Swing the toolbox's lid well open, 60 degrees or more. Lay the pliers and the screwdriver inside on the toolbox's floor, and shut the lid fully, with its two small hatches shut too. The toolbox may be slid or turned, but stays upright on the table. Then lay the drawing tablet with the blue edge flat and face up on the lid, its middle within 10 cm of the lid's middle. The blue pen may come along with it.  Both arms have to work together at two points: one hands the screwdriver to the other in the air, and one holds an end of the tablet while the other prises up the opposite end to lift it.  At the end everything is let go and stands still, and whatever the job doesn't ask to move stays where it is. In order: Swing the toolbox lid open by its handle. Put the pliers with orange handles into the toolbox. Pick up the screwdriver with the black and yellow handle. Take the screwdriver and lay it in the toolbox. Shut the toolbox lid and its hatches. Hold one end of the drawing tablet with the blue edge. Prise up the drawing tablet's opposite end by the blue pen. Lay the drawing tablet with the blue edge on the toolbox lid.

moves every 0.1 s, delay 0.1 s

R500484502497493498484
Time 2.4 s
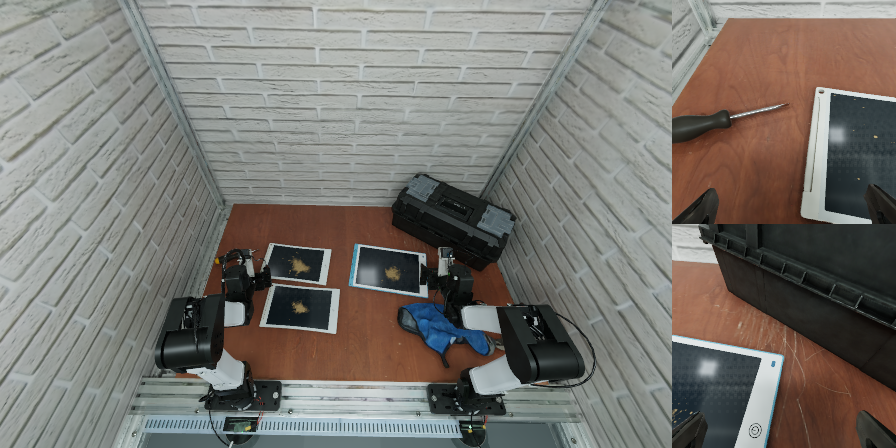C551 R587707375502545589600493502094 L427714375490550586599502510093

R501468504495485497484
R501451507494479496492
R498447507492475495500
R493461502487471494500
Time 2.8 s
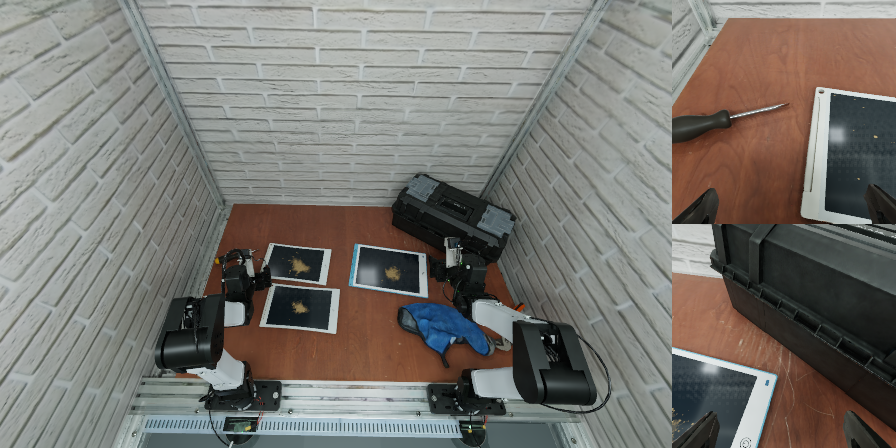C551 R590693379495544590599490511078 L427714375490550586599502510093

R491474498482470494500
R493482501481470494500
R495486507482469495500
R499498514482470496500
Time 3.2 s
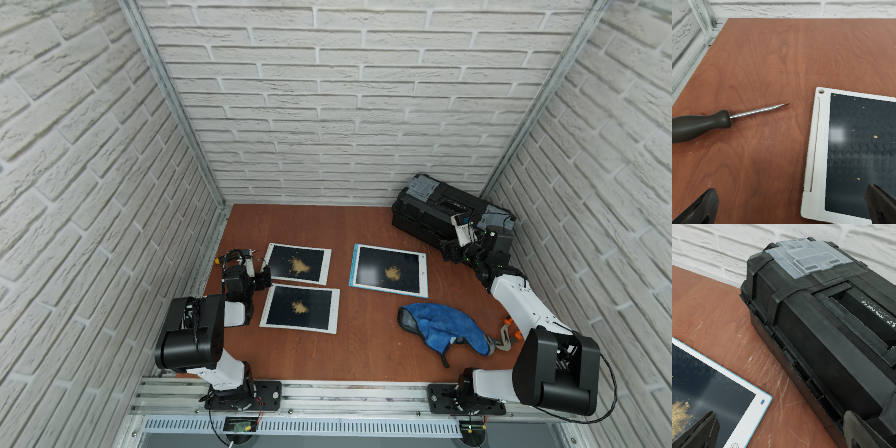C551 R591677385477551583592485535078 L427714375490550586599502510093

R502504518483472497500
R499507511486477498500
R500509513488479499500
R502510516489480499500
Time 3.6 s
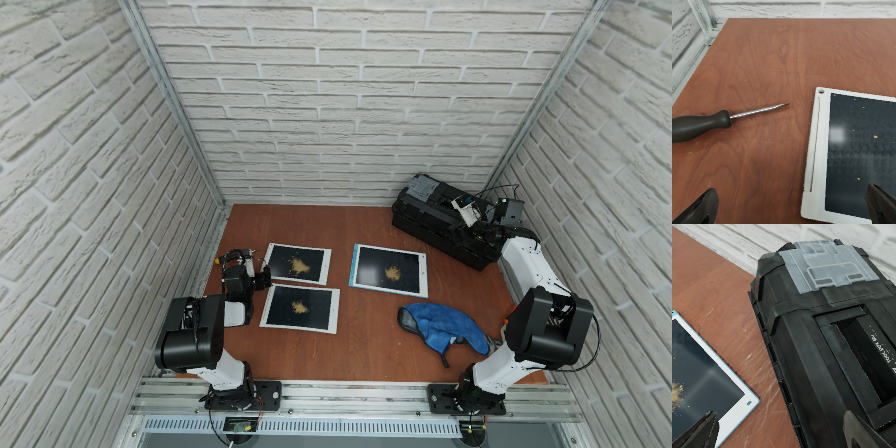C551 R595674395463562569581485556078 L427714375490550586599502510093

R506509523490482499500
R504512514491486500500
R502512507491487501500
R500509504492488502500
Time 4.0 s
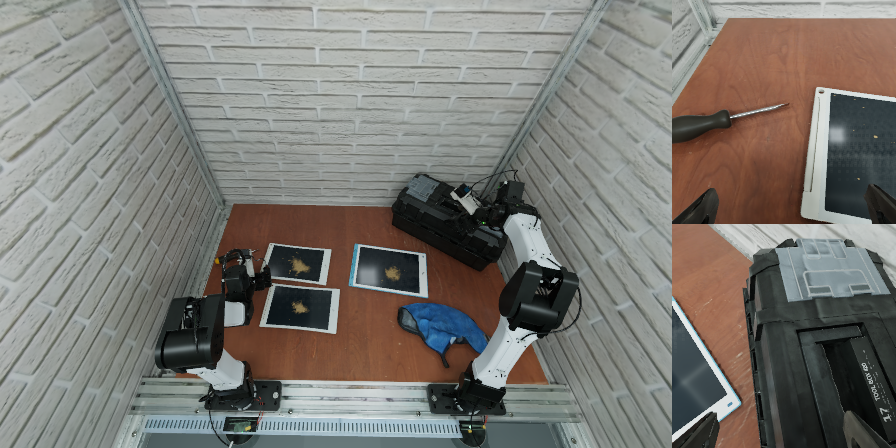C551 R598676405456567560572486568078 L427714375490550586599502510093

R502506508493490502500
R501509504493491502500
R499510500492492503500
R498509498493493503500
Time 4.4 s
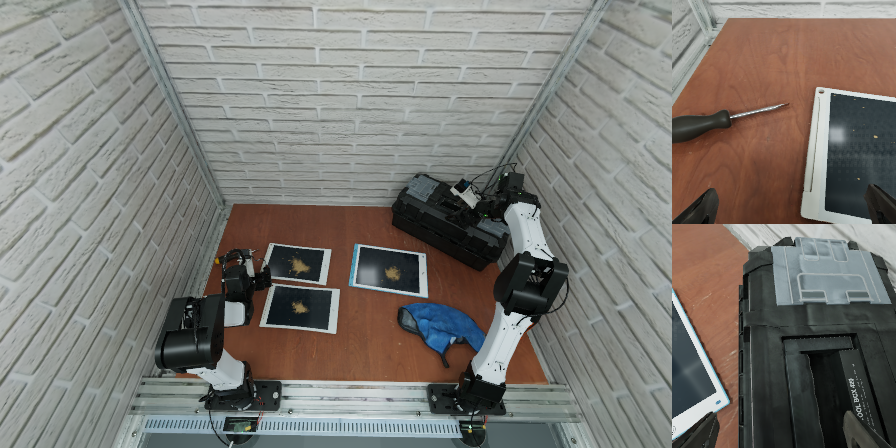C551 R600676410453569555566486574078 L427714375490550586599502510093

R498508498493494503500
R499508497493495503500
R499508498494495503500
R499509498493496504500
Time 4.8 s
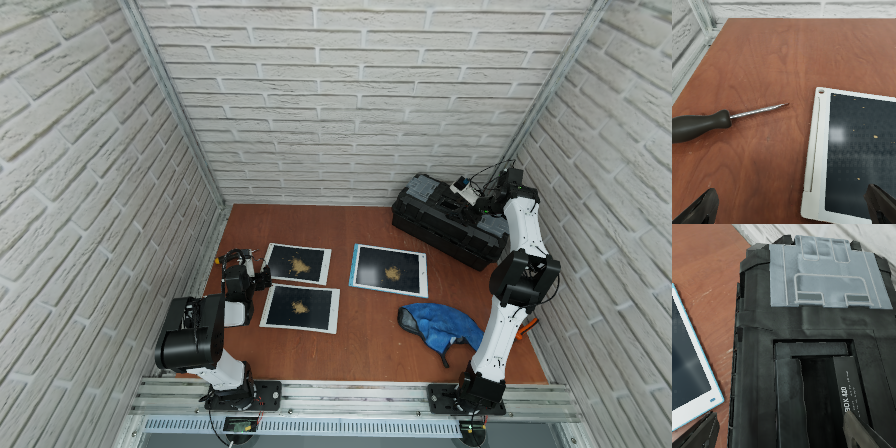C551 R601676413452571552562486577078 L427714375490550586599502510093

R498509495494496504500
R497509493494497504500
R496508490494498504500
R496506492495498504500
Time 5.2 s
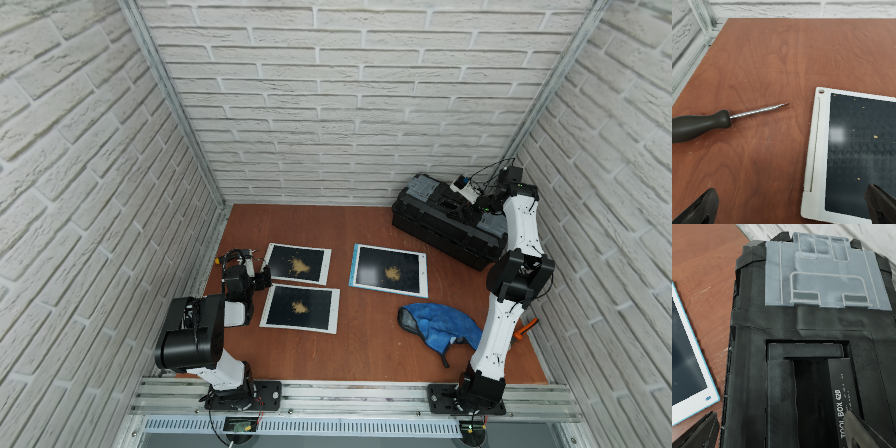C551 R602677414451572550561487578078 L427714375490550586599502510093

R497505493496498504500
R497505494496498504500
R498505495497499504500
R498505496497499503500
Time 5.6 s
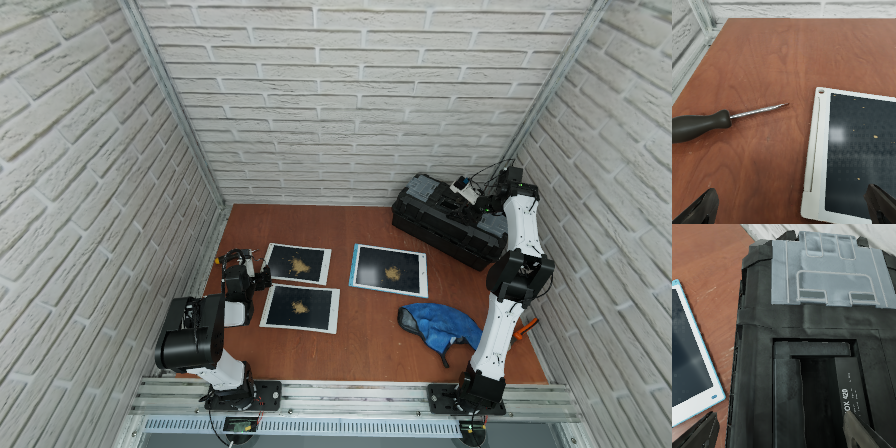C551 R602677413449571548560490579078 L427714375490550586599502510093

R498503498
R498502499
R499501500
hold
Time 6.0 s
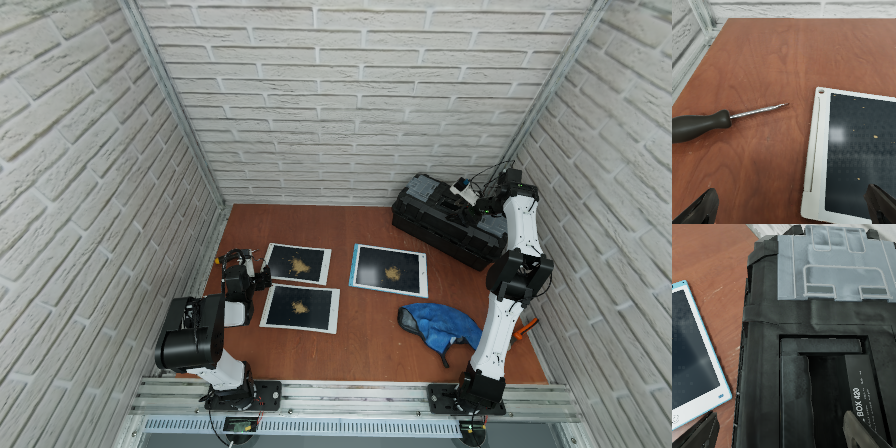C551 R601679412447572546560493580078 L427714375490550586599502510093

R500497501
R500498501
R500498501
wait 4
R500505498
R501511497
R501513496500499499500
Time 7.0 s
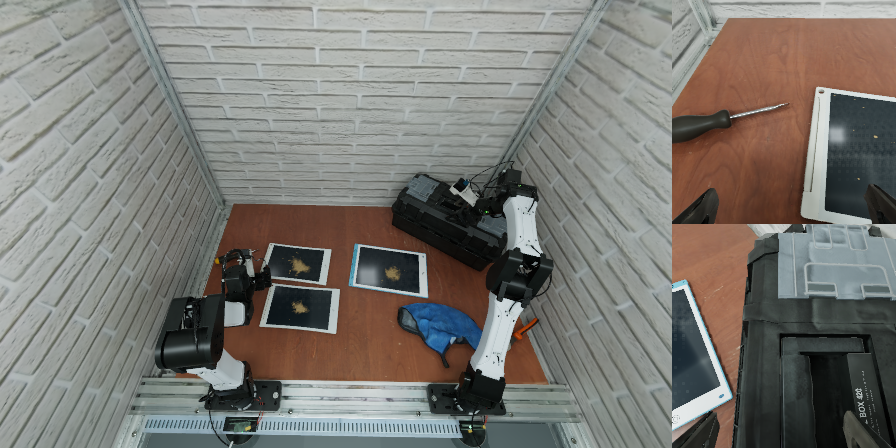C551 R601679412447572546560494580078 L427714375490550586599502510093

R502499498504499498500
R502490501506499498500
R502492499505500498500
R502495499504500499500
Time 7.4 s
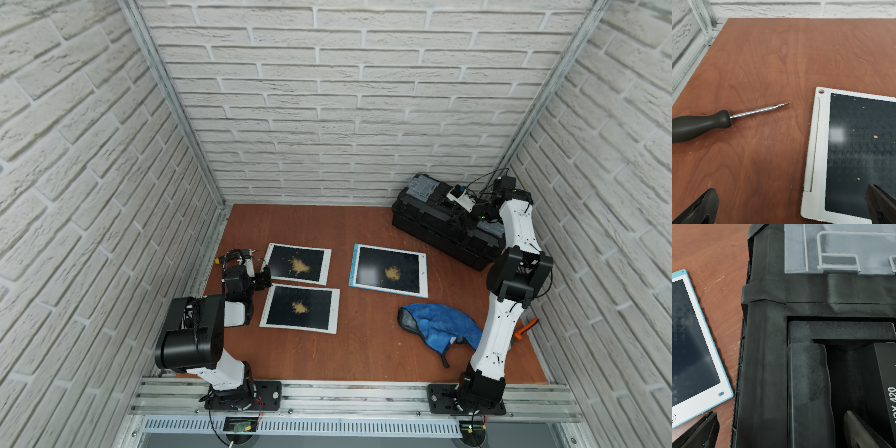C551 R601687411446572543559496581078 L427714375490550586599502510093

R502497498503500499500
R502500498
R503501497
R503501495
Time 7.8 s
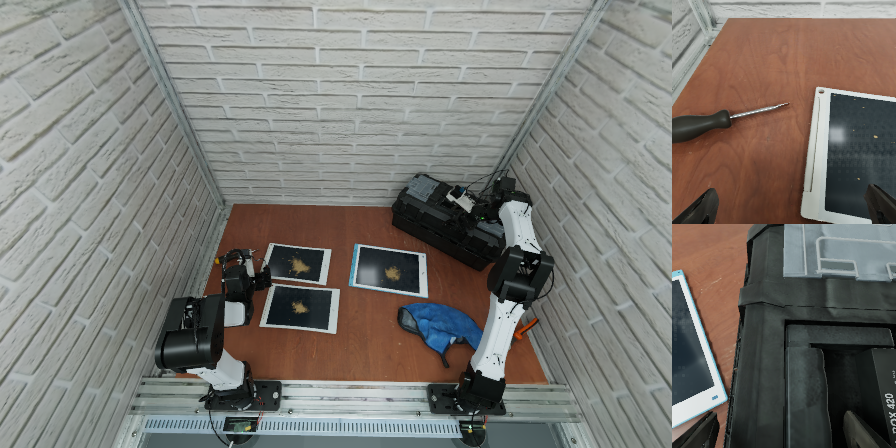C551 R601687413446571545558493581078 L427714375490550586599502510093

R503500495
R504500495
R504500494498502499500
R504500494498502499500
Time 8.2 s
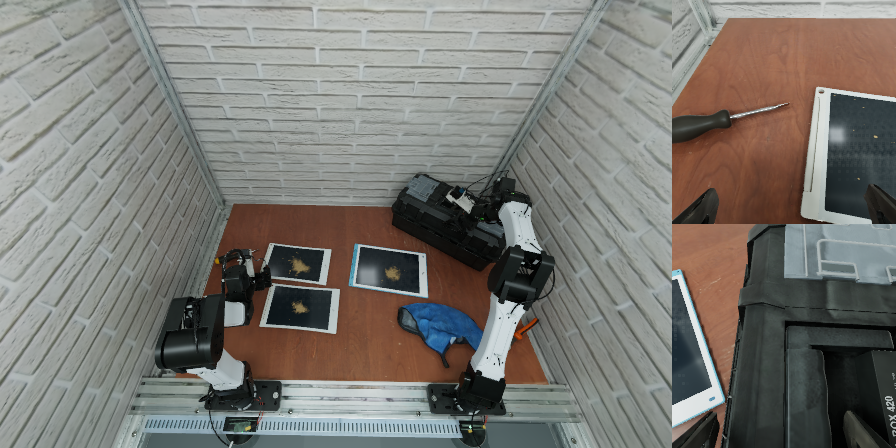C551 R600687413445570546557491581078 L427714375490550586599502510093

R503500494498502499500
R504500495498502499500
R504500497498502499500
R503501498
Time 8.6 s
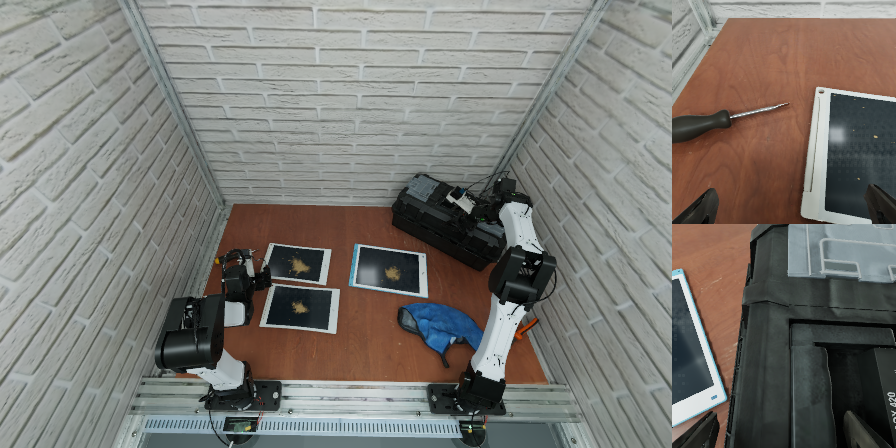C551 R601687412446570546558491581078 L427714375490550586599502510093

R502501498
R502501498
R502501499
hold
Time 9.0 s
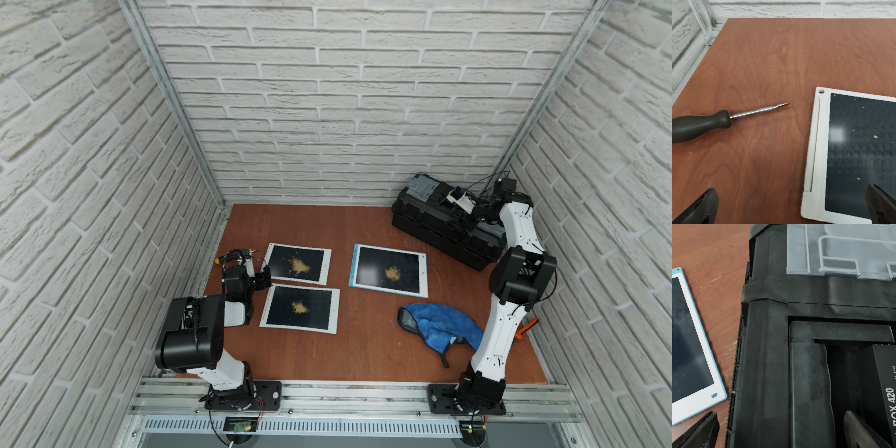C551 R601687412447571546558491581078 L427714375490550586599502510093

hold
hold
R501501500499501500460
R501501500499501500460
R500502499499500500460
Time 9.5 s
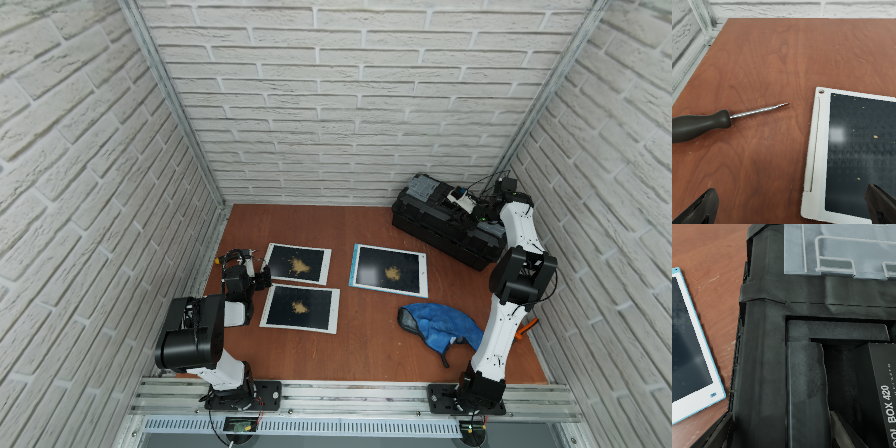C551 R601686412447571546559491581057 L427714375490550586599502510093

R500503500499500500460
R500503500499500500460
R500502500499500500460
R500502500499503500490
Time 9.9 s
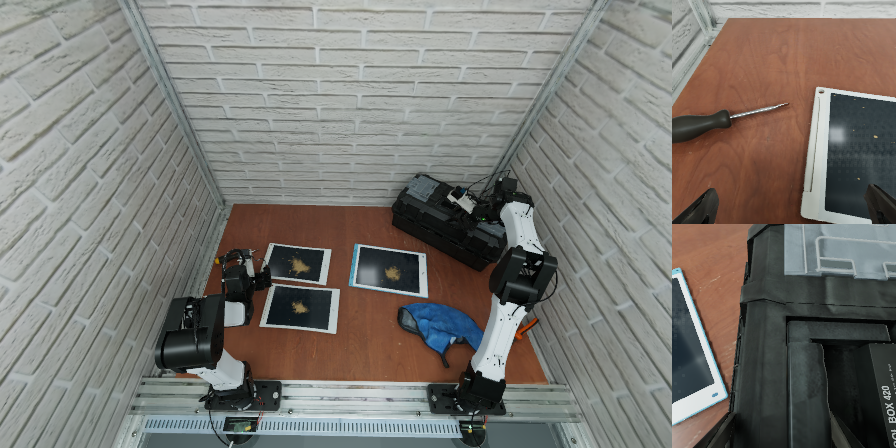C551 R601686411447571546559491580055 L427714375490550586599502510093

R500502500499505500490
R500502501500507501490
R500502502500509501490
R500502503500509500490
R501502505500509500490
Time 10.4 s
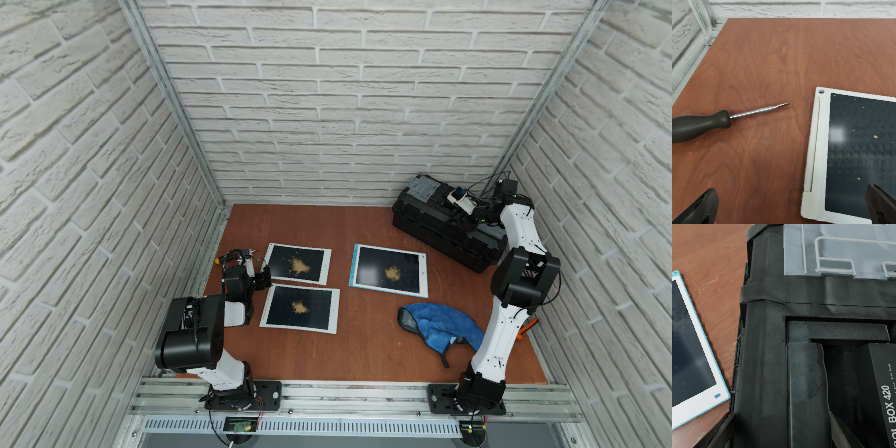C551 R601686410448571548562492578055 L427714375490550586599502510093

R501502506500507500490
R501502506500506500490
R501502506500505500490
R501502506500504500490
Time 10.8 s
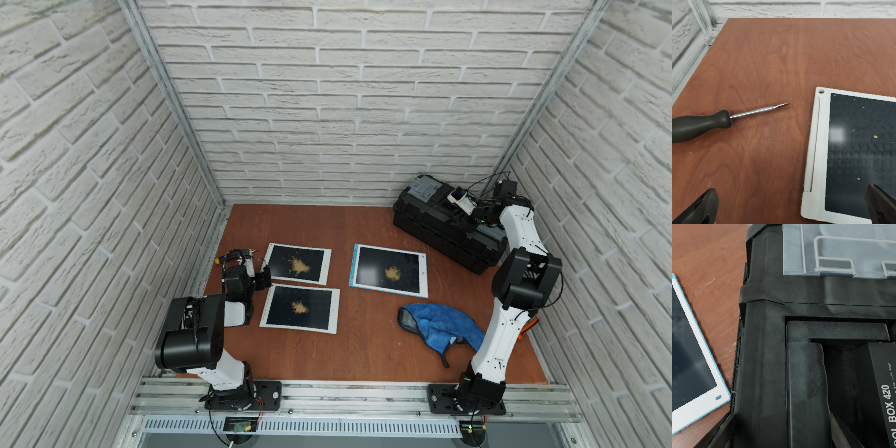C551 R601686410450571550565492576055 L427714375490550586599502510093

R501502505500503500490
R500502504
R500502503500503500490
R499502503500505500490
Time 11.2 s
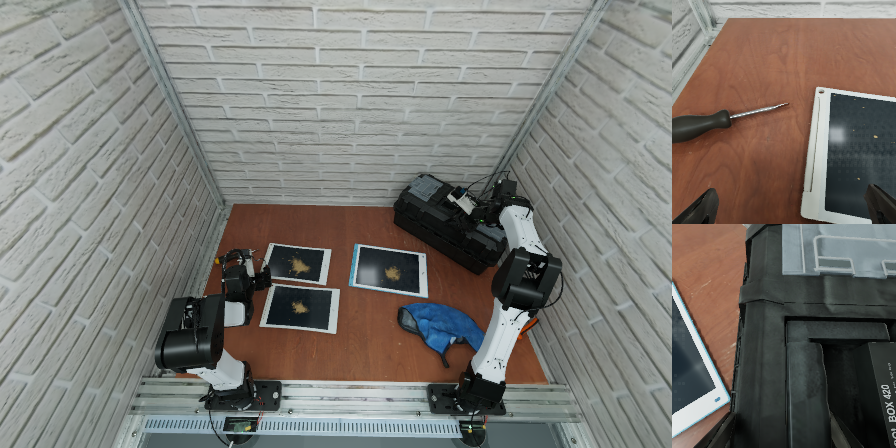C551 R601686411451571551566493574055 L427714375490550586599502510093

R499502503500507500490
R500502503500508500490
R500502504501509499490
R501502504501509499490
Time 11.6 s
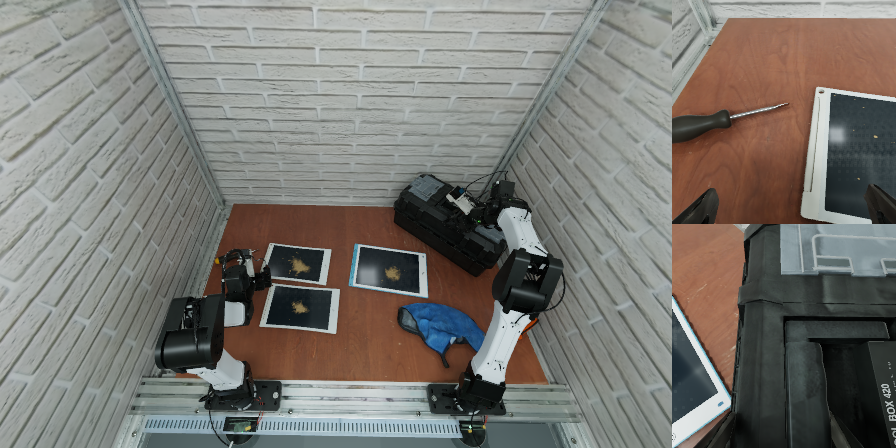C551 R600686410454571553571494570055 L427714375490550586599502510093

R502502504501510499490
R502502505501509499490
R503503505501510499490
R500500500500500500490
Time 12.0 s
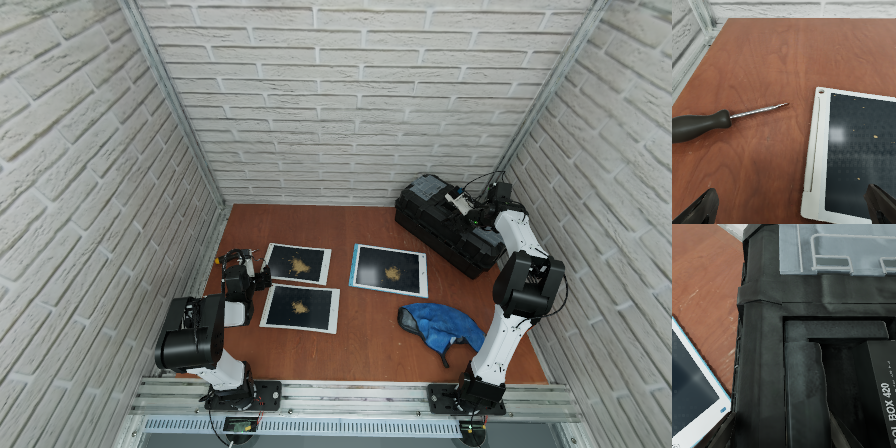C551 R599686410458572556576494564055 L427714375490550586599502510093

hold
hold
hold
hold
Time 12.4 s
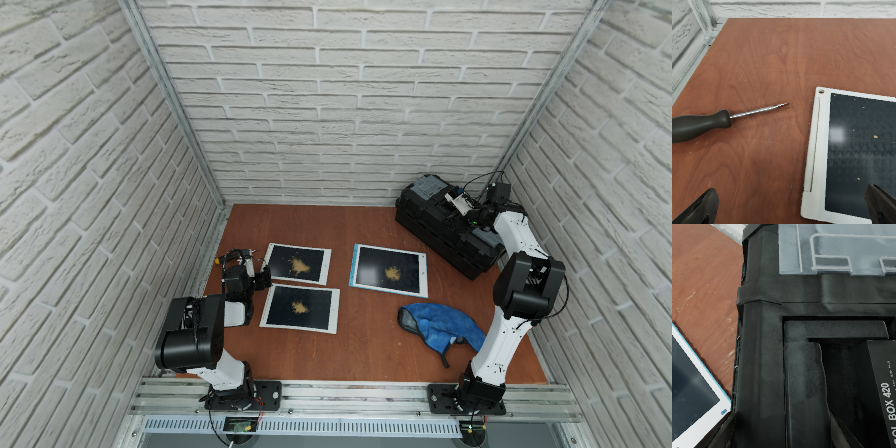C551 R599686410460572557578494562055 L427714375490550586599502510093

hold
hold
hold
hold
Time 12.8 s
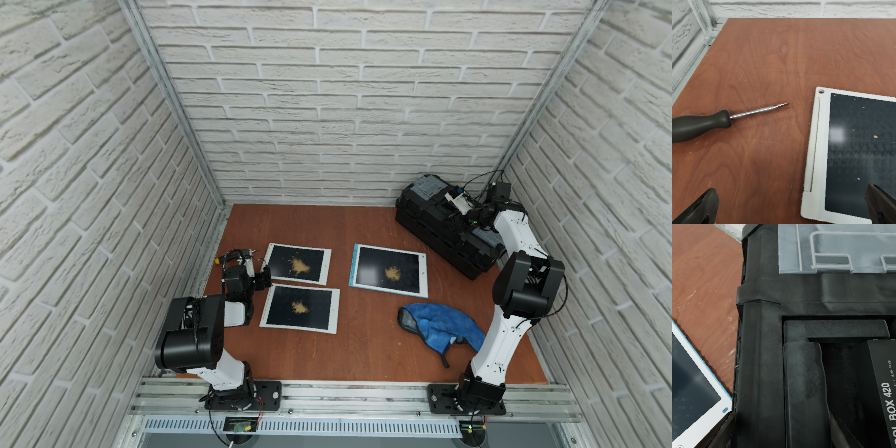C551 R599686410460572556578495562055 L427714375490550586599502510093

R501500501502501499490
R500500501502504499490
R501500501501506499490
R500500501501508499490
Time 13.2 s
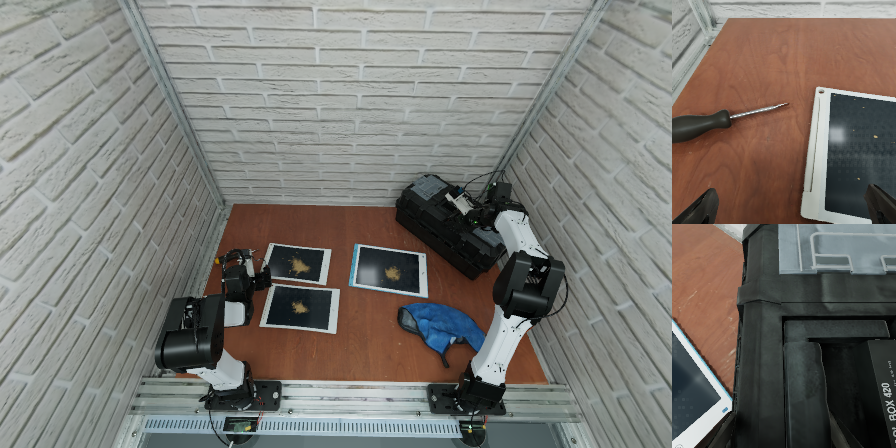C551 R599686410459572556578495563054 L427714375490550586599502510093

R500500502501509499490
R499500502501510499490
R498500502501508500490
R498500502500507500490
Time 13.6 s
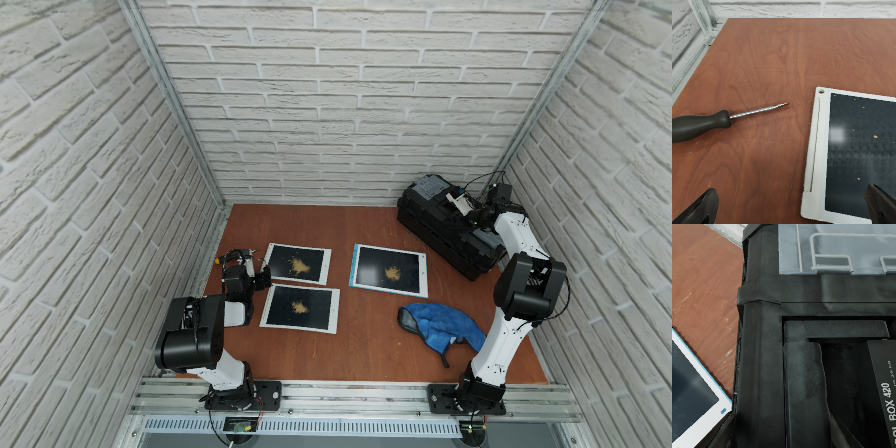C551 R600686410462572558580494559054 L427714375490550586599502510093

R498500503500506500490
R498500503500505500490
R499501502501504499490
R498500502501504499490
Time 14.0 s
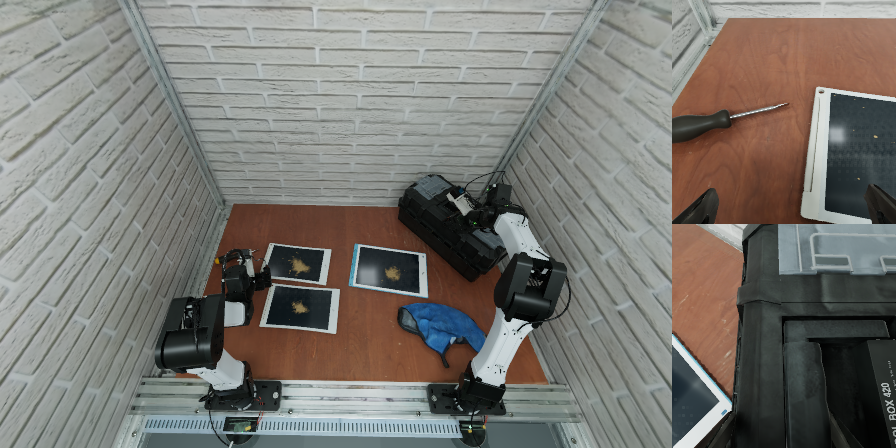C551 R600686410463572559582495557054 L427714375490550586599502510093

R499500502501505499490
R499500502500505499490
R499500502500507499490
R498500502500509499490
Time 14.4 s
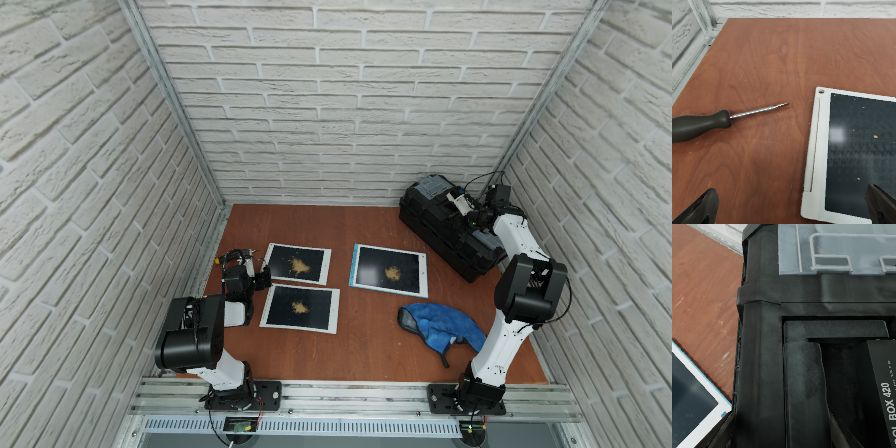C551 R600686410465572560584495554054 L427714375490550586599502510093

R498500502501510499490
R499500502501511499490
R500500502501511499490
R501500503500512499490
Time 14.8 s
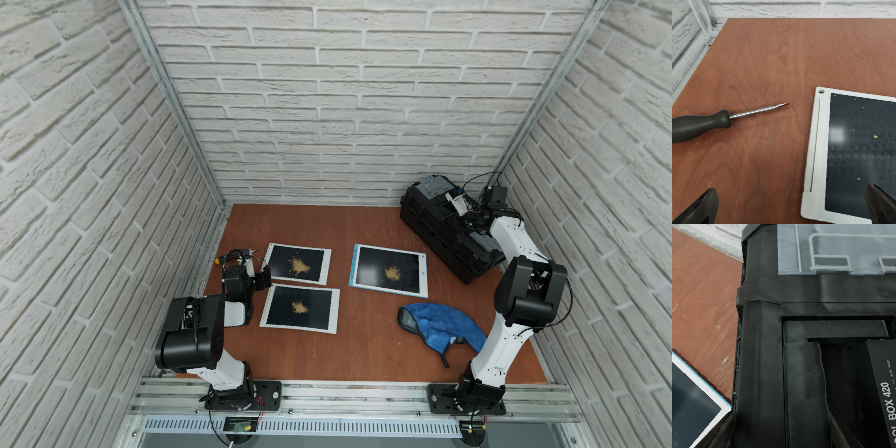C551 R599686409470572563588495548055 L427714375490550586599502510093

R502500503500512499490
R502500502500513499490
R502500501500513499490
R502500501500514499490
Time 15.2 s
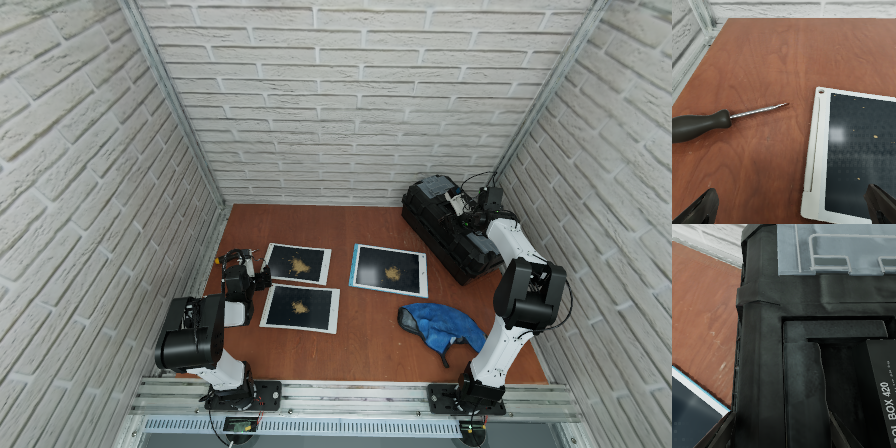C551 R598686410475571565591495541055 L427714375490550586599502510093

R503501500500514499490
R503501500500514499490
R504501500499514498490
R504501500499514499490
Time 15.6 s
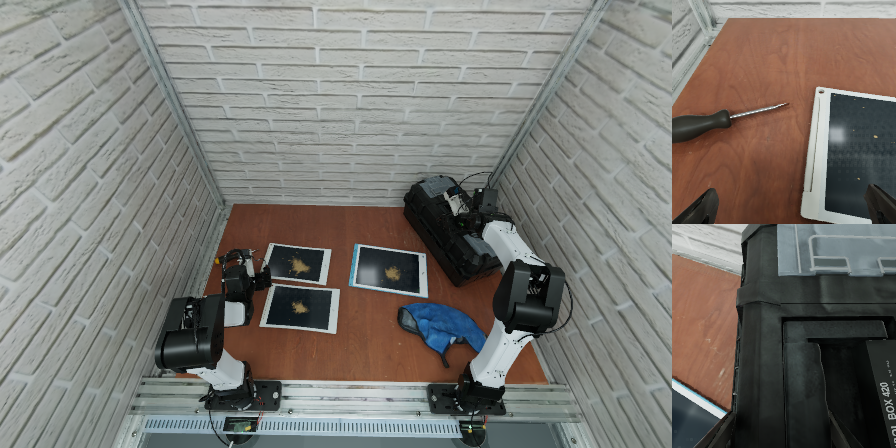C551 R597686410481571568594495532055 L427714375490550586599502510093

R506501500499512498490
R507501499499509498490
R507501498499507498490
R506501498499506498490
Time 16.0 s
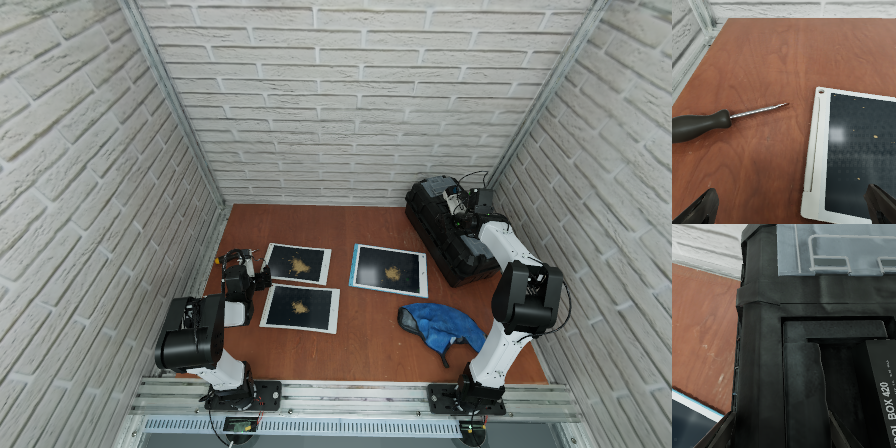C551 R596686410485571569596495526055 L427714375490550586599502510093

R506501498499505498490
R506501498499505498490
R506501498499504498490
R505501498499503498490
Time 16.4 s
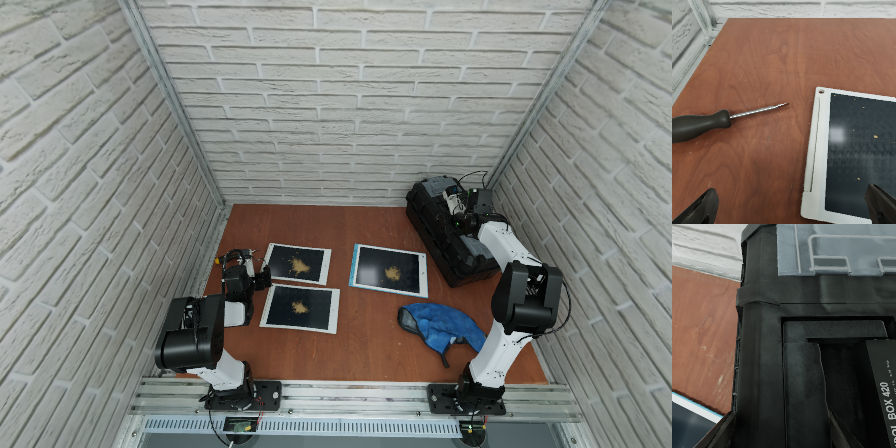C551 R596686410486571569597495524055 L427714375490550586599502510093

R505501498
R504501498
R504501498
R504501498
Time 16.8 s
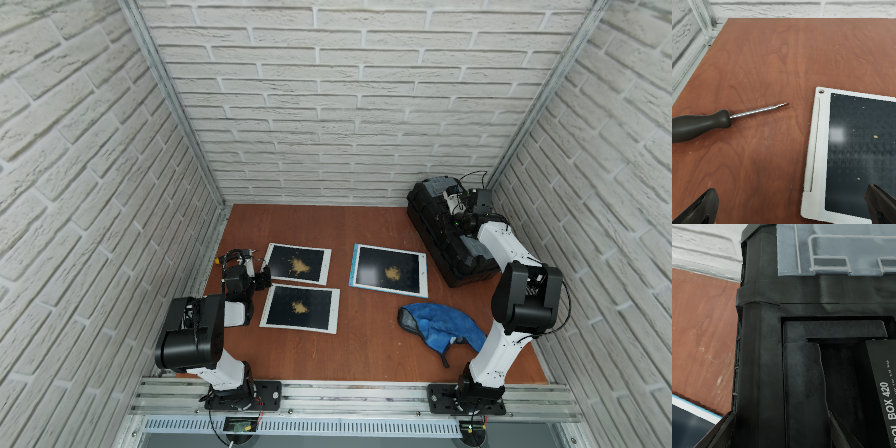C551 R596686410488571569597495523055 L427714375490550586599502510093

R504501498
R504501498
R504501498
R503501498
R503501498
R503501498
R503501498
R503501498
R503501498
R502501499
R502501499
R502500499
R502500500
R502500500
R502500500
R502500500
R502500500
R502500500
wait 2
R501499500
R500499500501498498490
R498498499501498495490
R497497499502497492490
R495496498503497489490
R493496498504497487490
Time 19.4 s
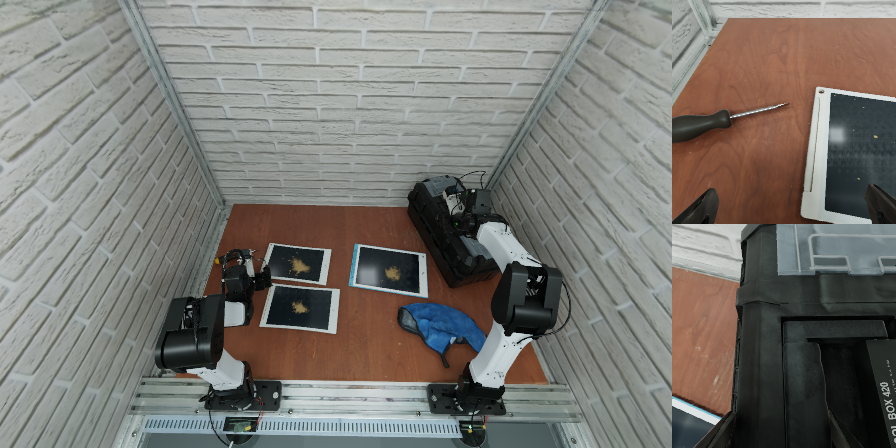C551 R596686410491571570597491522055 L427714375490550586599502510093

R491496498505497485490
R490496498505497483490
R488496499506497482490
R486496499506497481490
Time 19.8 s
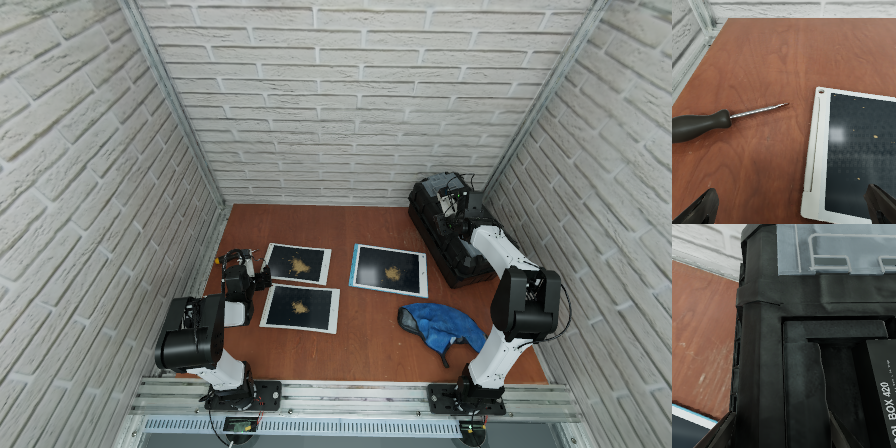C551 R594685409502569572594475521055 L427714375490550586599502510093

R485497498506497479490
R484498498507497478490
R483498498507497477490
R483500498507497477490
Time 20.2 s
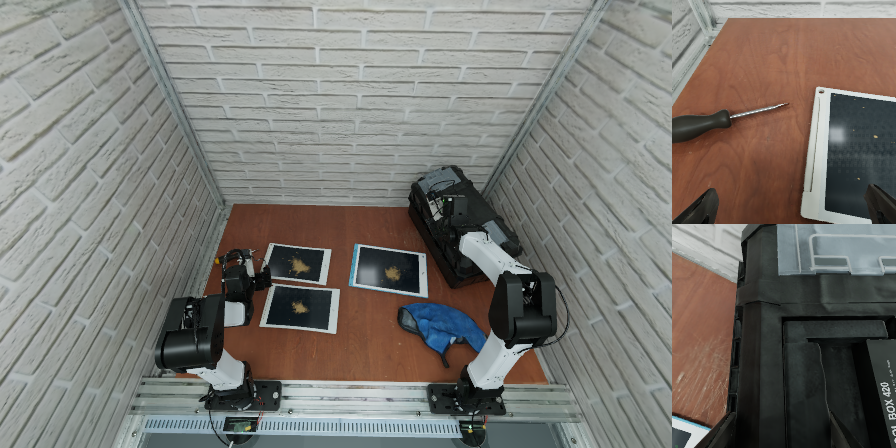C551 R591683408518562576585452519055 L427714375490550586599502510093

R482501498507497477490
R482502498507497477490
R482503498507496477490
R481504499507496477490
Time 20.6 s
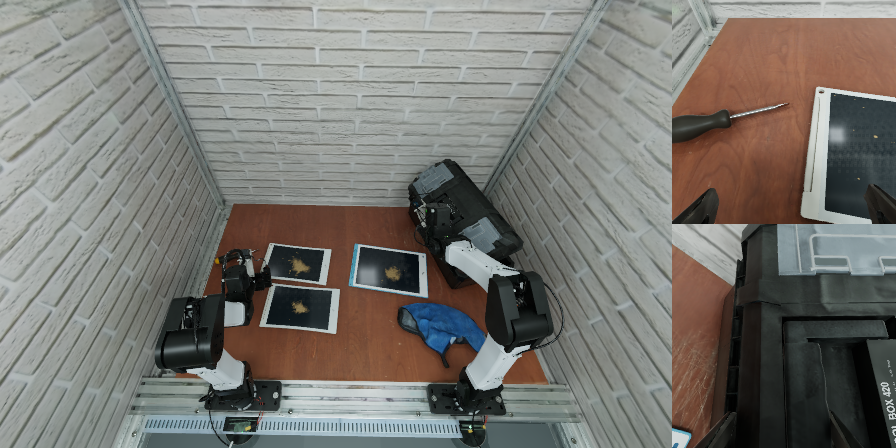C551 R587683406534549580569429515055 L427714375490550586599502510093

R480505500507496477490
R479506502507496477490
R477508503507495476490
R477509503507494476490
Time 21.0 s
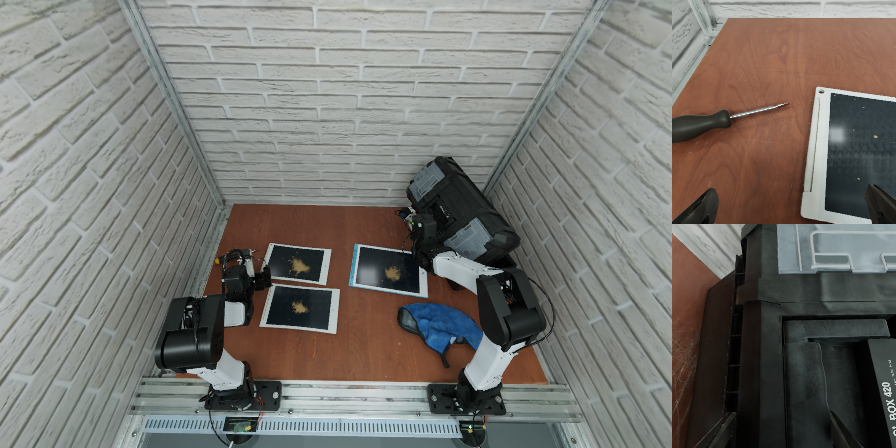C551 R584684404544537582551415510054 L427714375490550586599502510093

R478510504507494476490
R478510504508493476490
R479510504507493477490
R481510505507493479490
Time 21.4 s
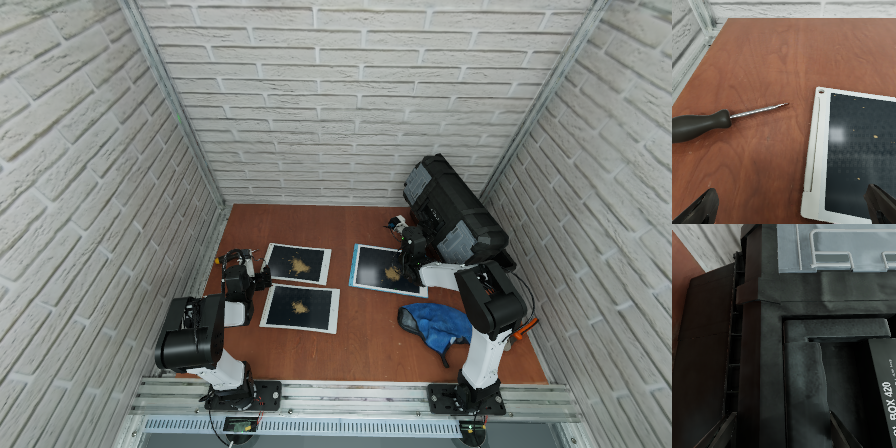C551 R580687403553516583524403503054 L427714375490550586599502510093

R482509505506492482490
R483508505505492484490
R483508505505491485490
R483508505504491486490
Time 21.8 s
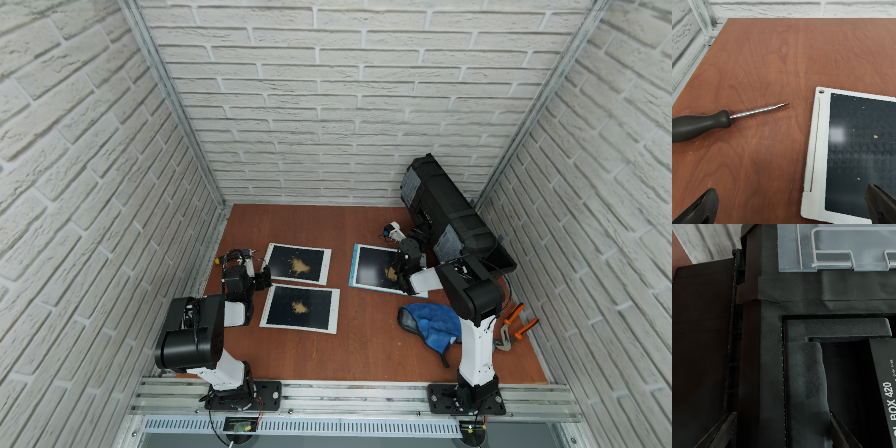C551 R578689402556502583505400499054 L427714375490550586599502510093

R484507505504491487490
R484506505503491489490
R485504506502490493490
R485503506501490495490
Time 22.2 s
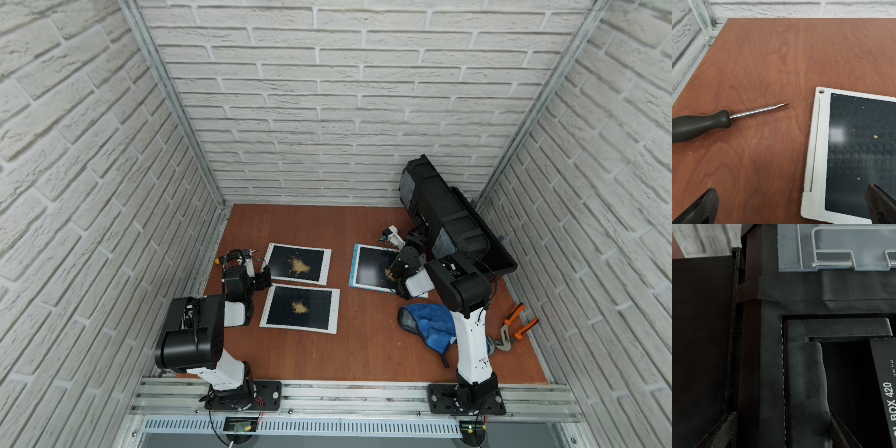C551 R578691402556494583494400496054 L427714375490550586599502510093

R484503507501490496490
R484504507500490496490
R484503507500490497490
R484503508500490497490
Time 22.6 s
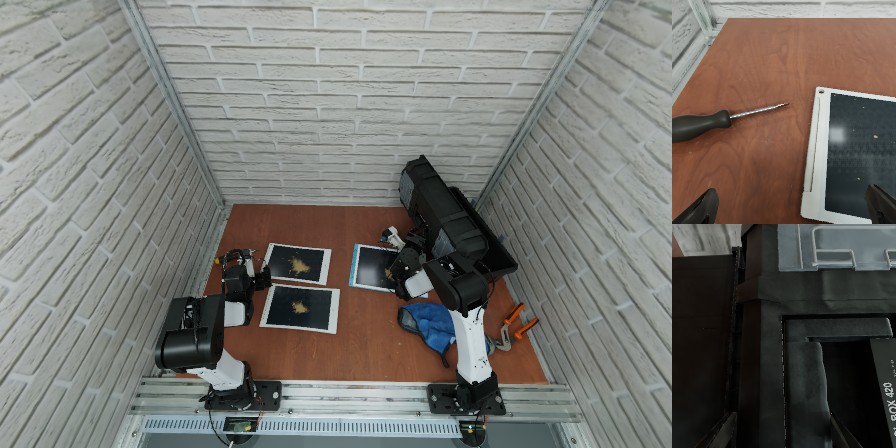C551 R578691402556492583493400496054 L427714375490550586599502510093

R485502508500490498490
R485502508500490498490
R485501507500490499490
R486501507500491500490
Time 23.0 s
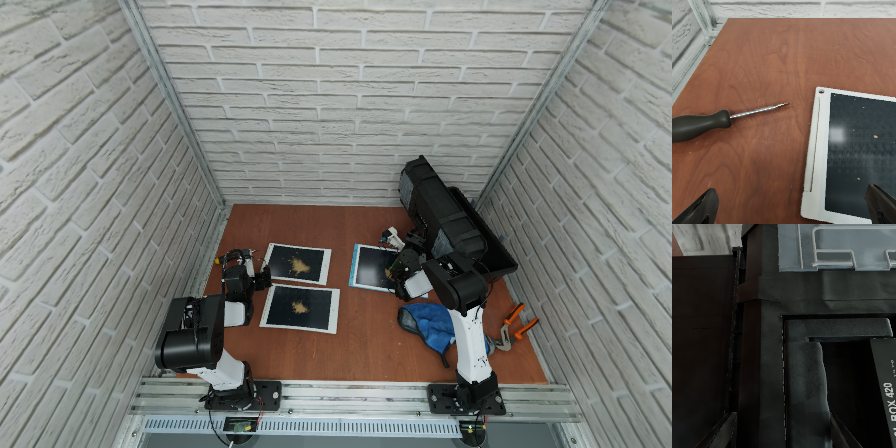C551 R578691402556491583491401496054 L427714375490550586599502510093

R487501507500491500490
R487501507500492500490
R487501506500492500490
R488501506500492500490
R488500506501492500490
R489500505501493500490
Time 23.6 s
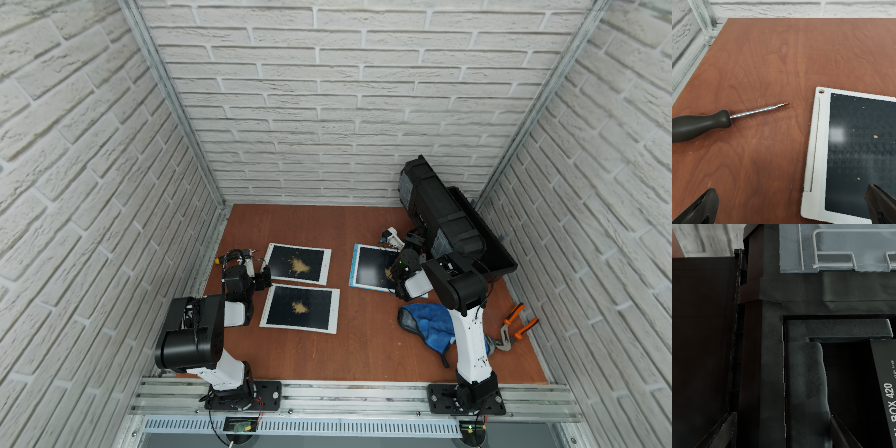C551 R578691402555491583490401496054 L427714375490550586599502510093

R491500504501494501490
R492500504501495501490
R492500503501495501490
R492500503501495501490
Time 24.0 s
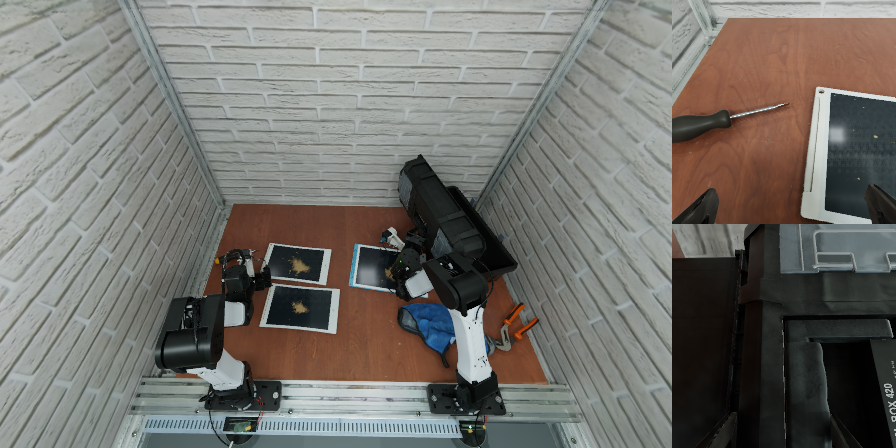C551 R578692403554491584490401496054 L427714375490550586599502510093

R492500503501495501490
R492500503501495501490
R492500503501496501490
R492500502501496501490
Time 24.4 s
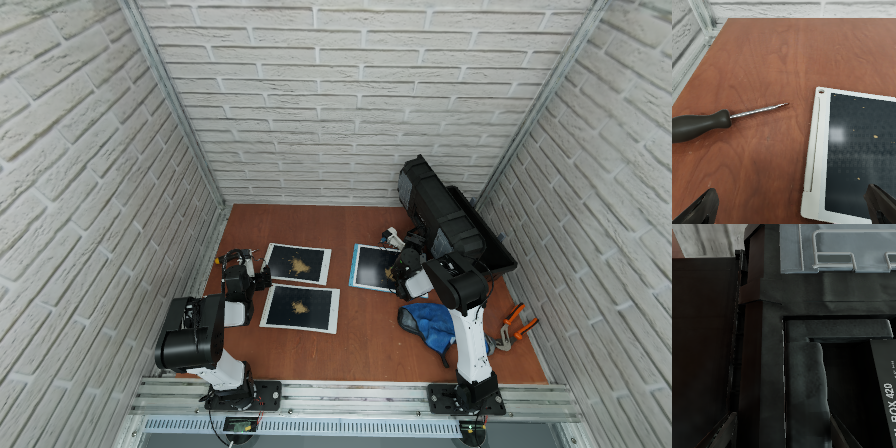C551 R578692403553491584490401496054 L427714375490550586599502510093

R492500502501496501490
R493500502501496501490
R493500502501496501490
R493499501501497501490
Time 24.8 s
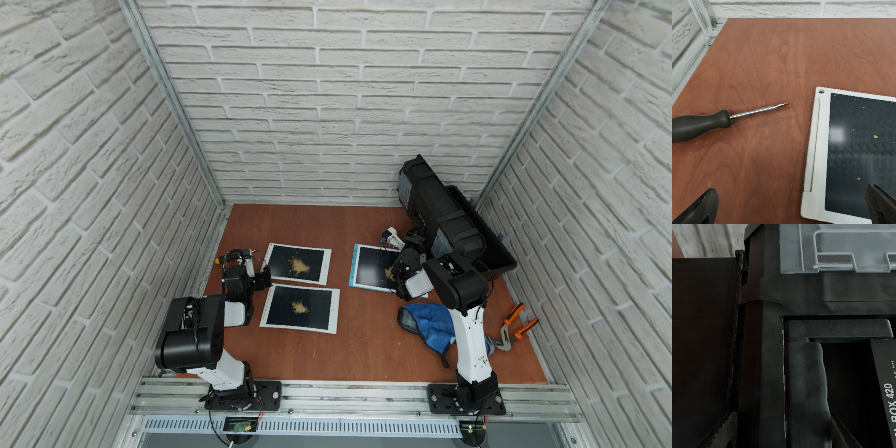C551 R577692403553491585490401496054 L427714375490550586599502510093

R494500501
R495499500
R495499500
R496499500
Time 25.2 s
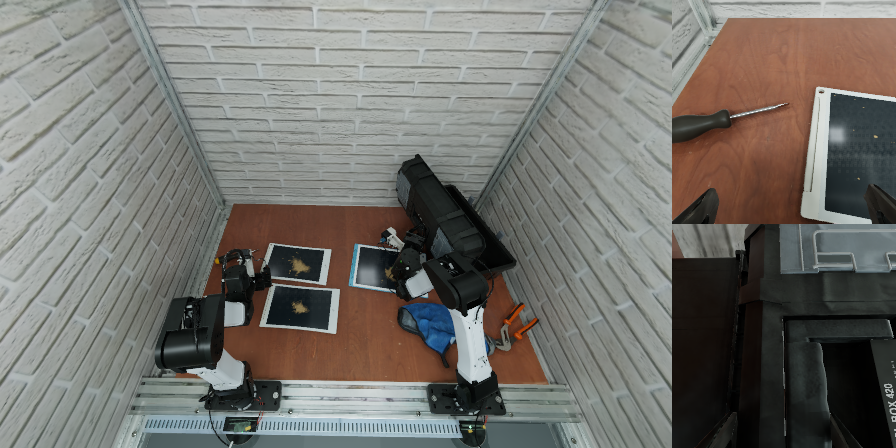C551 R577692403552491585490401496054 L427714375490550586599502510093

R496499500
R496499500
R496499500
R496499500
R496499500
R496499500
R496499500
R496499500501499501523 L500500500500500500471
R496499500501499501523 L500500500500500500471
R497499499501499501520 L500500500500500500485
R519488494504510501500
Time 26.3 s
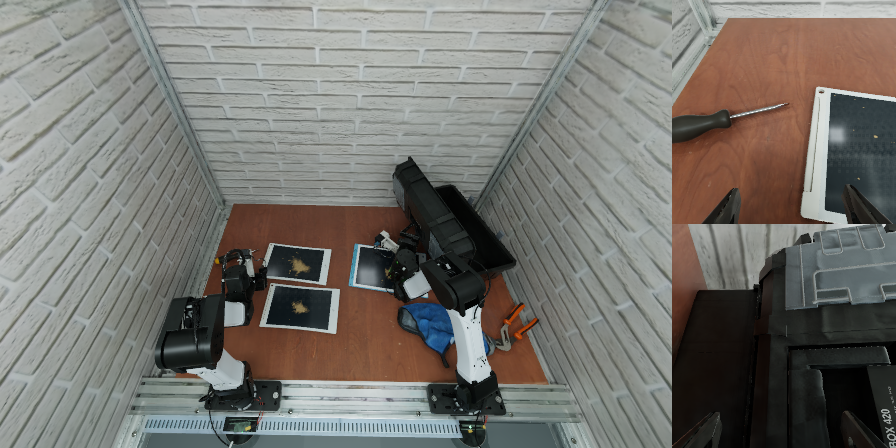C551 R568696405539495592490401499075 L427714375490550586599502510065

R532481493506516501500
R533481492506516501500
R516482485505512503500
R498484478504506506500
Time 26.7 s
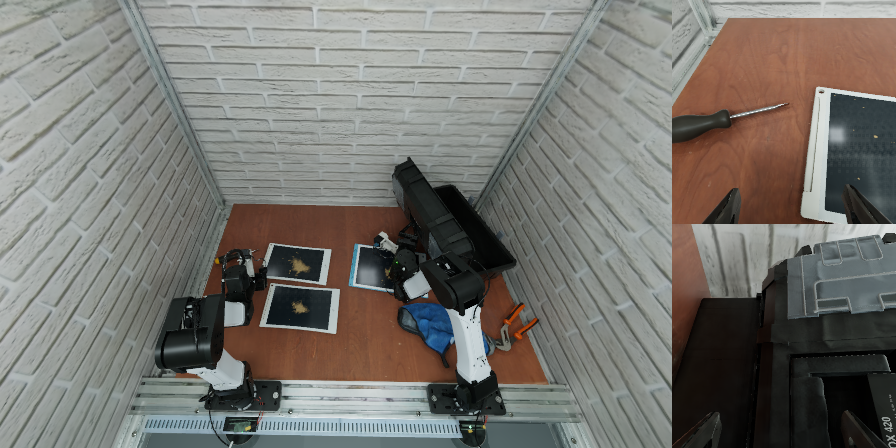C551 R570696406540494592489401499075 L427714375490550586599502510065

R485486472502502510500
R476486470502498515500
R479490469501499521500
R486497469499501525500
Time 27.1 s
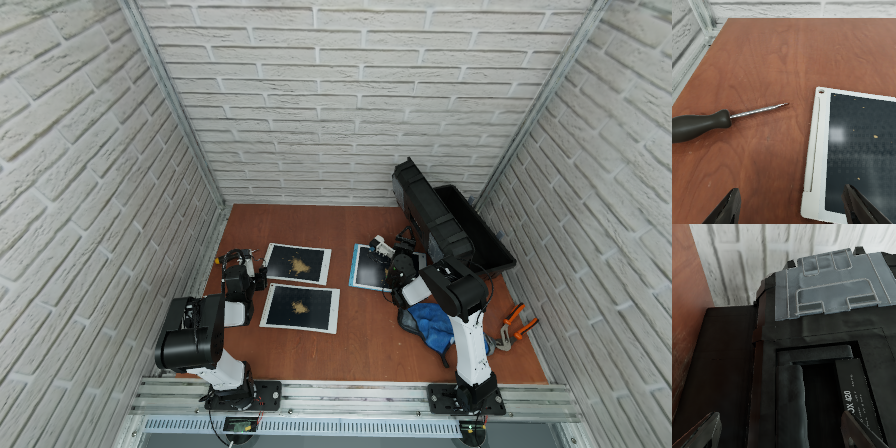C551 R563693399534497594497400497075 L427714375490550586599502510065

R493504469497503528500
R497507468496505529500
R501510466496507529500
R504511465496509529500
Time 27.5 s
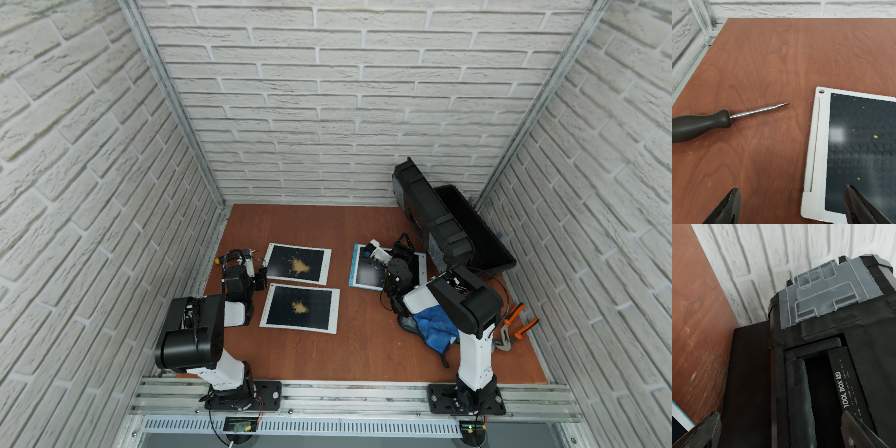C551 R556693390528507596523403501075 L427714375490550586599502510065

R508512463496510529500
R511511461497512529500
R515510459497514528500
R517510458498515528500
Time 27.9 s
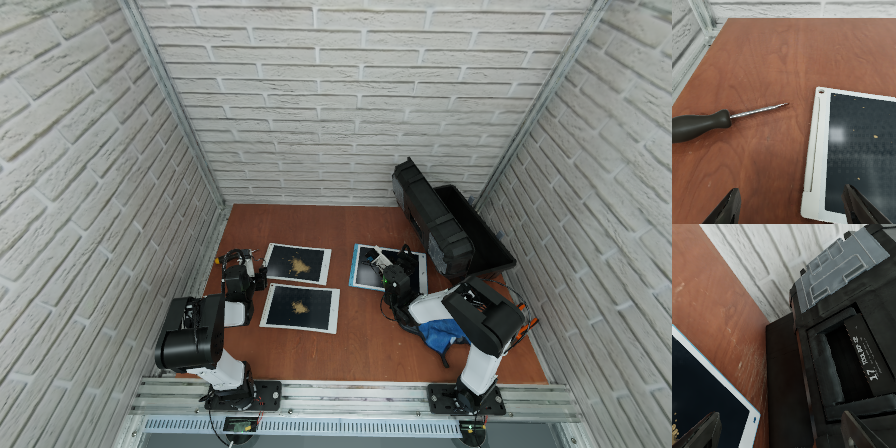C551 R554696380525520595550414505075 L427714375490550586599502510065

R522511456499517527500
R525511455499518526500
R529510454500519524500
R532508453501520523500
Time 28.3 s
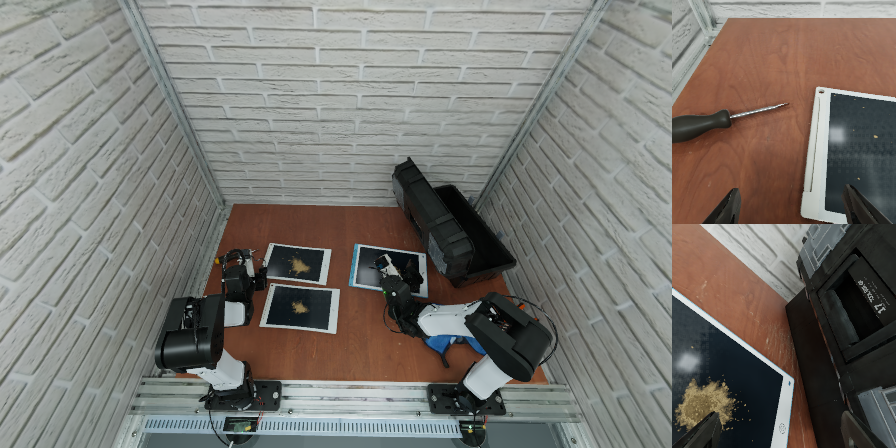C551 R555699368524531592573432503075 L427714375490550586599502510065

R537508454503522522500
R541507455503523521500
R536504467504519513500
R539502470504520511500 L496502512495503504500
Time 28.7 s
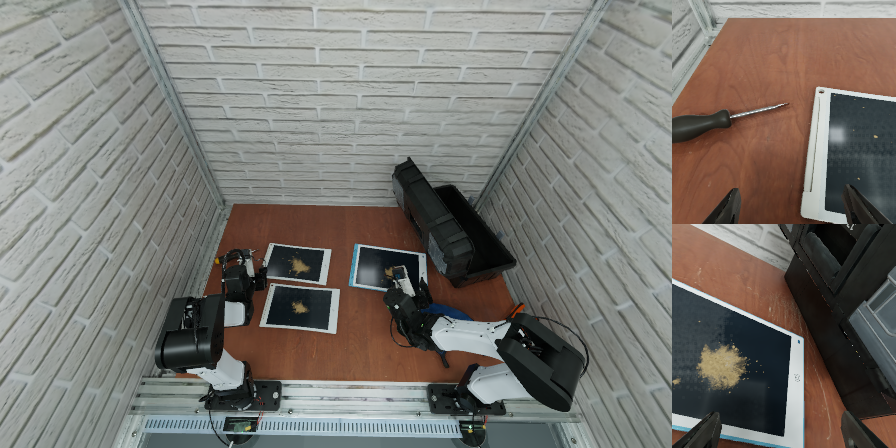C551 R560701356526538589588452495075 L427714375490550586599502510065

R543502469505521511500 L493503525490506509500
R538500474505518508500 L494502525490506509500
R542499475505520507500 L492505525487509510500
R546499475504522507500 L490512521483510511500
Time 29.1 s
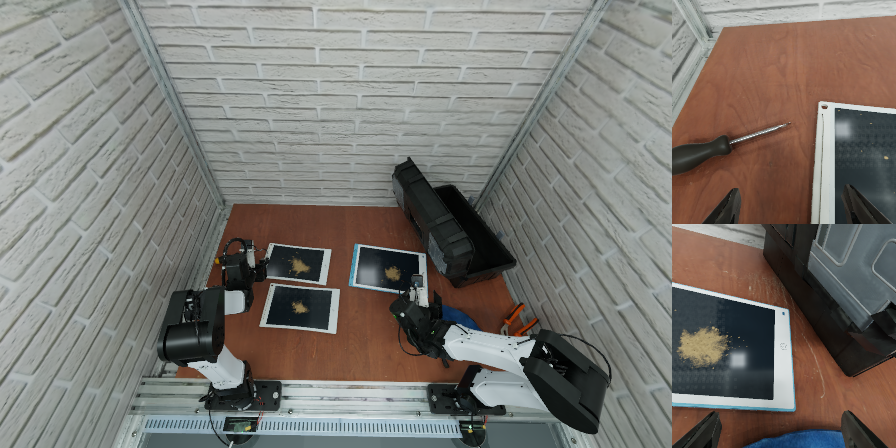C551 R569704347531544585594470482075 L425712382490553584599509506065

R542498479504519504500 L491513517484509509500
R548498479503521504500 L491511517483511510500
R552500479502522503500 L492511516481513510500
R544500482501519501500 L493510513483511508500
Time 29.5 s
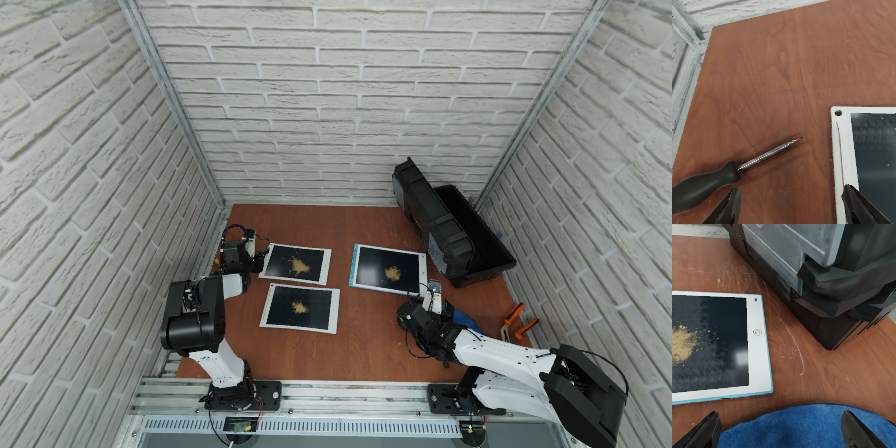C551 R578704342538547580592482466075 L422713390491562578598519496065

R545501483498519501500 L491508512482513508500
R547502484495521502500 L491510509480515509500
R541500487496518500500 L493510506483513506500
R540499488495517501500 L493509504482514506500
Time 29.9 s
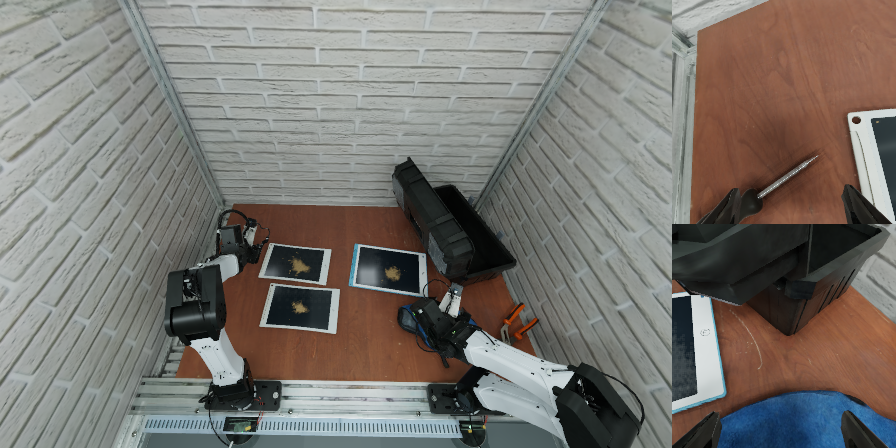C551 R589706339547552571586488451075 L419712396492570571595526485065

R541498491492517502500 L493510502480516506500
R535495493494514500500 L494509502483514504500
R534493495492512500500 L493507500483515504500
R535494495490511502500 L494508495481517504500
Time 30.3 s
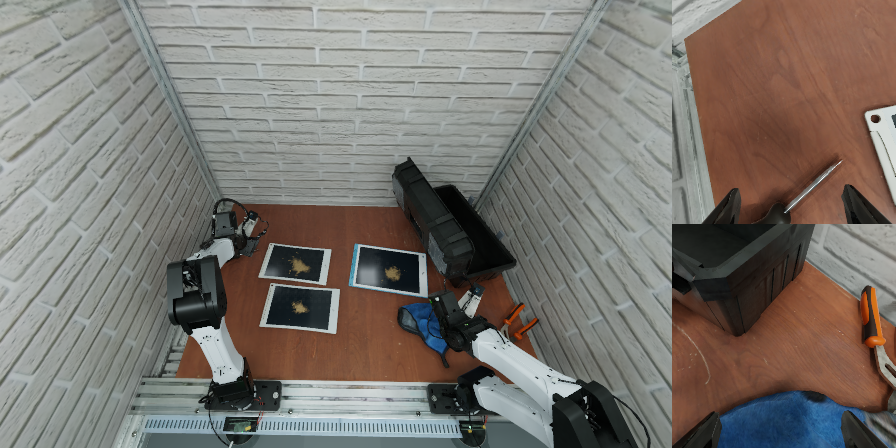C551 R602708336555562556575492435075 L415711401494579561590531468065

R535492495491511500500 L496508496484515503500
R535493494489509502500 L495508494483516502500
R535496493487507504500 L495509491481517501500
R534496493488508503500 L496508493484515500500
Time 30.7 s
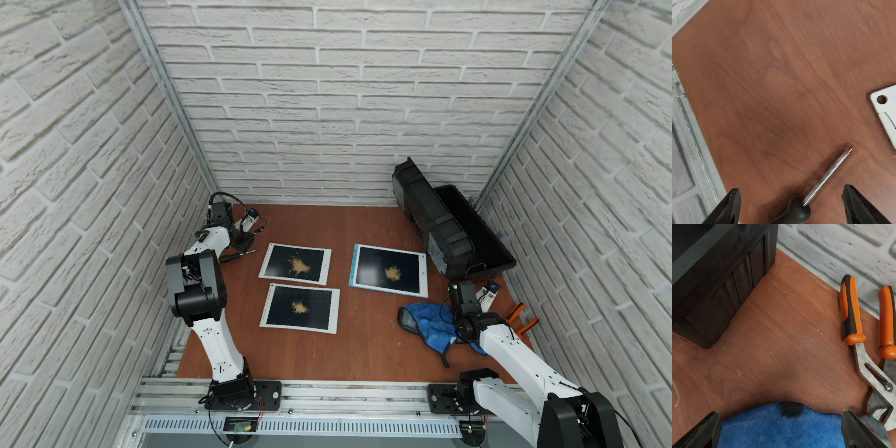C551 R612708335556570544566494426075 L412711403497586551582531453065

R534497493487505505500 L496508489484516499500
R535499493486503507500 L497509484482518498500
R536498492487503507500 L498508487484516498500
R536500493488500508500 L498508484484517497500
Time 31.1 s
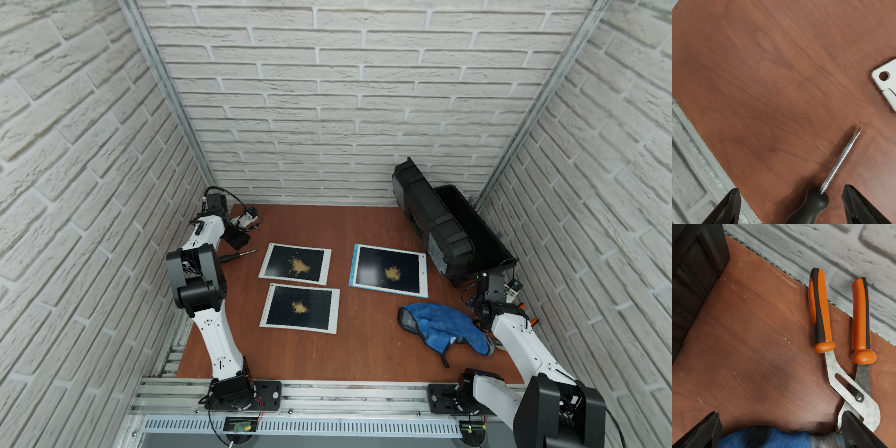C551 R624708333552580531558494419075 L408710404501591541574527438065

R535502493489497511500 L500509480484517496500
R537502493489497511500 L500509482484517496500
R524500495492496507500 L502509483487513495500
R517500495494494505500 L504508481488512495500
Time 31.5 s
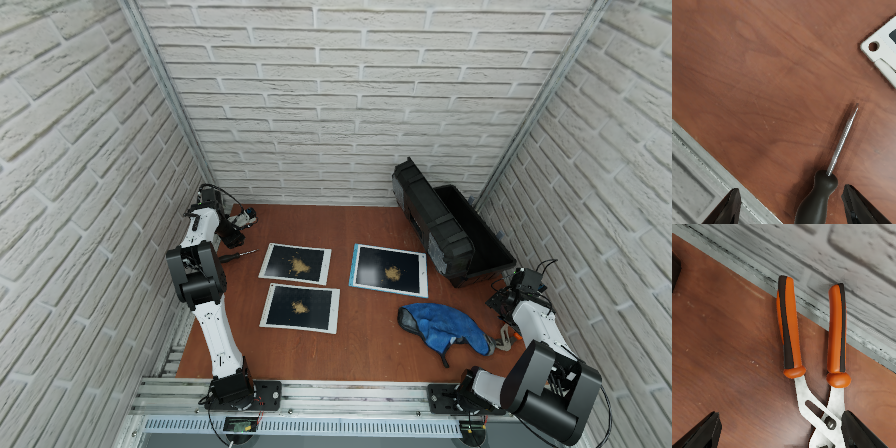C551 R636709332541588524555497416075 L406710403505595531564521426065

R516500492495495504500 L504507480488512494500
R522499489495498504500 L503505483489512494500
R521498491495498503500 L502506484490511494500
R516498492495497502500 L503507483490509494500
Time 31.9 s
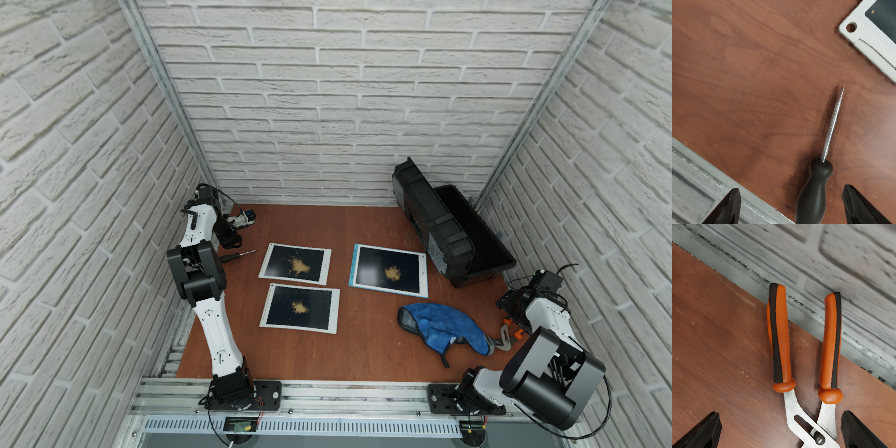C551 R641710331533591525557502418075 L405710401509597524556515419065

R511499493495497500500 L505507484491507494500
R509499492495498500500 L505505485491508493500
R510499492495499500500 L505505484491509492500
R513498492495499500500 L504504482490510492500
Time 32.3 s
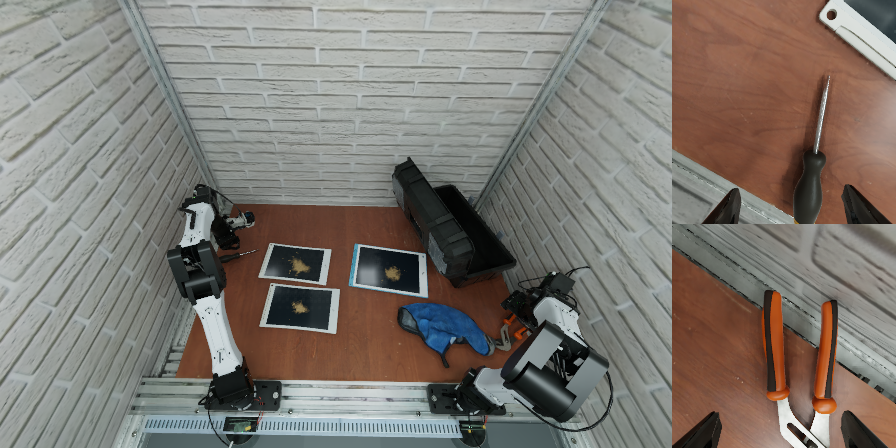C551 R644710330529592526558505419075 L404710399511598519550511414065

R513499491495500500500 L504505479489511492500
R512499491495499500500 L505505479489510492500
R508499492494499499500 L506505481491508492500
R506499493494499498500 L508505483492505493500
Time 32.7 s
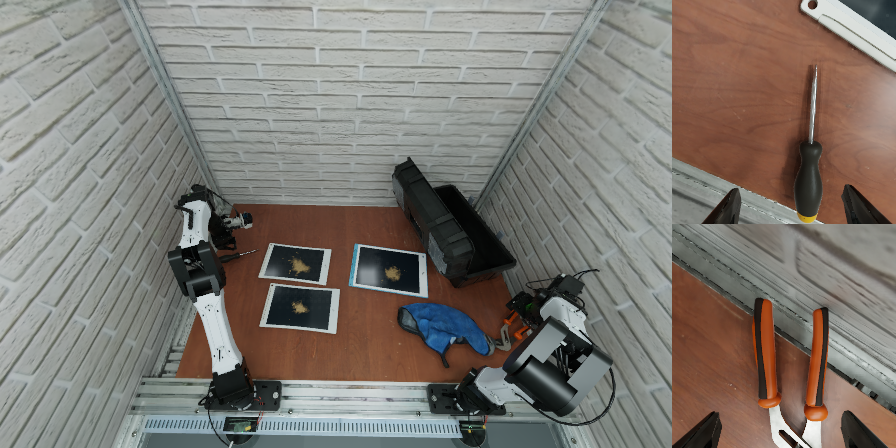C551 R647710330528592527557506418075 L403710398514598514543506410065

R504498493494499498500 L508505485493503493500
R504499493494500498500 L507504489495502494500
R504499493494500498500 L506504491495501494500
R504499493494500498500 L506505491495501494500
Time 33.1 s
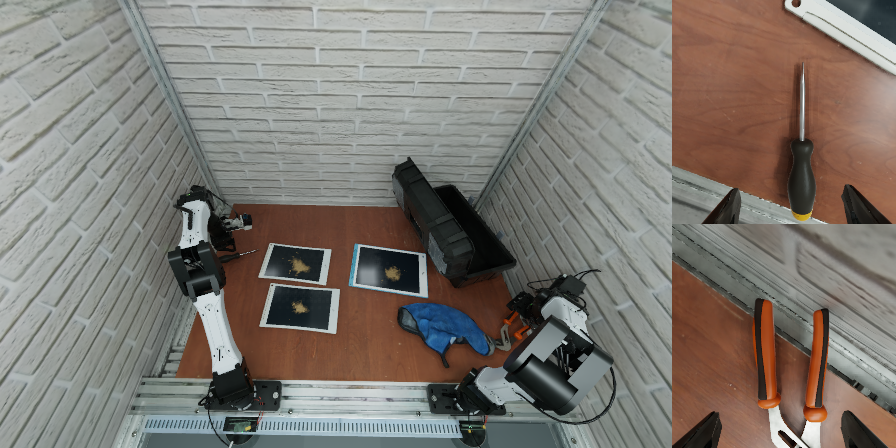C551 R647710330527593527558507419075 L403710396516598511540504408065

R504499493495500498500 L505505492496500495500
R503499494495501498500 L504503493497500497500
R502500495497501498500 L503501496
R502500497 L502501497
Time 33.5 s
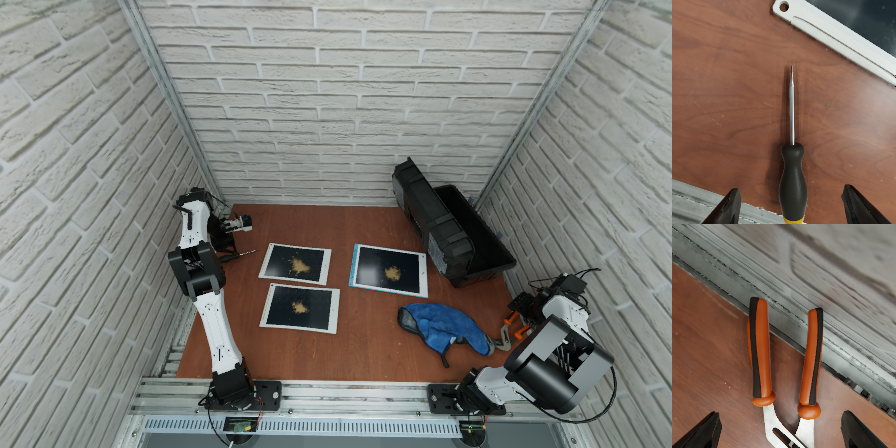C551 R648710329527593524558504419075 L404711394520598508540499408065

R501500498 L501501498
hold
hold
hold
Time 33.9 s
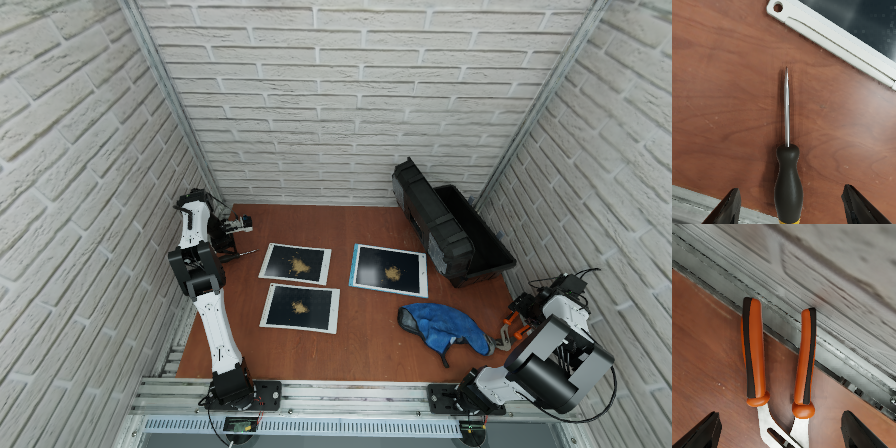C551 R648710328528593522558502419075 L405711394521598506540497408065

hold
hold
R497512501500501500517 L501510501501500500490
R495524501500501501517 L503522502501501500490
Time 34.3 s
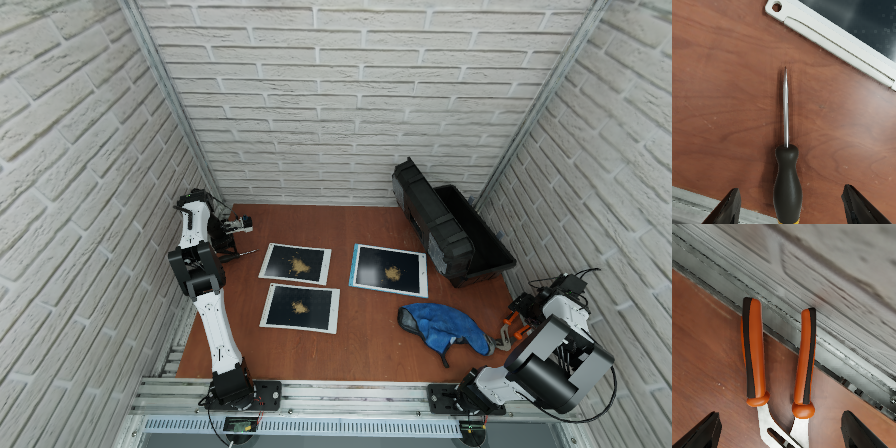C551 R648710328529593522558502419079 L405712393521598506540497408062

R496522500500502501509 L502518503501501501495
R498523502 L500511510505501502500
R501521504502502499500 L499509513506501503500
R501523504 L500514509505501502500
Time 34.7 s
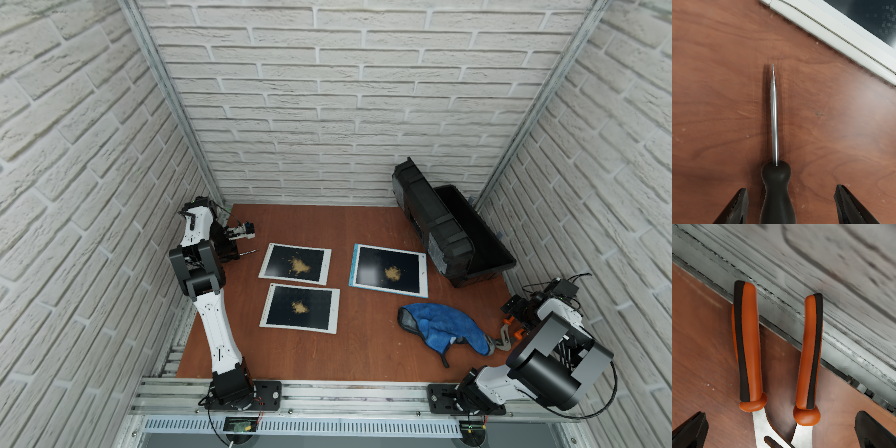C551 R647716327528594521558501419092 L406720391522597502540493408055

R501517503 L499507509505501502500
R502513504 L498505509505500502500
R503511505502502499500 L498502510505501502500
R501513503 L500504508504501502500
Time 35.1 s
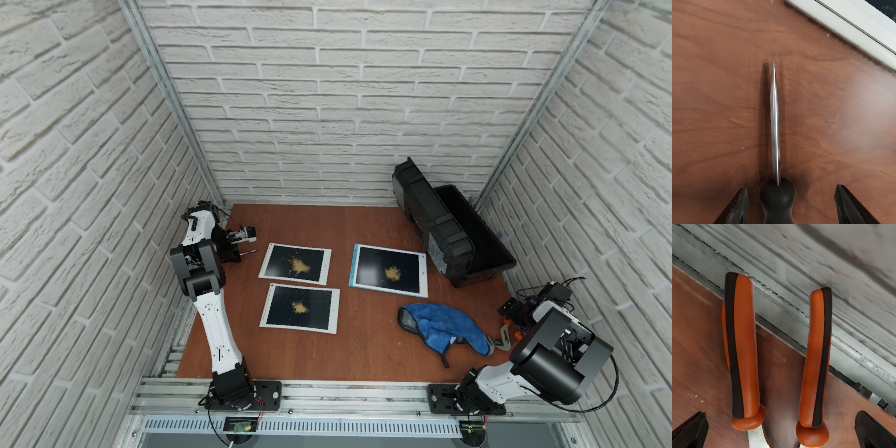C551 R647721327528593522558502419092 L406725392522597503539494408055

R500514501 L500504507504501502500
R500513501 L500505507503500502500
R500513501 L499504507503500502500
R500513501 L499504508504500502500
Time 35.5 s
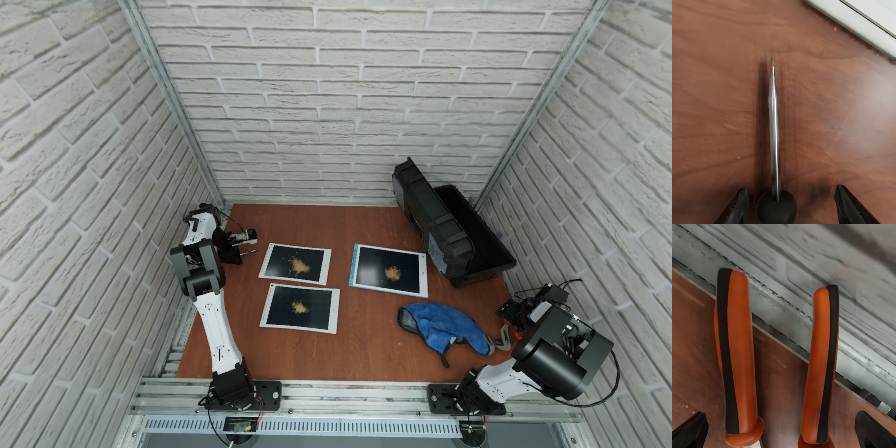C551 R647725328528593522558502418092 L406728392522597504539495408055

R499510501 L499503506503500501500
R499507501 L500501505
R499504501 L500501504
R499504500 L501501504
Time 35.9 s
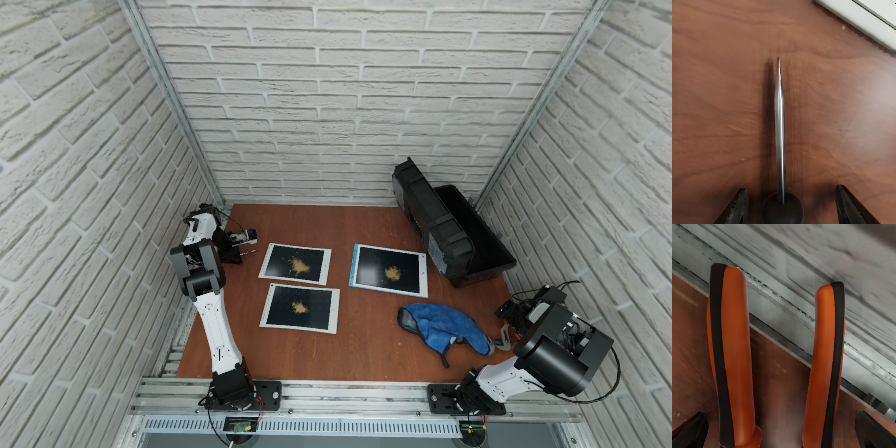C551 R647726328529593522558502418092 L405728392522598505539496408055

R498505500 L501501504
R498504499 L501501504
R499503499 L501501504
L500501503
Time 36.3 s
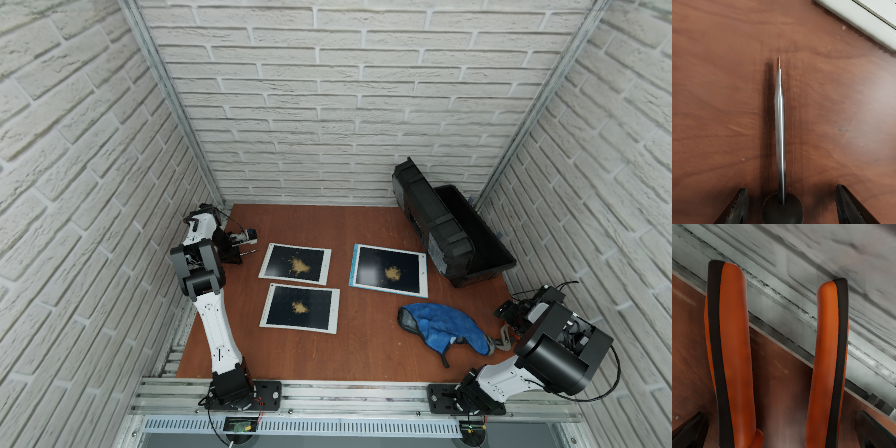C551 R647727328528593522557502418092 L405728392522598505539496408055

L500501502
hold
hold
hold
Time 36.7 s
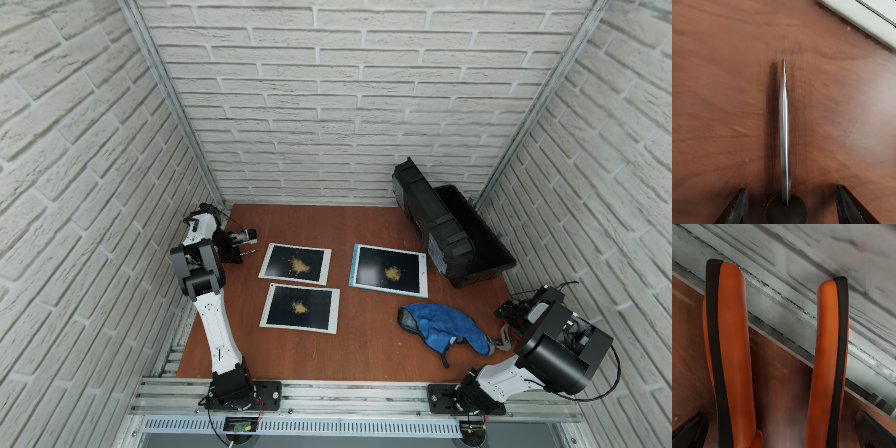C551 R647727328528593522557502418092 L405728393521597506539497408055

hold
hold
hold
R500500500500500500460 L501500500499500501460
R500500500500500500460 L501500500499500501460
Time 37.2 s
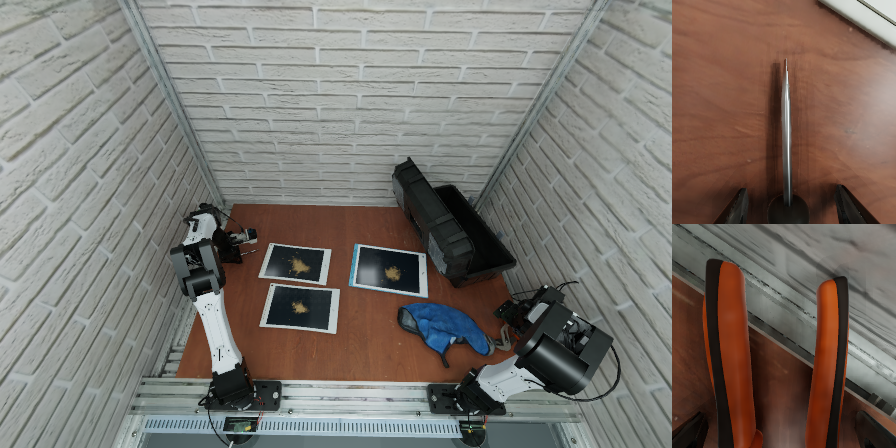C551 R647727328528593522557502418083 L405728394521597507539498408046

R500500500500500500460 L501500497498500500464
R500500501500500500460 L499500497498500500476
R500500501500500500460 L498500496498500500476
R500500500500500500460 L498500497498500500476
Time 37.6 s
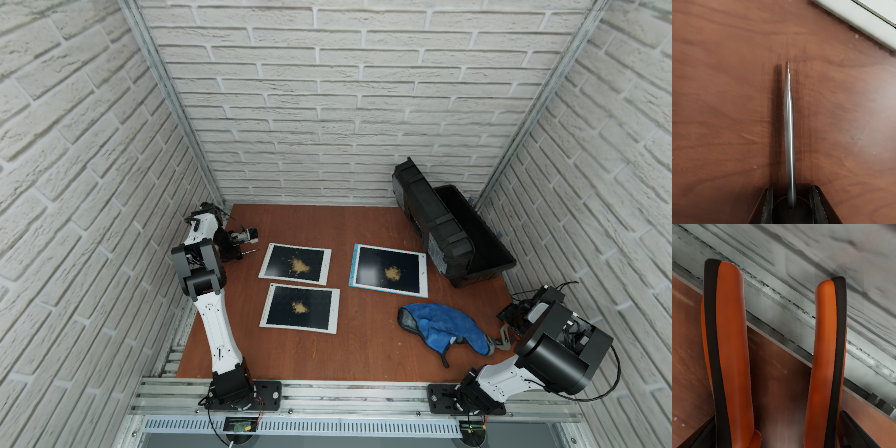C551 R647727328528593522556502418069 L406728394521598508539499408024

R497477500500495500490 L502477495498498498490
R493454499500489500490 L506454494497495495490
R492433503500483499490 L517438492497492492490
R494419510503477497490 L528430489497489488490
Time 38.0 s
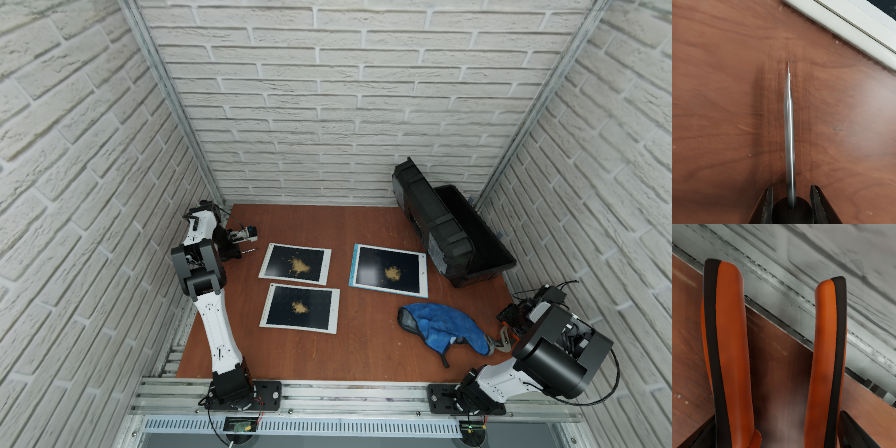C551 R644723326525595520560501420069 L406723393522597505540496409024

R497429514504476497490 L540442482496487485490
R494447512503476499490 L546447482497487484490
R491463509501478501490 L548452486499487485490
R491469512501478501490 L549459488499486485490
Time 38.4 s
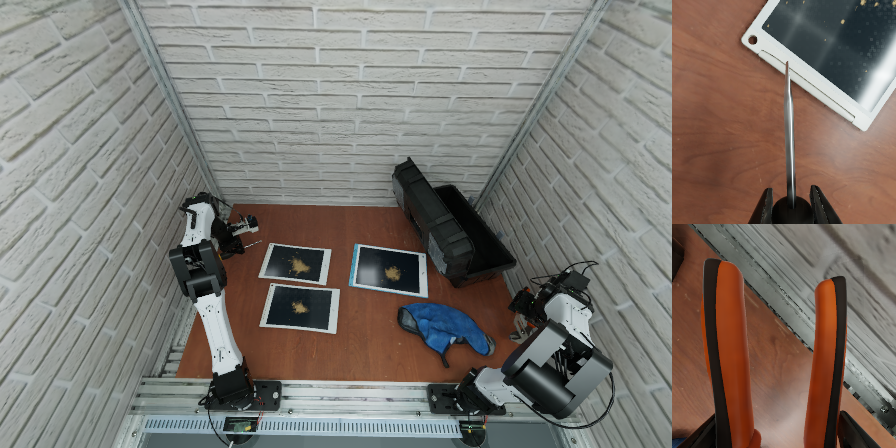C551 R645705329523594526574500433069 L415710389531595502550486414024

R495467517503478500490 L548466488499485484490
R498469521505478499490 L545470490499486485490
R499472523505478499490 L545471493501485485490
R498474523505477499490 L546471497503485485490
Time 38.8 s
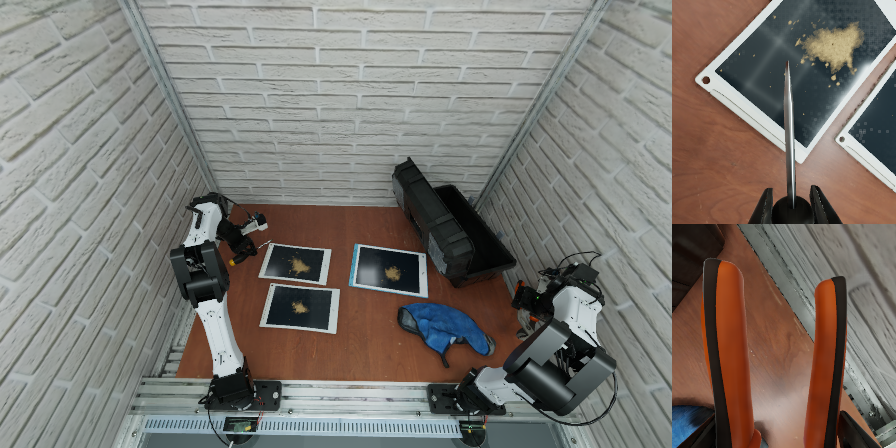C551 R643699332515595527585501447069 L429705382543590500557473423024

R498475523505478498490 L545472497503486485490
R497474525506478498490 L546471499504485485490
R496474527506477499490 L546472500504485485490
R495474527506477499490 L544473499504485485490
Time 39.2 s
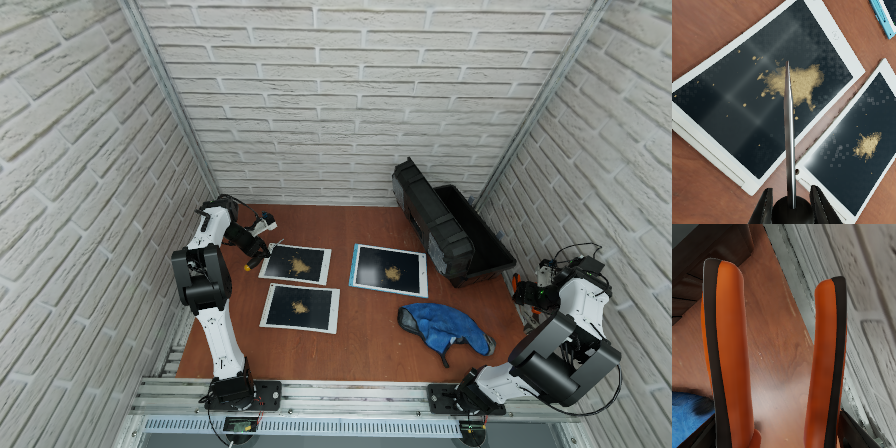C551 R643696336510595529593501463069 L443701378552585501563462433024

R494474531507477499490 L545472500504485485490
R491475532507477499490 L546473500504485484490
R490475534507478500490 L544473501504486484490
R487476540507478500490 L545473501504486484490
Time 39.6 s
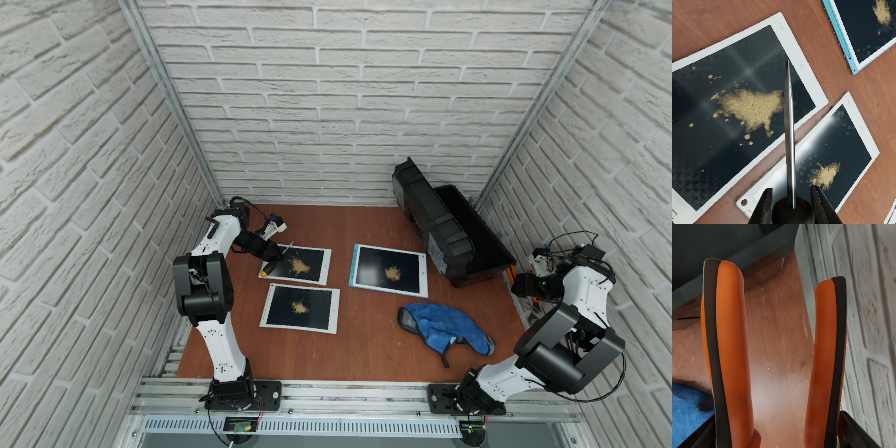C551 R643693343504595530598502481069 L456699373561579505567452444024

R485476545506479501490 L545473500504485483490
R483477547506480501490 L544473500504485484490
R481479548507483501490 L543473500505486483490
R479481546506486501490 L543472502505486483490
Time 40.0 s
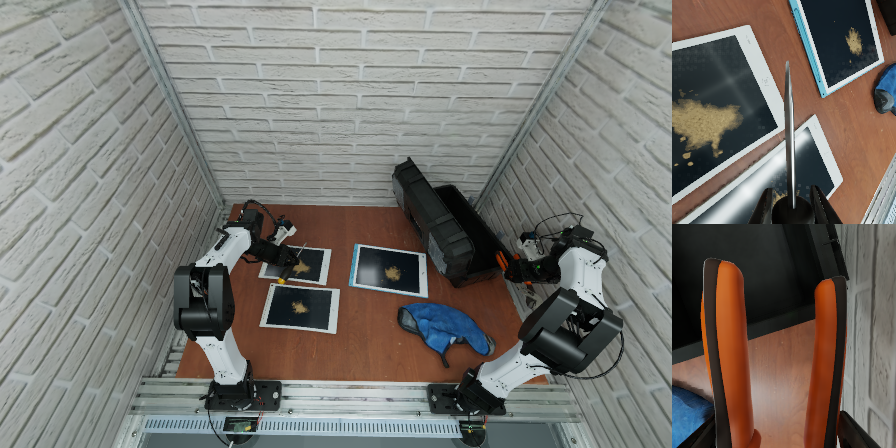C551 R640690356498595531600502500069 L469697368567573510569443456024

R478482546506488501490 L543473501505486483490
R484482535506492501490 L532473506507489486490
R485483535506494502490 L532472506507489486490
R484482537506495502490 L534472505507489485490
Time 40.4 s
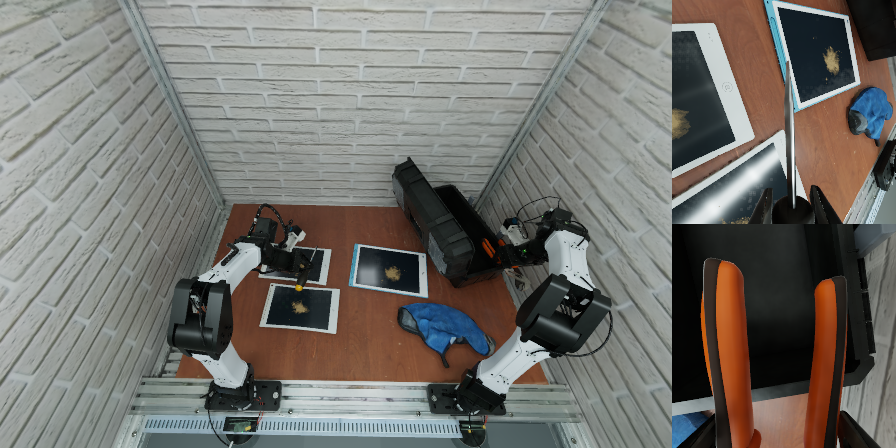C551 R635690368495595530599502512069 L481696364572567516568435467024

R483482546506494502490 L539473499506488484490
R484483537506495501490 L532473502507491487490
R483484535505495501490 L531471505508489486490
R483485535504496502490 L532471506509487486490
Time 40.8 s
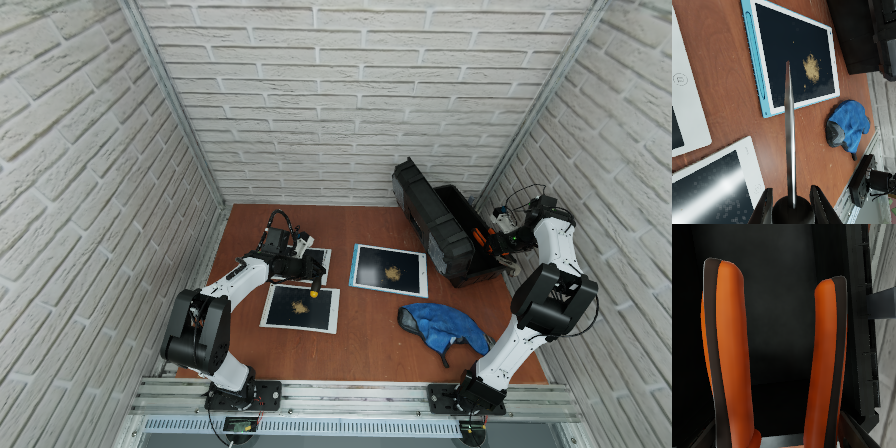C551 R631690379492595531598502518069 L491695359577561520564427476024

R484484543505495501490 L537474501508486485490
R487486533505496501490 L530472504509489487490
R484495529504496501490 L530468507509488486490
R484501528503496502490 L531467506509486485490
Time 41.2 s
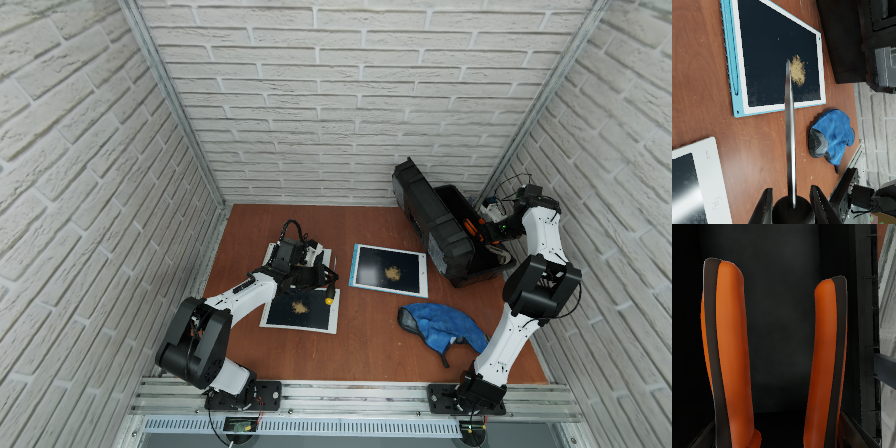C551 R628690391491595531598502522069 L501696354579557525561422485024

R485505536504496501490 L537468500509484483490
R488515531505497501490 L542468496508485482490
R489522522505498501490 L541465499508483480490
R493525515506498501490 L540461502509481479490
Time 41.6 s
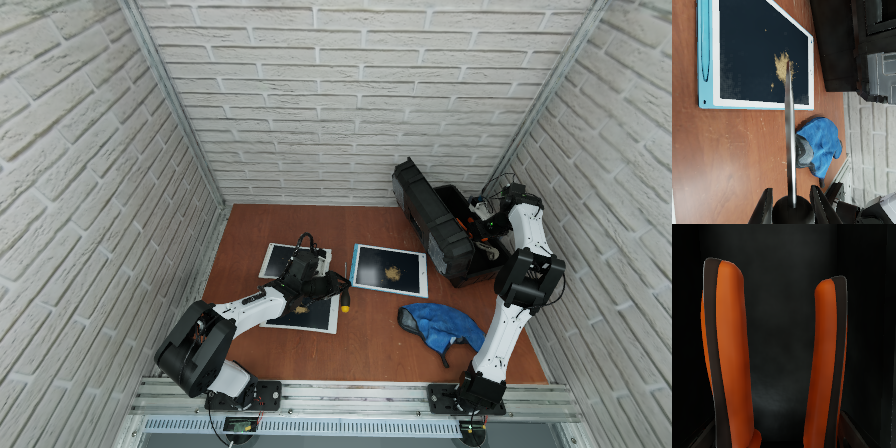C551 R624699398489595528597504525069 L512697348579552531557418493024

R497513514507499500490 L527463508509484482490
R500512515508499500490 L527465508508484482490
R501513516509500500490 L529469506506483481490
R500519514508500500490 L536472499505483481490
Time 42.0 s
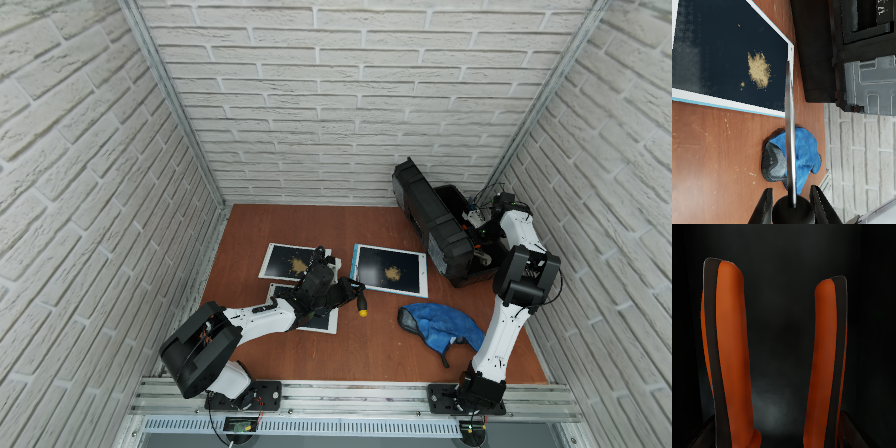C551 R623709398488596527596504526069 L523694345580545541549413499024

R499521512507499500490 L540472493504483479490
R500518514508499500490 L538468496504481478490
R500514515508499500490 L535465501505481477490
R500505515508499500490 L526460507506484479490
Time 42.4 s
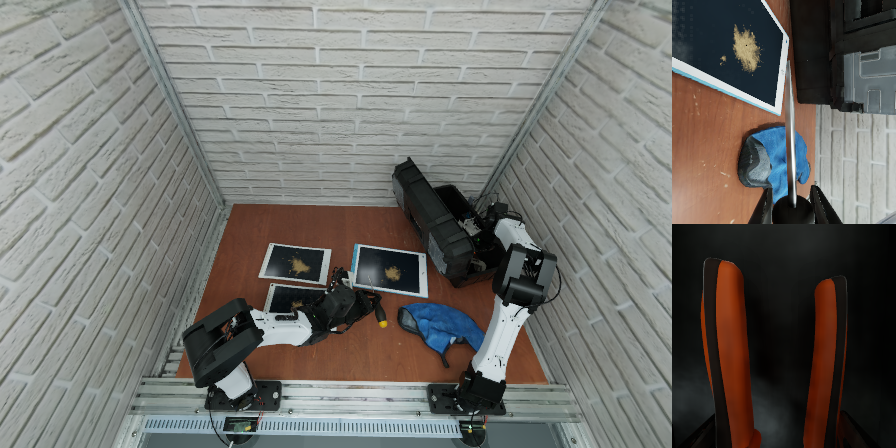C551 R623720398488596527597504526069 L535698337578541548544410507024

R500501515508499500490 L523456510506485478490
R499498514508499500490 L521455509506486479490
R499498512507499501490 L522459507506488480490
R498498511506499501490 L520463503505490482490
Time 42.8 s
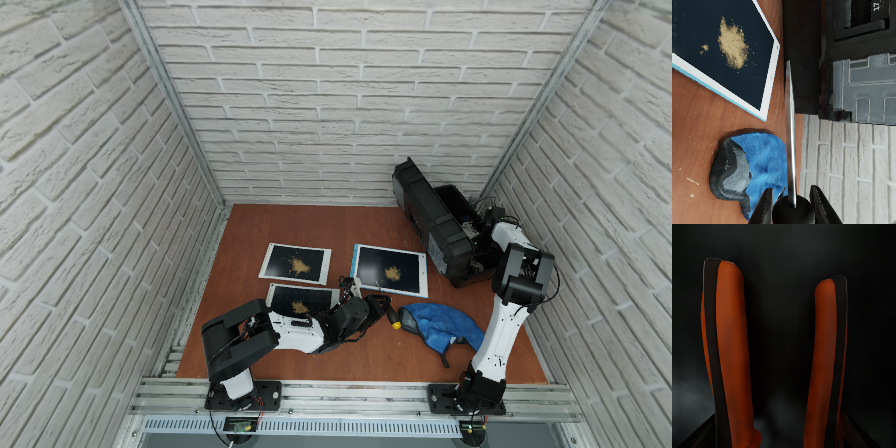C551 R623724399489595529597503526069 L542696336575535556535407511024

R498497510505499501490 L517464504505491483490
R498497509505499501490 L514464506505492484490
R497498508504499501490 L513465506505493484490
R497499507504499502490 L512466505505494485490
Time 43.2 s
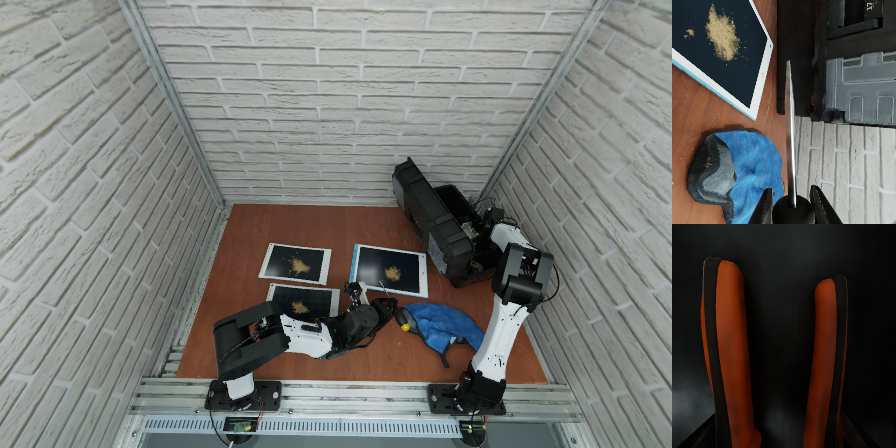C551 R624725400490595531597502526069 L546696335573532560531406513024

R496500506503499502490 L513467503504494485490
R496501505503499502490 L513467503504495485490
R496501504502499502490 L511467504505495486490
R496500503 L508467505505496487490
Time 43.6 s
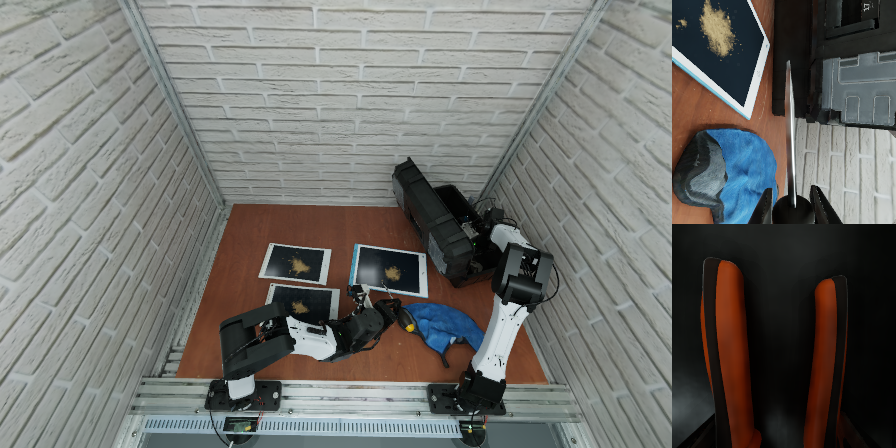C551 R624726401490594532597501526069 L548695334572530562528405514024

R496500503 L506468506505497488490
R496500503 L506468506505497488490
R496500503 L506468506505498488490
R496500502 L506468506505498488490
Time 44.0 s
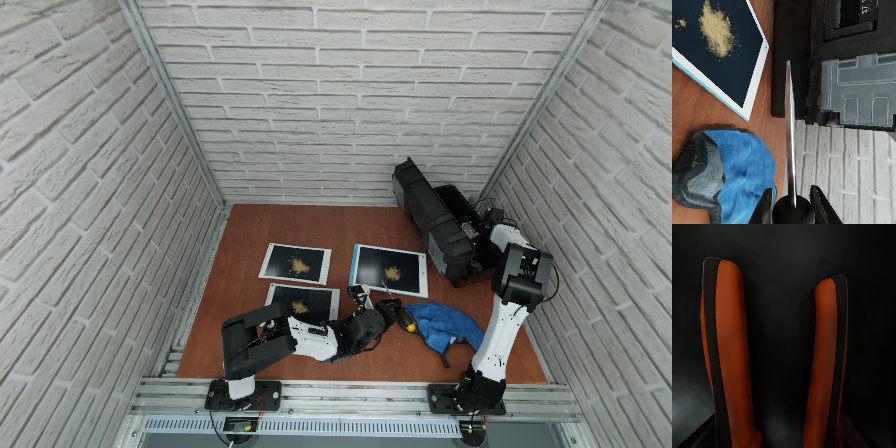C551 R624726401490594533597501526069 L548695334571529564527405514024

R497500501 L506471504504498489490
R497499501 L504477503503499491490
R497499501 L502484502502499494490
R497499500 L501490500501500496490
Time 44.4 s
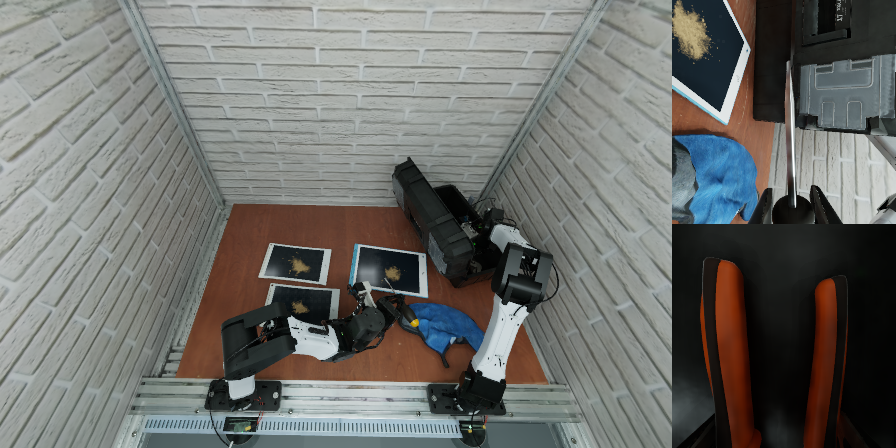C551 R624726401489594533597502526069 L550689335572522566519403511024

R498499500 L500493500
R498499500 L500496499
L500497499
L500498499
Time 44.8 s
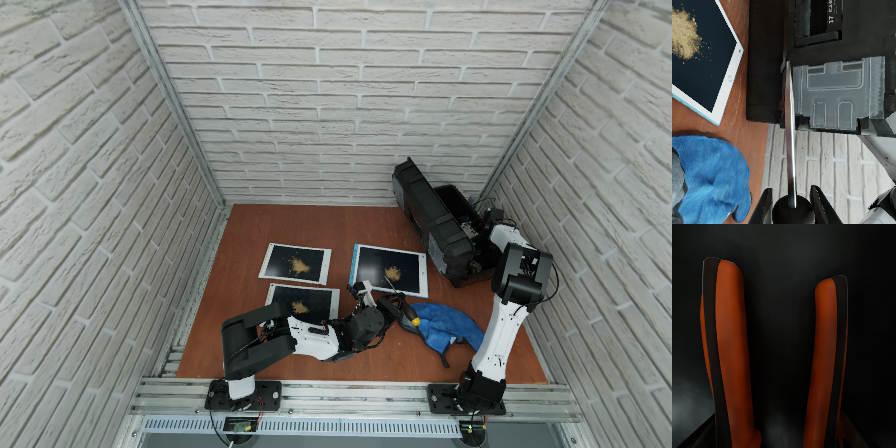C551 R623726401489594534596502526069 L550688336572520566517402511024

L500498499
L500498499
L500498499
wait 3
L500502499
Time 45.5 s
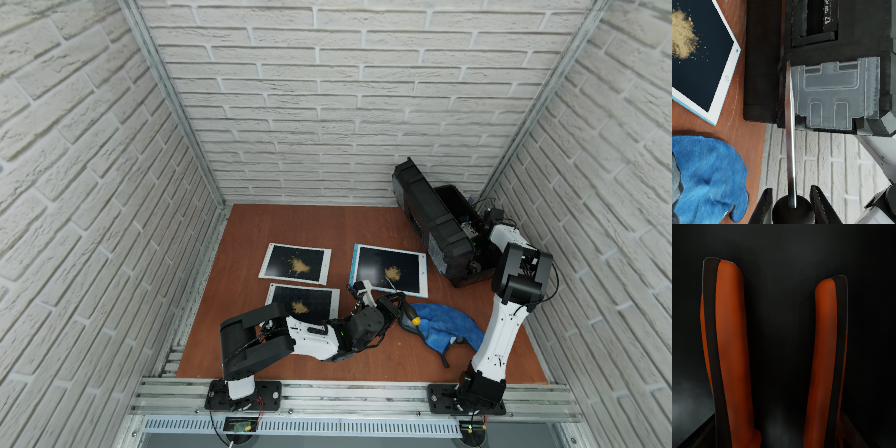C551 R623726401489594534596502526069 L550687335573519566516402511024

hold
hold
hold
R500499501501500499514
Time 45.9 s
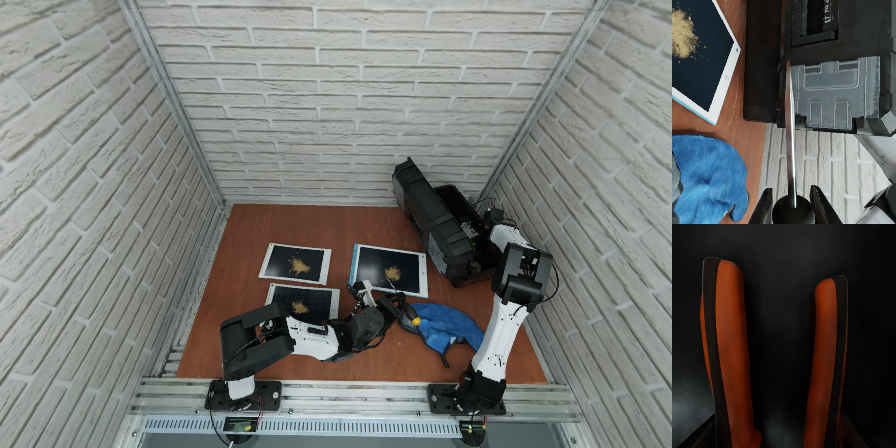C551 R623726401488593534596503527069 L550687335573519566516402511024

R500499501501500499511
R500499500500500500510
R503500499
R505500499
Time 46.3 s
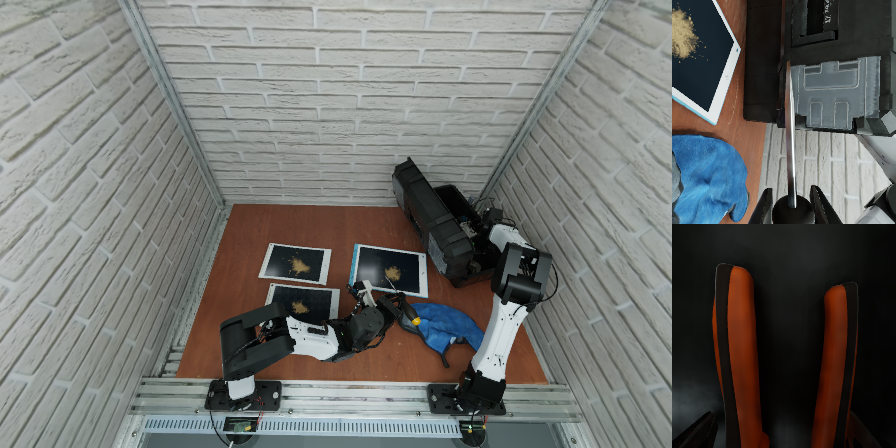C551 R622726402486593534596504528080 L550687335573519566516402511024

R505500499
R505477496
R505454492
R506433487499501498500
R507419480
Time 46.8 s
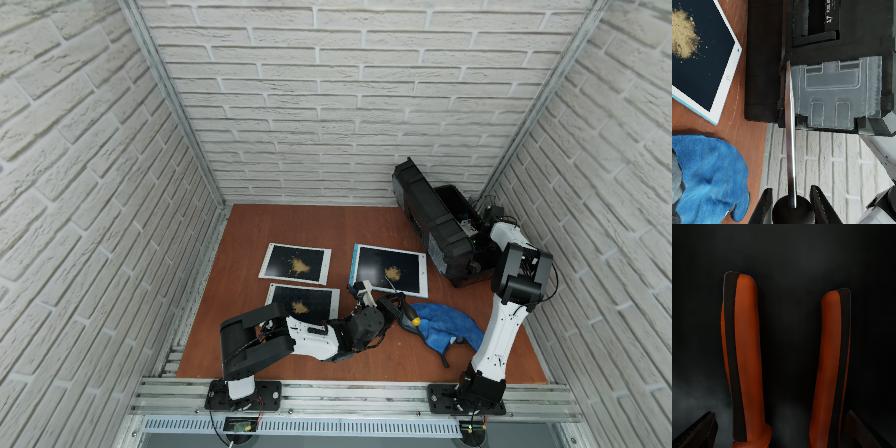C551 R622721402486593533596505528080 L550687335573519566517402511024

R508417469498500497500
R509424458496500497500
R506447449493499497500
R505465445491498498500
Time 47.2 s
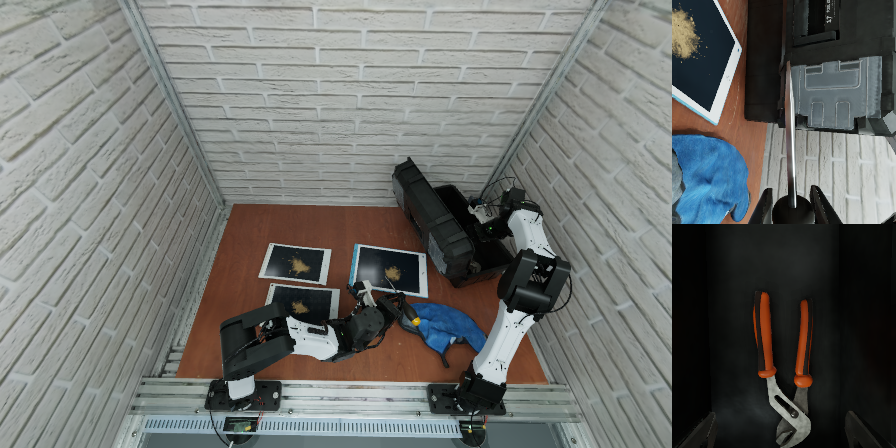C551 R624696396488593536596502527080 L550687335573519566517402511024

R504476445491497498500
R503487457492497498500
R503492456493497498500
R503494454494496497500
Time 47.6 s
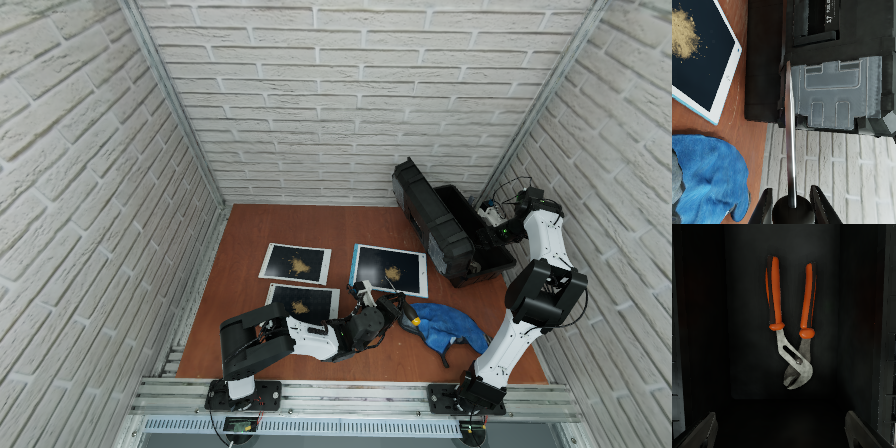C551 R625688384488594531596503528080 L550687335573519566517402511024

R504494447494496497500
R505492459496497497500
R505492460497496496500
R504496457496495497500
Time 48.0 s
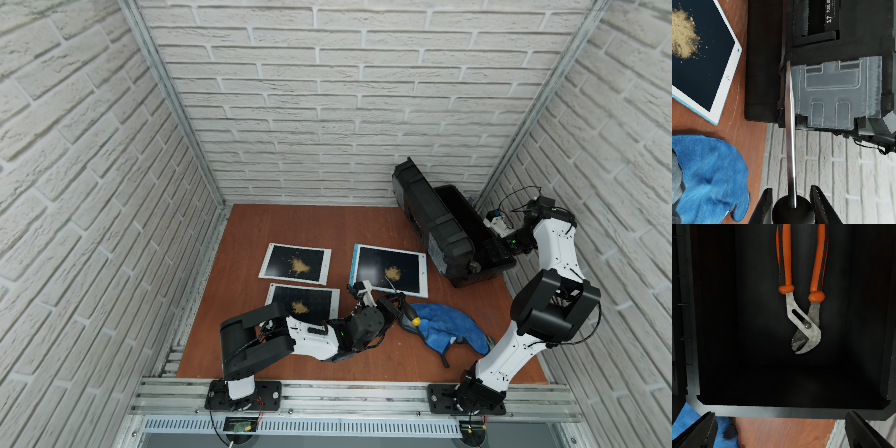C551 R625686371489596526595503530080 L550687335573519566517402511024

R503498448494495497500
R504496459495496497500
R501496459496496497500
R499498456495495497500
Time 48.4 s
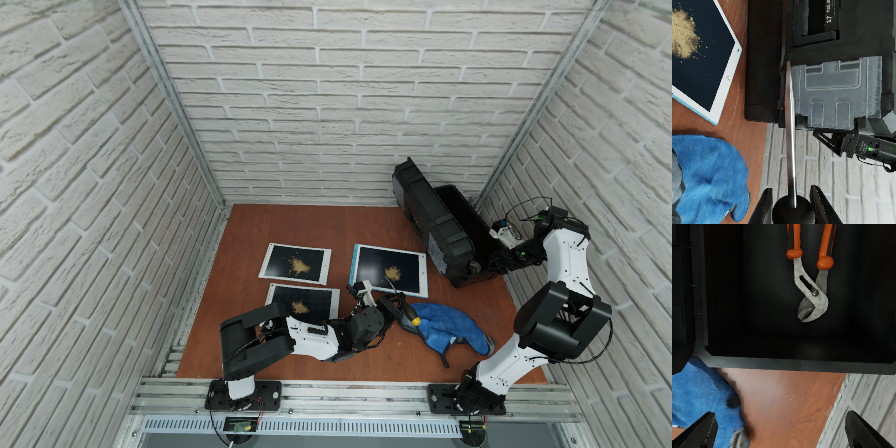C551 R626685360489597524594502533080 L550687335573519566517402511024

R498500447494495497500
R499498458495495497500
R493497459495494498500
R487499458494493498500
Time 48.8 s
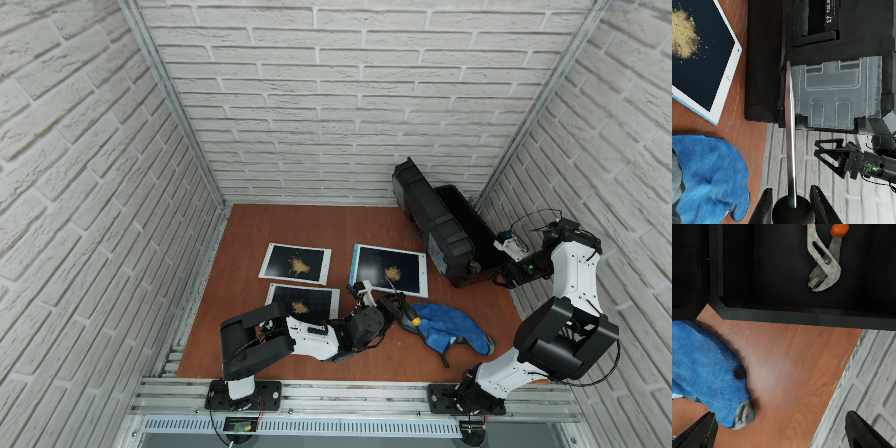C551 R626684348491597521593501536080 L550687335573519566517402511024

R481501450493493499500
R485500459494494499500
R480499463495494499500
R474502465495493499500
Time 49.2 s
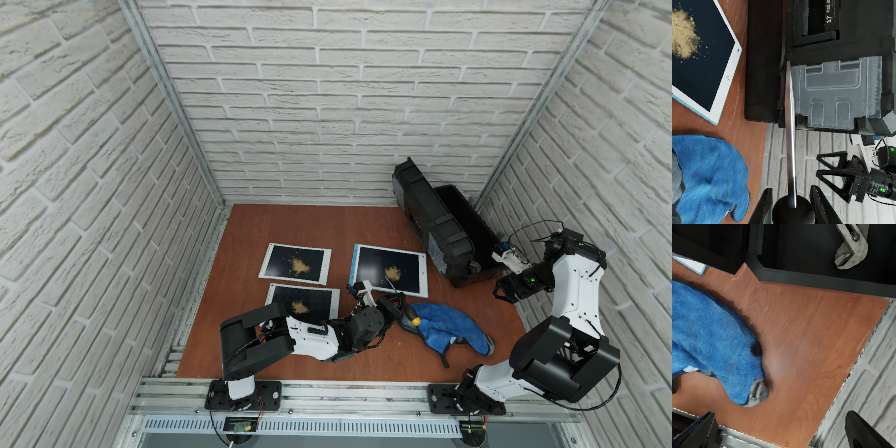C551 R621682338491598519591501541080 L550687335573519566517402511024

R466503461494492499500
R473501469495494499500
R470501473495494500500
R467504474495495501500
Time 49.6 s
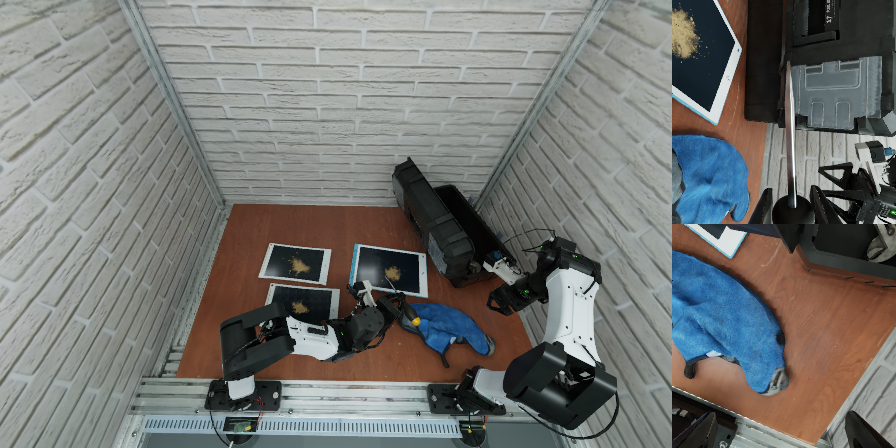C551 R613681330491598517588500547080 L550687335573519566517402511024

R459505472494494501500
R469503475495497501500
R469502478494500502500
R466503479493501504500
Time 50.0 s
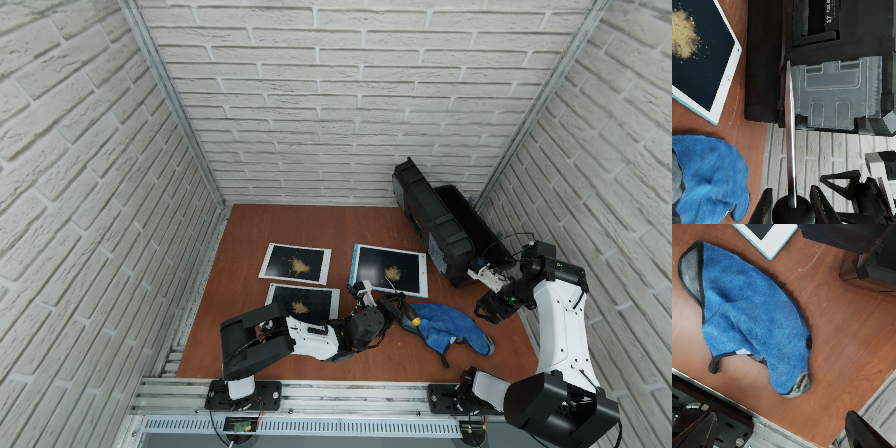C551 R602681325489598516584500555080 L550687335573519566517402511024

R458504479492500506500
R469503480493502505500
R468502484493505507500
R463502487492506510500
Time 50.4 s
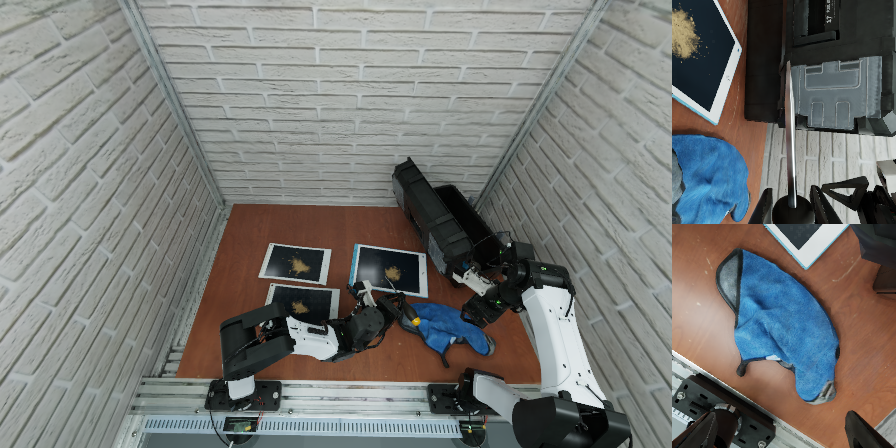C551 R591680323485598513581504558080 L550687335573519566517402511024

R454501488492505512500
R465502489493506510500
R466501492492508512500
R465500495491509514500
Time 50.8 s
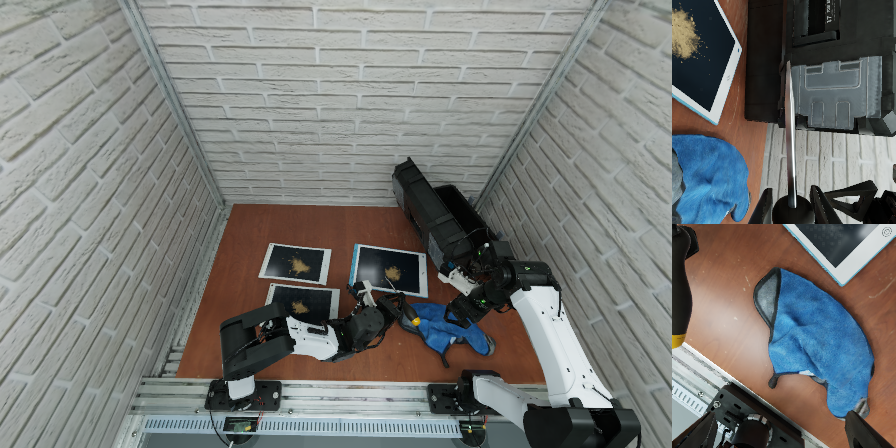C551 R578680321476597510581514557080 L550687335572520566517402511024

R461499498491508515500
R469500500493507512500
R474498502494507511500
R477497502496507510500
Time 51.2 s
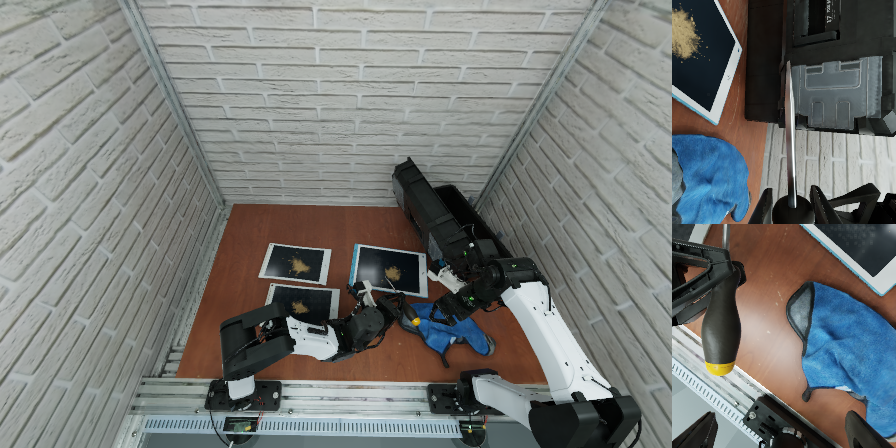C551 R568679321465594504581527552080 L550687335572520566517402511024

R478498503496505510500
R480498503497504509500
R483499502497504507500
R485499502497503506500
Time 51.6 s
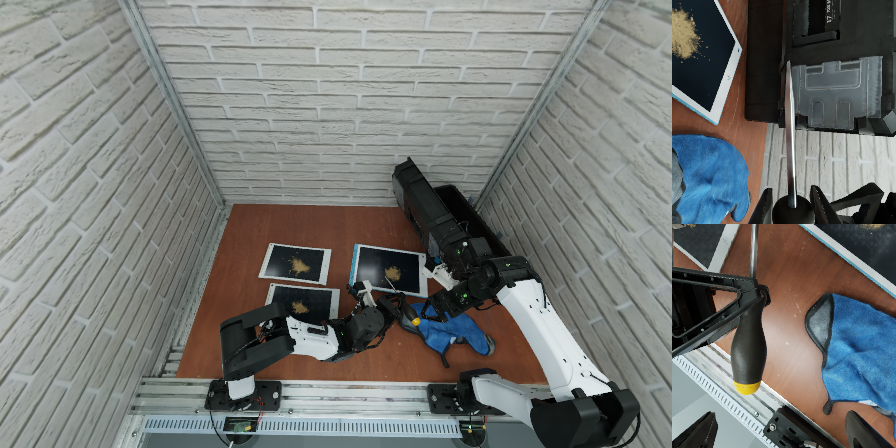C551 R563679322459591504580535548080 L550687335572520566517402511024

R487499501497503505500
R488500501497503505500
R488499501497503505500
R489500501498502505500
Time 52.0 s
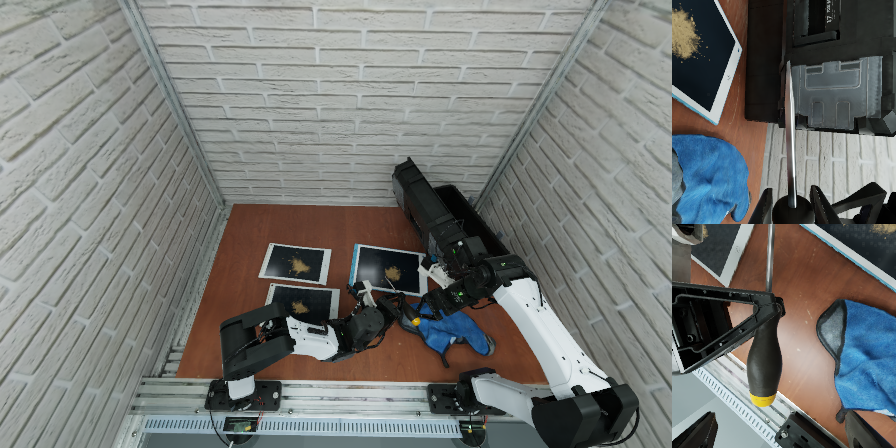C551 R559678322454589503580540546080 L550687335572520566517402511024

R493500501498502503500
R495501500
R497501499
R497501499
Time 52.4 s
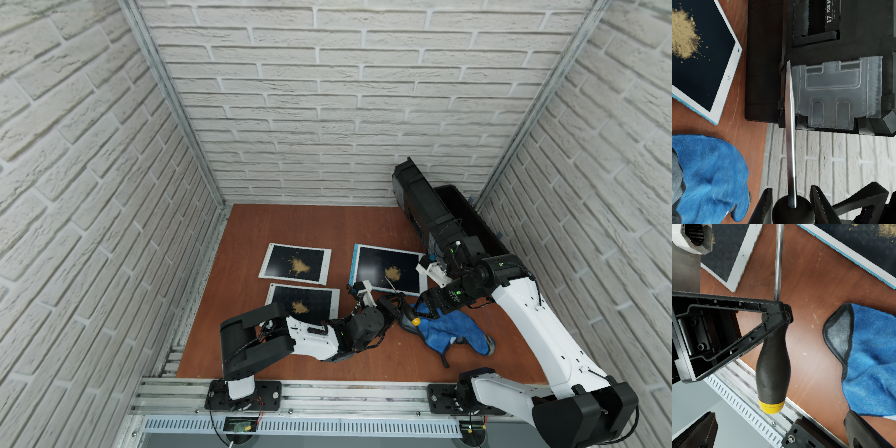C551 R557678323452588503579542544080 L550687335572520566517402511024

R498501499
R498501499
R499501500
R499502500
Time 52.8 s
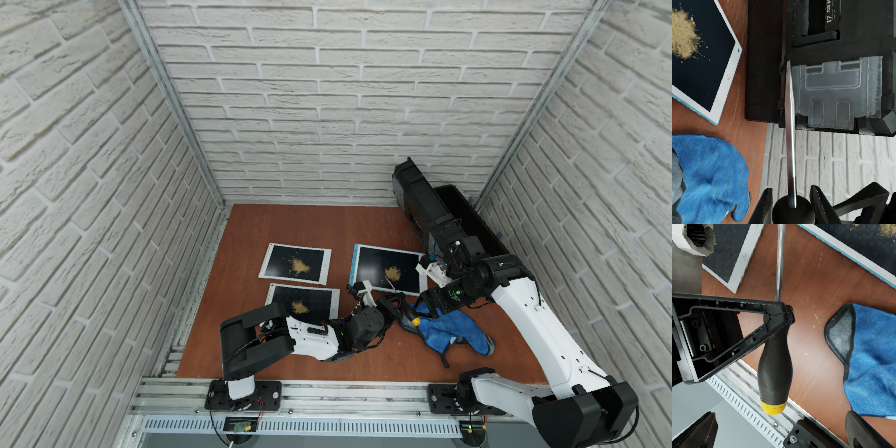C551 R557678323452588503579542544080 L550687335572520566517402511024

hold
hold
hold
R500501498
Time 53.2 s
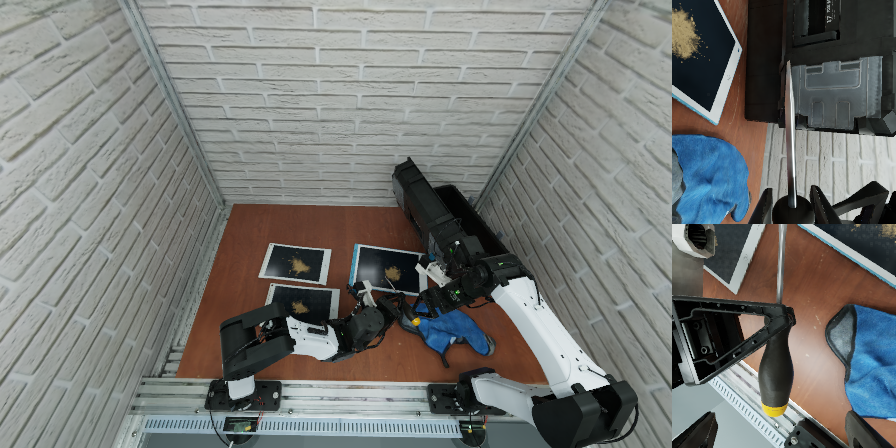C551 R557678323451587503579543543080 L550687335572520566517402511024

R500502498
R500501499
hold
hold
hold
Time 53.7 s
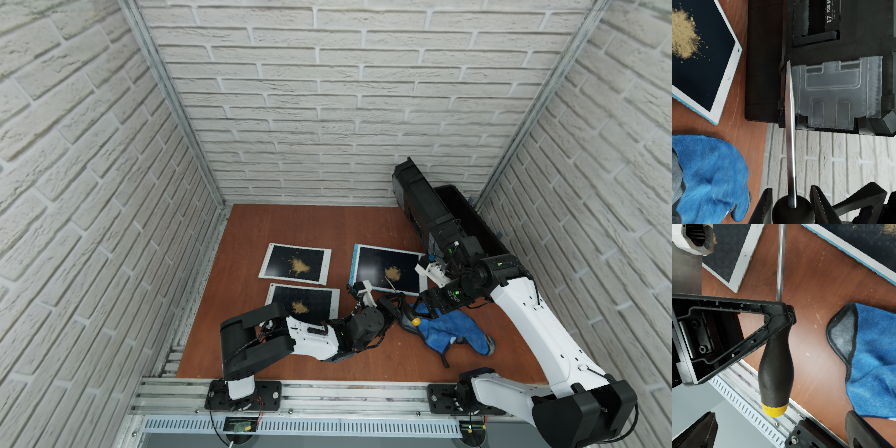C551 R557678323451587502579543543080 L550687335572520566517402511024

R495506499500500500475
R490513498500500500475
R487518498501500500487
R489515501
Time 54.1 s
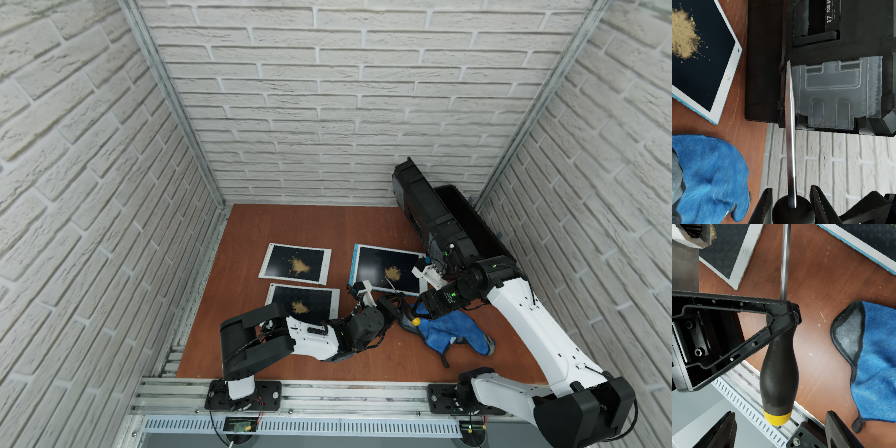C551 R554681321451587499579544543056 L550687335572520566517402511024

R491510505504502500500
R495505507504502500500
R497505507504502500500
R499506506503502499500
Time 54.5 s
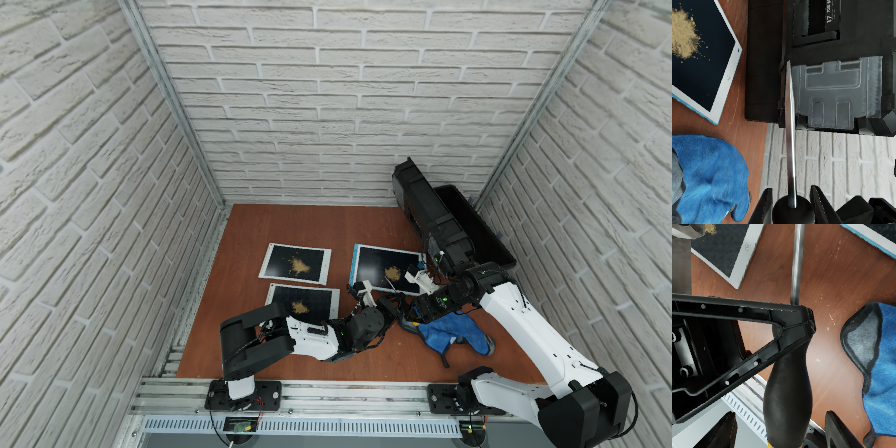C551 R551685321451587499578545544055 L550687335572520566517402511024

R498507504
R498507504503501499500
R498507504503501499500
R499507504503501499500
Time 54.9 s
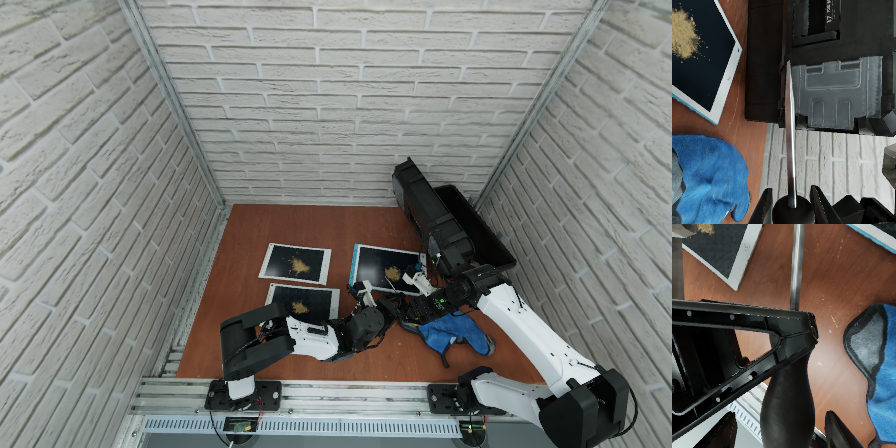C551 R550687321450587499578545543055 L550687335573520566517402511024

R500503504503501499500
R501501504503501498500
R502500504503501498500
R502500504503501498500
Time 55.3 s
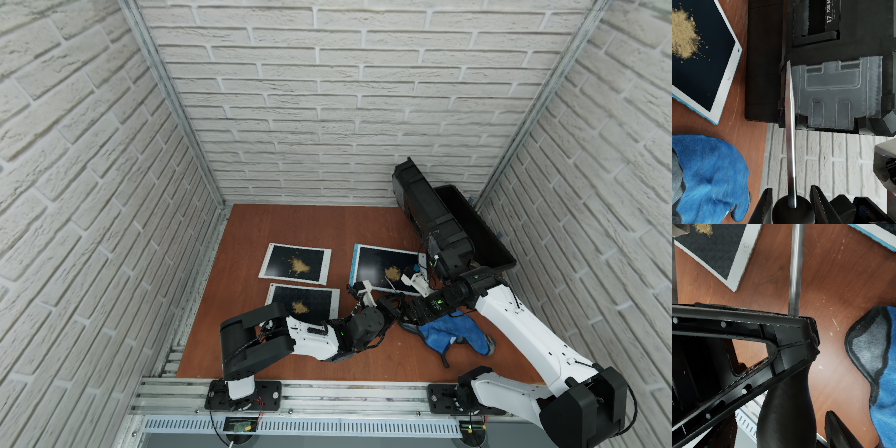C551 R549689321450587499578545543055 L550687335573520566517402511024

R503500504503501498500
R503500503502500498500
R503500502
R502499502
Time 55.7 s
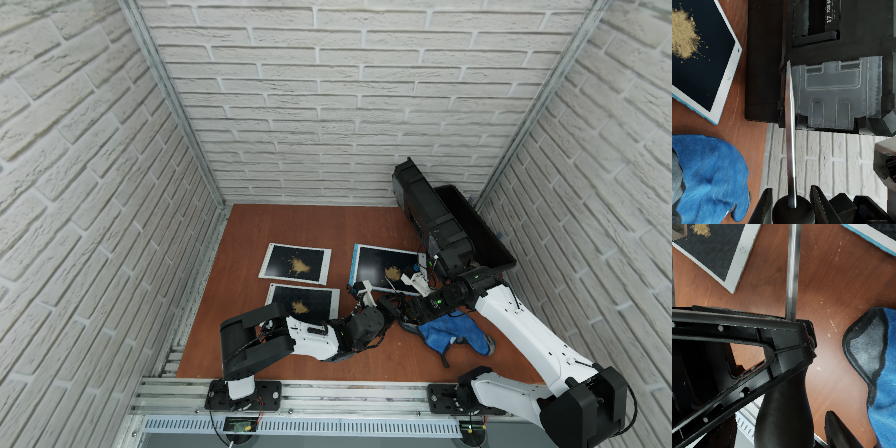C551 R549689321451587500579544543055 L550687335572520566517402511024

R501499501
hold
hold
hold
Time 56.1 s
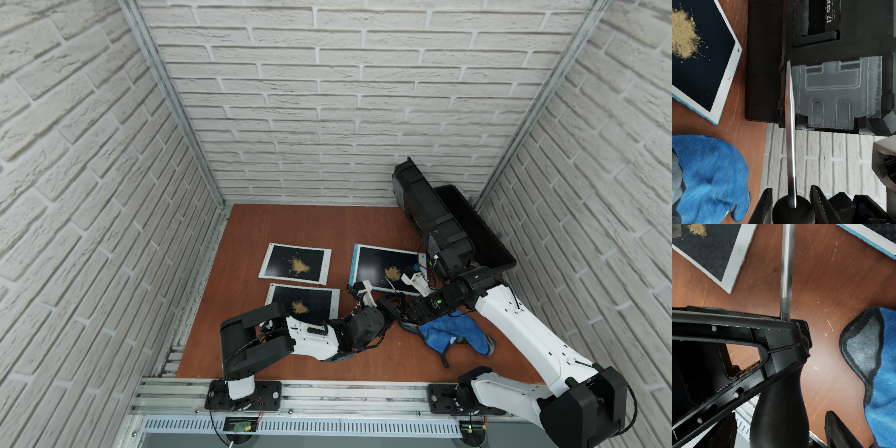C551 R550689322452588501579543543055 L550687335572520566517402511024

hold
R500498501
R500498501
R500498501
R499498501
R499498501501500501460
R499498501501500501460
R499499501501500501464
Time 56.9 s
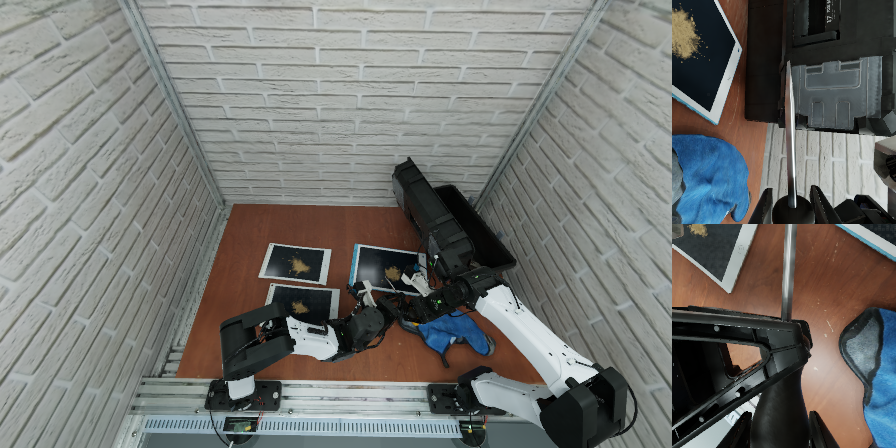C551 R550689322452588501579543543033 L550687335573520566517402511024

R499499500500500501471
R499499500500500501471
R499499500500500501471
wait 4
L500500501500500500518
L500500500500500500518
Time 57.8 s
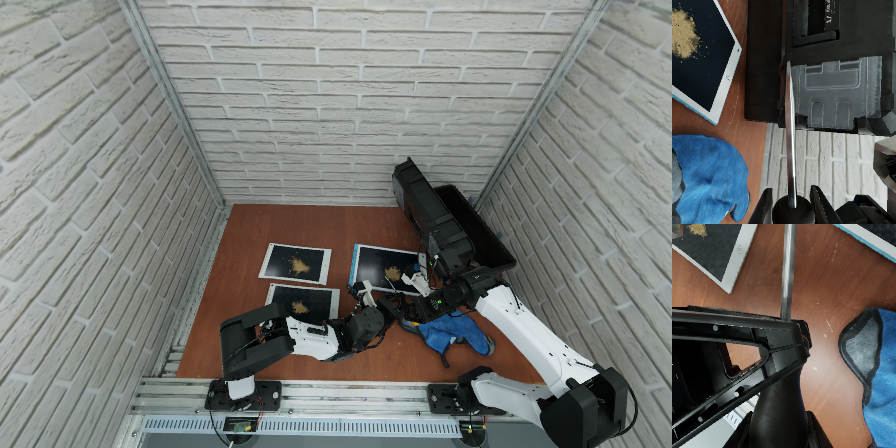C551 R550689322452588501579543544030 L550687335573519566517402511025

L500500501500500500516
hold
hold
hold
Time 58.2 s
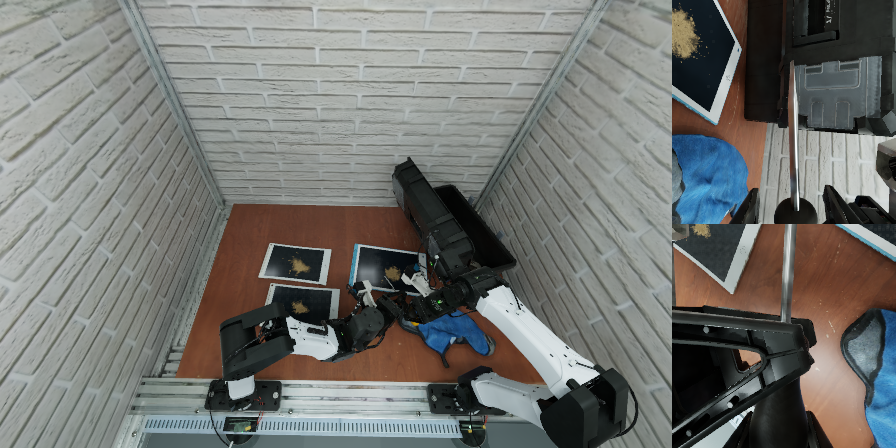C551 R549689322451587501579544544030 L550687335573519566517402511041

L493499493
L486497486
R515501497501499495490 L481496482
R530500494502497490490 L481495482
R544500490503495486490 L481497485
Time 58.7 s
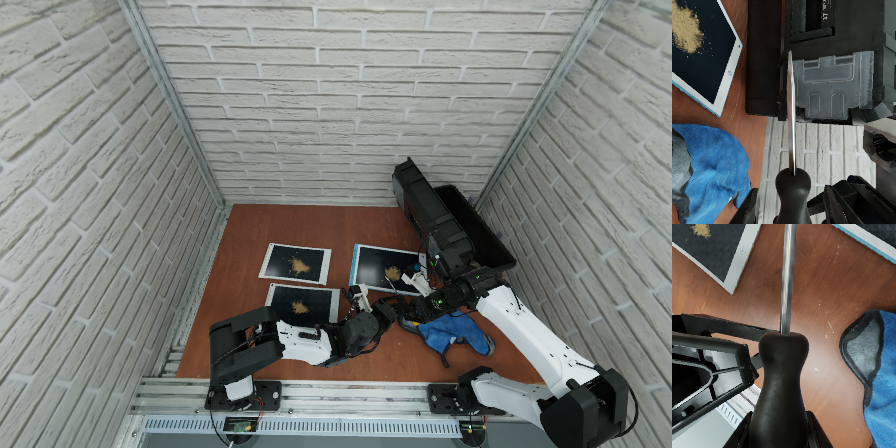C551 R551689322451587502579543544030 L546685331574519565516402510041

R536500490502495487490 L486501491
R538502487502494486490 L487504493500498503500
R542502485501493484490 L487505493500498505500
R550502484502493482490 L484506490501499507500
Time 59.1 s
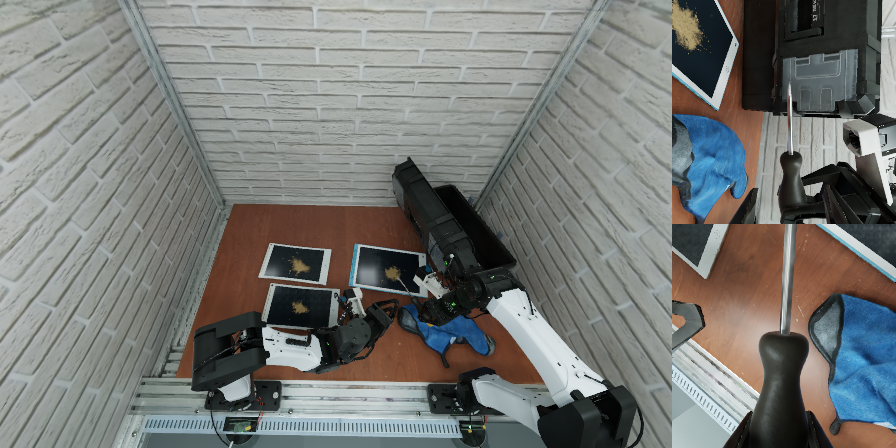C551 R561688321460592505581533548030 L542683327574517565515402510041

R539502486500494485490 L487507492500499507500
R539502486500493486490 L494512501501500511500
R542502486499493485490 L501518508502500514500
R550501486500494484490 L505521512502501517500
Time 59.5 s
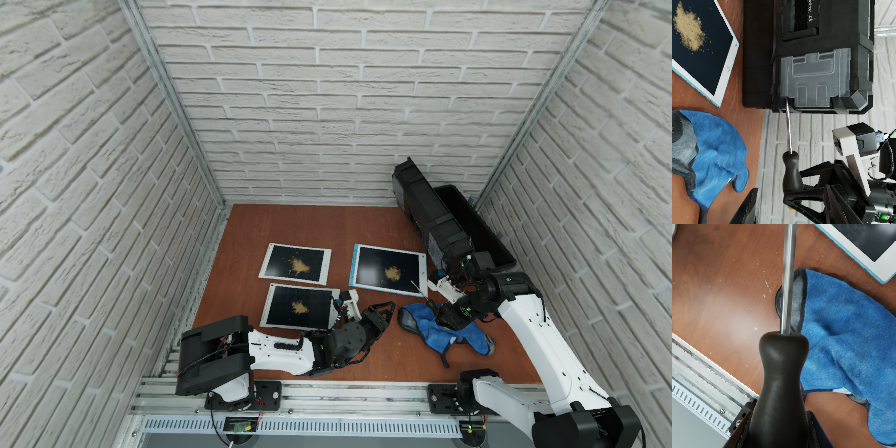C551 R573688318471595507583522552030 L539681325574518565517402509041

R537500486499494487490 L506515511502501514500
R537500488498494488490 L508518513501502515500
R540500490498496488490 L508522513501503517500
R548500492498498488490 L510524516501503518500
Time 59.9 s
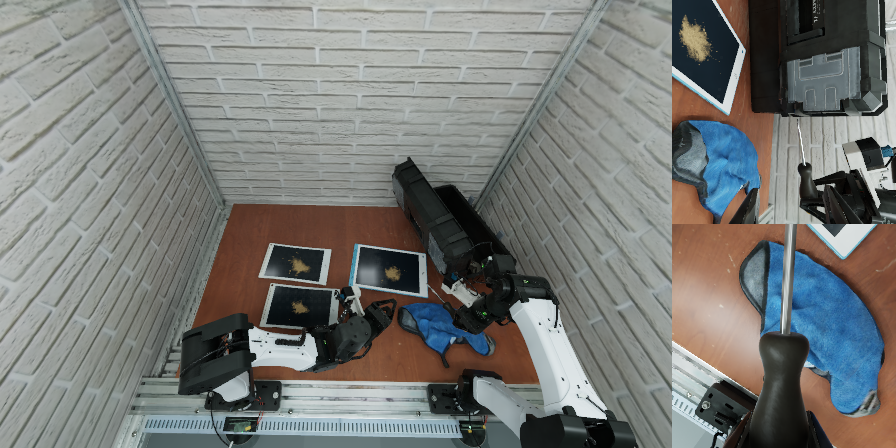C551 R583688317480598509583512555030 L540682327573522565524403507041

R535500492497497490490 L507522512501503515500
R534500495496497493490 L507523512501504516500
R536500499495499494490 L507524514500504517500
R545500501495504495490 L509523519500504518500
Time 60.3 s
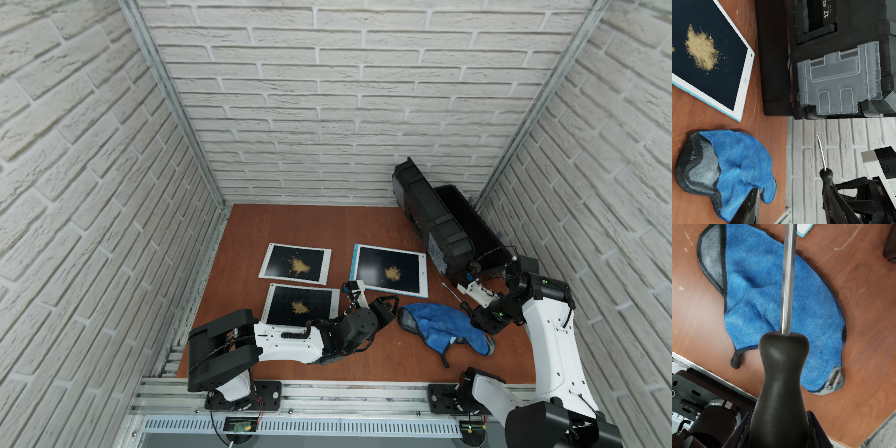C551 R597687317489599511585504553030 L543685331572530563535406504041

R532501500496501496490 L507521514500504515500
R531500503497502497490 L505524513500504515500
R533500506497504498490 L505526514499505516500
R541499510497507498490 L506526519499505518500
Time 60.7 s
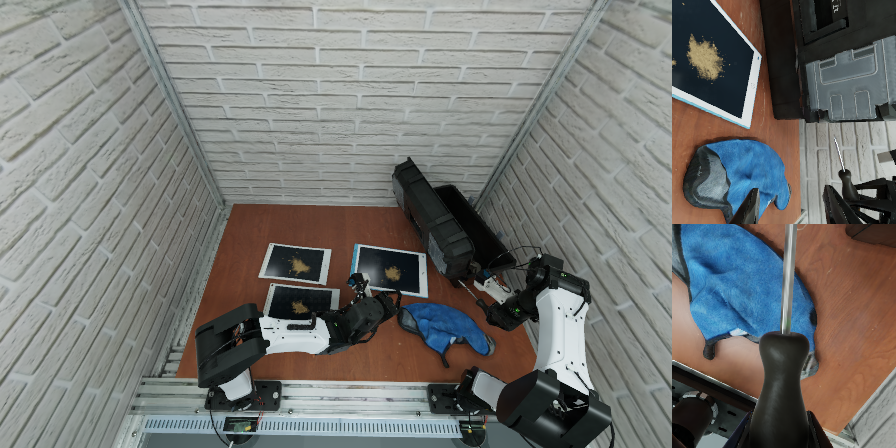C551 R608686319492599511588502548030 L545687336570536561544410502041

R531501507497505498490 L504522515499504515500
R526501513497505499490 L503523514499504515500
R525500518497506500490 L502527515498505516500
R531500525497509501490 L502528520498506518500
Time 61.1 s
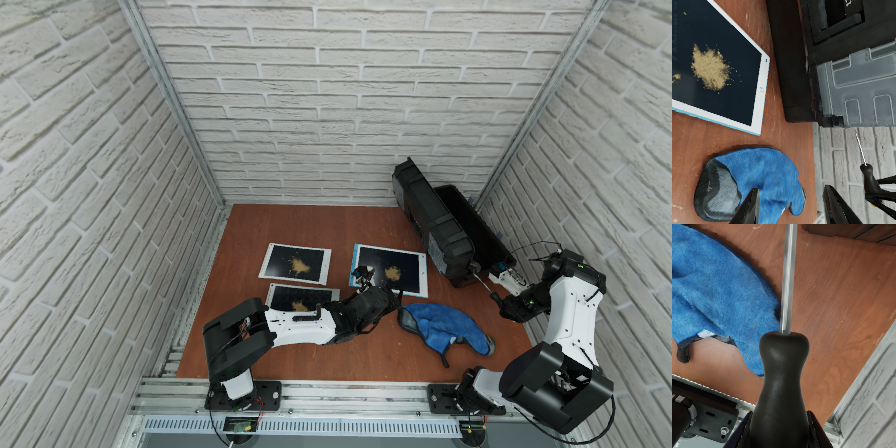C551 R619686324493599511591501542030 L547690341569543559552415501041

R523502531498509503490 L500528522497506518500
R512502535498509504490 L499529521497507518500
R503502539499509505490 L499530519496508518500
R498502527499507504490 L498528512496506515500
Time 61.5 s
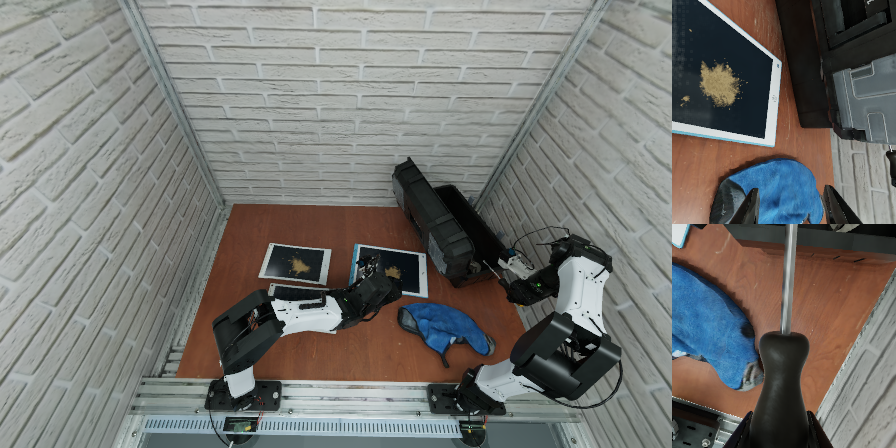C551 R627685334494599512593502537030 L548692347566549556560420499041

R493503527499507505490 L497528512496506515500
R489503529499506506490 L495528514496507515500
R486503539499505506490 L495528519495507516500
R488506527498505506490 L494526515496506514500
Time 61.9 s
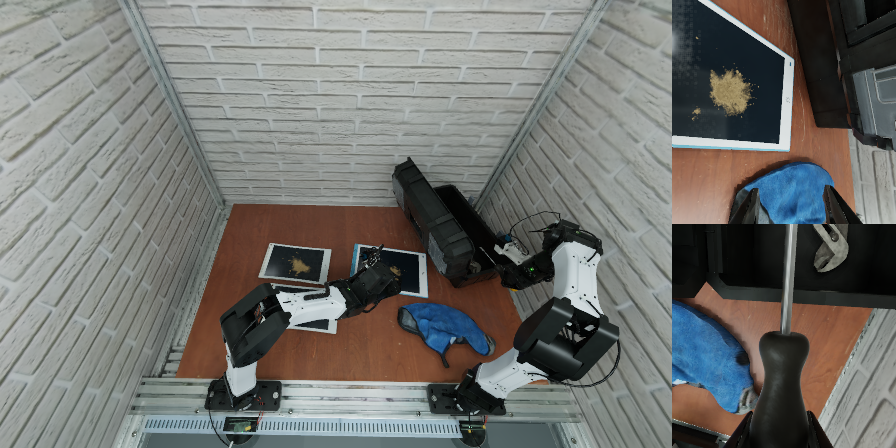C551 R626684347491598515594503534030 L548696353563558551569427497041

R489506526498506506490 L493527513495506514500
R488505529499506506490 L492528513494508514500
R487504538499506506490 L491529518493508515500
R487506527498505506490 L491527514494506513500
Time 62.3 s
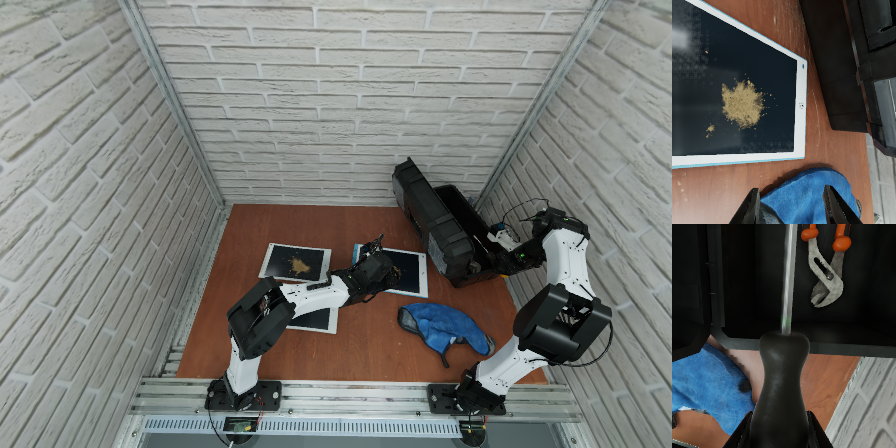C551 R623684358488598518594505533030 L547699358561564547574433495041

R487507527498505506490 L489528512493507513500
R488506529498505506490 L488529511492508513500
R487506537499505506490 L487529516491509513500
R487508526497504506490 L487527512492507511500
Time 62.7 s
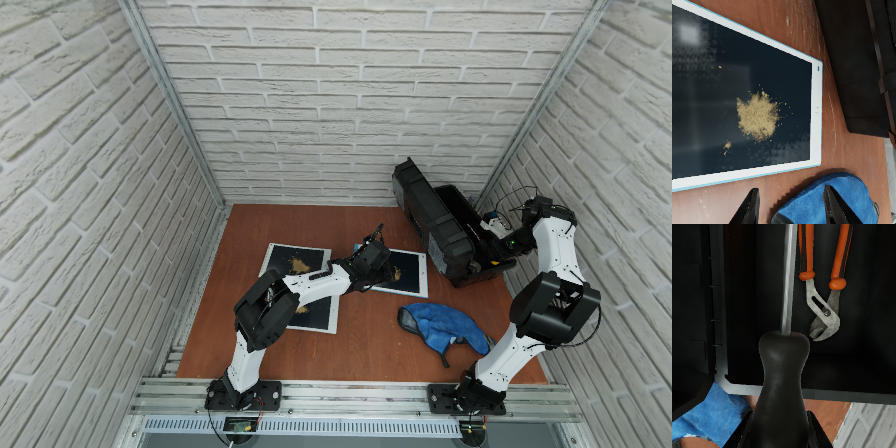C551 R621684370485597521595507532030 L545702364558570542579439493041

R485516522496505506490 L484528510491508511500
R486521523495505506490 L483529509490509512500
R486525530496505506490 L482529514489510512500
R486536526496504505490 L477529516488510511500
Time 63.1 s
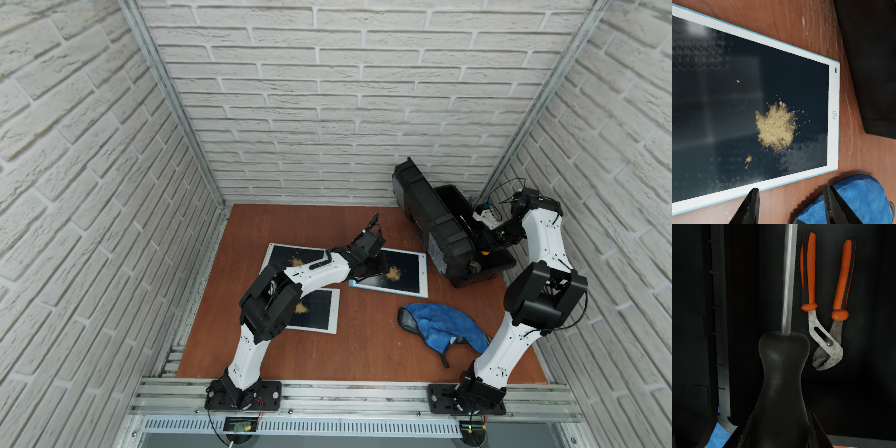C551 R618686378482596522595510531030 L542704369556575536582443492041

R487544517495504503490 L474530513487511511500
R490549510495504502490 L474531509486511510500
R492554505494504501490 L472530508484512509500
R495558502494504501490 L468529507483513507500
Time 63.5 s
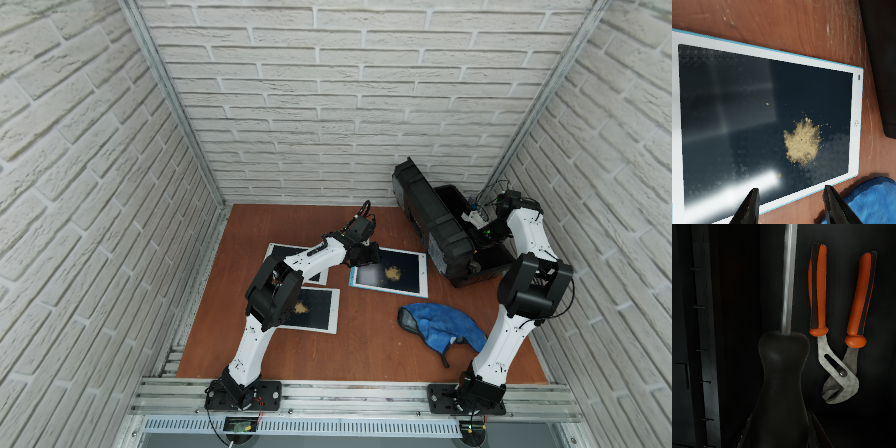C551 R613697385479596520594514530030 L535707378553581525585448489041

R496552500494503500490 L469527504483512506500
R498547500496503499490 L466525502483512504500
R499542500497503499490 L467523498482512503500
R499539499496503499490 L470522496483511502500
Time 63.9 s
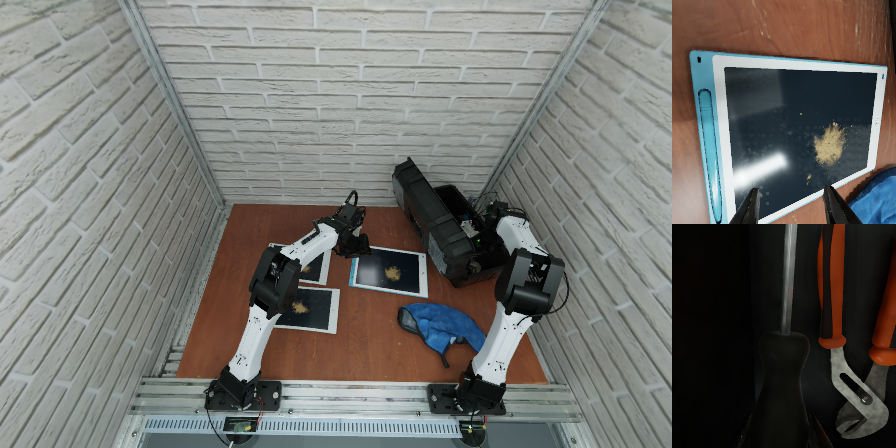C551 R612710386478596518595516529030 L527709385553584513585449487041

R500531498496502499490 L478520491485509502500
R500527497496502499490 L481520488486508501500
R499525495495502499490 L484518488486507500500
R499525494495502499490 L484516491487506499500
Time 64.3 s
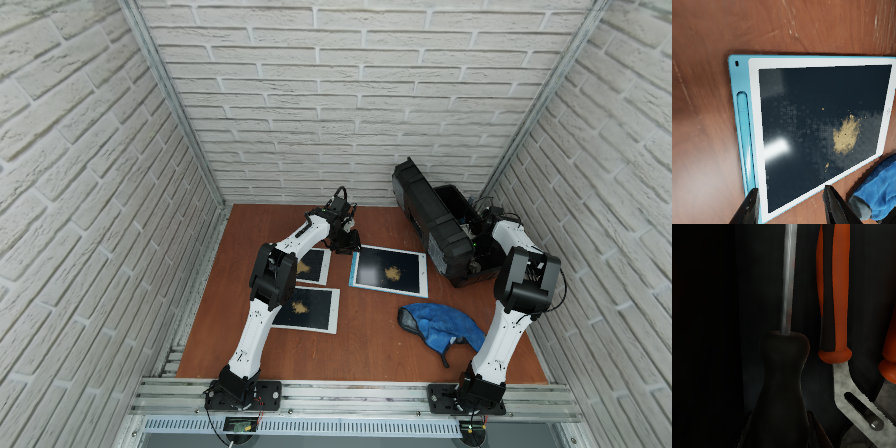C551 R612715387479596519595515528030 L520711387553584505584447487041

R498525493494502499490 L484516493488505499500
R498524491494502499490 L483516492489504500500
R499523491494502499490 L486515491489504500500
R499523491494502499490 L488515491489504500500
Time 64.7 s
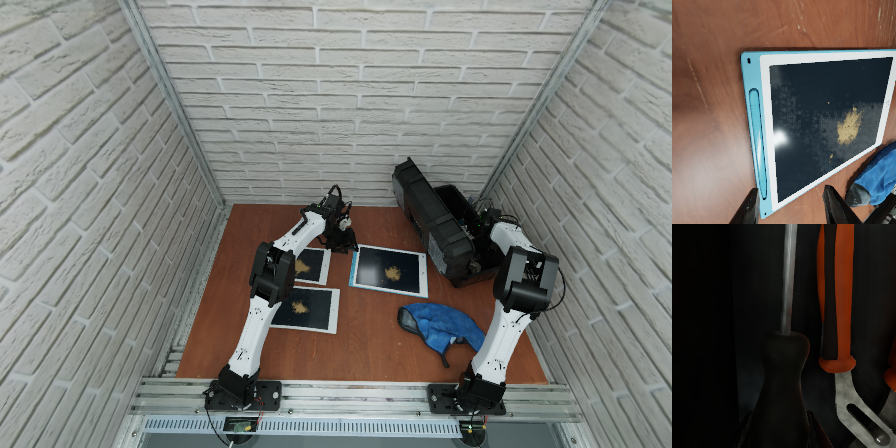C551 R612718387479596520595515529030 L516711388556583498582445486041

R499523492494502499490 L489515492489504499500
R499522491494502499490 L489516491489503500500
R499520490494502499490 L491516490490502500500
R499518490493503499490 L494516489491502501500
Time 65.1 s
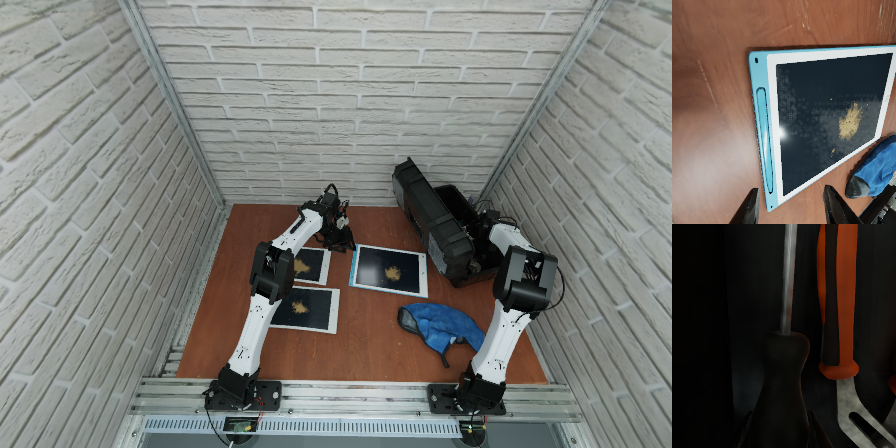C551 R612720388479596520595515529030 L514710389557582495581443486041

R499517491494502499490 L496515489492502501500
R499516491494502500490 L496515490492501501500
R499516491494502500490 L496515490492501501500
R499514491494502500490 L497513492493501501500
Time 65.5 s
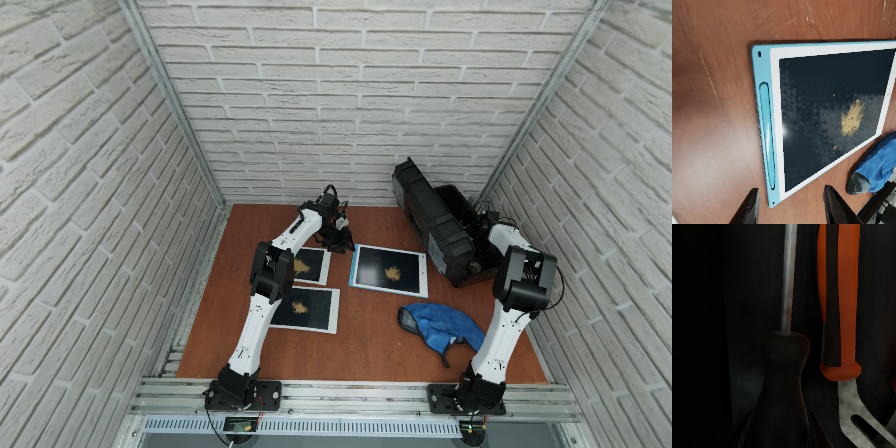C551 R612722387479596519595515528030 L514711388557582492581443486041

R499509493495502500490 L497509495495500501500
R500503496 L498502498
R500500497 L499498500
R500499498 L500497501
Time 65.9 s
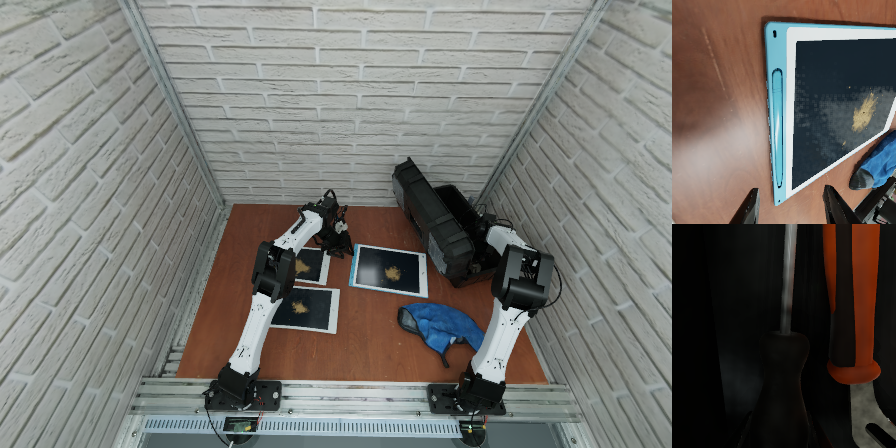C551 R612725386480597516595516526030 L513715386556582487582443489041

L501497501
L501498501
hold
hold
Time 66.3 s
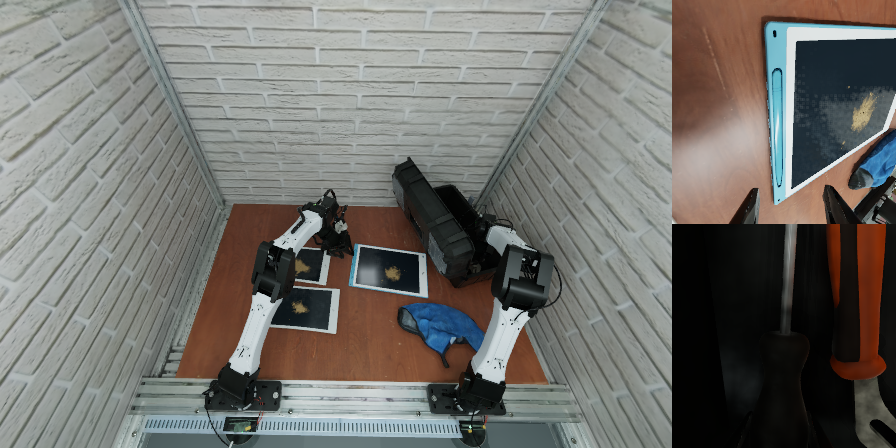C551 R611725385480597514595516525030 L513715386556582487581443489041

hold
hold
R500499502
R500499502
R501499502
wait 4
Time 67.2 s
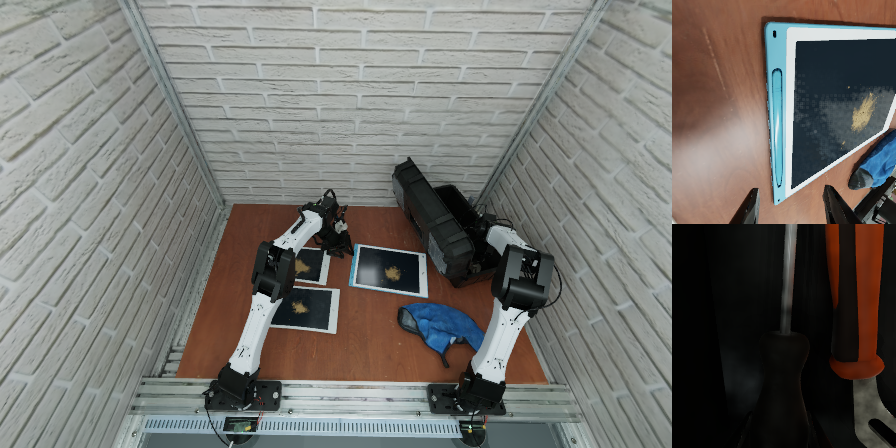C551 R611725385480597514595516525030 L513714386556582487581443489041

hold
R500500500501499500517
R500500500501500500517
R499500500501500500515
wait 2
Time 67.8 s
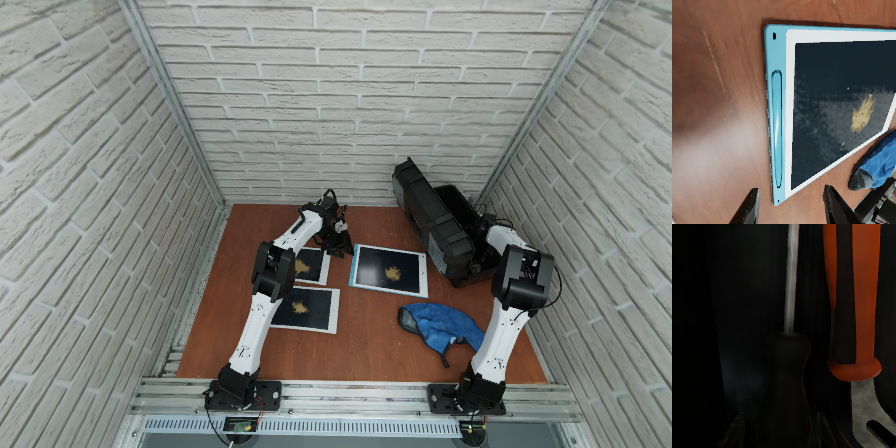C551 R612724385480597515595516526046 L513714386556582488581443489041

R499500498
R501479497502500500500
R502456496505500499500
R506435495511500498500
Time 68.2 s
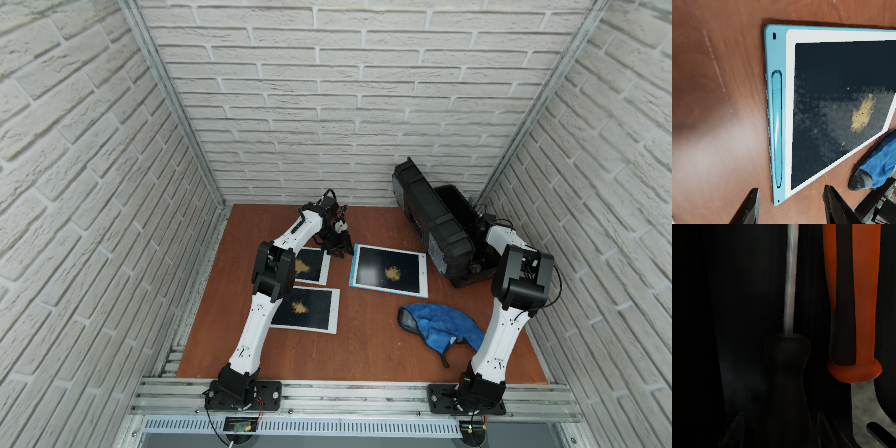C551 R612725385480597515595516526046 L513714386556582488581443489041

R509419495517500497500
R512417489521501497500
R511426480521501498500
R506440468522500500500
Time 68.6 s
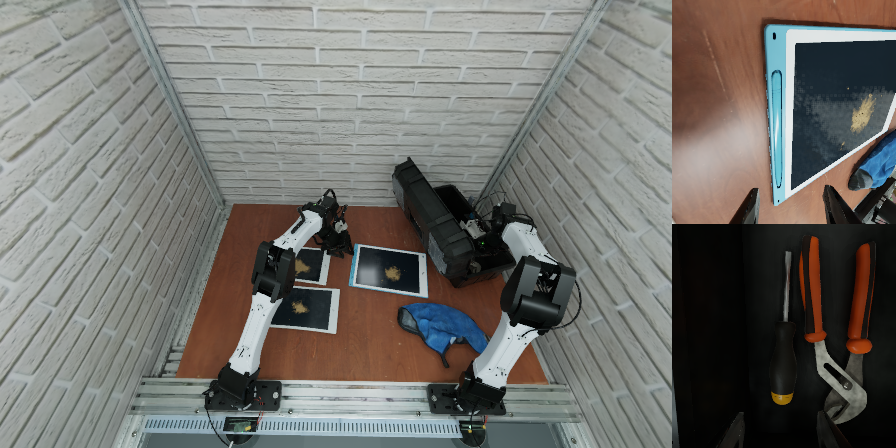C551 R614704385483594529596509526046 L513714386556582488581443489041

R503447462523499501500
R500456462523498502500
R498462467522498502500
R496470471520497502500
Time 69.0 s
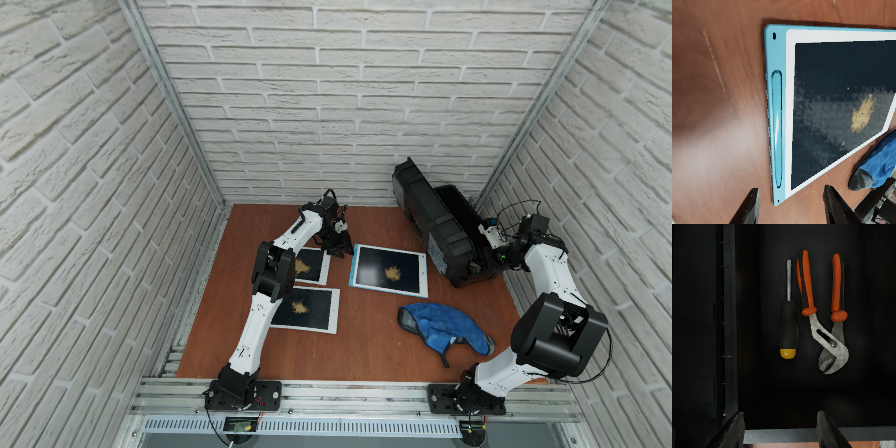C551 R616687368484586549597505524046 L513714386556582488581443489041

R492475470519496502500
R490474469520496501500
R488474470520496501500
R480472474522495499500
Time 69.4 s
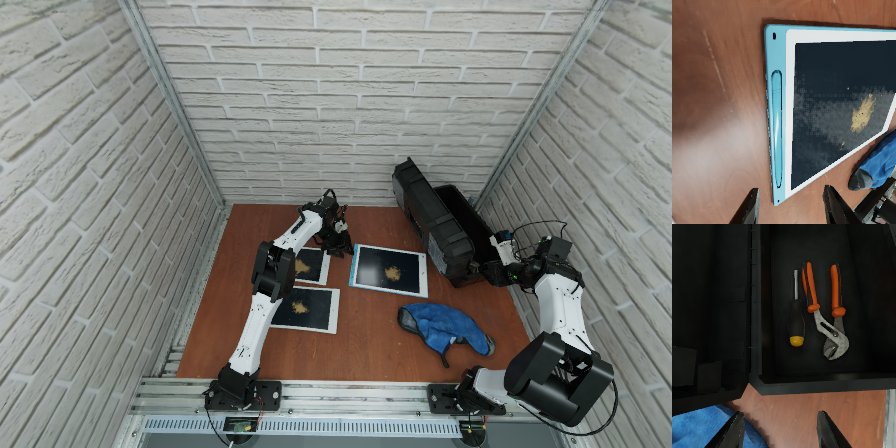C551 R614682358482578560597504524046 L513714386556582488581443489041

R474473477522495497500
R474477483520495497500
R470477491520496495500
R469480498518496494500
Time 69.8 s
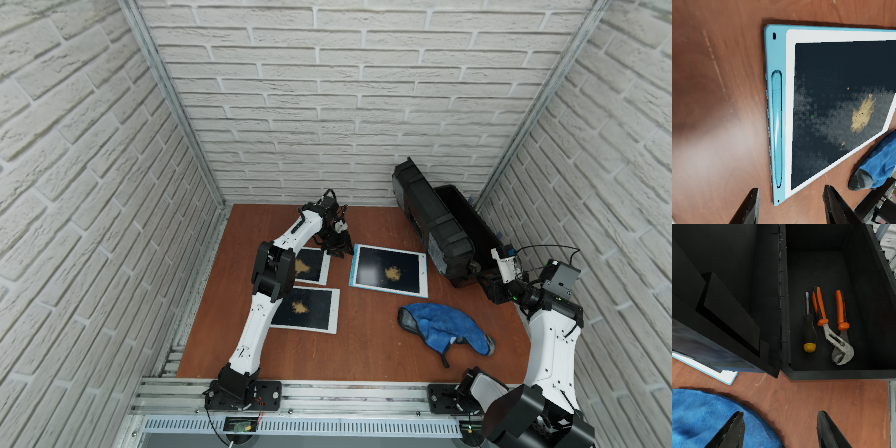C551 R607676347481565573596498527046 L513714386556582488581443489041

R468482501517497494500
R484484504512501495500
R492486505511504495500
R494487505510505496500
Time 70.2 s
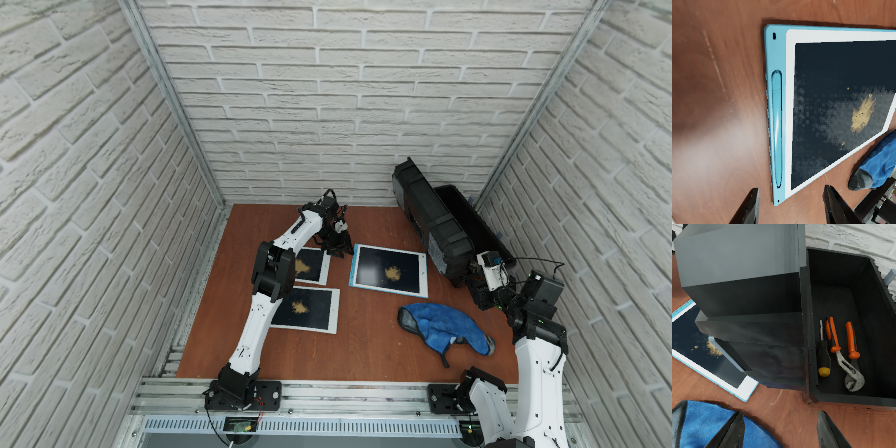C551 R595671345479553582594487532046 L513714386556582488581443489041

R491491504509504496500
R493488504509504496500
R497486505509505496500
R499488505508505496500
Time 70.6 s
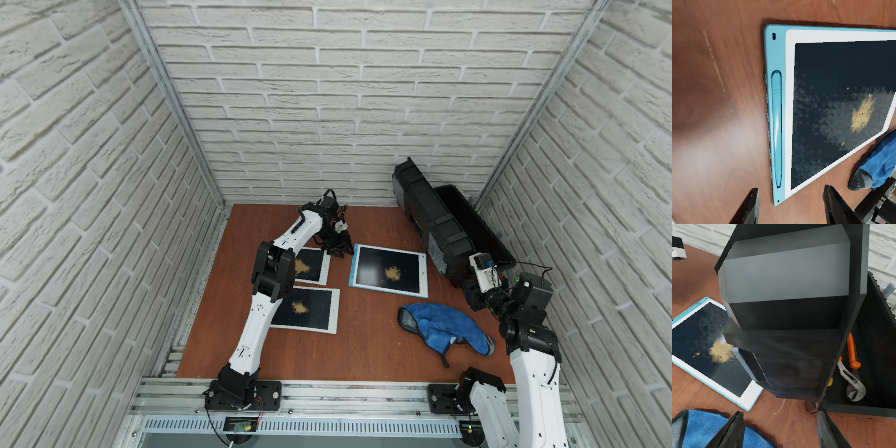C551 R590671345480549585593482532046 L513714386556582488581443489041

R500490505507505497500
R500490504507505497500
R499489504508504497500
R501489504507504498500
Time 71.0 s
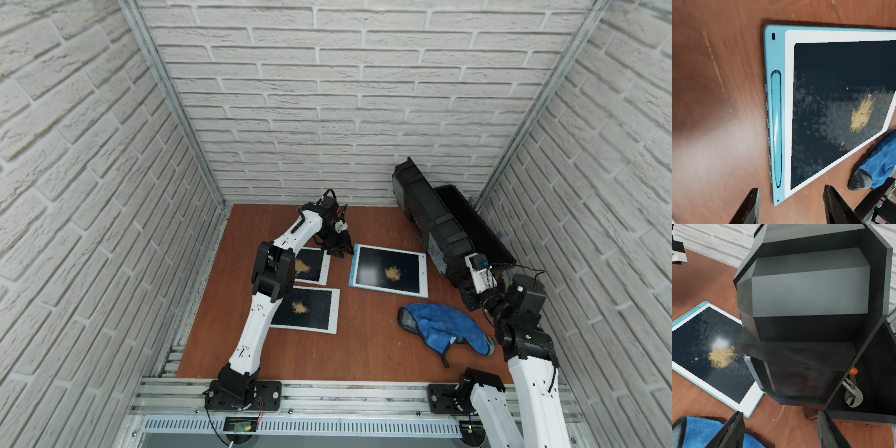C551 R588670345482546587593478531046 L513714386556582488581443489041

R503489504506504499500
R506489504505504499500
R505490504505504499500
R504490504505503499500
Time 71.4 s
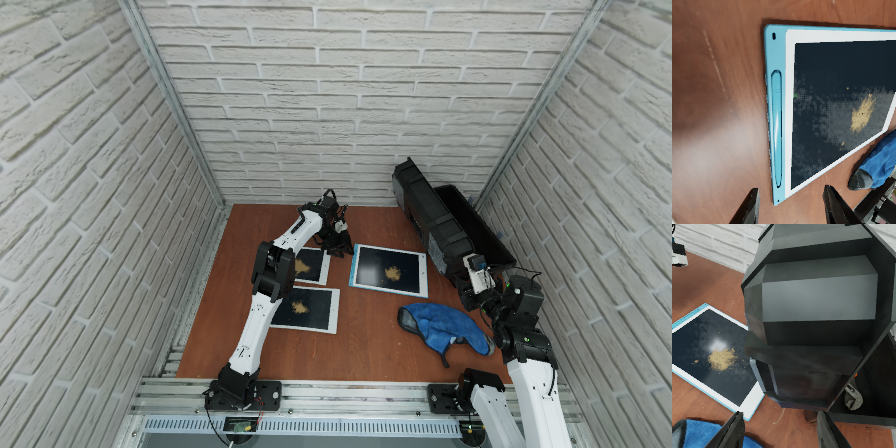C551 R587670346482545587593478531046 L513714386556582488581443489041

R504490504505503499500
R503491503504502499500
R502494502503501500500
R501497501
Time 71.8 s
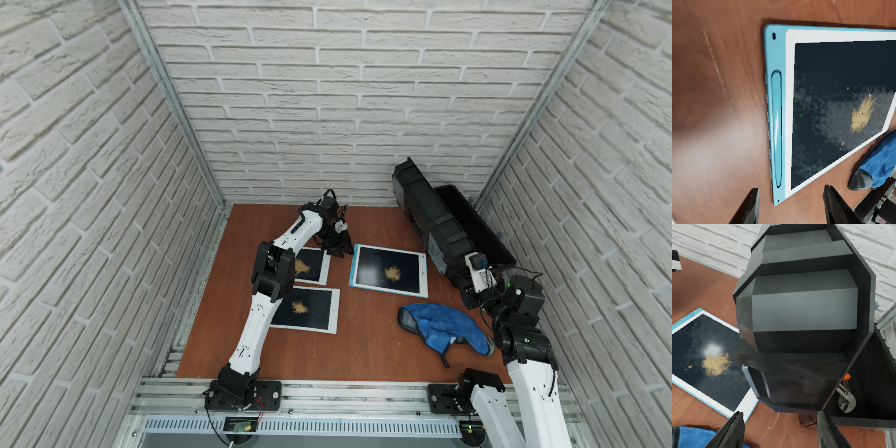C551 R588668346484543589593476528046 L513714386556582488581443489041

hold
hold
hold
hold
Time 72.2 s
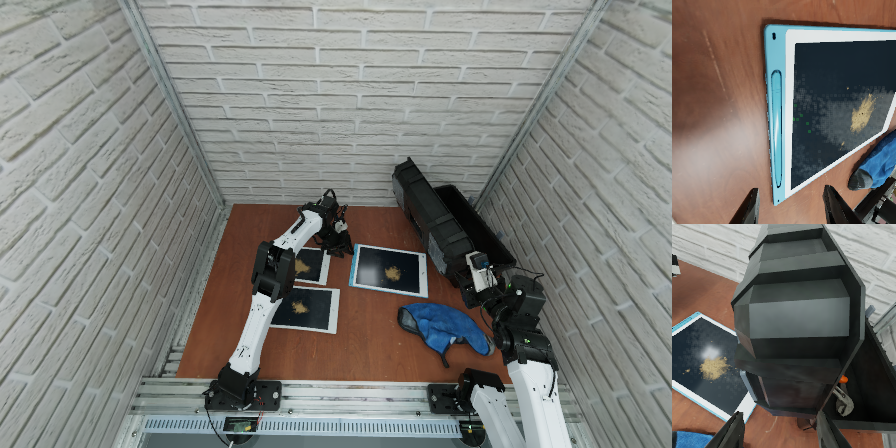C551 R588667347485541590593475527046 L513714386556582488581443489041

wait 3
R500501499499500500540
R500501499500500500540
R500501499500500500528
R500501500499500500508
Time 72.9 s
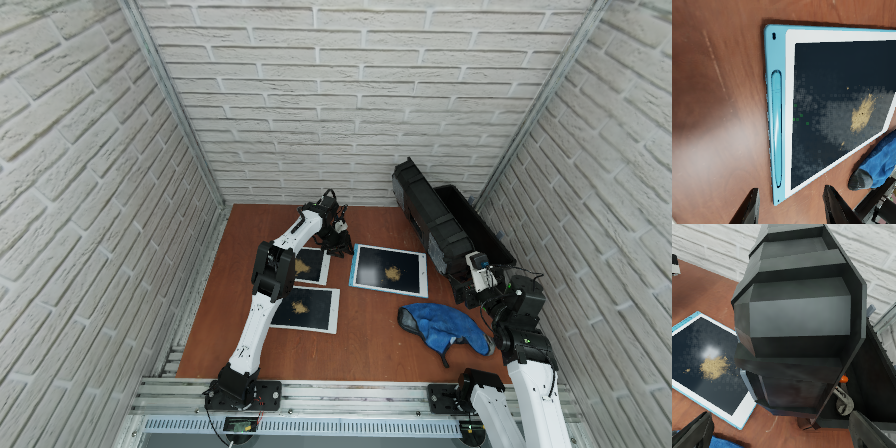C551 R588667347485541590593475527087 L513714386556582488581443489041

hold
hold
hold
hold
R502499503
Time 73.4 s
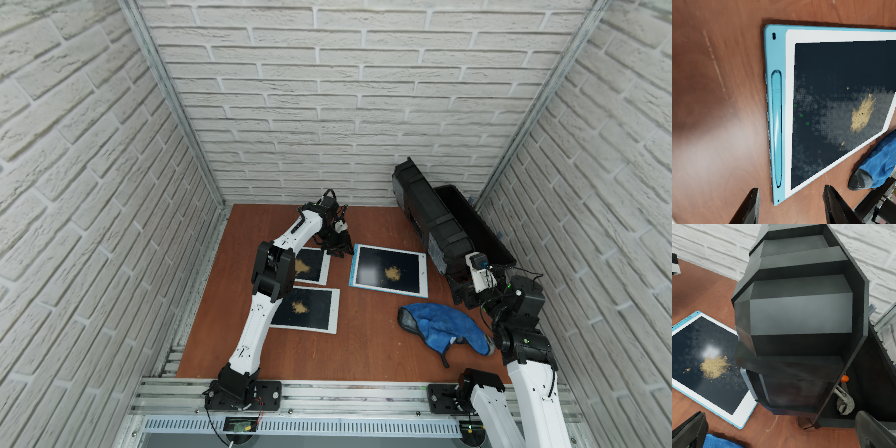C551 R588668347485542590593476527092 L513714386556582488581443489041

R504498507
R502496513
R498493519
R494489522505499499500
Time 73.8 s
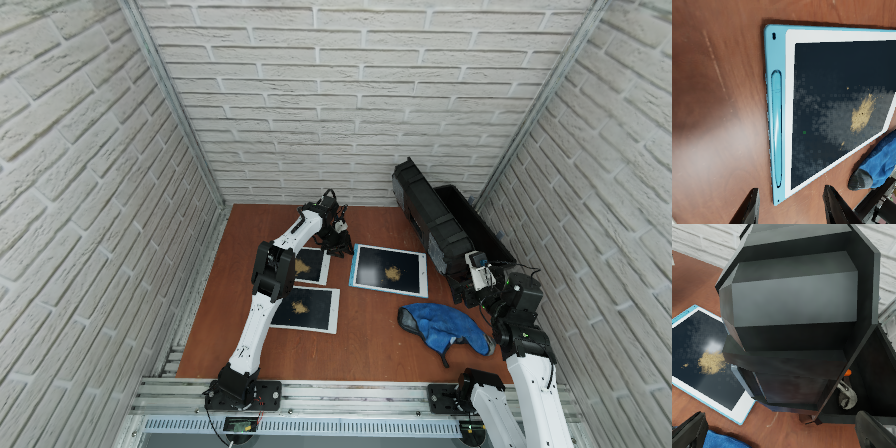C551 R589670348485545588594478527092 L513714386556582488581443489041

R493486524506500499500
R494484525507501499500
R495482527507502500500
R499481525507502502500
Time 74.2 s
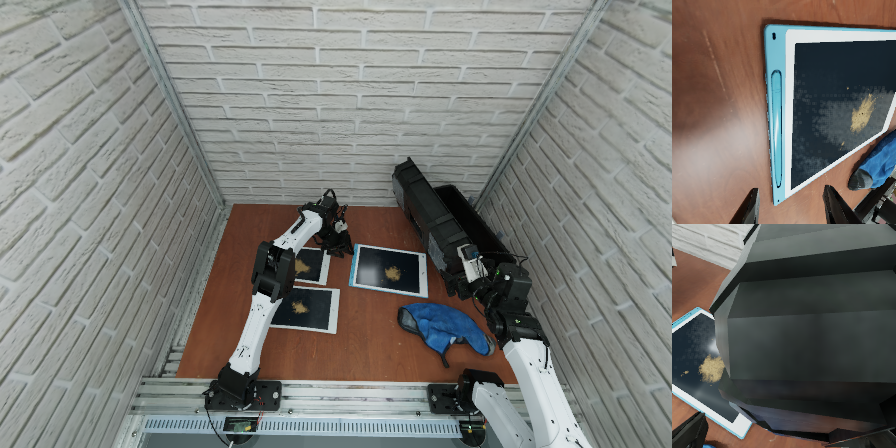C551 R586672355483547587593478530092 L513714386556582488581443489041

R501479523507502504500
R507478519507501508500
R510474516507500512500
R516473513507500517500
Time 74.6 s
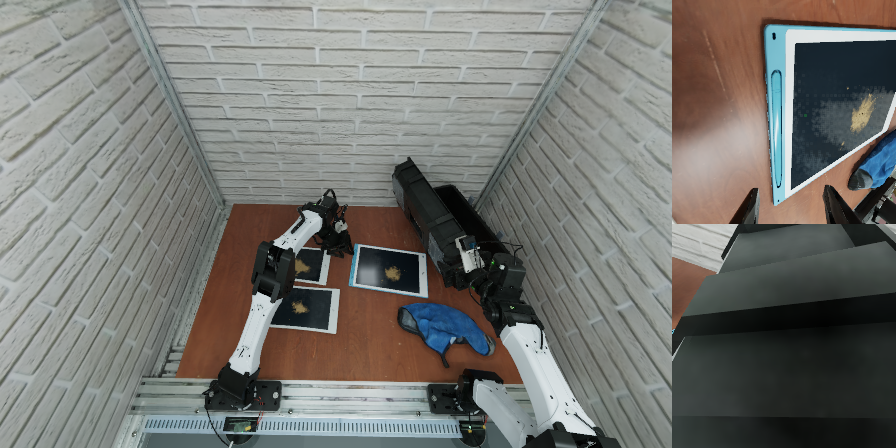C551 R587671361482546587594483529092 L513714386556582488581443489041

R516473511507498520500
R522471512509500523500
R526470513509500524500
R526473513509500525500
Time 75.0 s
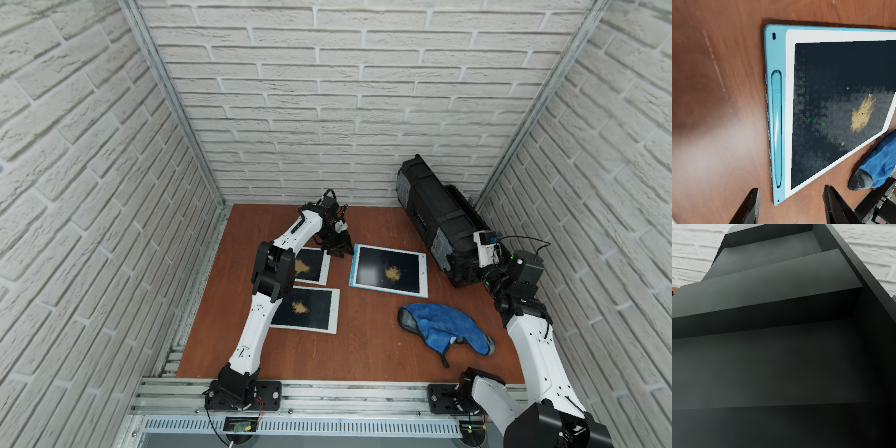C551 R593668363474540588596503527093 L513714386556582488581443489041

R527476513508500525500
R526478513508500525500
R527480513508501525500
R526483512507501525500
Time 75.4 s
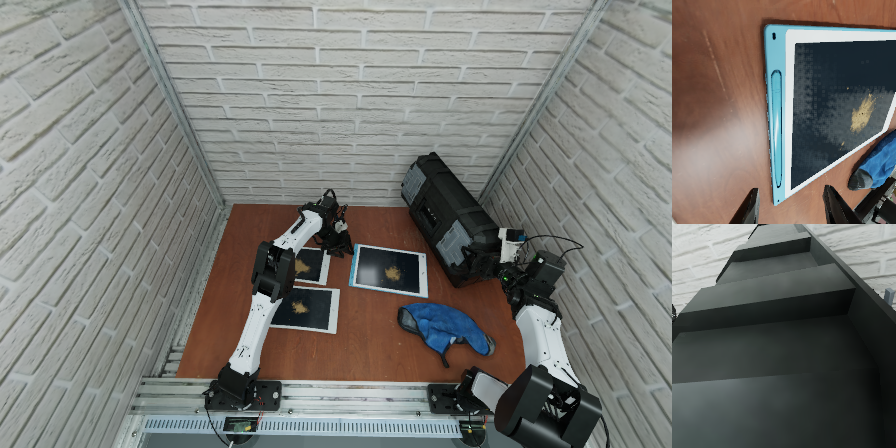C551 R603666366468529590593529524093 L513714386556582488581443489041

R526486511507502525500
R524492510507502525500
R522497508506502525500
R519503507505502526500
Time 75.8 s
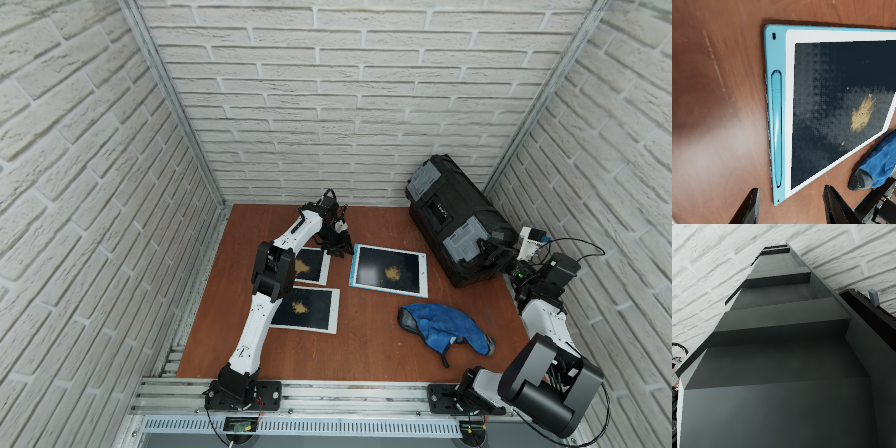C551 R614666370468517593584551520093 L513714386556582488581443489041

R518504506505503526500
R517505505506504525500
R516504505507505524500
R513504504507506524500
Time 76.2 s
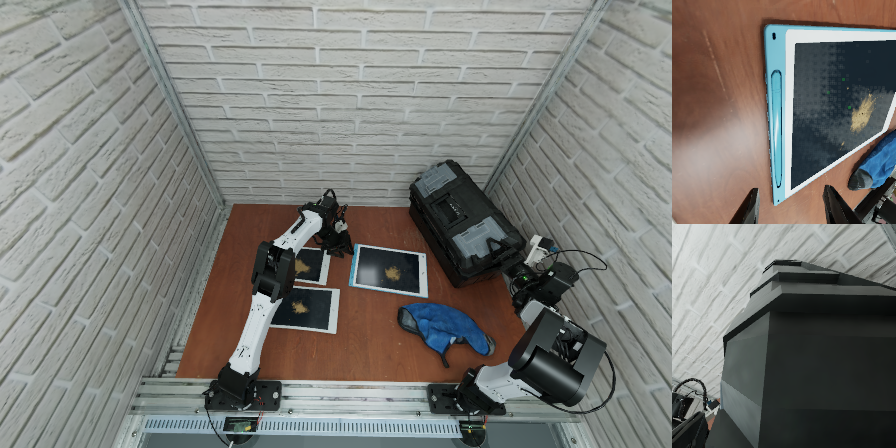C551 R622672373471508595566574514093 L513714386556582488581443489041

R512503504507507523500
R512503503507509522500
R511502503507509520500
R510501502507510518500
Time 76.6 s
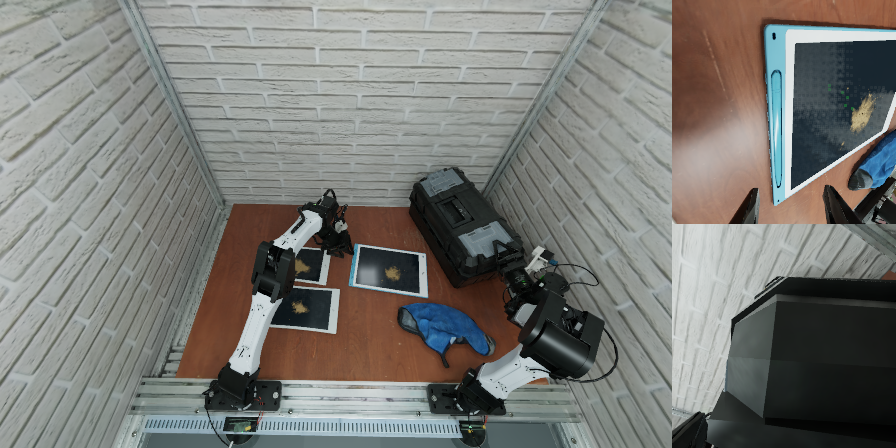C551 R627679374479502598547588508093 L513714386556582488581443489041

R508499502506510517500
R506496502506509514500
R505495501507508511500
R503498498505507509500
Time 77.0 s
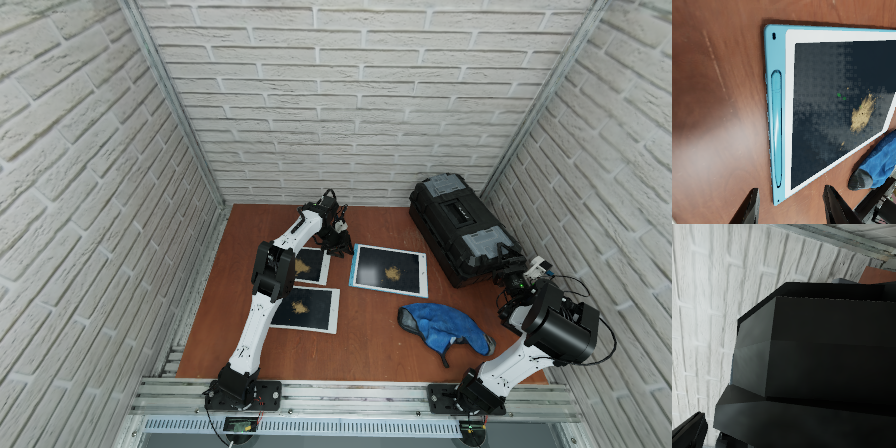C551 R631684375490499600525597504093 L513714386556582488581443489041

R502501495503506508500
R501504489502505507500
R501505484501504505500
R500505480501503503500
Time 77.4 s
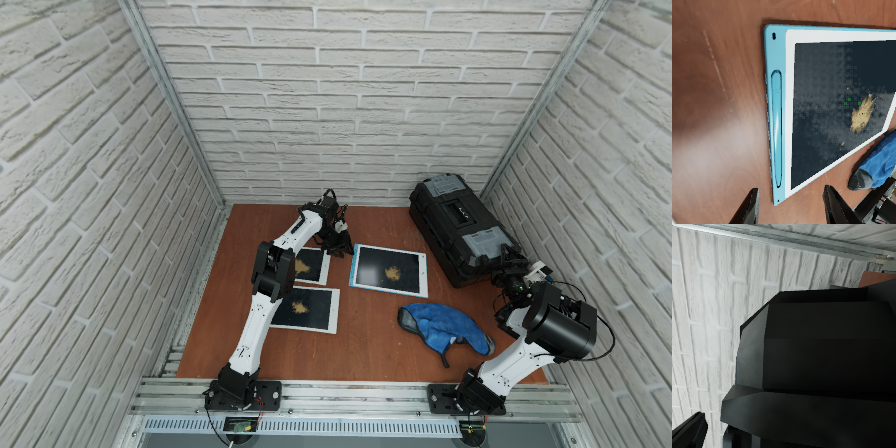C551 R632684373497495600516599505093 L513714386556582488581443489041

R500505478500502502500
R499503476
R498500477
R497498481
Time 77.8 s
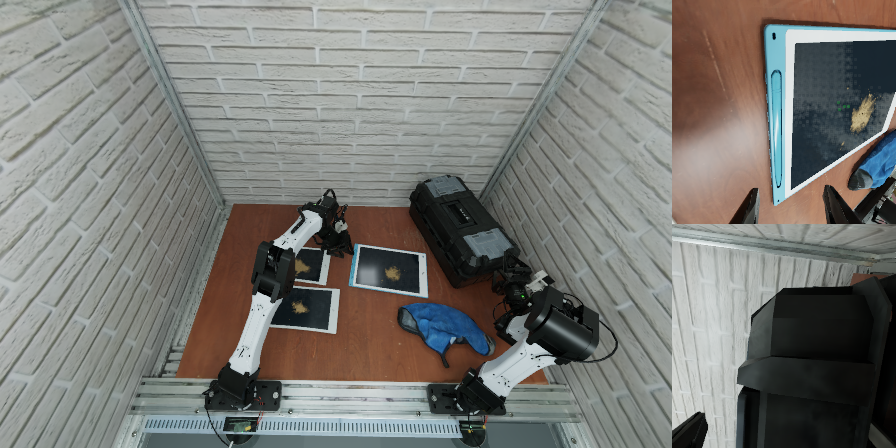C551 R633687367500496600512599504093 L513714386556582488581443489041

R495493485502498497500
R494490487503497495500
R494491487503498495500
R494491488503498496500
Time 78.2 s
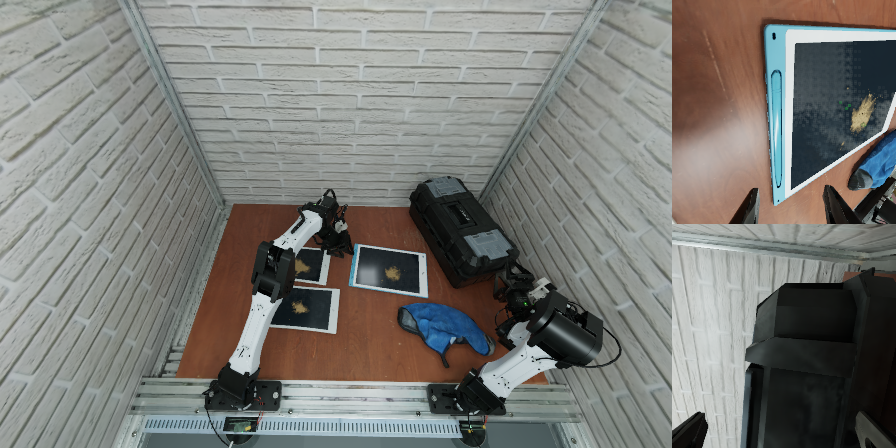C551 R633688362500497600511599503093 L513714386556582488581443489041

R494491489503498495500
R494491489503498495500
R495491489503499495500
R495492491503499495500
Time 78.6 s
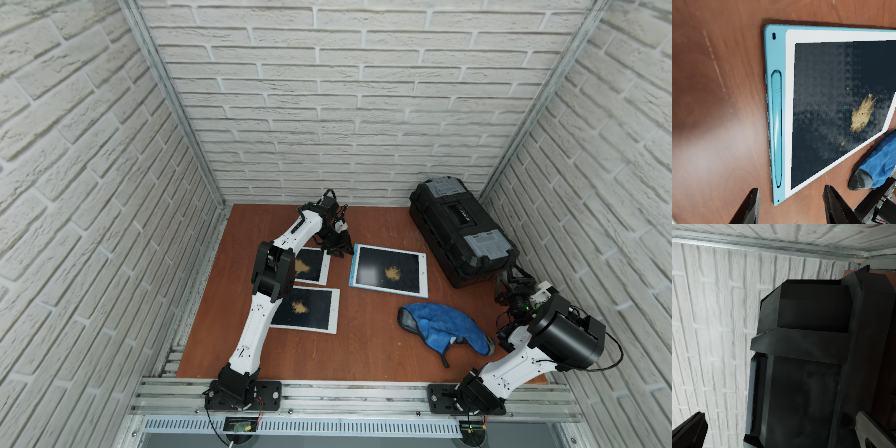C551 R633688360499497600511599503093 L513714386556582488581443489041

R496492494503499495500
R496493497503499496500
R496493497503499496500
R497493497503499496500
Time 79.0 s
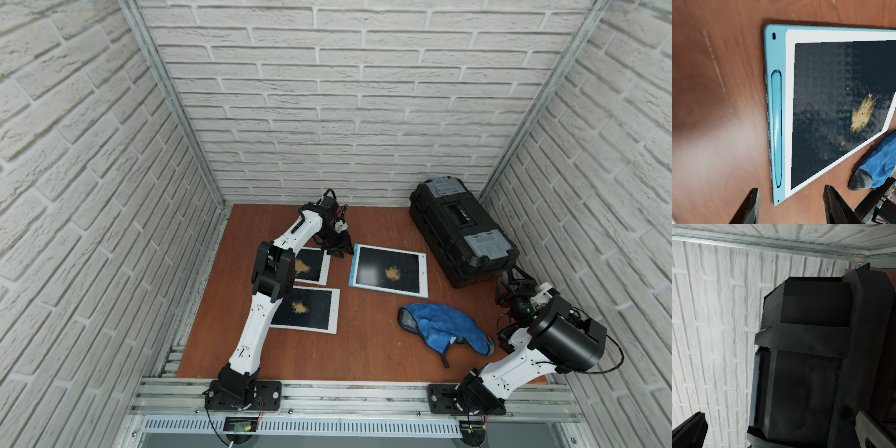C551 R632687358498497600512599503093 L513714386556582488581443489041

R497494497503500496500
R497494498503500496500
R498497499502500497500
hold
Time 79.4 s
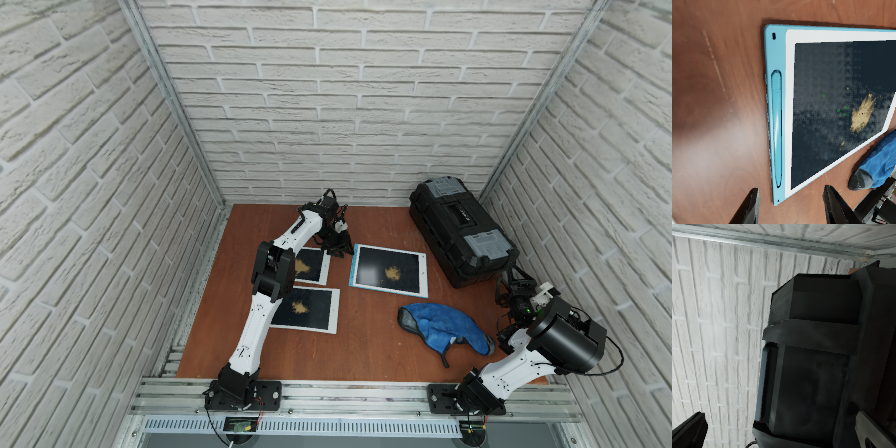C551 R632686358498496600513599505093 L513714386556582488581443489041

hold
hold
hold
R494501494496498493460 L500500500500500500479
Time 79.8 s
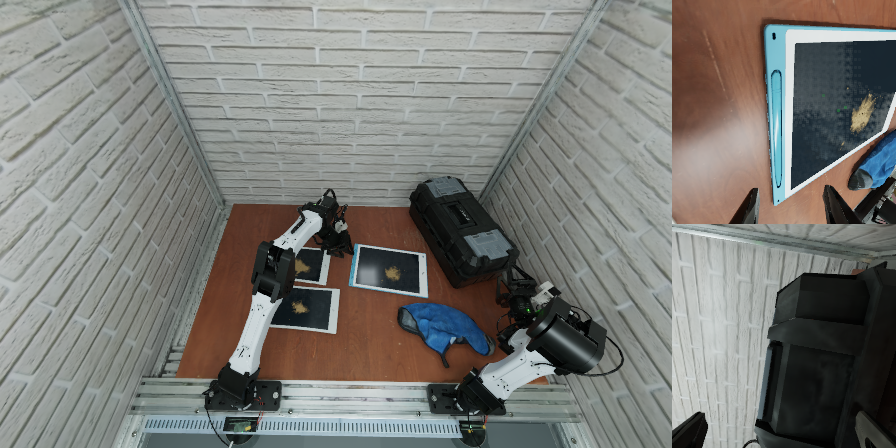C551 R631685358497495600516599505093 L513714386556582488581443489041

R489501488492496487460 L500500500500500499479
R485501482489495482467 L500500500500500500488
R484507481486494481486
R483518481482494483493 L500498501
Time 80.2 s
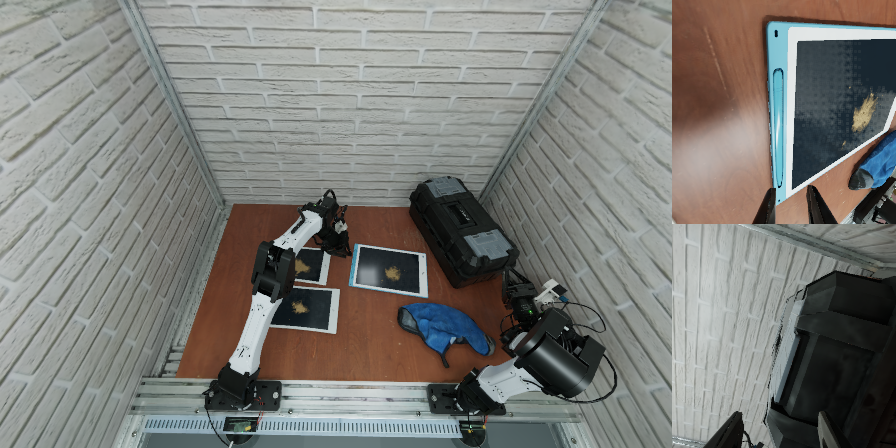C551 R628680354495498600534594504044 L513715386556582487582443490020

R482526480480494485500 L500498501
R482527481479494486500
R482524482480494485500
R481521484480493485500
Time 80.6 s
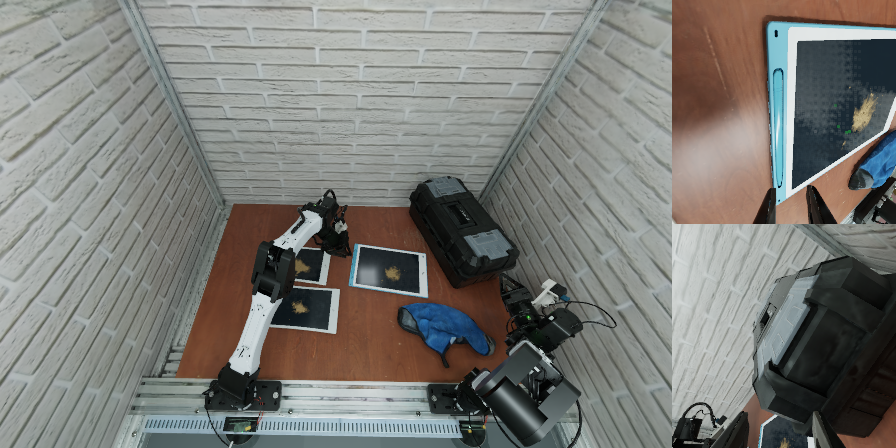C551 R624681349492511599553585495040 L513715386556582487582443490020

R480521485480494484500
R480521487480495484500
R479521489481495483500
R478519492481495482500
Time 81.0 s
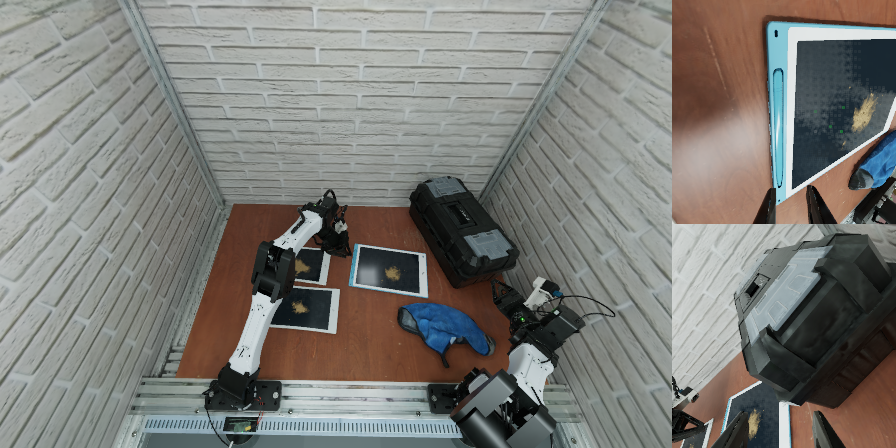C551 R617683345491528595572568487040 L513715386556582487582443490020

R480518494481496481500
R481516496482497480500
R484515497482498479500
R486514498483499479500
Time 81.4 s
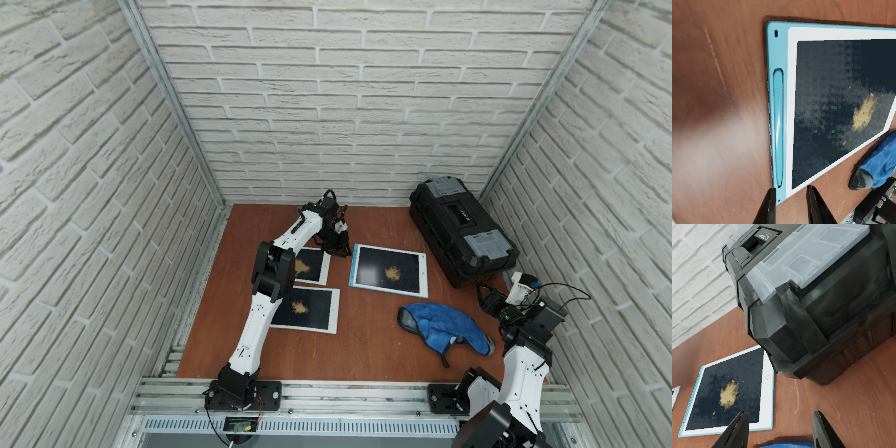C551 R609686344490542590584552486040 L513715386556582487582443490020

R489513498483500478500
R490512498484501477500
R492510498484502476500
R493508499485502476500
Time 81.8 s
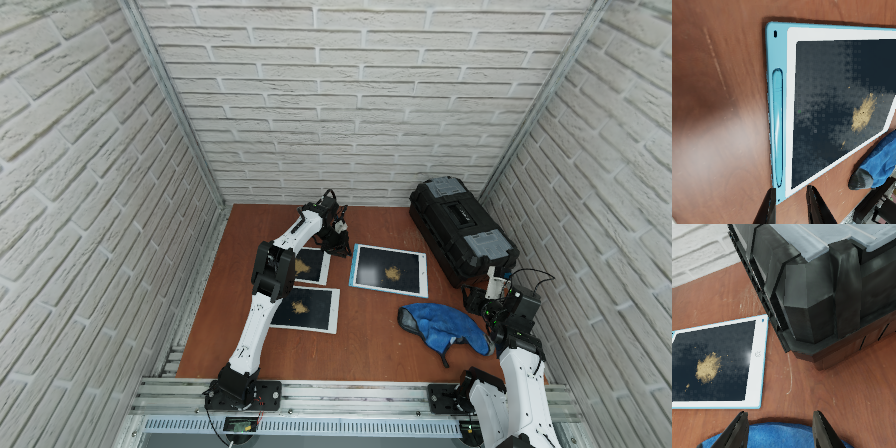C551 R599691345494557582596527489040 L513715386556582487582443489020

R495507499486503475500
R497507501486503475500
R498510502485503474500
R499510506486504474500
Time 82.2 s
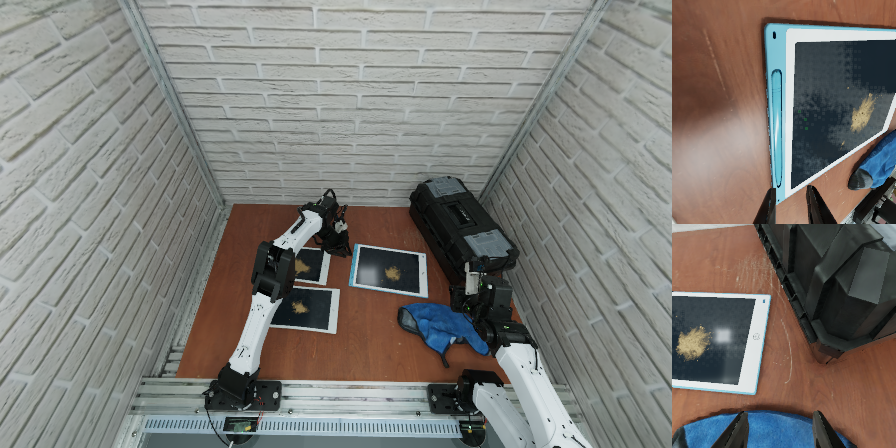C551 R592693346503567574600503494040 L513714386556582488581443489020

R499509508488503474500
R499508511489503474500 L503510499
R499508513489502474500 L505519498500501499500
R498507517490501474500 L506527497
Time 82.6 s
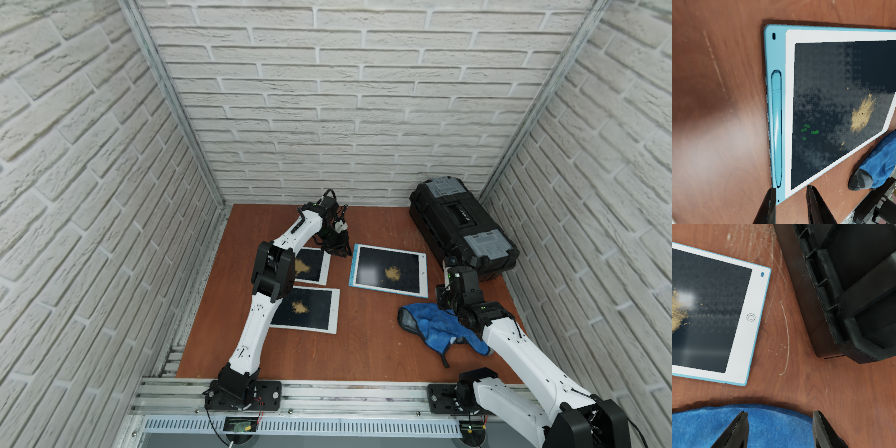C551 R587699349516576563598478501040 L513715386556582488581443489020

R498507519491501474500 L506532496
R497510520491500473500 L507529497
R497511519491500474500 L507525498
R501506514494501480500 L505521498
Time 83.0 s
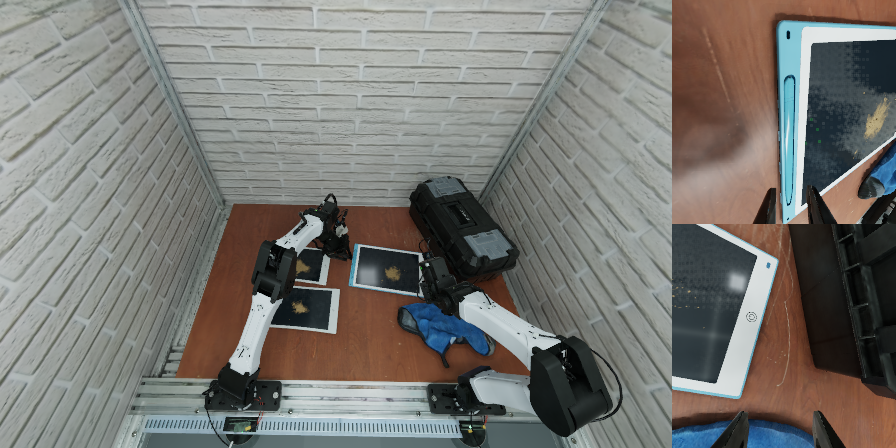C551 R583704354530577556591459509040 L513720386556582488581443488020

R504506508496501485500 L503521497
R506507504498502489500 L502521496497500501500
R504509504498502490500 L501522495496500501500
R502510505498501492500 L501522494496500502500
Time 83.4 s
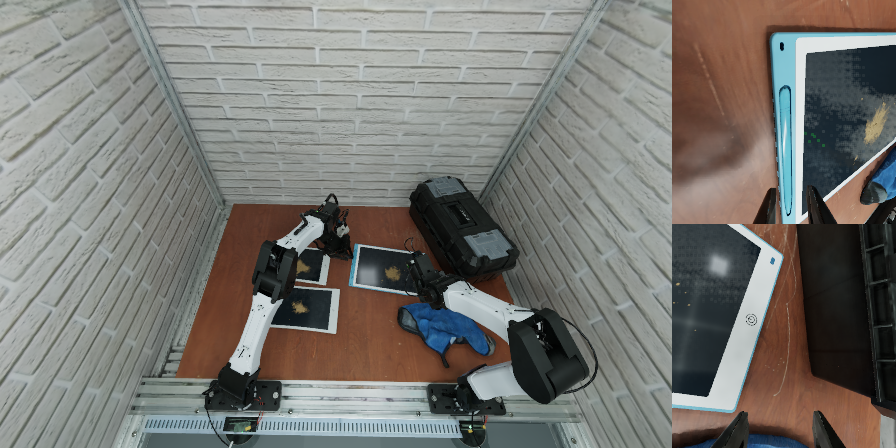C551 R582708358539575552584447514040 L515721387557581490580442486020

R502507505499501493500 L501523493496500502500
R502505505500501494500 L501524493496500502500
R502505504500502494500 L500525493495500502500
R501507503499502494500 L499524494495500502500
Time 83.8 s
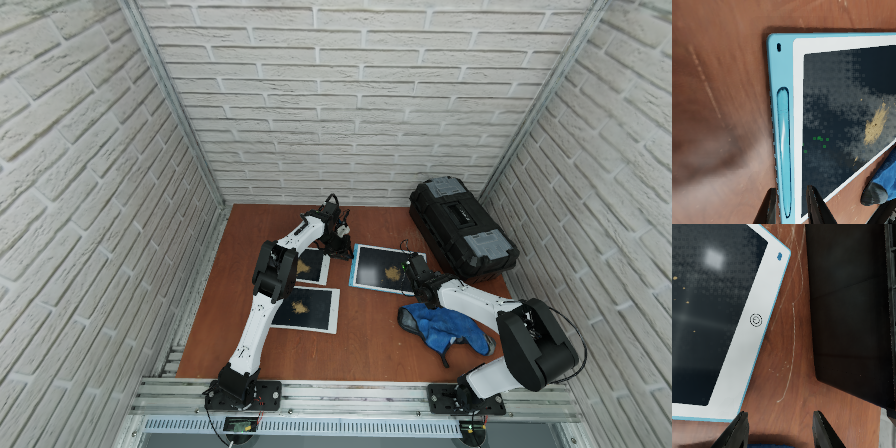C551 R582712359542575551581443516040 L515721387557581490580442486020

R502507503499502494500 L499524494495500502500
R502504502499502494500 L499524494495500502500
R503500502500502495500 L499524494495500502500
R503498502501502496500 L499524494495500502500
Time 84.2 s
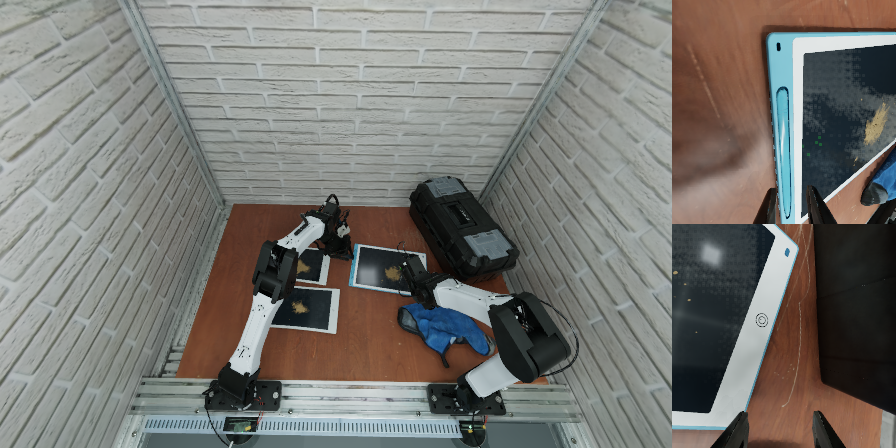C551 R582714359544575550579442517040 L515721387557581490580442486020

R503497502501502496500 L499523494495500502500
R503498501500502496500 L499519495496500501500
R503498500500502496500 L500511496
R503499500499502497500 L501503498
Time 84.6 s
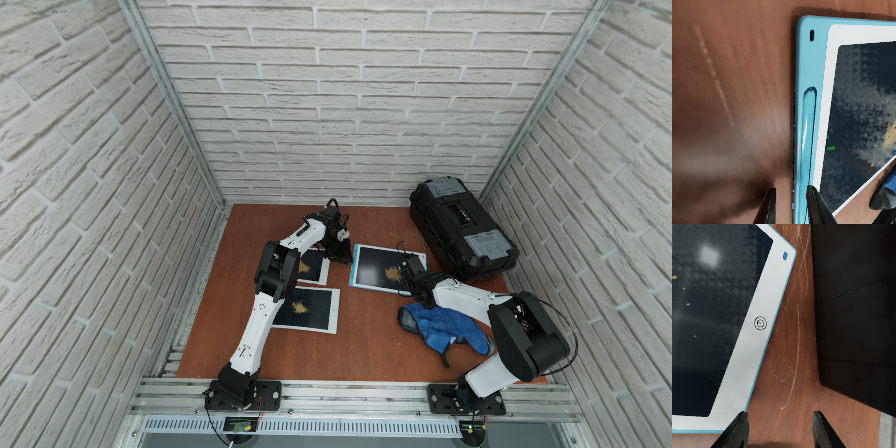C551 R581714360545573551579441516040 L515726386556582487581443488020

R503500498499502498500 L500502498
R502501498 L500502498
R502501498 L500502498
L499502498
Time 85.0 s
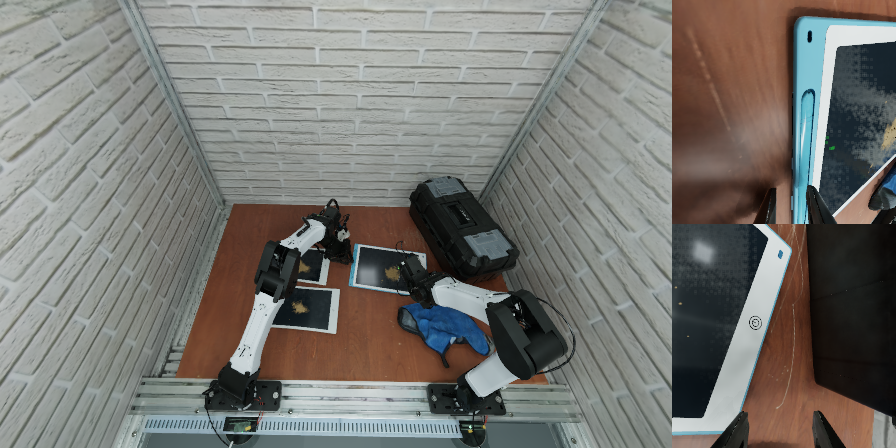C551 R582714360547573550578439516040 L515726386557581488580442487020

L498502498
L498502498
L498502498
L498502498
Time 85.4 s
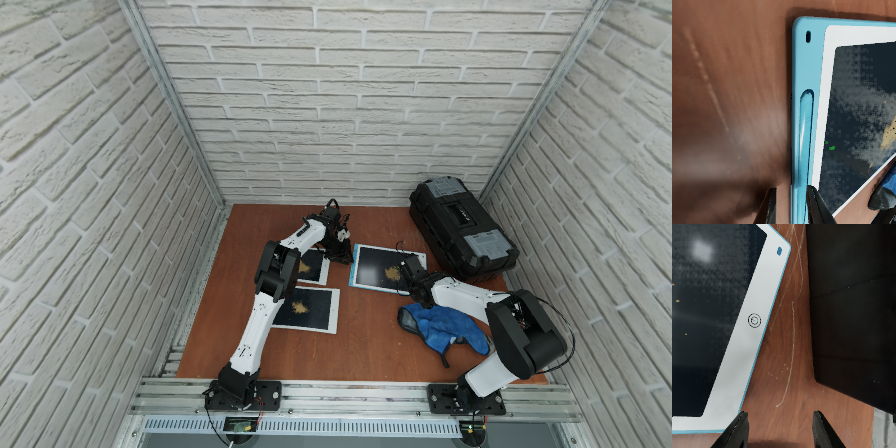C551 R582714360547573550578439515040 L515726386557581488580441487019

L498502498
L498502498
R499508500 L500501498
R499514500 L501501498
R500516500 L501501498
R500517499 L503501497
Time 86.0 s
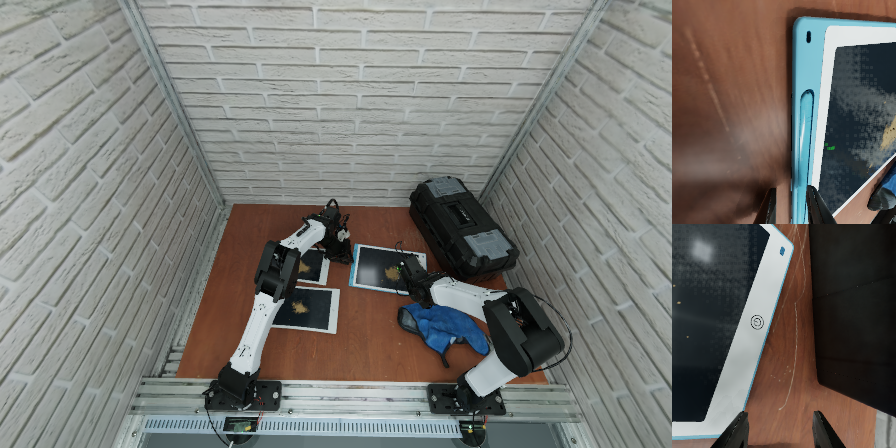C551 R582715360548573549578439515040 L515726386557581488580441488019

R501516498 L504501497
R501515498 L505501497
R501514497 L508501496
R501513497 L510501496
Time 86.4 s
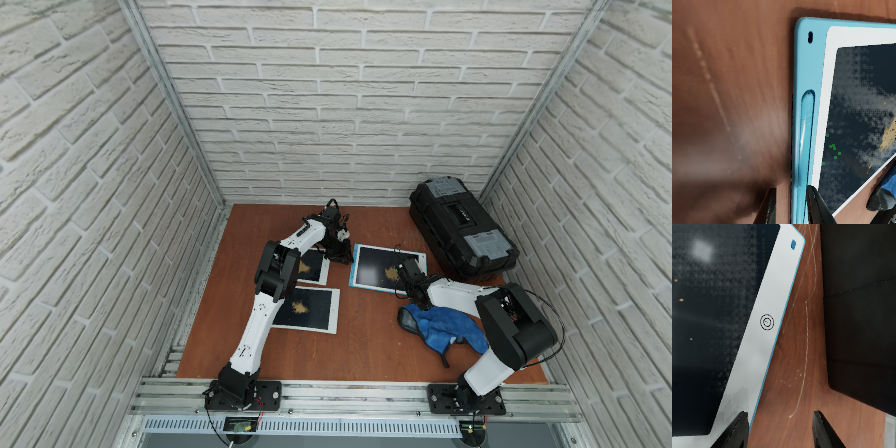C551 R582719361547573550578439515040 L516726386557581488580441489019

R501511497 L512501496
R501509497 L513501497
R501507497 L510501498
R501506496 L506501500
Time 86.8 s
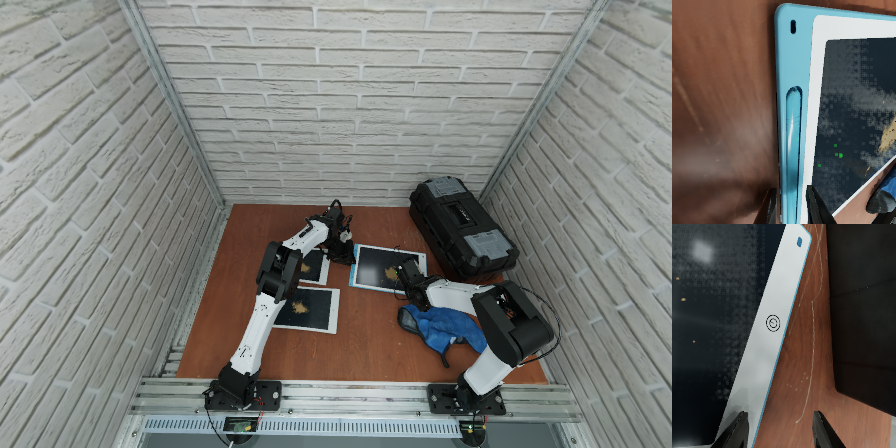C551 R582721361547573550578439515040 L517726385556582487581442488019

R502506495 L504501502
R502506495 L503501502
R502506495 L504501502
R501504496 L504501502
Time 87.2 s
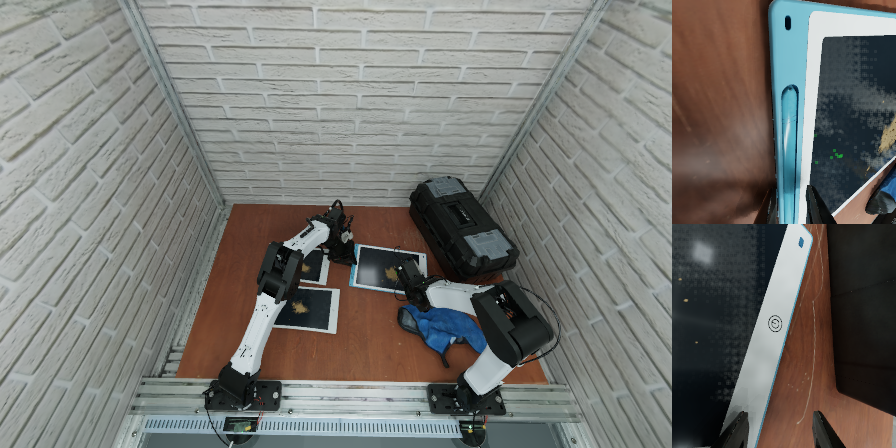C551 R582722361547573550578439515040 L518726384556582487581443488019

R501502498 L503501502
L503501502
L503501502
R500502498 L503501501
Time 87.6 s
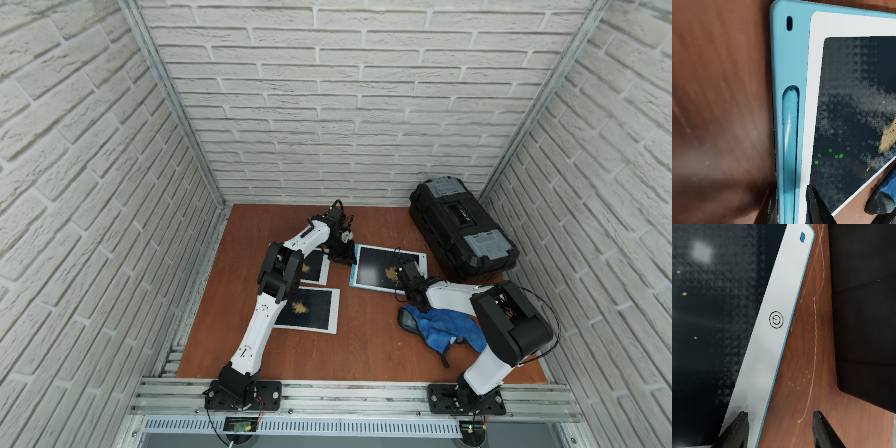C551 R582722360548572550578439515040 L518726384556582487581443489019

R500502498 L502501501
R499501499 L502501501
R499501499 L502501501
R500501498 L502501501
R500501499 L502501501
R500501499 L502501501
R499501499
hold
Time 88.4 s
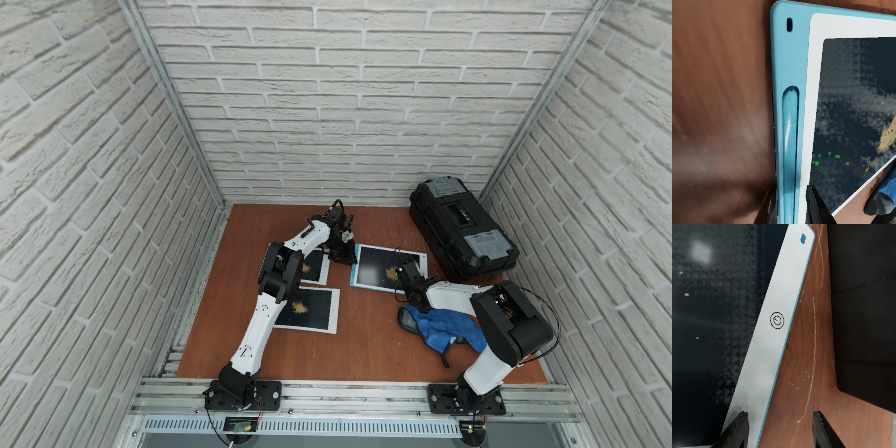C551 R582722360548572550578439514040 L519726385556582487581442488019

L499502500500500500480
L497503500500500500480
L496500499500500500494
L494501499
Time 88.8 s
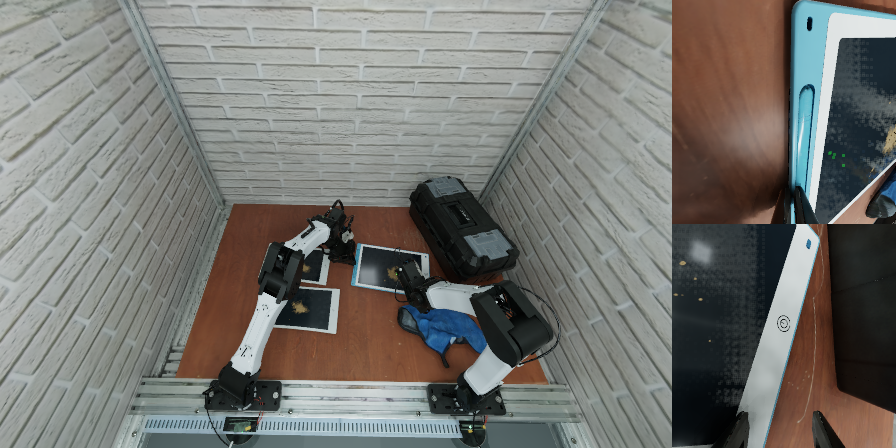C551 R582722360548572550578439514040 L519727385556582488581442488004

L494502499
L494502499
L494502499
L494502499
L494502499
L494502499
L494502499
L494502499
L494502499
L494502499
L494502499
L494502499
L494502499
L494502499
L494502499
L498498499
L501494500
L501491500500500503496
L501487500501500505496
L500482499501500506496
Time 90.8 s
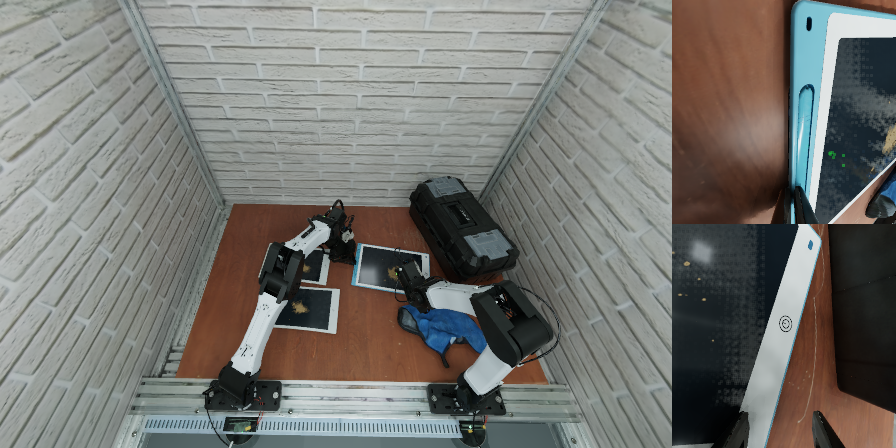C551 R582722360547572550578439515040 L520727385556582487581442487004

L499477498501499507496
L499471497501499507496
L499466497500499507496
R498485499501499499500 L500465496500499506497
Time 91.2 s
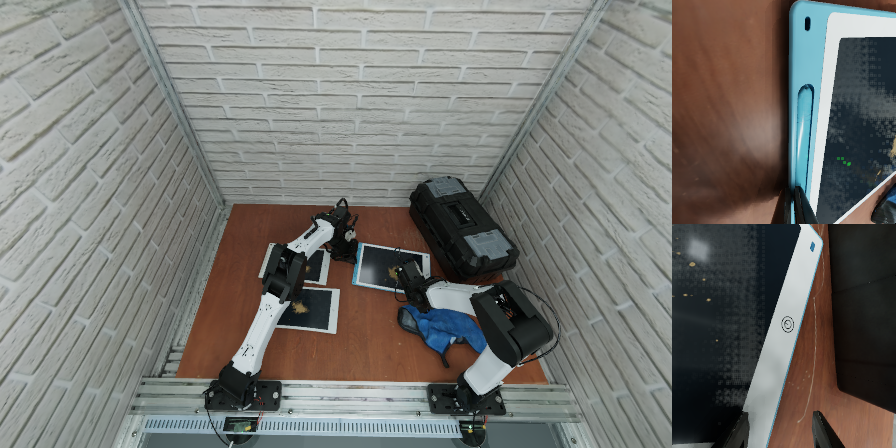C551 R582722360548572550578439515040 L520727386551585488584448486004

R496471497 L500466495500499505497
R494457497502498498500 L499468495500498504497
R497460500504499498500 L496471496499498503497
R492462495506497494500 L491469497499496502497
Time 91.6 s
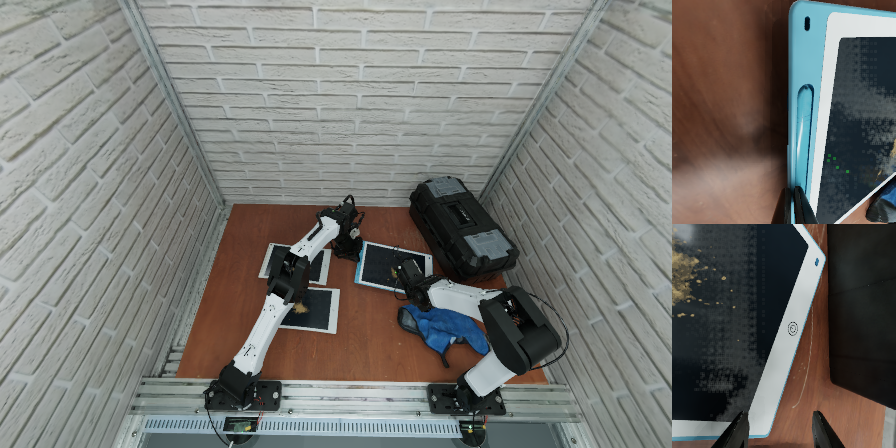C551 R580716359545574550578440518040 L522722385545589489587454484004

R487467486506495490500 L488466496499495502497
R481464482508492487500 L487462495500494503497
R480459483512492486500 L485457493500493504497
R482458484515493485500 L483451493501492504497
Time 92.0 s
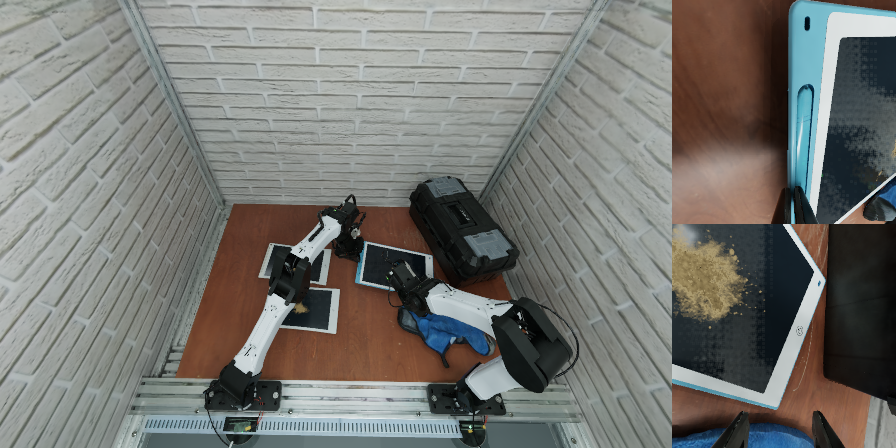C551 R571709354542571556572436526040 L523721384543589488588455485004

R484460486515495485500 L482447493502492504497
R481462488516494484500 L480443493503491504497
R479462490517493484500 L481442493503491504497
R482467494516494486500 L484444494504492502497
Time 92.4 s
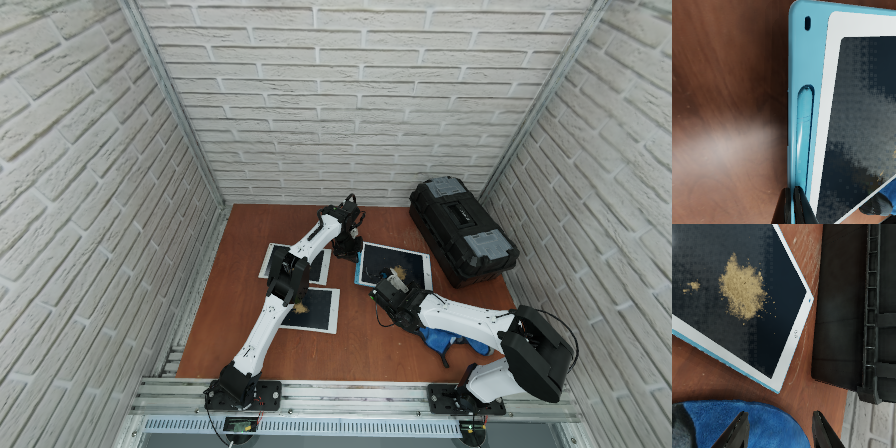C551 R561702348541561567561427530040 L520718382538592489592461490004

R479476499517493485500 L487449496504494500497
R474481503517492483500 L490454498504496498497
R478483505516494486500 L492456499504497497497
R471484509517492487500 L493458500504497497497
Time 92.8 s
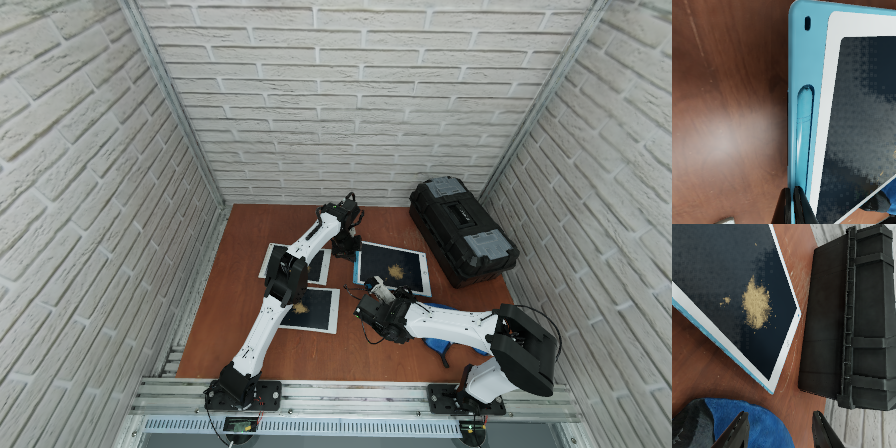C551 R551699345539551577547417531040 L518715381535593490593465494004

R468484513519491488500 L493458500504497497497
R469486513518491488500 L493458500504497497497
R465487513517489488500 L495459500504498497497
R465486513517490488500 L499463501505499496497
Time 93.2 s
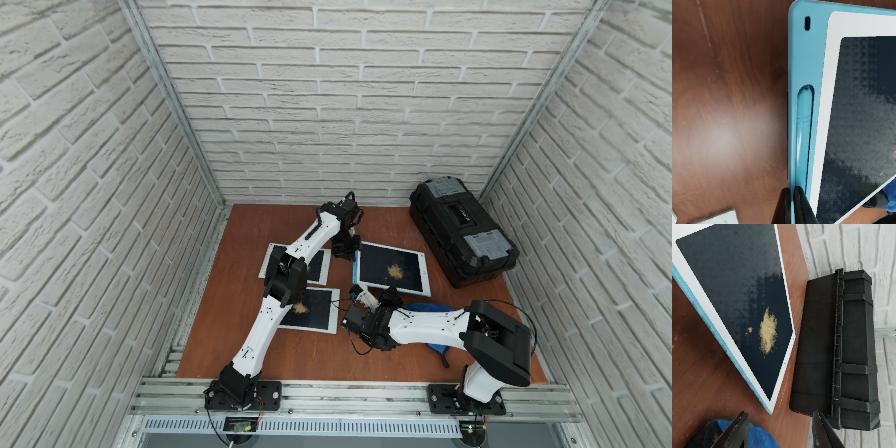C551 R542700347535540585534410528040 L517712379534594490594466495004

R467487512517491488500 L500471504505500495497
R479488509514495490500 L501481505504500496497
R487492507513497492500 L501492504502500497497
R490493506512498494500 L502501503
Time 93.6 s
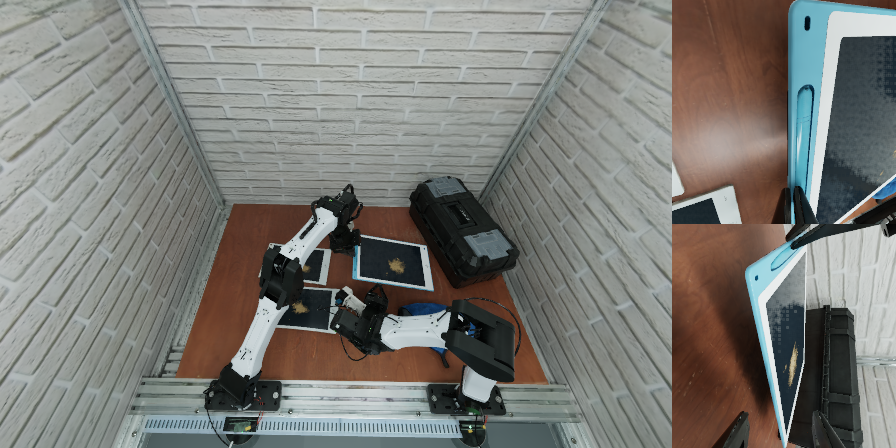C551 R532701349528531591523406525040 L516704380536593494593464494004

R491497505511499494500 L502503501
R492497504510499495500 L503503501
R494494504510500496500 L503503501
R497493503510501497500 L502503501
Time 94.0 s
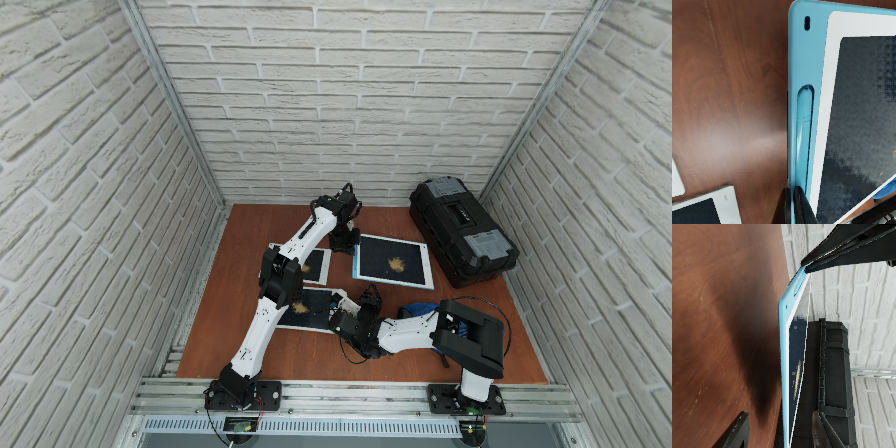C551 R528704350524526594517404523040 L516703380537593494593463495004

R497494502509502497500 L502503501
R497494502509502497500 L501504501
R499495501508502497500 L501504502
R502493501508503498500 L501504501
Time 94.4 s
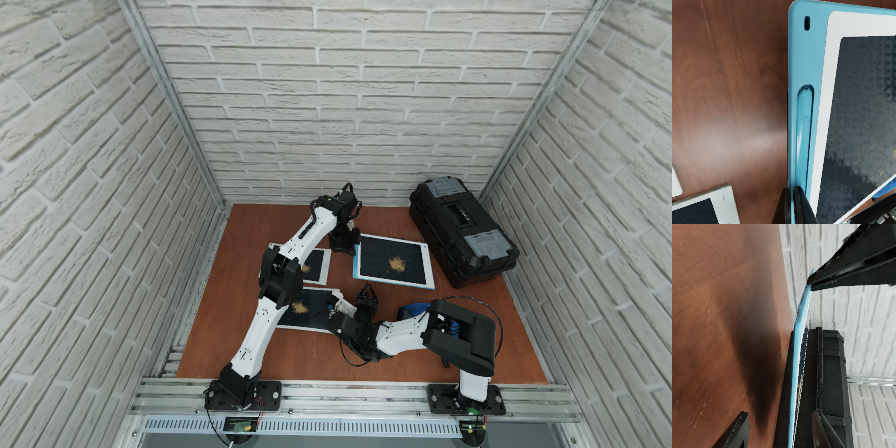C551 R525705351521523595514403521040 L517703380538592494592462495004

R505491500507504499500 L500504501
R506490500507505499500 L500504500
R507491500506505499500 L500504500
R507492499506505499500 L500504500
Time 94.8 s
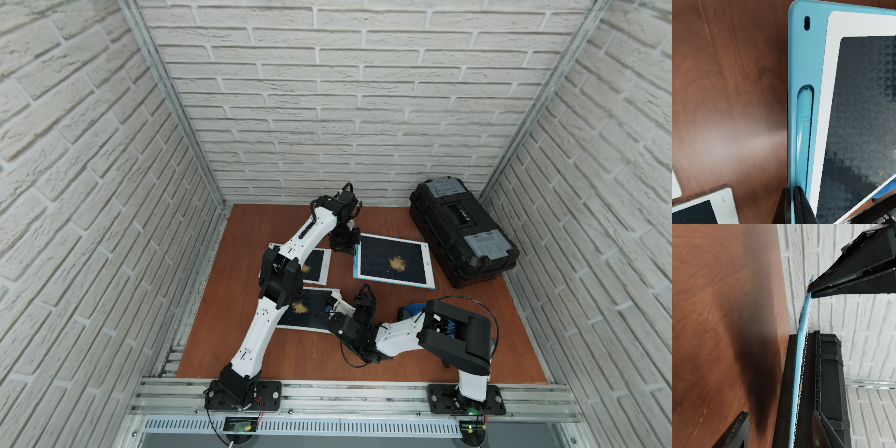C551 R524705352520522596513403519040 L517703380538592495592462494004

R508493499506505499500 L500504500
R507494499505505499500 L500504499
R506496499504504499500 L500504499
R504497500502502500500 L500503500
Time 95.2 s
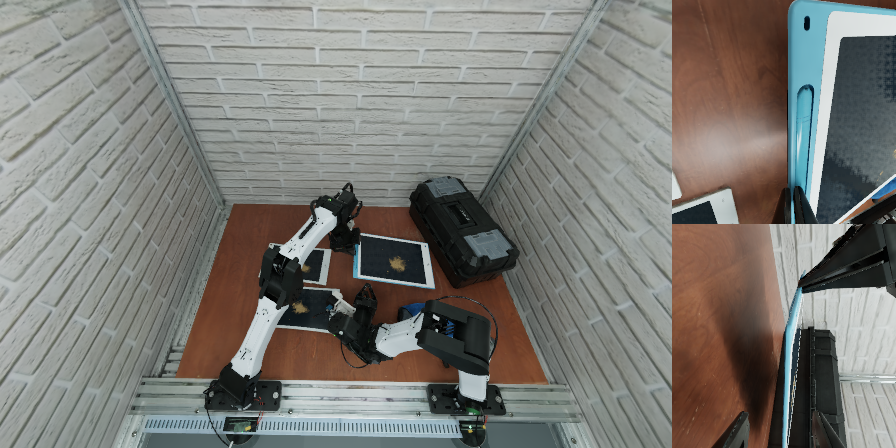C551 R525704351523518596513402515040 L517703380538592494592462494004

R502498500 L500502500
hold
hold
L499498499
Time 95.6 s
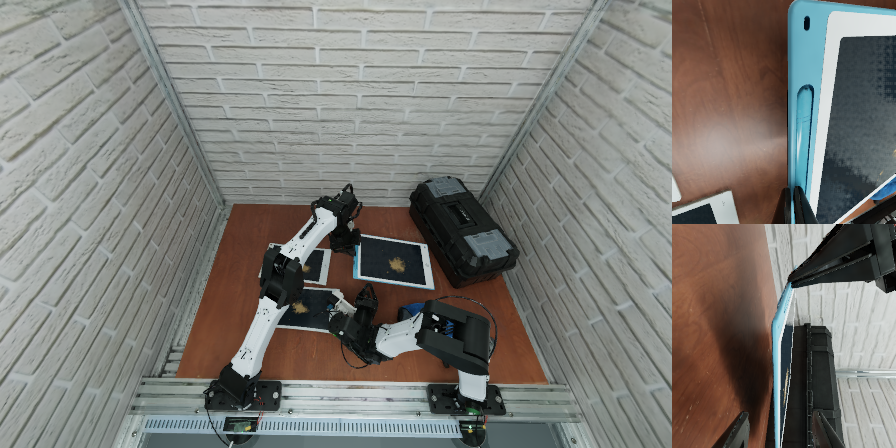C551 R526703351524516596513402513040 L517705380537593494592462494004

L500497499
L500497499
R501505511503502502500 L499498499
R502510522505505503500 L499498499
R501510520505504503500 L499498499
R503505524506504502500 L499498499
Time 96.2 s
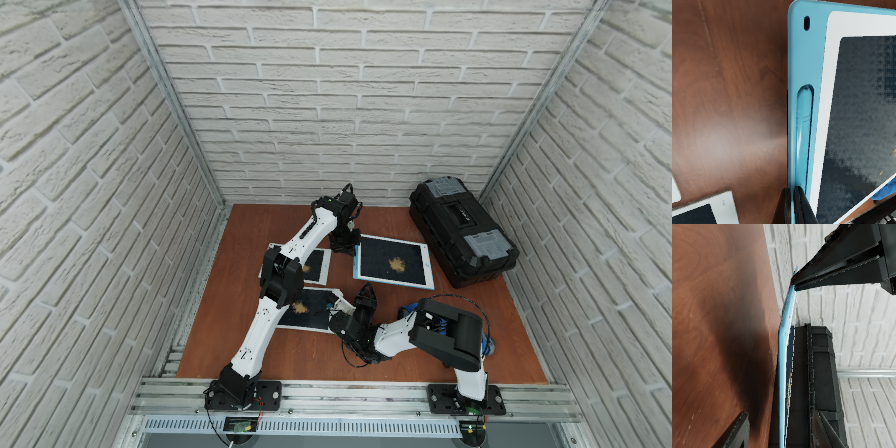C551 R526706354526515596513402512040 L517705380537593494592462494004

R499496523507502504500 L499498499
R498496524507501503500 L499498499
R498496518505501503500 L500497500
R496493517505499503500 L500496500
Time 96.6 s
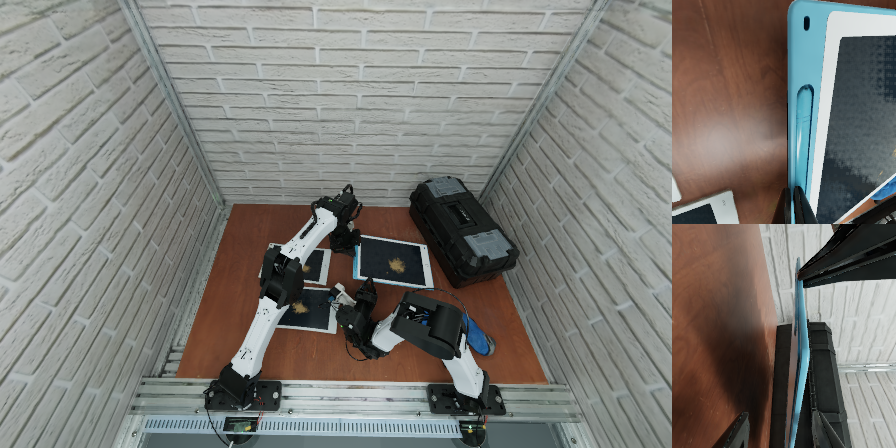C551 R528709360530510595512401507040 L517705380537593493593463495004

R493491516504498504500 L500496501
R493494517504498503500 L500496501
R494497517503498502500 L500496501
R493498515502497502500 L500496501
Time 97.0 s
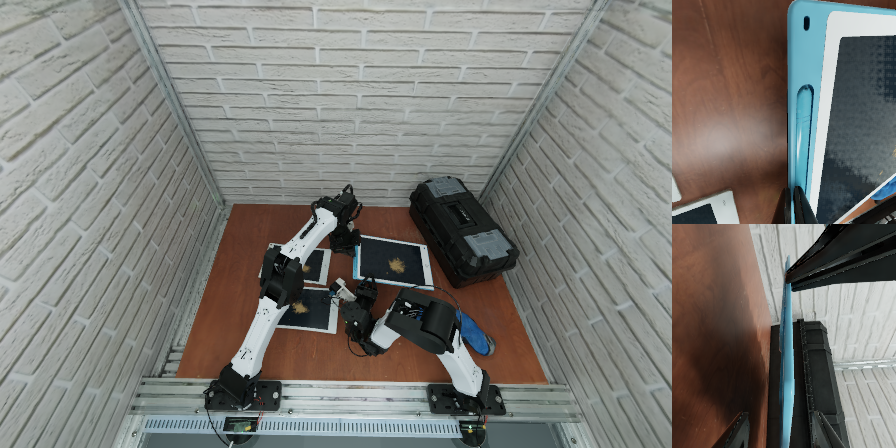C551 R529707363532507595513401503040 L517705380537593493593463495004

R493498514502497502500 L500496500
R493498515502497502500 L500496501
R493499513502497501500 L500497501
R494500510502496501500 L500497500
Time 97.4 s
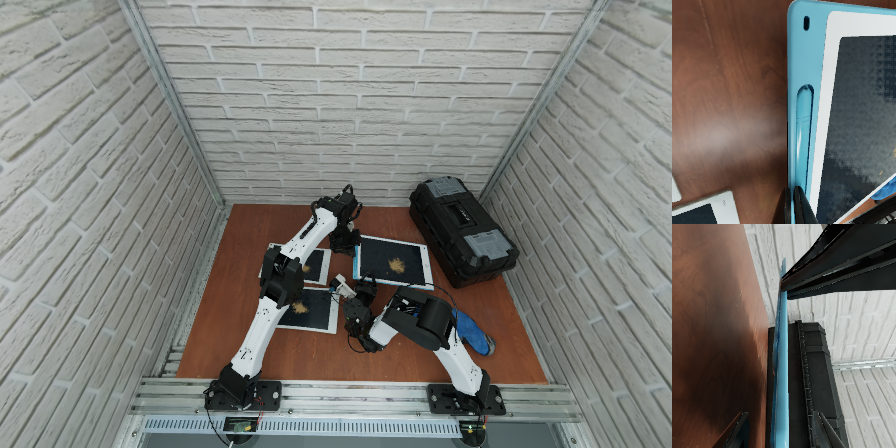C551 R529707366532506595513401501040 L517705380537593493593462494004

R493500507501496501500 L500497500
R493499506501496502500 L500498500
R493500505501497502500 L500498500
R494500505501497502500 L500498500
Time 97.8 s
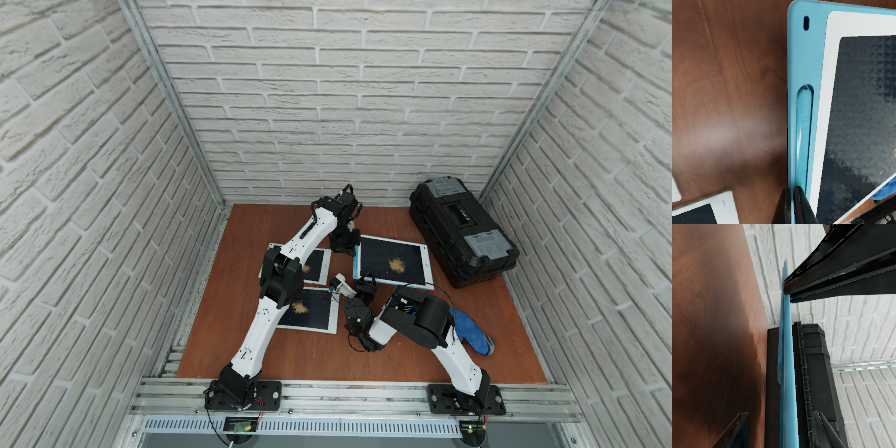C551 R528707367532505595513401501040 L517705380537593493592462494004

R495500505501497501500
R497500503
R498500502
hold
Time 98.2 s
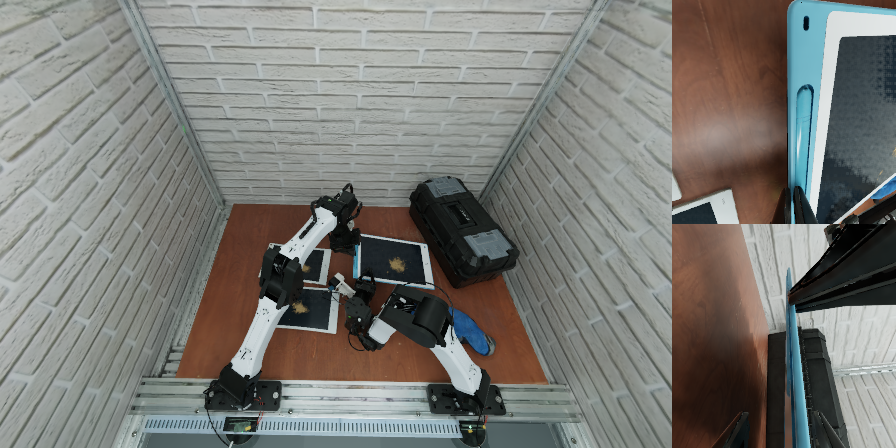C551 R527707368529504596514401500040 L517704380538592494592462494004

hold
hold
R501501500500501500460
R501501500500501500460
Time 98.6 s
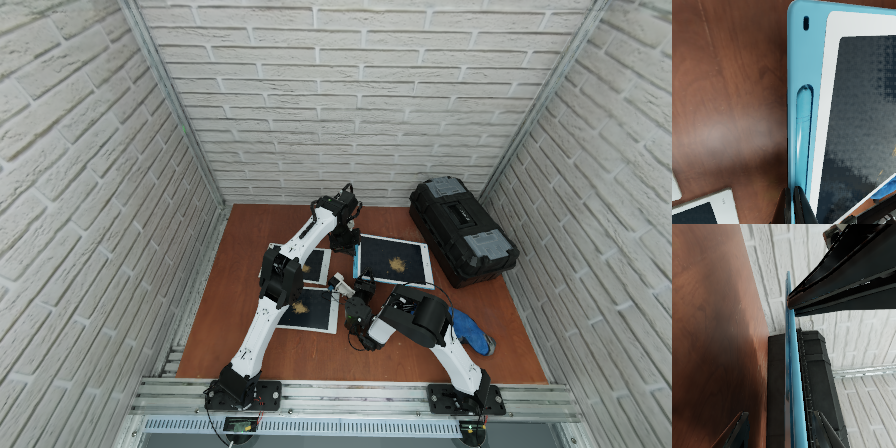C551 R527707369528504596514401500028 L517704380538592494592462494004

R501500500500501500484
R501504499498500497495
R501504499498500497495
R501504499498500497495
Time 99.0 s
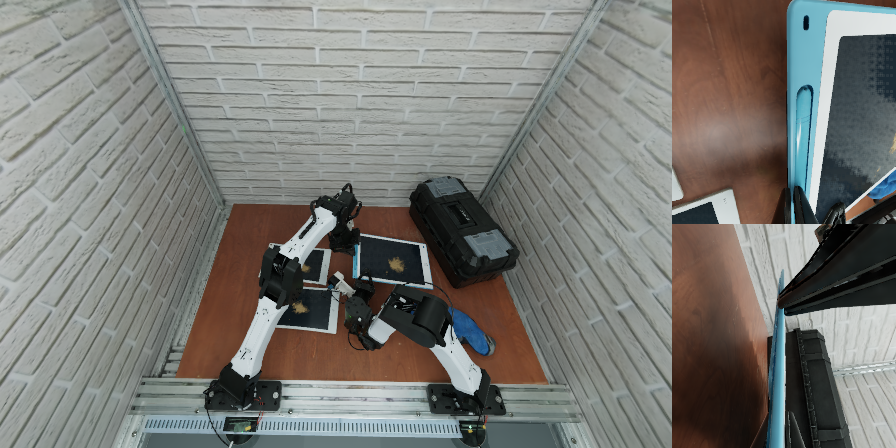C551 R527706369529504596517402498006 L517704380538592494592462494003

R501504499498500497495
R501504499498500497495
R501503499498500497495
R501503499
R501503499
R501502499
R501502499
R501502499
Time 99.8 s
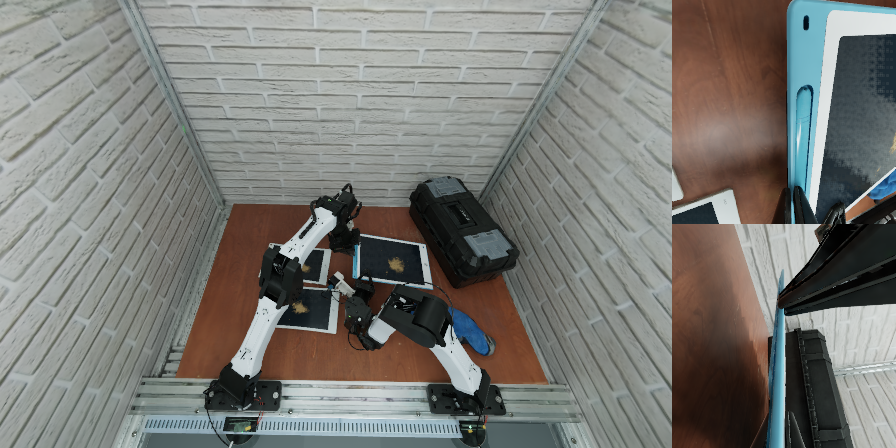C551 R527706369529504596518402499006 L517704380537593494592462494003

R501502499
R501502499
R501502499
R501502499
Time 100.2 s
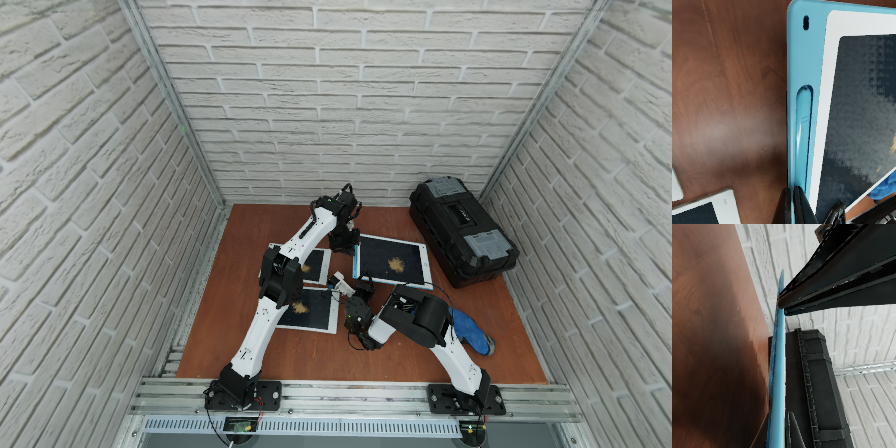C551 R527706369529504596518402499006 L517704380537593494592462494003

R501502499
R501502500 L500498500500500500527
R502502500 L499497501500500500527
L485490501500498498519
R496487503506500510495 L470487500500496498500
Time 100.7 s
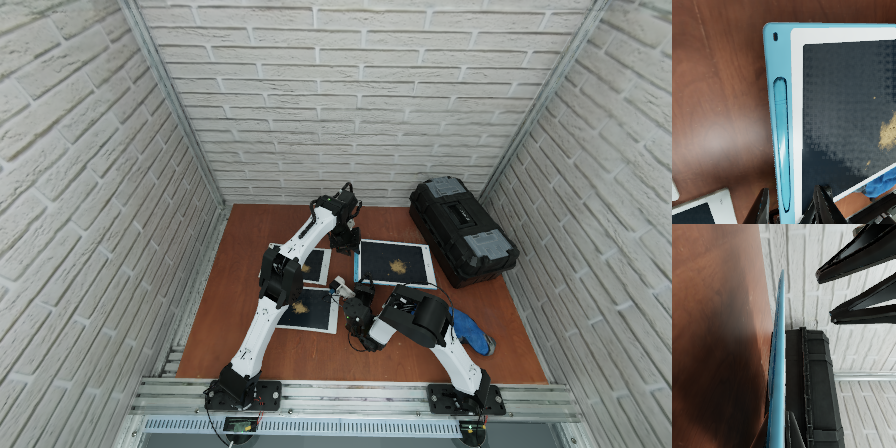C551 R528710368529507595506400506006 L517703381539592494592460494029

R495484503507500513495 L461486499499495498500
R495484503507500513495 L456485504500494497500
R495485503507500512495 L456489505500495496500
R496486503507500511495 L460496501499497497500
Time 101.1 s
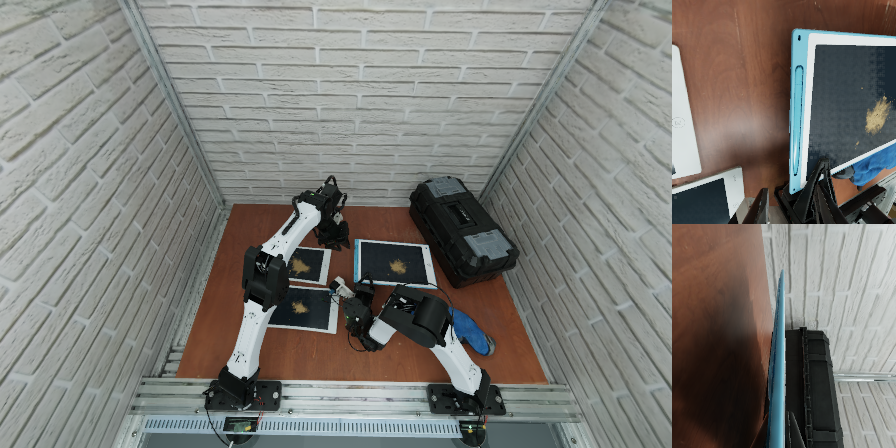C551 R528710368529507595505400506006 L507694381546589498589454500029

R492478502505500508495 L459498499498497497500
R489472502503500504495 L459498499499497497500
R487468502 L460499499499497498500
R488458502500501499495 L458499500499497498500
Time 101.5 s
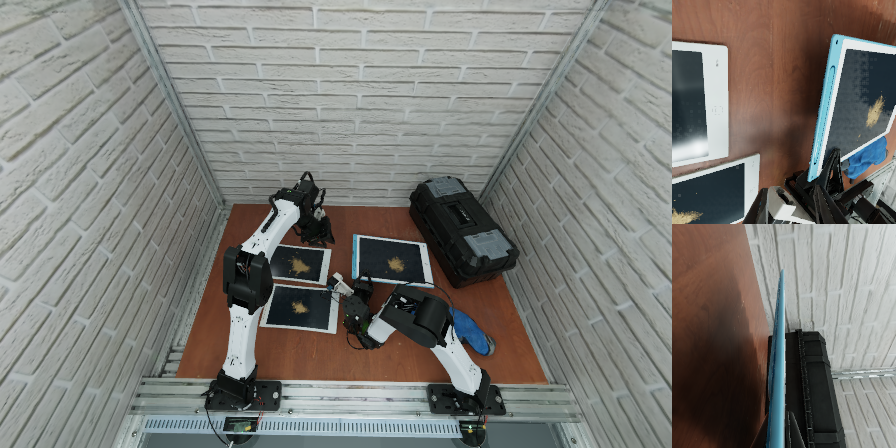C551 R526706369529505596512401502006 L494690382551586501586449506029

R489453500499502497495 L457500499499498498500
R492456499499503495495 L459502498498498498500
R494456500498503493495 L471506495497500500500
R496457500497504491495 L486509493496501501500
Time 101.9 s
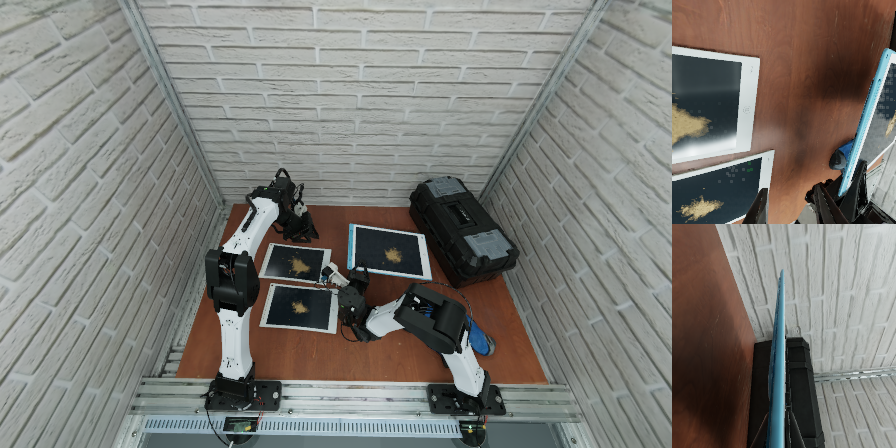C551 R522693371529504595514401500006 L482686385555583507583445509029

R496454500497504490495 L496512490495503502500
R499450501498504491495 L499513489494503502500
R501449502498505491495 L498513489494502503500
R504450502497505491495 L498513490494502503500
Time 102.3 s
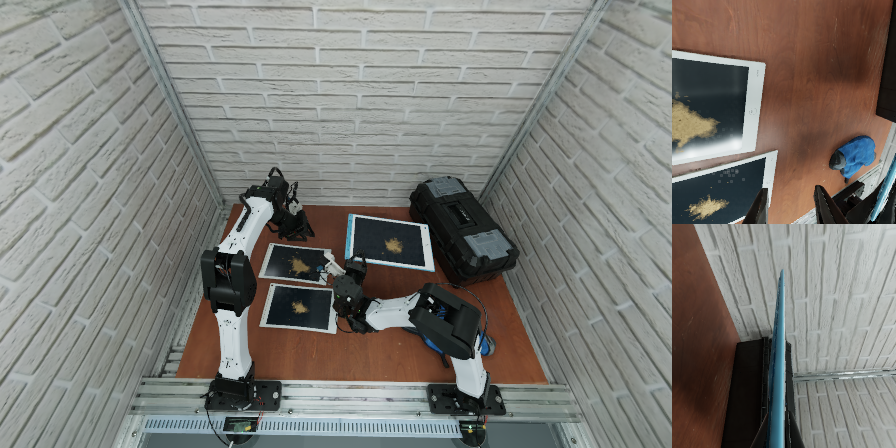C551 R520680372533503595509400500006 L479685385556583507582444509029

R515454508497505492495 L498512492495502503500
R526459512497505492495 L498510495496501503500
R533465515497505492495 L498510497497500502500
R537475519498504493495 L497509499
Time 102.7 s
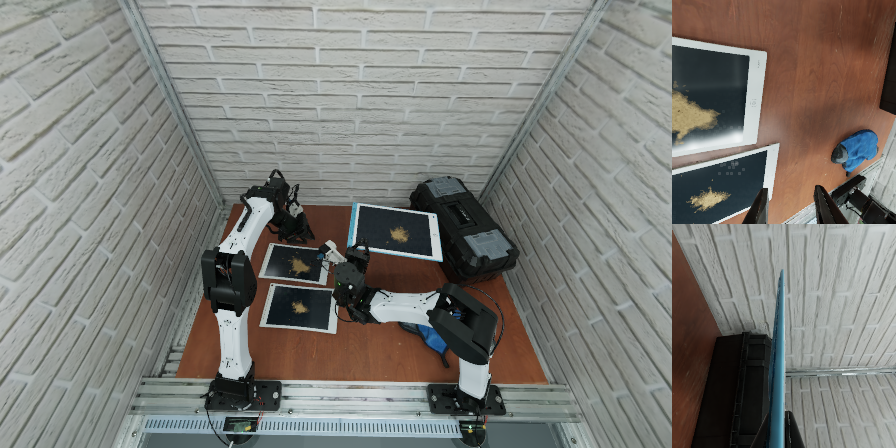C551 R523667374537503593505400501006 L480686383555583504583445509029

R537483519498501495495 L498508501
R538489518498500496495 L499504503
R539494518498499496495 L499503503
R539496518498498497495 L499503503
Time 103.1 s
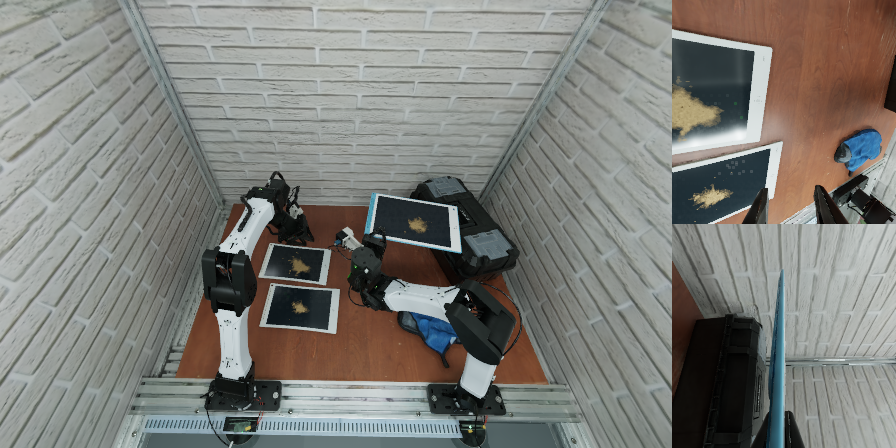C551 R537663381543502590502400502006 L479687382554584502584446510029

R538497518499498498495 L500501503
R537496517499498498495 L500500502
R536495517 L500498502
R536494517 L500498502
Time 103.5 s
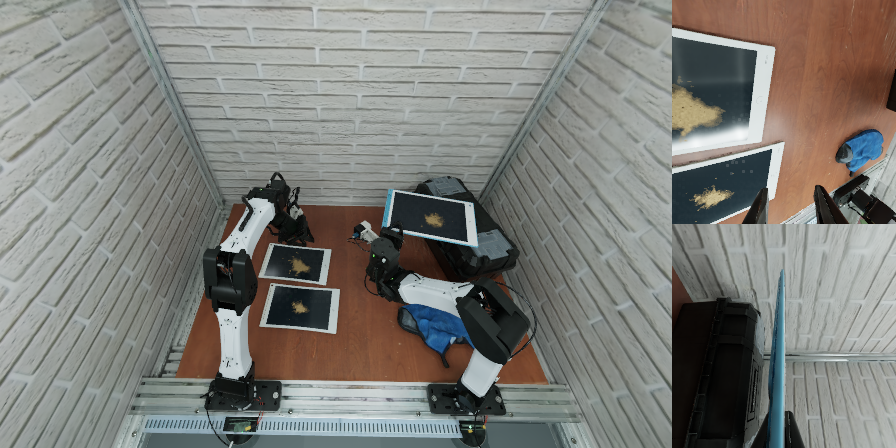C551 R551665388546503589500400504006 L479689382554584502584446511029

R537494517501497500495 L500498502
R537493517501498500495 L500498502
R536492517 L500498502
R536491517502498500495 L501498502
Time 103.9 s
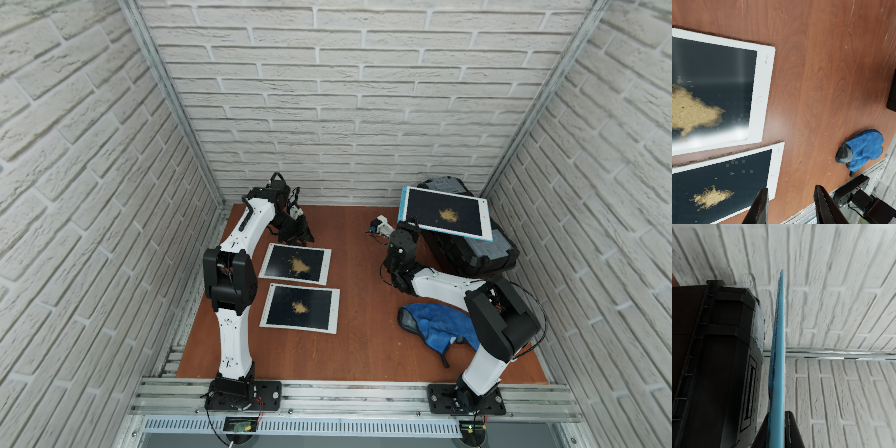C551 R565666394547504588500400505006 L479688382554584502584446511029

R536492517502497500495 L501498501
R533491515502497500495
R521491511502497500495
R516491509502497500495
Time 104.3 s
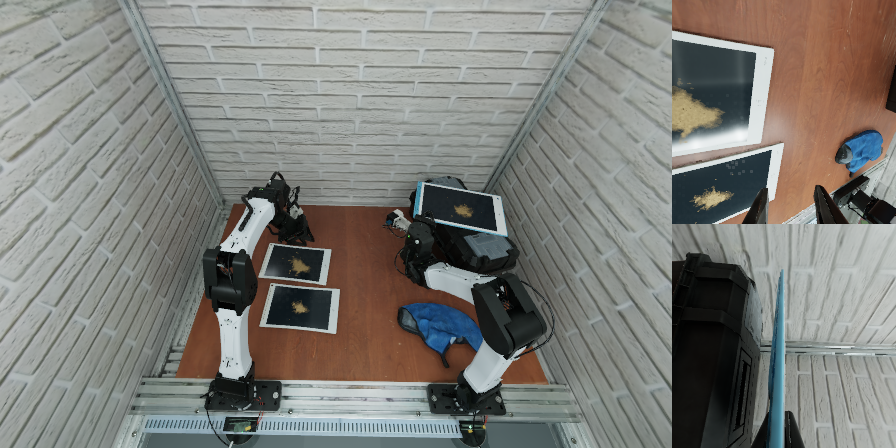C551 R577666400549505587501400505006 L479688382554584502584446510029

R513491508502497500495
R513491509502497500495
R513491509502497500495
R511491508502498500495
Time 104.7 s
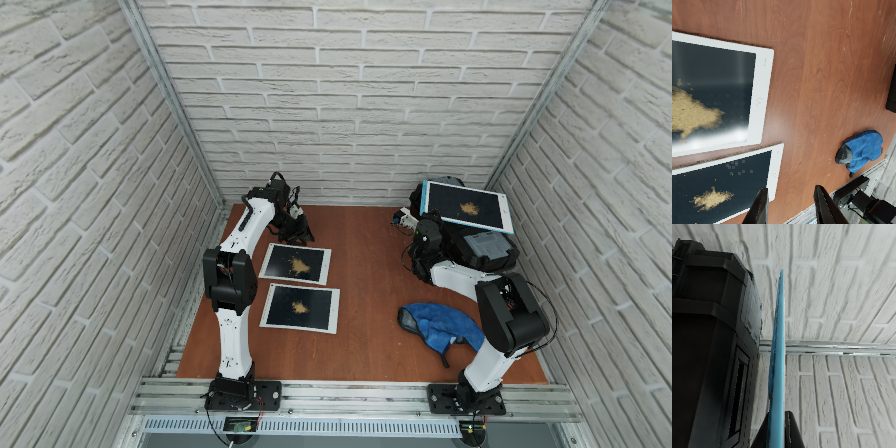C551 R583666402549505587501400506006 L479688383554584502584446510029

R507491508503498500495
R505490507503498500495
R505490508503498500495
R506490508503499500495
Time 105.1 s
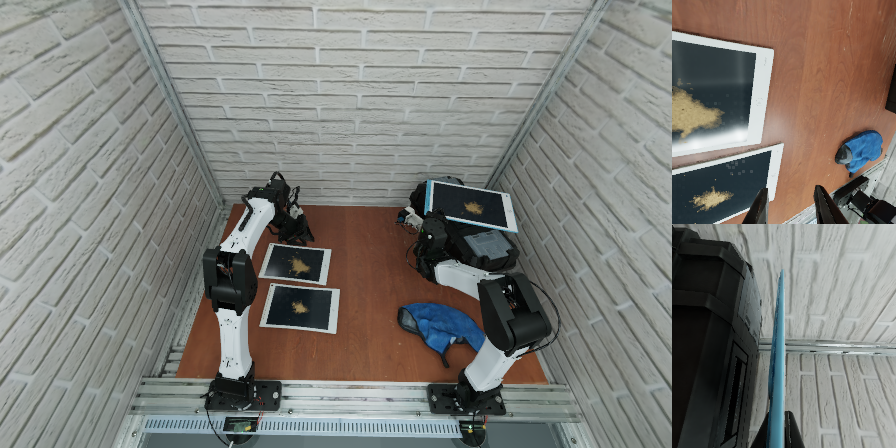C551 R587667403549506587501400506006 L479688383554584502584446511029

R506491508503499500495
R503492506
R501492505
R499491504503498500495
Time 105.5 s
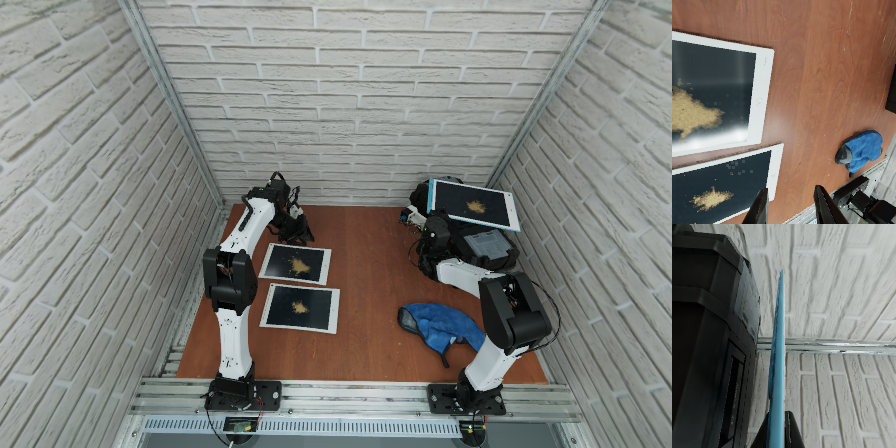C551 R589667405549506587501400506006 L479688383554584502584446511029

R499491504503498500495
R499491504
R500491503
R500492503
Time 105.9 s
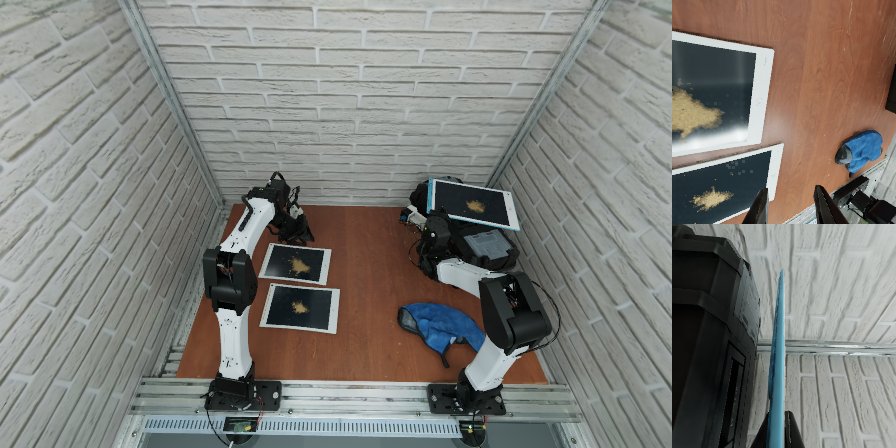C551 R589666405548506588501400506006 L479688383554584502584446511029

R499493502
R499494501
R499496500
R500497500
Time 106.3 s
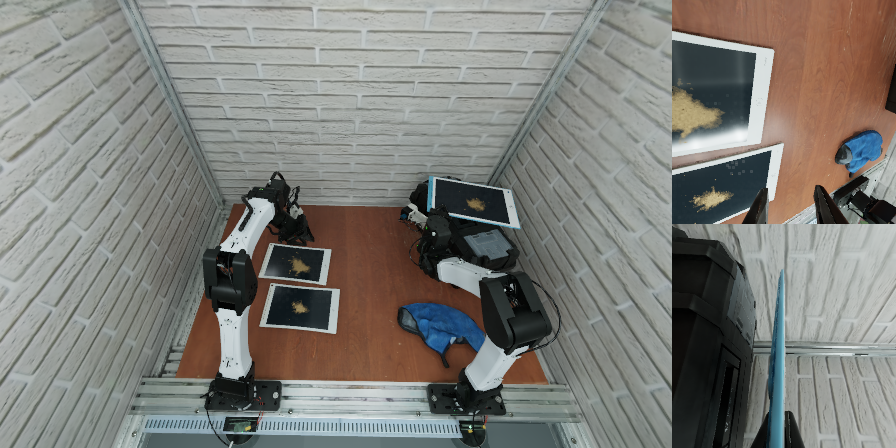C551 R589665406547504588501400504006 L479688383554584502584446511029

hold
hold
hold
hold
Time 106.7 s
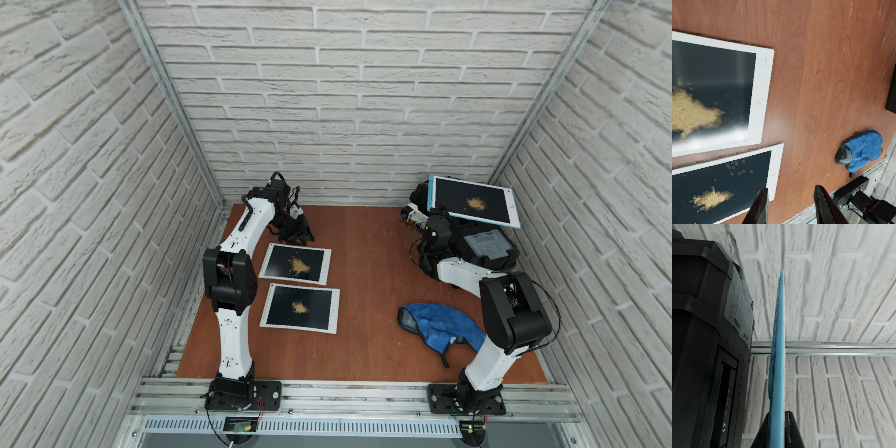C551 R589664406547504588501400503006 L479688383554584502584446511029

hold
R500511500
R500521500
R500530500
R501535497
R501530496
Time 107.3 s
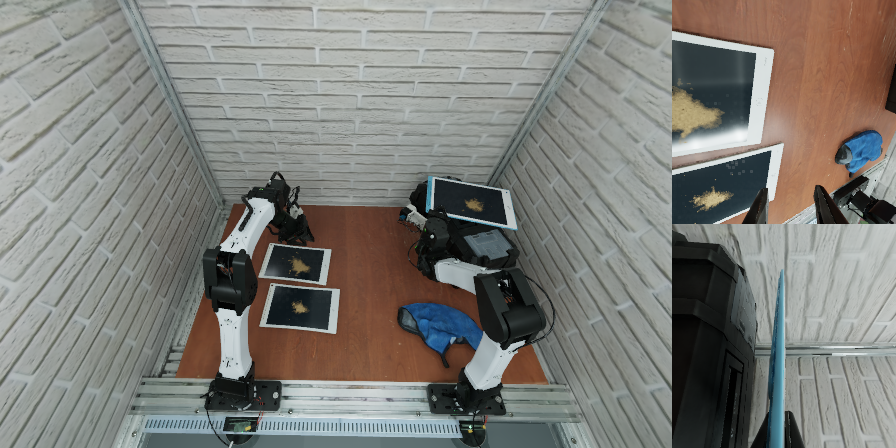C551 R588668407547503588501400502006 L479688383554584502584446511029

R501523496
R501517496
R501516496
R501516495
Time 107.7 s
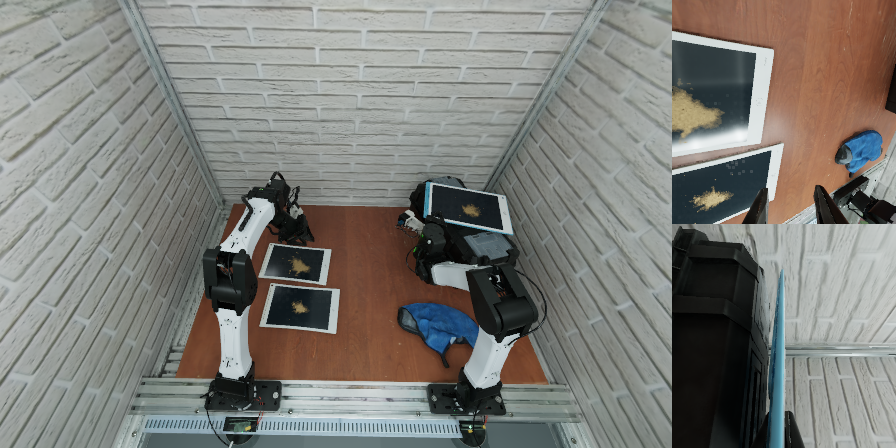C551 R588674407547503588501400502006 L479688383554584502584446511029

R501517495
R501518495
R501519496
R501519496497501499495
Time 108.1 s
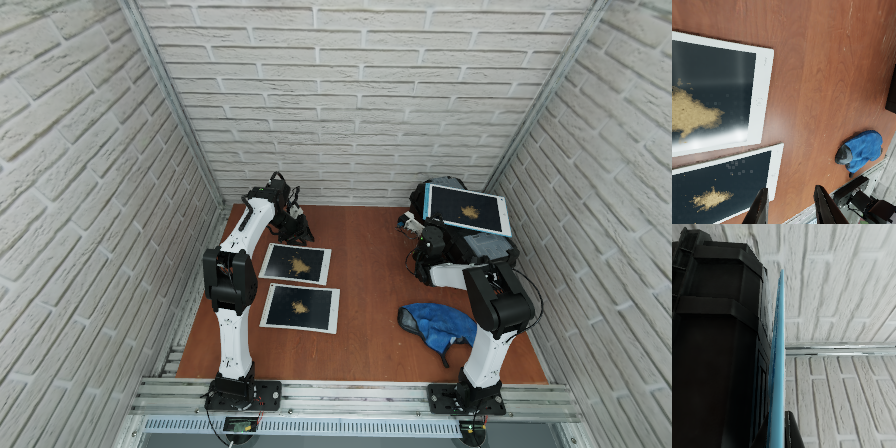C551 R588676407547502588502400501006 L479688383554584502584446511029

R501516495497501499495
R502512495
R502510494
R502510494
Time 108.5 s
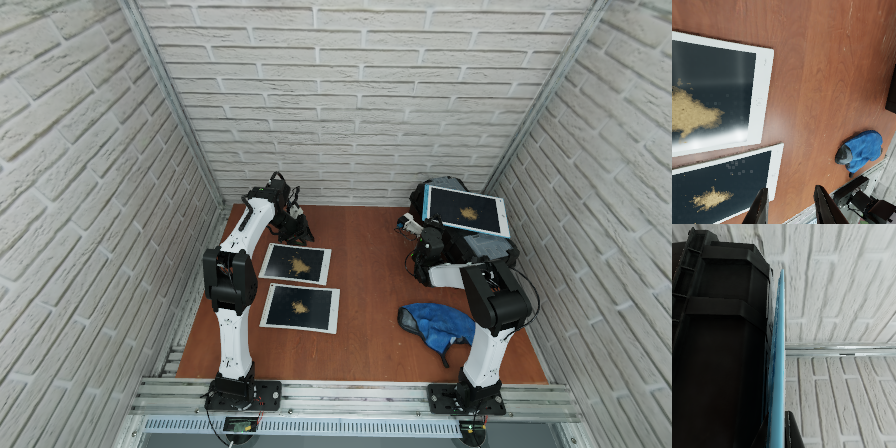C551 R588678407547502588501400501006 L479688383554584502584446511029

R502511494497501499495
R501509495
R501505497
R501502499
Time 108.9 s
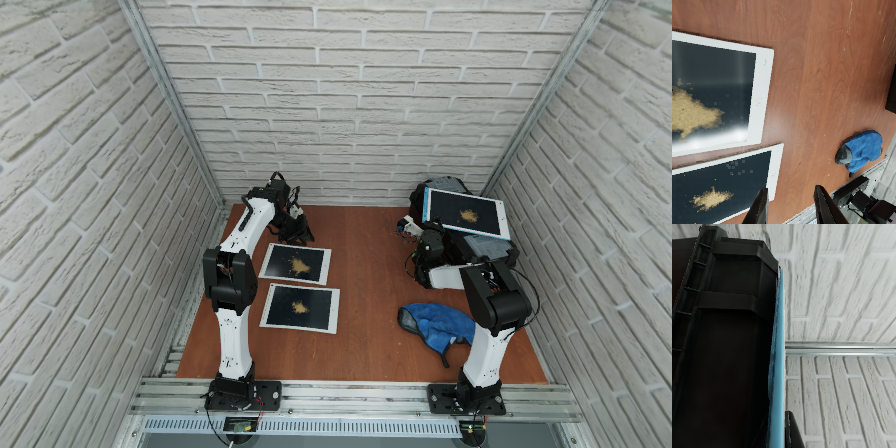C551 R589680406547503588501400503006 L479688383554584502584446511029

R501502499
hold
hold
R500504500500500500540
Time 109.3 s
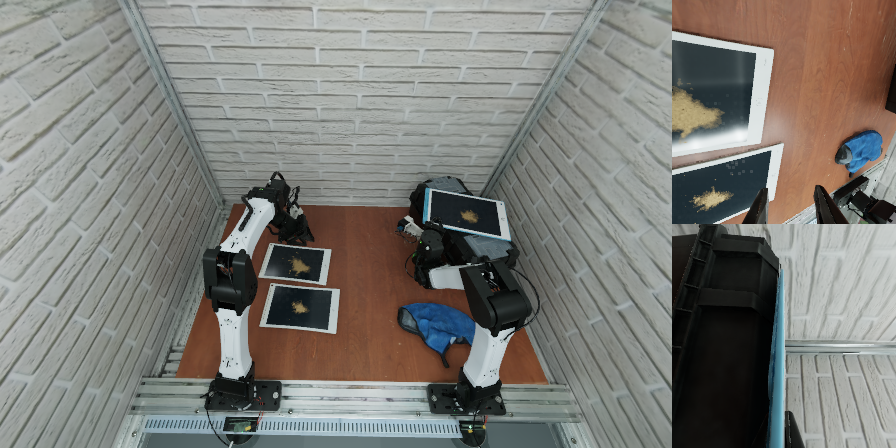C551 R589680405548503588501400503006 L479688383554584502584446511029

R500506500499500500540
R500509500499500500536
R500515500497499500511
R499517501496499500505
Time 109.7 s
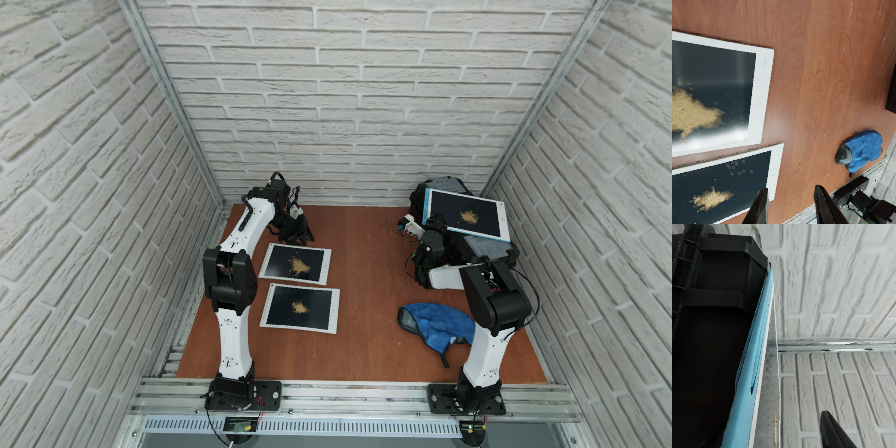C551 R589678405548500587500400500052 L479688383554584502584446511029

R499517500495499500500
R491514491495499500500
R484514482495499500500
R477512472495499500500
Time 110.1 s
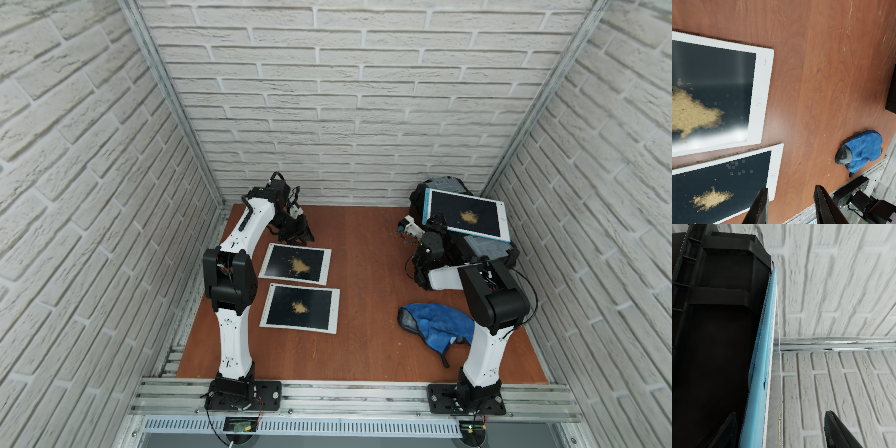C551 R589680404549501587500400501055 L479688383554584502584446511029

R472502467
R473491465
R477486466
R481489469501502502500
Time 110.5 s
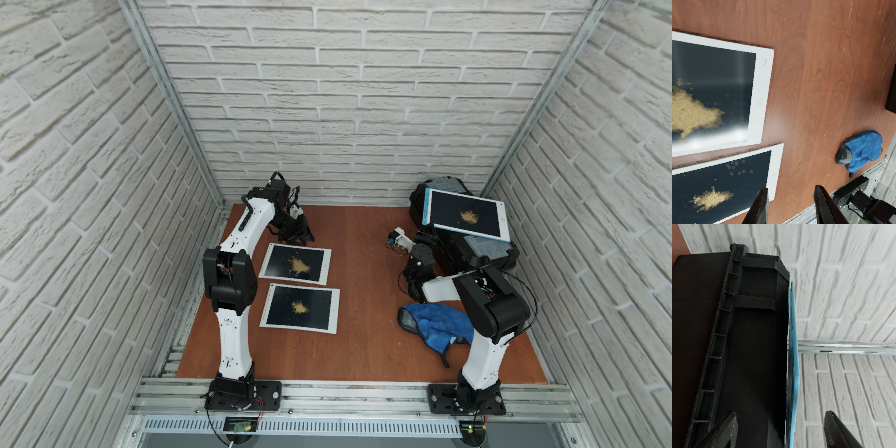C551 R579682394546503589499400504055 L479688383554584502584446511029

R491495479499503501500
R494498482498503501500
R494498483498502500500
R492499482
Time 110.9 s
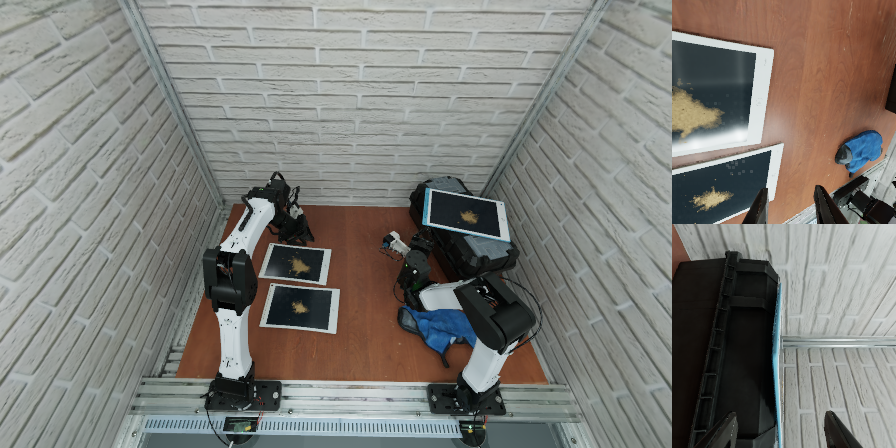C551 R574679388548501588500400502055 L479688383554584502584446511029

R490499484
R493499488
R495500489
R496500490
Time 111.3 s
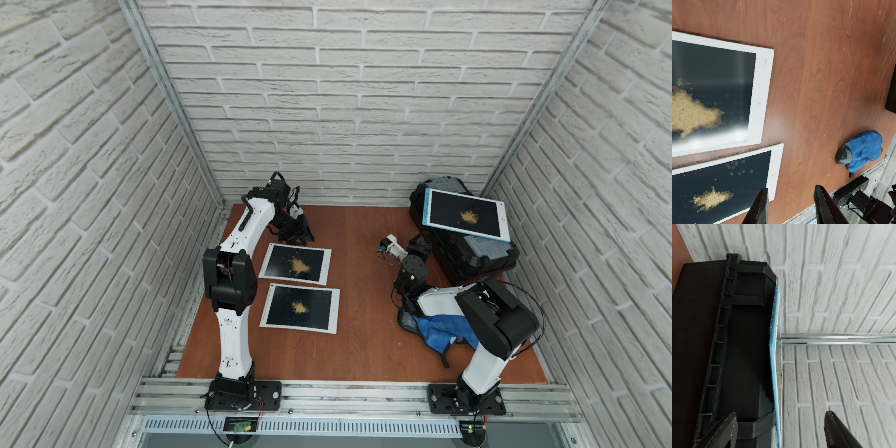C551 R571678384548501588500400501055 L479688383554584502584446511029

R495501490
R495501490
R495502492497500499500
R497502494497500499500
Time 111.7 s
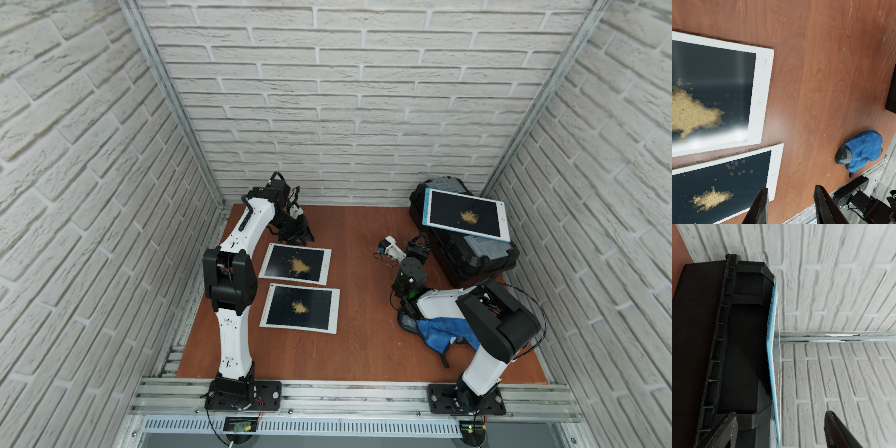C551 R570677381548501588501400500055 L479688383554584502584446511029

R499503496497500499500
R500503497497500499500
R499503497497499499500
R499503497497499499500
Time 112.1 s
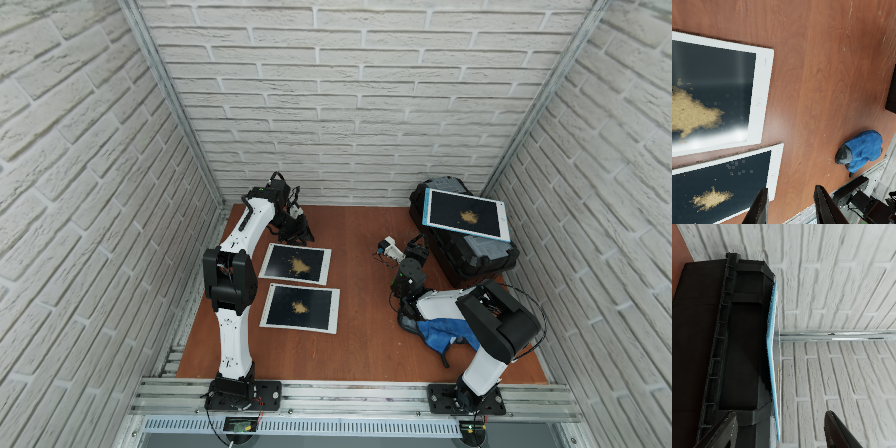C551 R569677381549501587501400501055 L479688383554584502584446511029

R499503498497499499500
R499503499
R499504500
R499503500
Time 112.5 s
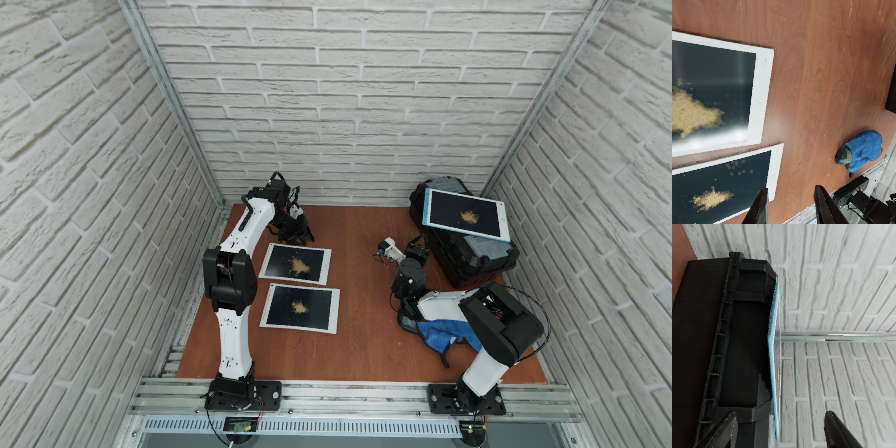C551 R569677380548502587500400503055 L479688383554584502584446511029

hold
hold
hold
hold
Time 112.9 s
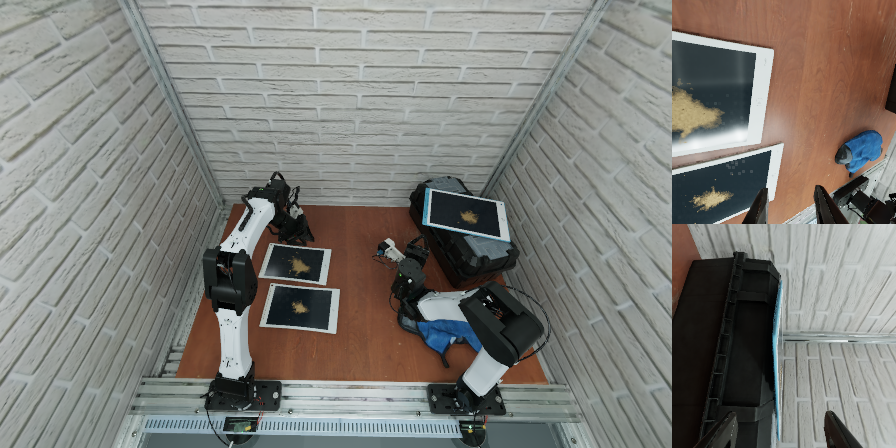C551 R569678380548503587500400504055 L479688383554584502584446511029

hold
hold
hold
hold
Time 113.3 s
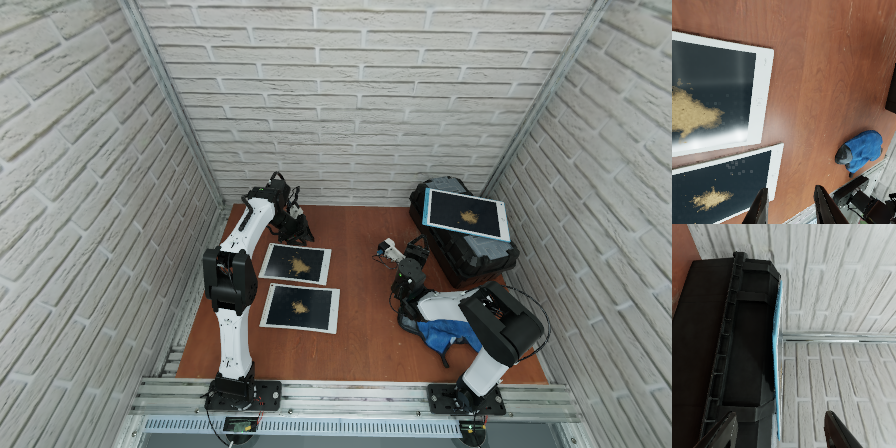C551 R569678380548503587500400504055 L479688383554584502584446511029

hold
hold
hold
hold
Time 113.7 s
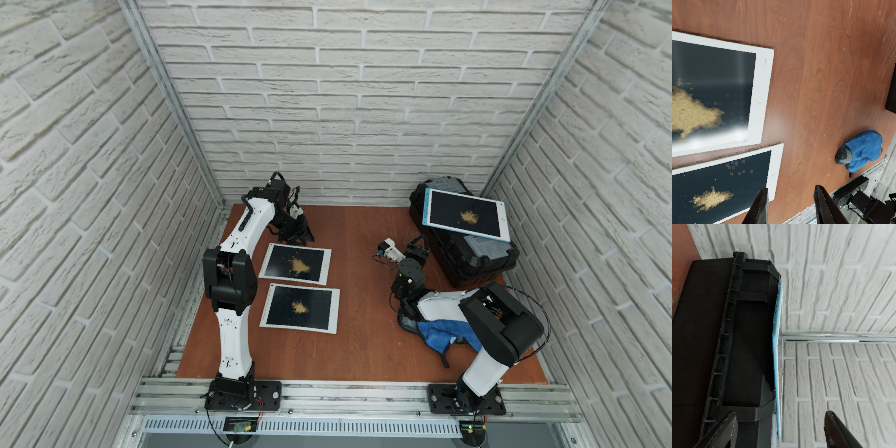C551 R569678380548503587500400504055 L479688383554584502584446511029

hold
hold
hold
hold
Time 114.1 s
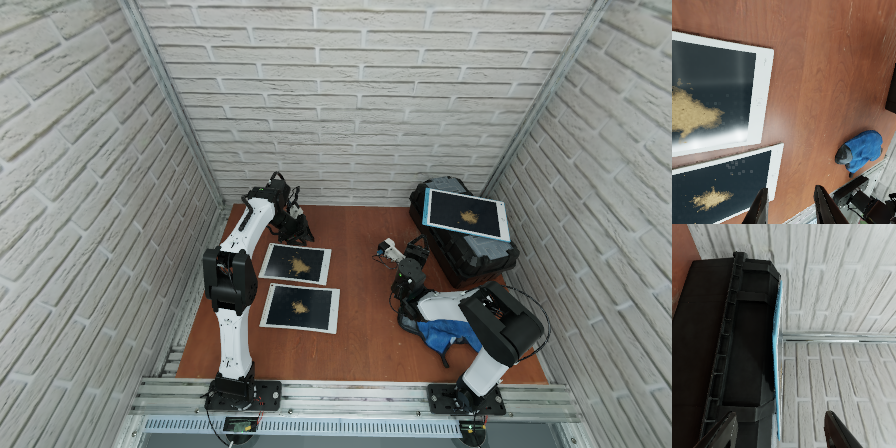C551 R569678380548503587500400504055 L479688383554584502584446511029

done
